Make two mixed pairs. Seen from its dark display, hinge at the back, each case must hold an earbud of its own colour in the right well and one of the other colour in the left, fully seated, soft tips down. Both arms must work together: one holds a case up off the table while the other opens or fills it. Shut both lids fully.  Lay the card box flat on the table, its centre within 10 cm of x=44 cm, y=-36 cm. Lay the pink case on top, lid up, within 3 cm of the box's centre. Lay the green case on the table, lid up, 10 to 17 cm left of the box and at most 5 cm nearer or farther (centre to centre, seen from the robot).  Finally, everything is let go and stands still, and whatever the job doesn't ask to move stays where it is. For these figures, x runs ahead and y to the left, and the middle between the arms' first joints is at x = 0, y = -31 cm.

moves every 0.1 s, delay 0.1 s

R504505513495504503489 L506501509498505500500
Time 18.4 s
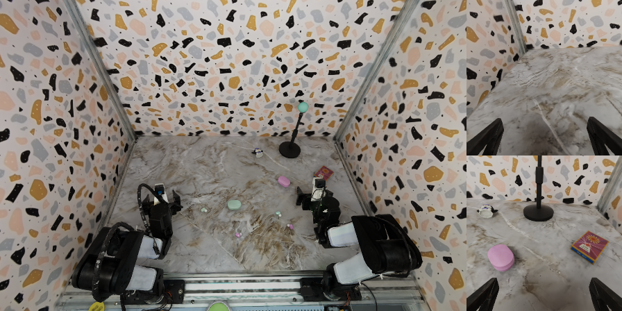C548 R589697377501526597600495500093 L431694367468524592595513529093

R508511527489507507489 L513502518496511500500
R509511531489508508494 L514502520496512501500
R513512534486511510500 L518503525495516501500
R518519532482514511500 L522506527494520501500
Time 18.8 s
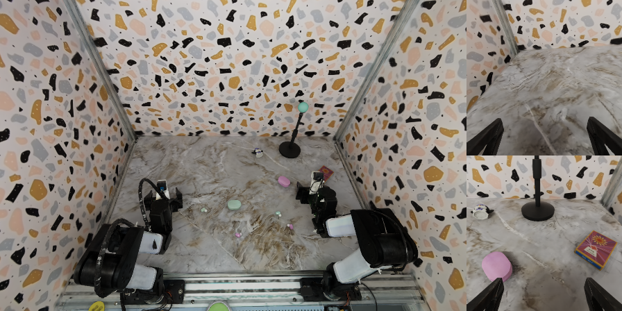C548 R589698385502533594600499498083 L434694371476527593597513521093

R517517523485513509500 L517504522495517501500
R519516521484515509500 L520503522496519501500
R521519519481517510500 L523504522495522501500
R525515524479520510500 L526504526495525500500
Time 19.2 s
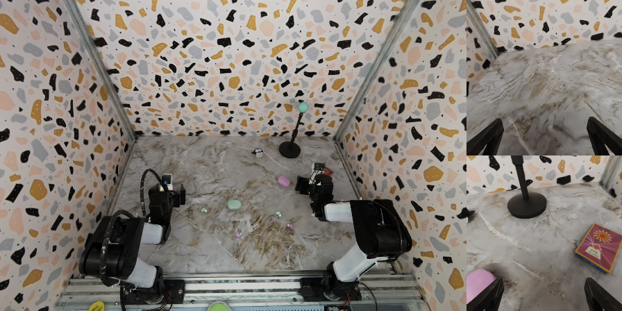C548 R592701393508544589599505489083 L438695378490531595599513507093

R528512524479522511500 L527501526496527500500
R529512514478523510500 L527501522496529499500
R529515507476523510500 L527501519496529499500
R530514500475524508500 L526500515497530498500
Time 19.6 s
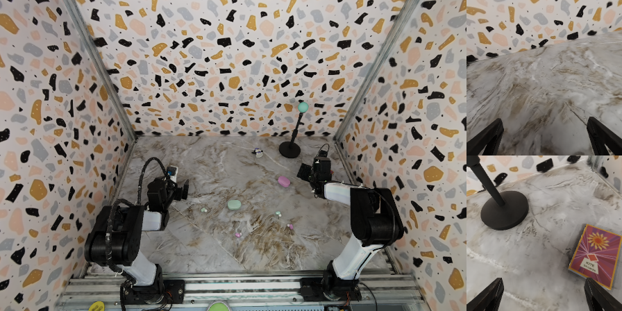C548 R598701404517559579595512471083 L444696387511535593598512484093

R531511497476525508500 L526499512498530497500
R532509491476525506500 L523498509499530496500
R531508487477525505500 L521496506500529495500
R525508483481519503500 L517496502500522496500
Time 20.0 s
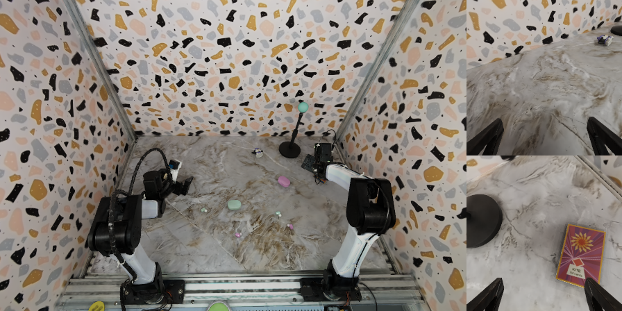C548 R606701410527576559584512447083 L450695394539535585589507456093

R521512482484516502500 L514496498500519496500
R519513483486513501500 L512496497500517497500
R518512489488512500500 L508497499501515497500
R518509492491510499500 L506497499501513497500
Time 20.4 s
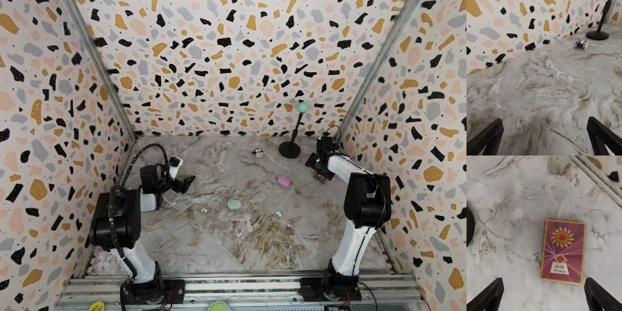C548 R611703408531584545576506436083 L453693395554533577581504441093

R517506493492509499500 L506498498501512497500
R514503493494507499500 L505498498500509498500
R511502494496506498500 L503496499501511497500
R508501494497505498500 L503494499502513496500
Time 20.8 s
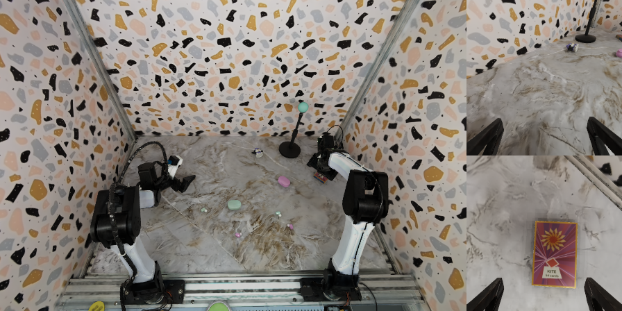C548 R614705407532586539573504431083 L455692396562531572575502434093

R507501495497504498500 L502494499502513496500
R507501495497504498500 L503497497501510497500
R507500496497503498500 L504499495500507498500
R506500497498503498500 L503501495500505499500
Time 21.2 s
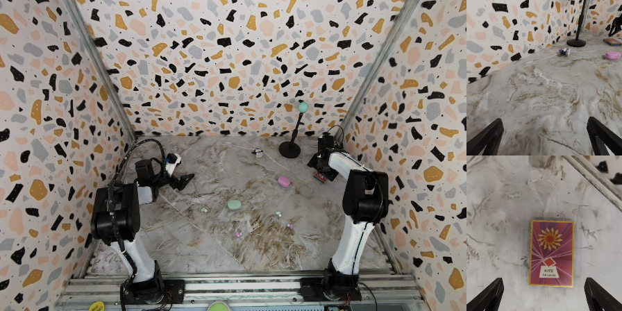C548 R614705406533587537571502430083 L455689396569527567569502428093

R505500498 L501502497499504499500
R503500498 L500502498
L499502499
L499502499
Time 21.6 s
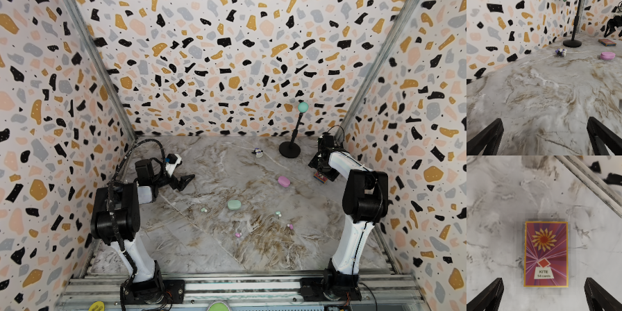C548 R615705406535587535570500429083 L455689396571527565567501426093

hold
hold
hold
hold
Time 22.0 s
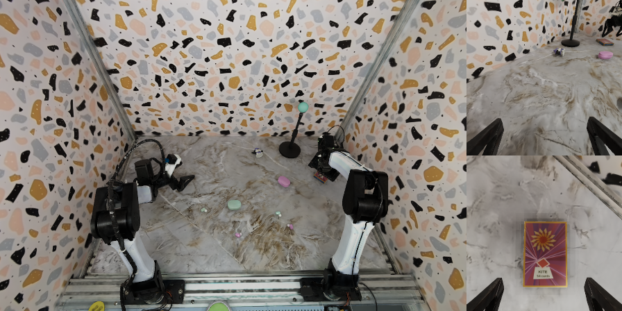C548 R615705406536587535570500428083 L455690395572527564566500425093

hold
R505509505
R509516508
R511520511500501500500
R509516511
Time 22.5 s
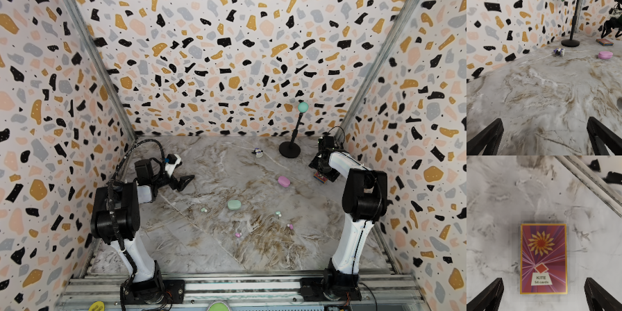C548 R617708406536587533569499427083 L455690395572527563566500425093

R506510512
R504505511503498500500
R504504510503498500500
R504505509502498500500
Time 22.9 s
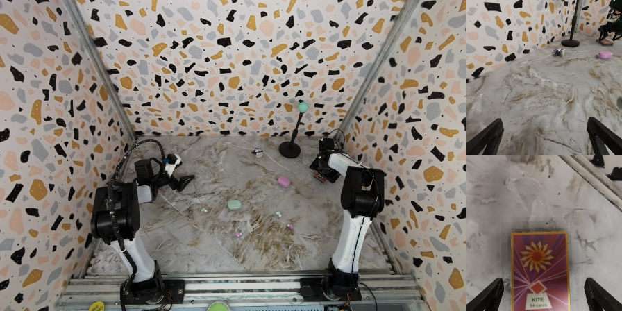C548 R620713408537587532567499426083 L455690395572527563566500425093

R503506509502497500500
R502507509502497500500
R502507508502497500500
R501505507501497501500
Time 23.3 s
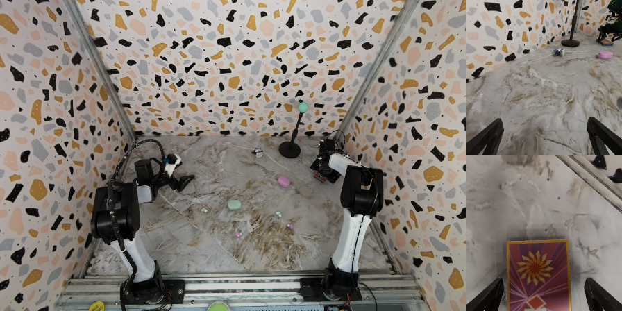C548 R622715409537587533567499426083 L455690395572527563566500425093

R499502506501497501500
R498500505501497501500
R497499504501497501500
R497499504501497501500
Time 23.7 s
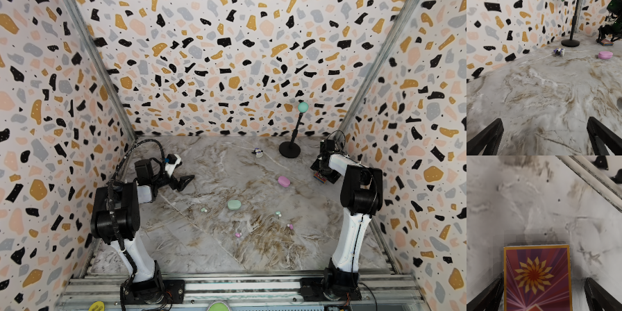C548 R622716410537587532567499426083 L455690395572527563566500425093

R496499504501497501500
R497499504501497501500
R497499503
R498499502
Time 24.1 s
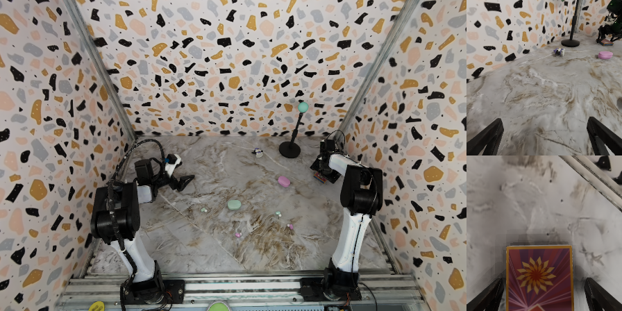C548 R622716410536587533568499427083 L455690395572527563566500425093

R499499502
R499500501
hold
hold
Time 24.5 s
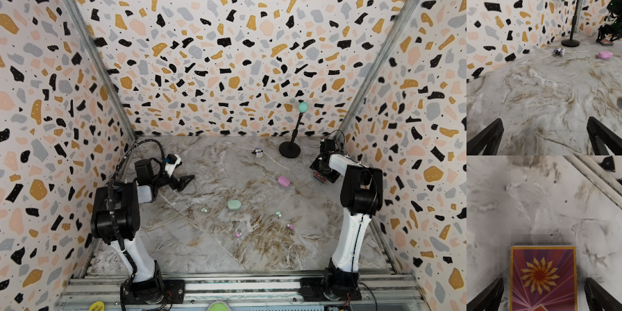C548 R622716411535587534569500428083 L455690395572527563566500425093

hold
R500500499500500500492
R500500499500500500492
R500500499500500500484
R500500499500500500484
R500500499500500500484
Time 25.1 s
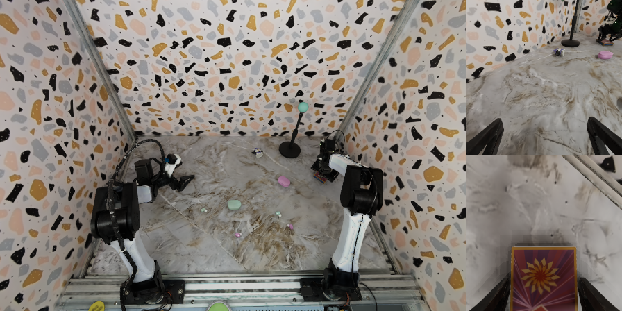C548 R622716411536587534569500428070 L455690395572527563566500425093

R500501499500500500484
R500501499500500500484
R500500499500500500492
R500501499500500500492
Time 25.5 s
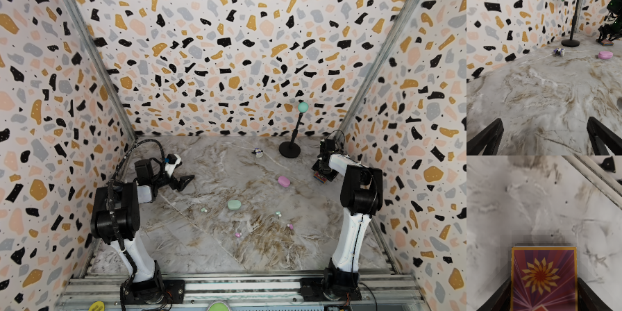C548 R622716411536587535569500428061 L455690395572527563566500425093

R491485501500500500492
R483468504500499500490
R472462506500498500490
R462459509501498500490
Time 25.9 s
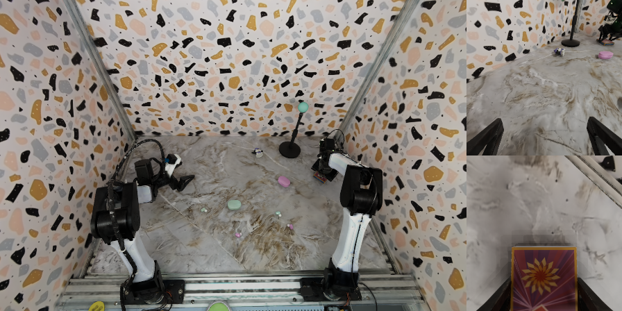C548 R620714411535588534570500428061 L455690395572527564566500425093

R457462507501498500490
R457467502500499500490
R460471499500500500490
R461474498500501499490
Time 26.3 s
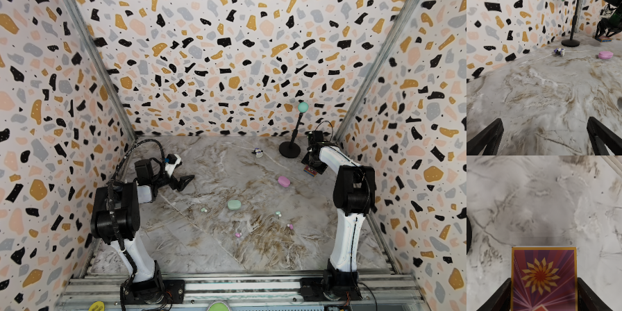C548 R605707415531588536575501433061 L455690395572527564566500425093

R476479497
R475481497501502498490
R473484496501502498490
R466484496501501498490
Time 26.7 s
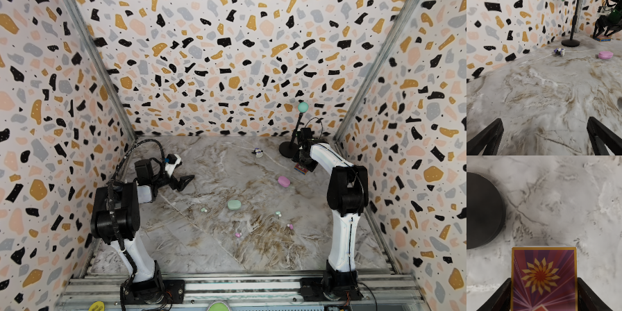C548 R593704415529589536577501436061 L455690395572527564566500425093

R474484498
R471486497501501498490
R471489495500501497490
R466490494500501497490
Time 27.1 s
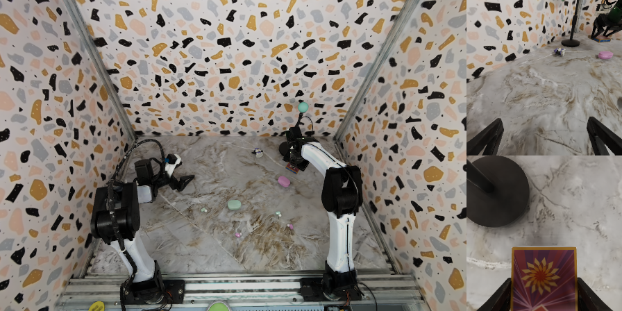C548 R583701414527589538579502439061 L455690395572527564566500425093

R476493495500501497490
R473497492499501497490
R472499491499501497490
R467497491500501496490
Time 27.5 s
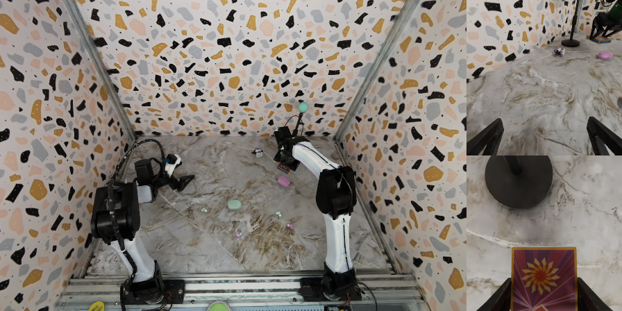C548 R571699413525589539581503442061 L455690395572527564566500425093

R476497493500502496490
R473496491500501497490
R473496489500501497490
R469496487500501496490
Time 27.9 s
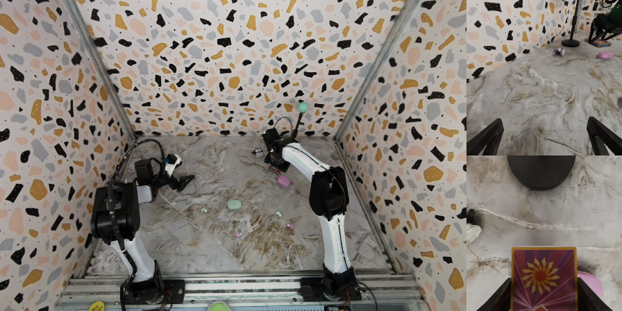C548 R560699411524589540583503444061 L455690395572527564566500425093

R479496490501502496490
R475498488501501496490
R475499486500501496490
R470499484501501496490
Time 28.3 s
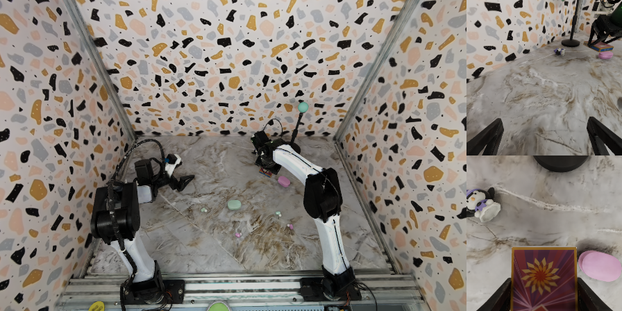C548 R549699407522589541585503447061 L455690395572527564566500425093

R480498488501502496490
R478499485501501496490
R477499484501501496490
R472500482502500495490
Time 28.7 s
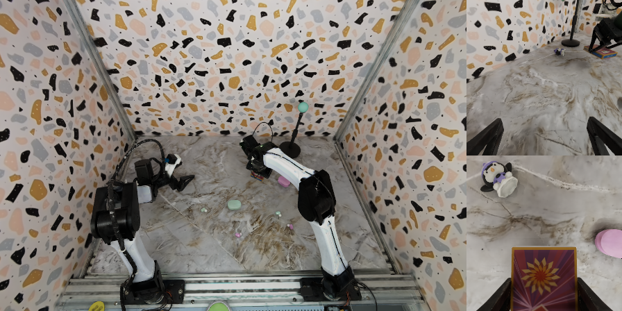C548 R539700403521589541587503450061 L455690395572527564566500425093

R481499487502501495490
R481508486501501495490
R485515488502502496490
R487519489502502496490
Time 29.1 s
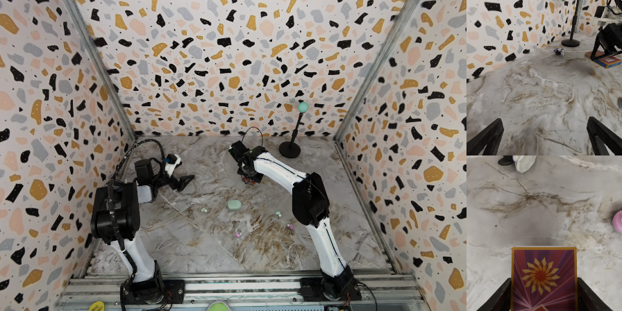C548 R528702397519589542589503454061 L455690395572527564566500425093

R494515493502503496490
R500518496502503495490
R504520498502503495490
R508521499501503495490
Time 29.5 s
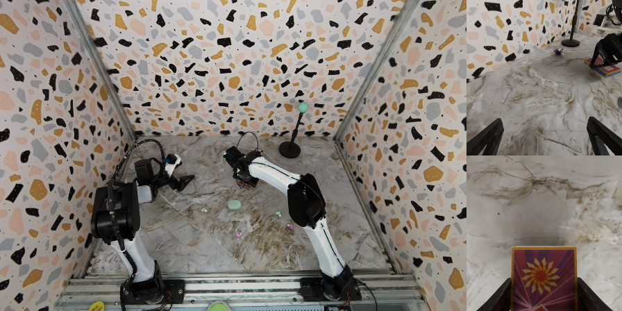C548 R524706395519588543589503454061 L455690395572527564566500425093

R508520499501503495490
R507516501502503496490
R506511500502503496490
R507510500502503496490
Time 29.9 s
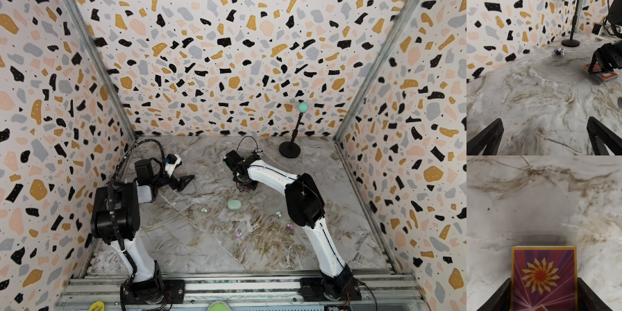C548 R524711395520588543589503454061 L455690396572527564566500425093

R507511500501503496490
R508513499501503495490
R508514498501503495490
R508512497501502495490
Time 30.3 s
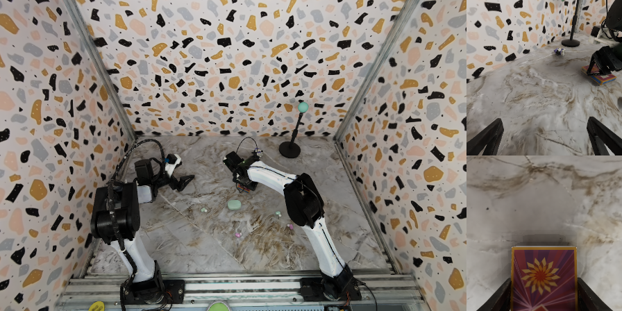C548 R524713395519588543589504454061 L455690396572527564566500425093

R508509498501502495490
R508505499501503495490
R507503499501503495490
R508504499501502495490
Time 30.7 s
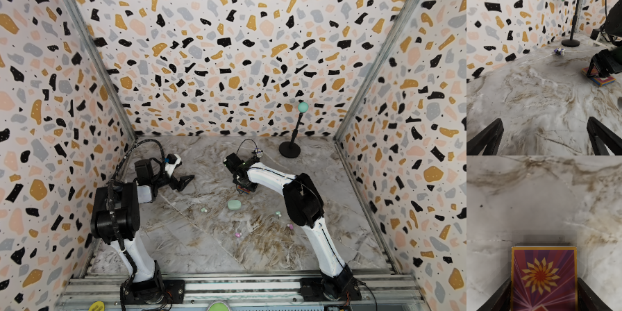C548 R524715395519588543589504454061 L455690396572527564566500425093

R508503499501502495490
R507502499501502496490
R505502498500502497490
R504503497499501497490
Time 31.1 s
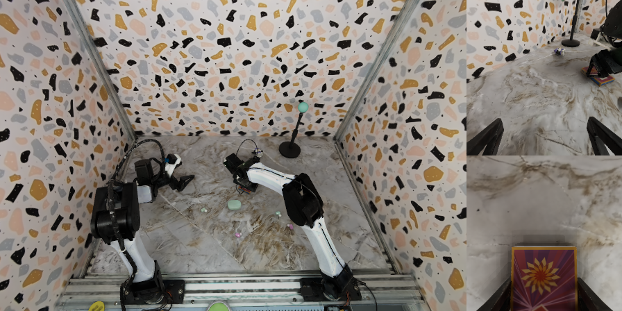C548 R525715395521587544588502453061 L455690396572527564566500425093

R503503497
R501501498
hold
hold
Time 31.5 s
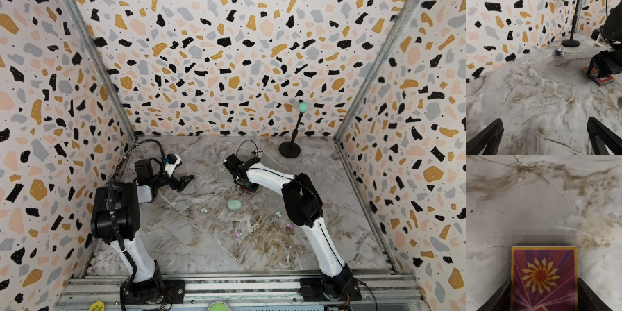C548 R526716395524587544587501451061 L455690396572527564566500425093

hold
R500500499499500500521 L500500500500500500486
R500500499499500500521 L500500500500500500486
R499500499500500500515 L500500500500500500493
R497498502
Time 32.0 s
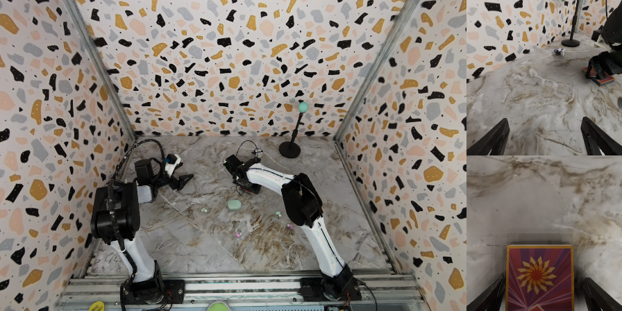C548 R527717394525587542587498451080 L455690396572527564566500425079

R497497503
R497497503
R499486504 L514504503492497499500
R500475505 L527508505484495498500
R509466512501499502500 L538511505477493497500
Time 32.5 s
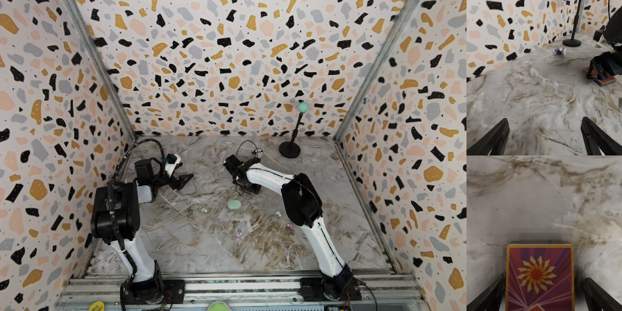C548 R527716394525587543587499452081 L456690396571528564567498426079

R520463516 L544513502474493497500
R520471512 L528511500479493498500
R527472517499498501500 L524512497478491500500
R528470520499496502500 L527513495477490501500
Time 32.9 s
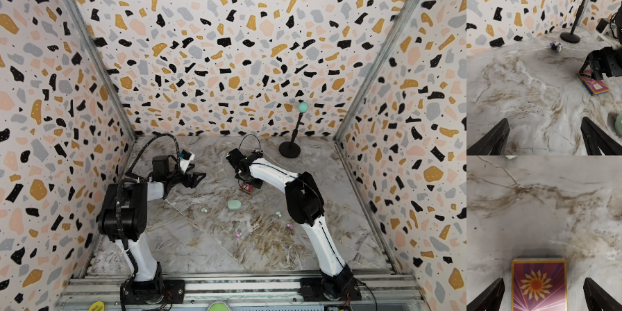C548 R531711399526587543587498451081 L469694397570539560570482430079

R519471516500495503500 L522508495482491501500
R523472518501495504500 L529507490481491502500
R525474519501494504500 L529508488479489503500
R517475515501494504500 L521503491484491503500
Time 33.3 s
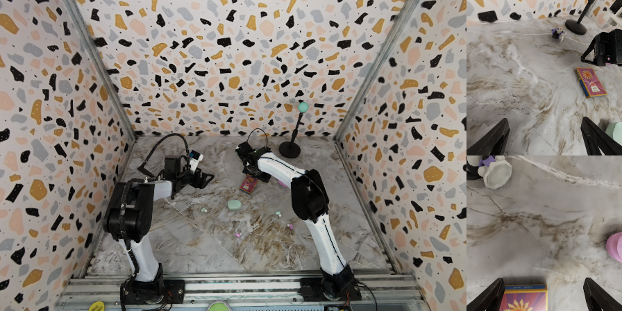C548 R539709404527587541587496451081 L477699396565552556575470441079

R522477519502495504500 L526500486484490505500
R523477521503494504500 L526502482482488506500
R516477518504494505500 L520500485486489506500
R517477518504494505500 L524499479486489507500
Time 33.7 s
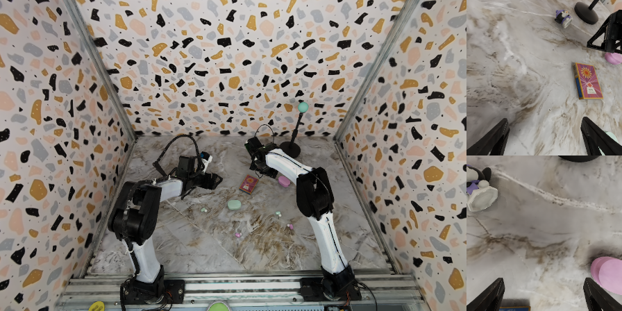C548 R548708409527587540588494453081 L487702392558564551580464453079

R517478517504494505500 L522501475484486509500
R511479513504495505500 L516499479487488508500
R506480509504496505500 L518497474488487510500
R499481505503496505500 L515498469488485512500
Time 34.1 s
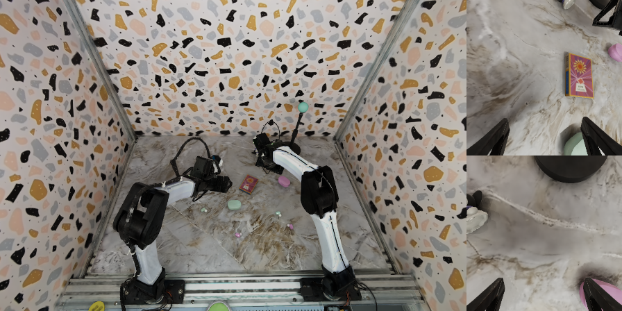C548 R554707413526587542589495454081 L496703386550574545586464464079

R495481503503496505500 L510496473490486512500
R495481502503496505500 L512493468492485513500
R496481502503497505500 L508492466494484515500
R497482502503497504500 L503492468495485515500
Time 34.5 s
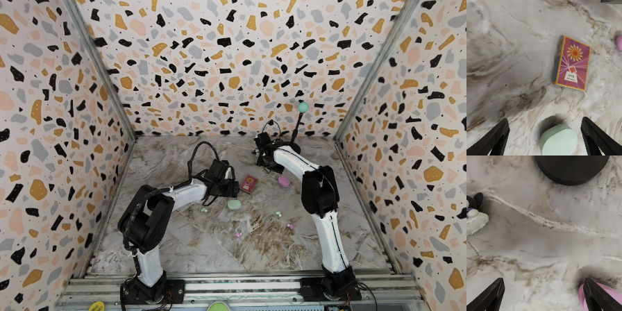C548 R554706414524587542590496456081 L503704378537583542593471477079

R499489502502498503500 L501490469498486514500
L495489474500486514500
R502506499 L493489476501487513500
R502508498 L493488479502489512500
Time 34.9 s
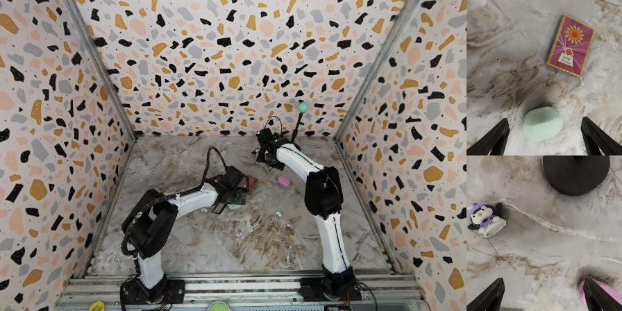C548 R553700415520587546591501458081 L507704369522588542597482487079

R501505499 L493488482502490510500
R500504500 L491489487502492508500
R500503500 L491490489502493508500
R500503500 L491492490503494508500
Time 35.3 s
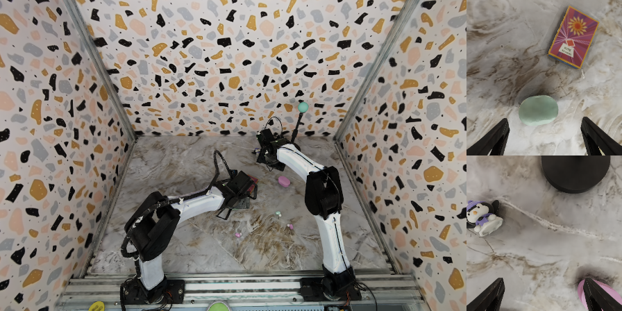C548 R553701414520587545591501458081 L508703364513589544599488494079

R500503500 L493493488504494509500
R500503500 L494495487504495510500
R500503500 L493497488504494510500
R500503500 L492497491504495509500
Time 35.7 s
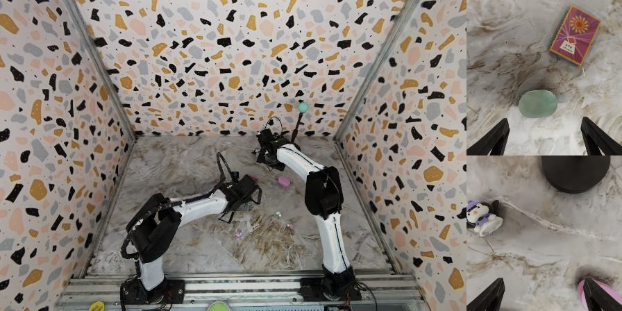C548 R553701414520587545591501458081 L509702362508588546600492497079

R500503500 L490499493502496508500
R500503500 L489500495501497507500
R500503500 L489501496501498507500
R500502500 L491501496501499506500
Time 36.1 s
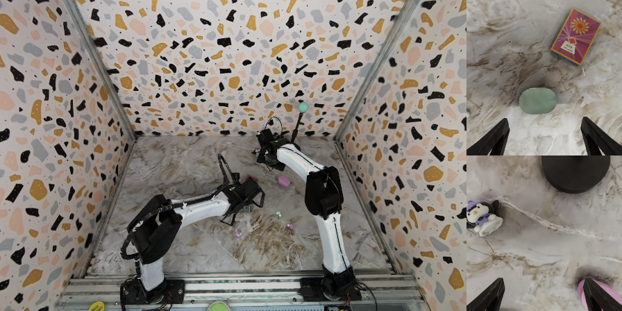C548 R553701414520587545591501458081 L509701361505587549600494500079

R500502500 L491501495500499506500
R500502500 L492501495500499505500
R500502500 L494501496500500504500
R500502500 L497500498
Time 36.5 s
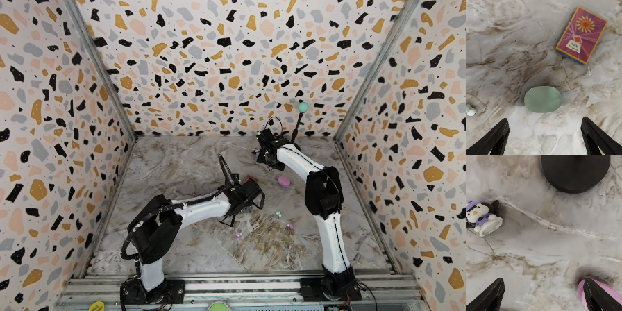C548 R553701414520587545591501458081 L508701360501587550600498501079

hold
hold
hold
hold
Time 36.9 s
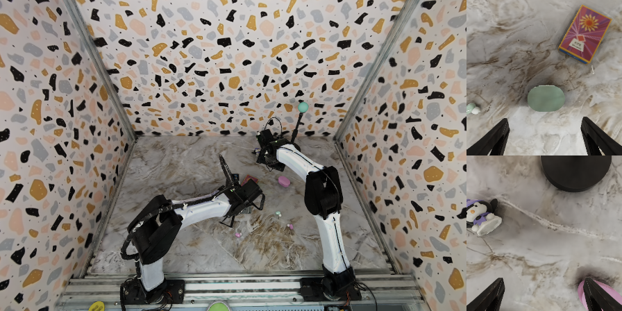C548 R553702414520587545591500458081 L507701360499587550600500502079

hold
L501508506500500500495
L501515510500500500495
L501520513
L502520512
L500518512
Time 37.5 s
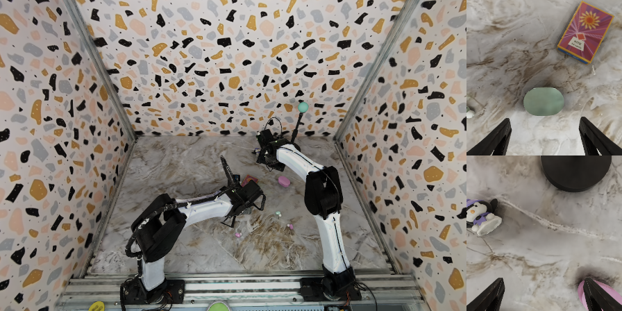C548 R553702414520587545591500458081 L508704361499587550600501501075

L499516512
L498516510
L498516509
L498516508
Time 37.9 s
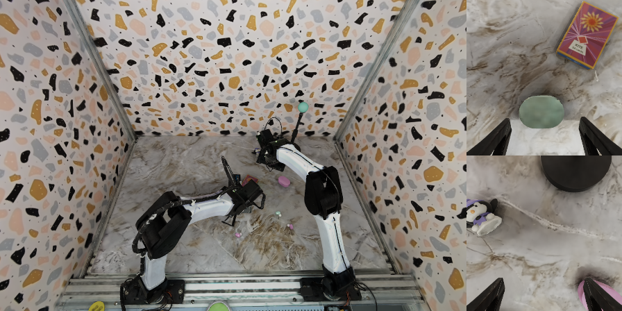C548 R553702414520587545591500458081 L509707364499586550600501501075

L498516508
L497516507
L497513505
L497511503
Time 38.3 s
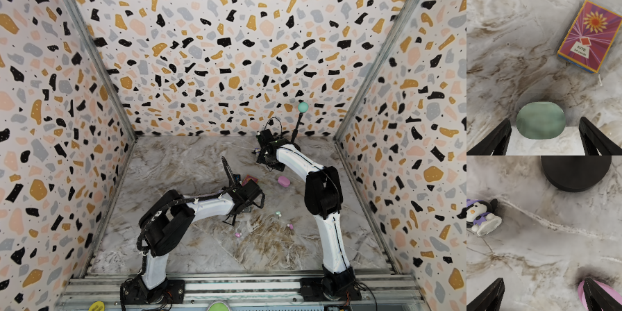C548 R553702414520587545591500458081 L509709365499586551600501501075

L498509503
L497509502
L497509502
L497509502
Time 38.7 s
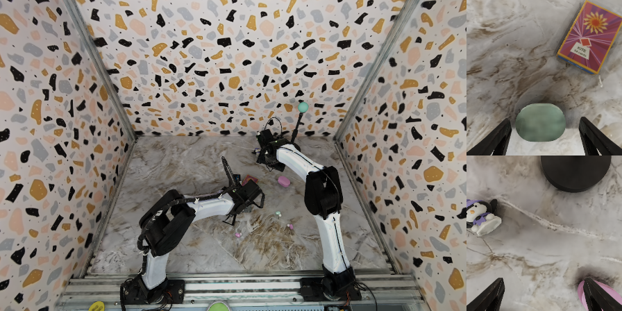C548 R553702414521587545591500458081 L509710366499586551600500501075

L497508501
L499505500
L501502499
hold
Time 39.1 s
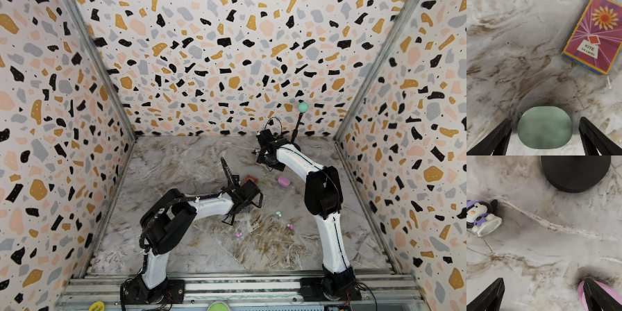C548 R553702414521587545591500458081 L507712366499587550600501501075

hold
hold
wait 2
L500500500500500500495
L500500500500500500495
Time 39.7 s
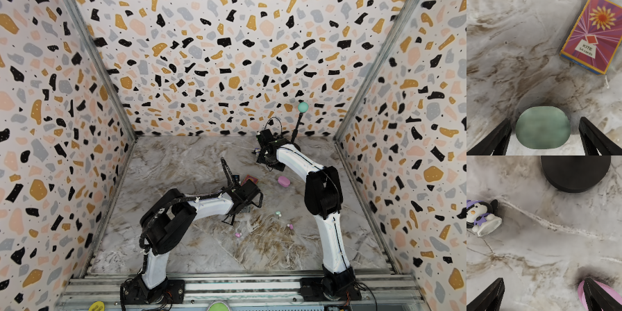C548 R553702414521587545591500458081 L508712366500587550600500501074

L500500500500500500493
L500500500500500500493
L500500500500500500493
L500500500500500500493
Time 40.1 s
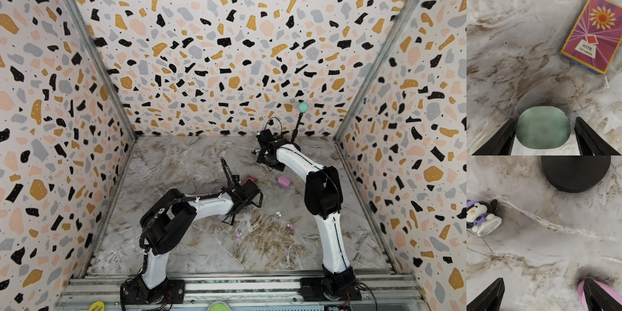C548 R553702414521587545591500458081 L508712366500587550600500501065

L500500500500500500493
L500500500500500500493
L500500500500500500493
L500500500500500500495
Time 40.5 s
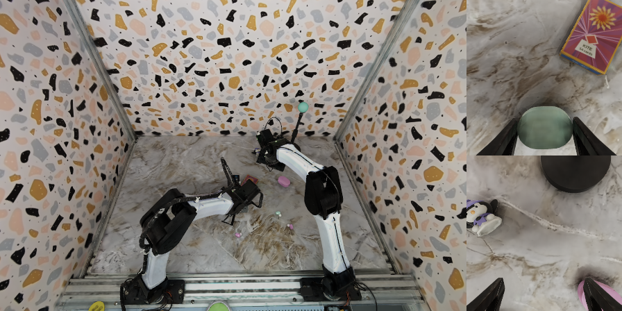C548 R553702414521587545591500458081 L508712366500587550600500501059

L500500500500500500507
R503491496502499507500 L505486498497505500500
R505481492503497515500 L509472495494511500500
R506471487505494522500 L515464492490517499500
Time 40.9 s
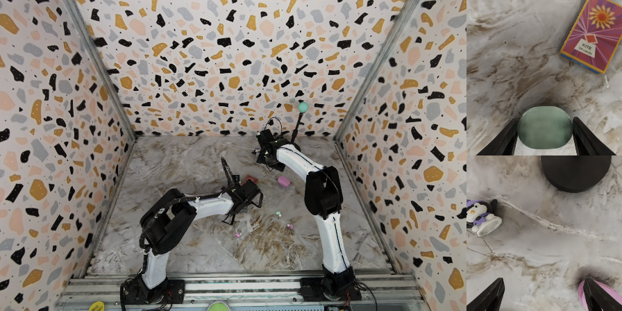C548 R553702414520587545591500458081 L508712366500587549600500500059

R505456487509492526500 L517459490489521498500
R499446488514490528500 L517460486489524497500
R492448487515487529500 L515462481489526497500
R488453483515485528500 L515462478489527496500
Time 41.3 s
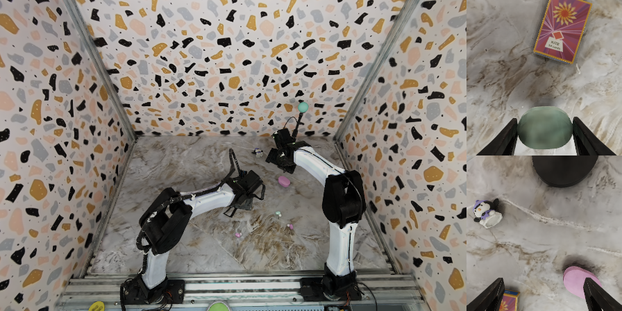C548 R559694408501588548589521460081 L514704364509592538598499480059

R488457480515483527500 L515460478490527494500
R488457476517482525500 L515458478491528492500
R487454475519482524500 L515458478491528491500
R485451472521481523500 L515456477492528490500
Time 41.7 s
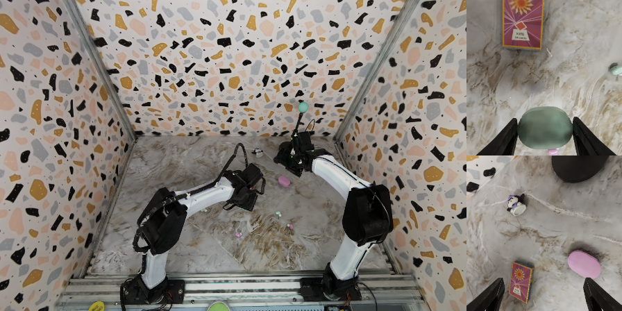C548 R561684400477580555585544471081 L518698359520595523590492457059

R484451471522480523500 L515455476493528489500
R484453467523479521500 L513456474494528488500
R484455464524478520500 L512455473494528487500
R482457461525478518500 L511453473495527486500
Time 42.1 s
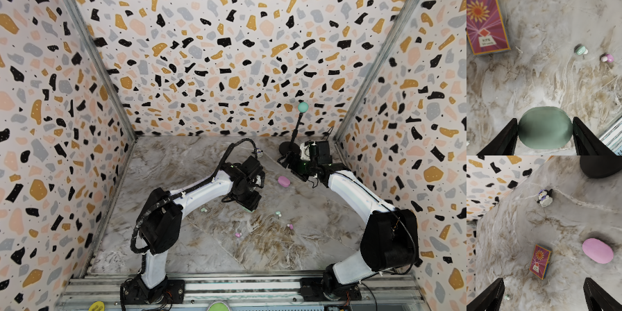C548 R560674389456565562577563489081 L522690354531595508575481436059

R482458460525477516500 L512451474496526484500
R484464471521481512500 L509458478497520487500
R484467469521481511500 L507458478497520486500
R484470464522481511500 L507455477498521485500
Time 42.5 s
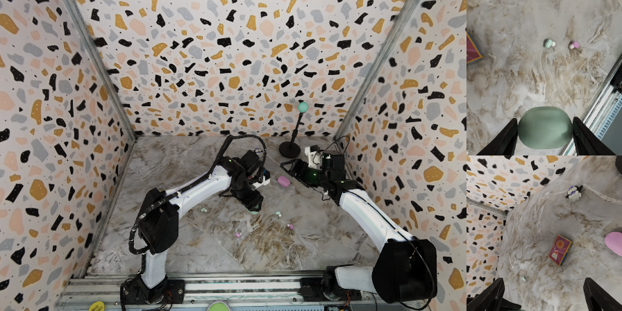C548 R558666379439547564568573510081 L525683349540591495557471423059

R487477466518483509500 L506459480498517486500
R487474463520482508500 L506457479498518484500
R486472461523480508500 L506454476498519483500
R487479464520482507500 L506457479499516484500
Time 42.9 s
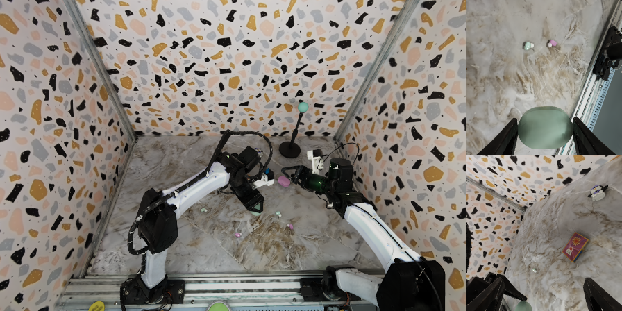C548 R556661370429534562560576527081 L527677345547587485541464416059

R486479460521481506500 L506453478500517483500
R485478457522480506500 L505452476499518481500
R487483461519483505500 L504455479499516483500
R487484458520481505500 L503452478499516481500
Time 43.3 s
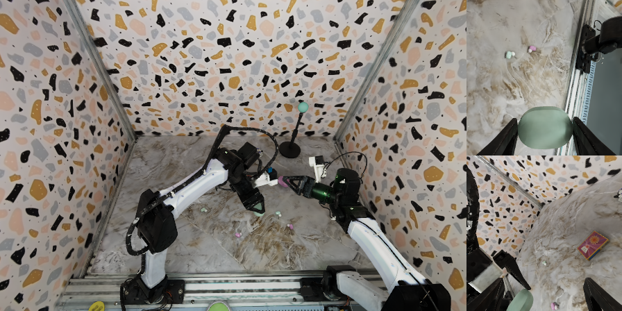C548 R554658361421522557552575542081 L529671342553582478526459412059

R486485455521480504500 L503451475499517480500
R488490460518483503500 L502456478499515482500
R487491456519481502500 L501452477500515480500
R487493453521480502500 L501449475500516478500
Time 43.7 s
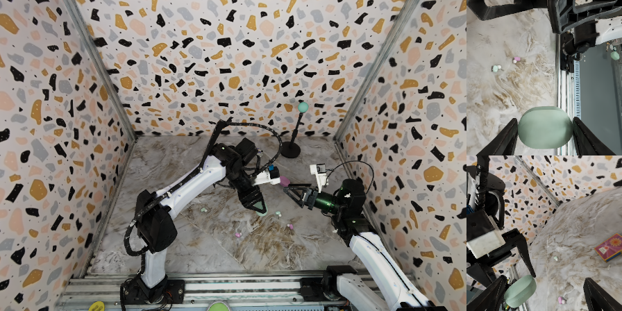C548 R551654349413510548541569560081 L530662338560573469506457410059

R488498459517482501500 L500453477500514481500
R487500458517482501500 L499460481500510485500
R487500461517483500500 L498468485499506489500
R487504461516484500500 L498475488499504492500
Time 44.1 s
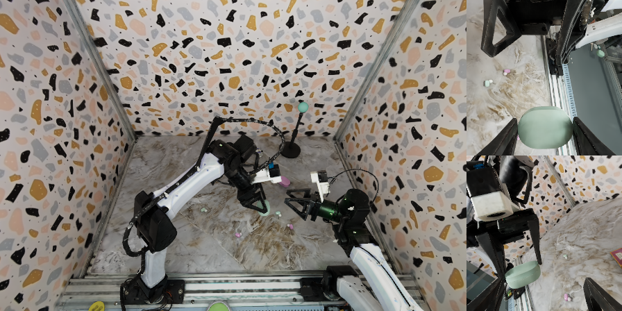C548 R549653341408503539533561572081 L531656335565567463492458410059

R490503467514486500500 L498476489499503492500
R489503473512488500500 L498477490499503493500
R488503478511490500500 L498477490499502493500
R488506481509491500500 L498479492500502494500
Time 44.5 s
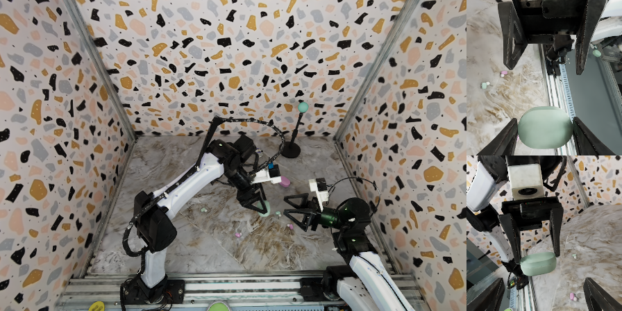C548 R546653333404499529524552582081 L531655334565565461489457410059

R490506483508493500500 L498484494500501495500
R492504485508494500500 L499491496
R493504487508495500500 L500498499
R493505489507496500500 L501503501
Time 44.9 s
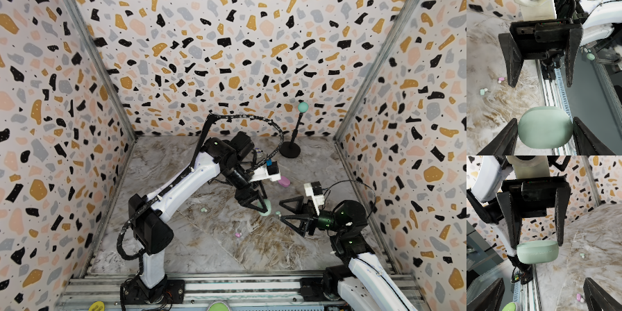C548 R542653328402497521517549586081 L530649332569561460485458410059

R494506489507497500500 L501504501
R496505491506498500500 L501504501
R498505494505498500500 L501504501
R499505495504499500500 L501504501
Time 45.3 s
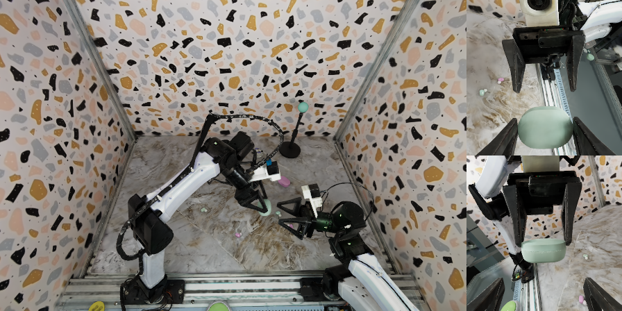C548 R541654326402497519515546587081 L530648331569561460485458411059

R499505495504498500500 L501504501
R500506495504498500500 L501504501
R500506495504498500500 L500504501
R500505495503498499500 L500504501
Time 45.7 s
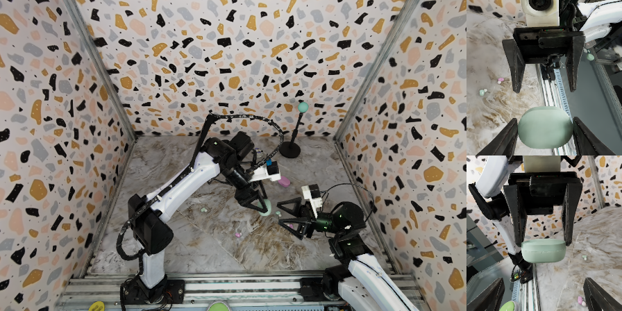C548 R541654326402496519515545588081 L530648331569561460485458411059

R500501496 L501504501
R500499496 L501503501
R500500497 L501502502
L501502502
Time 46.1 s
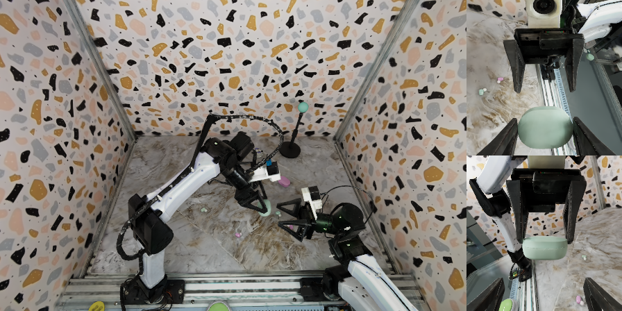C548 R541655326402496518515542589081 L530649331569561460485457411059

L501502501
L501502501
L501502501
L500502501
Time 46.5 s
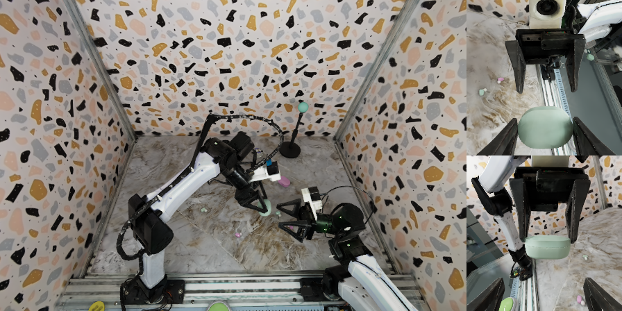C548 R540655325401496517514542590081 L530649332569561460485458411059

L500502501
hold
hold
hold
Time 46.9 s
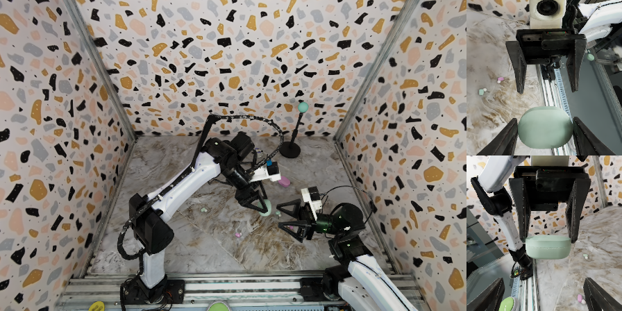C548 R540655325401497517514543589081 L530649332568561460485457411059

hold
R490497504
R483497506
R479496509
R485493513502504501500
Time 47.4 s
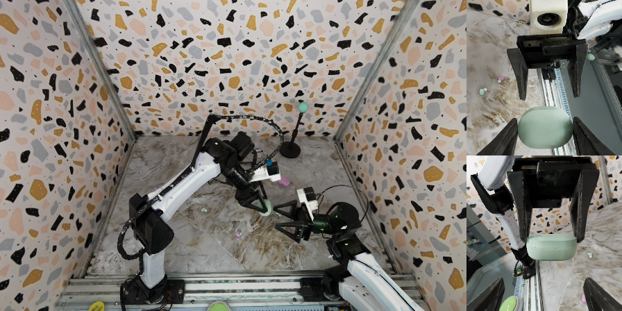C548 R538656324401498514512545589081 L530649332568561460486457411059

R488489513504505501500
R490487512505505502500
R490487510505504502500
R491489510505504502500
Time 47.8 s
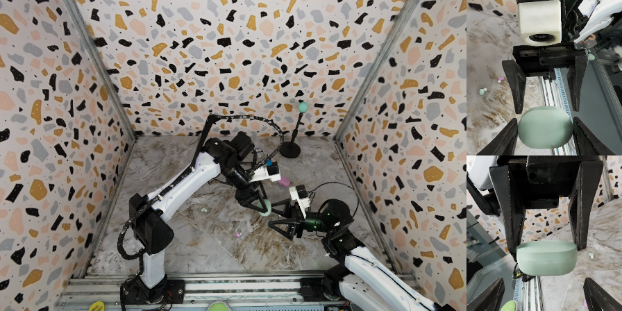C548 R533657326401500514513547587081 L530649332568561460486457411059

R491489509505503502500
R491487509505503502500
R491487508506503502500
R494486507506503503500
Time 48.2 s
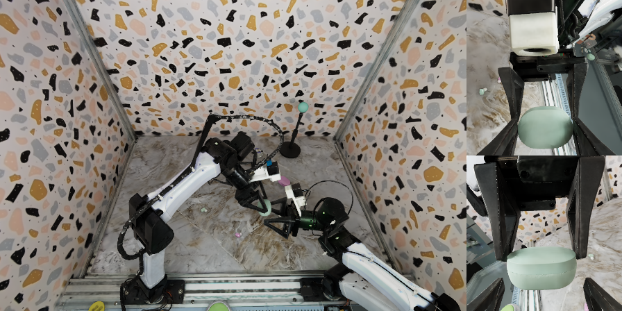C548 R530657328401500515514548587081 L530649332568561460486457411059

R497488506506503503500
R499488505505502503500
R499488504505502502500
R499488503505501502500
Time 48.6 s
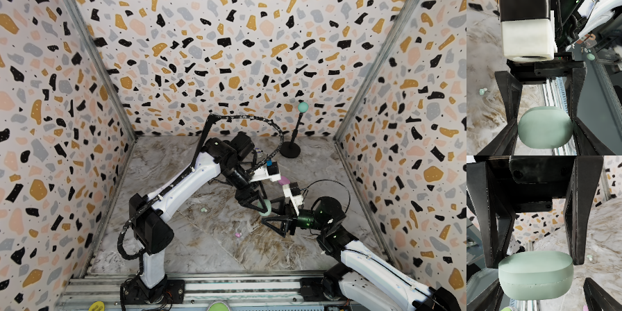C548 R529658329401501516515548587081 L530649332568561460485457411059

R499489503505501502500
R499491502504501502500
R500494502503501501500
R500497501
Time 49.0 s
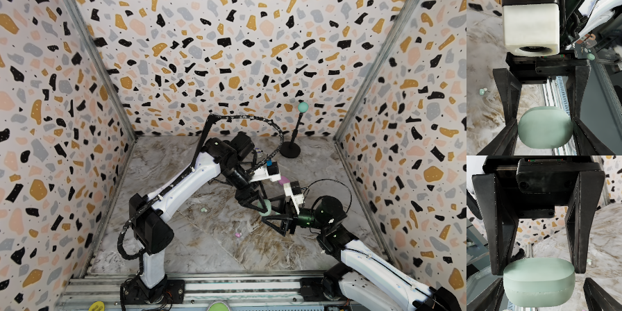C548 R529656329401499517515545588081 L530649332568561460485458411059

R500498501
hold
hold
R500500500499500500460
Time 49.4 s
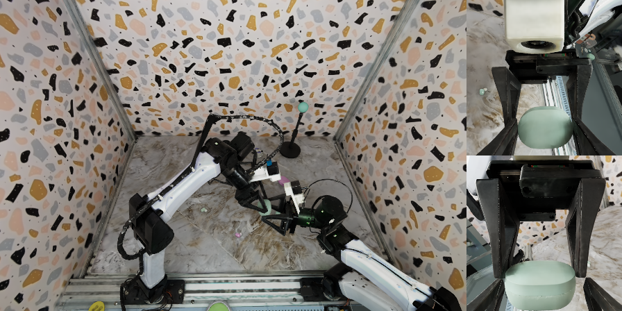C548 R529655330402498517515544589081 L530649332568561460485458411059

R500500500499500500460
R500501500499500500460
R500501501499501500460
R500501501499501500460
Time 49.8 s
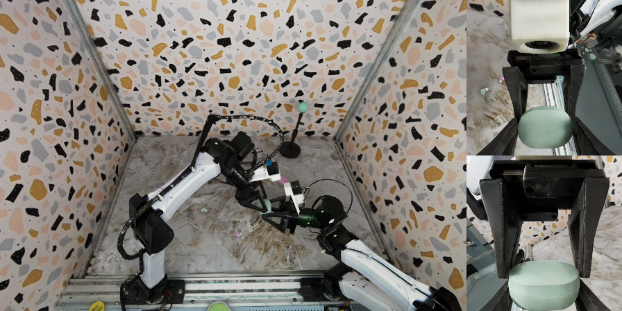C548 R528655329401498517514544589059 L530650332568561460486458410059

R500501501499501500460
L499498499498498496500
L499498499498496491500
L498496500497493485500
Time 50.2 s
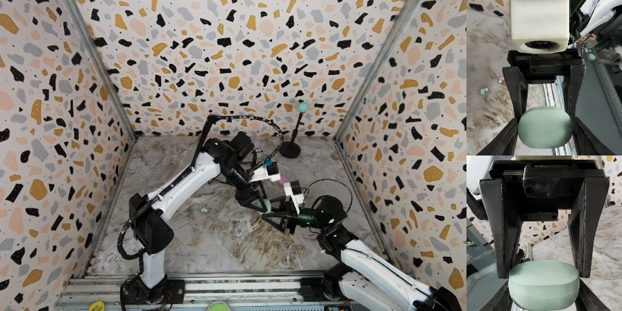C548 R528655329401499517515545588059 L530650332569560460485457411059

R501497501 L498492501498491481500
R502494502503501502490 L499489503498489477500
R502494502503501502490 L499488503498489476500
R502494502503501502490 L499488504498489475500
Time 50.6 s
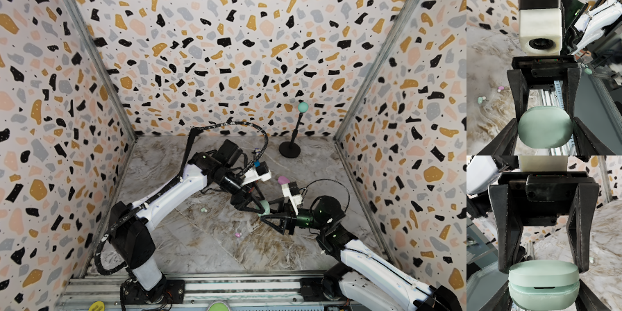C548 R528656328401500515514546588059 L529651332583544465486456411059

R502494502503501502490 L499488504498489475500
R502495502502501502490 L499488504497489475500
R502495502502501502490 L499489504497489476500
R502495503502501502490 L499489504497490477500
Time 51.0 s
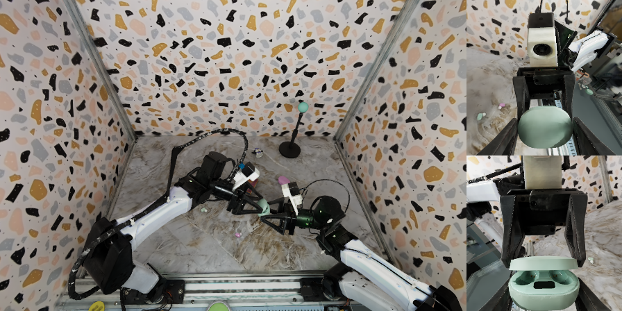C548 R528657328401500515514546588059 L527650332593525474487457411059

R501494502 L498489503496491478500
R501495501 L499490501497494485500
R500496500 L499491500498496490500
R500498499 L500493499498499495500
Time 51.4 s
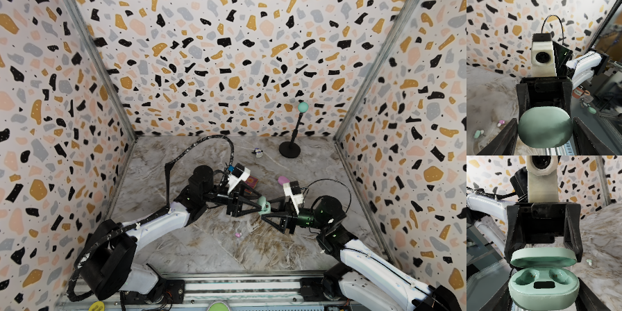C548 R528655329401498517514545588059 L527648334599503483486458410059

R499502498 L500498498498500498500
R499505497 L500501497
R499506497499499497490 L500502496
R499505497 L500502497
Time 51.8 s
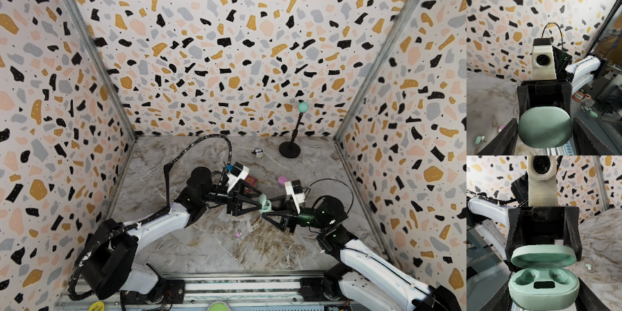C548 R529654330402496518514544589059 L527647334599500485486459410059

R499505497 L499502498
R499504498
R498503499
R499503499
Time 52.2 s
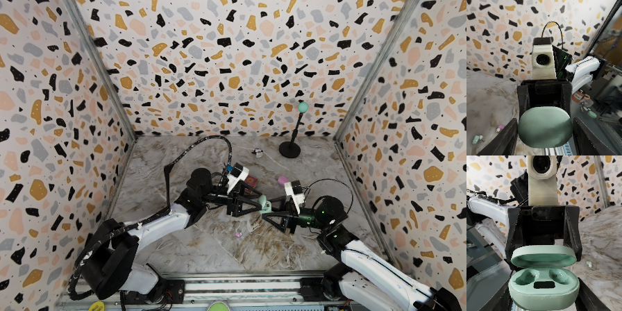C548 R529654329402498517515545588059 L527647334599500485486458410059

R499503500
R499503500
R499502500
R499502500
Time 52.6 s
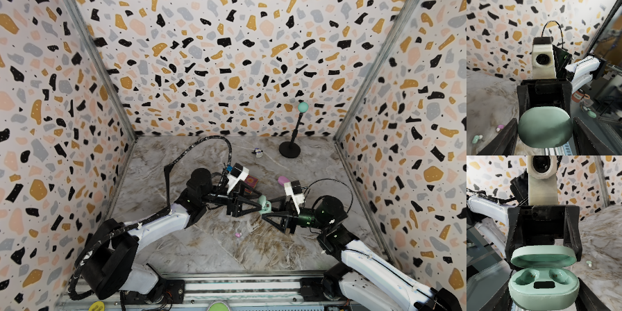C548 R529654329402498517515545588059 L527648334599500484486458411059

R499502500
R499502500
R500502501
hold
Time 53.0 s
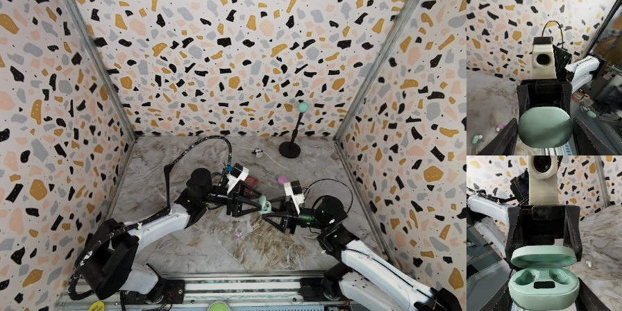C548 R528654329402498517515544589059 L527648334599500484486458411059

hold
hold
L500499500499500500514
L500499500500500500513
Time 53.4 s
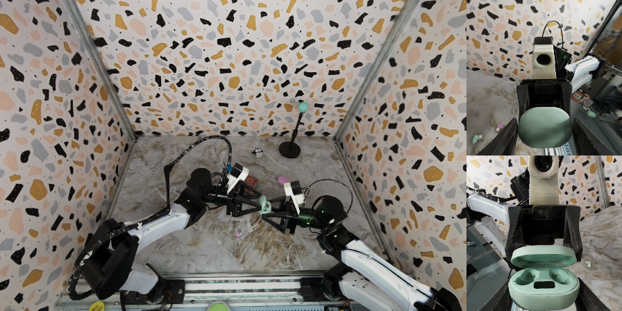C548 R528655329401498517515543589059 L527648333599500484486456411061

L501498501502499499508
R500500498496499501490 L501497504506497498500
R500500498495499501490 L501496505507497497500
R500501498495499501490 L501496505507497497500
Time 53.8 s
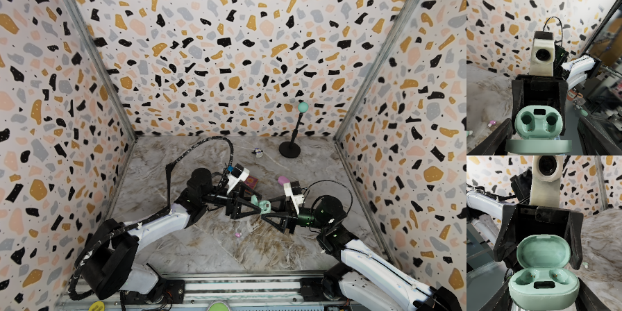C548 R528655330402499518516540590059 L526648332598501481484451414072

R503495497496497501490 L487493509506497498500
R505489497497494501490 L473491512505497498500
R507486496498493501490 L465490512504498499500
R509480492499490500490 L475497518499497502500
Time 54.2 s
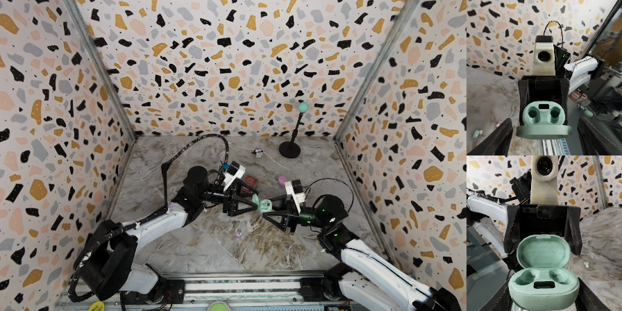C548 R530653331402498518515543589059 L522647336599500485486455411072

R511480489498487499490 L489506525493495505500
R510483488497488498490 L499511526491495506500
R509487486496488498490 L506518530490492507500
R508492485495488497490 L511525532490490508500
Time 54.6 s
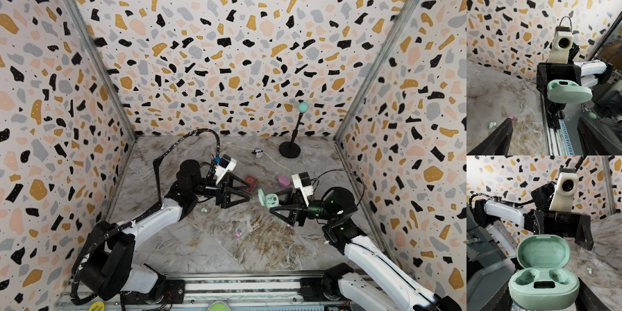C548 R533645330401496510508540591059 L518648342599503490492452413072

R509494487495489497490 L514531535489488510500
R506496490495492498490 L511523526492490508500
R503501491495493498490 L511525524493490508500
R500504493495495498490 L514528521494491509500
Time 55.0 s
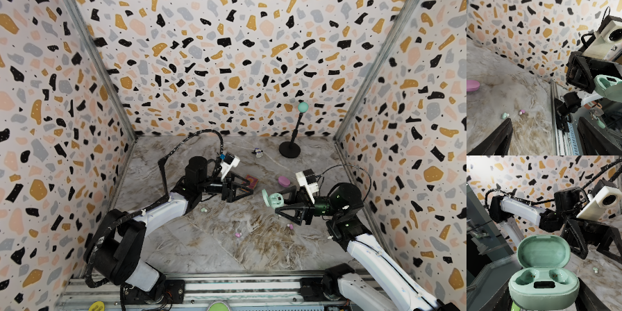C548 R535642328400497503501540592059 L521656352599511500506443418072

R500504495495497499490 L517535524493490511500
R500503497496498499490 L513527519494492509500
R501503497496498499490 L511529515494491510500
R500503497497498499490 L512531513494490512500
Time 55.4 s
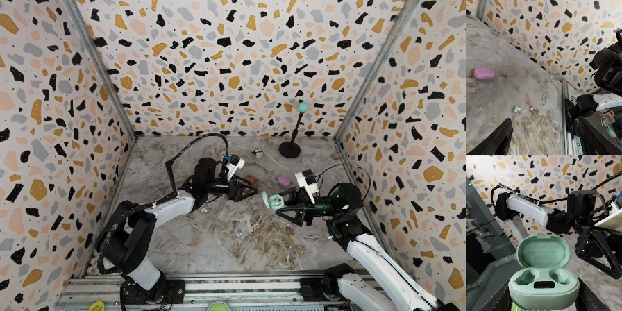C548 R536642327400497501499542591059 L524666358597521508519439423072

R500502499 L513532512495491512500
L513538507494490516500
L511541503494489519500
L508530502495491516500
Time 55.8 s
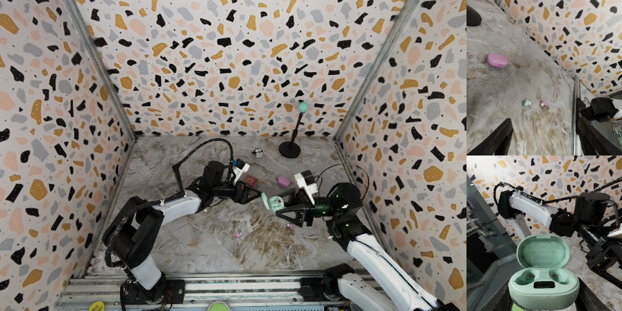C548 R536643326400498499498544590059 L528677359593534515534438430072

L504530496496491518500
L501532491496490520500
L498533480497489524500
L494529472499490526500
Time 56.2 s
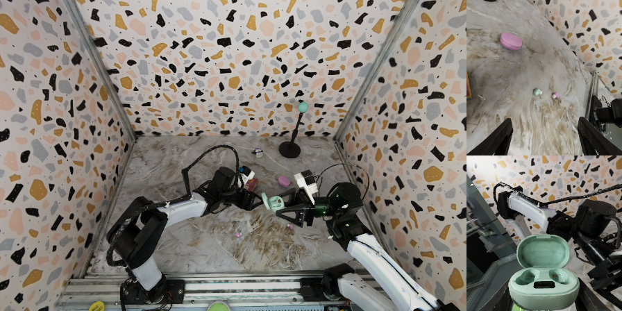C548 R536643326400498499498544590059 L530687356583552520551442436072

L484521468501489527500
L476513467504489526500
L476509476503490520500
L470512476503491520500
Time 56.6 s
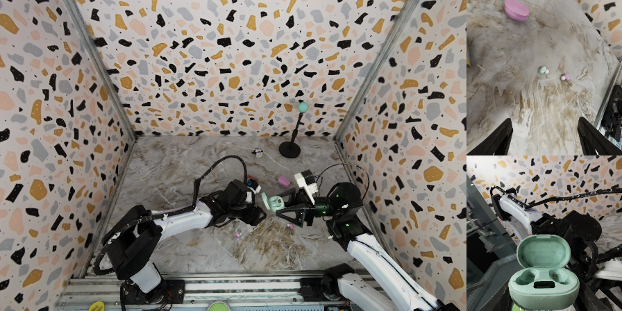C548 R536643326400498499498544590059 L529692345568569525566458438072

L465516475504491522500
L468514477504492519500
L467512477506493519500
L466513482507493518500
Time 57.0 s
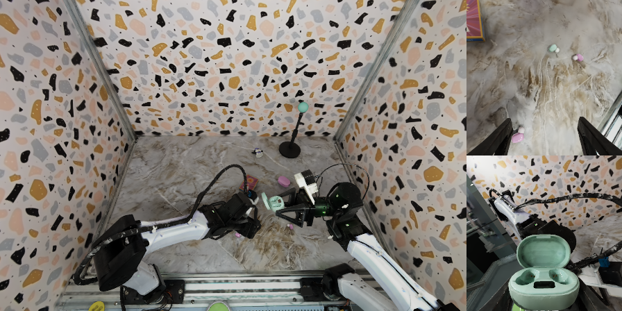C548 R536643326400498499498544590059 L523695336553578532575474439072

L465514483507493518500
L473510489505494513500
L477512494504494510500
L481513497504495508500
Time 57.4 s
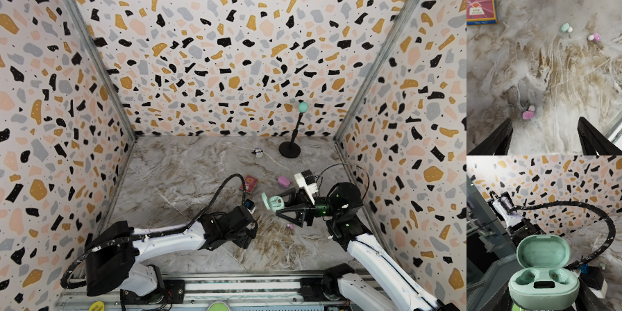C548 R536643326400498499498544590059 L517697331542583537579488439072

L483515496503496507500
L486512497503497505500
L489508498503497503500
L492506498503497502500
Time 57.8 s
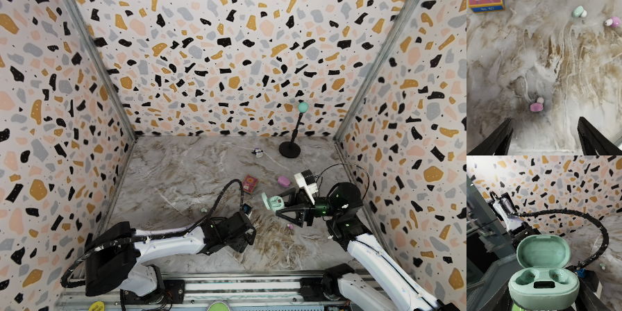C548 R536643326400498499498544590059 L512702330535585540580495441072

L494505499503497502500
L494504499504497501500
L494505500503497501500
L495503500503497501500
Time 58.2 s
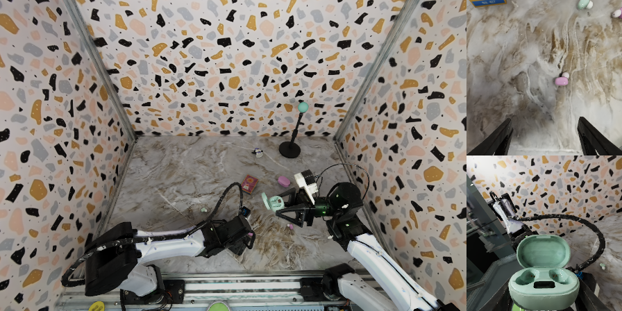C548 R536643326400498499498544590059 L510705329532585542581499441072

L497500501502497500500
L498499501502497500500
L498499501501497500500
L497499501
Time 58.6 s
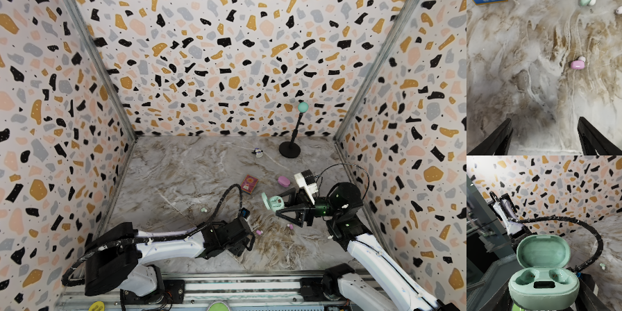C548 R536643326400498499498544590059 L510705328532585543581500441072

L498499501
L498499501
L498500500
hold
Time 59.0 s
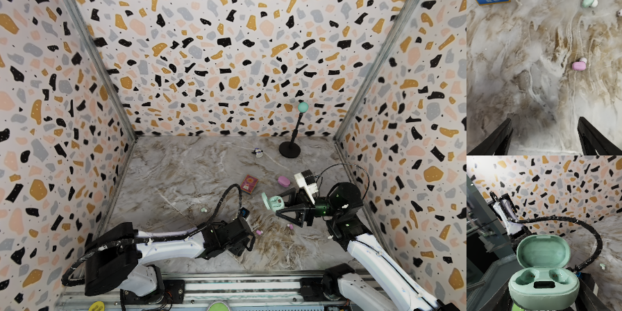C548 R536643326400498499498544590059 L510705329531584544582500443072

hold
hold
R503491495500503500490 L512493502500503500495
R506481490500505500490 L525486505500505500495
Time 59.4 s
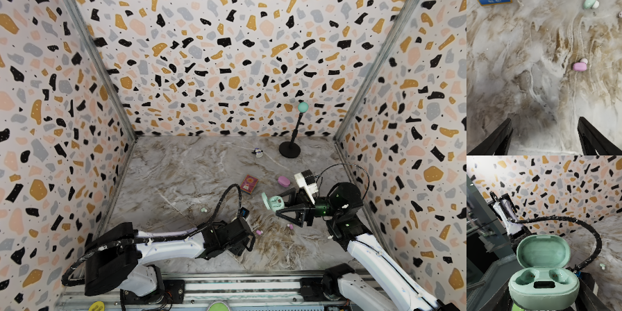C548 R536643326400498499498544590059 L510705329531584545582500443072

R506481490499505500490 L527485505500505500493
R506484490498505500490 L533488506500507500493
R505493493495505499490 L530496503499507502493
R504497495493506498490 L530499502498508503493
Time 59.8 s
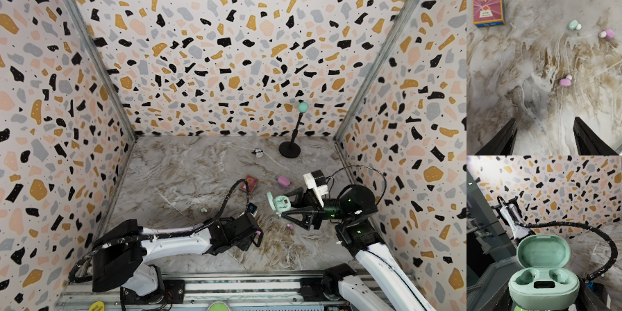C548 R538634321400496503501538592059 L518700331534582545581499441061

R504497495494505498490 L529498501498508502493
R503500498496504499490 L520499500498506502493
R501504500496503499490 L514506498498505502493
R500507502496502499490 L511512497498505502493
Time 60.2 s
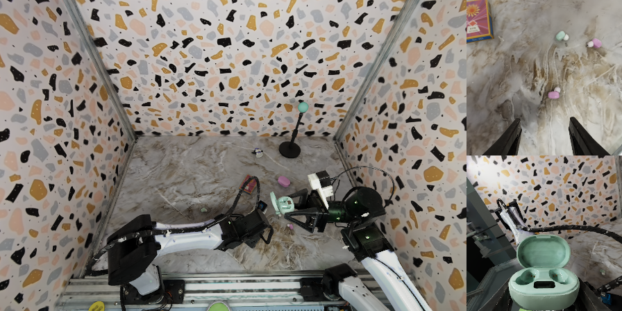C548 R539631319400496506504540591059 L525698333535583544578500438051

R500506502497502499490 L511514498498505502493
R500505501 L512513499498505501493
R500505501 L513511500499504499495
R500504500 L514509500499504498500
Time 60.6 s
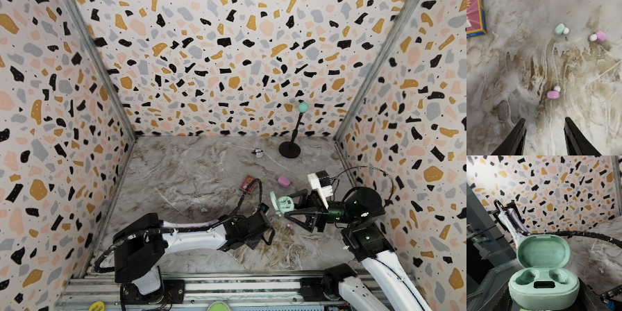C548 R539632320400497508506542590059 L526702333533584543577502437041

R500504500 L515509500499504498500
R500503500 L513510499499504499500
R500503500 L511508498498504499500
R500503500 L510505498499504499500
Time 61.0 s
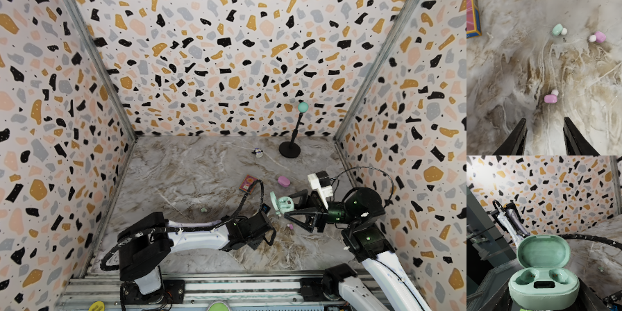C548 R539632320400497509507543590059 L527704333534584543577502436040

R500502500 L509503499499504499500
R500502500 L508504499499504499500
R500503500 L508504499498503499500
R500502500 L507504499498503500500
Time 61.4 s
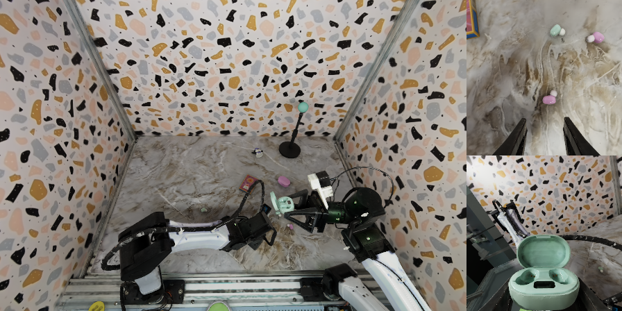C548 R539632320400497509507542590059 L528704333534584543577501436040

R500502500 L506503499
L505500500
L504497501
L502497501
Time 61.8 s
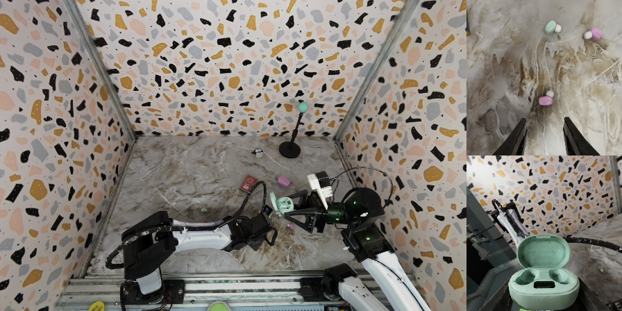C548 R539633320400497509507543590059 L529705332535585540575500434040

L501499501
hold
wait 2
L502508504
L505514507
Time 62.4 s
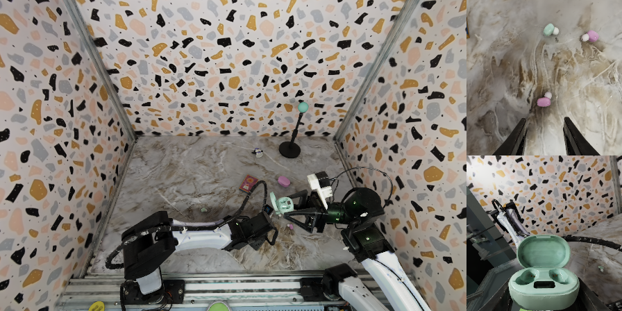C548 R539633320400497509507543590059 L530705332536584540575500433040

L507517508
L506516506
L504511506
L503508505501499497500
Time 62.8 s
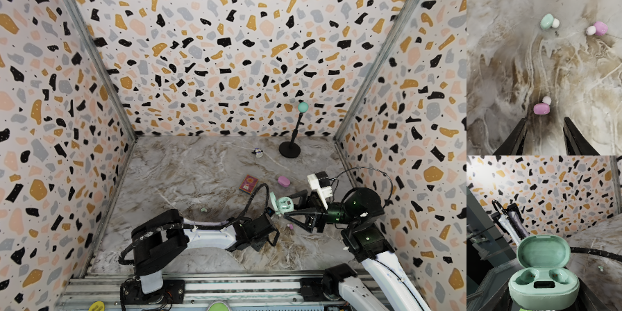C548 R539633320400497509507543590059 L532711333535585539574501433040

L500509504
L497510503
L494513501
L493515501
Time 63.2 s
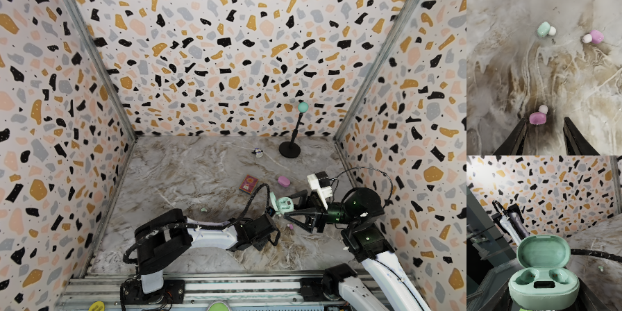C548 R539633320400497508507543590059 L534711334538583541574499433040

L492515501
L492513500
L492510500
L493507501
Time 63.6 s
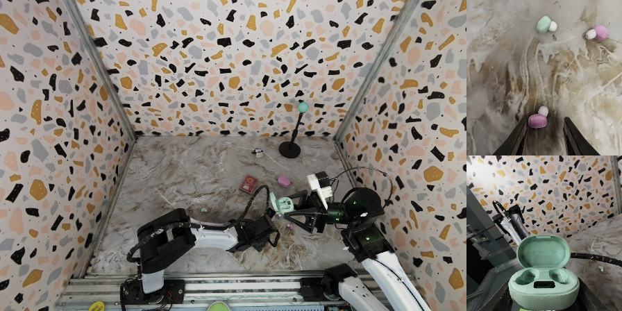C548 R539633320400497508506543590059 L534714334538583541574499433040

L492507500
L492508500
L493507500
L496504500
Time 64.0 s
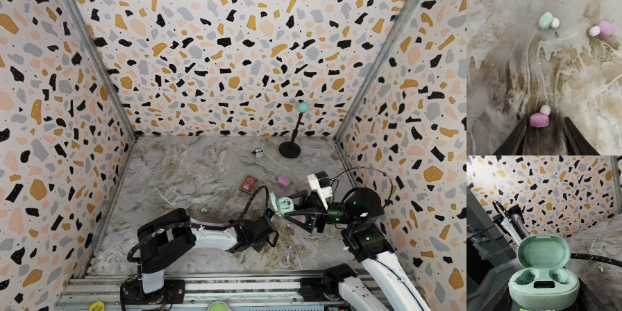C548 R539633320400497508506543590059 L533715334537584540574500433040

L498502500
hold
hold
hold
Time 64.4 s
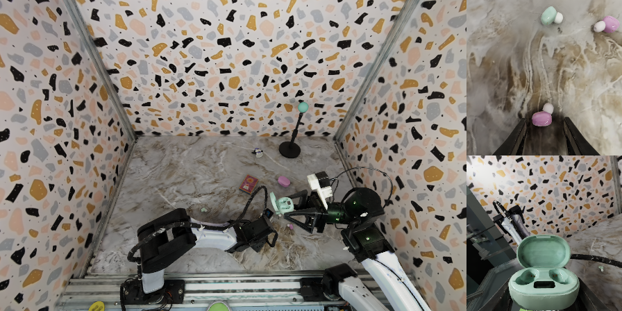C548 R539633320400497508506543590059 L532716334536584540574500433040

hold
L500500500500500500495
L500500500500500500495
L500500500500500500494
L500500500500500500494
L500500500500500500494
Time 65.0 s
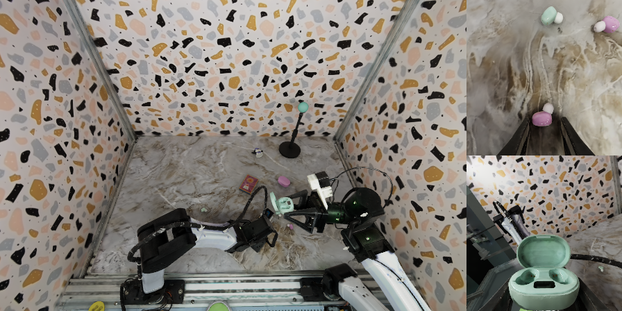C548 R539633320400497508506543590059 L532716334536584540574500433032

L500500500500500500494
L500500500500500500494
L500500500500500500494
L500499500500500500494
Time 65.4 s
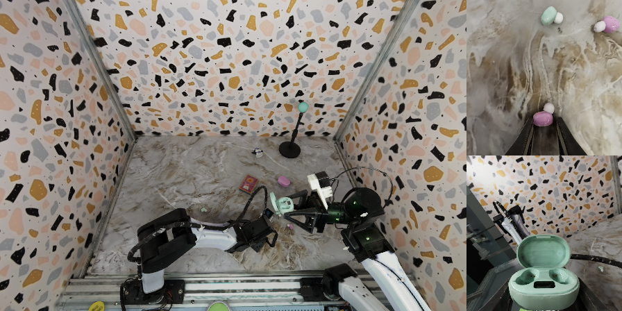C548 R539633320400497508506543590059 L532716334536584540574500433023

L500500500500500500494
L500500500500500500494
L500500500500500500494
L500500500500500500495
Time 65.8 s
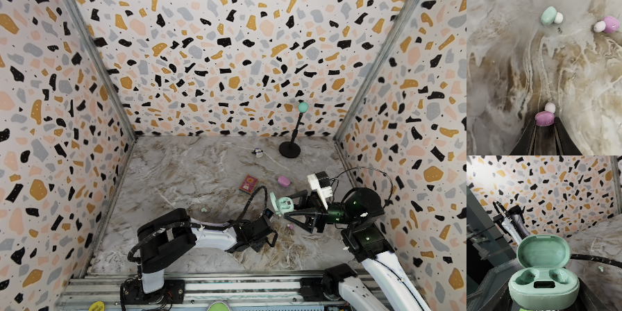C548 R539633320400497508506543590059 L532716334536584540574500433019

L500500500500500500495
L498485498497499501507
L496470495494499501500
L495464494493499502500
L489461488488497501500
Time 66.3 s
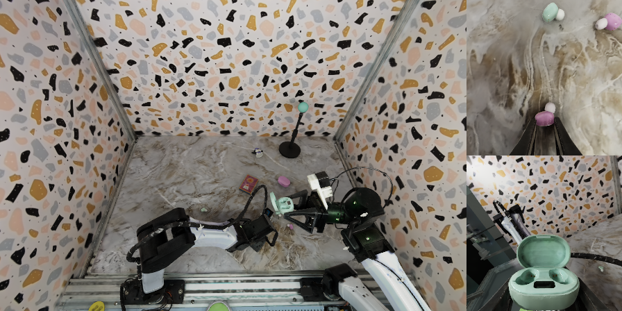C548 R539633320400497508506543590059 L531715334535586538575500434019

L482467481482496502500
R500512510500501496490 L477480477479495504500
R501523520501503492490 L477488476478495505500
R501533529501504489490 L479492475480496505500
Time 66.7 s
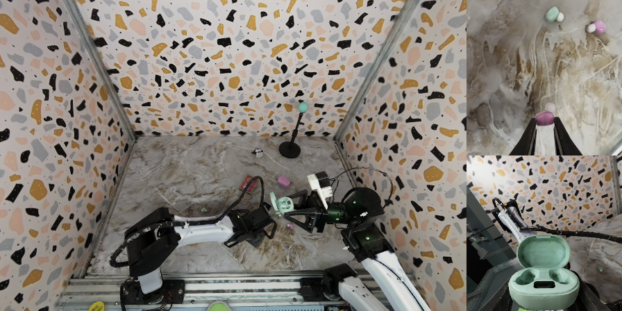C548 R539634321400499509508542590059 L528706331532591526578490438019

R500527522501503491490 L485491480485497503500
R502525518503502490490 L486488481486497502500
R503524517506501490490 L487486482485496501500
R505529521506501488490 L486484482484495501500
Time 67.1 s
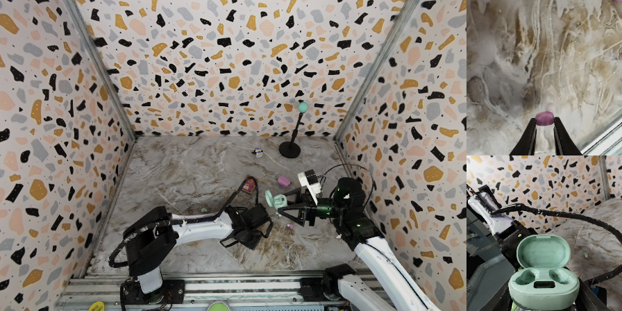C548 R539646330401509513515544588059 L523708325527596512581485443019

R504521516505500491490 L490485485488496501500
R504526513504499490490 L489485484487496501500
R505529511505497489490 L488484484486495501500
R506532512507496488490 L485483484484494502500
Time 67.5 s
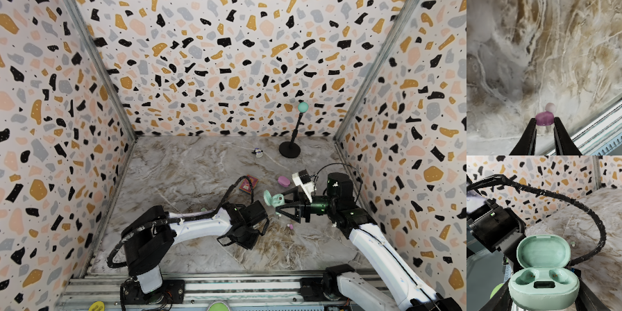C548 R541656336403519513520542588059 L519707322525597501584479449019

R505524509506496491490 L488483486488495501500
R504528504505494492490 L488482485487495502500
R504529502506491492490 L487481484486495502500
R504536503505489491490 L485479484484494502500
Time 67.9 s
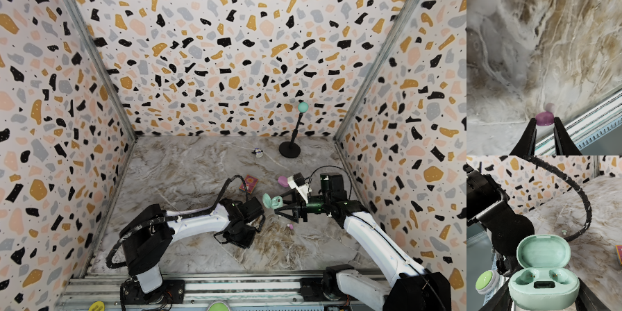C548 R542667339405528511521537590059 L516706320523597491587476457019

R503526502505491494490 L487482486487495502500
R500526497507488496490 L486480484486495502500
R497527495508485497490 L486478484484494502500
R495534495507483498490 L485475484483493502500
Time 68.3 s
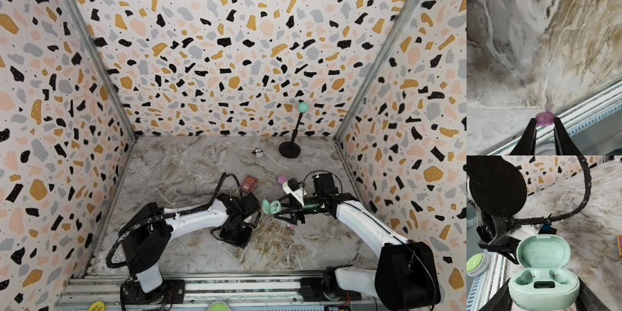C548 R543678341406535503515533593059 L513704318522596480590473466019

R488536492508481500490 L483473484481492502500
R483533489510480502490 L482471482479491503500
R481524489510482504490 L483472482480492503500
R476521488511482506490 L484470482480491502500
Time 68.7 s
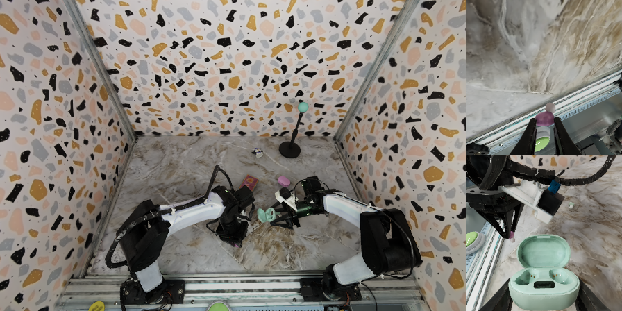C548 R541692340408537490500528596059 L509699317524592469593469478019

R471519487512482508490 L484469482478491502500
R471516486509484508490 L485471483480492502500
R469513482508484510490 L486468483479491501500
R466509479507485512490 L487468482478490501500
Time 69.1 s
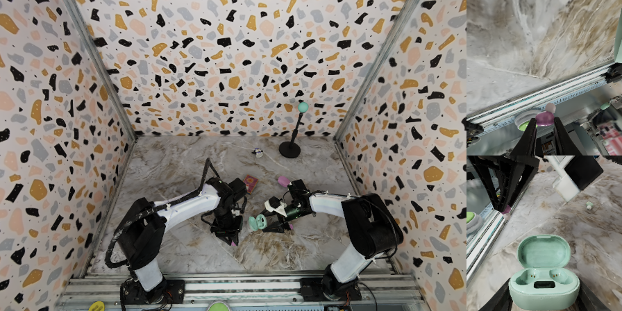C548 R533701338410537479483515597059 L506693316528587458594466492019

R467506478505486512490 L488469482479491501500
R466500474503485513490 L490468483479490501500
R466495473502485514490 L491467482478490500500
R467493472501486513490 L492469483478490500500
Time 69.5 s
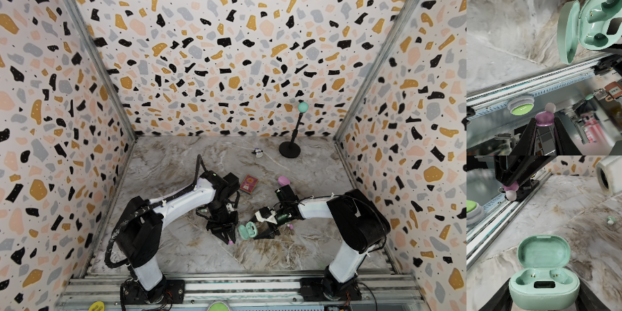C548 R523705332411533469468502595059 L504687316533580450593465506019

R470490468499486513490 L497477480479490501500
R475488469498487512490 L502484477480492501500
R478486471497487511490 L505489476482493501500
R484488477496490509490 L503492477484494502500
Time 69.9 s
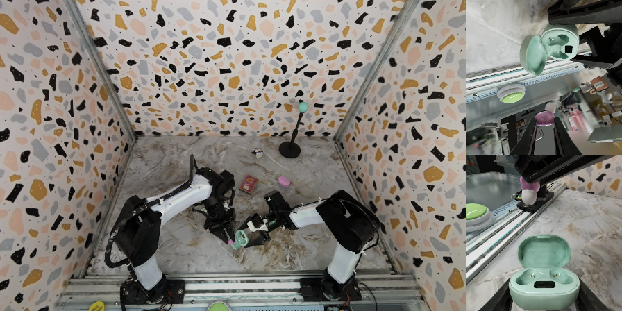C548 R514704325412527461458494590059 L504683315539573444592464517019

R488489479496491507490 L503497479487496502500
R492491479495492505490 L504499482490497501500
R493491479495492504490 L504500482492499501500
R495493480494492503490 L503500483493500501500
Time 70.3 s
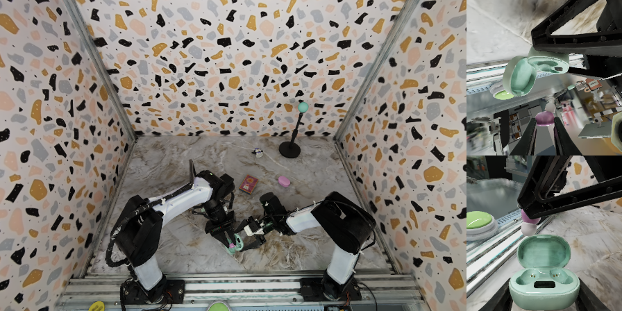C548 R509701319413521455452487587059 L505685312542569441591467525019

R497494482494492502490 L503499484493500501500
R497495483494493502490 L502499484493500501500
R498497483494493501490 L502498484493500501500
R498497483495493501490 L502499484493500501500
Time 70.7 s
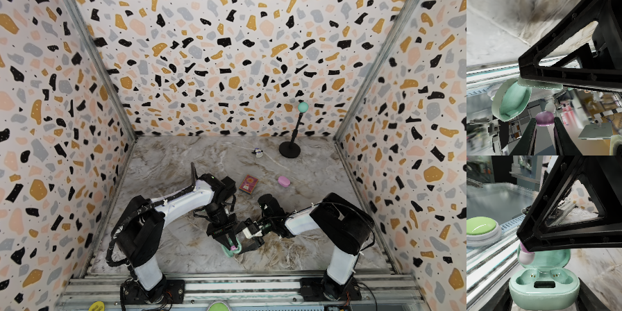C548 R507700317414518452449485585059 L506686311542568440591466525019

R499498485495494500490 L501497485493500501500
R500499487494494500490 L500495486493500501500
R501500489494495499490 L499494487493500501500
R502501490494496499490 L499493486493500502500
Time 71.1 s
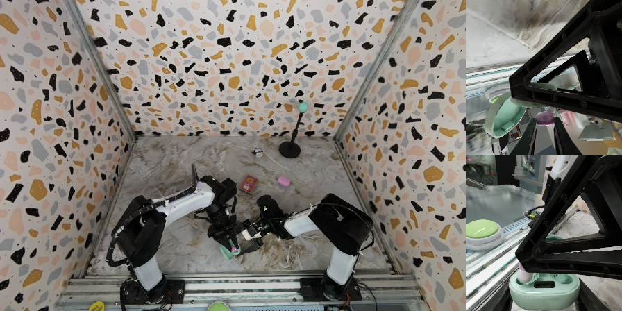C548 R506698315415517450447484583059 L507688310543568440590466526019

R502502490494496499490 L498494487494500502500
R502502490494496499490 L497495490495500502500
R502502491495496498490 L497496494497500502500
R502500495497497499490 L497497497
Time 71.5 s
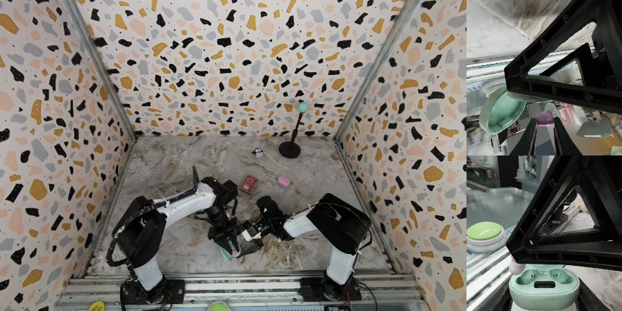C548 R506699313416515448446487583059 L507687307542565437591468527019

R501500497 L498498499
hold
hold
hold
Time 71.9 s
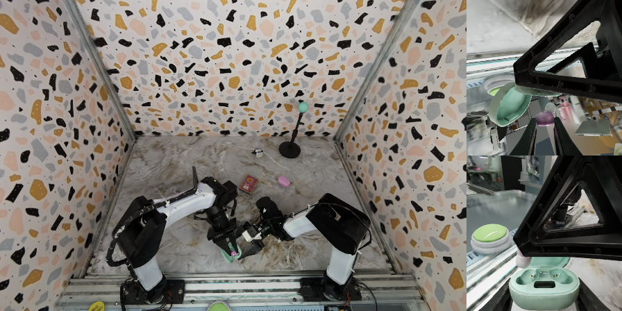C548 R507699312418515445444490582059 L506686307541565436591470528019

R499499501
R499498502
R499498502
R499498502
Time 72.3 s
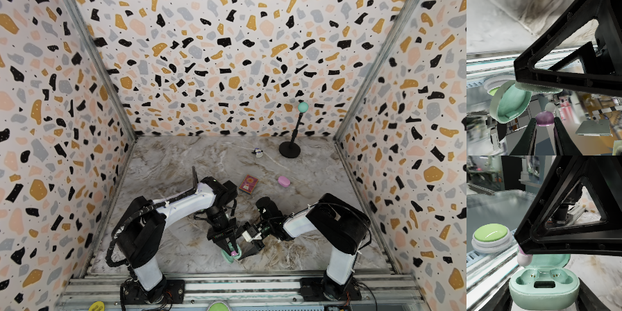C548 R507699312418515445444490582059 L506686307541565436591470528019

R499498501
R499499501
hold
L500505502501501494500
L500509503502501490500
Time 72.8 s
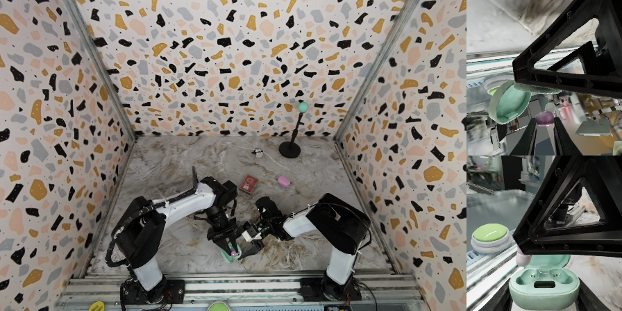C548 R507699312418515445444490582059 L506686307541565436591469528019

L500510502502501490500
L502510504501501492500
L505508506502500493500
L505509506501500494500
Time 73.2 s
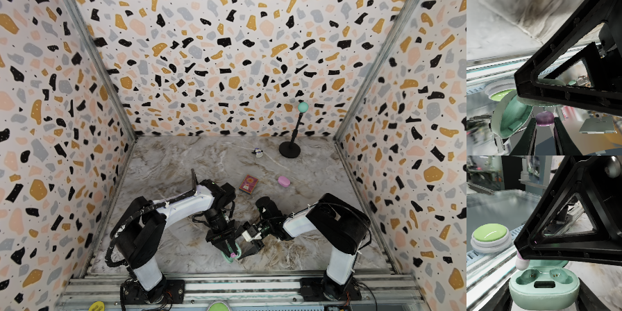C548 R507699312418515445444489582059 L506689306543564436590465526019

L504510505500499496500
L503511506499499497500
L504512506
L503512505
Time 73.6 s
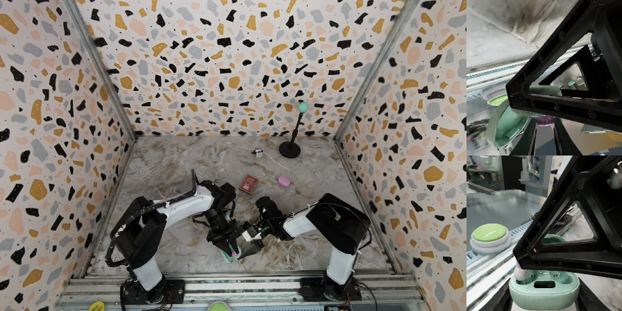C548 R507699312418515445444489582059 L507690307545564437589461524019

L502511504
L501509503
L501508502
L501508502
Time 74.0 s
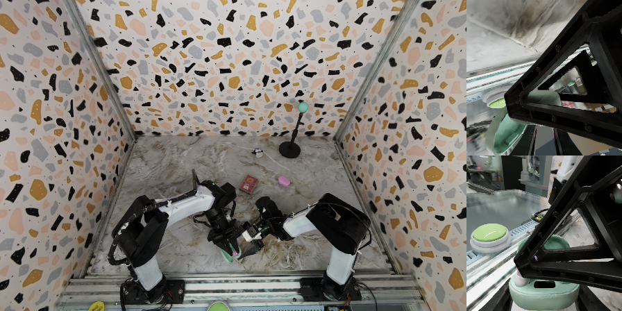C548 R507699312418515445444489582059 L507691308546564438588460524019

L500508502
L500506501
L500503501
hold
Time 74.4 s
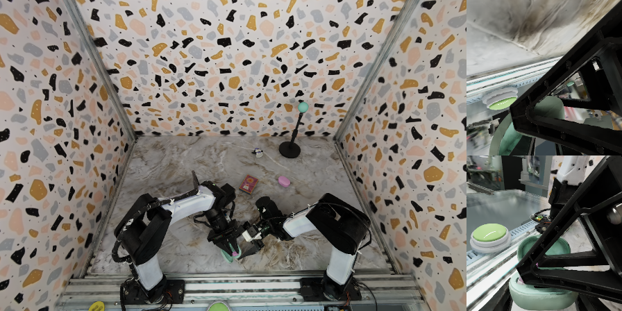C548 R507699312418515445444489582059 L507692308546562437588461526019

hold
hold
hold
L500500500500500500514
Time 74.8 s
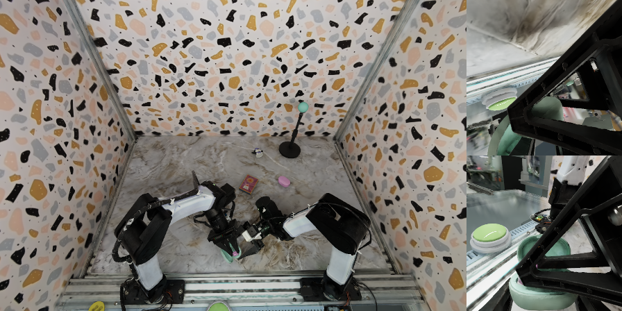C548 R507699312418515445444489582059 L507692308547562437588460525019

L500500500500500500508
hold
hold
hold
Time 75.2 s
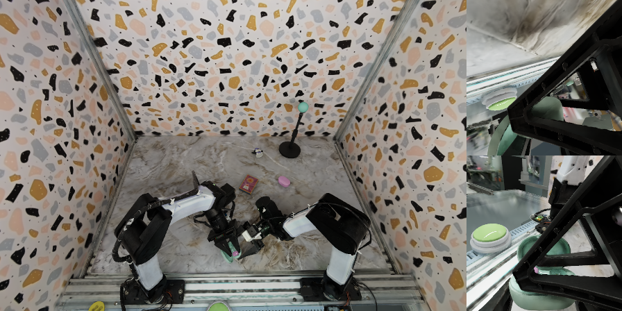C548 R507699312418515445444489582059 L507692308547562437588460526027

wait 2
L492489505
L485477511
L483473512
L479472518501501503500
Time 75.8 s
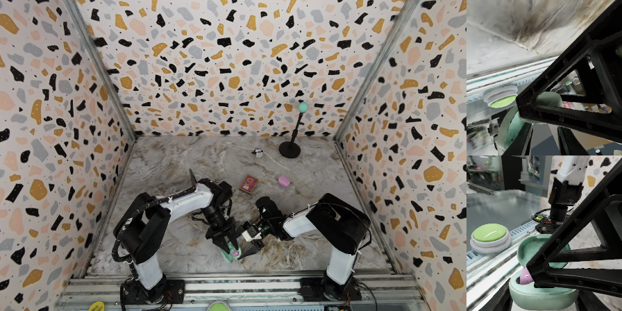C548 R507699312418515445444489582059 L505690311549561437587459527027

L474477520502501506500
L472480523502501508500
L471492527503498512500
L472502528503497516500
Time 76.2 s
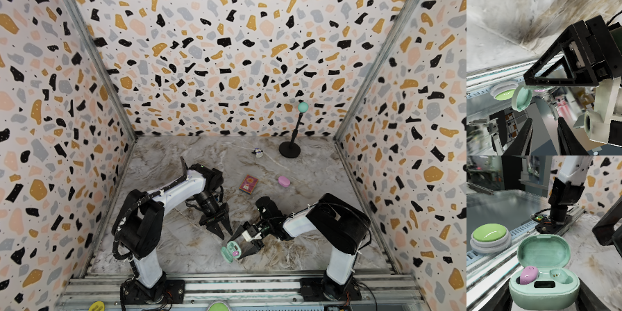C548 R507699312418515445444489582059 L500683320550563441586459529027

L475507525503496517500
R495497509500506499490 L476510528504494519500
R490494518501511497490 L475511531505492520500
R489494520501512497490 L477509528505492518500
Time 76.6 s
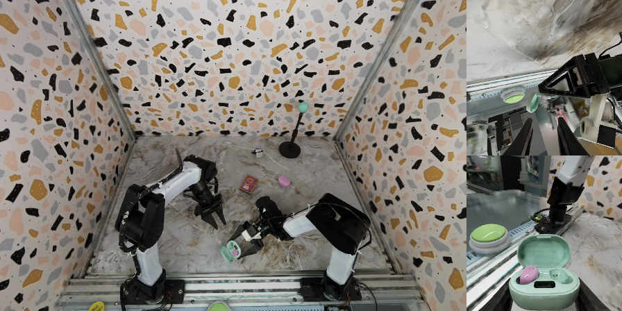C548 R506699313417515447445490583059 L494685330546571447589468533027

R488489527501515498490 L476511531505491519500
R486483532501519499490 L475512533506490520500
R487481531502517501490 L478511531506491518500
R487477533501519502490 L475513533507490518500
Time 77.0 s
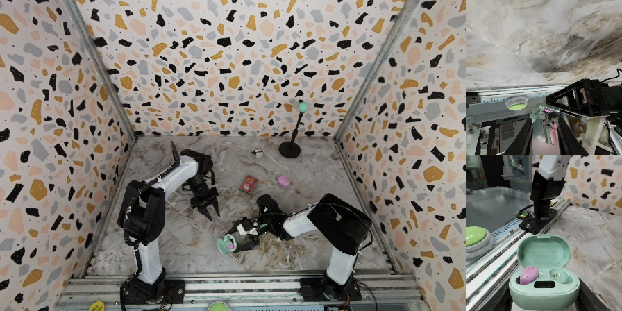C548 R503698318412519456454493589059 L489687338541578453589478540027

R487474536500520504490 L474514535507489518500
R489475533500519504490 L476513533507489517500
R491471534500519506490 L475516534508489516500
R492469533500518507490 L475517531508489516500
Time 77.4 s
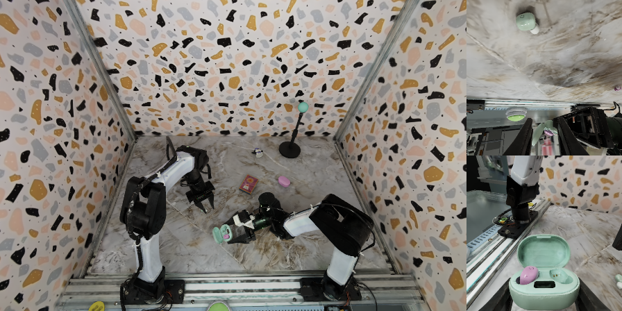C548 R499694326406519472471496596059 L482692348534586461586489550027

R494468532501517507490 L476517531507490515500
R495471528502515507490 L481514527507492513500
R497472524502513507490 L485514522506494511500
R499475521502511507490 L488513516505495509500
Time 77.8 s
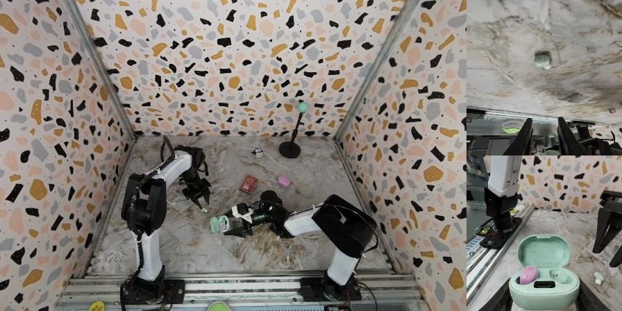C548 R497689332403516484484498599059 L477697355528590467582495557027

R499476519502509507490 L489513514505496508500
R500476518503508507490 L490513511504496507500
R500476516504508507490 L490513508503497507500
R500477515505507507490 L491512507502497506500
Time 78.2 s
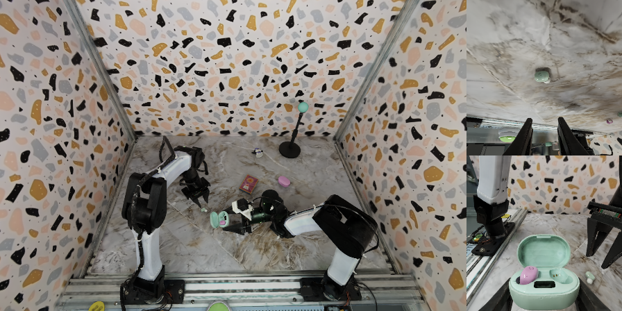C548 R497688335402514490490501599059 L475700358526592471580496560027

R500477514505507507490 L491512507502497506500
R501477514505507507490 L491511507502497506500
R501478513505506506490 L492510506502498506500
R501479511505505506490 L493507505502498506500
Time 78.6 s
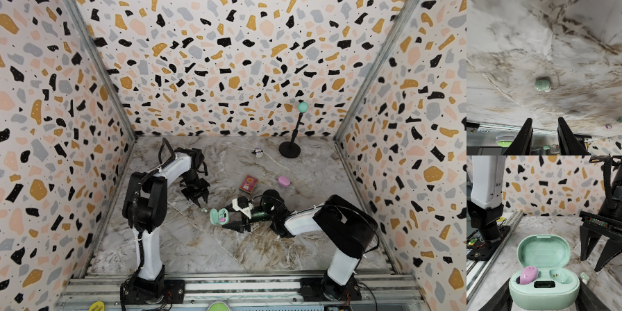C548 R496686337401513494494502600059 L474703359526593472579496561027

R501480510505504506490 L493505504501499505500
R501481510505504505490 L493503503501499505500
R501482509506503505490 L494503502501499505500
R501482509506503505490 L494502502501499505500
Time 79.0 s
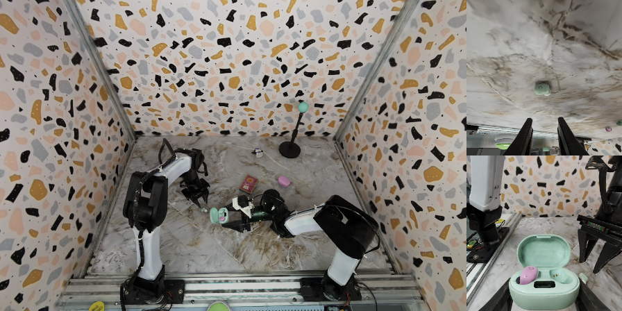C548 R496685337401512495495502600059 L474704360525593473579497561027

R501484507505503505490 L494502502501499505500
R501489504504502503490 L495501501501499504500
R500495502 L497501501
hold
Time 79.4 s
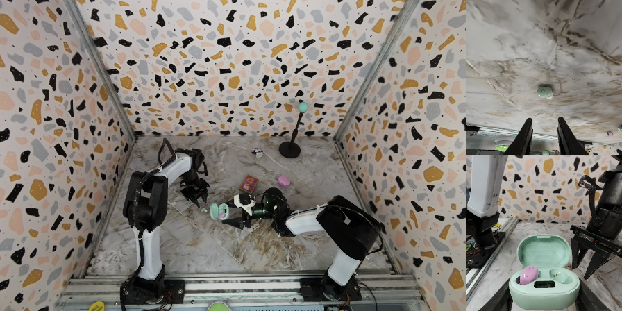C548 R496681339400508497497497600059 L473705360522594474578499562027

hold
hold
hold
hold
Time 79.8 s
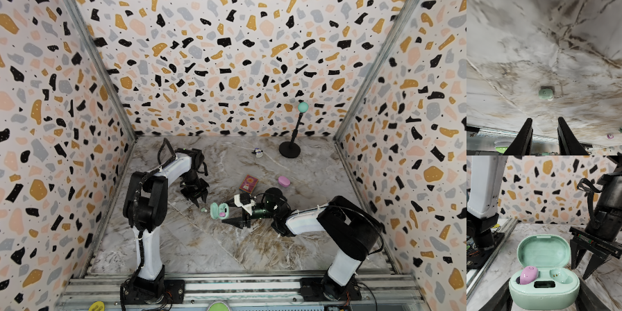C548 R496681339400508498498497600059 L472705360521594474578500563027

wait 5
L500508501500501499509
L500515502500501500509
L501519502500501500505
L501520503
L501519503
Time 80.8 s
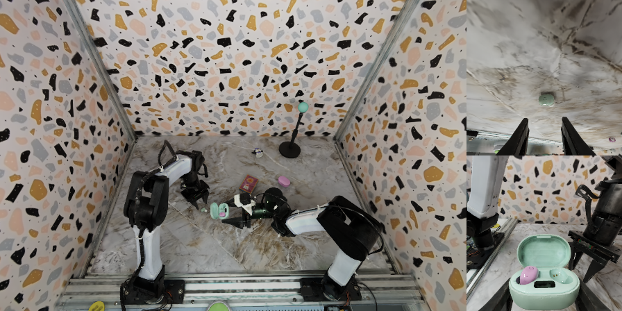C548 R497681339400508498498497600059 L472708360521594474578500563035

L500516503
L501514503
L501511502
L501511501
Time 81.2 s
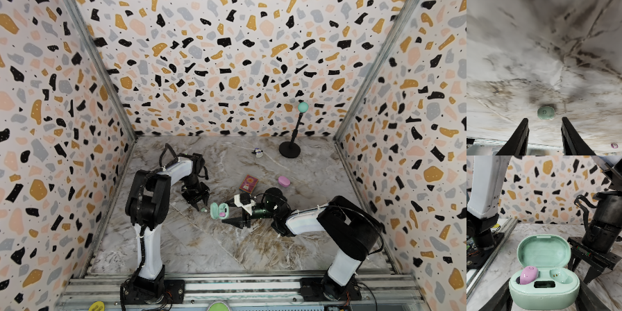C548 R496681339400508498498496600059 L472712361521594474578500563035

L500511501
L500512501
L500510501
L500507500
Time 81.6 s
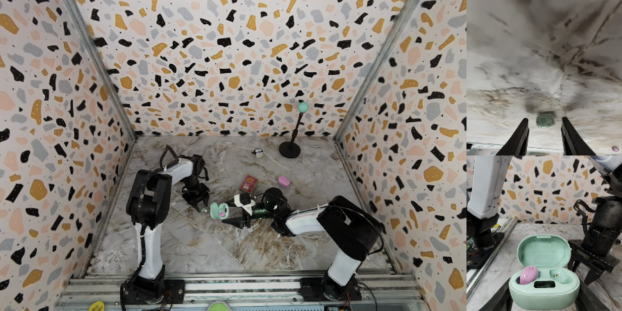C548 R496681339400508498498497600059 L472715361521594475578499563035

L500504500
L500504500
L500504500
L500504499
L500503499
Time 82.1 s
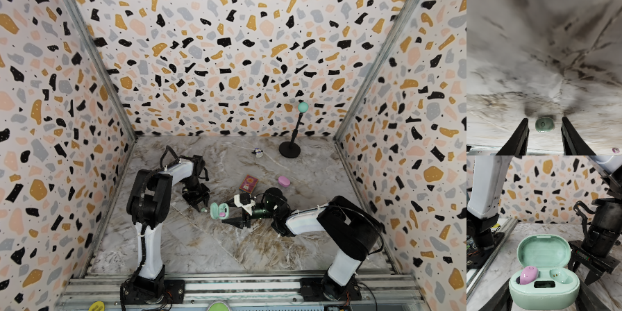C548 R497681339400508498498497600059 L473715361521594475578499563035

L500502499
hold
hold
hold
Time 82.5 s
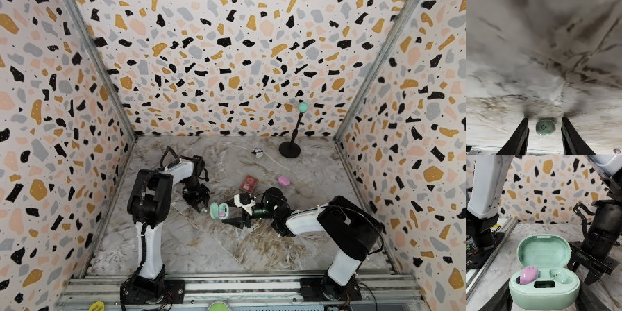C548 R497681339400508498498497600059 L472716361521594474578500562035

hold
L500500500500500500495
L500500500500500500495
L500500500500500500494
L500500500500500500494
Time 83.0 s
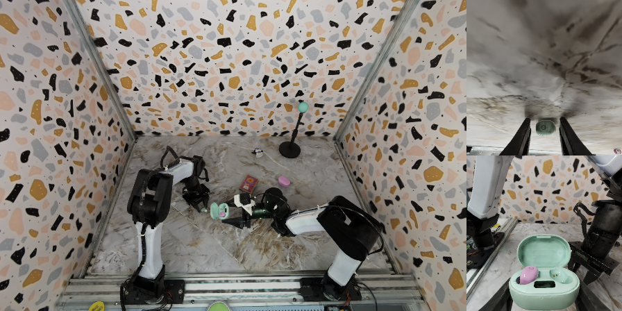C548 R497681339400508498498497600059 L472716361521594474578500562030

L500500500500500500494
L500500500500500500494
L500500500500500500494
L500500500500500500494
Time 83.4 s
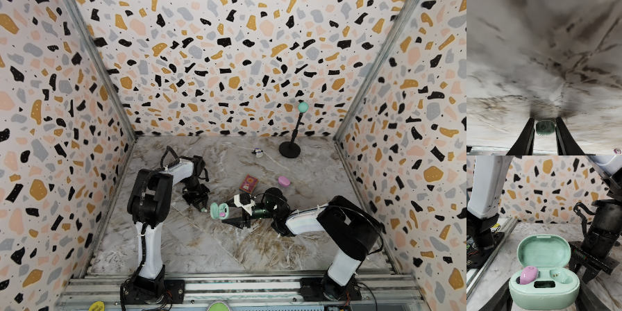C548 R497681339400508498498497600059 L472716361521594474578500562022

L500500500500500500494
L500500500500500500494
L500500500500500500495
L500500500500500500495
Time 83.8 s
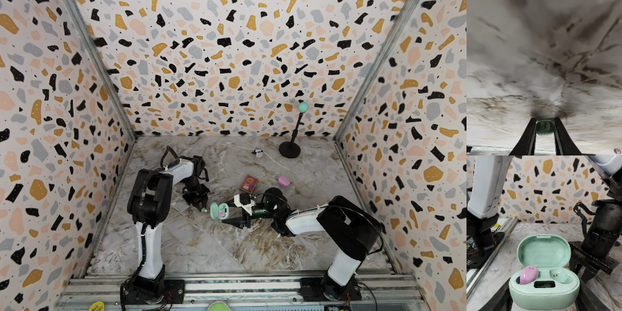C548 R497681339400508498498497600059 L472716361521594474578500562019

L500485504501501500507
L501471508503502501500
L502461510503502501500
L502454514507504503500
L502451513508505504500
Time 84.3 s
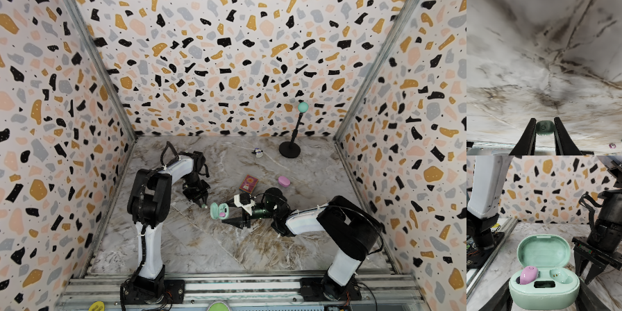C548 R496681339400508498498497600059 L473711364521595476579498561019

L502447513510507505500
L502454509509506504500
L502453510511506505500
L501452511512506506500
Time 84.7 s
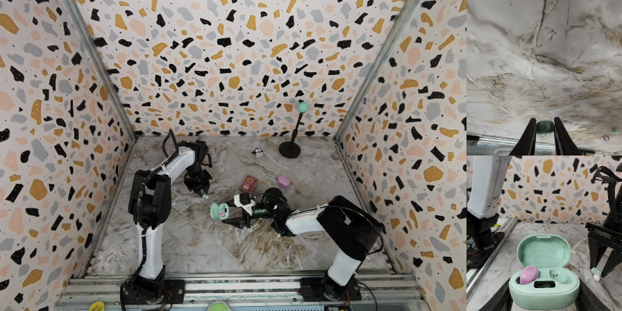C548 R496681339400508498498497600059 L474700370516597483582496557019

L503446516516507507500
L502456512513506505500
L501456510514506506500
L500454511515506507500
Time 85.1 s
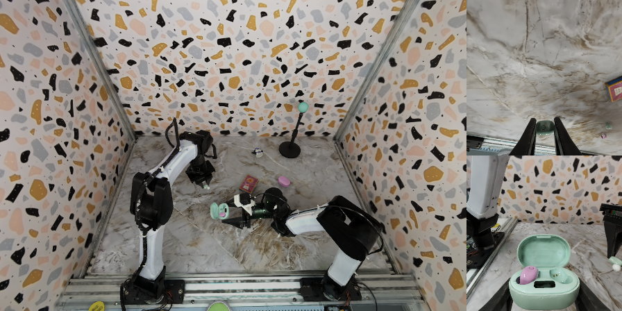C548 R496681339400508498498497600059 L476690375511599493586494551019

L502448515518507507500
R492497505498502502490 L504443514520507507500
R484494510496504504490 L504443509520507508500
R480492511496504505490 L502449505518506508500
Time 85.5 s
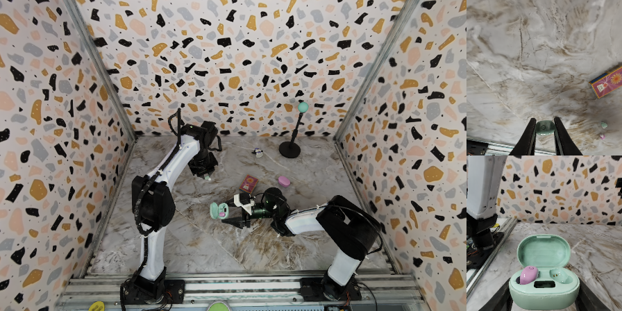C548 R496681341400508499498497600059 L478678379505600507589493544019

R475487512494506508490 L502446500520506508500
R471482512493506510490 L502442496522506508500
R473482511493506510490 L501444495522505507500
R476482510493506511490 L502442489524505507500
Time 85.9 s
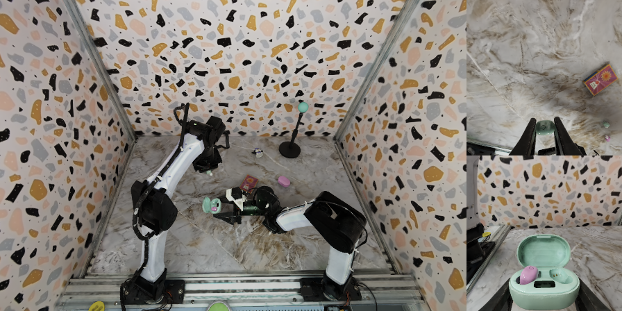C548 R488680345400504503503503600059 L481668378498598519593495537019

R479482509493506511490 L501443484525504507500
R482484507494506510490 L500450484523503507500
R485485505495505509490 L499457479524503506500
R488485503496504509490 L497465476524502505500
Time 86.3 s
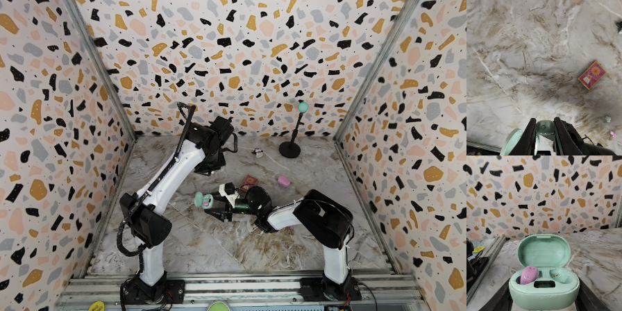C548 R481678348400498508508510599059 L483656371493593535596497528019

R489486503496503508490 L496469473524501504500
R493488501498502507490 L496472474527501501500
R496489500499502505490 L492477474528500499500
R499489499500501505490 L490484473528500499500
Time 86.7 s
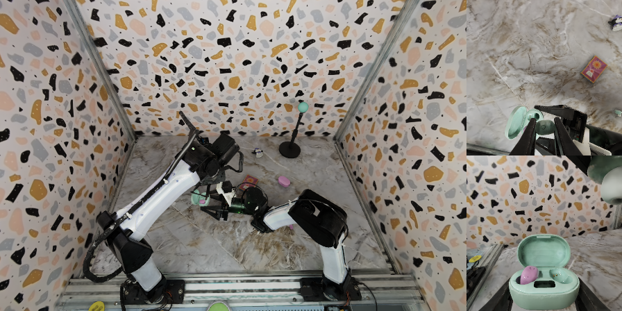C548 R478677349401494511510513599059 L482654358489587549598501520019

R499490498500501504490 L491491486527499497500
R498490497500500504490 L493497499525498495500
R498491497500500504490 L495501508522497494500
R499492497500500503490 L499498511520497493500
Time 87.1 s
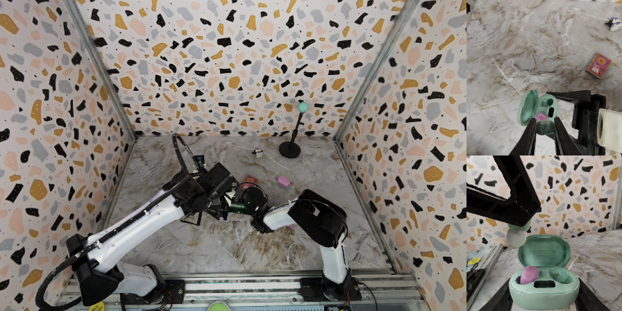C548 R478676349401493512511514598059 L478659348488578561599502516019

R499494498 L503492514517498493500
R500497500 L504488516515498493500
L504487517513498494500
L502488515511498495500
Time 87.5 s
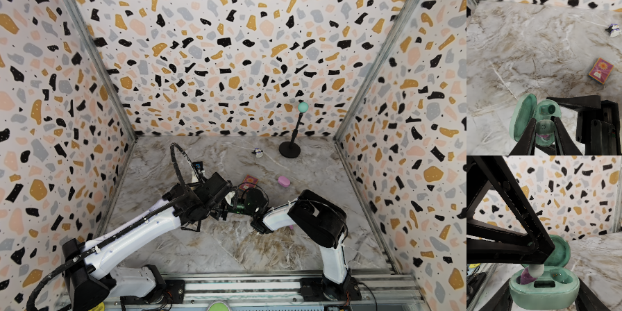C548 R477675349401491512510514598059 L478663350489574567599500517019

L501488514510499495500
L499488514509498495500
L498490513509498495500
L500488511509498495500
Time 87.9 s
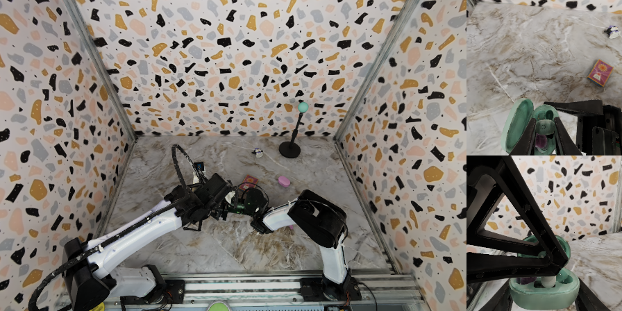C548 R477675349401491512511514598059 L478665352490572568599499516019

L500487509508499496500
L500486508507499496500
L500486507507499496500
L500486507507498496500
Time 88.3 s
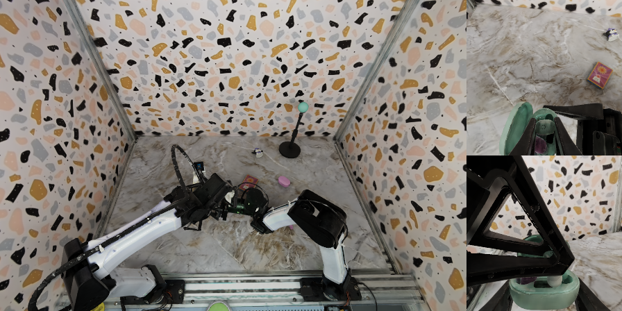C548 R477675349401491512511514598059 L478666352490571569599498516019

L500486506507498496500
L499487506506498496500
L498489505505498497500
L498493503503499499500
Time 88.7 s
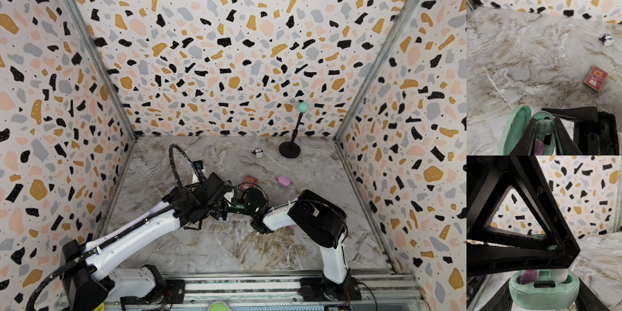C548 R477675349401491512511514598059 L479664353492569572598495517019

L500497502
hold
hold
hold
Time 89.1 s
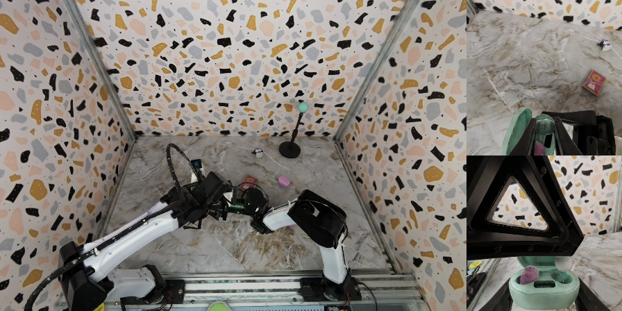C548 R477675349401491512511514598059 L478662354491567573598494517019

L498504500500500501500
L495507501499499502500
L495508501
L496510500
L499511499
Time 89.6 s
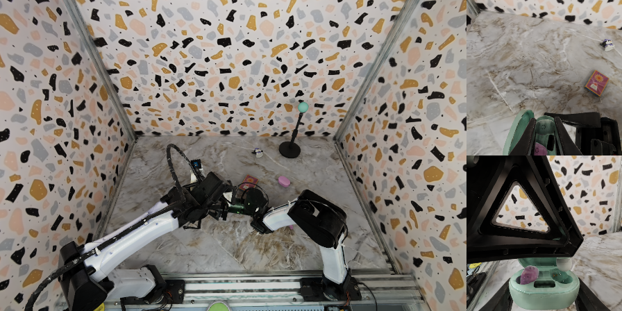C548 R477675349401491512511514598059 L477663354490567573598495518019

L499512499
L500509499
L501509499
L502509498
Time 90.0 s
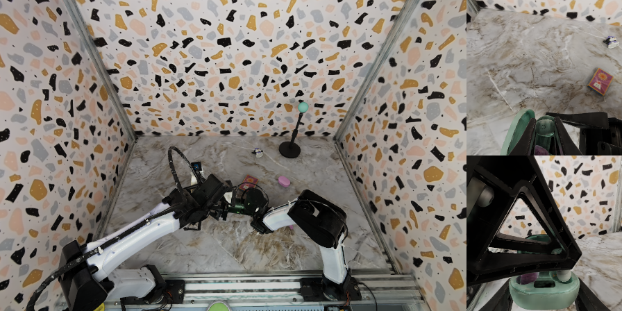C548 R477675349401491512511514598059 L477666354489568573598496518019

L501508498
L501505498
L501503499
L501502498
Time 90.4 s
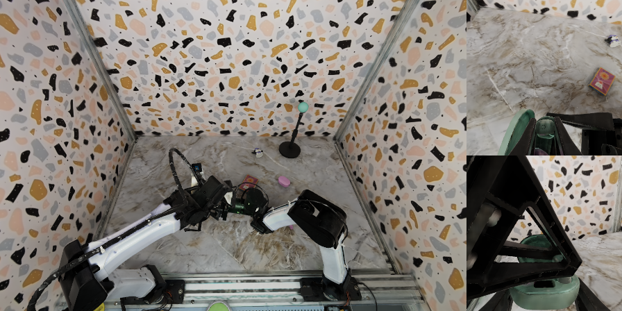C548 R477675349401491512511514598059 L477668355489568573598496518019

L501503498
L500503498
L500502498
hold
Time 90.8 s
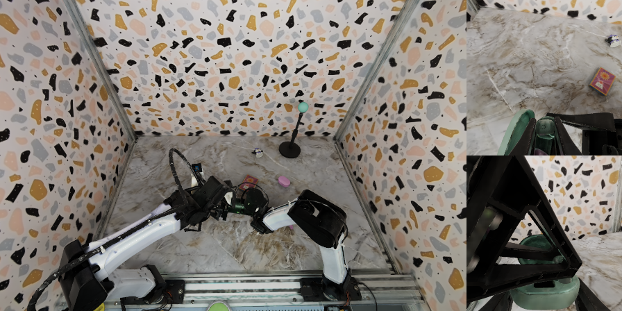C548 R477675349401491512511514598059 L477668354489568573598496518019

hold
hold
L500500499500500500514
L500500499500500500508
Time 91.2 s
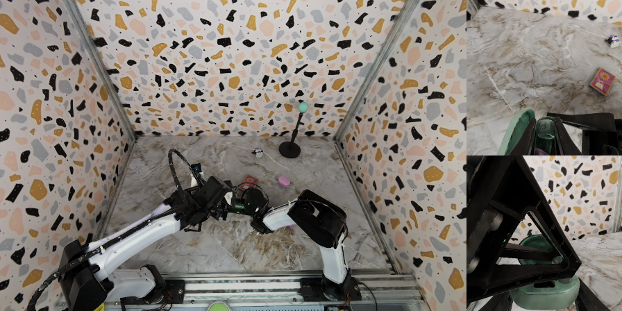C548 R477675349401491512511514598059 L477668354489568573598496519022

hold
hold
hold
hold
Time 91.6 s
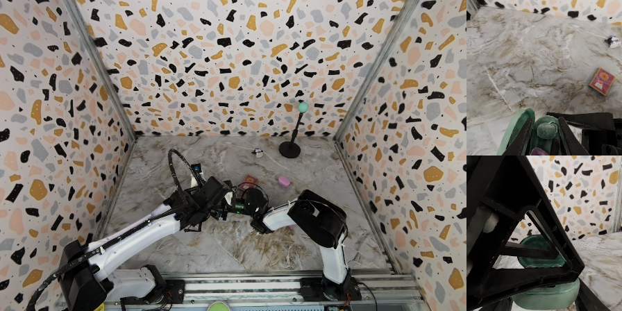C548 R477675349401491512511514598059 L477668354489568573598495519027

hold
L500488491
L500476483
L499472482
L494464481498499500500
L487465479494499501500
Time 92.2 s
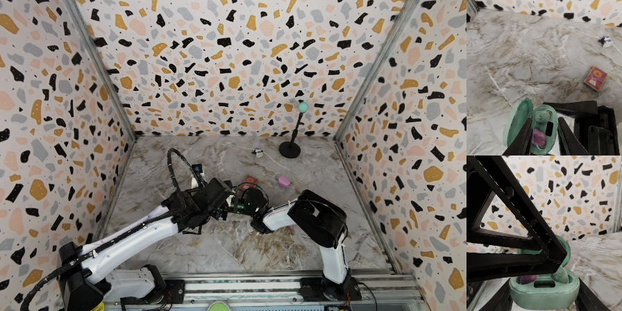C548 R477675349401491512511514598059 L478662350491567573598494517027

L488474482493499502500
L483481498489501502500
L478488512484503502500
L480490519482505501500
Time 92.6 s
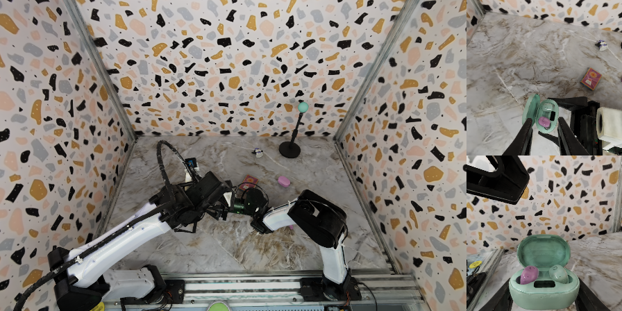C548 R477675349401491512511514598059 L475652348491570571598494519027

R508493506503497503490 L484492524484509499500
R515486513507494505490 L489497525485514497500
R520481517509492507490 L488497528487515496500
R518477525511491507490 L496502528491514496500
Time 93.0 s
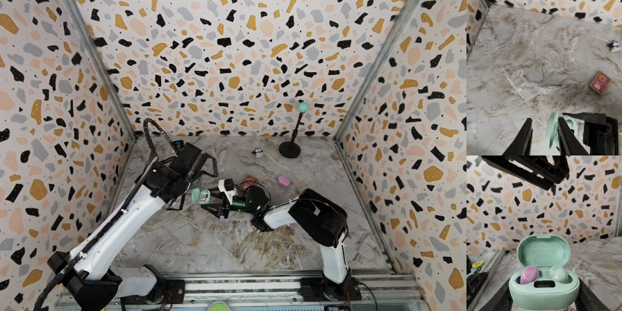C548 R479672351401487509507511599059 L465648357491578562598495521027

R512479524510490505490 L504507525494514496500
R506486521508489502490 L508511523496513496500
R503500517504490499490 L508508523498510495500
R500510514500492496490 L507504518500507495500
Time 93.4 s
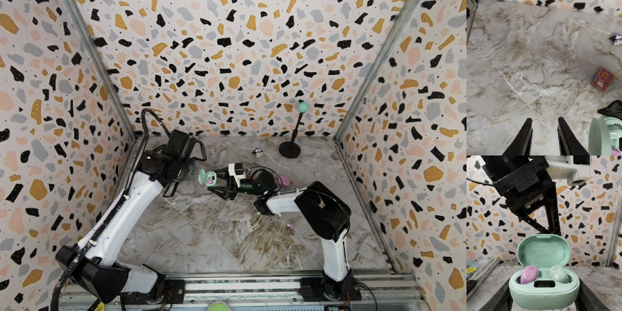C548 R484658359403476501502495600059 L462650363496582557599495514027

R498514513498493495490 L508501512500506496500
R497514513497495495490 L508500508501505497500
R497516515495496494490 L507500507500504497500
R497521515493497493490 L506500507500503497500
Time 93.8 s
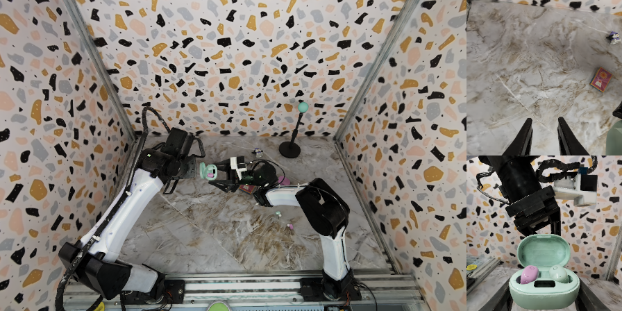C548 R485652362404474491495485599059 L463651366499582557599494510027

R497524515492498493490 L506500507500503497500
R496525516491498493490 L505500506500502497500
R496525516491499493490 L503498505
R496524517491499493490 L502497503
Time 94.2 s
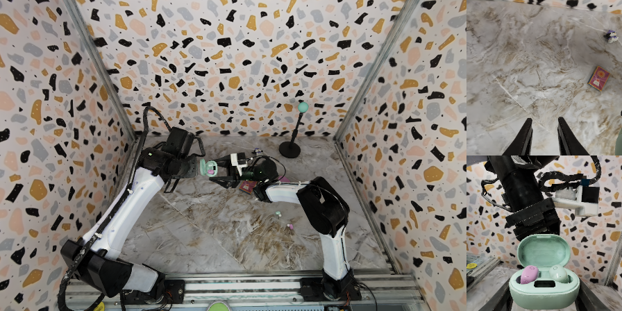C548 R485649364404474488493482598059 L464652367501583556599493509027

R497526515491499494490 L501496501
R496527514490499494490 L500497501
R496530512489500493490 L499497500
R496528511490500494490 L499499500
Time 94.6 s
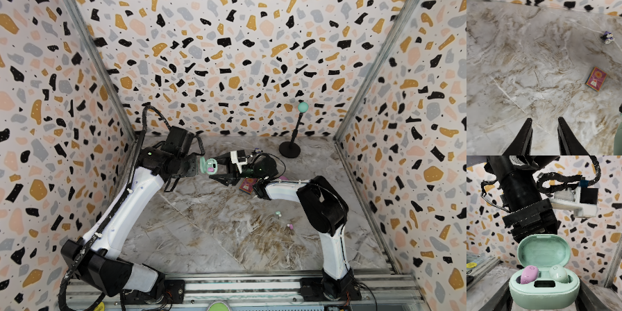C548 R485648365404474487492481598059 L464651368503583556599491508027

R497527511490500494490
R497527511490500494490
R497524510491501495490
R498516507494501496490
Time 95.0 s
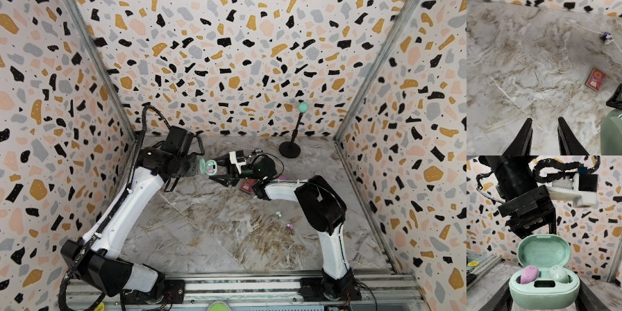C548 R484651366404476487491484598059 L464651368503582556599491508027

R499507503497500498490
R500502501
hold
hold
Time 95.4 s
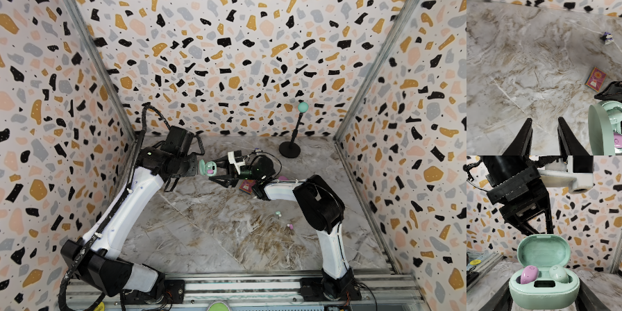C548 R484655368403479489491490599059 L464651368503582556599491508027

hold
L500498499500500501536
L501497498500500501536
L505493498500500501519
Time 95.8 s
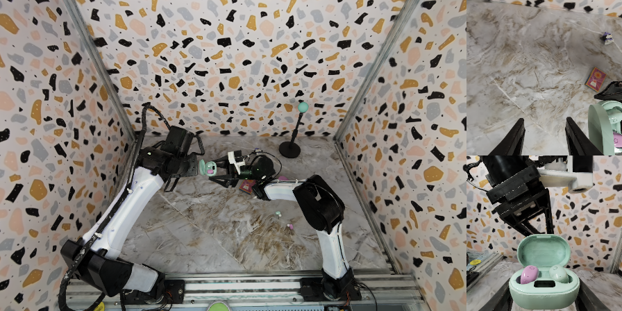C548 R484655368403479489491491599059 L464651368503582557599491508044

L510492497
L513491497
L517493496
L517498496497498501500
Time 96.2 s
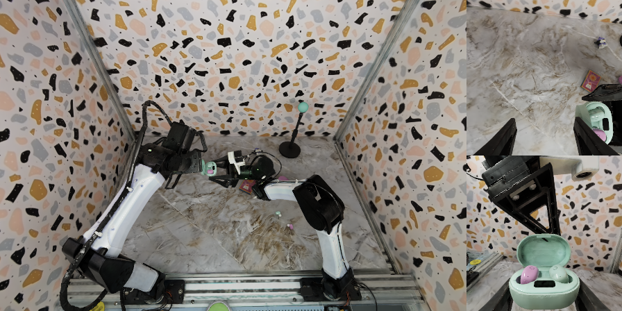C548 R484656368403479489491491599059 L467646369504581559599490507063

L516503496497498501500
L511506495497498501500
L510508496497498501500
L509508496497499501500
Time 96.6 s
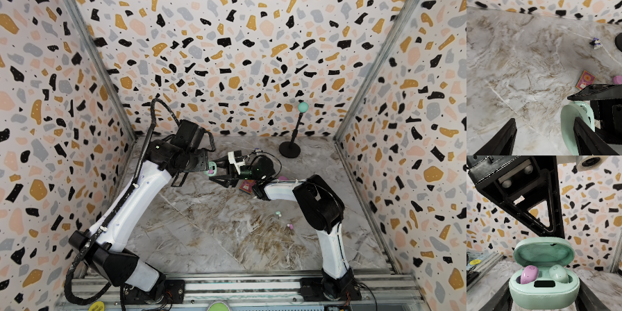C548 R484656368403479489491491599059 L472645369504581558599490507063

R500498499 L511508497497499501500
R500498499 L510508497497499502500
R500498499 L510507497
R500498499 L510506497
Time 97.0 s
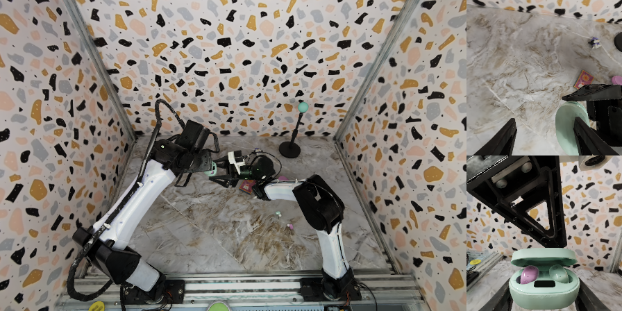C548 R484656368403479489491491599059 L475646369504581558599490508063

L509506496
L505505496
L502504496
L500503496
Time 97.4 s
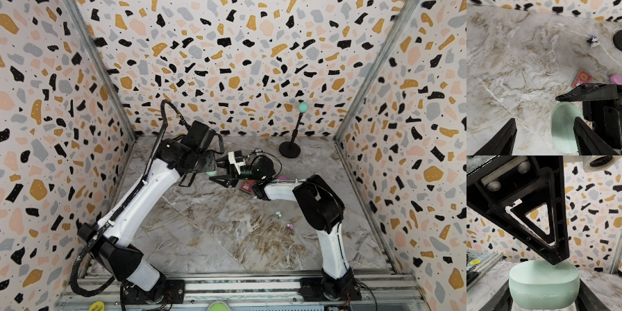C548 R484656368403479489491490599059 L477647369504582557599490508063

L500503496
L500503496
L500504497
L501503497
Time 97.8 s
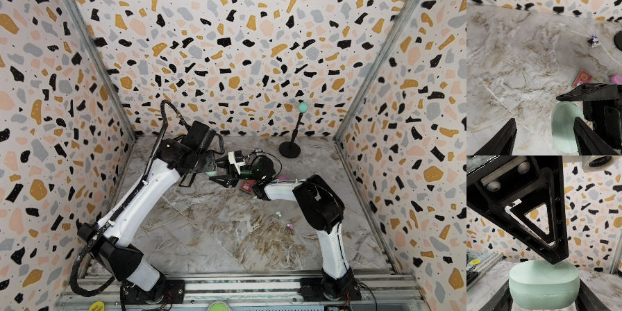C548 R484656368403479489491490599059 L477647369503582557599490508063

L500502498
hold
hold
hold
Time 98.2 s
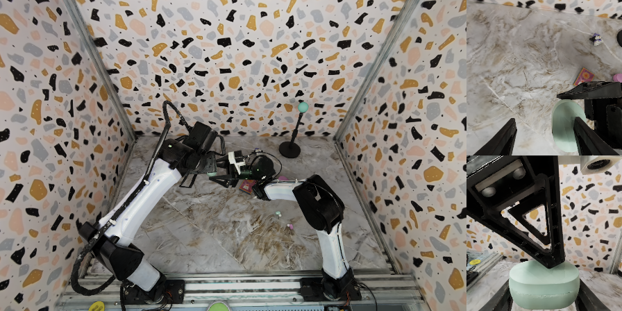C548 R484656368403479489491490599059 L477648369502583556599492509063

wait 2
L507498500
L514496500500499499500
L519497500
L517499500
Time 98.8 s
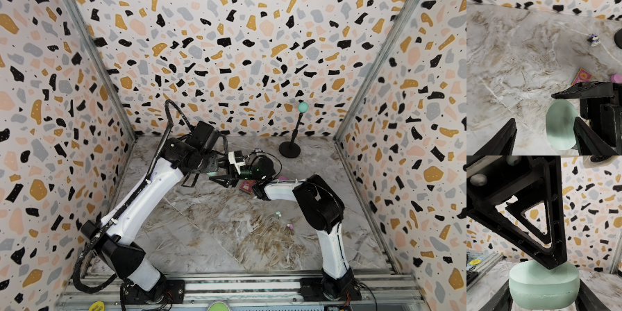C548 R484656368403479489491490599059 L480646369503582557599491509063

L509502500
L506503500
L504503500
L503506500
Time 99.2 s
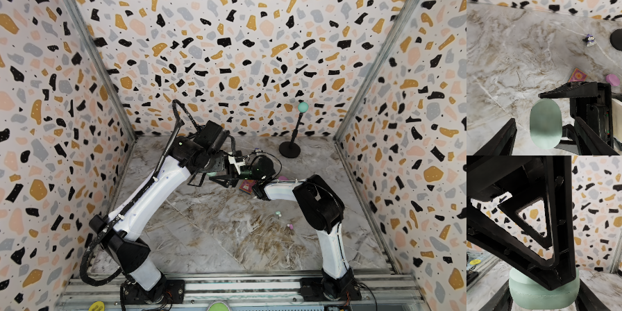C548 R484656368403479489491490599059 L484646369503583556599491509063

L501508501
L500508501
L500510502
L500510503
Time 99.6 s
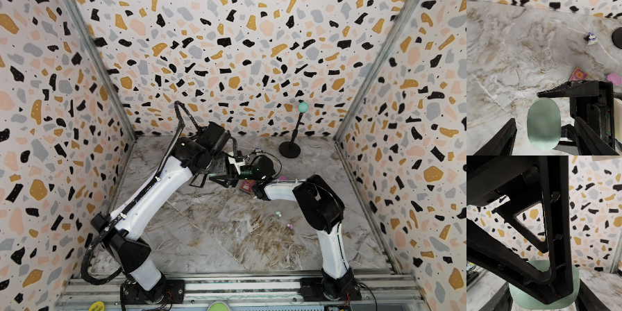C548 R484656368403479489491490599059 L485648369502583556599491510063

L500508503
L500505502
hold
hold
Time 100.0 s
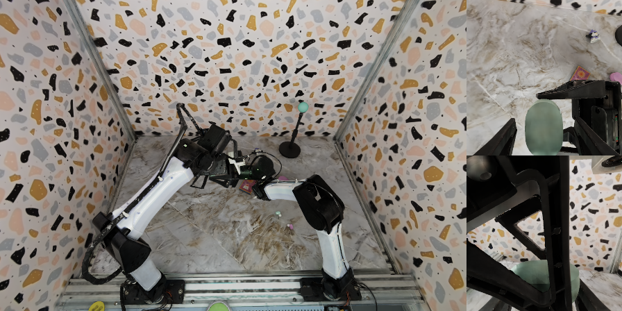C548 R484656368403479489491490599059 L485650369501584555599492510063

hold
hold
L498499500
L498496500
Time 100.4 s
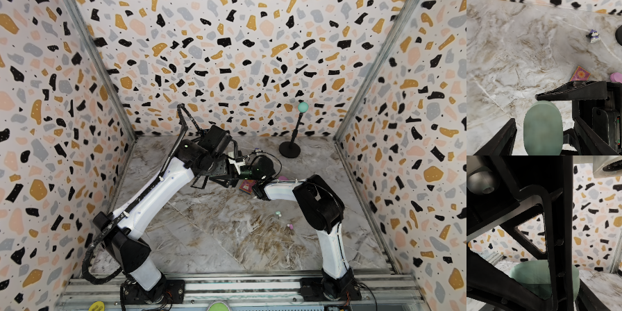C548 R484656368403479489491490599059 L485651369501584555599492510063

L498495500
L499497500
hold
hold
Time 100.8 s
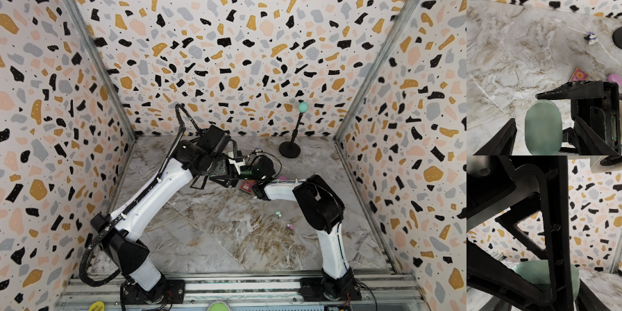C548 R484656368403479489491490599059 L485650369502583556599491510063

L500501500500500500492
L500501500500500500492
L500501500500500500484
L500500500500500500484
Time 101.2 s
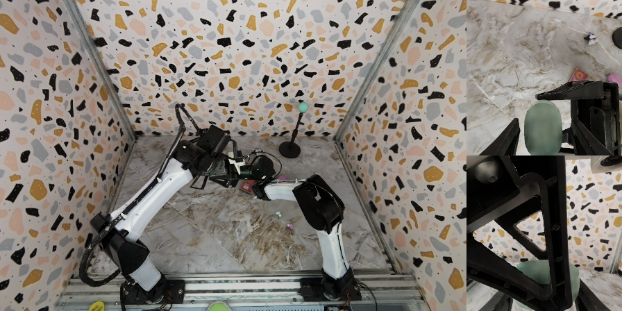C548 R484656368403479489491490599059 L485650369502583556599491510056

L500500500500500500484
L501500499500501499484
L502500499500501499484
L502500499500501499492
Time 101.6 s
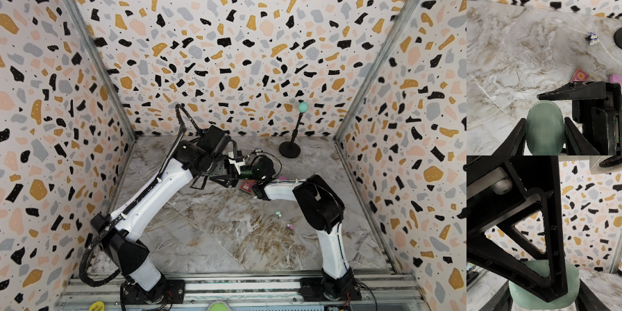C548 R484656368403479489491490599059 L485650369501582557599491510040

L502500500500501499492
L501500500500501499492
hold
L502500499
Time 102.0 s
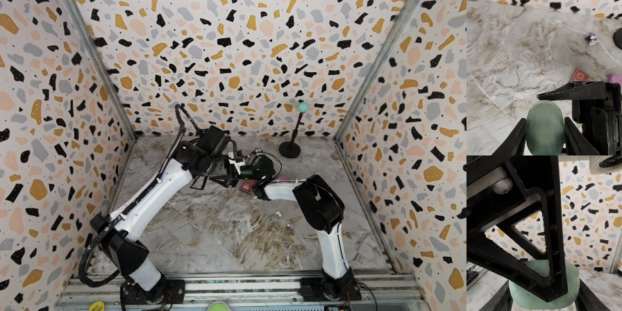C548 R484656368403479489491490599059 L485650369502582557599491510040

L502500499
hold
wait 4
R500500500500500500522
R500500500500500500522
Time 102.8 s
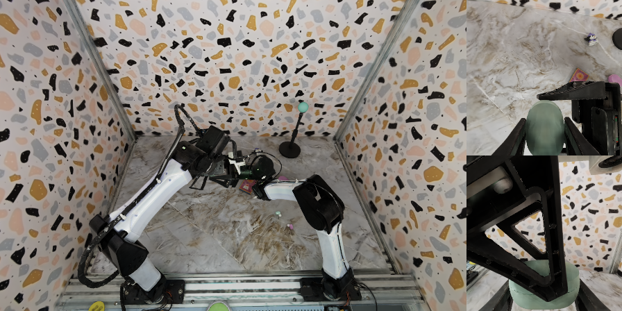C548 R484656368403479489491490599059 L485650369502582557599490510040

R500500500500500500519
L498499501
L497499502
L497499502
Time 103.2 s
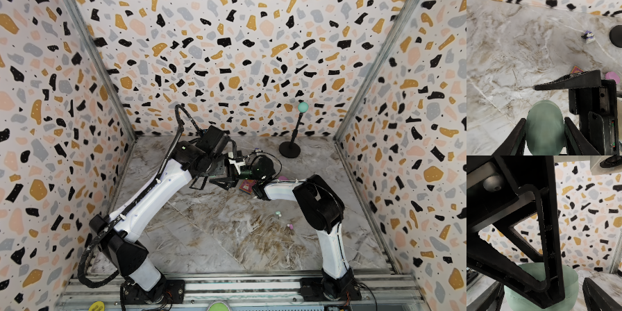C548 R484656368403479489491490599079 L486650369505583556599489508040

R513502508499503499500 L489496507499494502490
R526504515498506498500 L481492512498491501490
R534506519497507497500 L477490514497489501490
R537511525495510495500 L482502520494486502490
R533516527494511493500 L491514522491485502490
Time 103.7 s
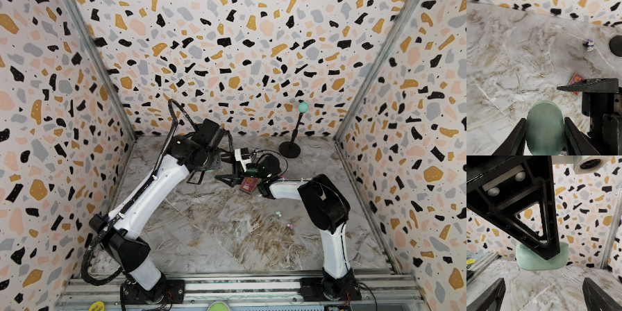C548 R491655373402479495497491600079 L482646372503582557598487514040

R531522528493512492500 L498523525490483502490
R521520521494509493500 L496521517491486502490
R522523524494511492500 L495523517493484502490
R524526526493513491500 L496524518493482502490
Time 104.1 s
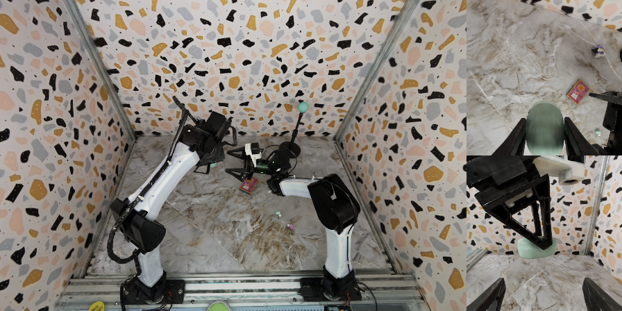C548 R500657381401484506507495600079 L484650380497586551596488526040

R529527529492515490500 L498528523494480503490
R532527532492516489500 L500538523493479503490
R532529531492517489500 L499545519492478504490
R530530528491516488500 L499544516493479504490
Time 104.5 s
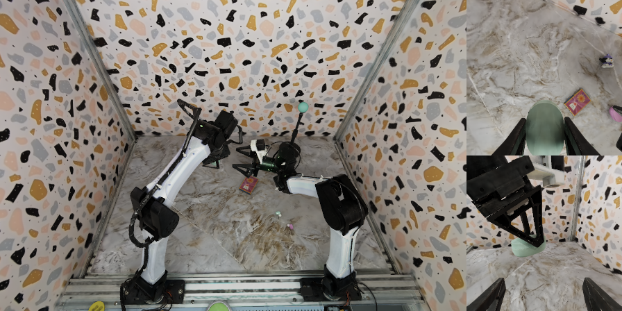C548 R507660388402491518518499598079 L486656386491588547592489539040

R529532525491515488500 L500543514495479504490
R530532523491514488500 L501545510495479505490
R531531522491514487500 L502547508496479505490
R523525516493510490500 L500536504497484505490
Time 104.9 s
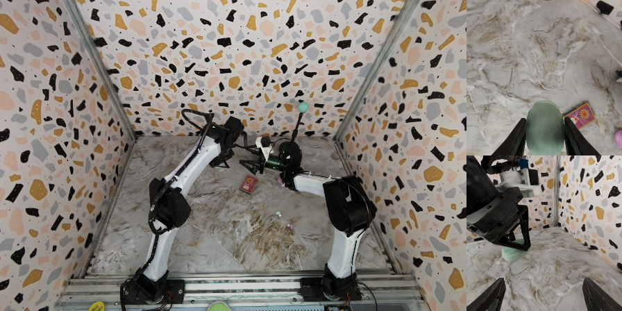C548 R517666397406504535535504594079 L488671393481590539581492557040

R523522514494509489500 L501538500497485506490
R524520513494509489500 L502539500498485506490
R529519515494510488500 L503547502498484507490
R524512513497508491500 L501542502498487506490
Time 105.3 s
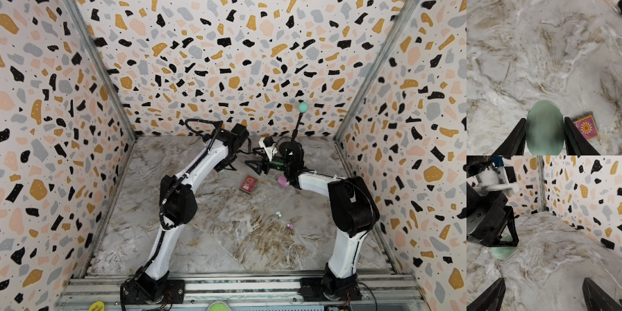C548 R524673401412517544546508589079 L490681394474590535573494568040

R525511511497508490500 L500542501499489506490
R525513509495508489500 L499541500500490506490
R530514510494509487500 L498549499499490506490
R524509509496506490500 L498543498498492506490
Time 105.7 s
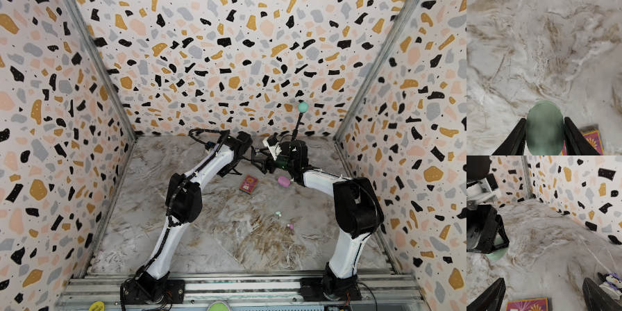C548 R532677405419528551555508583079 L492692396470590532566495575040

R528512506495506488500 L497544497498494506490
R530515503493506487500 L495540496498496506490
R531515502493507486500 L494538495498497506490
R530512500493506487500 L495532495498498505490
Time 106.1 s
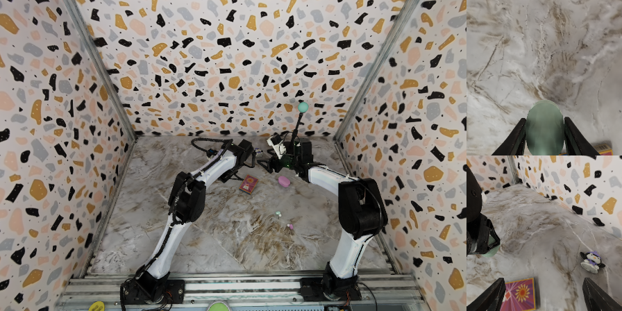C548 R541680407427541555562507578079 L492703396468590530563496578040

R525510498494504488500 L495526496499499505490
R521509497495502490500 L495523496498499505490
R517507497496502492500 L494520495498499506490
R513505497497501494500 L494516495498499506490
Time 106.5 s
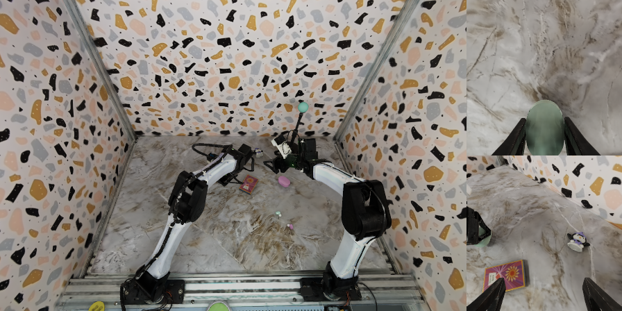C548 R548683407435552556567504574079 L492708396468590531562495578040

R511503497498500495500 L493516493497499506490
R510501498498500496500 L492514491496499506490
R511500499499500496500 L492513491496499507490
R511499499499500496500 L492512491496499507490
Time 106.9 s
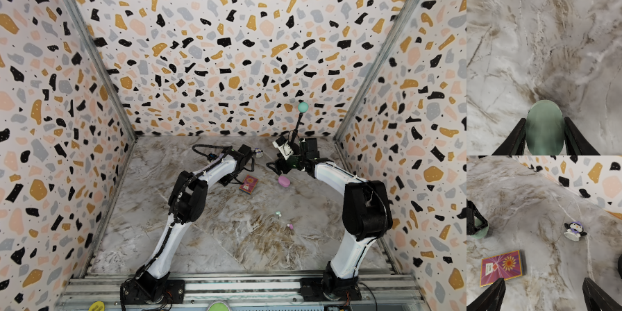C548 R551685406439557555569504572079 L493709397469589532562494578040

R509499499499500496500 L492512491496499507490
R506498499 L493511492496499506490
R503497500 L494510493496499505490
R502497500 L495506494497499503490
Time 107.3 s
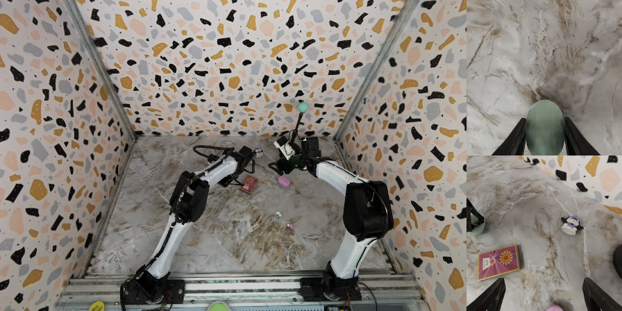C548 R553686405442560554570503571079 L492711396466589531562496578040

R502497501 L497501497
R501496501 L499499499
R501496501
R500497501
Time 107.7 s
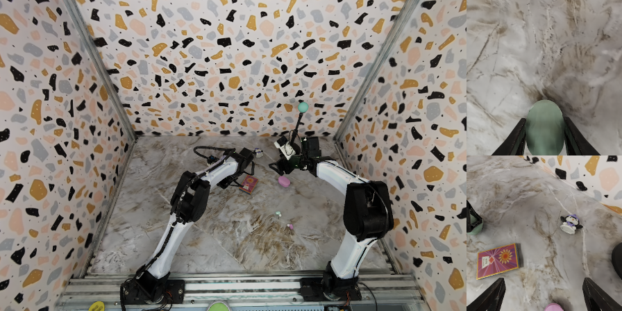C548 R554685405442561554570503572079 L491712395463588529561500579040

hold
hold
hold
hold
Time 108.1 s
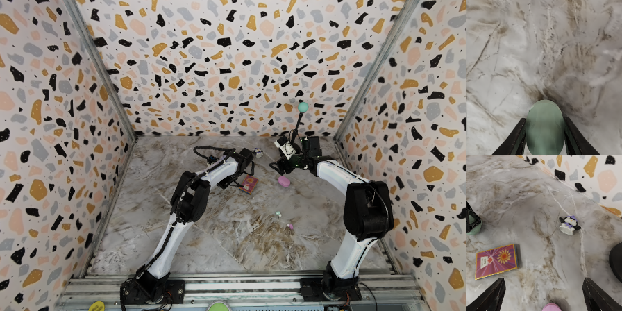C548 R554685406442561555570502572079 L491712395463588529561500579040

hold
hold
hold
hold
hold
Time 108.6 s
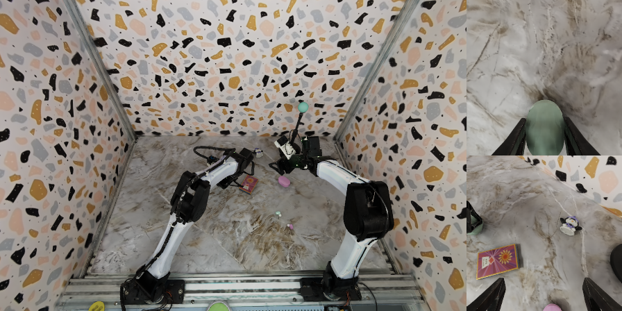C548 R554685405442560554569502572079 L491712395463588529561500579040

hold
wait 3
R500500500500500500482 L500500500500500500517
R500500500500500500482 L500500500500500500517
R500500500500500500490 L500500500500500500513
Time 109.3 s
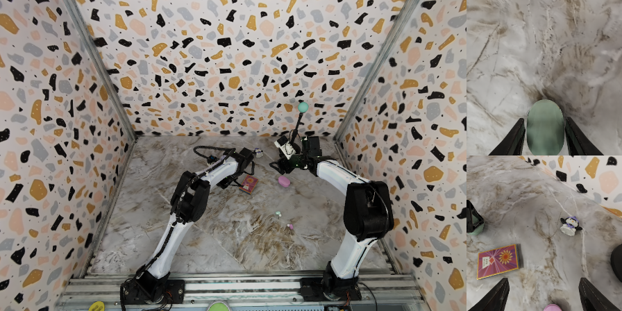C548 R554685405441560554569502572067 L491712395463588529561499579050

hold
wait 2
R511506494496501496500 L498486500
R522512489493502491500 L496471501
R520512489493502492500 L496472501
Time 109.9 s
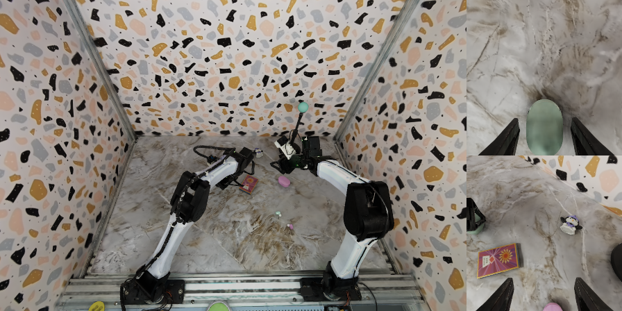C548 R555685405442561553569503572062 L491710395464588530561499579057

R524515485492503489500 L482480503499502500500
R525518482490502487500 L466491504497504502500
R525518482490502486500 L462492506498504501500
R527521480489502486500 L465488510501503499500
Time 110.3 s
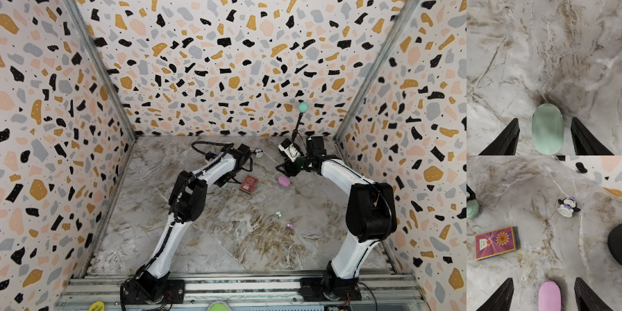C548 R560688402447568550570503571062 L489708396463588529563501578057

R526523479489502486500 L475487511504504497500
R524523479489501486500 L482490509504505497500
R520520482490501488500 L487492507503505497500
R514520486492501490500 L493491507503503497500
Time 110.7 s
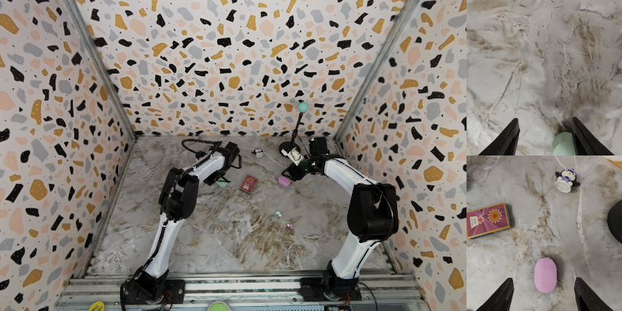C548 R568692396456579543571502570062 L477709397462588527564504577057

R510519490494500492500 L498488505503502497500
R507520493495500493500 L501487503503502497500
R506521493494500494500 L501487502503502497500
R506524493493501494500 L501487501503501497500
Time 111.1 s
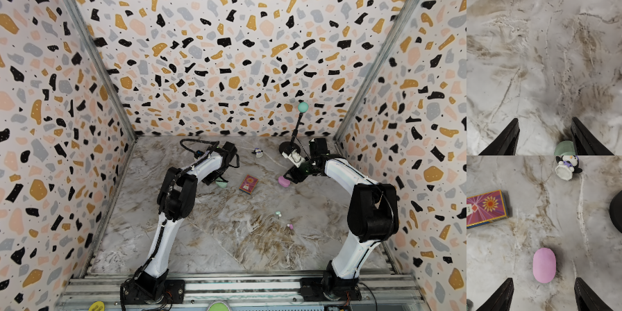C548 R570694395459582541571500570062 L475709399462588528565504576057

R505526492493501494500 L501487500502501497500
R505528492492501494500 L501488501502501497500
R504529492492500495500 L500492501
R504529492492500496500 L499498500
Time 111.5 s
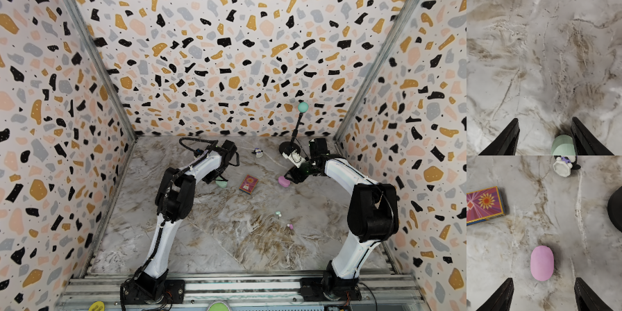C548 R571695395461583541571498570062 L476706399464588531566500576057

R503527492493500496500 L499503499
R502524492493500496500 L499504499
R502524492493500496500 L500502500
R502524492493500496500
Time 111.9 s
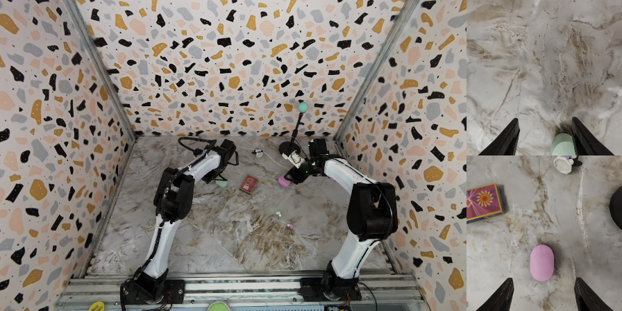C548 R571696395462583540571499570062 L476706399465589531566500575057

R502524492493501496500
R503521492494501497500
R502515493495500498500
R500508494497500499500
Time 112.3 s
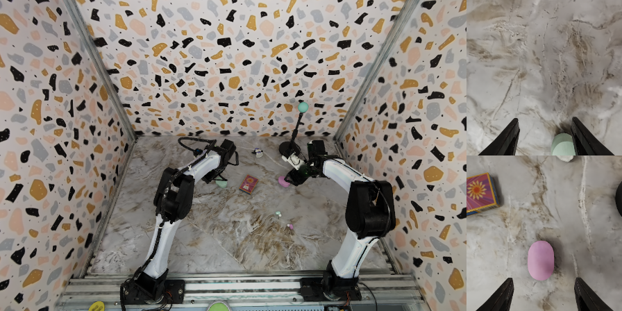C548 R572700394464586538572499570062 L476706399465589531566500575057

R499504497
R499502498
R499501499
R498500499
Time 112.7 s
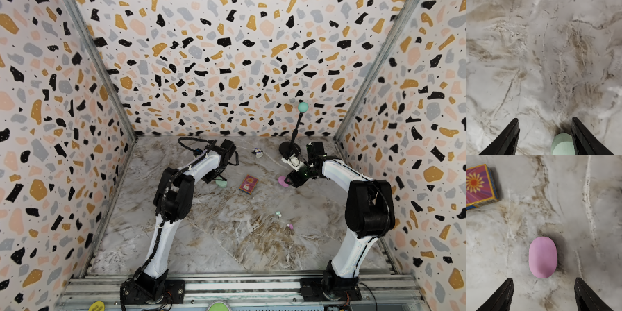C548 R572701393465587536572500570062 L476706399465589531566500575057

hold
hold
hold
R497507504500500501495
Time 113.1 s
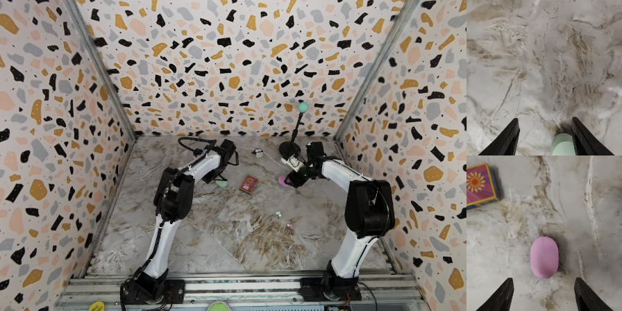C548 R572702393465587535572500570062 L476706399465589531566500575057

R494514507500500501495
R491518509
R491516509
R493511510
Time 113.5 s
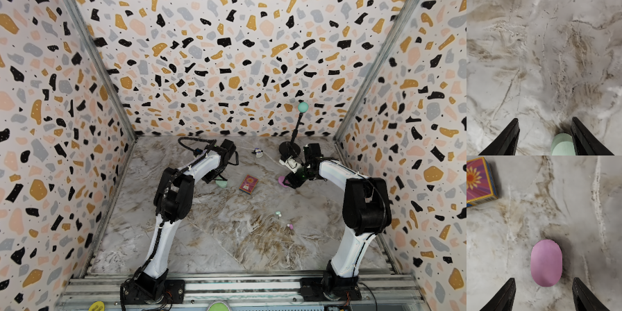C548 R570706393465587533571501571058 L476706399465589531566500575057

R496507511503502501500
R497507511503502501500 L500502499
R497508510 L500502499
R496508509 L500502499
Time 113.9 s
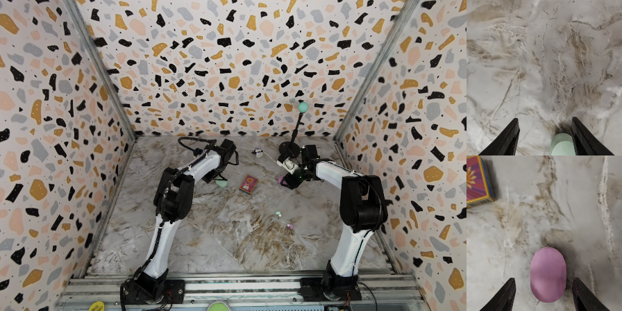C548 R569709395464587534570501571058 L476705399465589531566499575057

R496507508 L500502499
R497506508
R498504507
R500502506
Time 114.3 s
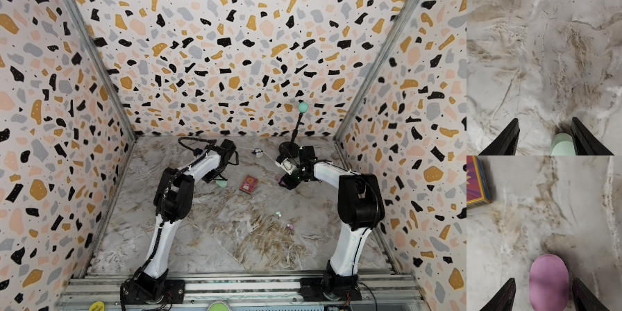C548 R567712396464587534570501571058 L476705399465589531566499575057

R500500505 L500502499
R500500505
R500500504
R500500504
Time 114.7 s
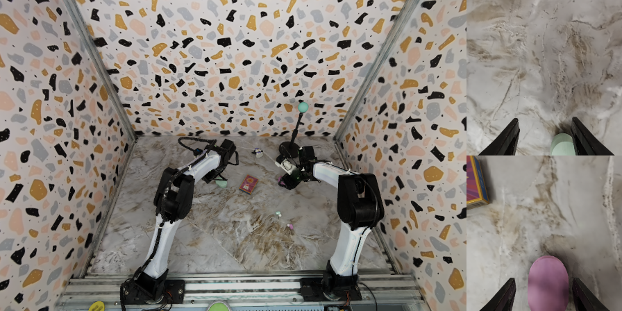C548 R567712396464587535570501571058 L476706399465589531566500575057

R500500504
R500500502
hold
hold
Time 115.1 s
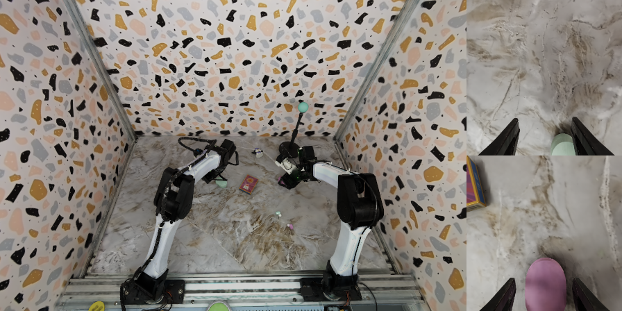C548 R567712397464586536571500570058 L476706399465589531566500575057

hold
R500500500500500500495 L500500500500500500523
R500500500500500500495 L500500500500500500523
R500500500500500500493 L500500500500500500512
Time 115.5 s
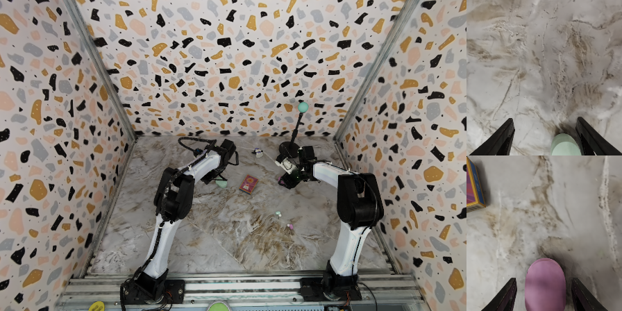C548 R567712397464586536572500570055 L476706399465589531566500575068

R500500500500500500493
R500500500500500499493
R500500500500500499493
R500500500500500500493
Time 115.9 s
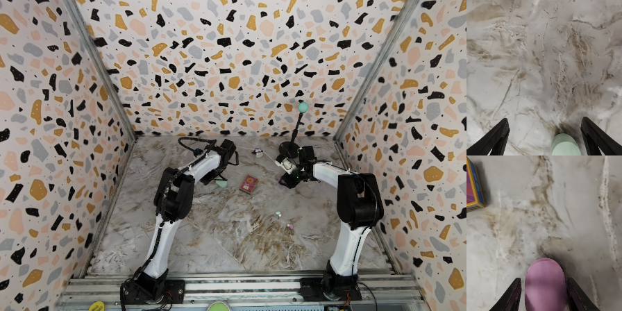C548 R567712397465586536572500570045 L476706399465589531566500575079

R500499500500500500493
R501499500500500500493
R501499500500500500495
R500499500500500500495
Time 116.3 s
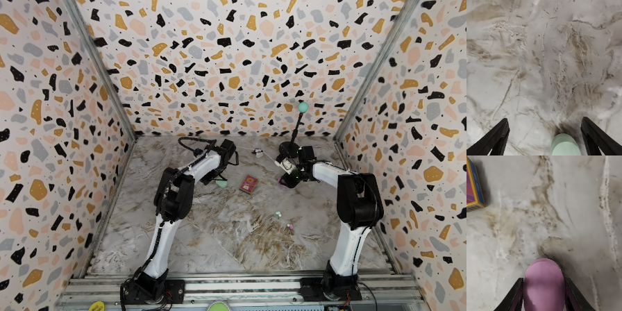C548 R567712397465586536571500570040 L476706399465589531566500575079

R501499500500500500507 L510491494503505499500
L520481488505510498500
L525473486508512497500
L534455487513516494500
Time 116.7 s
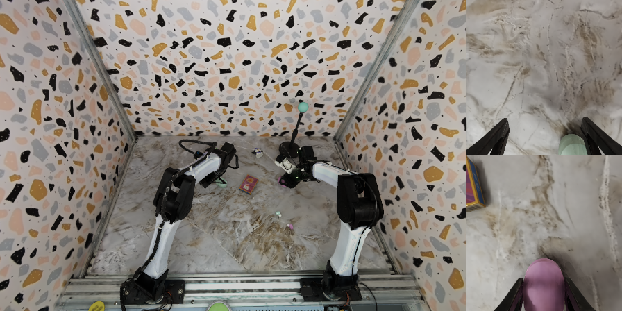C548 R567712397465586536572500570040 L476708395465589529568503573079

L537447489516517492500
L531451490515516493500
L530456488514516493500
L530460484514517493500
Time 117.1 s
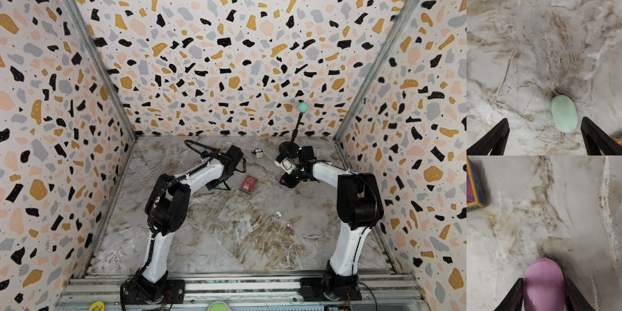C548 R567712397465586536572500570040 L485698389474587542578494562079

L527464485513516493500
L528461483514517492500
L529459483515518491500
L526463484514516492500
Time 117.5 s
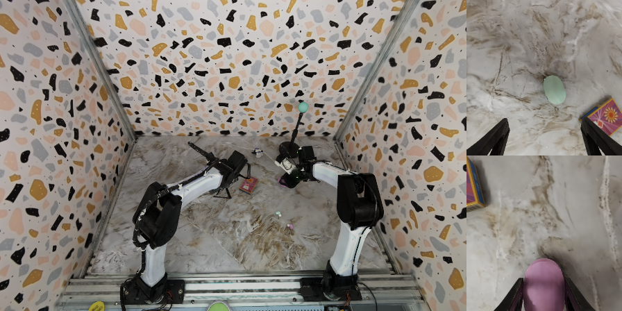C548 R567712397465586536572500570040 L490693383482584551585488551079

R491487497498499501500 L527463482514516491500
R483475494496499503500 L526464481515517490500
R480469493495499504500 L523467481513516491500
R472465489495500505500 L523467481514516490500
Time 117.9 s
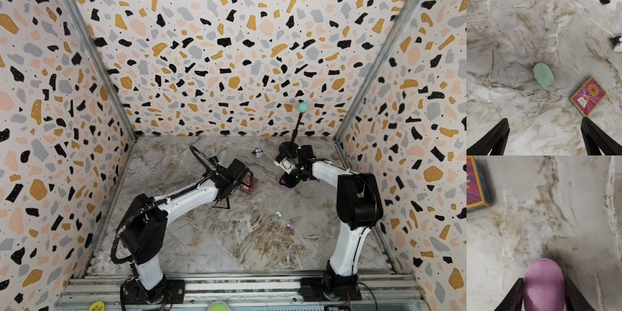C548 R565710396465588532571503570040 L495687373494579560592481534079

R467464484493500507500 L523467482514515490500
R462462479492500508500 L522469479514516490500
R469466484495500507500 L520471486512513491500
R470467482494501507500 L519471486512513490500
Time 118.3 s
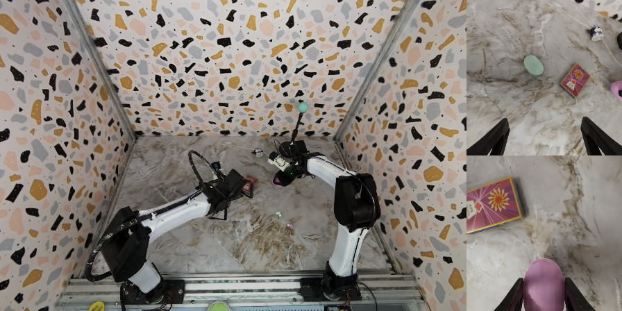C548 R556704392462589525570510571040 L499683365505574567595475520079

R469469478492501507500 L518472485513513489500
R464467475491501508500 L518473478513515489500
R469470480494501508500 L517472484512513490500
R471470477493501508500 L518471485513513489500
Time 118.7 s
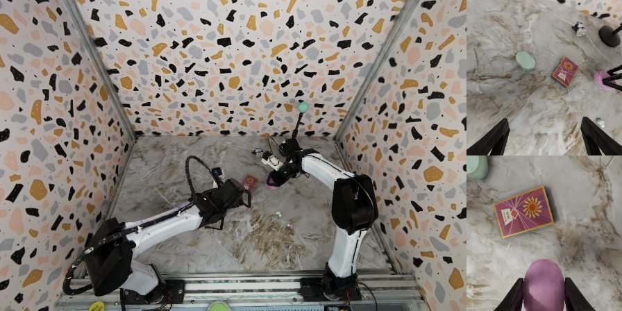C548 R548699386459590517569518570040 L500681359515570570595471508079

R471469475492502507500 L517473484513513489500
R467467472490501507500 L516475477513515489500
R471469476493501507500 L516473484512513489500
R472470473492501506500 L516473485513513488500
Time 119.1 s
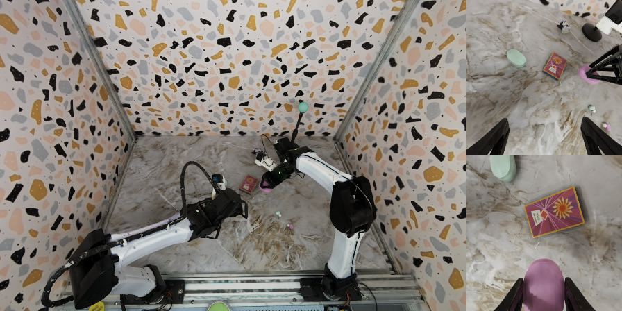C548 R539695379457590509569527567040 L502679352525564572595468495079

R474471469491501506500 L515474483513513488500
R471469466489501505500 L515476477514515488500
R475471472492501506500 L515474483512512488500
R476470469491501505500 L514474484513512487500
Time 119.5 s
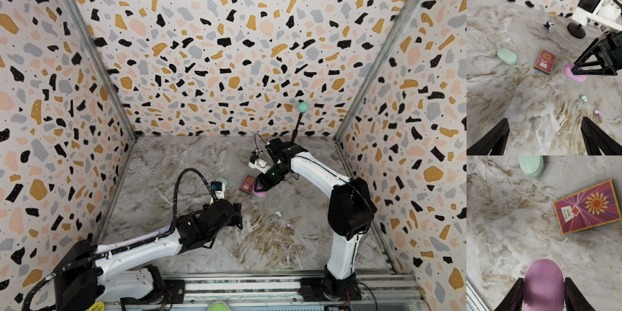C548 R532691371456590500569534564040 L502678345535558574592465483079

R477471466490502504500 L514475483513513487500
R475469462488502504500 L512477477514515486500
R479472468491501504500 L513475483512513487500
R481472466490501504500 L513474484513513486500
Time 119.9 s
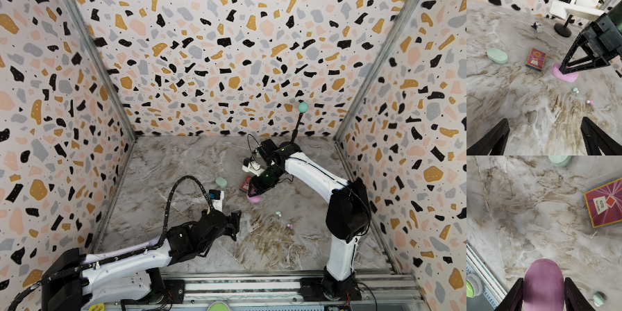C548 R526687363456589492569539561040 L502679340544552573589463473079

R482472464489502503500 L514475483514513486500
R481471461488502503500 L512478479514514486500
R483471465490501503500 L512475482513512486500
R486473468491501503500 L513473488512510486500
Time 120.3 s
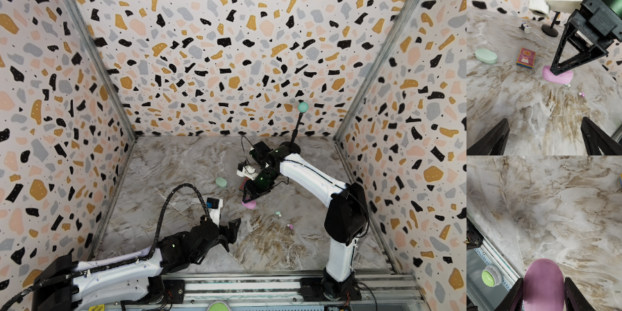C548 R520683354457589483570545556040 L503680335553545572584462462079

R490475473492502502500 L514473492511509486500
R492477475493502502500 L513476493510509487500
R493478478494501502500 L513475493509508488500
R494479481495501503500 L513473493508508488500
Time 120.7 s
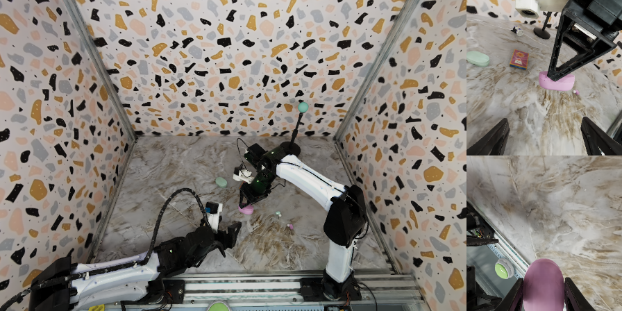C548 R517680347458588477571548552040 L503680332559539571580461455079

R494480483496501503500 L512473494508507488500
R494481484497501504500 L511475494508507488500
R494481485497500504500 L510477494508507489500
R494480485497500504500 L510476494508507489500
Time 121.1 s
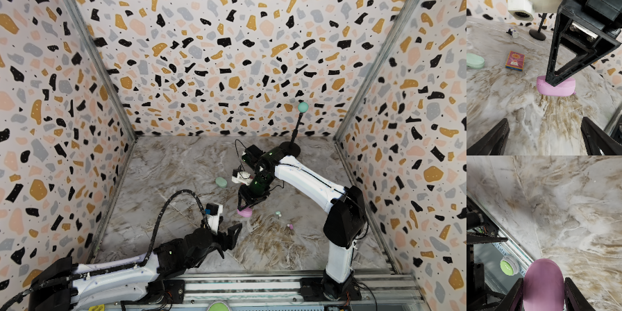C548 R515679343459587473572549549040 L504681331562535570578461451079

R495482487497500504500 L510474494507506489500
R495483489498500504500 L510473495507505489500
R496484491499500504500 L509473495506505490500
R497484492499500504500 L509475496506504490500
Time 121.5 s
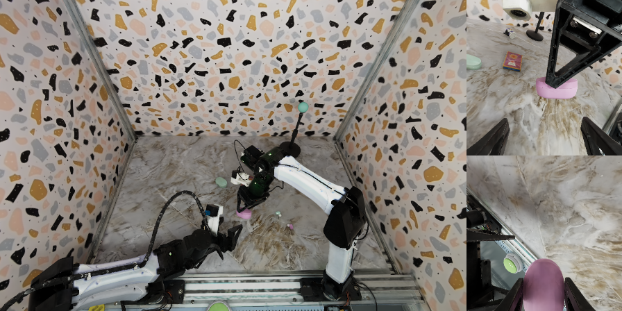C548 R515678341459587472572549548040 L505680331564534569576461449079

R497484493500500504500 L508476496505504490500
R497484494500500504500 L507479497505504491500
R497486495500500504500 L505484498504503494500
R498491496500500503500 L504489499502502496500
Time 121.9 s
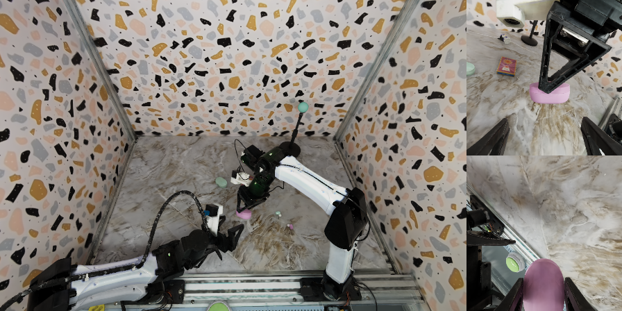C548 R514675340458586472572551548040 L506676330568528568572458445079

R499497498 L502494500
L501497500
R500503500 L500498501
R500503500 L500498501
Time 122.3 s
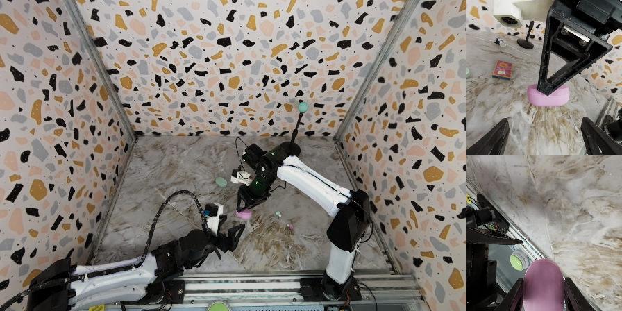C548 R514673339456585471571552548040 L507675329569525568571457443079

R500503500
R500503501 L500498501
R500503501 L500498501
R500503501 L500499501
R500503501
R500503501
R500502501
R500503501
R500502501 L507501507
R500502500 L513503511500500501500
R500502500 L517503512
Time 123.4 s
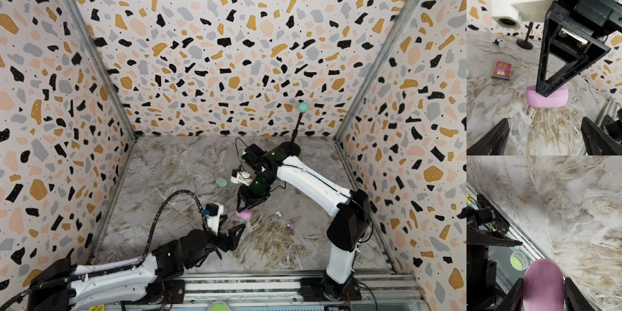C548 R514673339456585471571552548040 L508675330569525567570457443079

R500502500 L514501510
R500502500 L511496508503501498500
R501502500 L511492508503501497500
R501502500 L510495508503501498500
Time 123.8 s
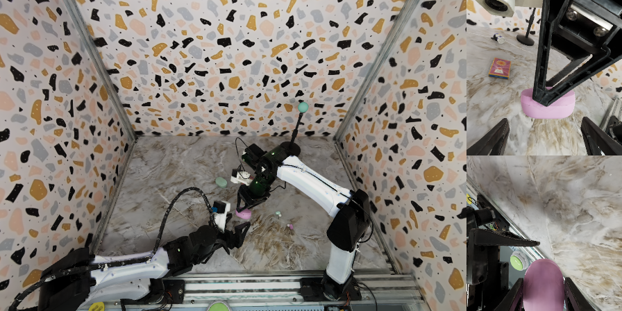C548 R514673339456585472571552548040 L512678332569529567572458444079

R501502500 L509497508502501498500
R501502500 L508498507
R501502500 L508497507
L508497506
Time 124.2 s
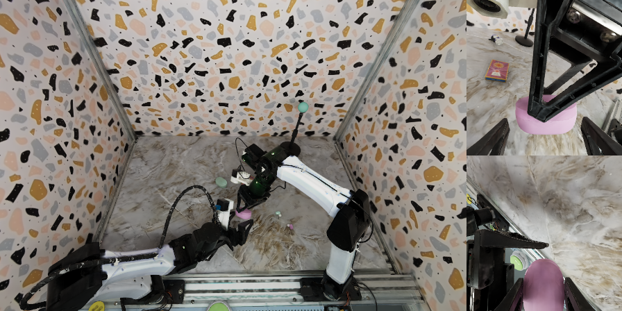C548 R514673339456585471571552548040 L515678335569528567571458444079

L505496505
L503497503
L501497502
L501498502
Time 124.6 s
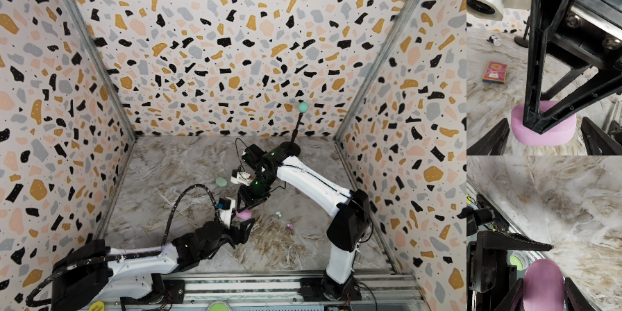C548 R514673339456585471571552548040 L516678336569527567571458444079

L501498502
L501499502
hold
hold
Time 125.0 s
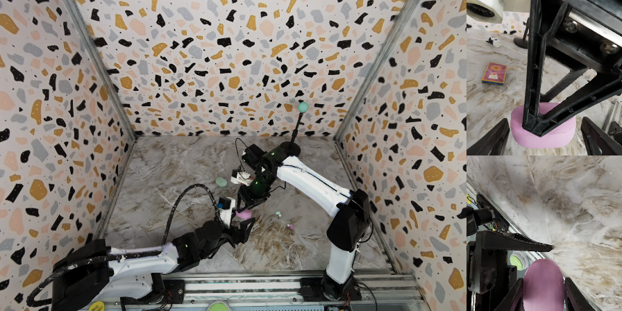C548 R514673339456585471571552548040 L516677336569526567571458443079

hold
L500500500500500500460
L500500500500500501460
L500500499500500500460
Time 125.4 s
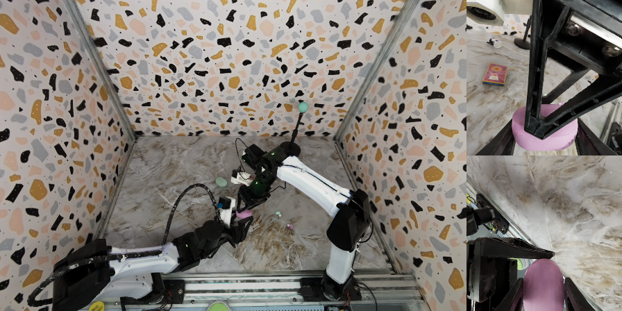C548 R514673338456585471571552547040 L516677336569526567571458443060

L501499499500501500460
L501499499500501500460
L501500498500501500460
R500500501497502503500 L500499499
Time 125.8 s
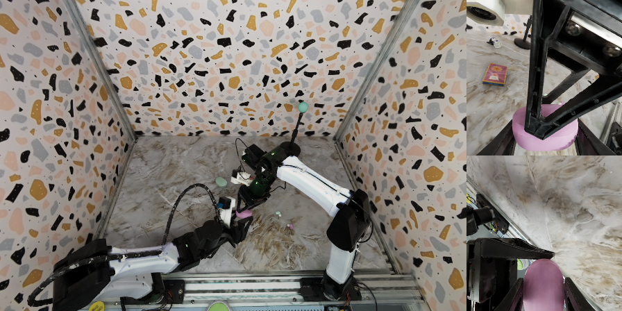C548 R514673338456585471571552547040 L516677337569526567571458443059

R500500502493504506500
R499499502488506510500
R500497503485509513500 L501497499
R500496503482510515500 L501497499
R500495503481511516500 L501496500
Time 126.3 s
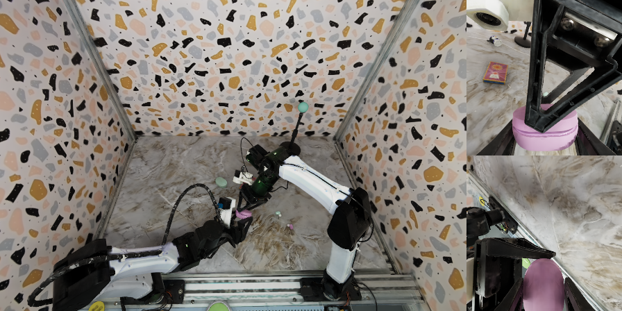C548 R515674339450579466569561539040 L516678336569527567571459443059

R501494504481512516500 L501495500
R501494504482512516500 L501495500
R501494504482512515500 L501495500
R501494504483512515500 L501494500
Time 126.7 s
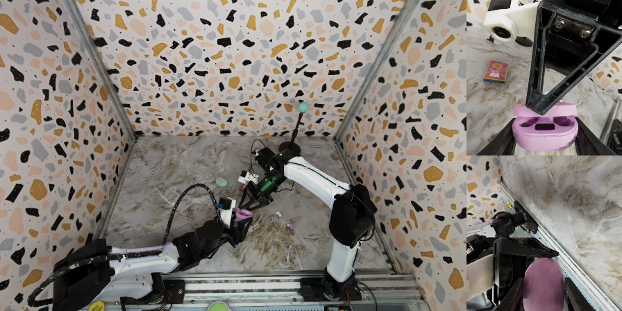C548 R515674340432560457560579515040 L516679336569528567571459443059

R501493504484511513500 L501494501
R500493503485511512500 L501494501
R499493503490507508500 L500494501
R499493502494505505500 L501494501
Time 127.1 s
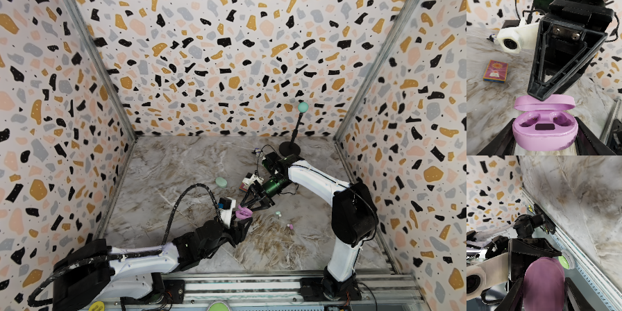C548 R516674341421542457549587495040 L516679336569528566571459443059

R499493501498502502500 L501494501
R499495500 L500496500
R500496499 L501497500
R500496500 L501497500
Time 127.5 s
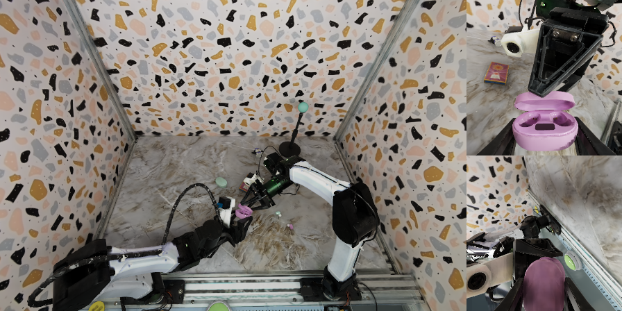C548 R516674342418539457547588491040 L516678337569527567572459444059

R500497499 L501498499
R500497499 L501498499
R500498499
hold
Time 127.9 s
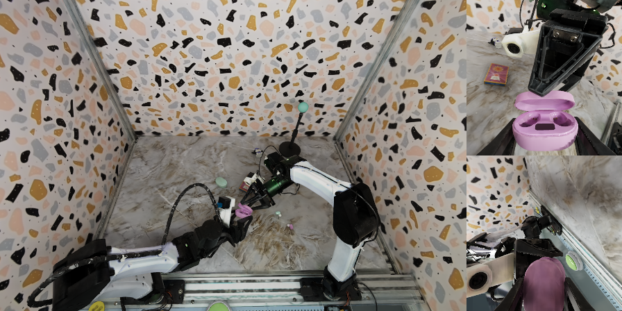C548 R516673342418539458546588490040 L516677337569526568571459443059

hold
hold
R500500499500500500514
R500500499500500500514
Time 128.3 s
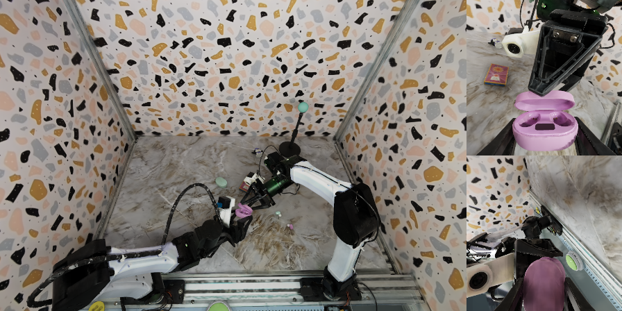C548 R516673342418539458546588490040 L516677337569526568571459443059

R500500499500500500509 L499503500
R500498500 L497513500497499505490
R500498500 L497517500496499506490
R501498500 L497517500496499506490
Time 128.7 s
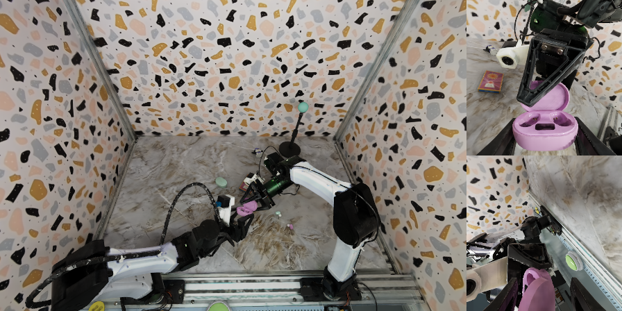C548 R516673342418539458547588490053 L517673337571520567568457441059

R512491508 L491524499496496506490
R522484516 L486529499497494505490
R525482519502500500500 L484530499497493504490
R528491521501499495500 L485526501497494503490
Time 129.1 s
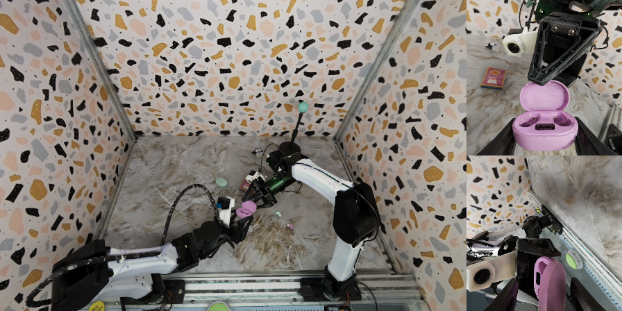C548 R519669344417539459546589492053 L516677336569523568570458443059

R529501516499497488500 L490514502498495501490
R527514511498495481500 L494506502500496499490
R527523505497495477500 L495506502500497500490
R527530499497495474500 L495507501
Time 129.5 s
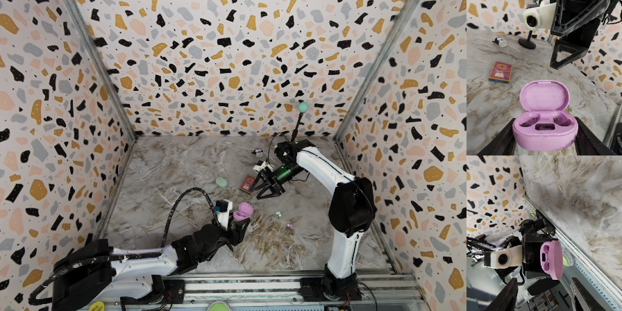C548 R526668351422548461554584495053 L514680336567525570573459445059

R527533499497495472500 L494508501
R528534501498496472500 L495507501
R528533503498498471500 L497505501
R530532503498499471500 L499502501
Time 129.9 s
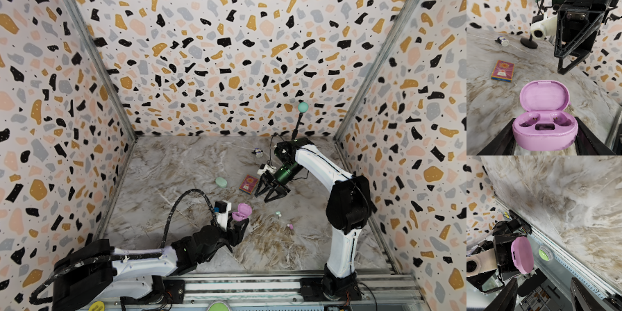C548 R532676351437566458573569499053 L513681336566526571574459446059

R531531504499499470500
R531530506500500470500
R532530506500500470500
R532530508501500470500
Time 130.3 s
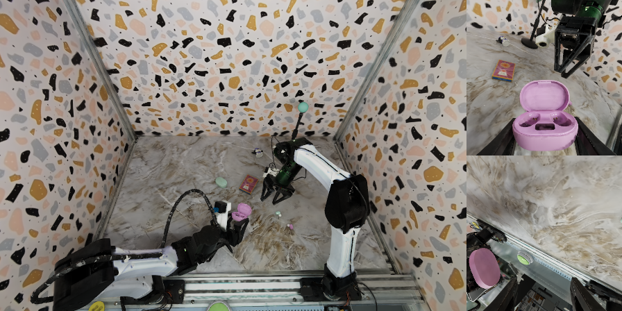C548 R539683352454579459586550501053 L513682336566526571574459447059

R533530510502500470500
R532531512503500471500
R530530512504501474500
R526527510503501478500
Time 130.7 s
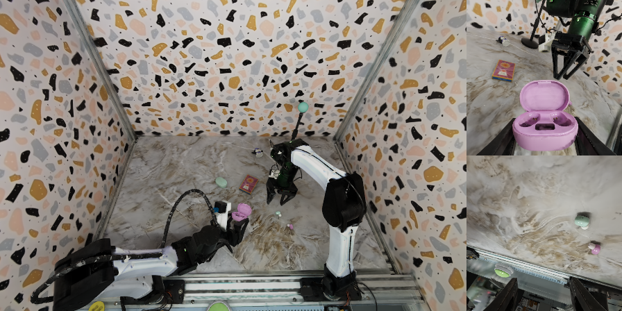C548 R547690354477590462596526503053 L513682336566526571574459447059

R521527506501501483500
R517526503499501486500
R513525501498500489500
R510523501498500491500
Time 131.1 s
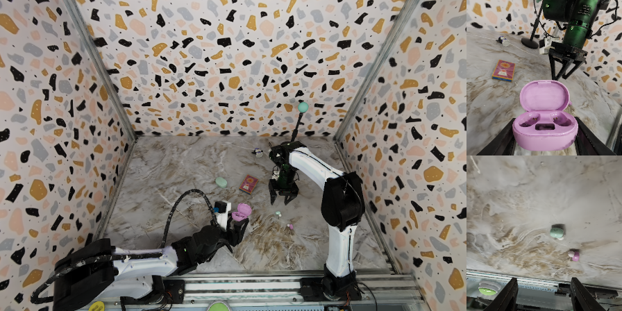C548 R553696357492594468599510504053 L513682336566526571574459447059

R509521500498500493500
R508519499498501493500
R508519498497501493500
R508518499497501493500
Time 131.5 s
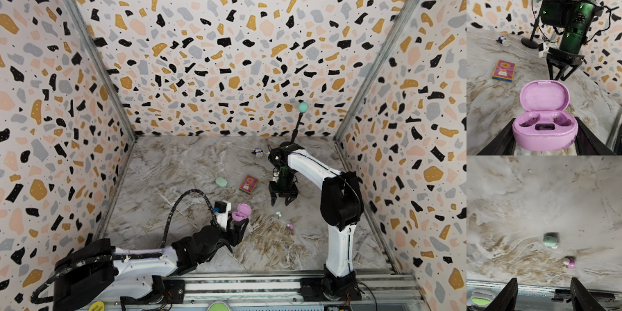C548 R554700358496595470600506504053 L513682336566526571574459447059

R507516498497501494500
R506514497496501495500
R505511496496500496500
R505510496496500496500
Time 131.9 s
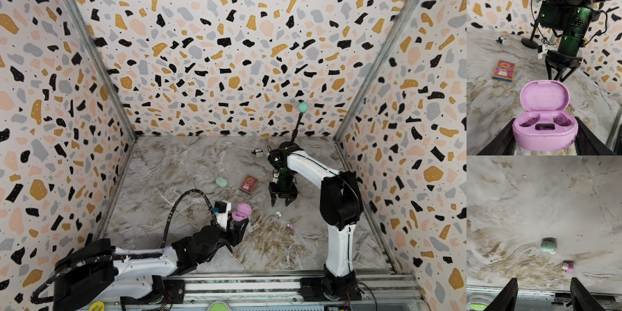C548 R555702359497596471600504504053 L513682336566526571574459447059

R505510495495500496500
R505510495495500496500
R504508495496500496500
R504504495497500497500
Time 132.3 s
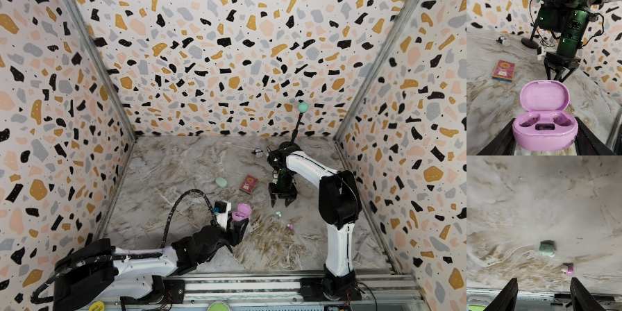C548 R555703359498595469600503504053 L513682336566526571574459447059

R502500496
R502499497
R501499498
hold
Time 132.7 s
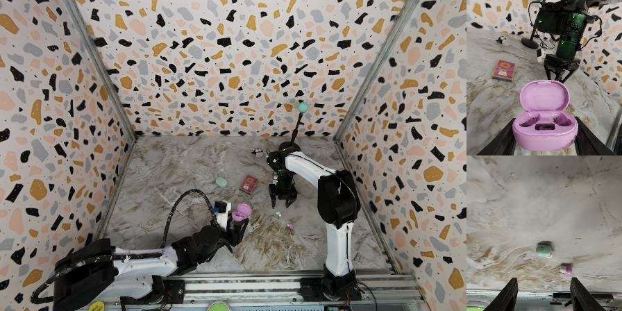C548 R556704358500595468600501504053 L513682336566526571574459447059

hold
hold
hold
hold
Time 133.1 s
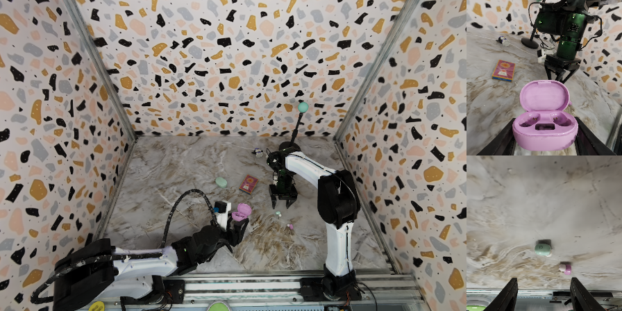C548 R556704357501594467600501504053 L513682336566526571574459447059

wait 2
R499509502500499500495
R498516503500497500495
R498521504501496501494
R498521504502496501494
R499518504502497501494
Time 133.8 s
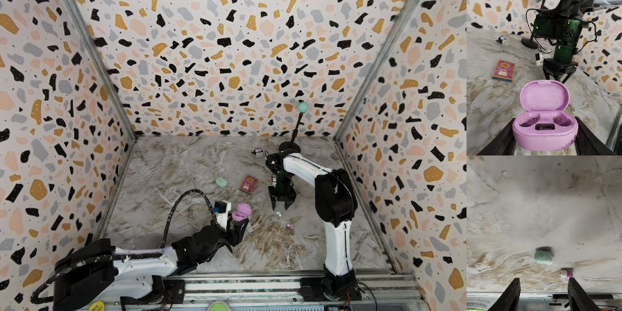C548 R556708357502594465600500504047 L513682336566526571574459447059

R498515505503497501494
R498514505502497502494
R499511504502497502494
R499511503502498502500
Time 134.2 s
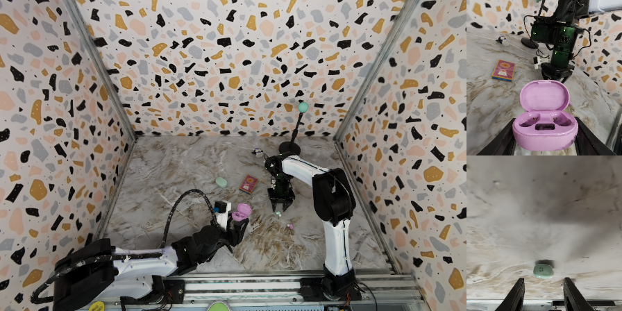C548 R556712357502594465600500505038 L513682336566526571574459447059

R499511503502498501500
R499512503
R499509503
R500507502
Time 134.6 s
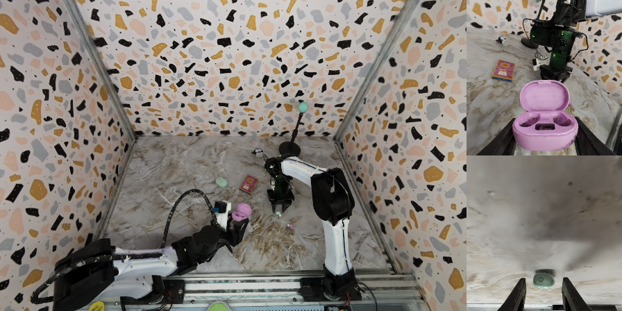C548 R556714358502594466600500506036 L513682336566526571574459446059

R500504502
R499504502
R499503502
R500503502
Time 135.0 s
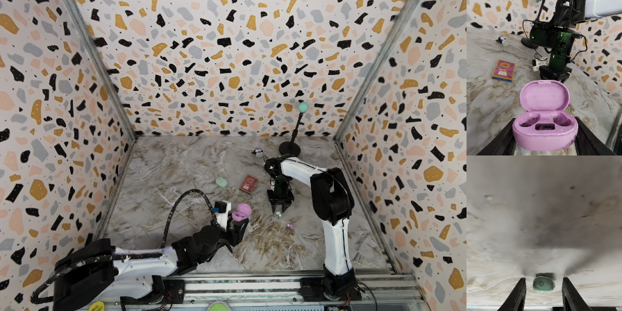C548 R556715358502594466600500506036 L513682336566526571574459446059

R500503502
R500502501
hold
hold
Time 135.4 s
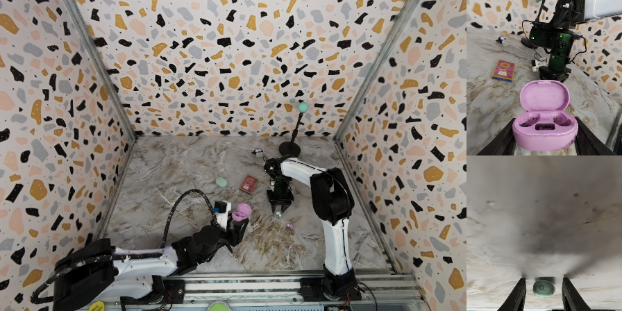C548 R556716358502594467600500507036 L513682336566526571574459446059

hold
hold
R500499500500500500495
R500499500500500500495
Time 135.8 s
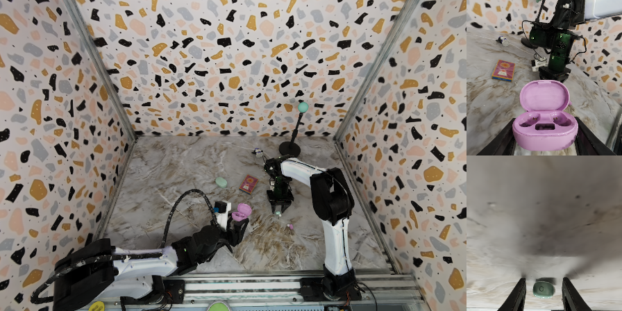C548 R556716358502594467600500507035 L513682336566526571574459446059

R500499500500500500494
R500499500500500500494
R500499500500500500494
R500499500500500500494
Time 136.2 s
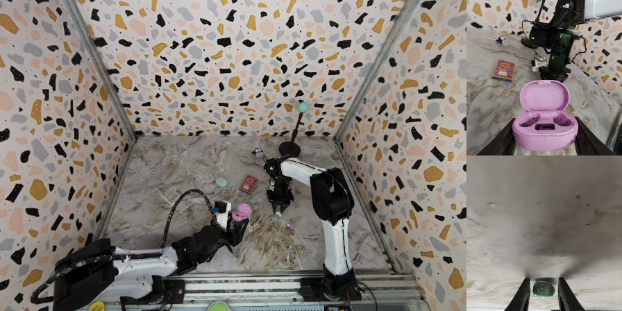C548 R556716358502594467600500507028 L513682336566526571574459446059

R500499500500500500494
R500499500500500500494
R500499500500500500494
R500499500500500500494
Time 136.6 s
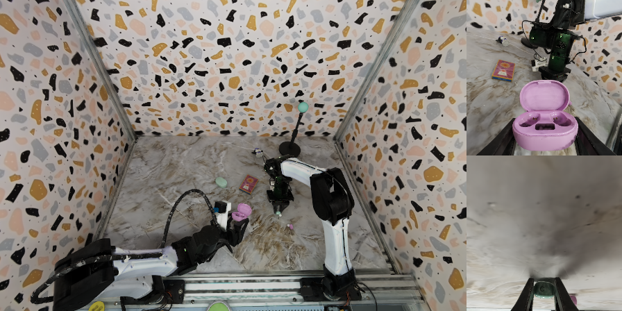C548 R556716358502594467600500507020 L513682336566526571574459446059

R500499500500500500494
R500500500500500500495
R500499500500500500507
R498485499500496503500 L509499498501506501490
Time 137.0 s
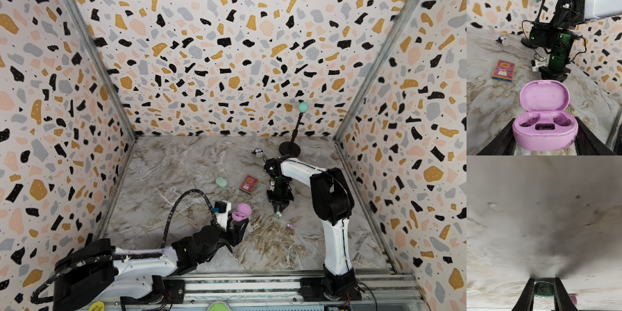C548 R556716358502594467600500507019 L513682336566526571574459446059

R496470497500492505500 L519498496503512502490
R495465498501492506500 L521497495504514502490
R491458497503487510500 L529489495507518500490
R489454493504483513500 L535479495510521497490
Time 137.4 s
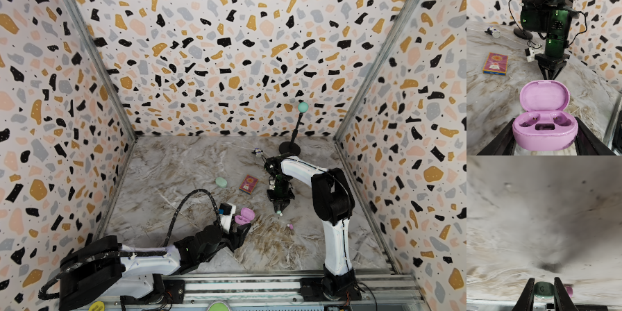C548 R556712358502594466599502514019 L516686334571531564571463440059

R486455489503479515500 L540475493513525495490
R485457488503477517500 L540474491514527495490
R485462487503476518500 L537474489516528494490
R485465487503475518500 L536472488517528493490
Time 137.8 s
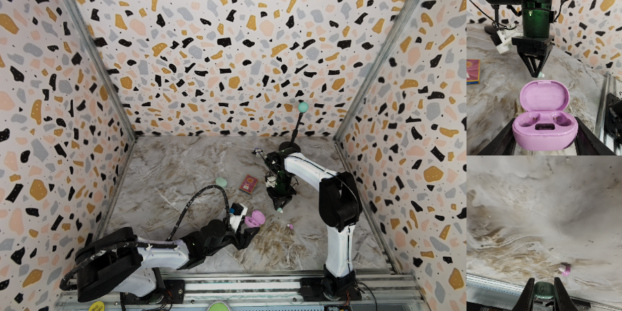C548 R553702355498595469593513533019 L525687332583529548556468423059

R485466486504475518500 L532473487518528492490
R485468486505475518500 L530474486519528491490
R485469486505475519500 L526475486520528491490
R485470485505475519500 L524476485520528490490
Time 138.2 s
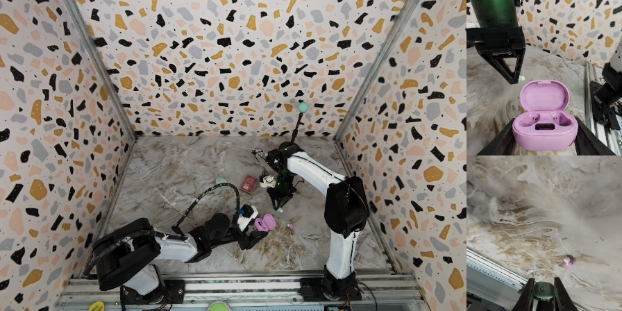C548 R551695352493595470582522553019 L532686330592525531537476410059

R486473484505475518500 L520476484521528489490
R486474482505475518500 L517478484521527488490
R487476481505475518500 L513481484522527488490
R488477481505475518500 L511483484522526488490
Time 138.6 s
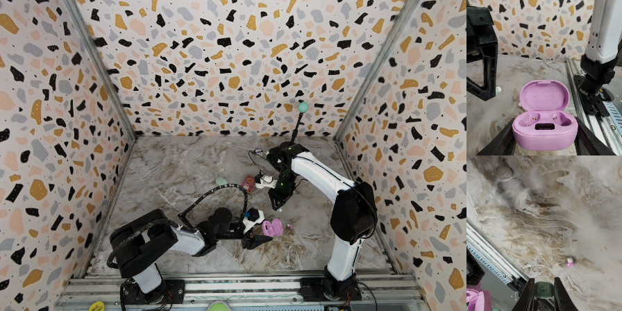C548 R548687348486595473560530574019 L538685326598517507508490401059

R488478481505475518500 L507484485522526487490
R487479481505475518500 L504487485522526487490
R487479480506475518500 L500490485522525486490
R487479480506474518500 L498493485521525486490
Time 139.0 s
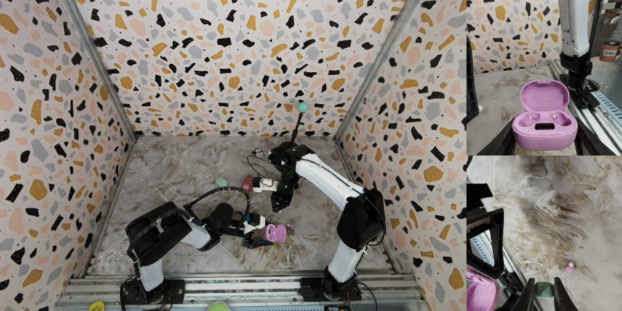C548 R546683344480594473536532588019 L540684322598510485484506401059

R488479480506475519500 L495495485521525486490
R488479480507475519500 L493497486520524486490
R489480480507475518500 L491498488519521487490
R488480479507475518500 L490501489517519488490
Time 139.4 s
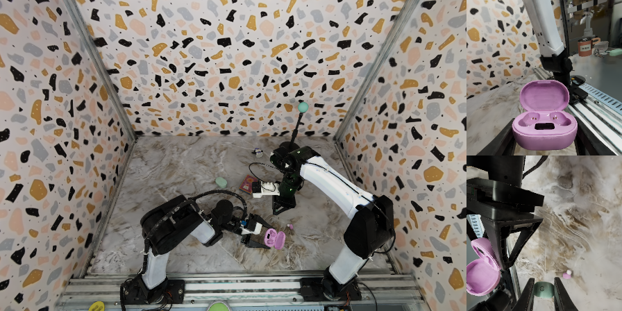C548 R544678339474593474509529595019 L540685318593504464465525410059

R488480479508475518500 L492499492512513491490
R489482479507475518500 L495498496508508494490
R490481479508475519500 L497497499505504497490
R490482479508476519500 L499498501503502498490
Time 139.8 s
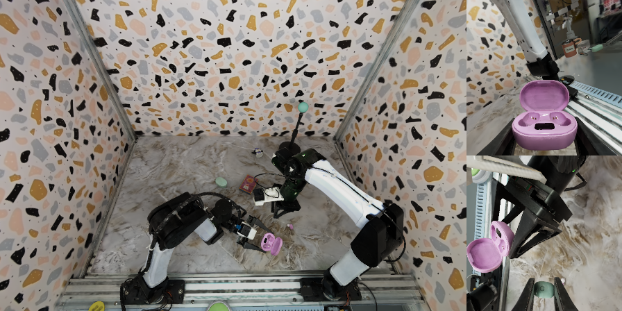C548 R543674335468591474482521596019 L537686315588501452455537418059

R490482479508476519500 L500498503
R489482479509476519500 L501498504
R489482479509476519500 L501499504
R490483478510476518500 L500500502
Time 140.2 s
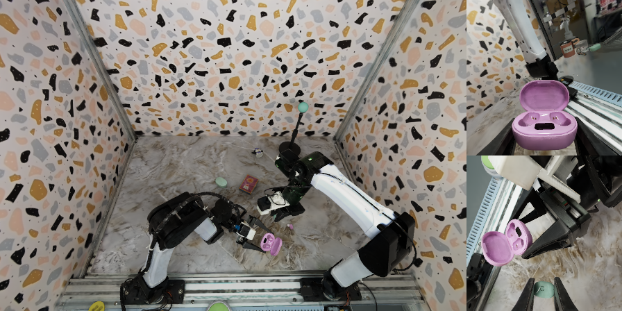C548 R541670330462589474457508590019 L537685316587501451455539420059

R490484478510476519500
R490485478510476519500
R490486479510477519500
R489486480511477519500
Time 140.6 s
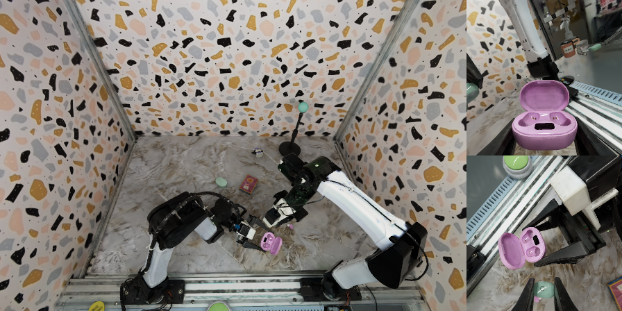C548 R541668325458587473439495579019 L537685316587501451455540420059

R487495480510479518500
R486502482508483516500
R487506486506487514500
R487506493504492512500
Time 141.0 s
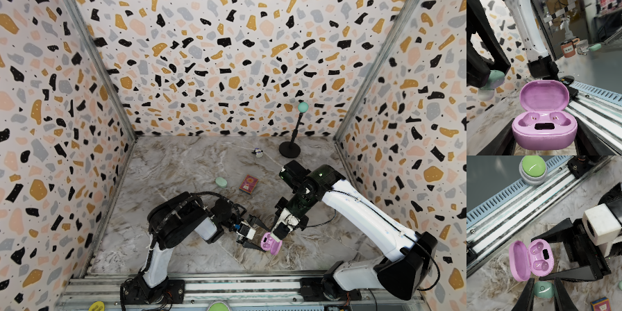C548 R540668318454584471425481564019 L537685316587501451455540420059

R488504497503496510500
R488503498502498509500
R489502498501499508500
R490501498501500508500
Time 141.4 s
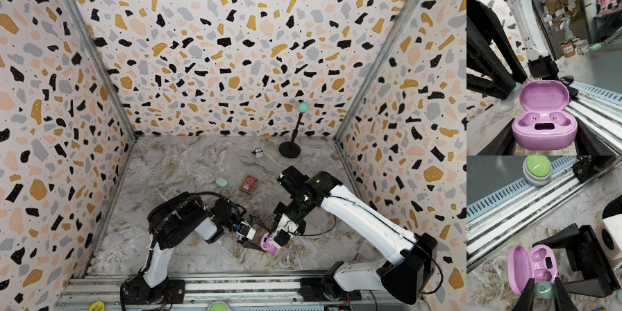C548 R539672316453583471422476558019 L537685316587501451455540420059

R491501497501500507500
R491501497500500507500
R491499498500501507500
R491497499500501506500
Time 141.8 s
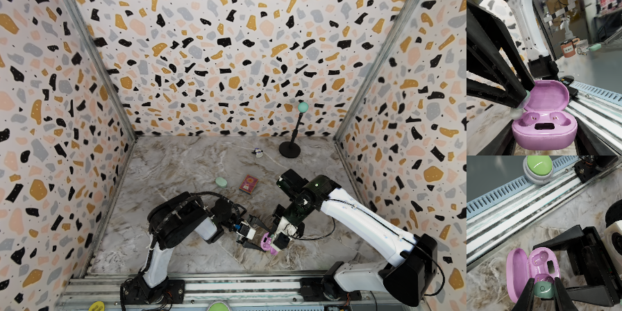C548 R538675316453583471421475557019 L537685316587501451455540420059

R492494499500501506500
R492493498499501506500
R493493499499502506500
R493493499499502506500
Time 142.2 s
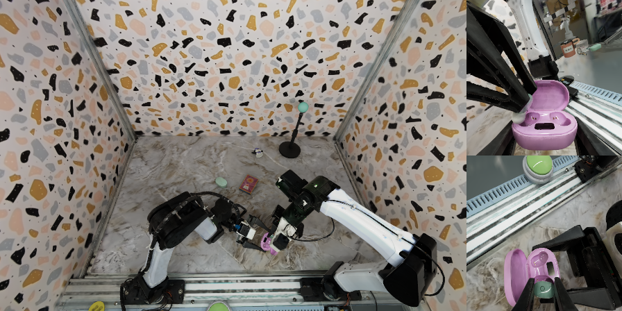C548 R538676316452583471421474556019 L537685316587501451455540420059

R494494498499502505500
R496496499498501503500
R498499499
hold
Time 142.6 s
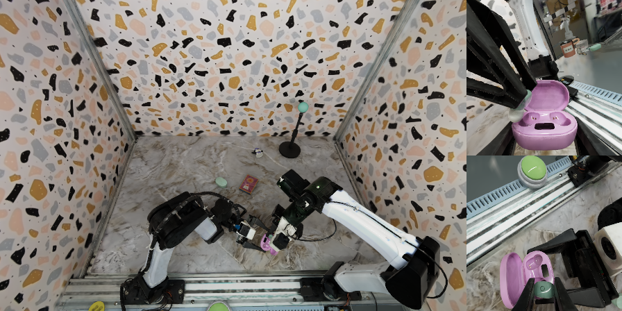C548 R536674315448581472423471557019 L537685316587501451455539420059

hold
hold
hold
R503505498499496496500
R506508496498491494500
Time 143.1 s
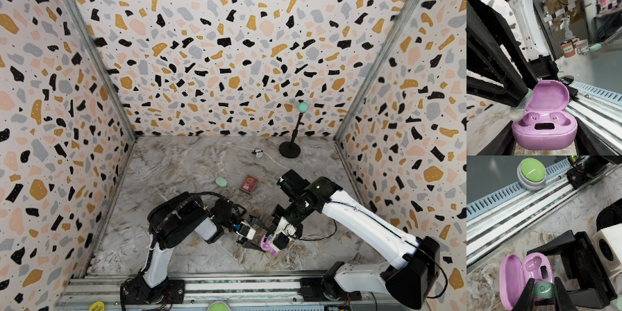C548 R536674315447580471424471557019 L537685316587501451455539420059

R506507496498491494500
R505505499500492495500
R504503502503494498500
R503503504503495498500
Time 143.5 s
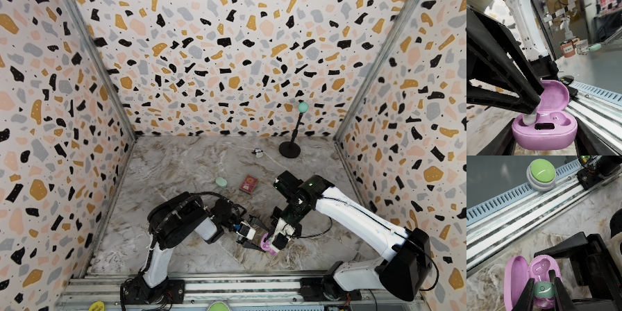C548 R537677314452581465420477555019 L537685316587501451455539420059

R503504504503496498500
R503506505503497498500
R502507506503498498500
R502507506503498498500
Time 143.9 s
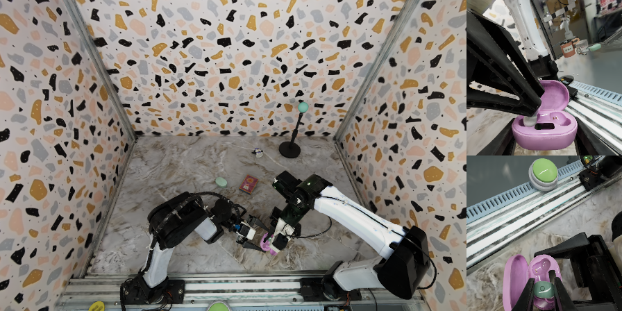C548 R537678314453581463419477553019 L537685316587501451455539420059

R502506505503498498500
R503506505503498498500
R503505505503498498500 L501498501
R503505505503498498500 L501498501
R503505505503498498500 L501498501
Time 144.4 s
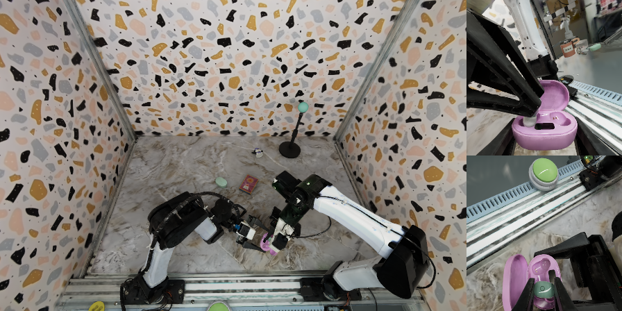C548 R536678315454581463418477553019 L537686316587501451455539420059

R502505505503498498500 L501498501
R502504504503499498500 L501498501
R502502502 L501498501
L501498500
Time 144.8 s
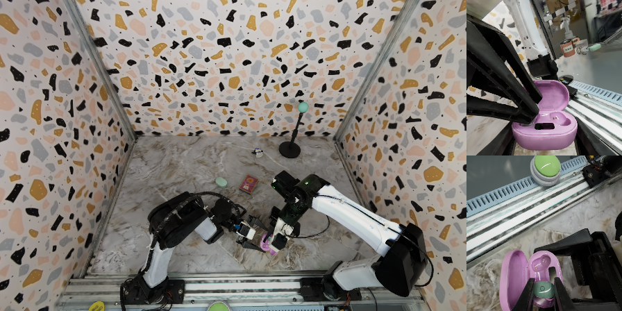C548 R537679316455582465417477551019 L537686316587501451455538420059

R501499498 L501498500
R501499498
R500498498
R500498498
R500498498
R500498498
R500498499
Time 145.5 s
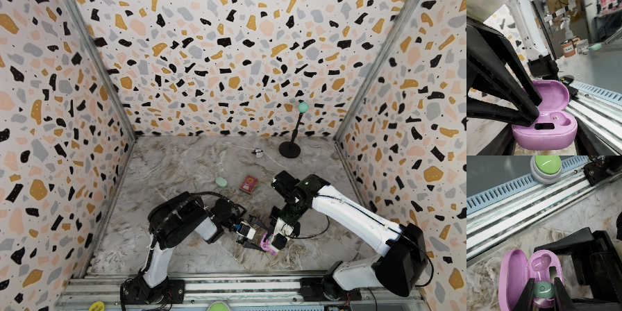C548 R537680316456583465417477551019 L537685316587501451455539420059

R500499499
hold
hold
R500499499499500500514
R500500499499500500508
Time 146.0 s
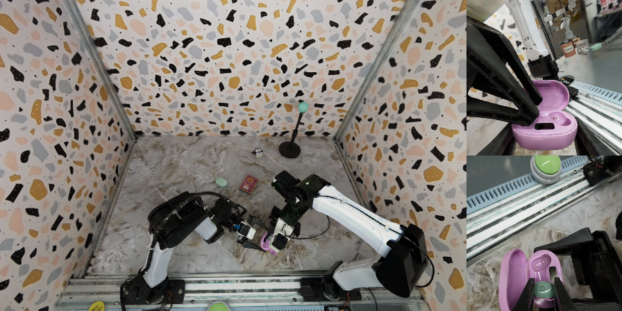C548 R537679316456583466417476551022 L537685316587501451455539420059

hold
R502500498
hold
hold
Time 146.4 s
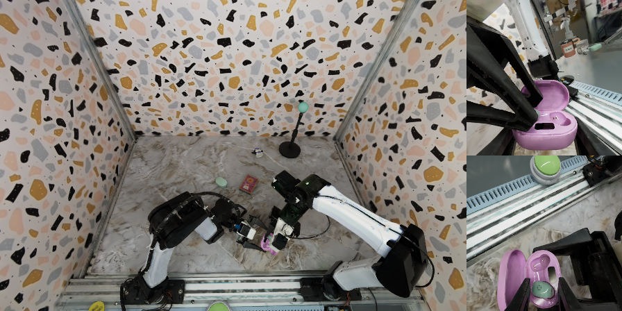C548 R537679316455582465417476551028 L537685316587501451455539420059

hold
R504486503
R507472508
R508466510
R510469521501504500500
R514477526500507498500
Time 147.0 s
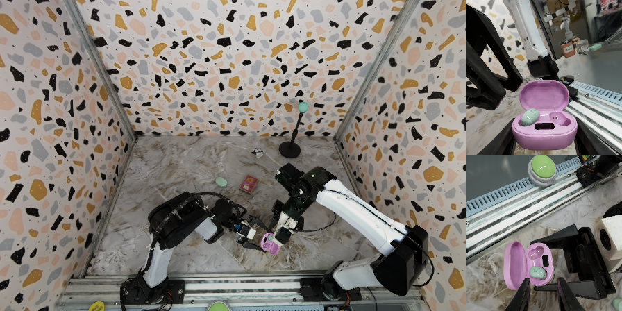C548 R538672318454582466418476552028 L537685316587501451455539420059

R512485526500507498500
R515499527500511496500
R519512527499516494500
R525522529498521492500 L495498510500497500490
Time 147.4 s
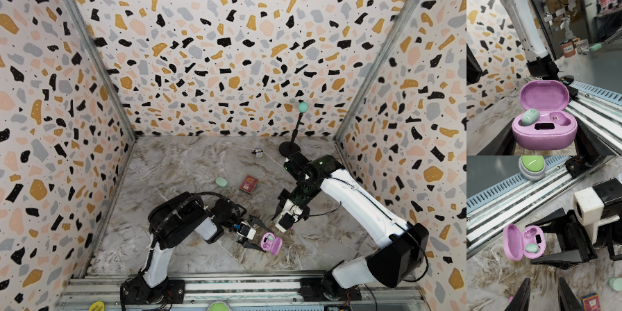C548 R543667326452583471424477561028 L537685316587501451455539420059

R526528530498524491500 L490497520500495500490
R527530529498525491500 L483495532500491500490
R526529529500525491500 L479493537500490500490
R528530528500526492500 L477492535499490500490
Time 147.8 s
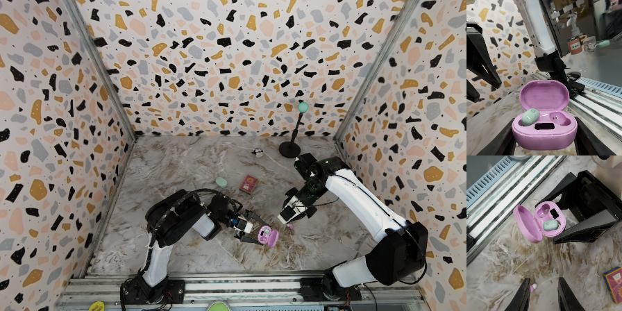C548 R551673332453585476436486576028 L535685322590501457460539417059

R529530527501526492500 L476493532499491501490
R530531525501526492500 L477496526498492502490
R530532524502526492500 L479497522497493502490
R520523520503519494500 L486500511497497502490
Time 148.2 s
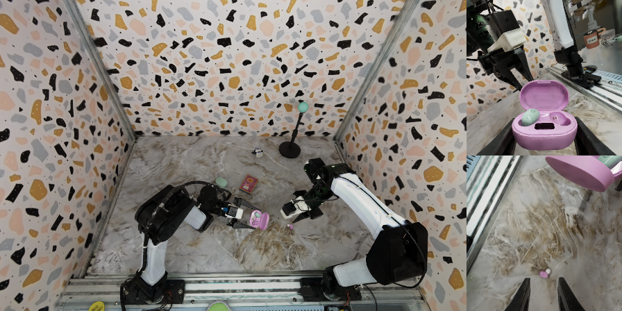C548 R561684337455588484460496592028 L527681336595500470473542413059

R519524519503517494500 L492504502496500502490
R519525518503516495500 L496505496497501502490
R521528516502517495500 L497505496497501502490
R516520515503513496500 L497505496497501502490
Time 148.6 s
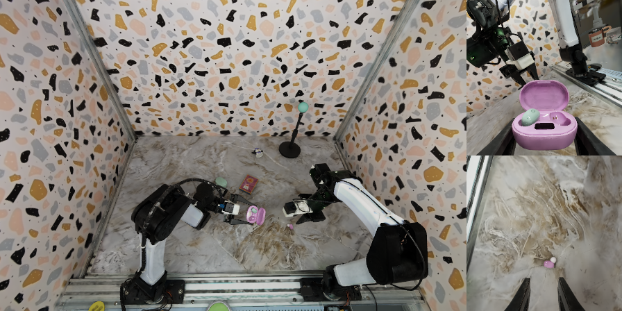C548 R567692338457590489477501597028 L525681338596500473475542413059

R510517515505509497500 L497504496497501502490
R508516513505507497500 L498504497497501502490
R507518511504506497500 L498502498
R507515511504505498500
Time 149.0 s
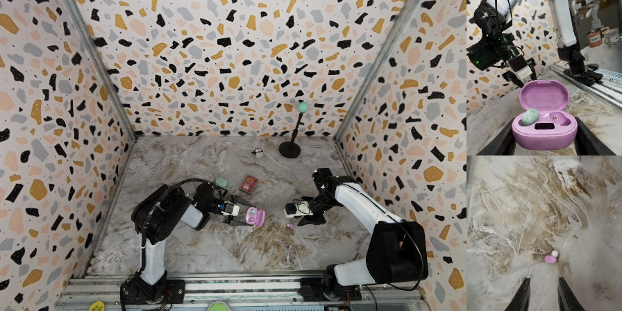C548 R570698339459591492485502599028 L525682338596500472474540412059

R506513511504504498500
R506512511504504498500
R506512509503504498500
R506513509503504498500
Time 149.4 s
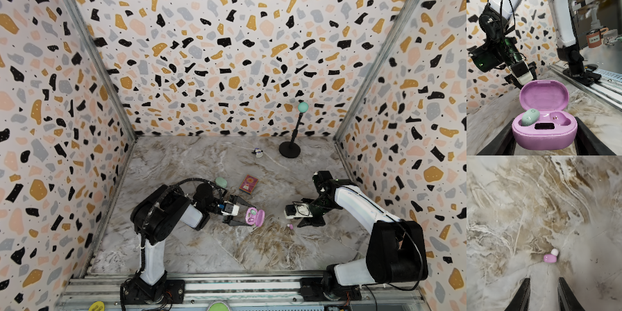C548 R571701340459591494488501599028 L524682337596501472474539412059

R506513509502504498500
R505510509502503498500
R504507509502502498500
R504506508502502498500
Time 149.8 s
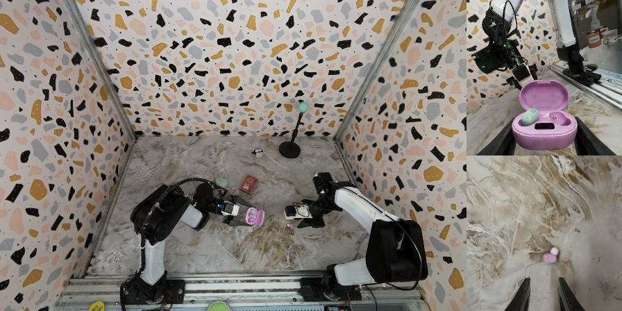C548 R572703340459591495490501600028 L524682337596501472474539412059

R504505507
R504505506
R504505506
R503505505
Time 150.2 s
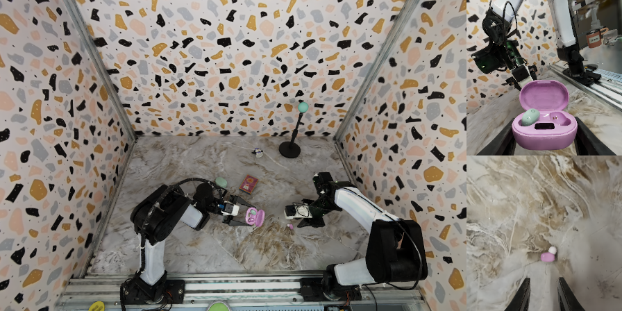C548 R572704341460592497491500600028 L524682337596501472474539412059

R502503504
R501502502
hold
hold
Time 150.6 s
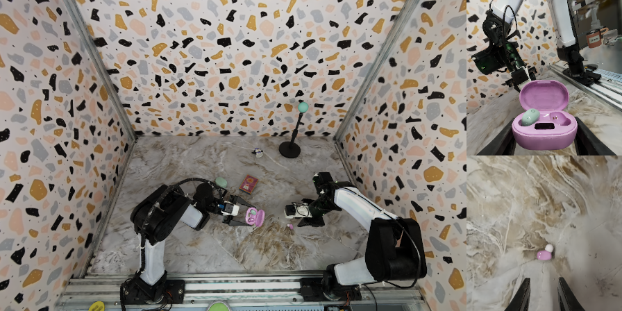C548 R573705342461592498492499600028 L524682337596501472474539412059

hold
hold
R495508499500500501508
R492515499500501501508
R489519499500501501505
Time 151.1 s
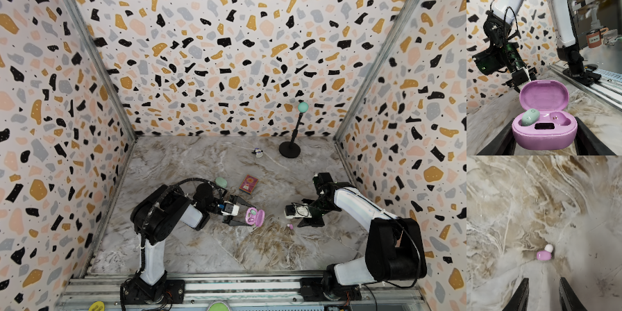C548 R573706342461592498493499600033 L524682337596501472474539412059

R490517503
R492513505
R494510506
R495509505
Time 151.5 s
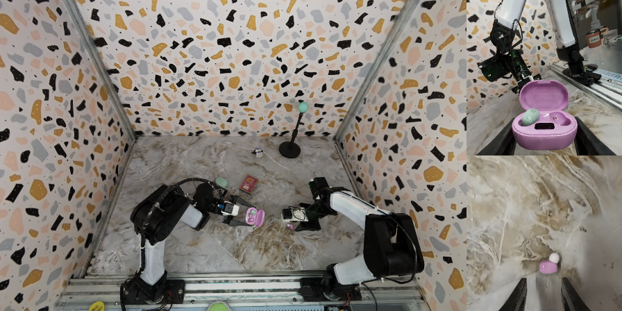C548 R571712341461592497494501600035 L524682337596501472474539412059

R495506503
R495506503
R496507502
R496508501
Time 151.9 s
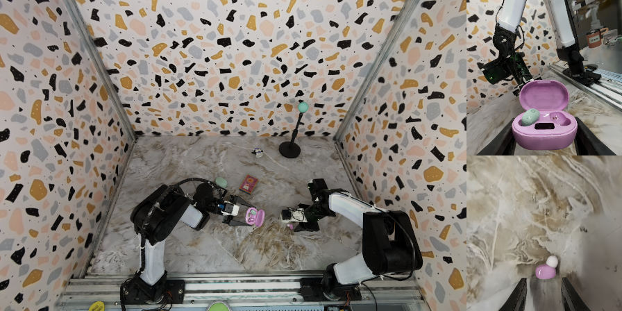C548 R571715341461592498495500600035 L524682337596501472474539412059

R496506501
R496502501
R496499502
R496499501
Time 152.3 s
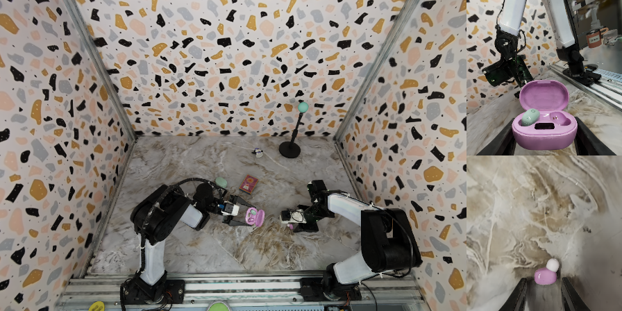C548 R571717342461592499495499600035 L524682337596501472474539412059

R496499500
R496499500
R496499500
R497499500
R498499500
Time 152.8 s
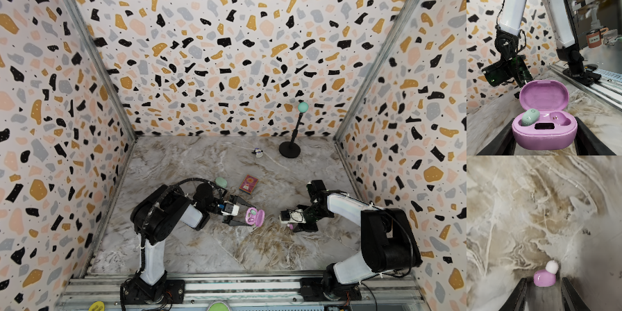C548 R570717342461592499494499600035 L524682337596501472474539412059

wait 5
R499499500500500500495
R499499500500500500495
R499500500500500500494
R500500501500500500494
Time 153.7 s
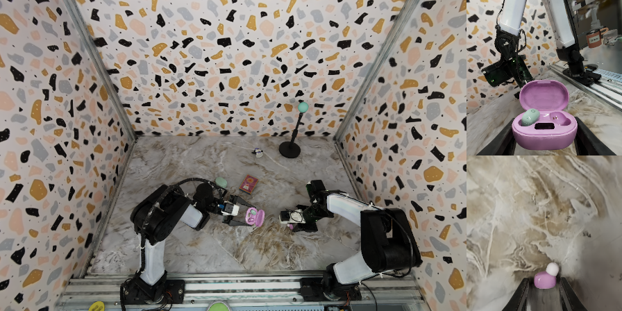C548 R570716341461592498493499600030 L524682337596501472474539412059

R500500501500500500494
R500499501500500500494
R500499501500500500494
R500500501500500500494
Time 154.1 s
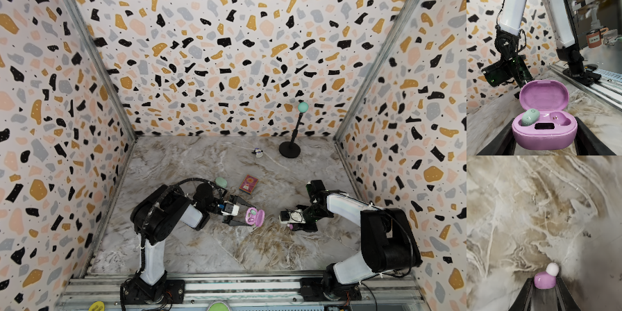C548 R570716341461592498493499600023 L524682337596501472474539412059

R500500501500500500494
R500499501500500500494
R500500501500500500495
R500500501500500500495
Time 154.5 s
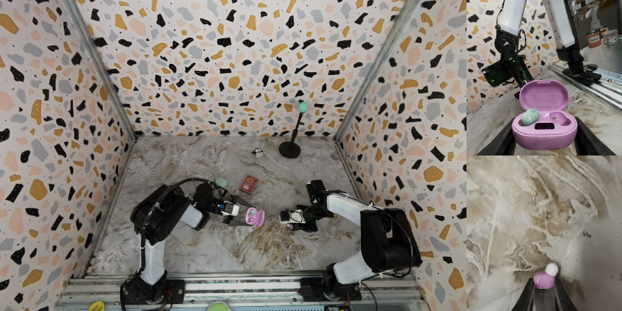C548 R570716341461592498493499600019 L524682337596501472474539412059

R499485499500498499507
R499470498501497497500
R499461498501496496500
R500456490503493492500
R503459480502491487500
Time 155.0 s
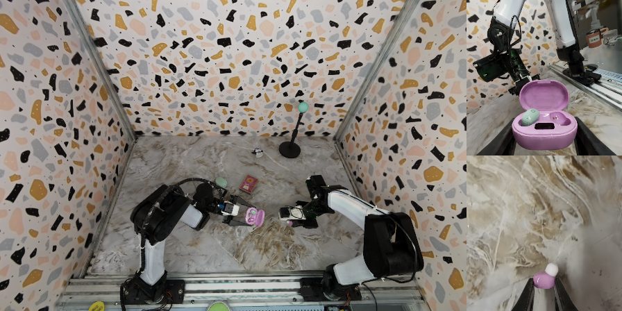C548 R568708343461592499490497599019 L524682337596501472474539412059

R505465474501490485500
R509466471503489482500
R513467469505487479500
R516468468507486477500
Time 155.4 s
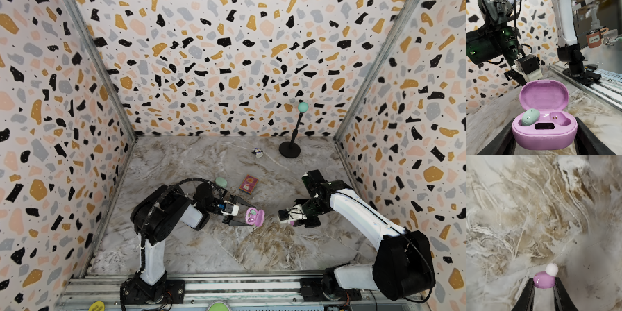C548 R566696337471596499477494597019 L524682337596501472474539412059

R520468470509486477500
R524471474510486477500
R526473478511486477500
R526474483513486478500
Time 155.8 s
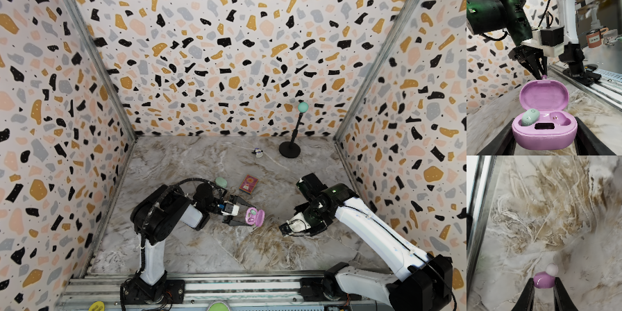C548 R567686328487599504458491590019 L524682337596501472474539412059

R527474488515486478500
R525475493516486480500 L513497508497501501490
R524476498517487481500 L526494515493503502490
R521480502514490484500 L530494518492503502490
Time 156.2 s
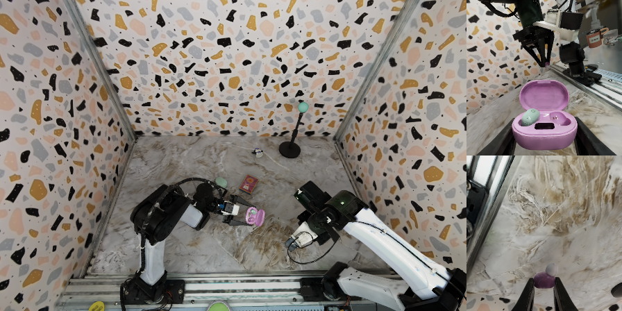C548 R570679322501599515442488581019 L525680339596500472474540412059

R519481505515491486500 L537500517487504504490
R516480507515491487500 L540508512482505507490
R514479508516489488500 L543507513481505508490
R512477510517489488500 L546505510480505508490
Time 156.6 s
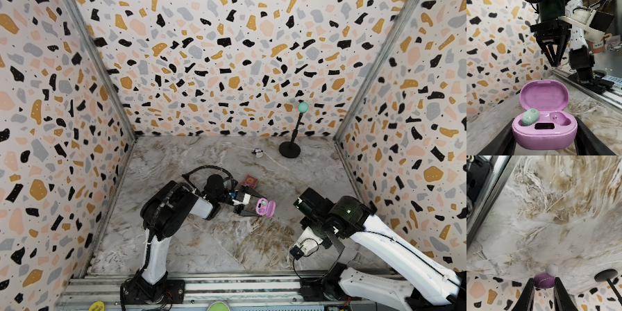C548 R573675321509596526433487573019 L536676344594498467470535411059

R510477512518489488500 L547506507479505509490
R509477513518489488500 L547508504479505509490
R507477515519489489500 L548511498478506510490
R505475516520489490500 L548512494478506510490
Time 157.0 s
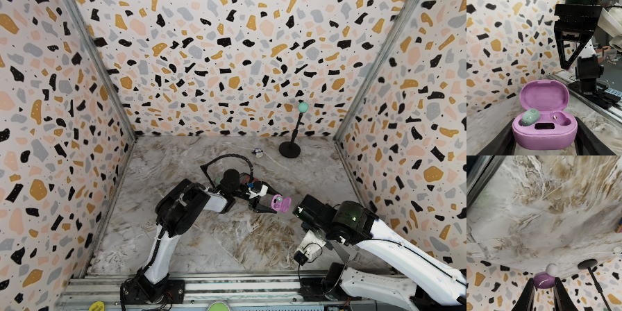C548 R573671322512592537424484563019 L548675346592498462463524410059

R504475516520490490500 L545513492479505510490
R503473518521489491500 L544514486479505510490
R502473518522489491500 L541515483480505510490
R502473518521490493500 L537515483482505509490
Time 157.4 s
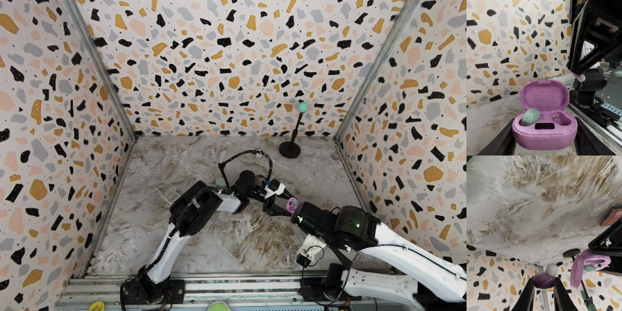C548 R572666324512585551415483550019 L562675343589496455455504411059

R503481521521491493500 L532516483483504509490
R504489525520493494500 L526515486486503508490
R505495525518493494500 L522514488488502507490
R505500522514495495500 L516512493491501505490
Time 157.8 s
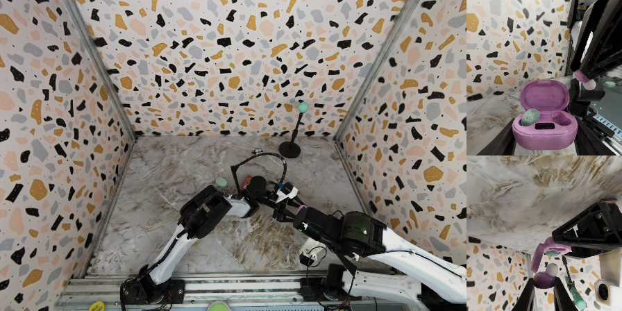C548 R572664327509577563410480538019 L571678337587496450450490414059

R505499520512498496500 L511511497494500504490
R504500517510499497500 L508510499496499503490
R505500515509500497500 L507509500497499502490
R506500514509500498500 L507509500498499502490
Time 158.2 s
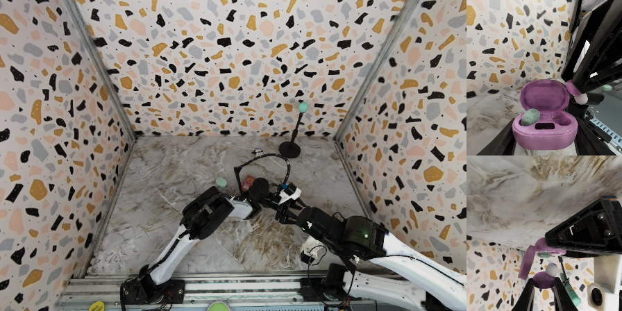C548 R572666330507574567408479534019 L572678336586495450450485415059

R506500513508500498500 L507509500
R505501513508500498500 L506508499
R504499511507500498500 L505506498
R503497509506500498500 L503503499
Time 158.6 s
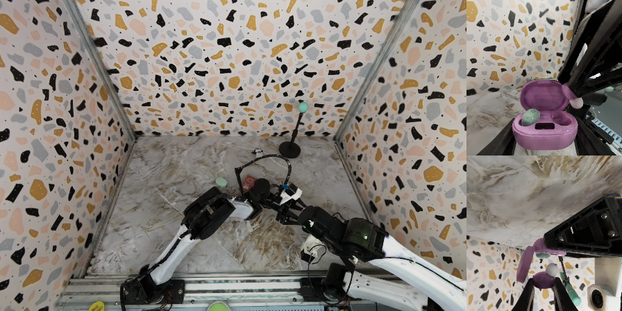C548 R574668331508573568408479533019 L573680336587496450451483415059

R502495508506501499500
R503495507506501499500
R503495507506501499500
R503495507506501499500
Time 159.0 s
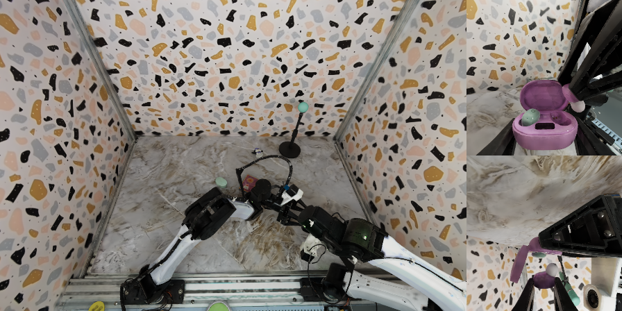C548 R573668332507572569408479532019 L574681336587496450451482415059

R504496506505502498500
R504496505504502498500
R503497504503501498500
R502498502
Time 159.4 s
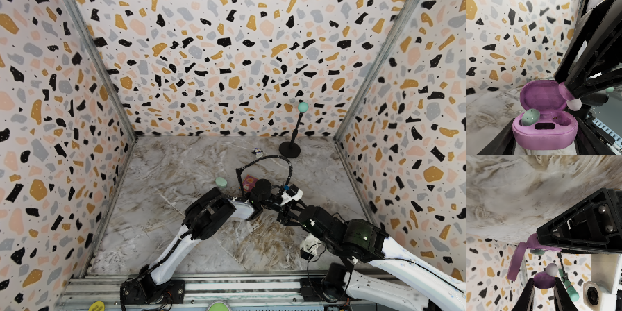C548 R574668333508570571408478532019 L574681336587496450451482415059

hold
hold
hold
hold
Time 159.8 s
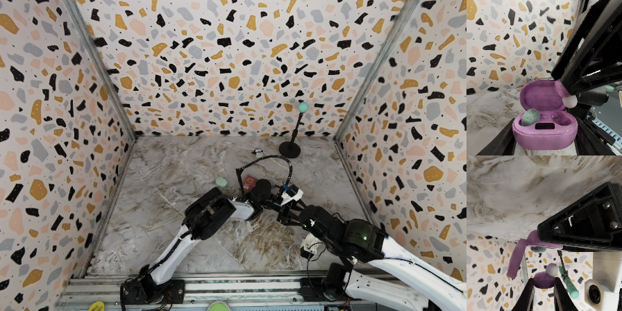C548 R574667334509569572408479532019 L574681336587496450451483415059

R500505501498497501500
R500509502496493502500
R499510502496493502500
R492510500496492503500
R487510500496493503500
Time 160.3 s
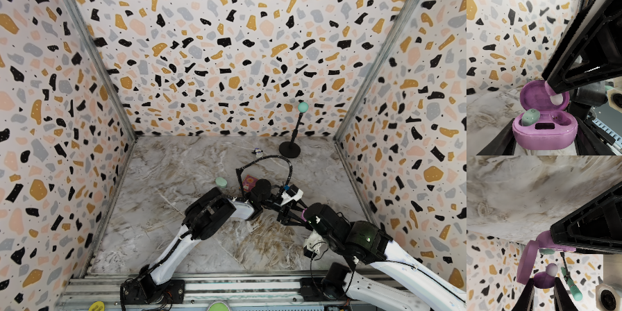C548 R577669335509569572407479532019 L574681336587496450451483415059

R487511499497494503500
R489509499497495503500
R490510498497496503500
R491510497497497503500 L499498499
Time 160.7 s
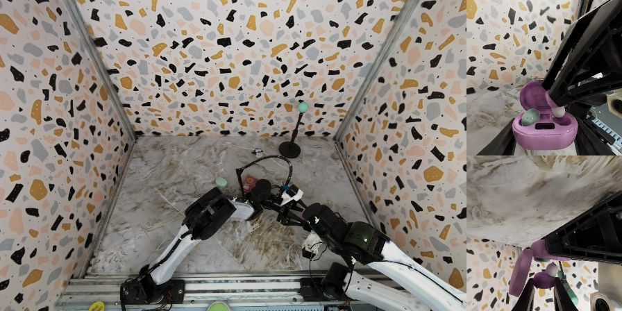C548 R575671335506570571407479529019 L574681336587496450451482415059

R492510497497497502500 L499498499
R493508496497497502500 L499498499
R495506496497498502500 L499498499
R495505496497498502500 L499498499
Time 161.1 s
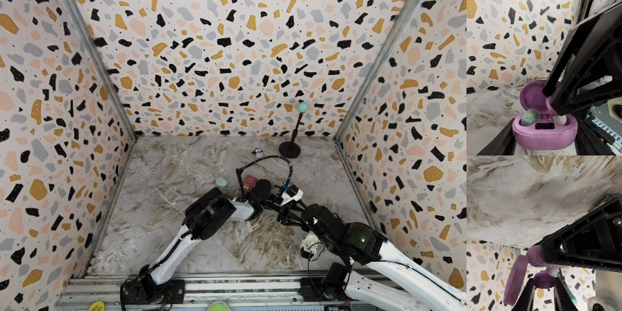C548 R574672336505570572406479528019 L574681336587496450451482415059

R496505496497498502500 L499498499
R496505496497498502500 L499498499
R496505496497498502500 L499498499
R497504497 L499498499
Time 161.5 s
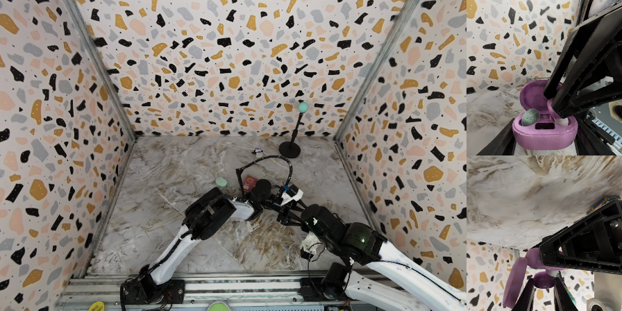C548 R574673335504570571406478527019 L574681336587496450451482415059

R499502498
hold
hold
hold
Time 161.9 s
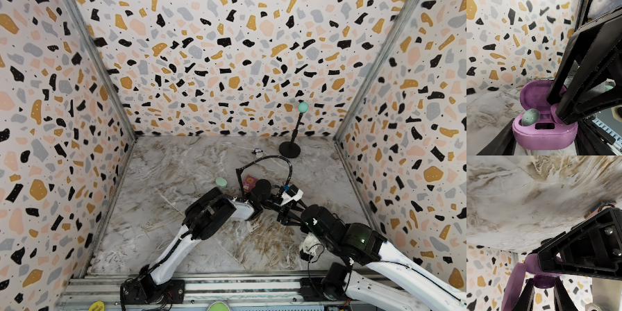C548 R573674334502572570406477526019 L574681336587496450451483415059

hold
hold
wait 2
R500499500501501499514
R500499500501501499508
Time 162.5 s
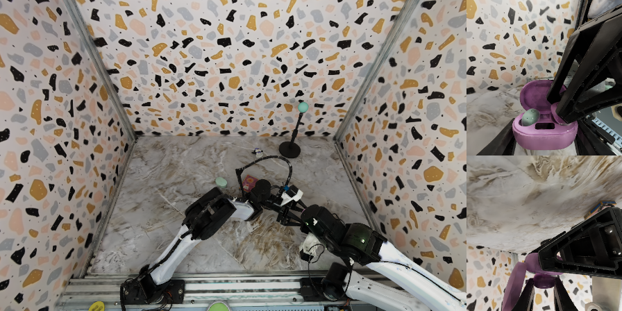C548 R573674334502572569406477526021 L574681335587496451451482415059

R502500500
R505500501 L500498499
R504500501 L500498500
R503500501 L500498500
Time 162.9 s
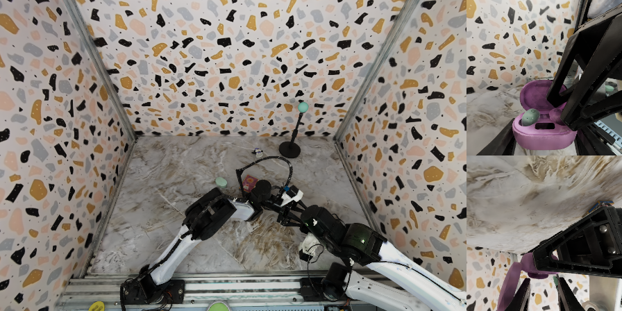C548 R572674334501572570406476526028 L574681335587496450451482415059

R503500501 L500498500
R500487494 L500498500
R497474486499500499500 L500497500
R495467483 L500497500
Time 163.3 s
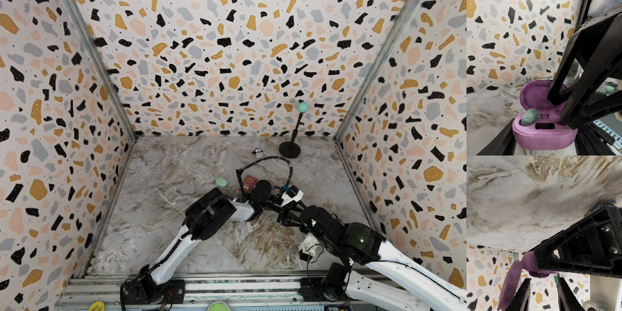C548 R572673334503572570406477527028 L574682335587496450451482415059

R489463485499504505500 L501497501
R484465485497506507500 L501497502
R480466486495508508500 L501497502
R476468493493510511500 L501497502
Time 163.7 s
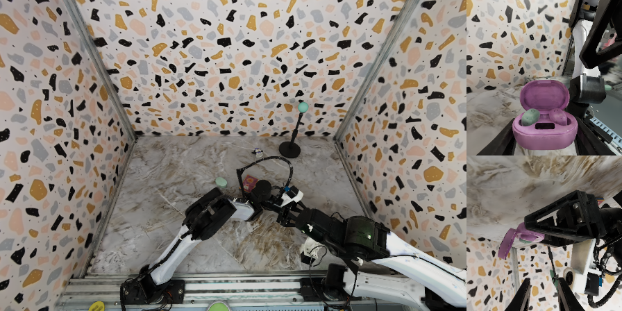C548 R568661329503573569406479526028 L574682334586497449449482416059

R474471500492512514500 L501497502
R471474504491512515500 L501497502
R466478507490511517500 L506495505500494498490
R462480508488511519500 L511494508500489497490
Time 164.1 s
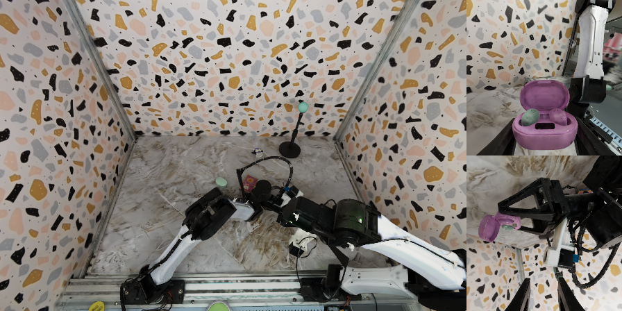C548 R561651330505575566410474536028 L574682334586497449449482416059

R462483509488510519500 L513493510501485497490
R462483511489509520500 L513495513501482497490
R461485514489509520500 L513498512501481497490
R460486515489508520500 L512503512501481498490
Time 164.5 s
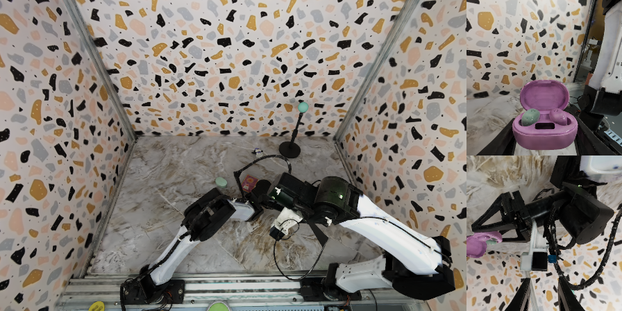C548 R550644336503581559420467550028 L577677338592493462461485409059

R459489519489508521500 L510506515501480499490
R460491522489508521500 L508505517501479499490
R462492522489507521500 L507503517502479499490
R463495526489508521500 L505503518502479499490
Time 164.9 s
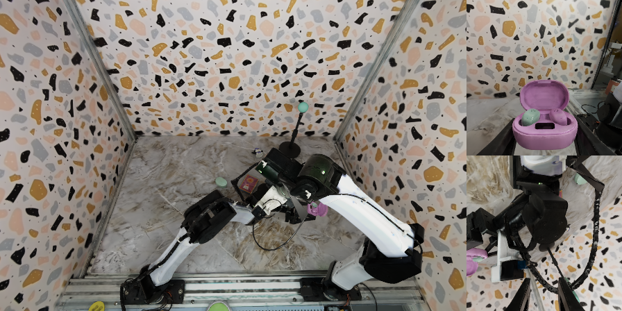C548 R540641345499585553432461562028 L580677342597491479478486404059

R465499528488508521500 L504504518502478499490
R468500526489507520500 L502506517502480500490
R472504528488507520500 L500506518502479500490
R474507529488508521500 L498504519503478500490
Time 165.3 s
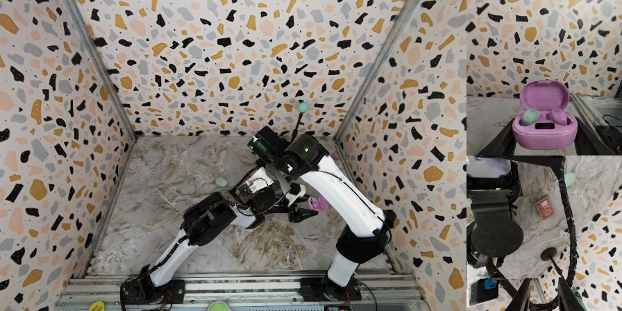C548 R533642356494589546445459573028 L582677347599490498497487401059

R477506527489507520500 L497504517503480500490
R480511528488508520500 L495504518503480500490
R482513528487508520500 L492504519503479500490
R485511525488507519500 L492505516503481500490
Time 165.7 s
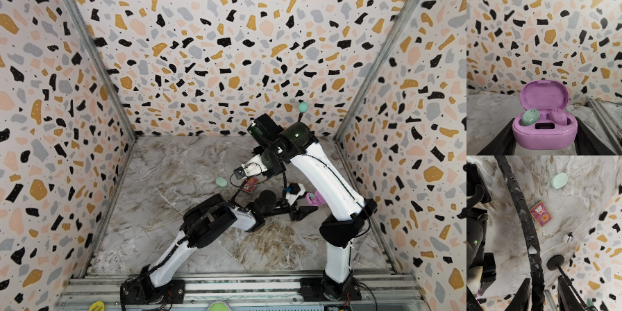C548 R531646367489592538459461582028 L581677352598490517516488402059

R489514525488508519500 L489504517503479500490
R492517524487509519500 L487502517504478500490
R492513520489507518500 L487501515504481499490
R494515522488508519500 L484500516504480499490
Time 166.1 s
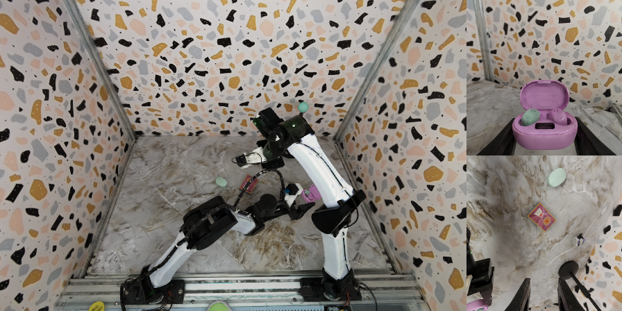C548 R533652375486594530471468590028 L579679357594492534533489406059

R496517521487509519500 L482501517504478500490
R494512517489507518500 L483502514504481500490
R499514517488508519500 L481502514504480501490
R501517514487509519500 L477503515504478501490
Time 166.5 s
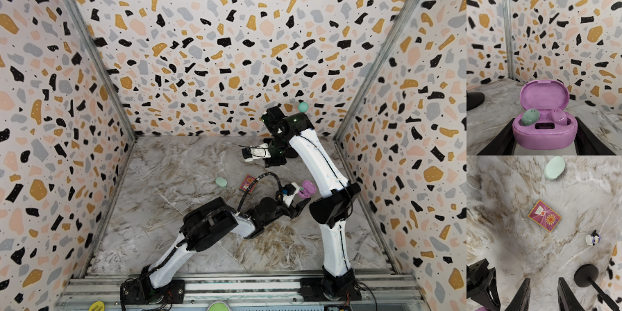C548 R538660382482596519486478597027 L575680361586492551550491414059

R498512510489507518500 L479503512503482501490
R502518511487509518500 L476504512503480501490
R502522512486510519500 L472505513503477502490
R497517509489508517500 L477504509503482501490
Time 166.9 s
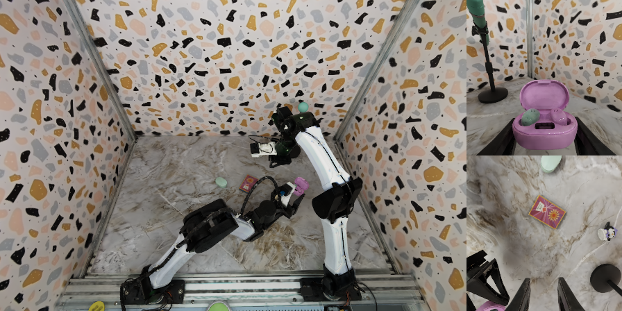C548 R544666385476596511498488599027 L570681366575492566566494425059

R500519511488510518500 L473506508502480502490
R501520512488511520500 L469507509502478502490
R496515509490508519500 L474507506502483502490
R498517509490509519500 L473508506501483503490
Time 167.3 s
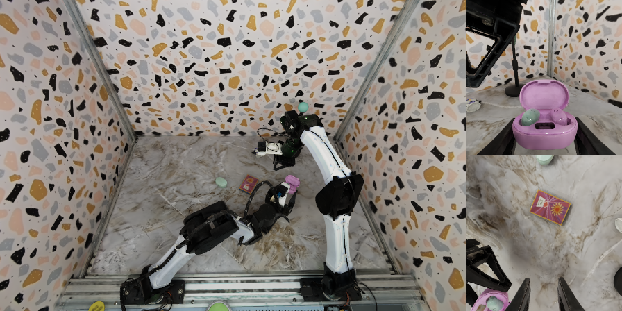C548 R551674388469595501513503599027 L561683369558492581581496441059

R495515508491509519500 L473508505501483503490
R494515507491509519500 L473510504501483504490
R491509507494507517500 L480507501501488503490
R488508506496506515500 L483508500501490503490
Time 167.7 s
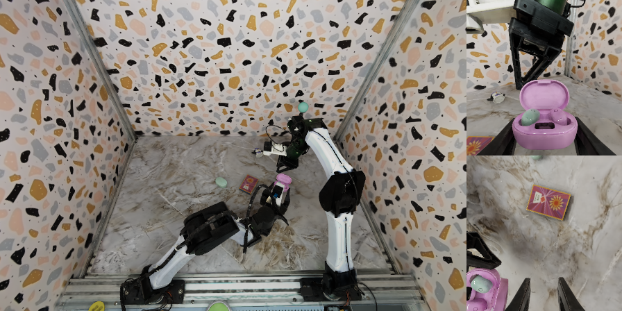C548 R555681390462592496522514597027 L554684372544493589589498455059

R484507504497504514500 L485508499500491503490
R483507503497504514500 L486509498500492503490
R484503504499504514500 L488510497500494503490
R485502504499504514500 L489510497500495503490
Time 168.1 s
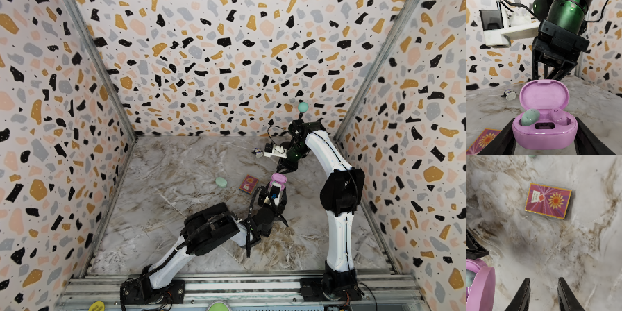C548 R555685390459591493526519595027 L551684372537493593593498463059

R486500505500503513500 L490510498500495504490
R486497505501503513500 L490510498500495504490
R486496505501503513500 L491510497500496504490
R486494503501502513500 L494510496500497504490
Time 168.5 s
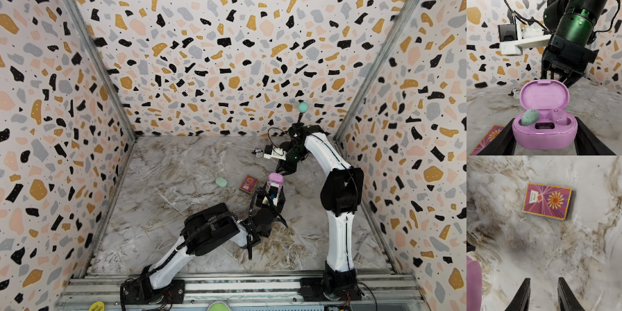C548 R555689390457590492528522593027 L548685373531493595595499469059

R486490504502502512500 L497510496500499504490
R487488504502501512500 L499510496500500504490
R487487503502501512500 L499510496499501503490
R487487503502501511500 L500510496499501503490
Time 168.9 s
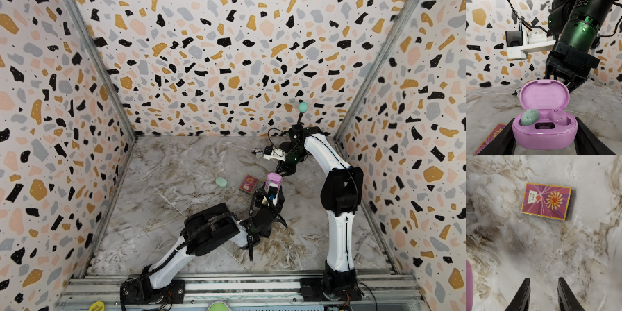C548 R555691390456589492530523593027 L546684373528492596596499472059

R487487503502501511500 L500510496499501503490
R488488502501501510500 L501507497
R490489500501500509500 L500506499
R492490499501500507500 L500504500
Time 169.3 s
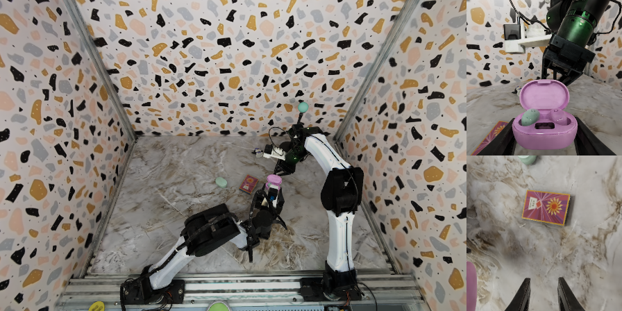C548 R553690391452587493529523593027 L546686372529493595596501471059

R495492499501500505500 L500504501
R497493500 L500503501
R498495500 L500503501
R500498500 L500503500
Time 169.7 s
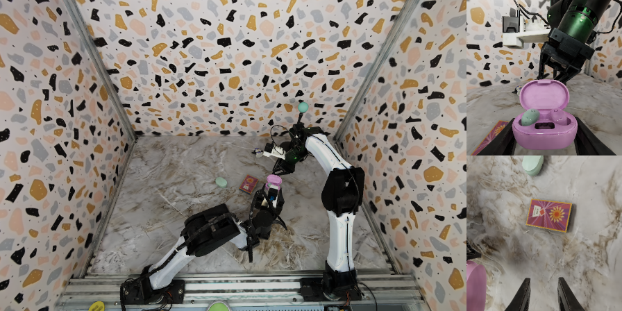C548 R551689390447584494528525593027 L546686372529493595596501471059

L500503501
L500503501
L500503501
L500503500
L500503500
L500503500
R500494497500500499536 L500503500
R500489495500500499536 L500503500
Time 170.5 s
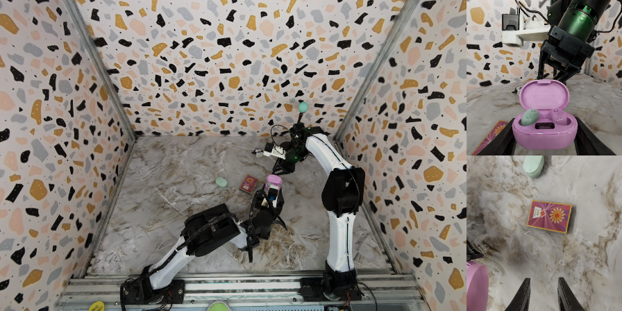C548 R551688390446584494528525593036 L546686372529493595596501471059

R499485491500500499519 L500503500
R498482488 L500502500
R496482485
R495484483
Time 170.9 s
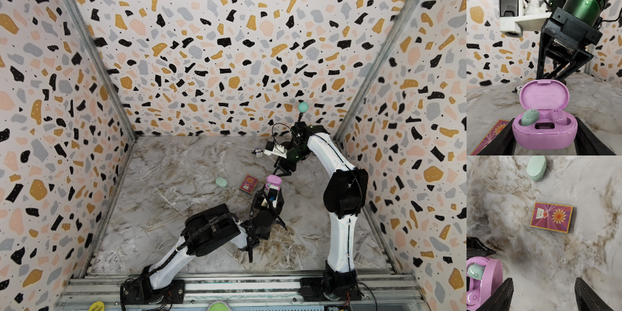C548 R551683389446584496529523593062 L546687372529494595596501471059

R494492480
R492499478497499499500
R493503482497499499500
R493504487
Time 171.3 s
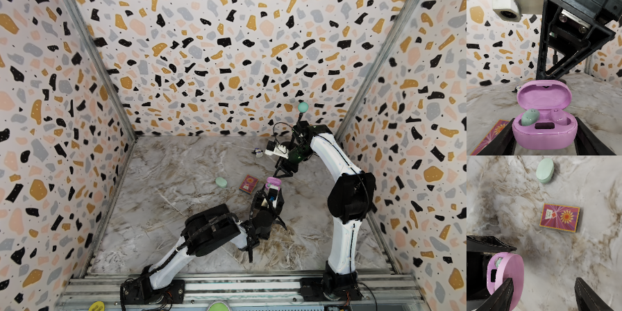C548 R551679384446584496529523593062 L546687372529494595596501471059

R493505490
R493506489
R493505490
R493505491
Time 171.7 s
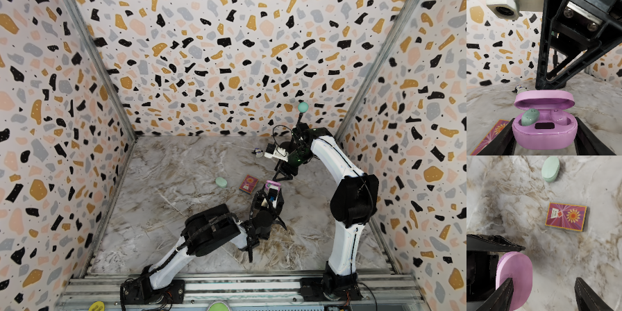C548 R550679380446584496529524593062 L546687372529494595596501471059

R493504491
R493504491
R494503494
R496503497
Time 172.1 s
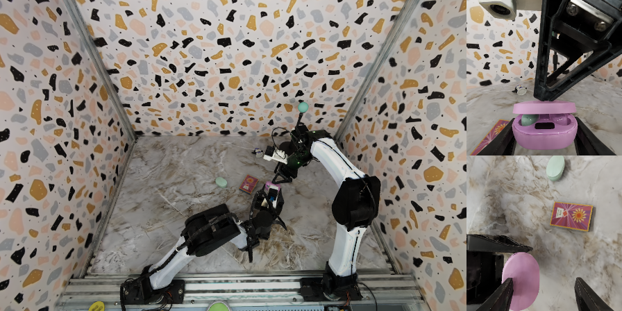C548 R549680378446584495529524593062 L546687372529494595596501471059

R497503499
R497504499
R497504499
R497504499
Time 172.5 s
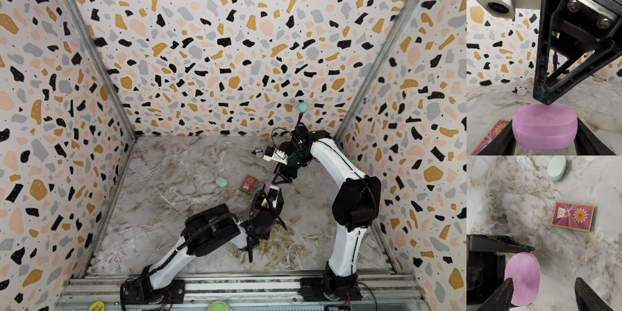C548 R549679377446584495529524593062 L546687372529494595596501471059

R497503499
R498503499
R499503500
R500502500
R501502500
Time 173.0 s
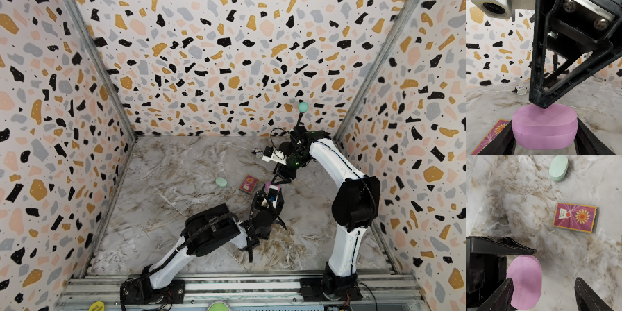C548 R548680377446584494528525593062 L546687372529494595596501471059

R501502500
R501502500
R501502500
R501502500
R501502500
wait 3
R498500496499501499500
R496498492
R494496487
R494492485
R496488489
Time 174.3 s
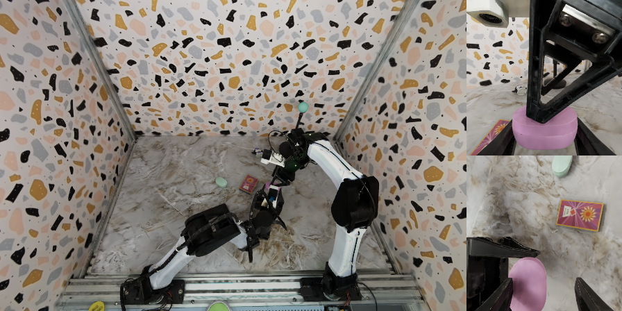C548 R547682374447585492529527592062 L546687372529494595596501471059

R497489492503501501500
R498493494
R498499495
R498501498
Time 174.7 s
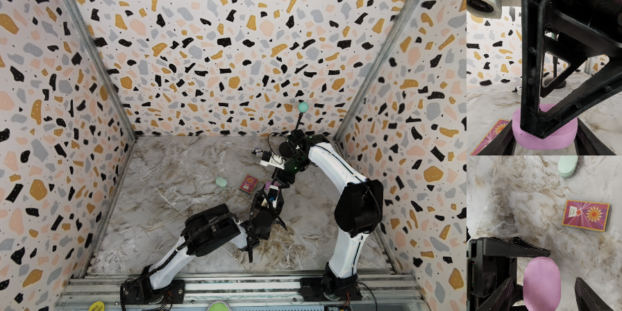C548 R546680372447585493529526592062 L546687372529494595596502471059

hold
R499499501
R499500501
hold
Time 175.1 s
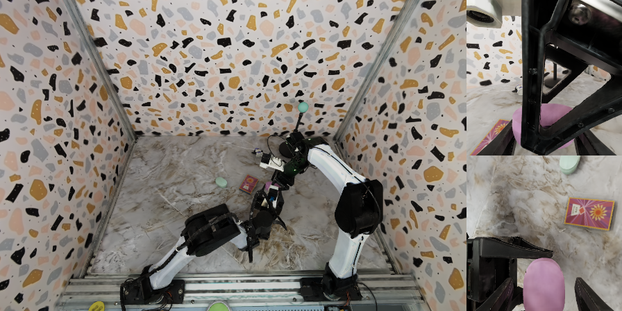C548 R546683370447585492529527592062 L546687372529494595596502471059

R499496500
R499493501
R499493500
R499493500
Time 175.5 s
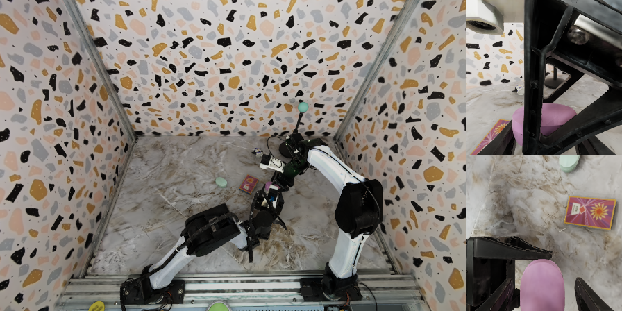C548 R546684370447585492530527592062 L546687372529494595596502471059

R499493500
R499494499
R499496500
hold
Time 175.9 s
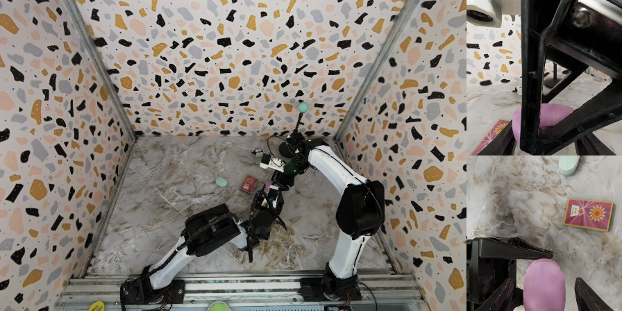C548 R545682370447585494530525592062 L546687372529494595596502471059

hold
R500501500500500500492
R500501500500500500492
R500501500500500500484
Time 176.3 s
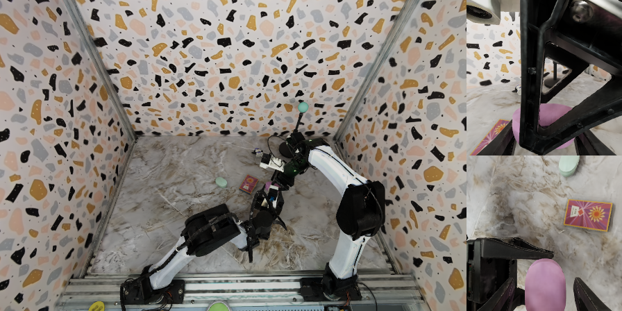C548 R545682370447585494530525592058 L546687372529494595596502471059

R500501500500500500484
R500501500499500500484
R500501500499500500484
R500500499499500500484
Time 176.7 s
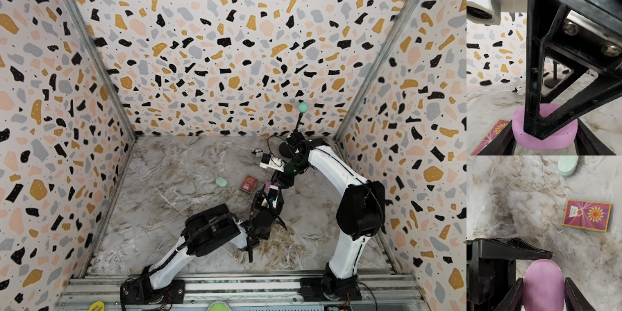C548 R545682371447585495530524592041 L546687372529494595596502471059

R500500500499500500492
R500500500500500500492
R500500500500500500492
hold
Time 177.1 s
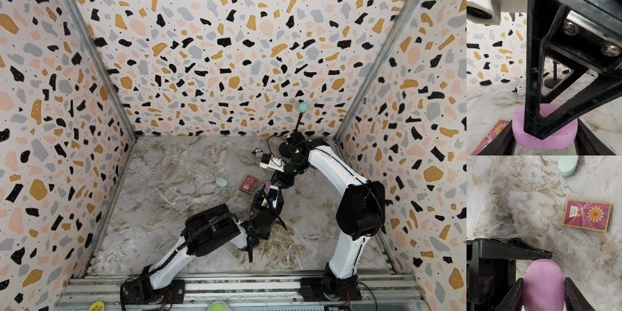C548 R545682371447585495530524592040 L546687372529494595596502471059

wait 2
L500500500500500500522
L500500500500500500522
L500500500500500500519
hold
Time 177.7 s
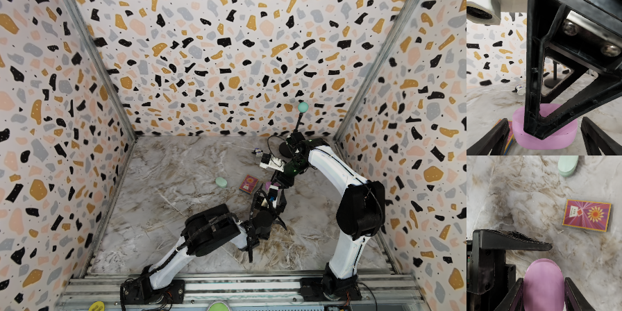C548 R545682371447585495530524592040 L546687372529494595596502471079

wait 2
R498497515502498500490 L498499489
R497495530503496499490 L495497479
R497494536504495499490 L494497475500499500500
R490505535506491498490 L493494474
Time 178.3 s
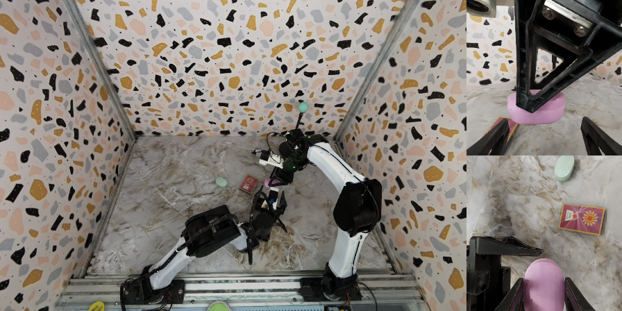C548 R544680376447584496529522593040 L546688369530495595595502470079

R484514527507488496490 L492490477501496498500
R481516525508486496490 L490490481501495498500
R474519524509485496490 L490492484501495499500
R471521523511484496490 L491494487501495500500
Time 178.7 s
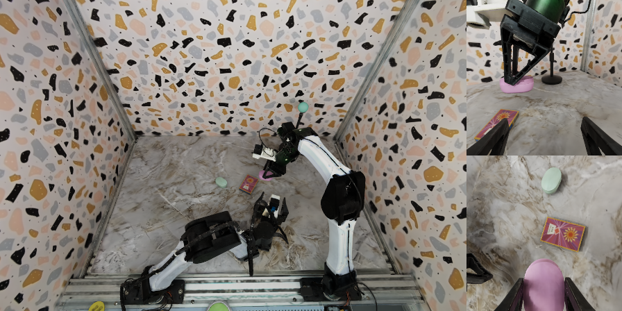C548 R539683386448586497520515597040 L546687361529495595596501471079

R471523522511485496490 L491495489501496501500
R475530519510487496490 L492495492501497501500
R479535519510489497490 L493496495
R483536518510491497490 L494495497
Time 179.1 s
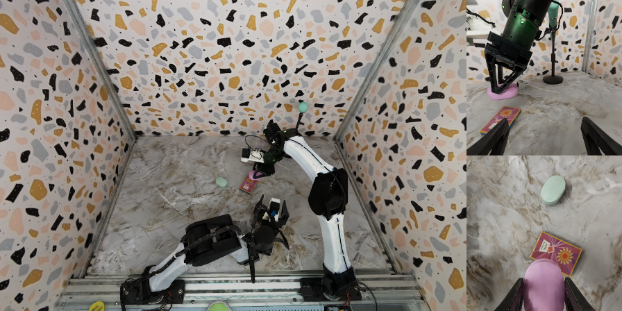C548 R530689389451587496507509599040 L546687359527494596596501473079

R488529516508494498490 L495496497
R494530511505496498490 L495496497
R498530508503497499490 L495496497
R501530506502498499490 L496496498
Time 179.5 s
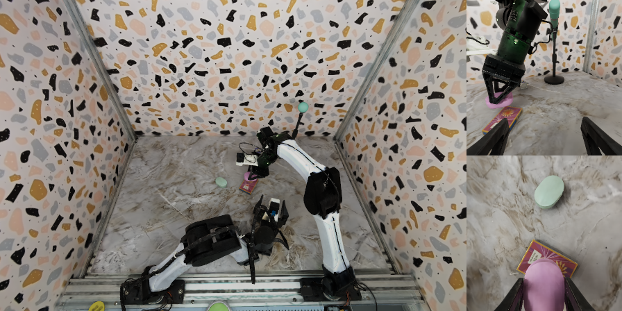C548 R525697392452588499501502600040 L545686358526494596597501474079

R501528506 L498498499
R501524507
R501519507
R501518506
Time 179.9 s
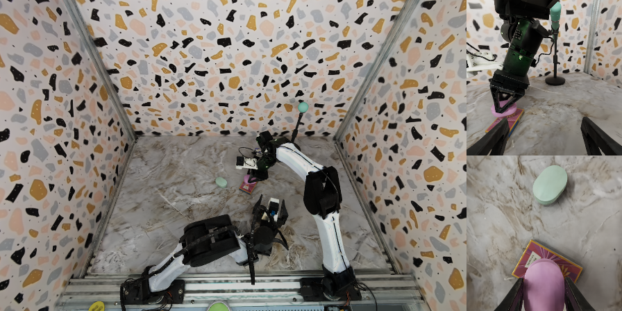C548 R525702393452588499500501600040 L544685358525493596597501475079

R501519504
R502521503
R502523503
R502520503
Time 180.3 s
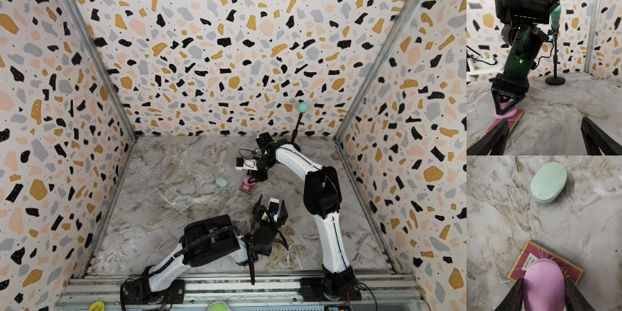C548 R525704393452588500500501600040 L544685358525493596597502475079

R502517504
R502514503
R502513503
R503513502
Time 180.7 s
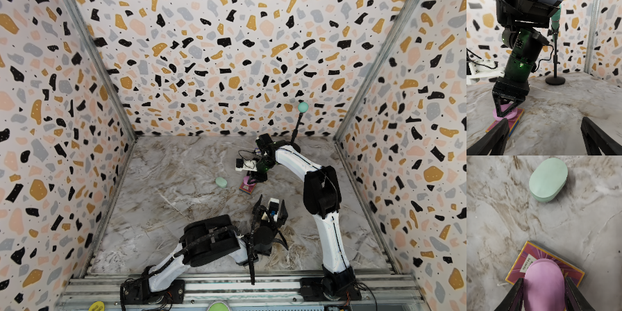C548 R525705393452588500500500600040 L544685358525493596597502475079

R503513502
R502512501
R501508501
R501503501
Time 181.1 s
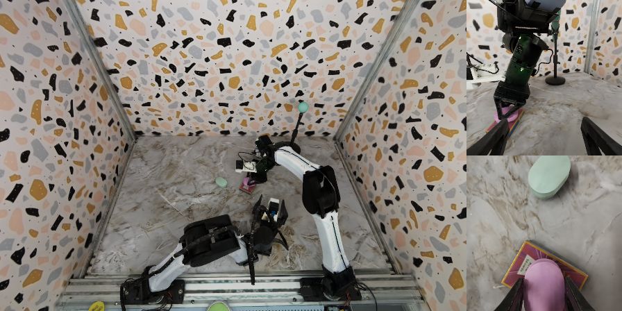C548 R525708393453588499499500600040 L544685358525493596597502475079

hold
hold
R500501500500500499518
R500501500500500499518
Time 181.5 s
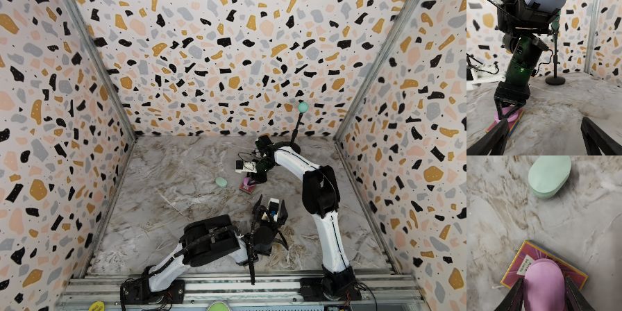C548 R525708393453588499499500600042 L544685358525493596597502475079

R501501500500500500513
hold
R500497500
R499497499
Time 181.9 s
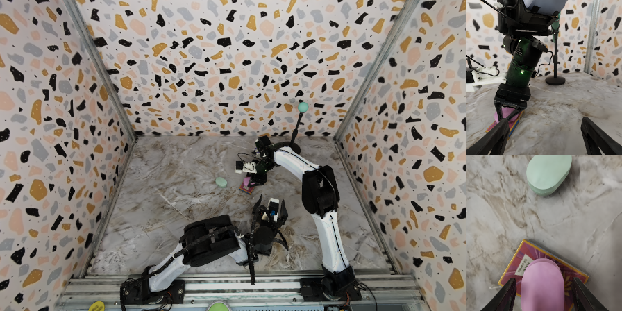C548 R525709394454589499499500600056 L544685358525493596597502475079

R504480498
R508464497
R518447491500499500500
R525432488
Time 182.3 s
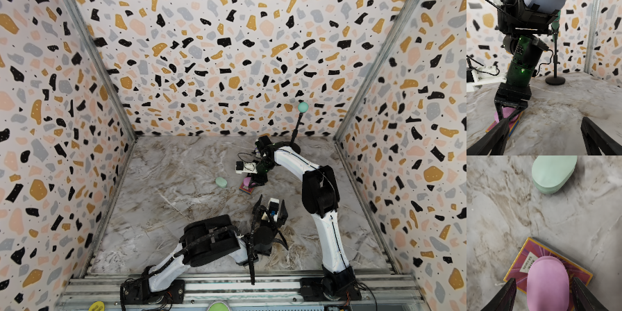C548 R526708392455589497498502600056 L544685358525493596597502475079

R534427479502498502500
R538425472503497502500
R534436469503497502500
R530452466501496502500
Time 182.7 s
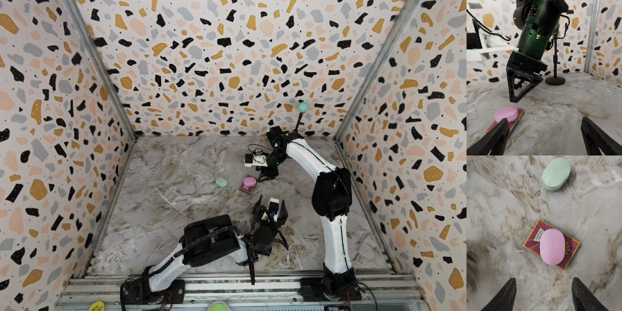C548 R536690389455589500497499600056 L544685358525493596597502475079

R518472473498497501500
R509485482498497502500
R502490489498498502500
R501490492
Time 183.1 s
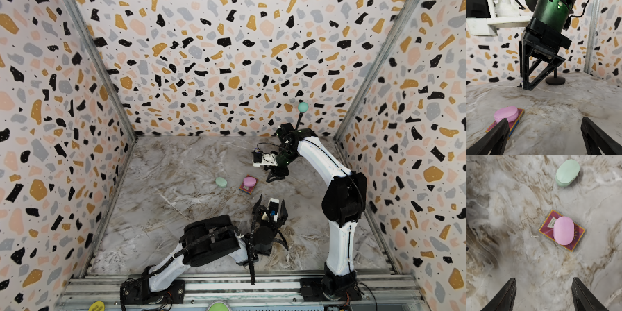C548 R542683383455590498495499600056 L544685358525493596597502475079

R500488494
R500488494
R500488495
R500489497
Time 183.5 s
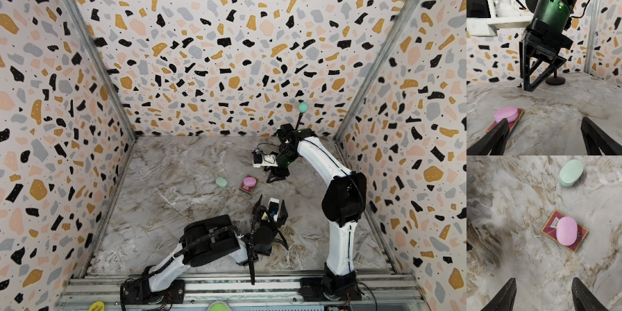C548 R542683382455589497494500600056 L544685358525493596597502475079

R500491498
R500495500
hold
hold
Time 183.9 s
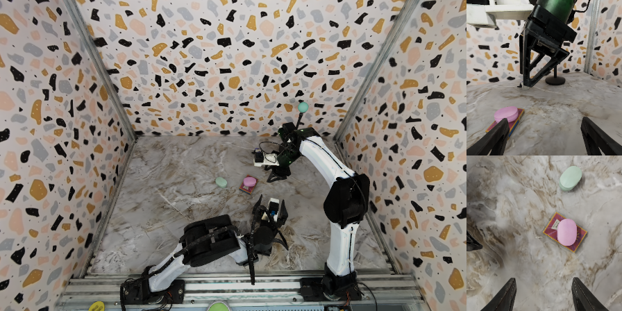C548 R542681381453588497494500600056 L544685358525493596597502475079

hold
hold
hold
hold
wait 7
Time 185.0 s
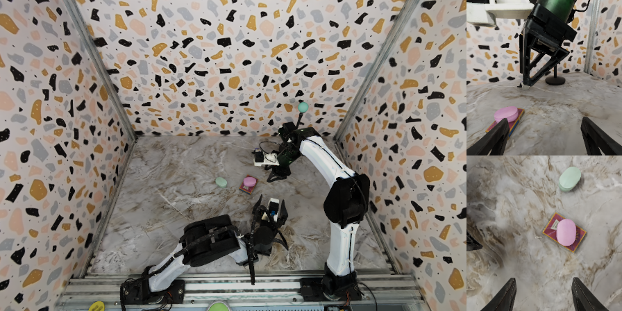C548 R542680382453588498494499600056 L544685358525493596597502475079

hold
hold
hold
hold
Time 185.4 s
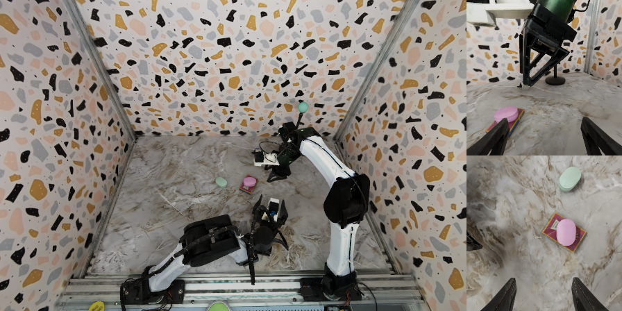C548 R542680382453588498494499600056 L544685358525493596597502475079

hold
hold
hold
hold
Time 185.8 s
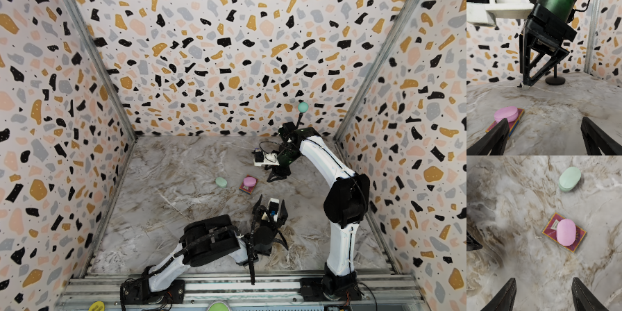C548 R542680382453588498494499600056 L544685358525493596597502475079

done
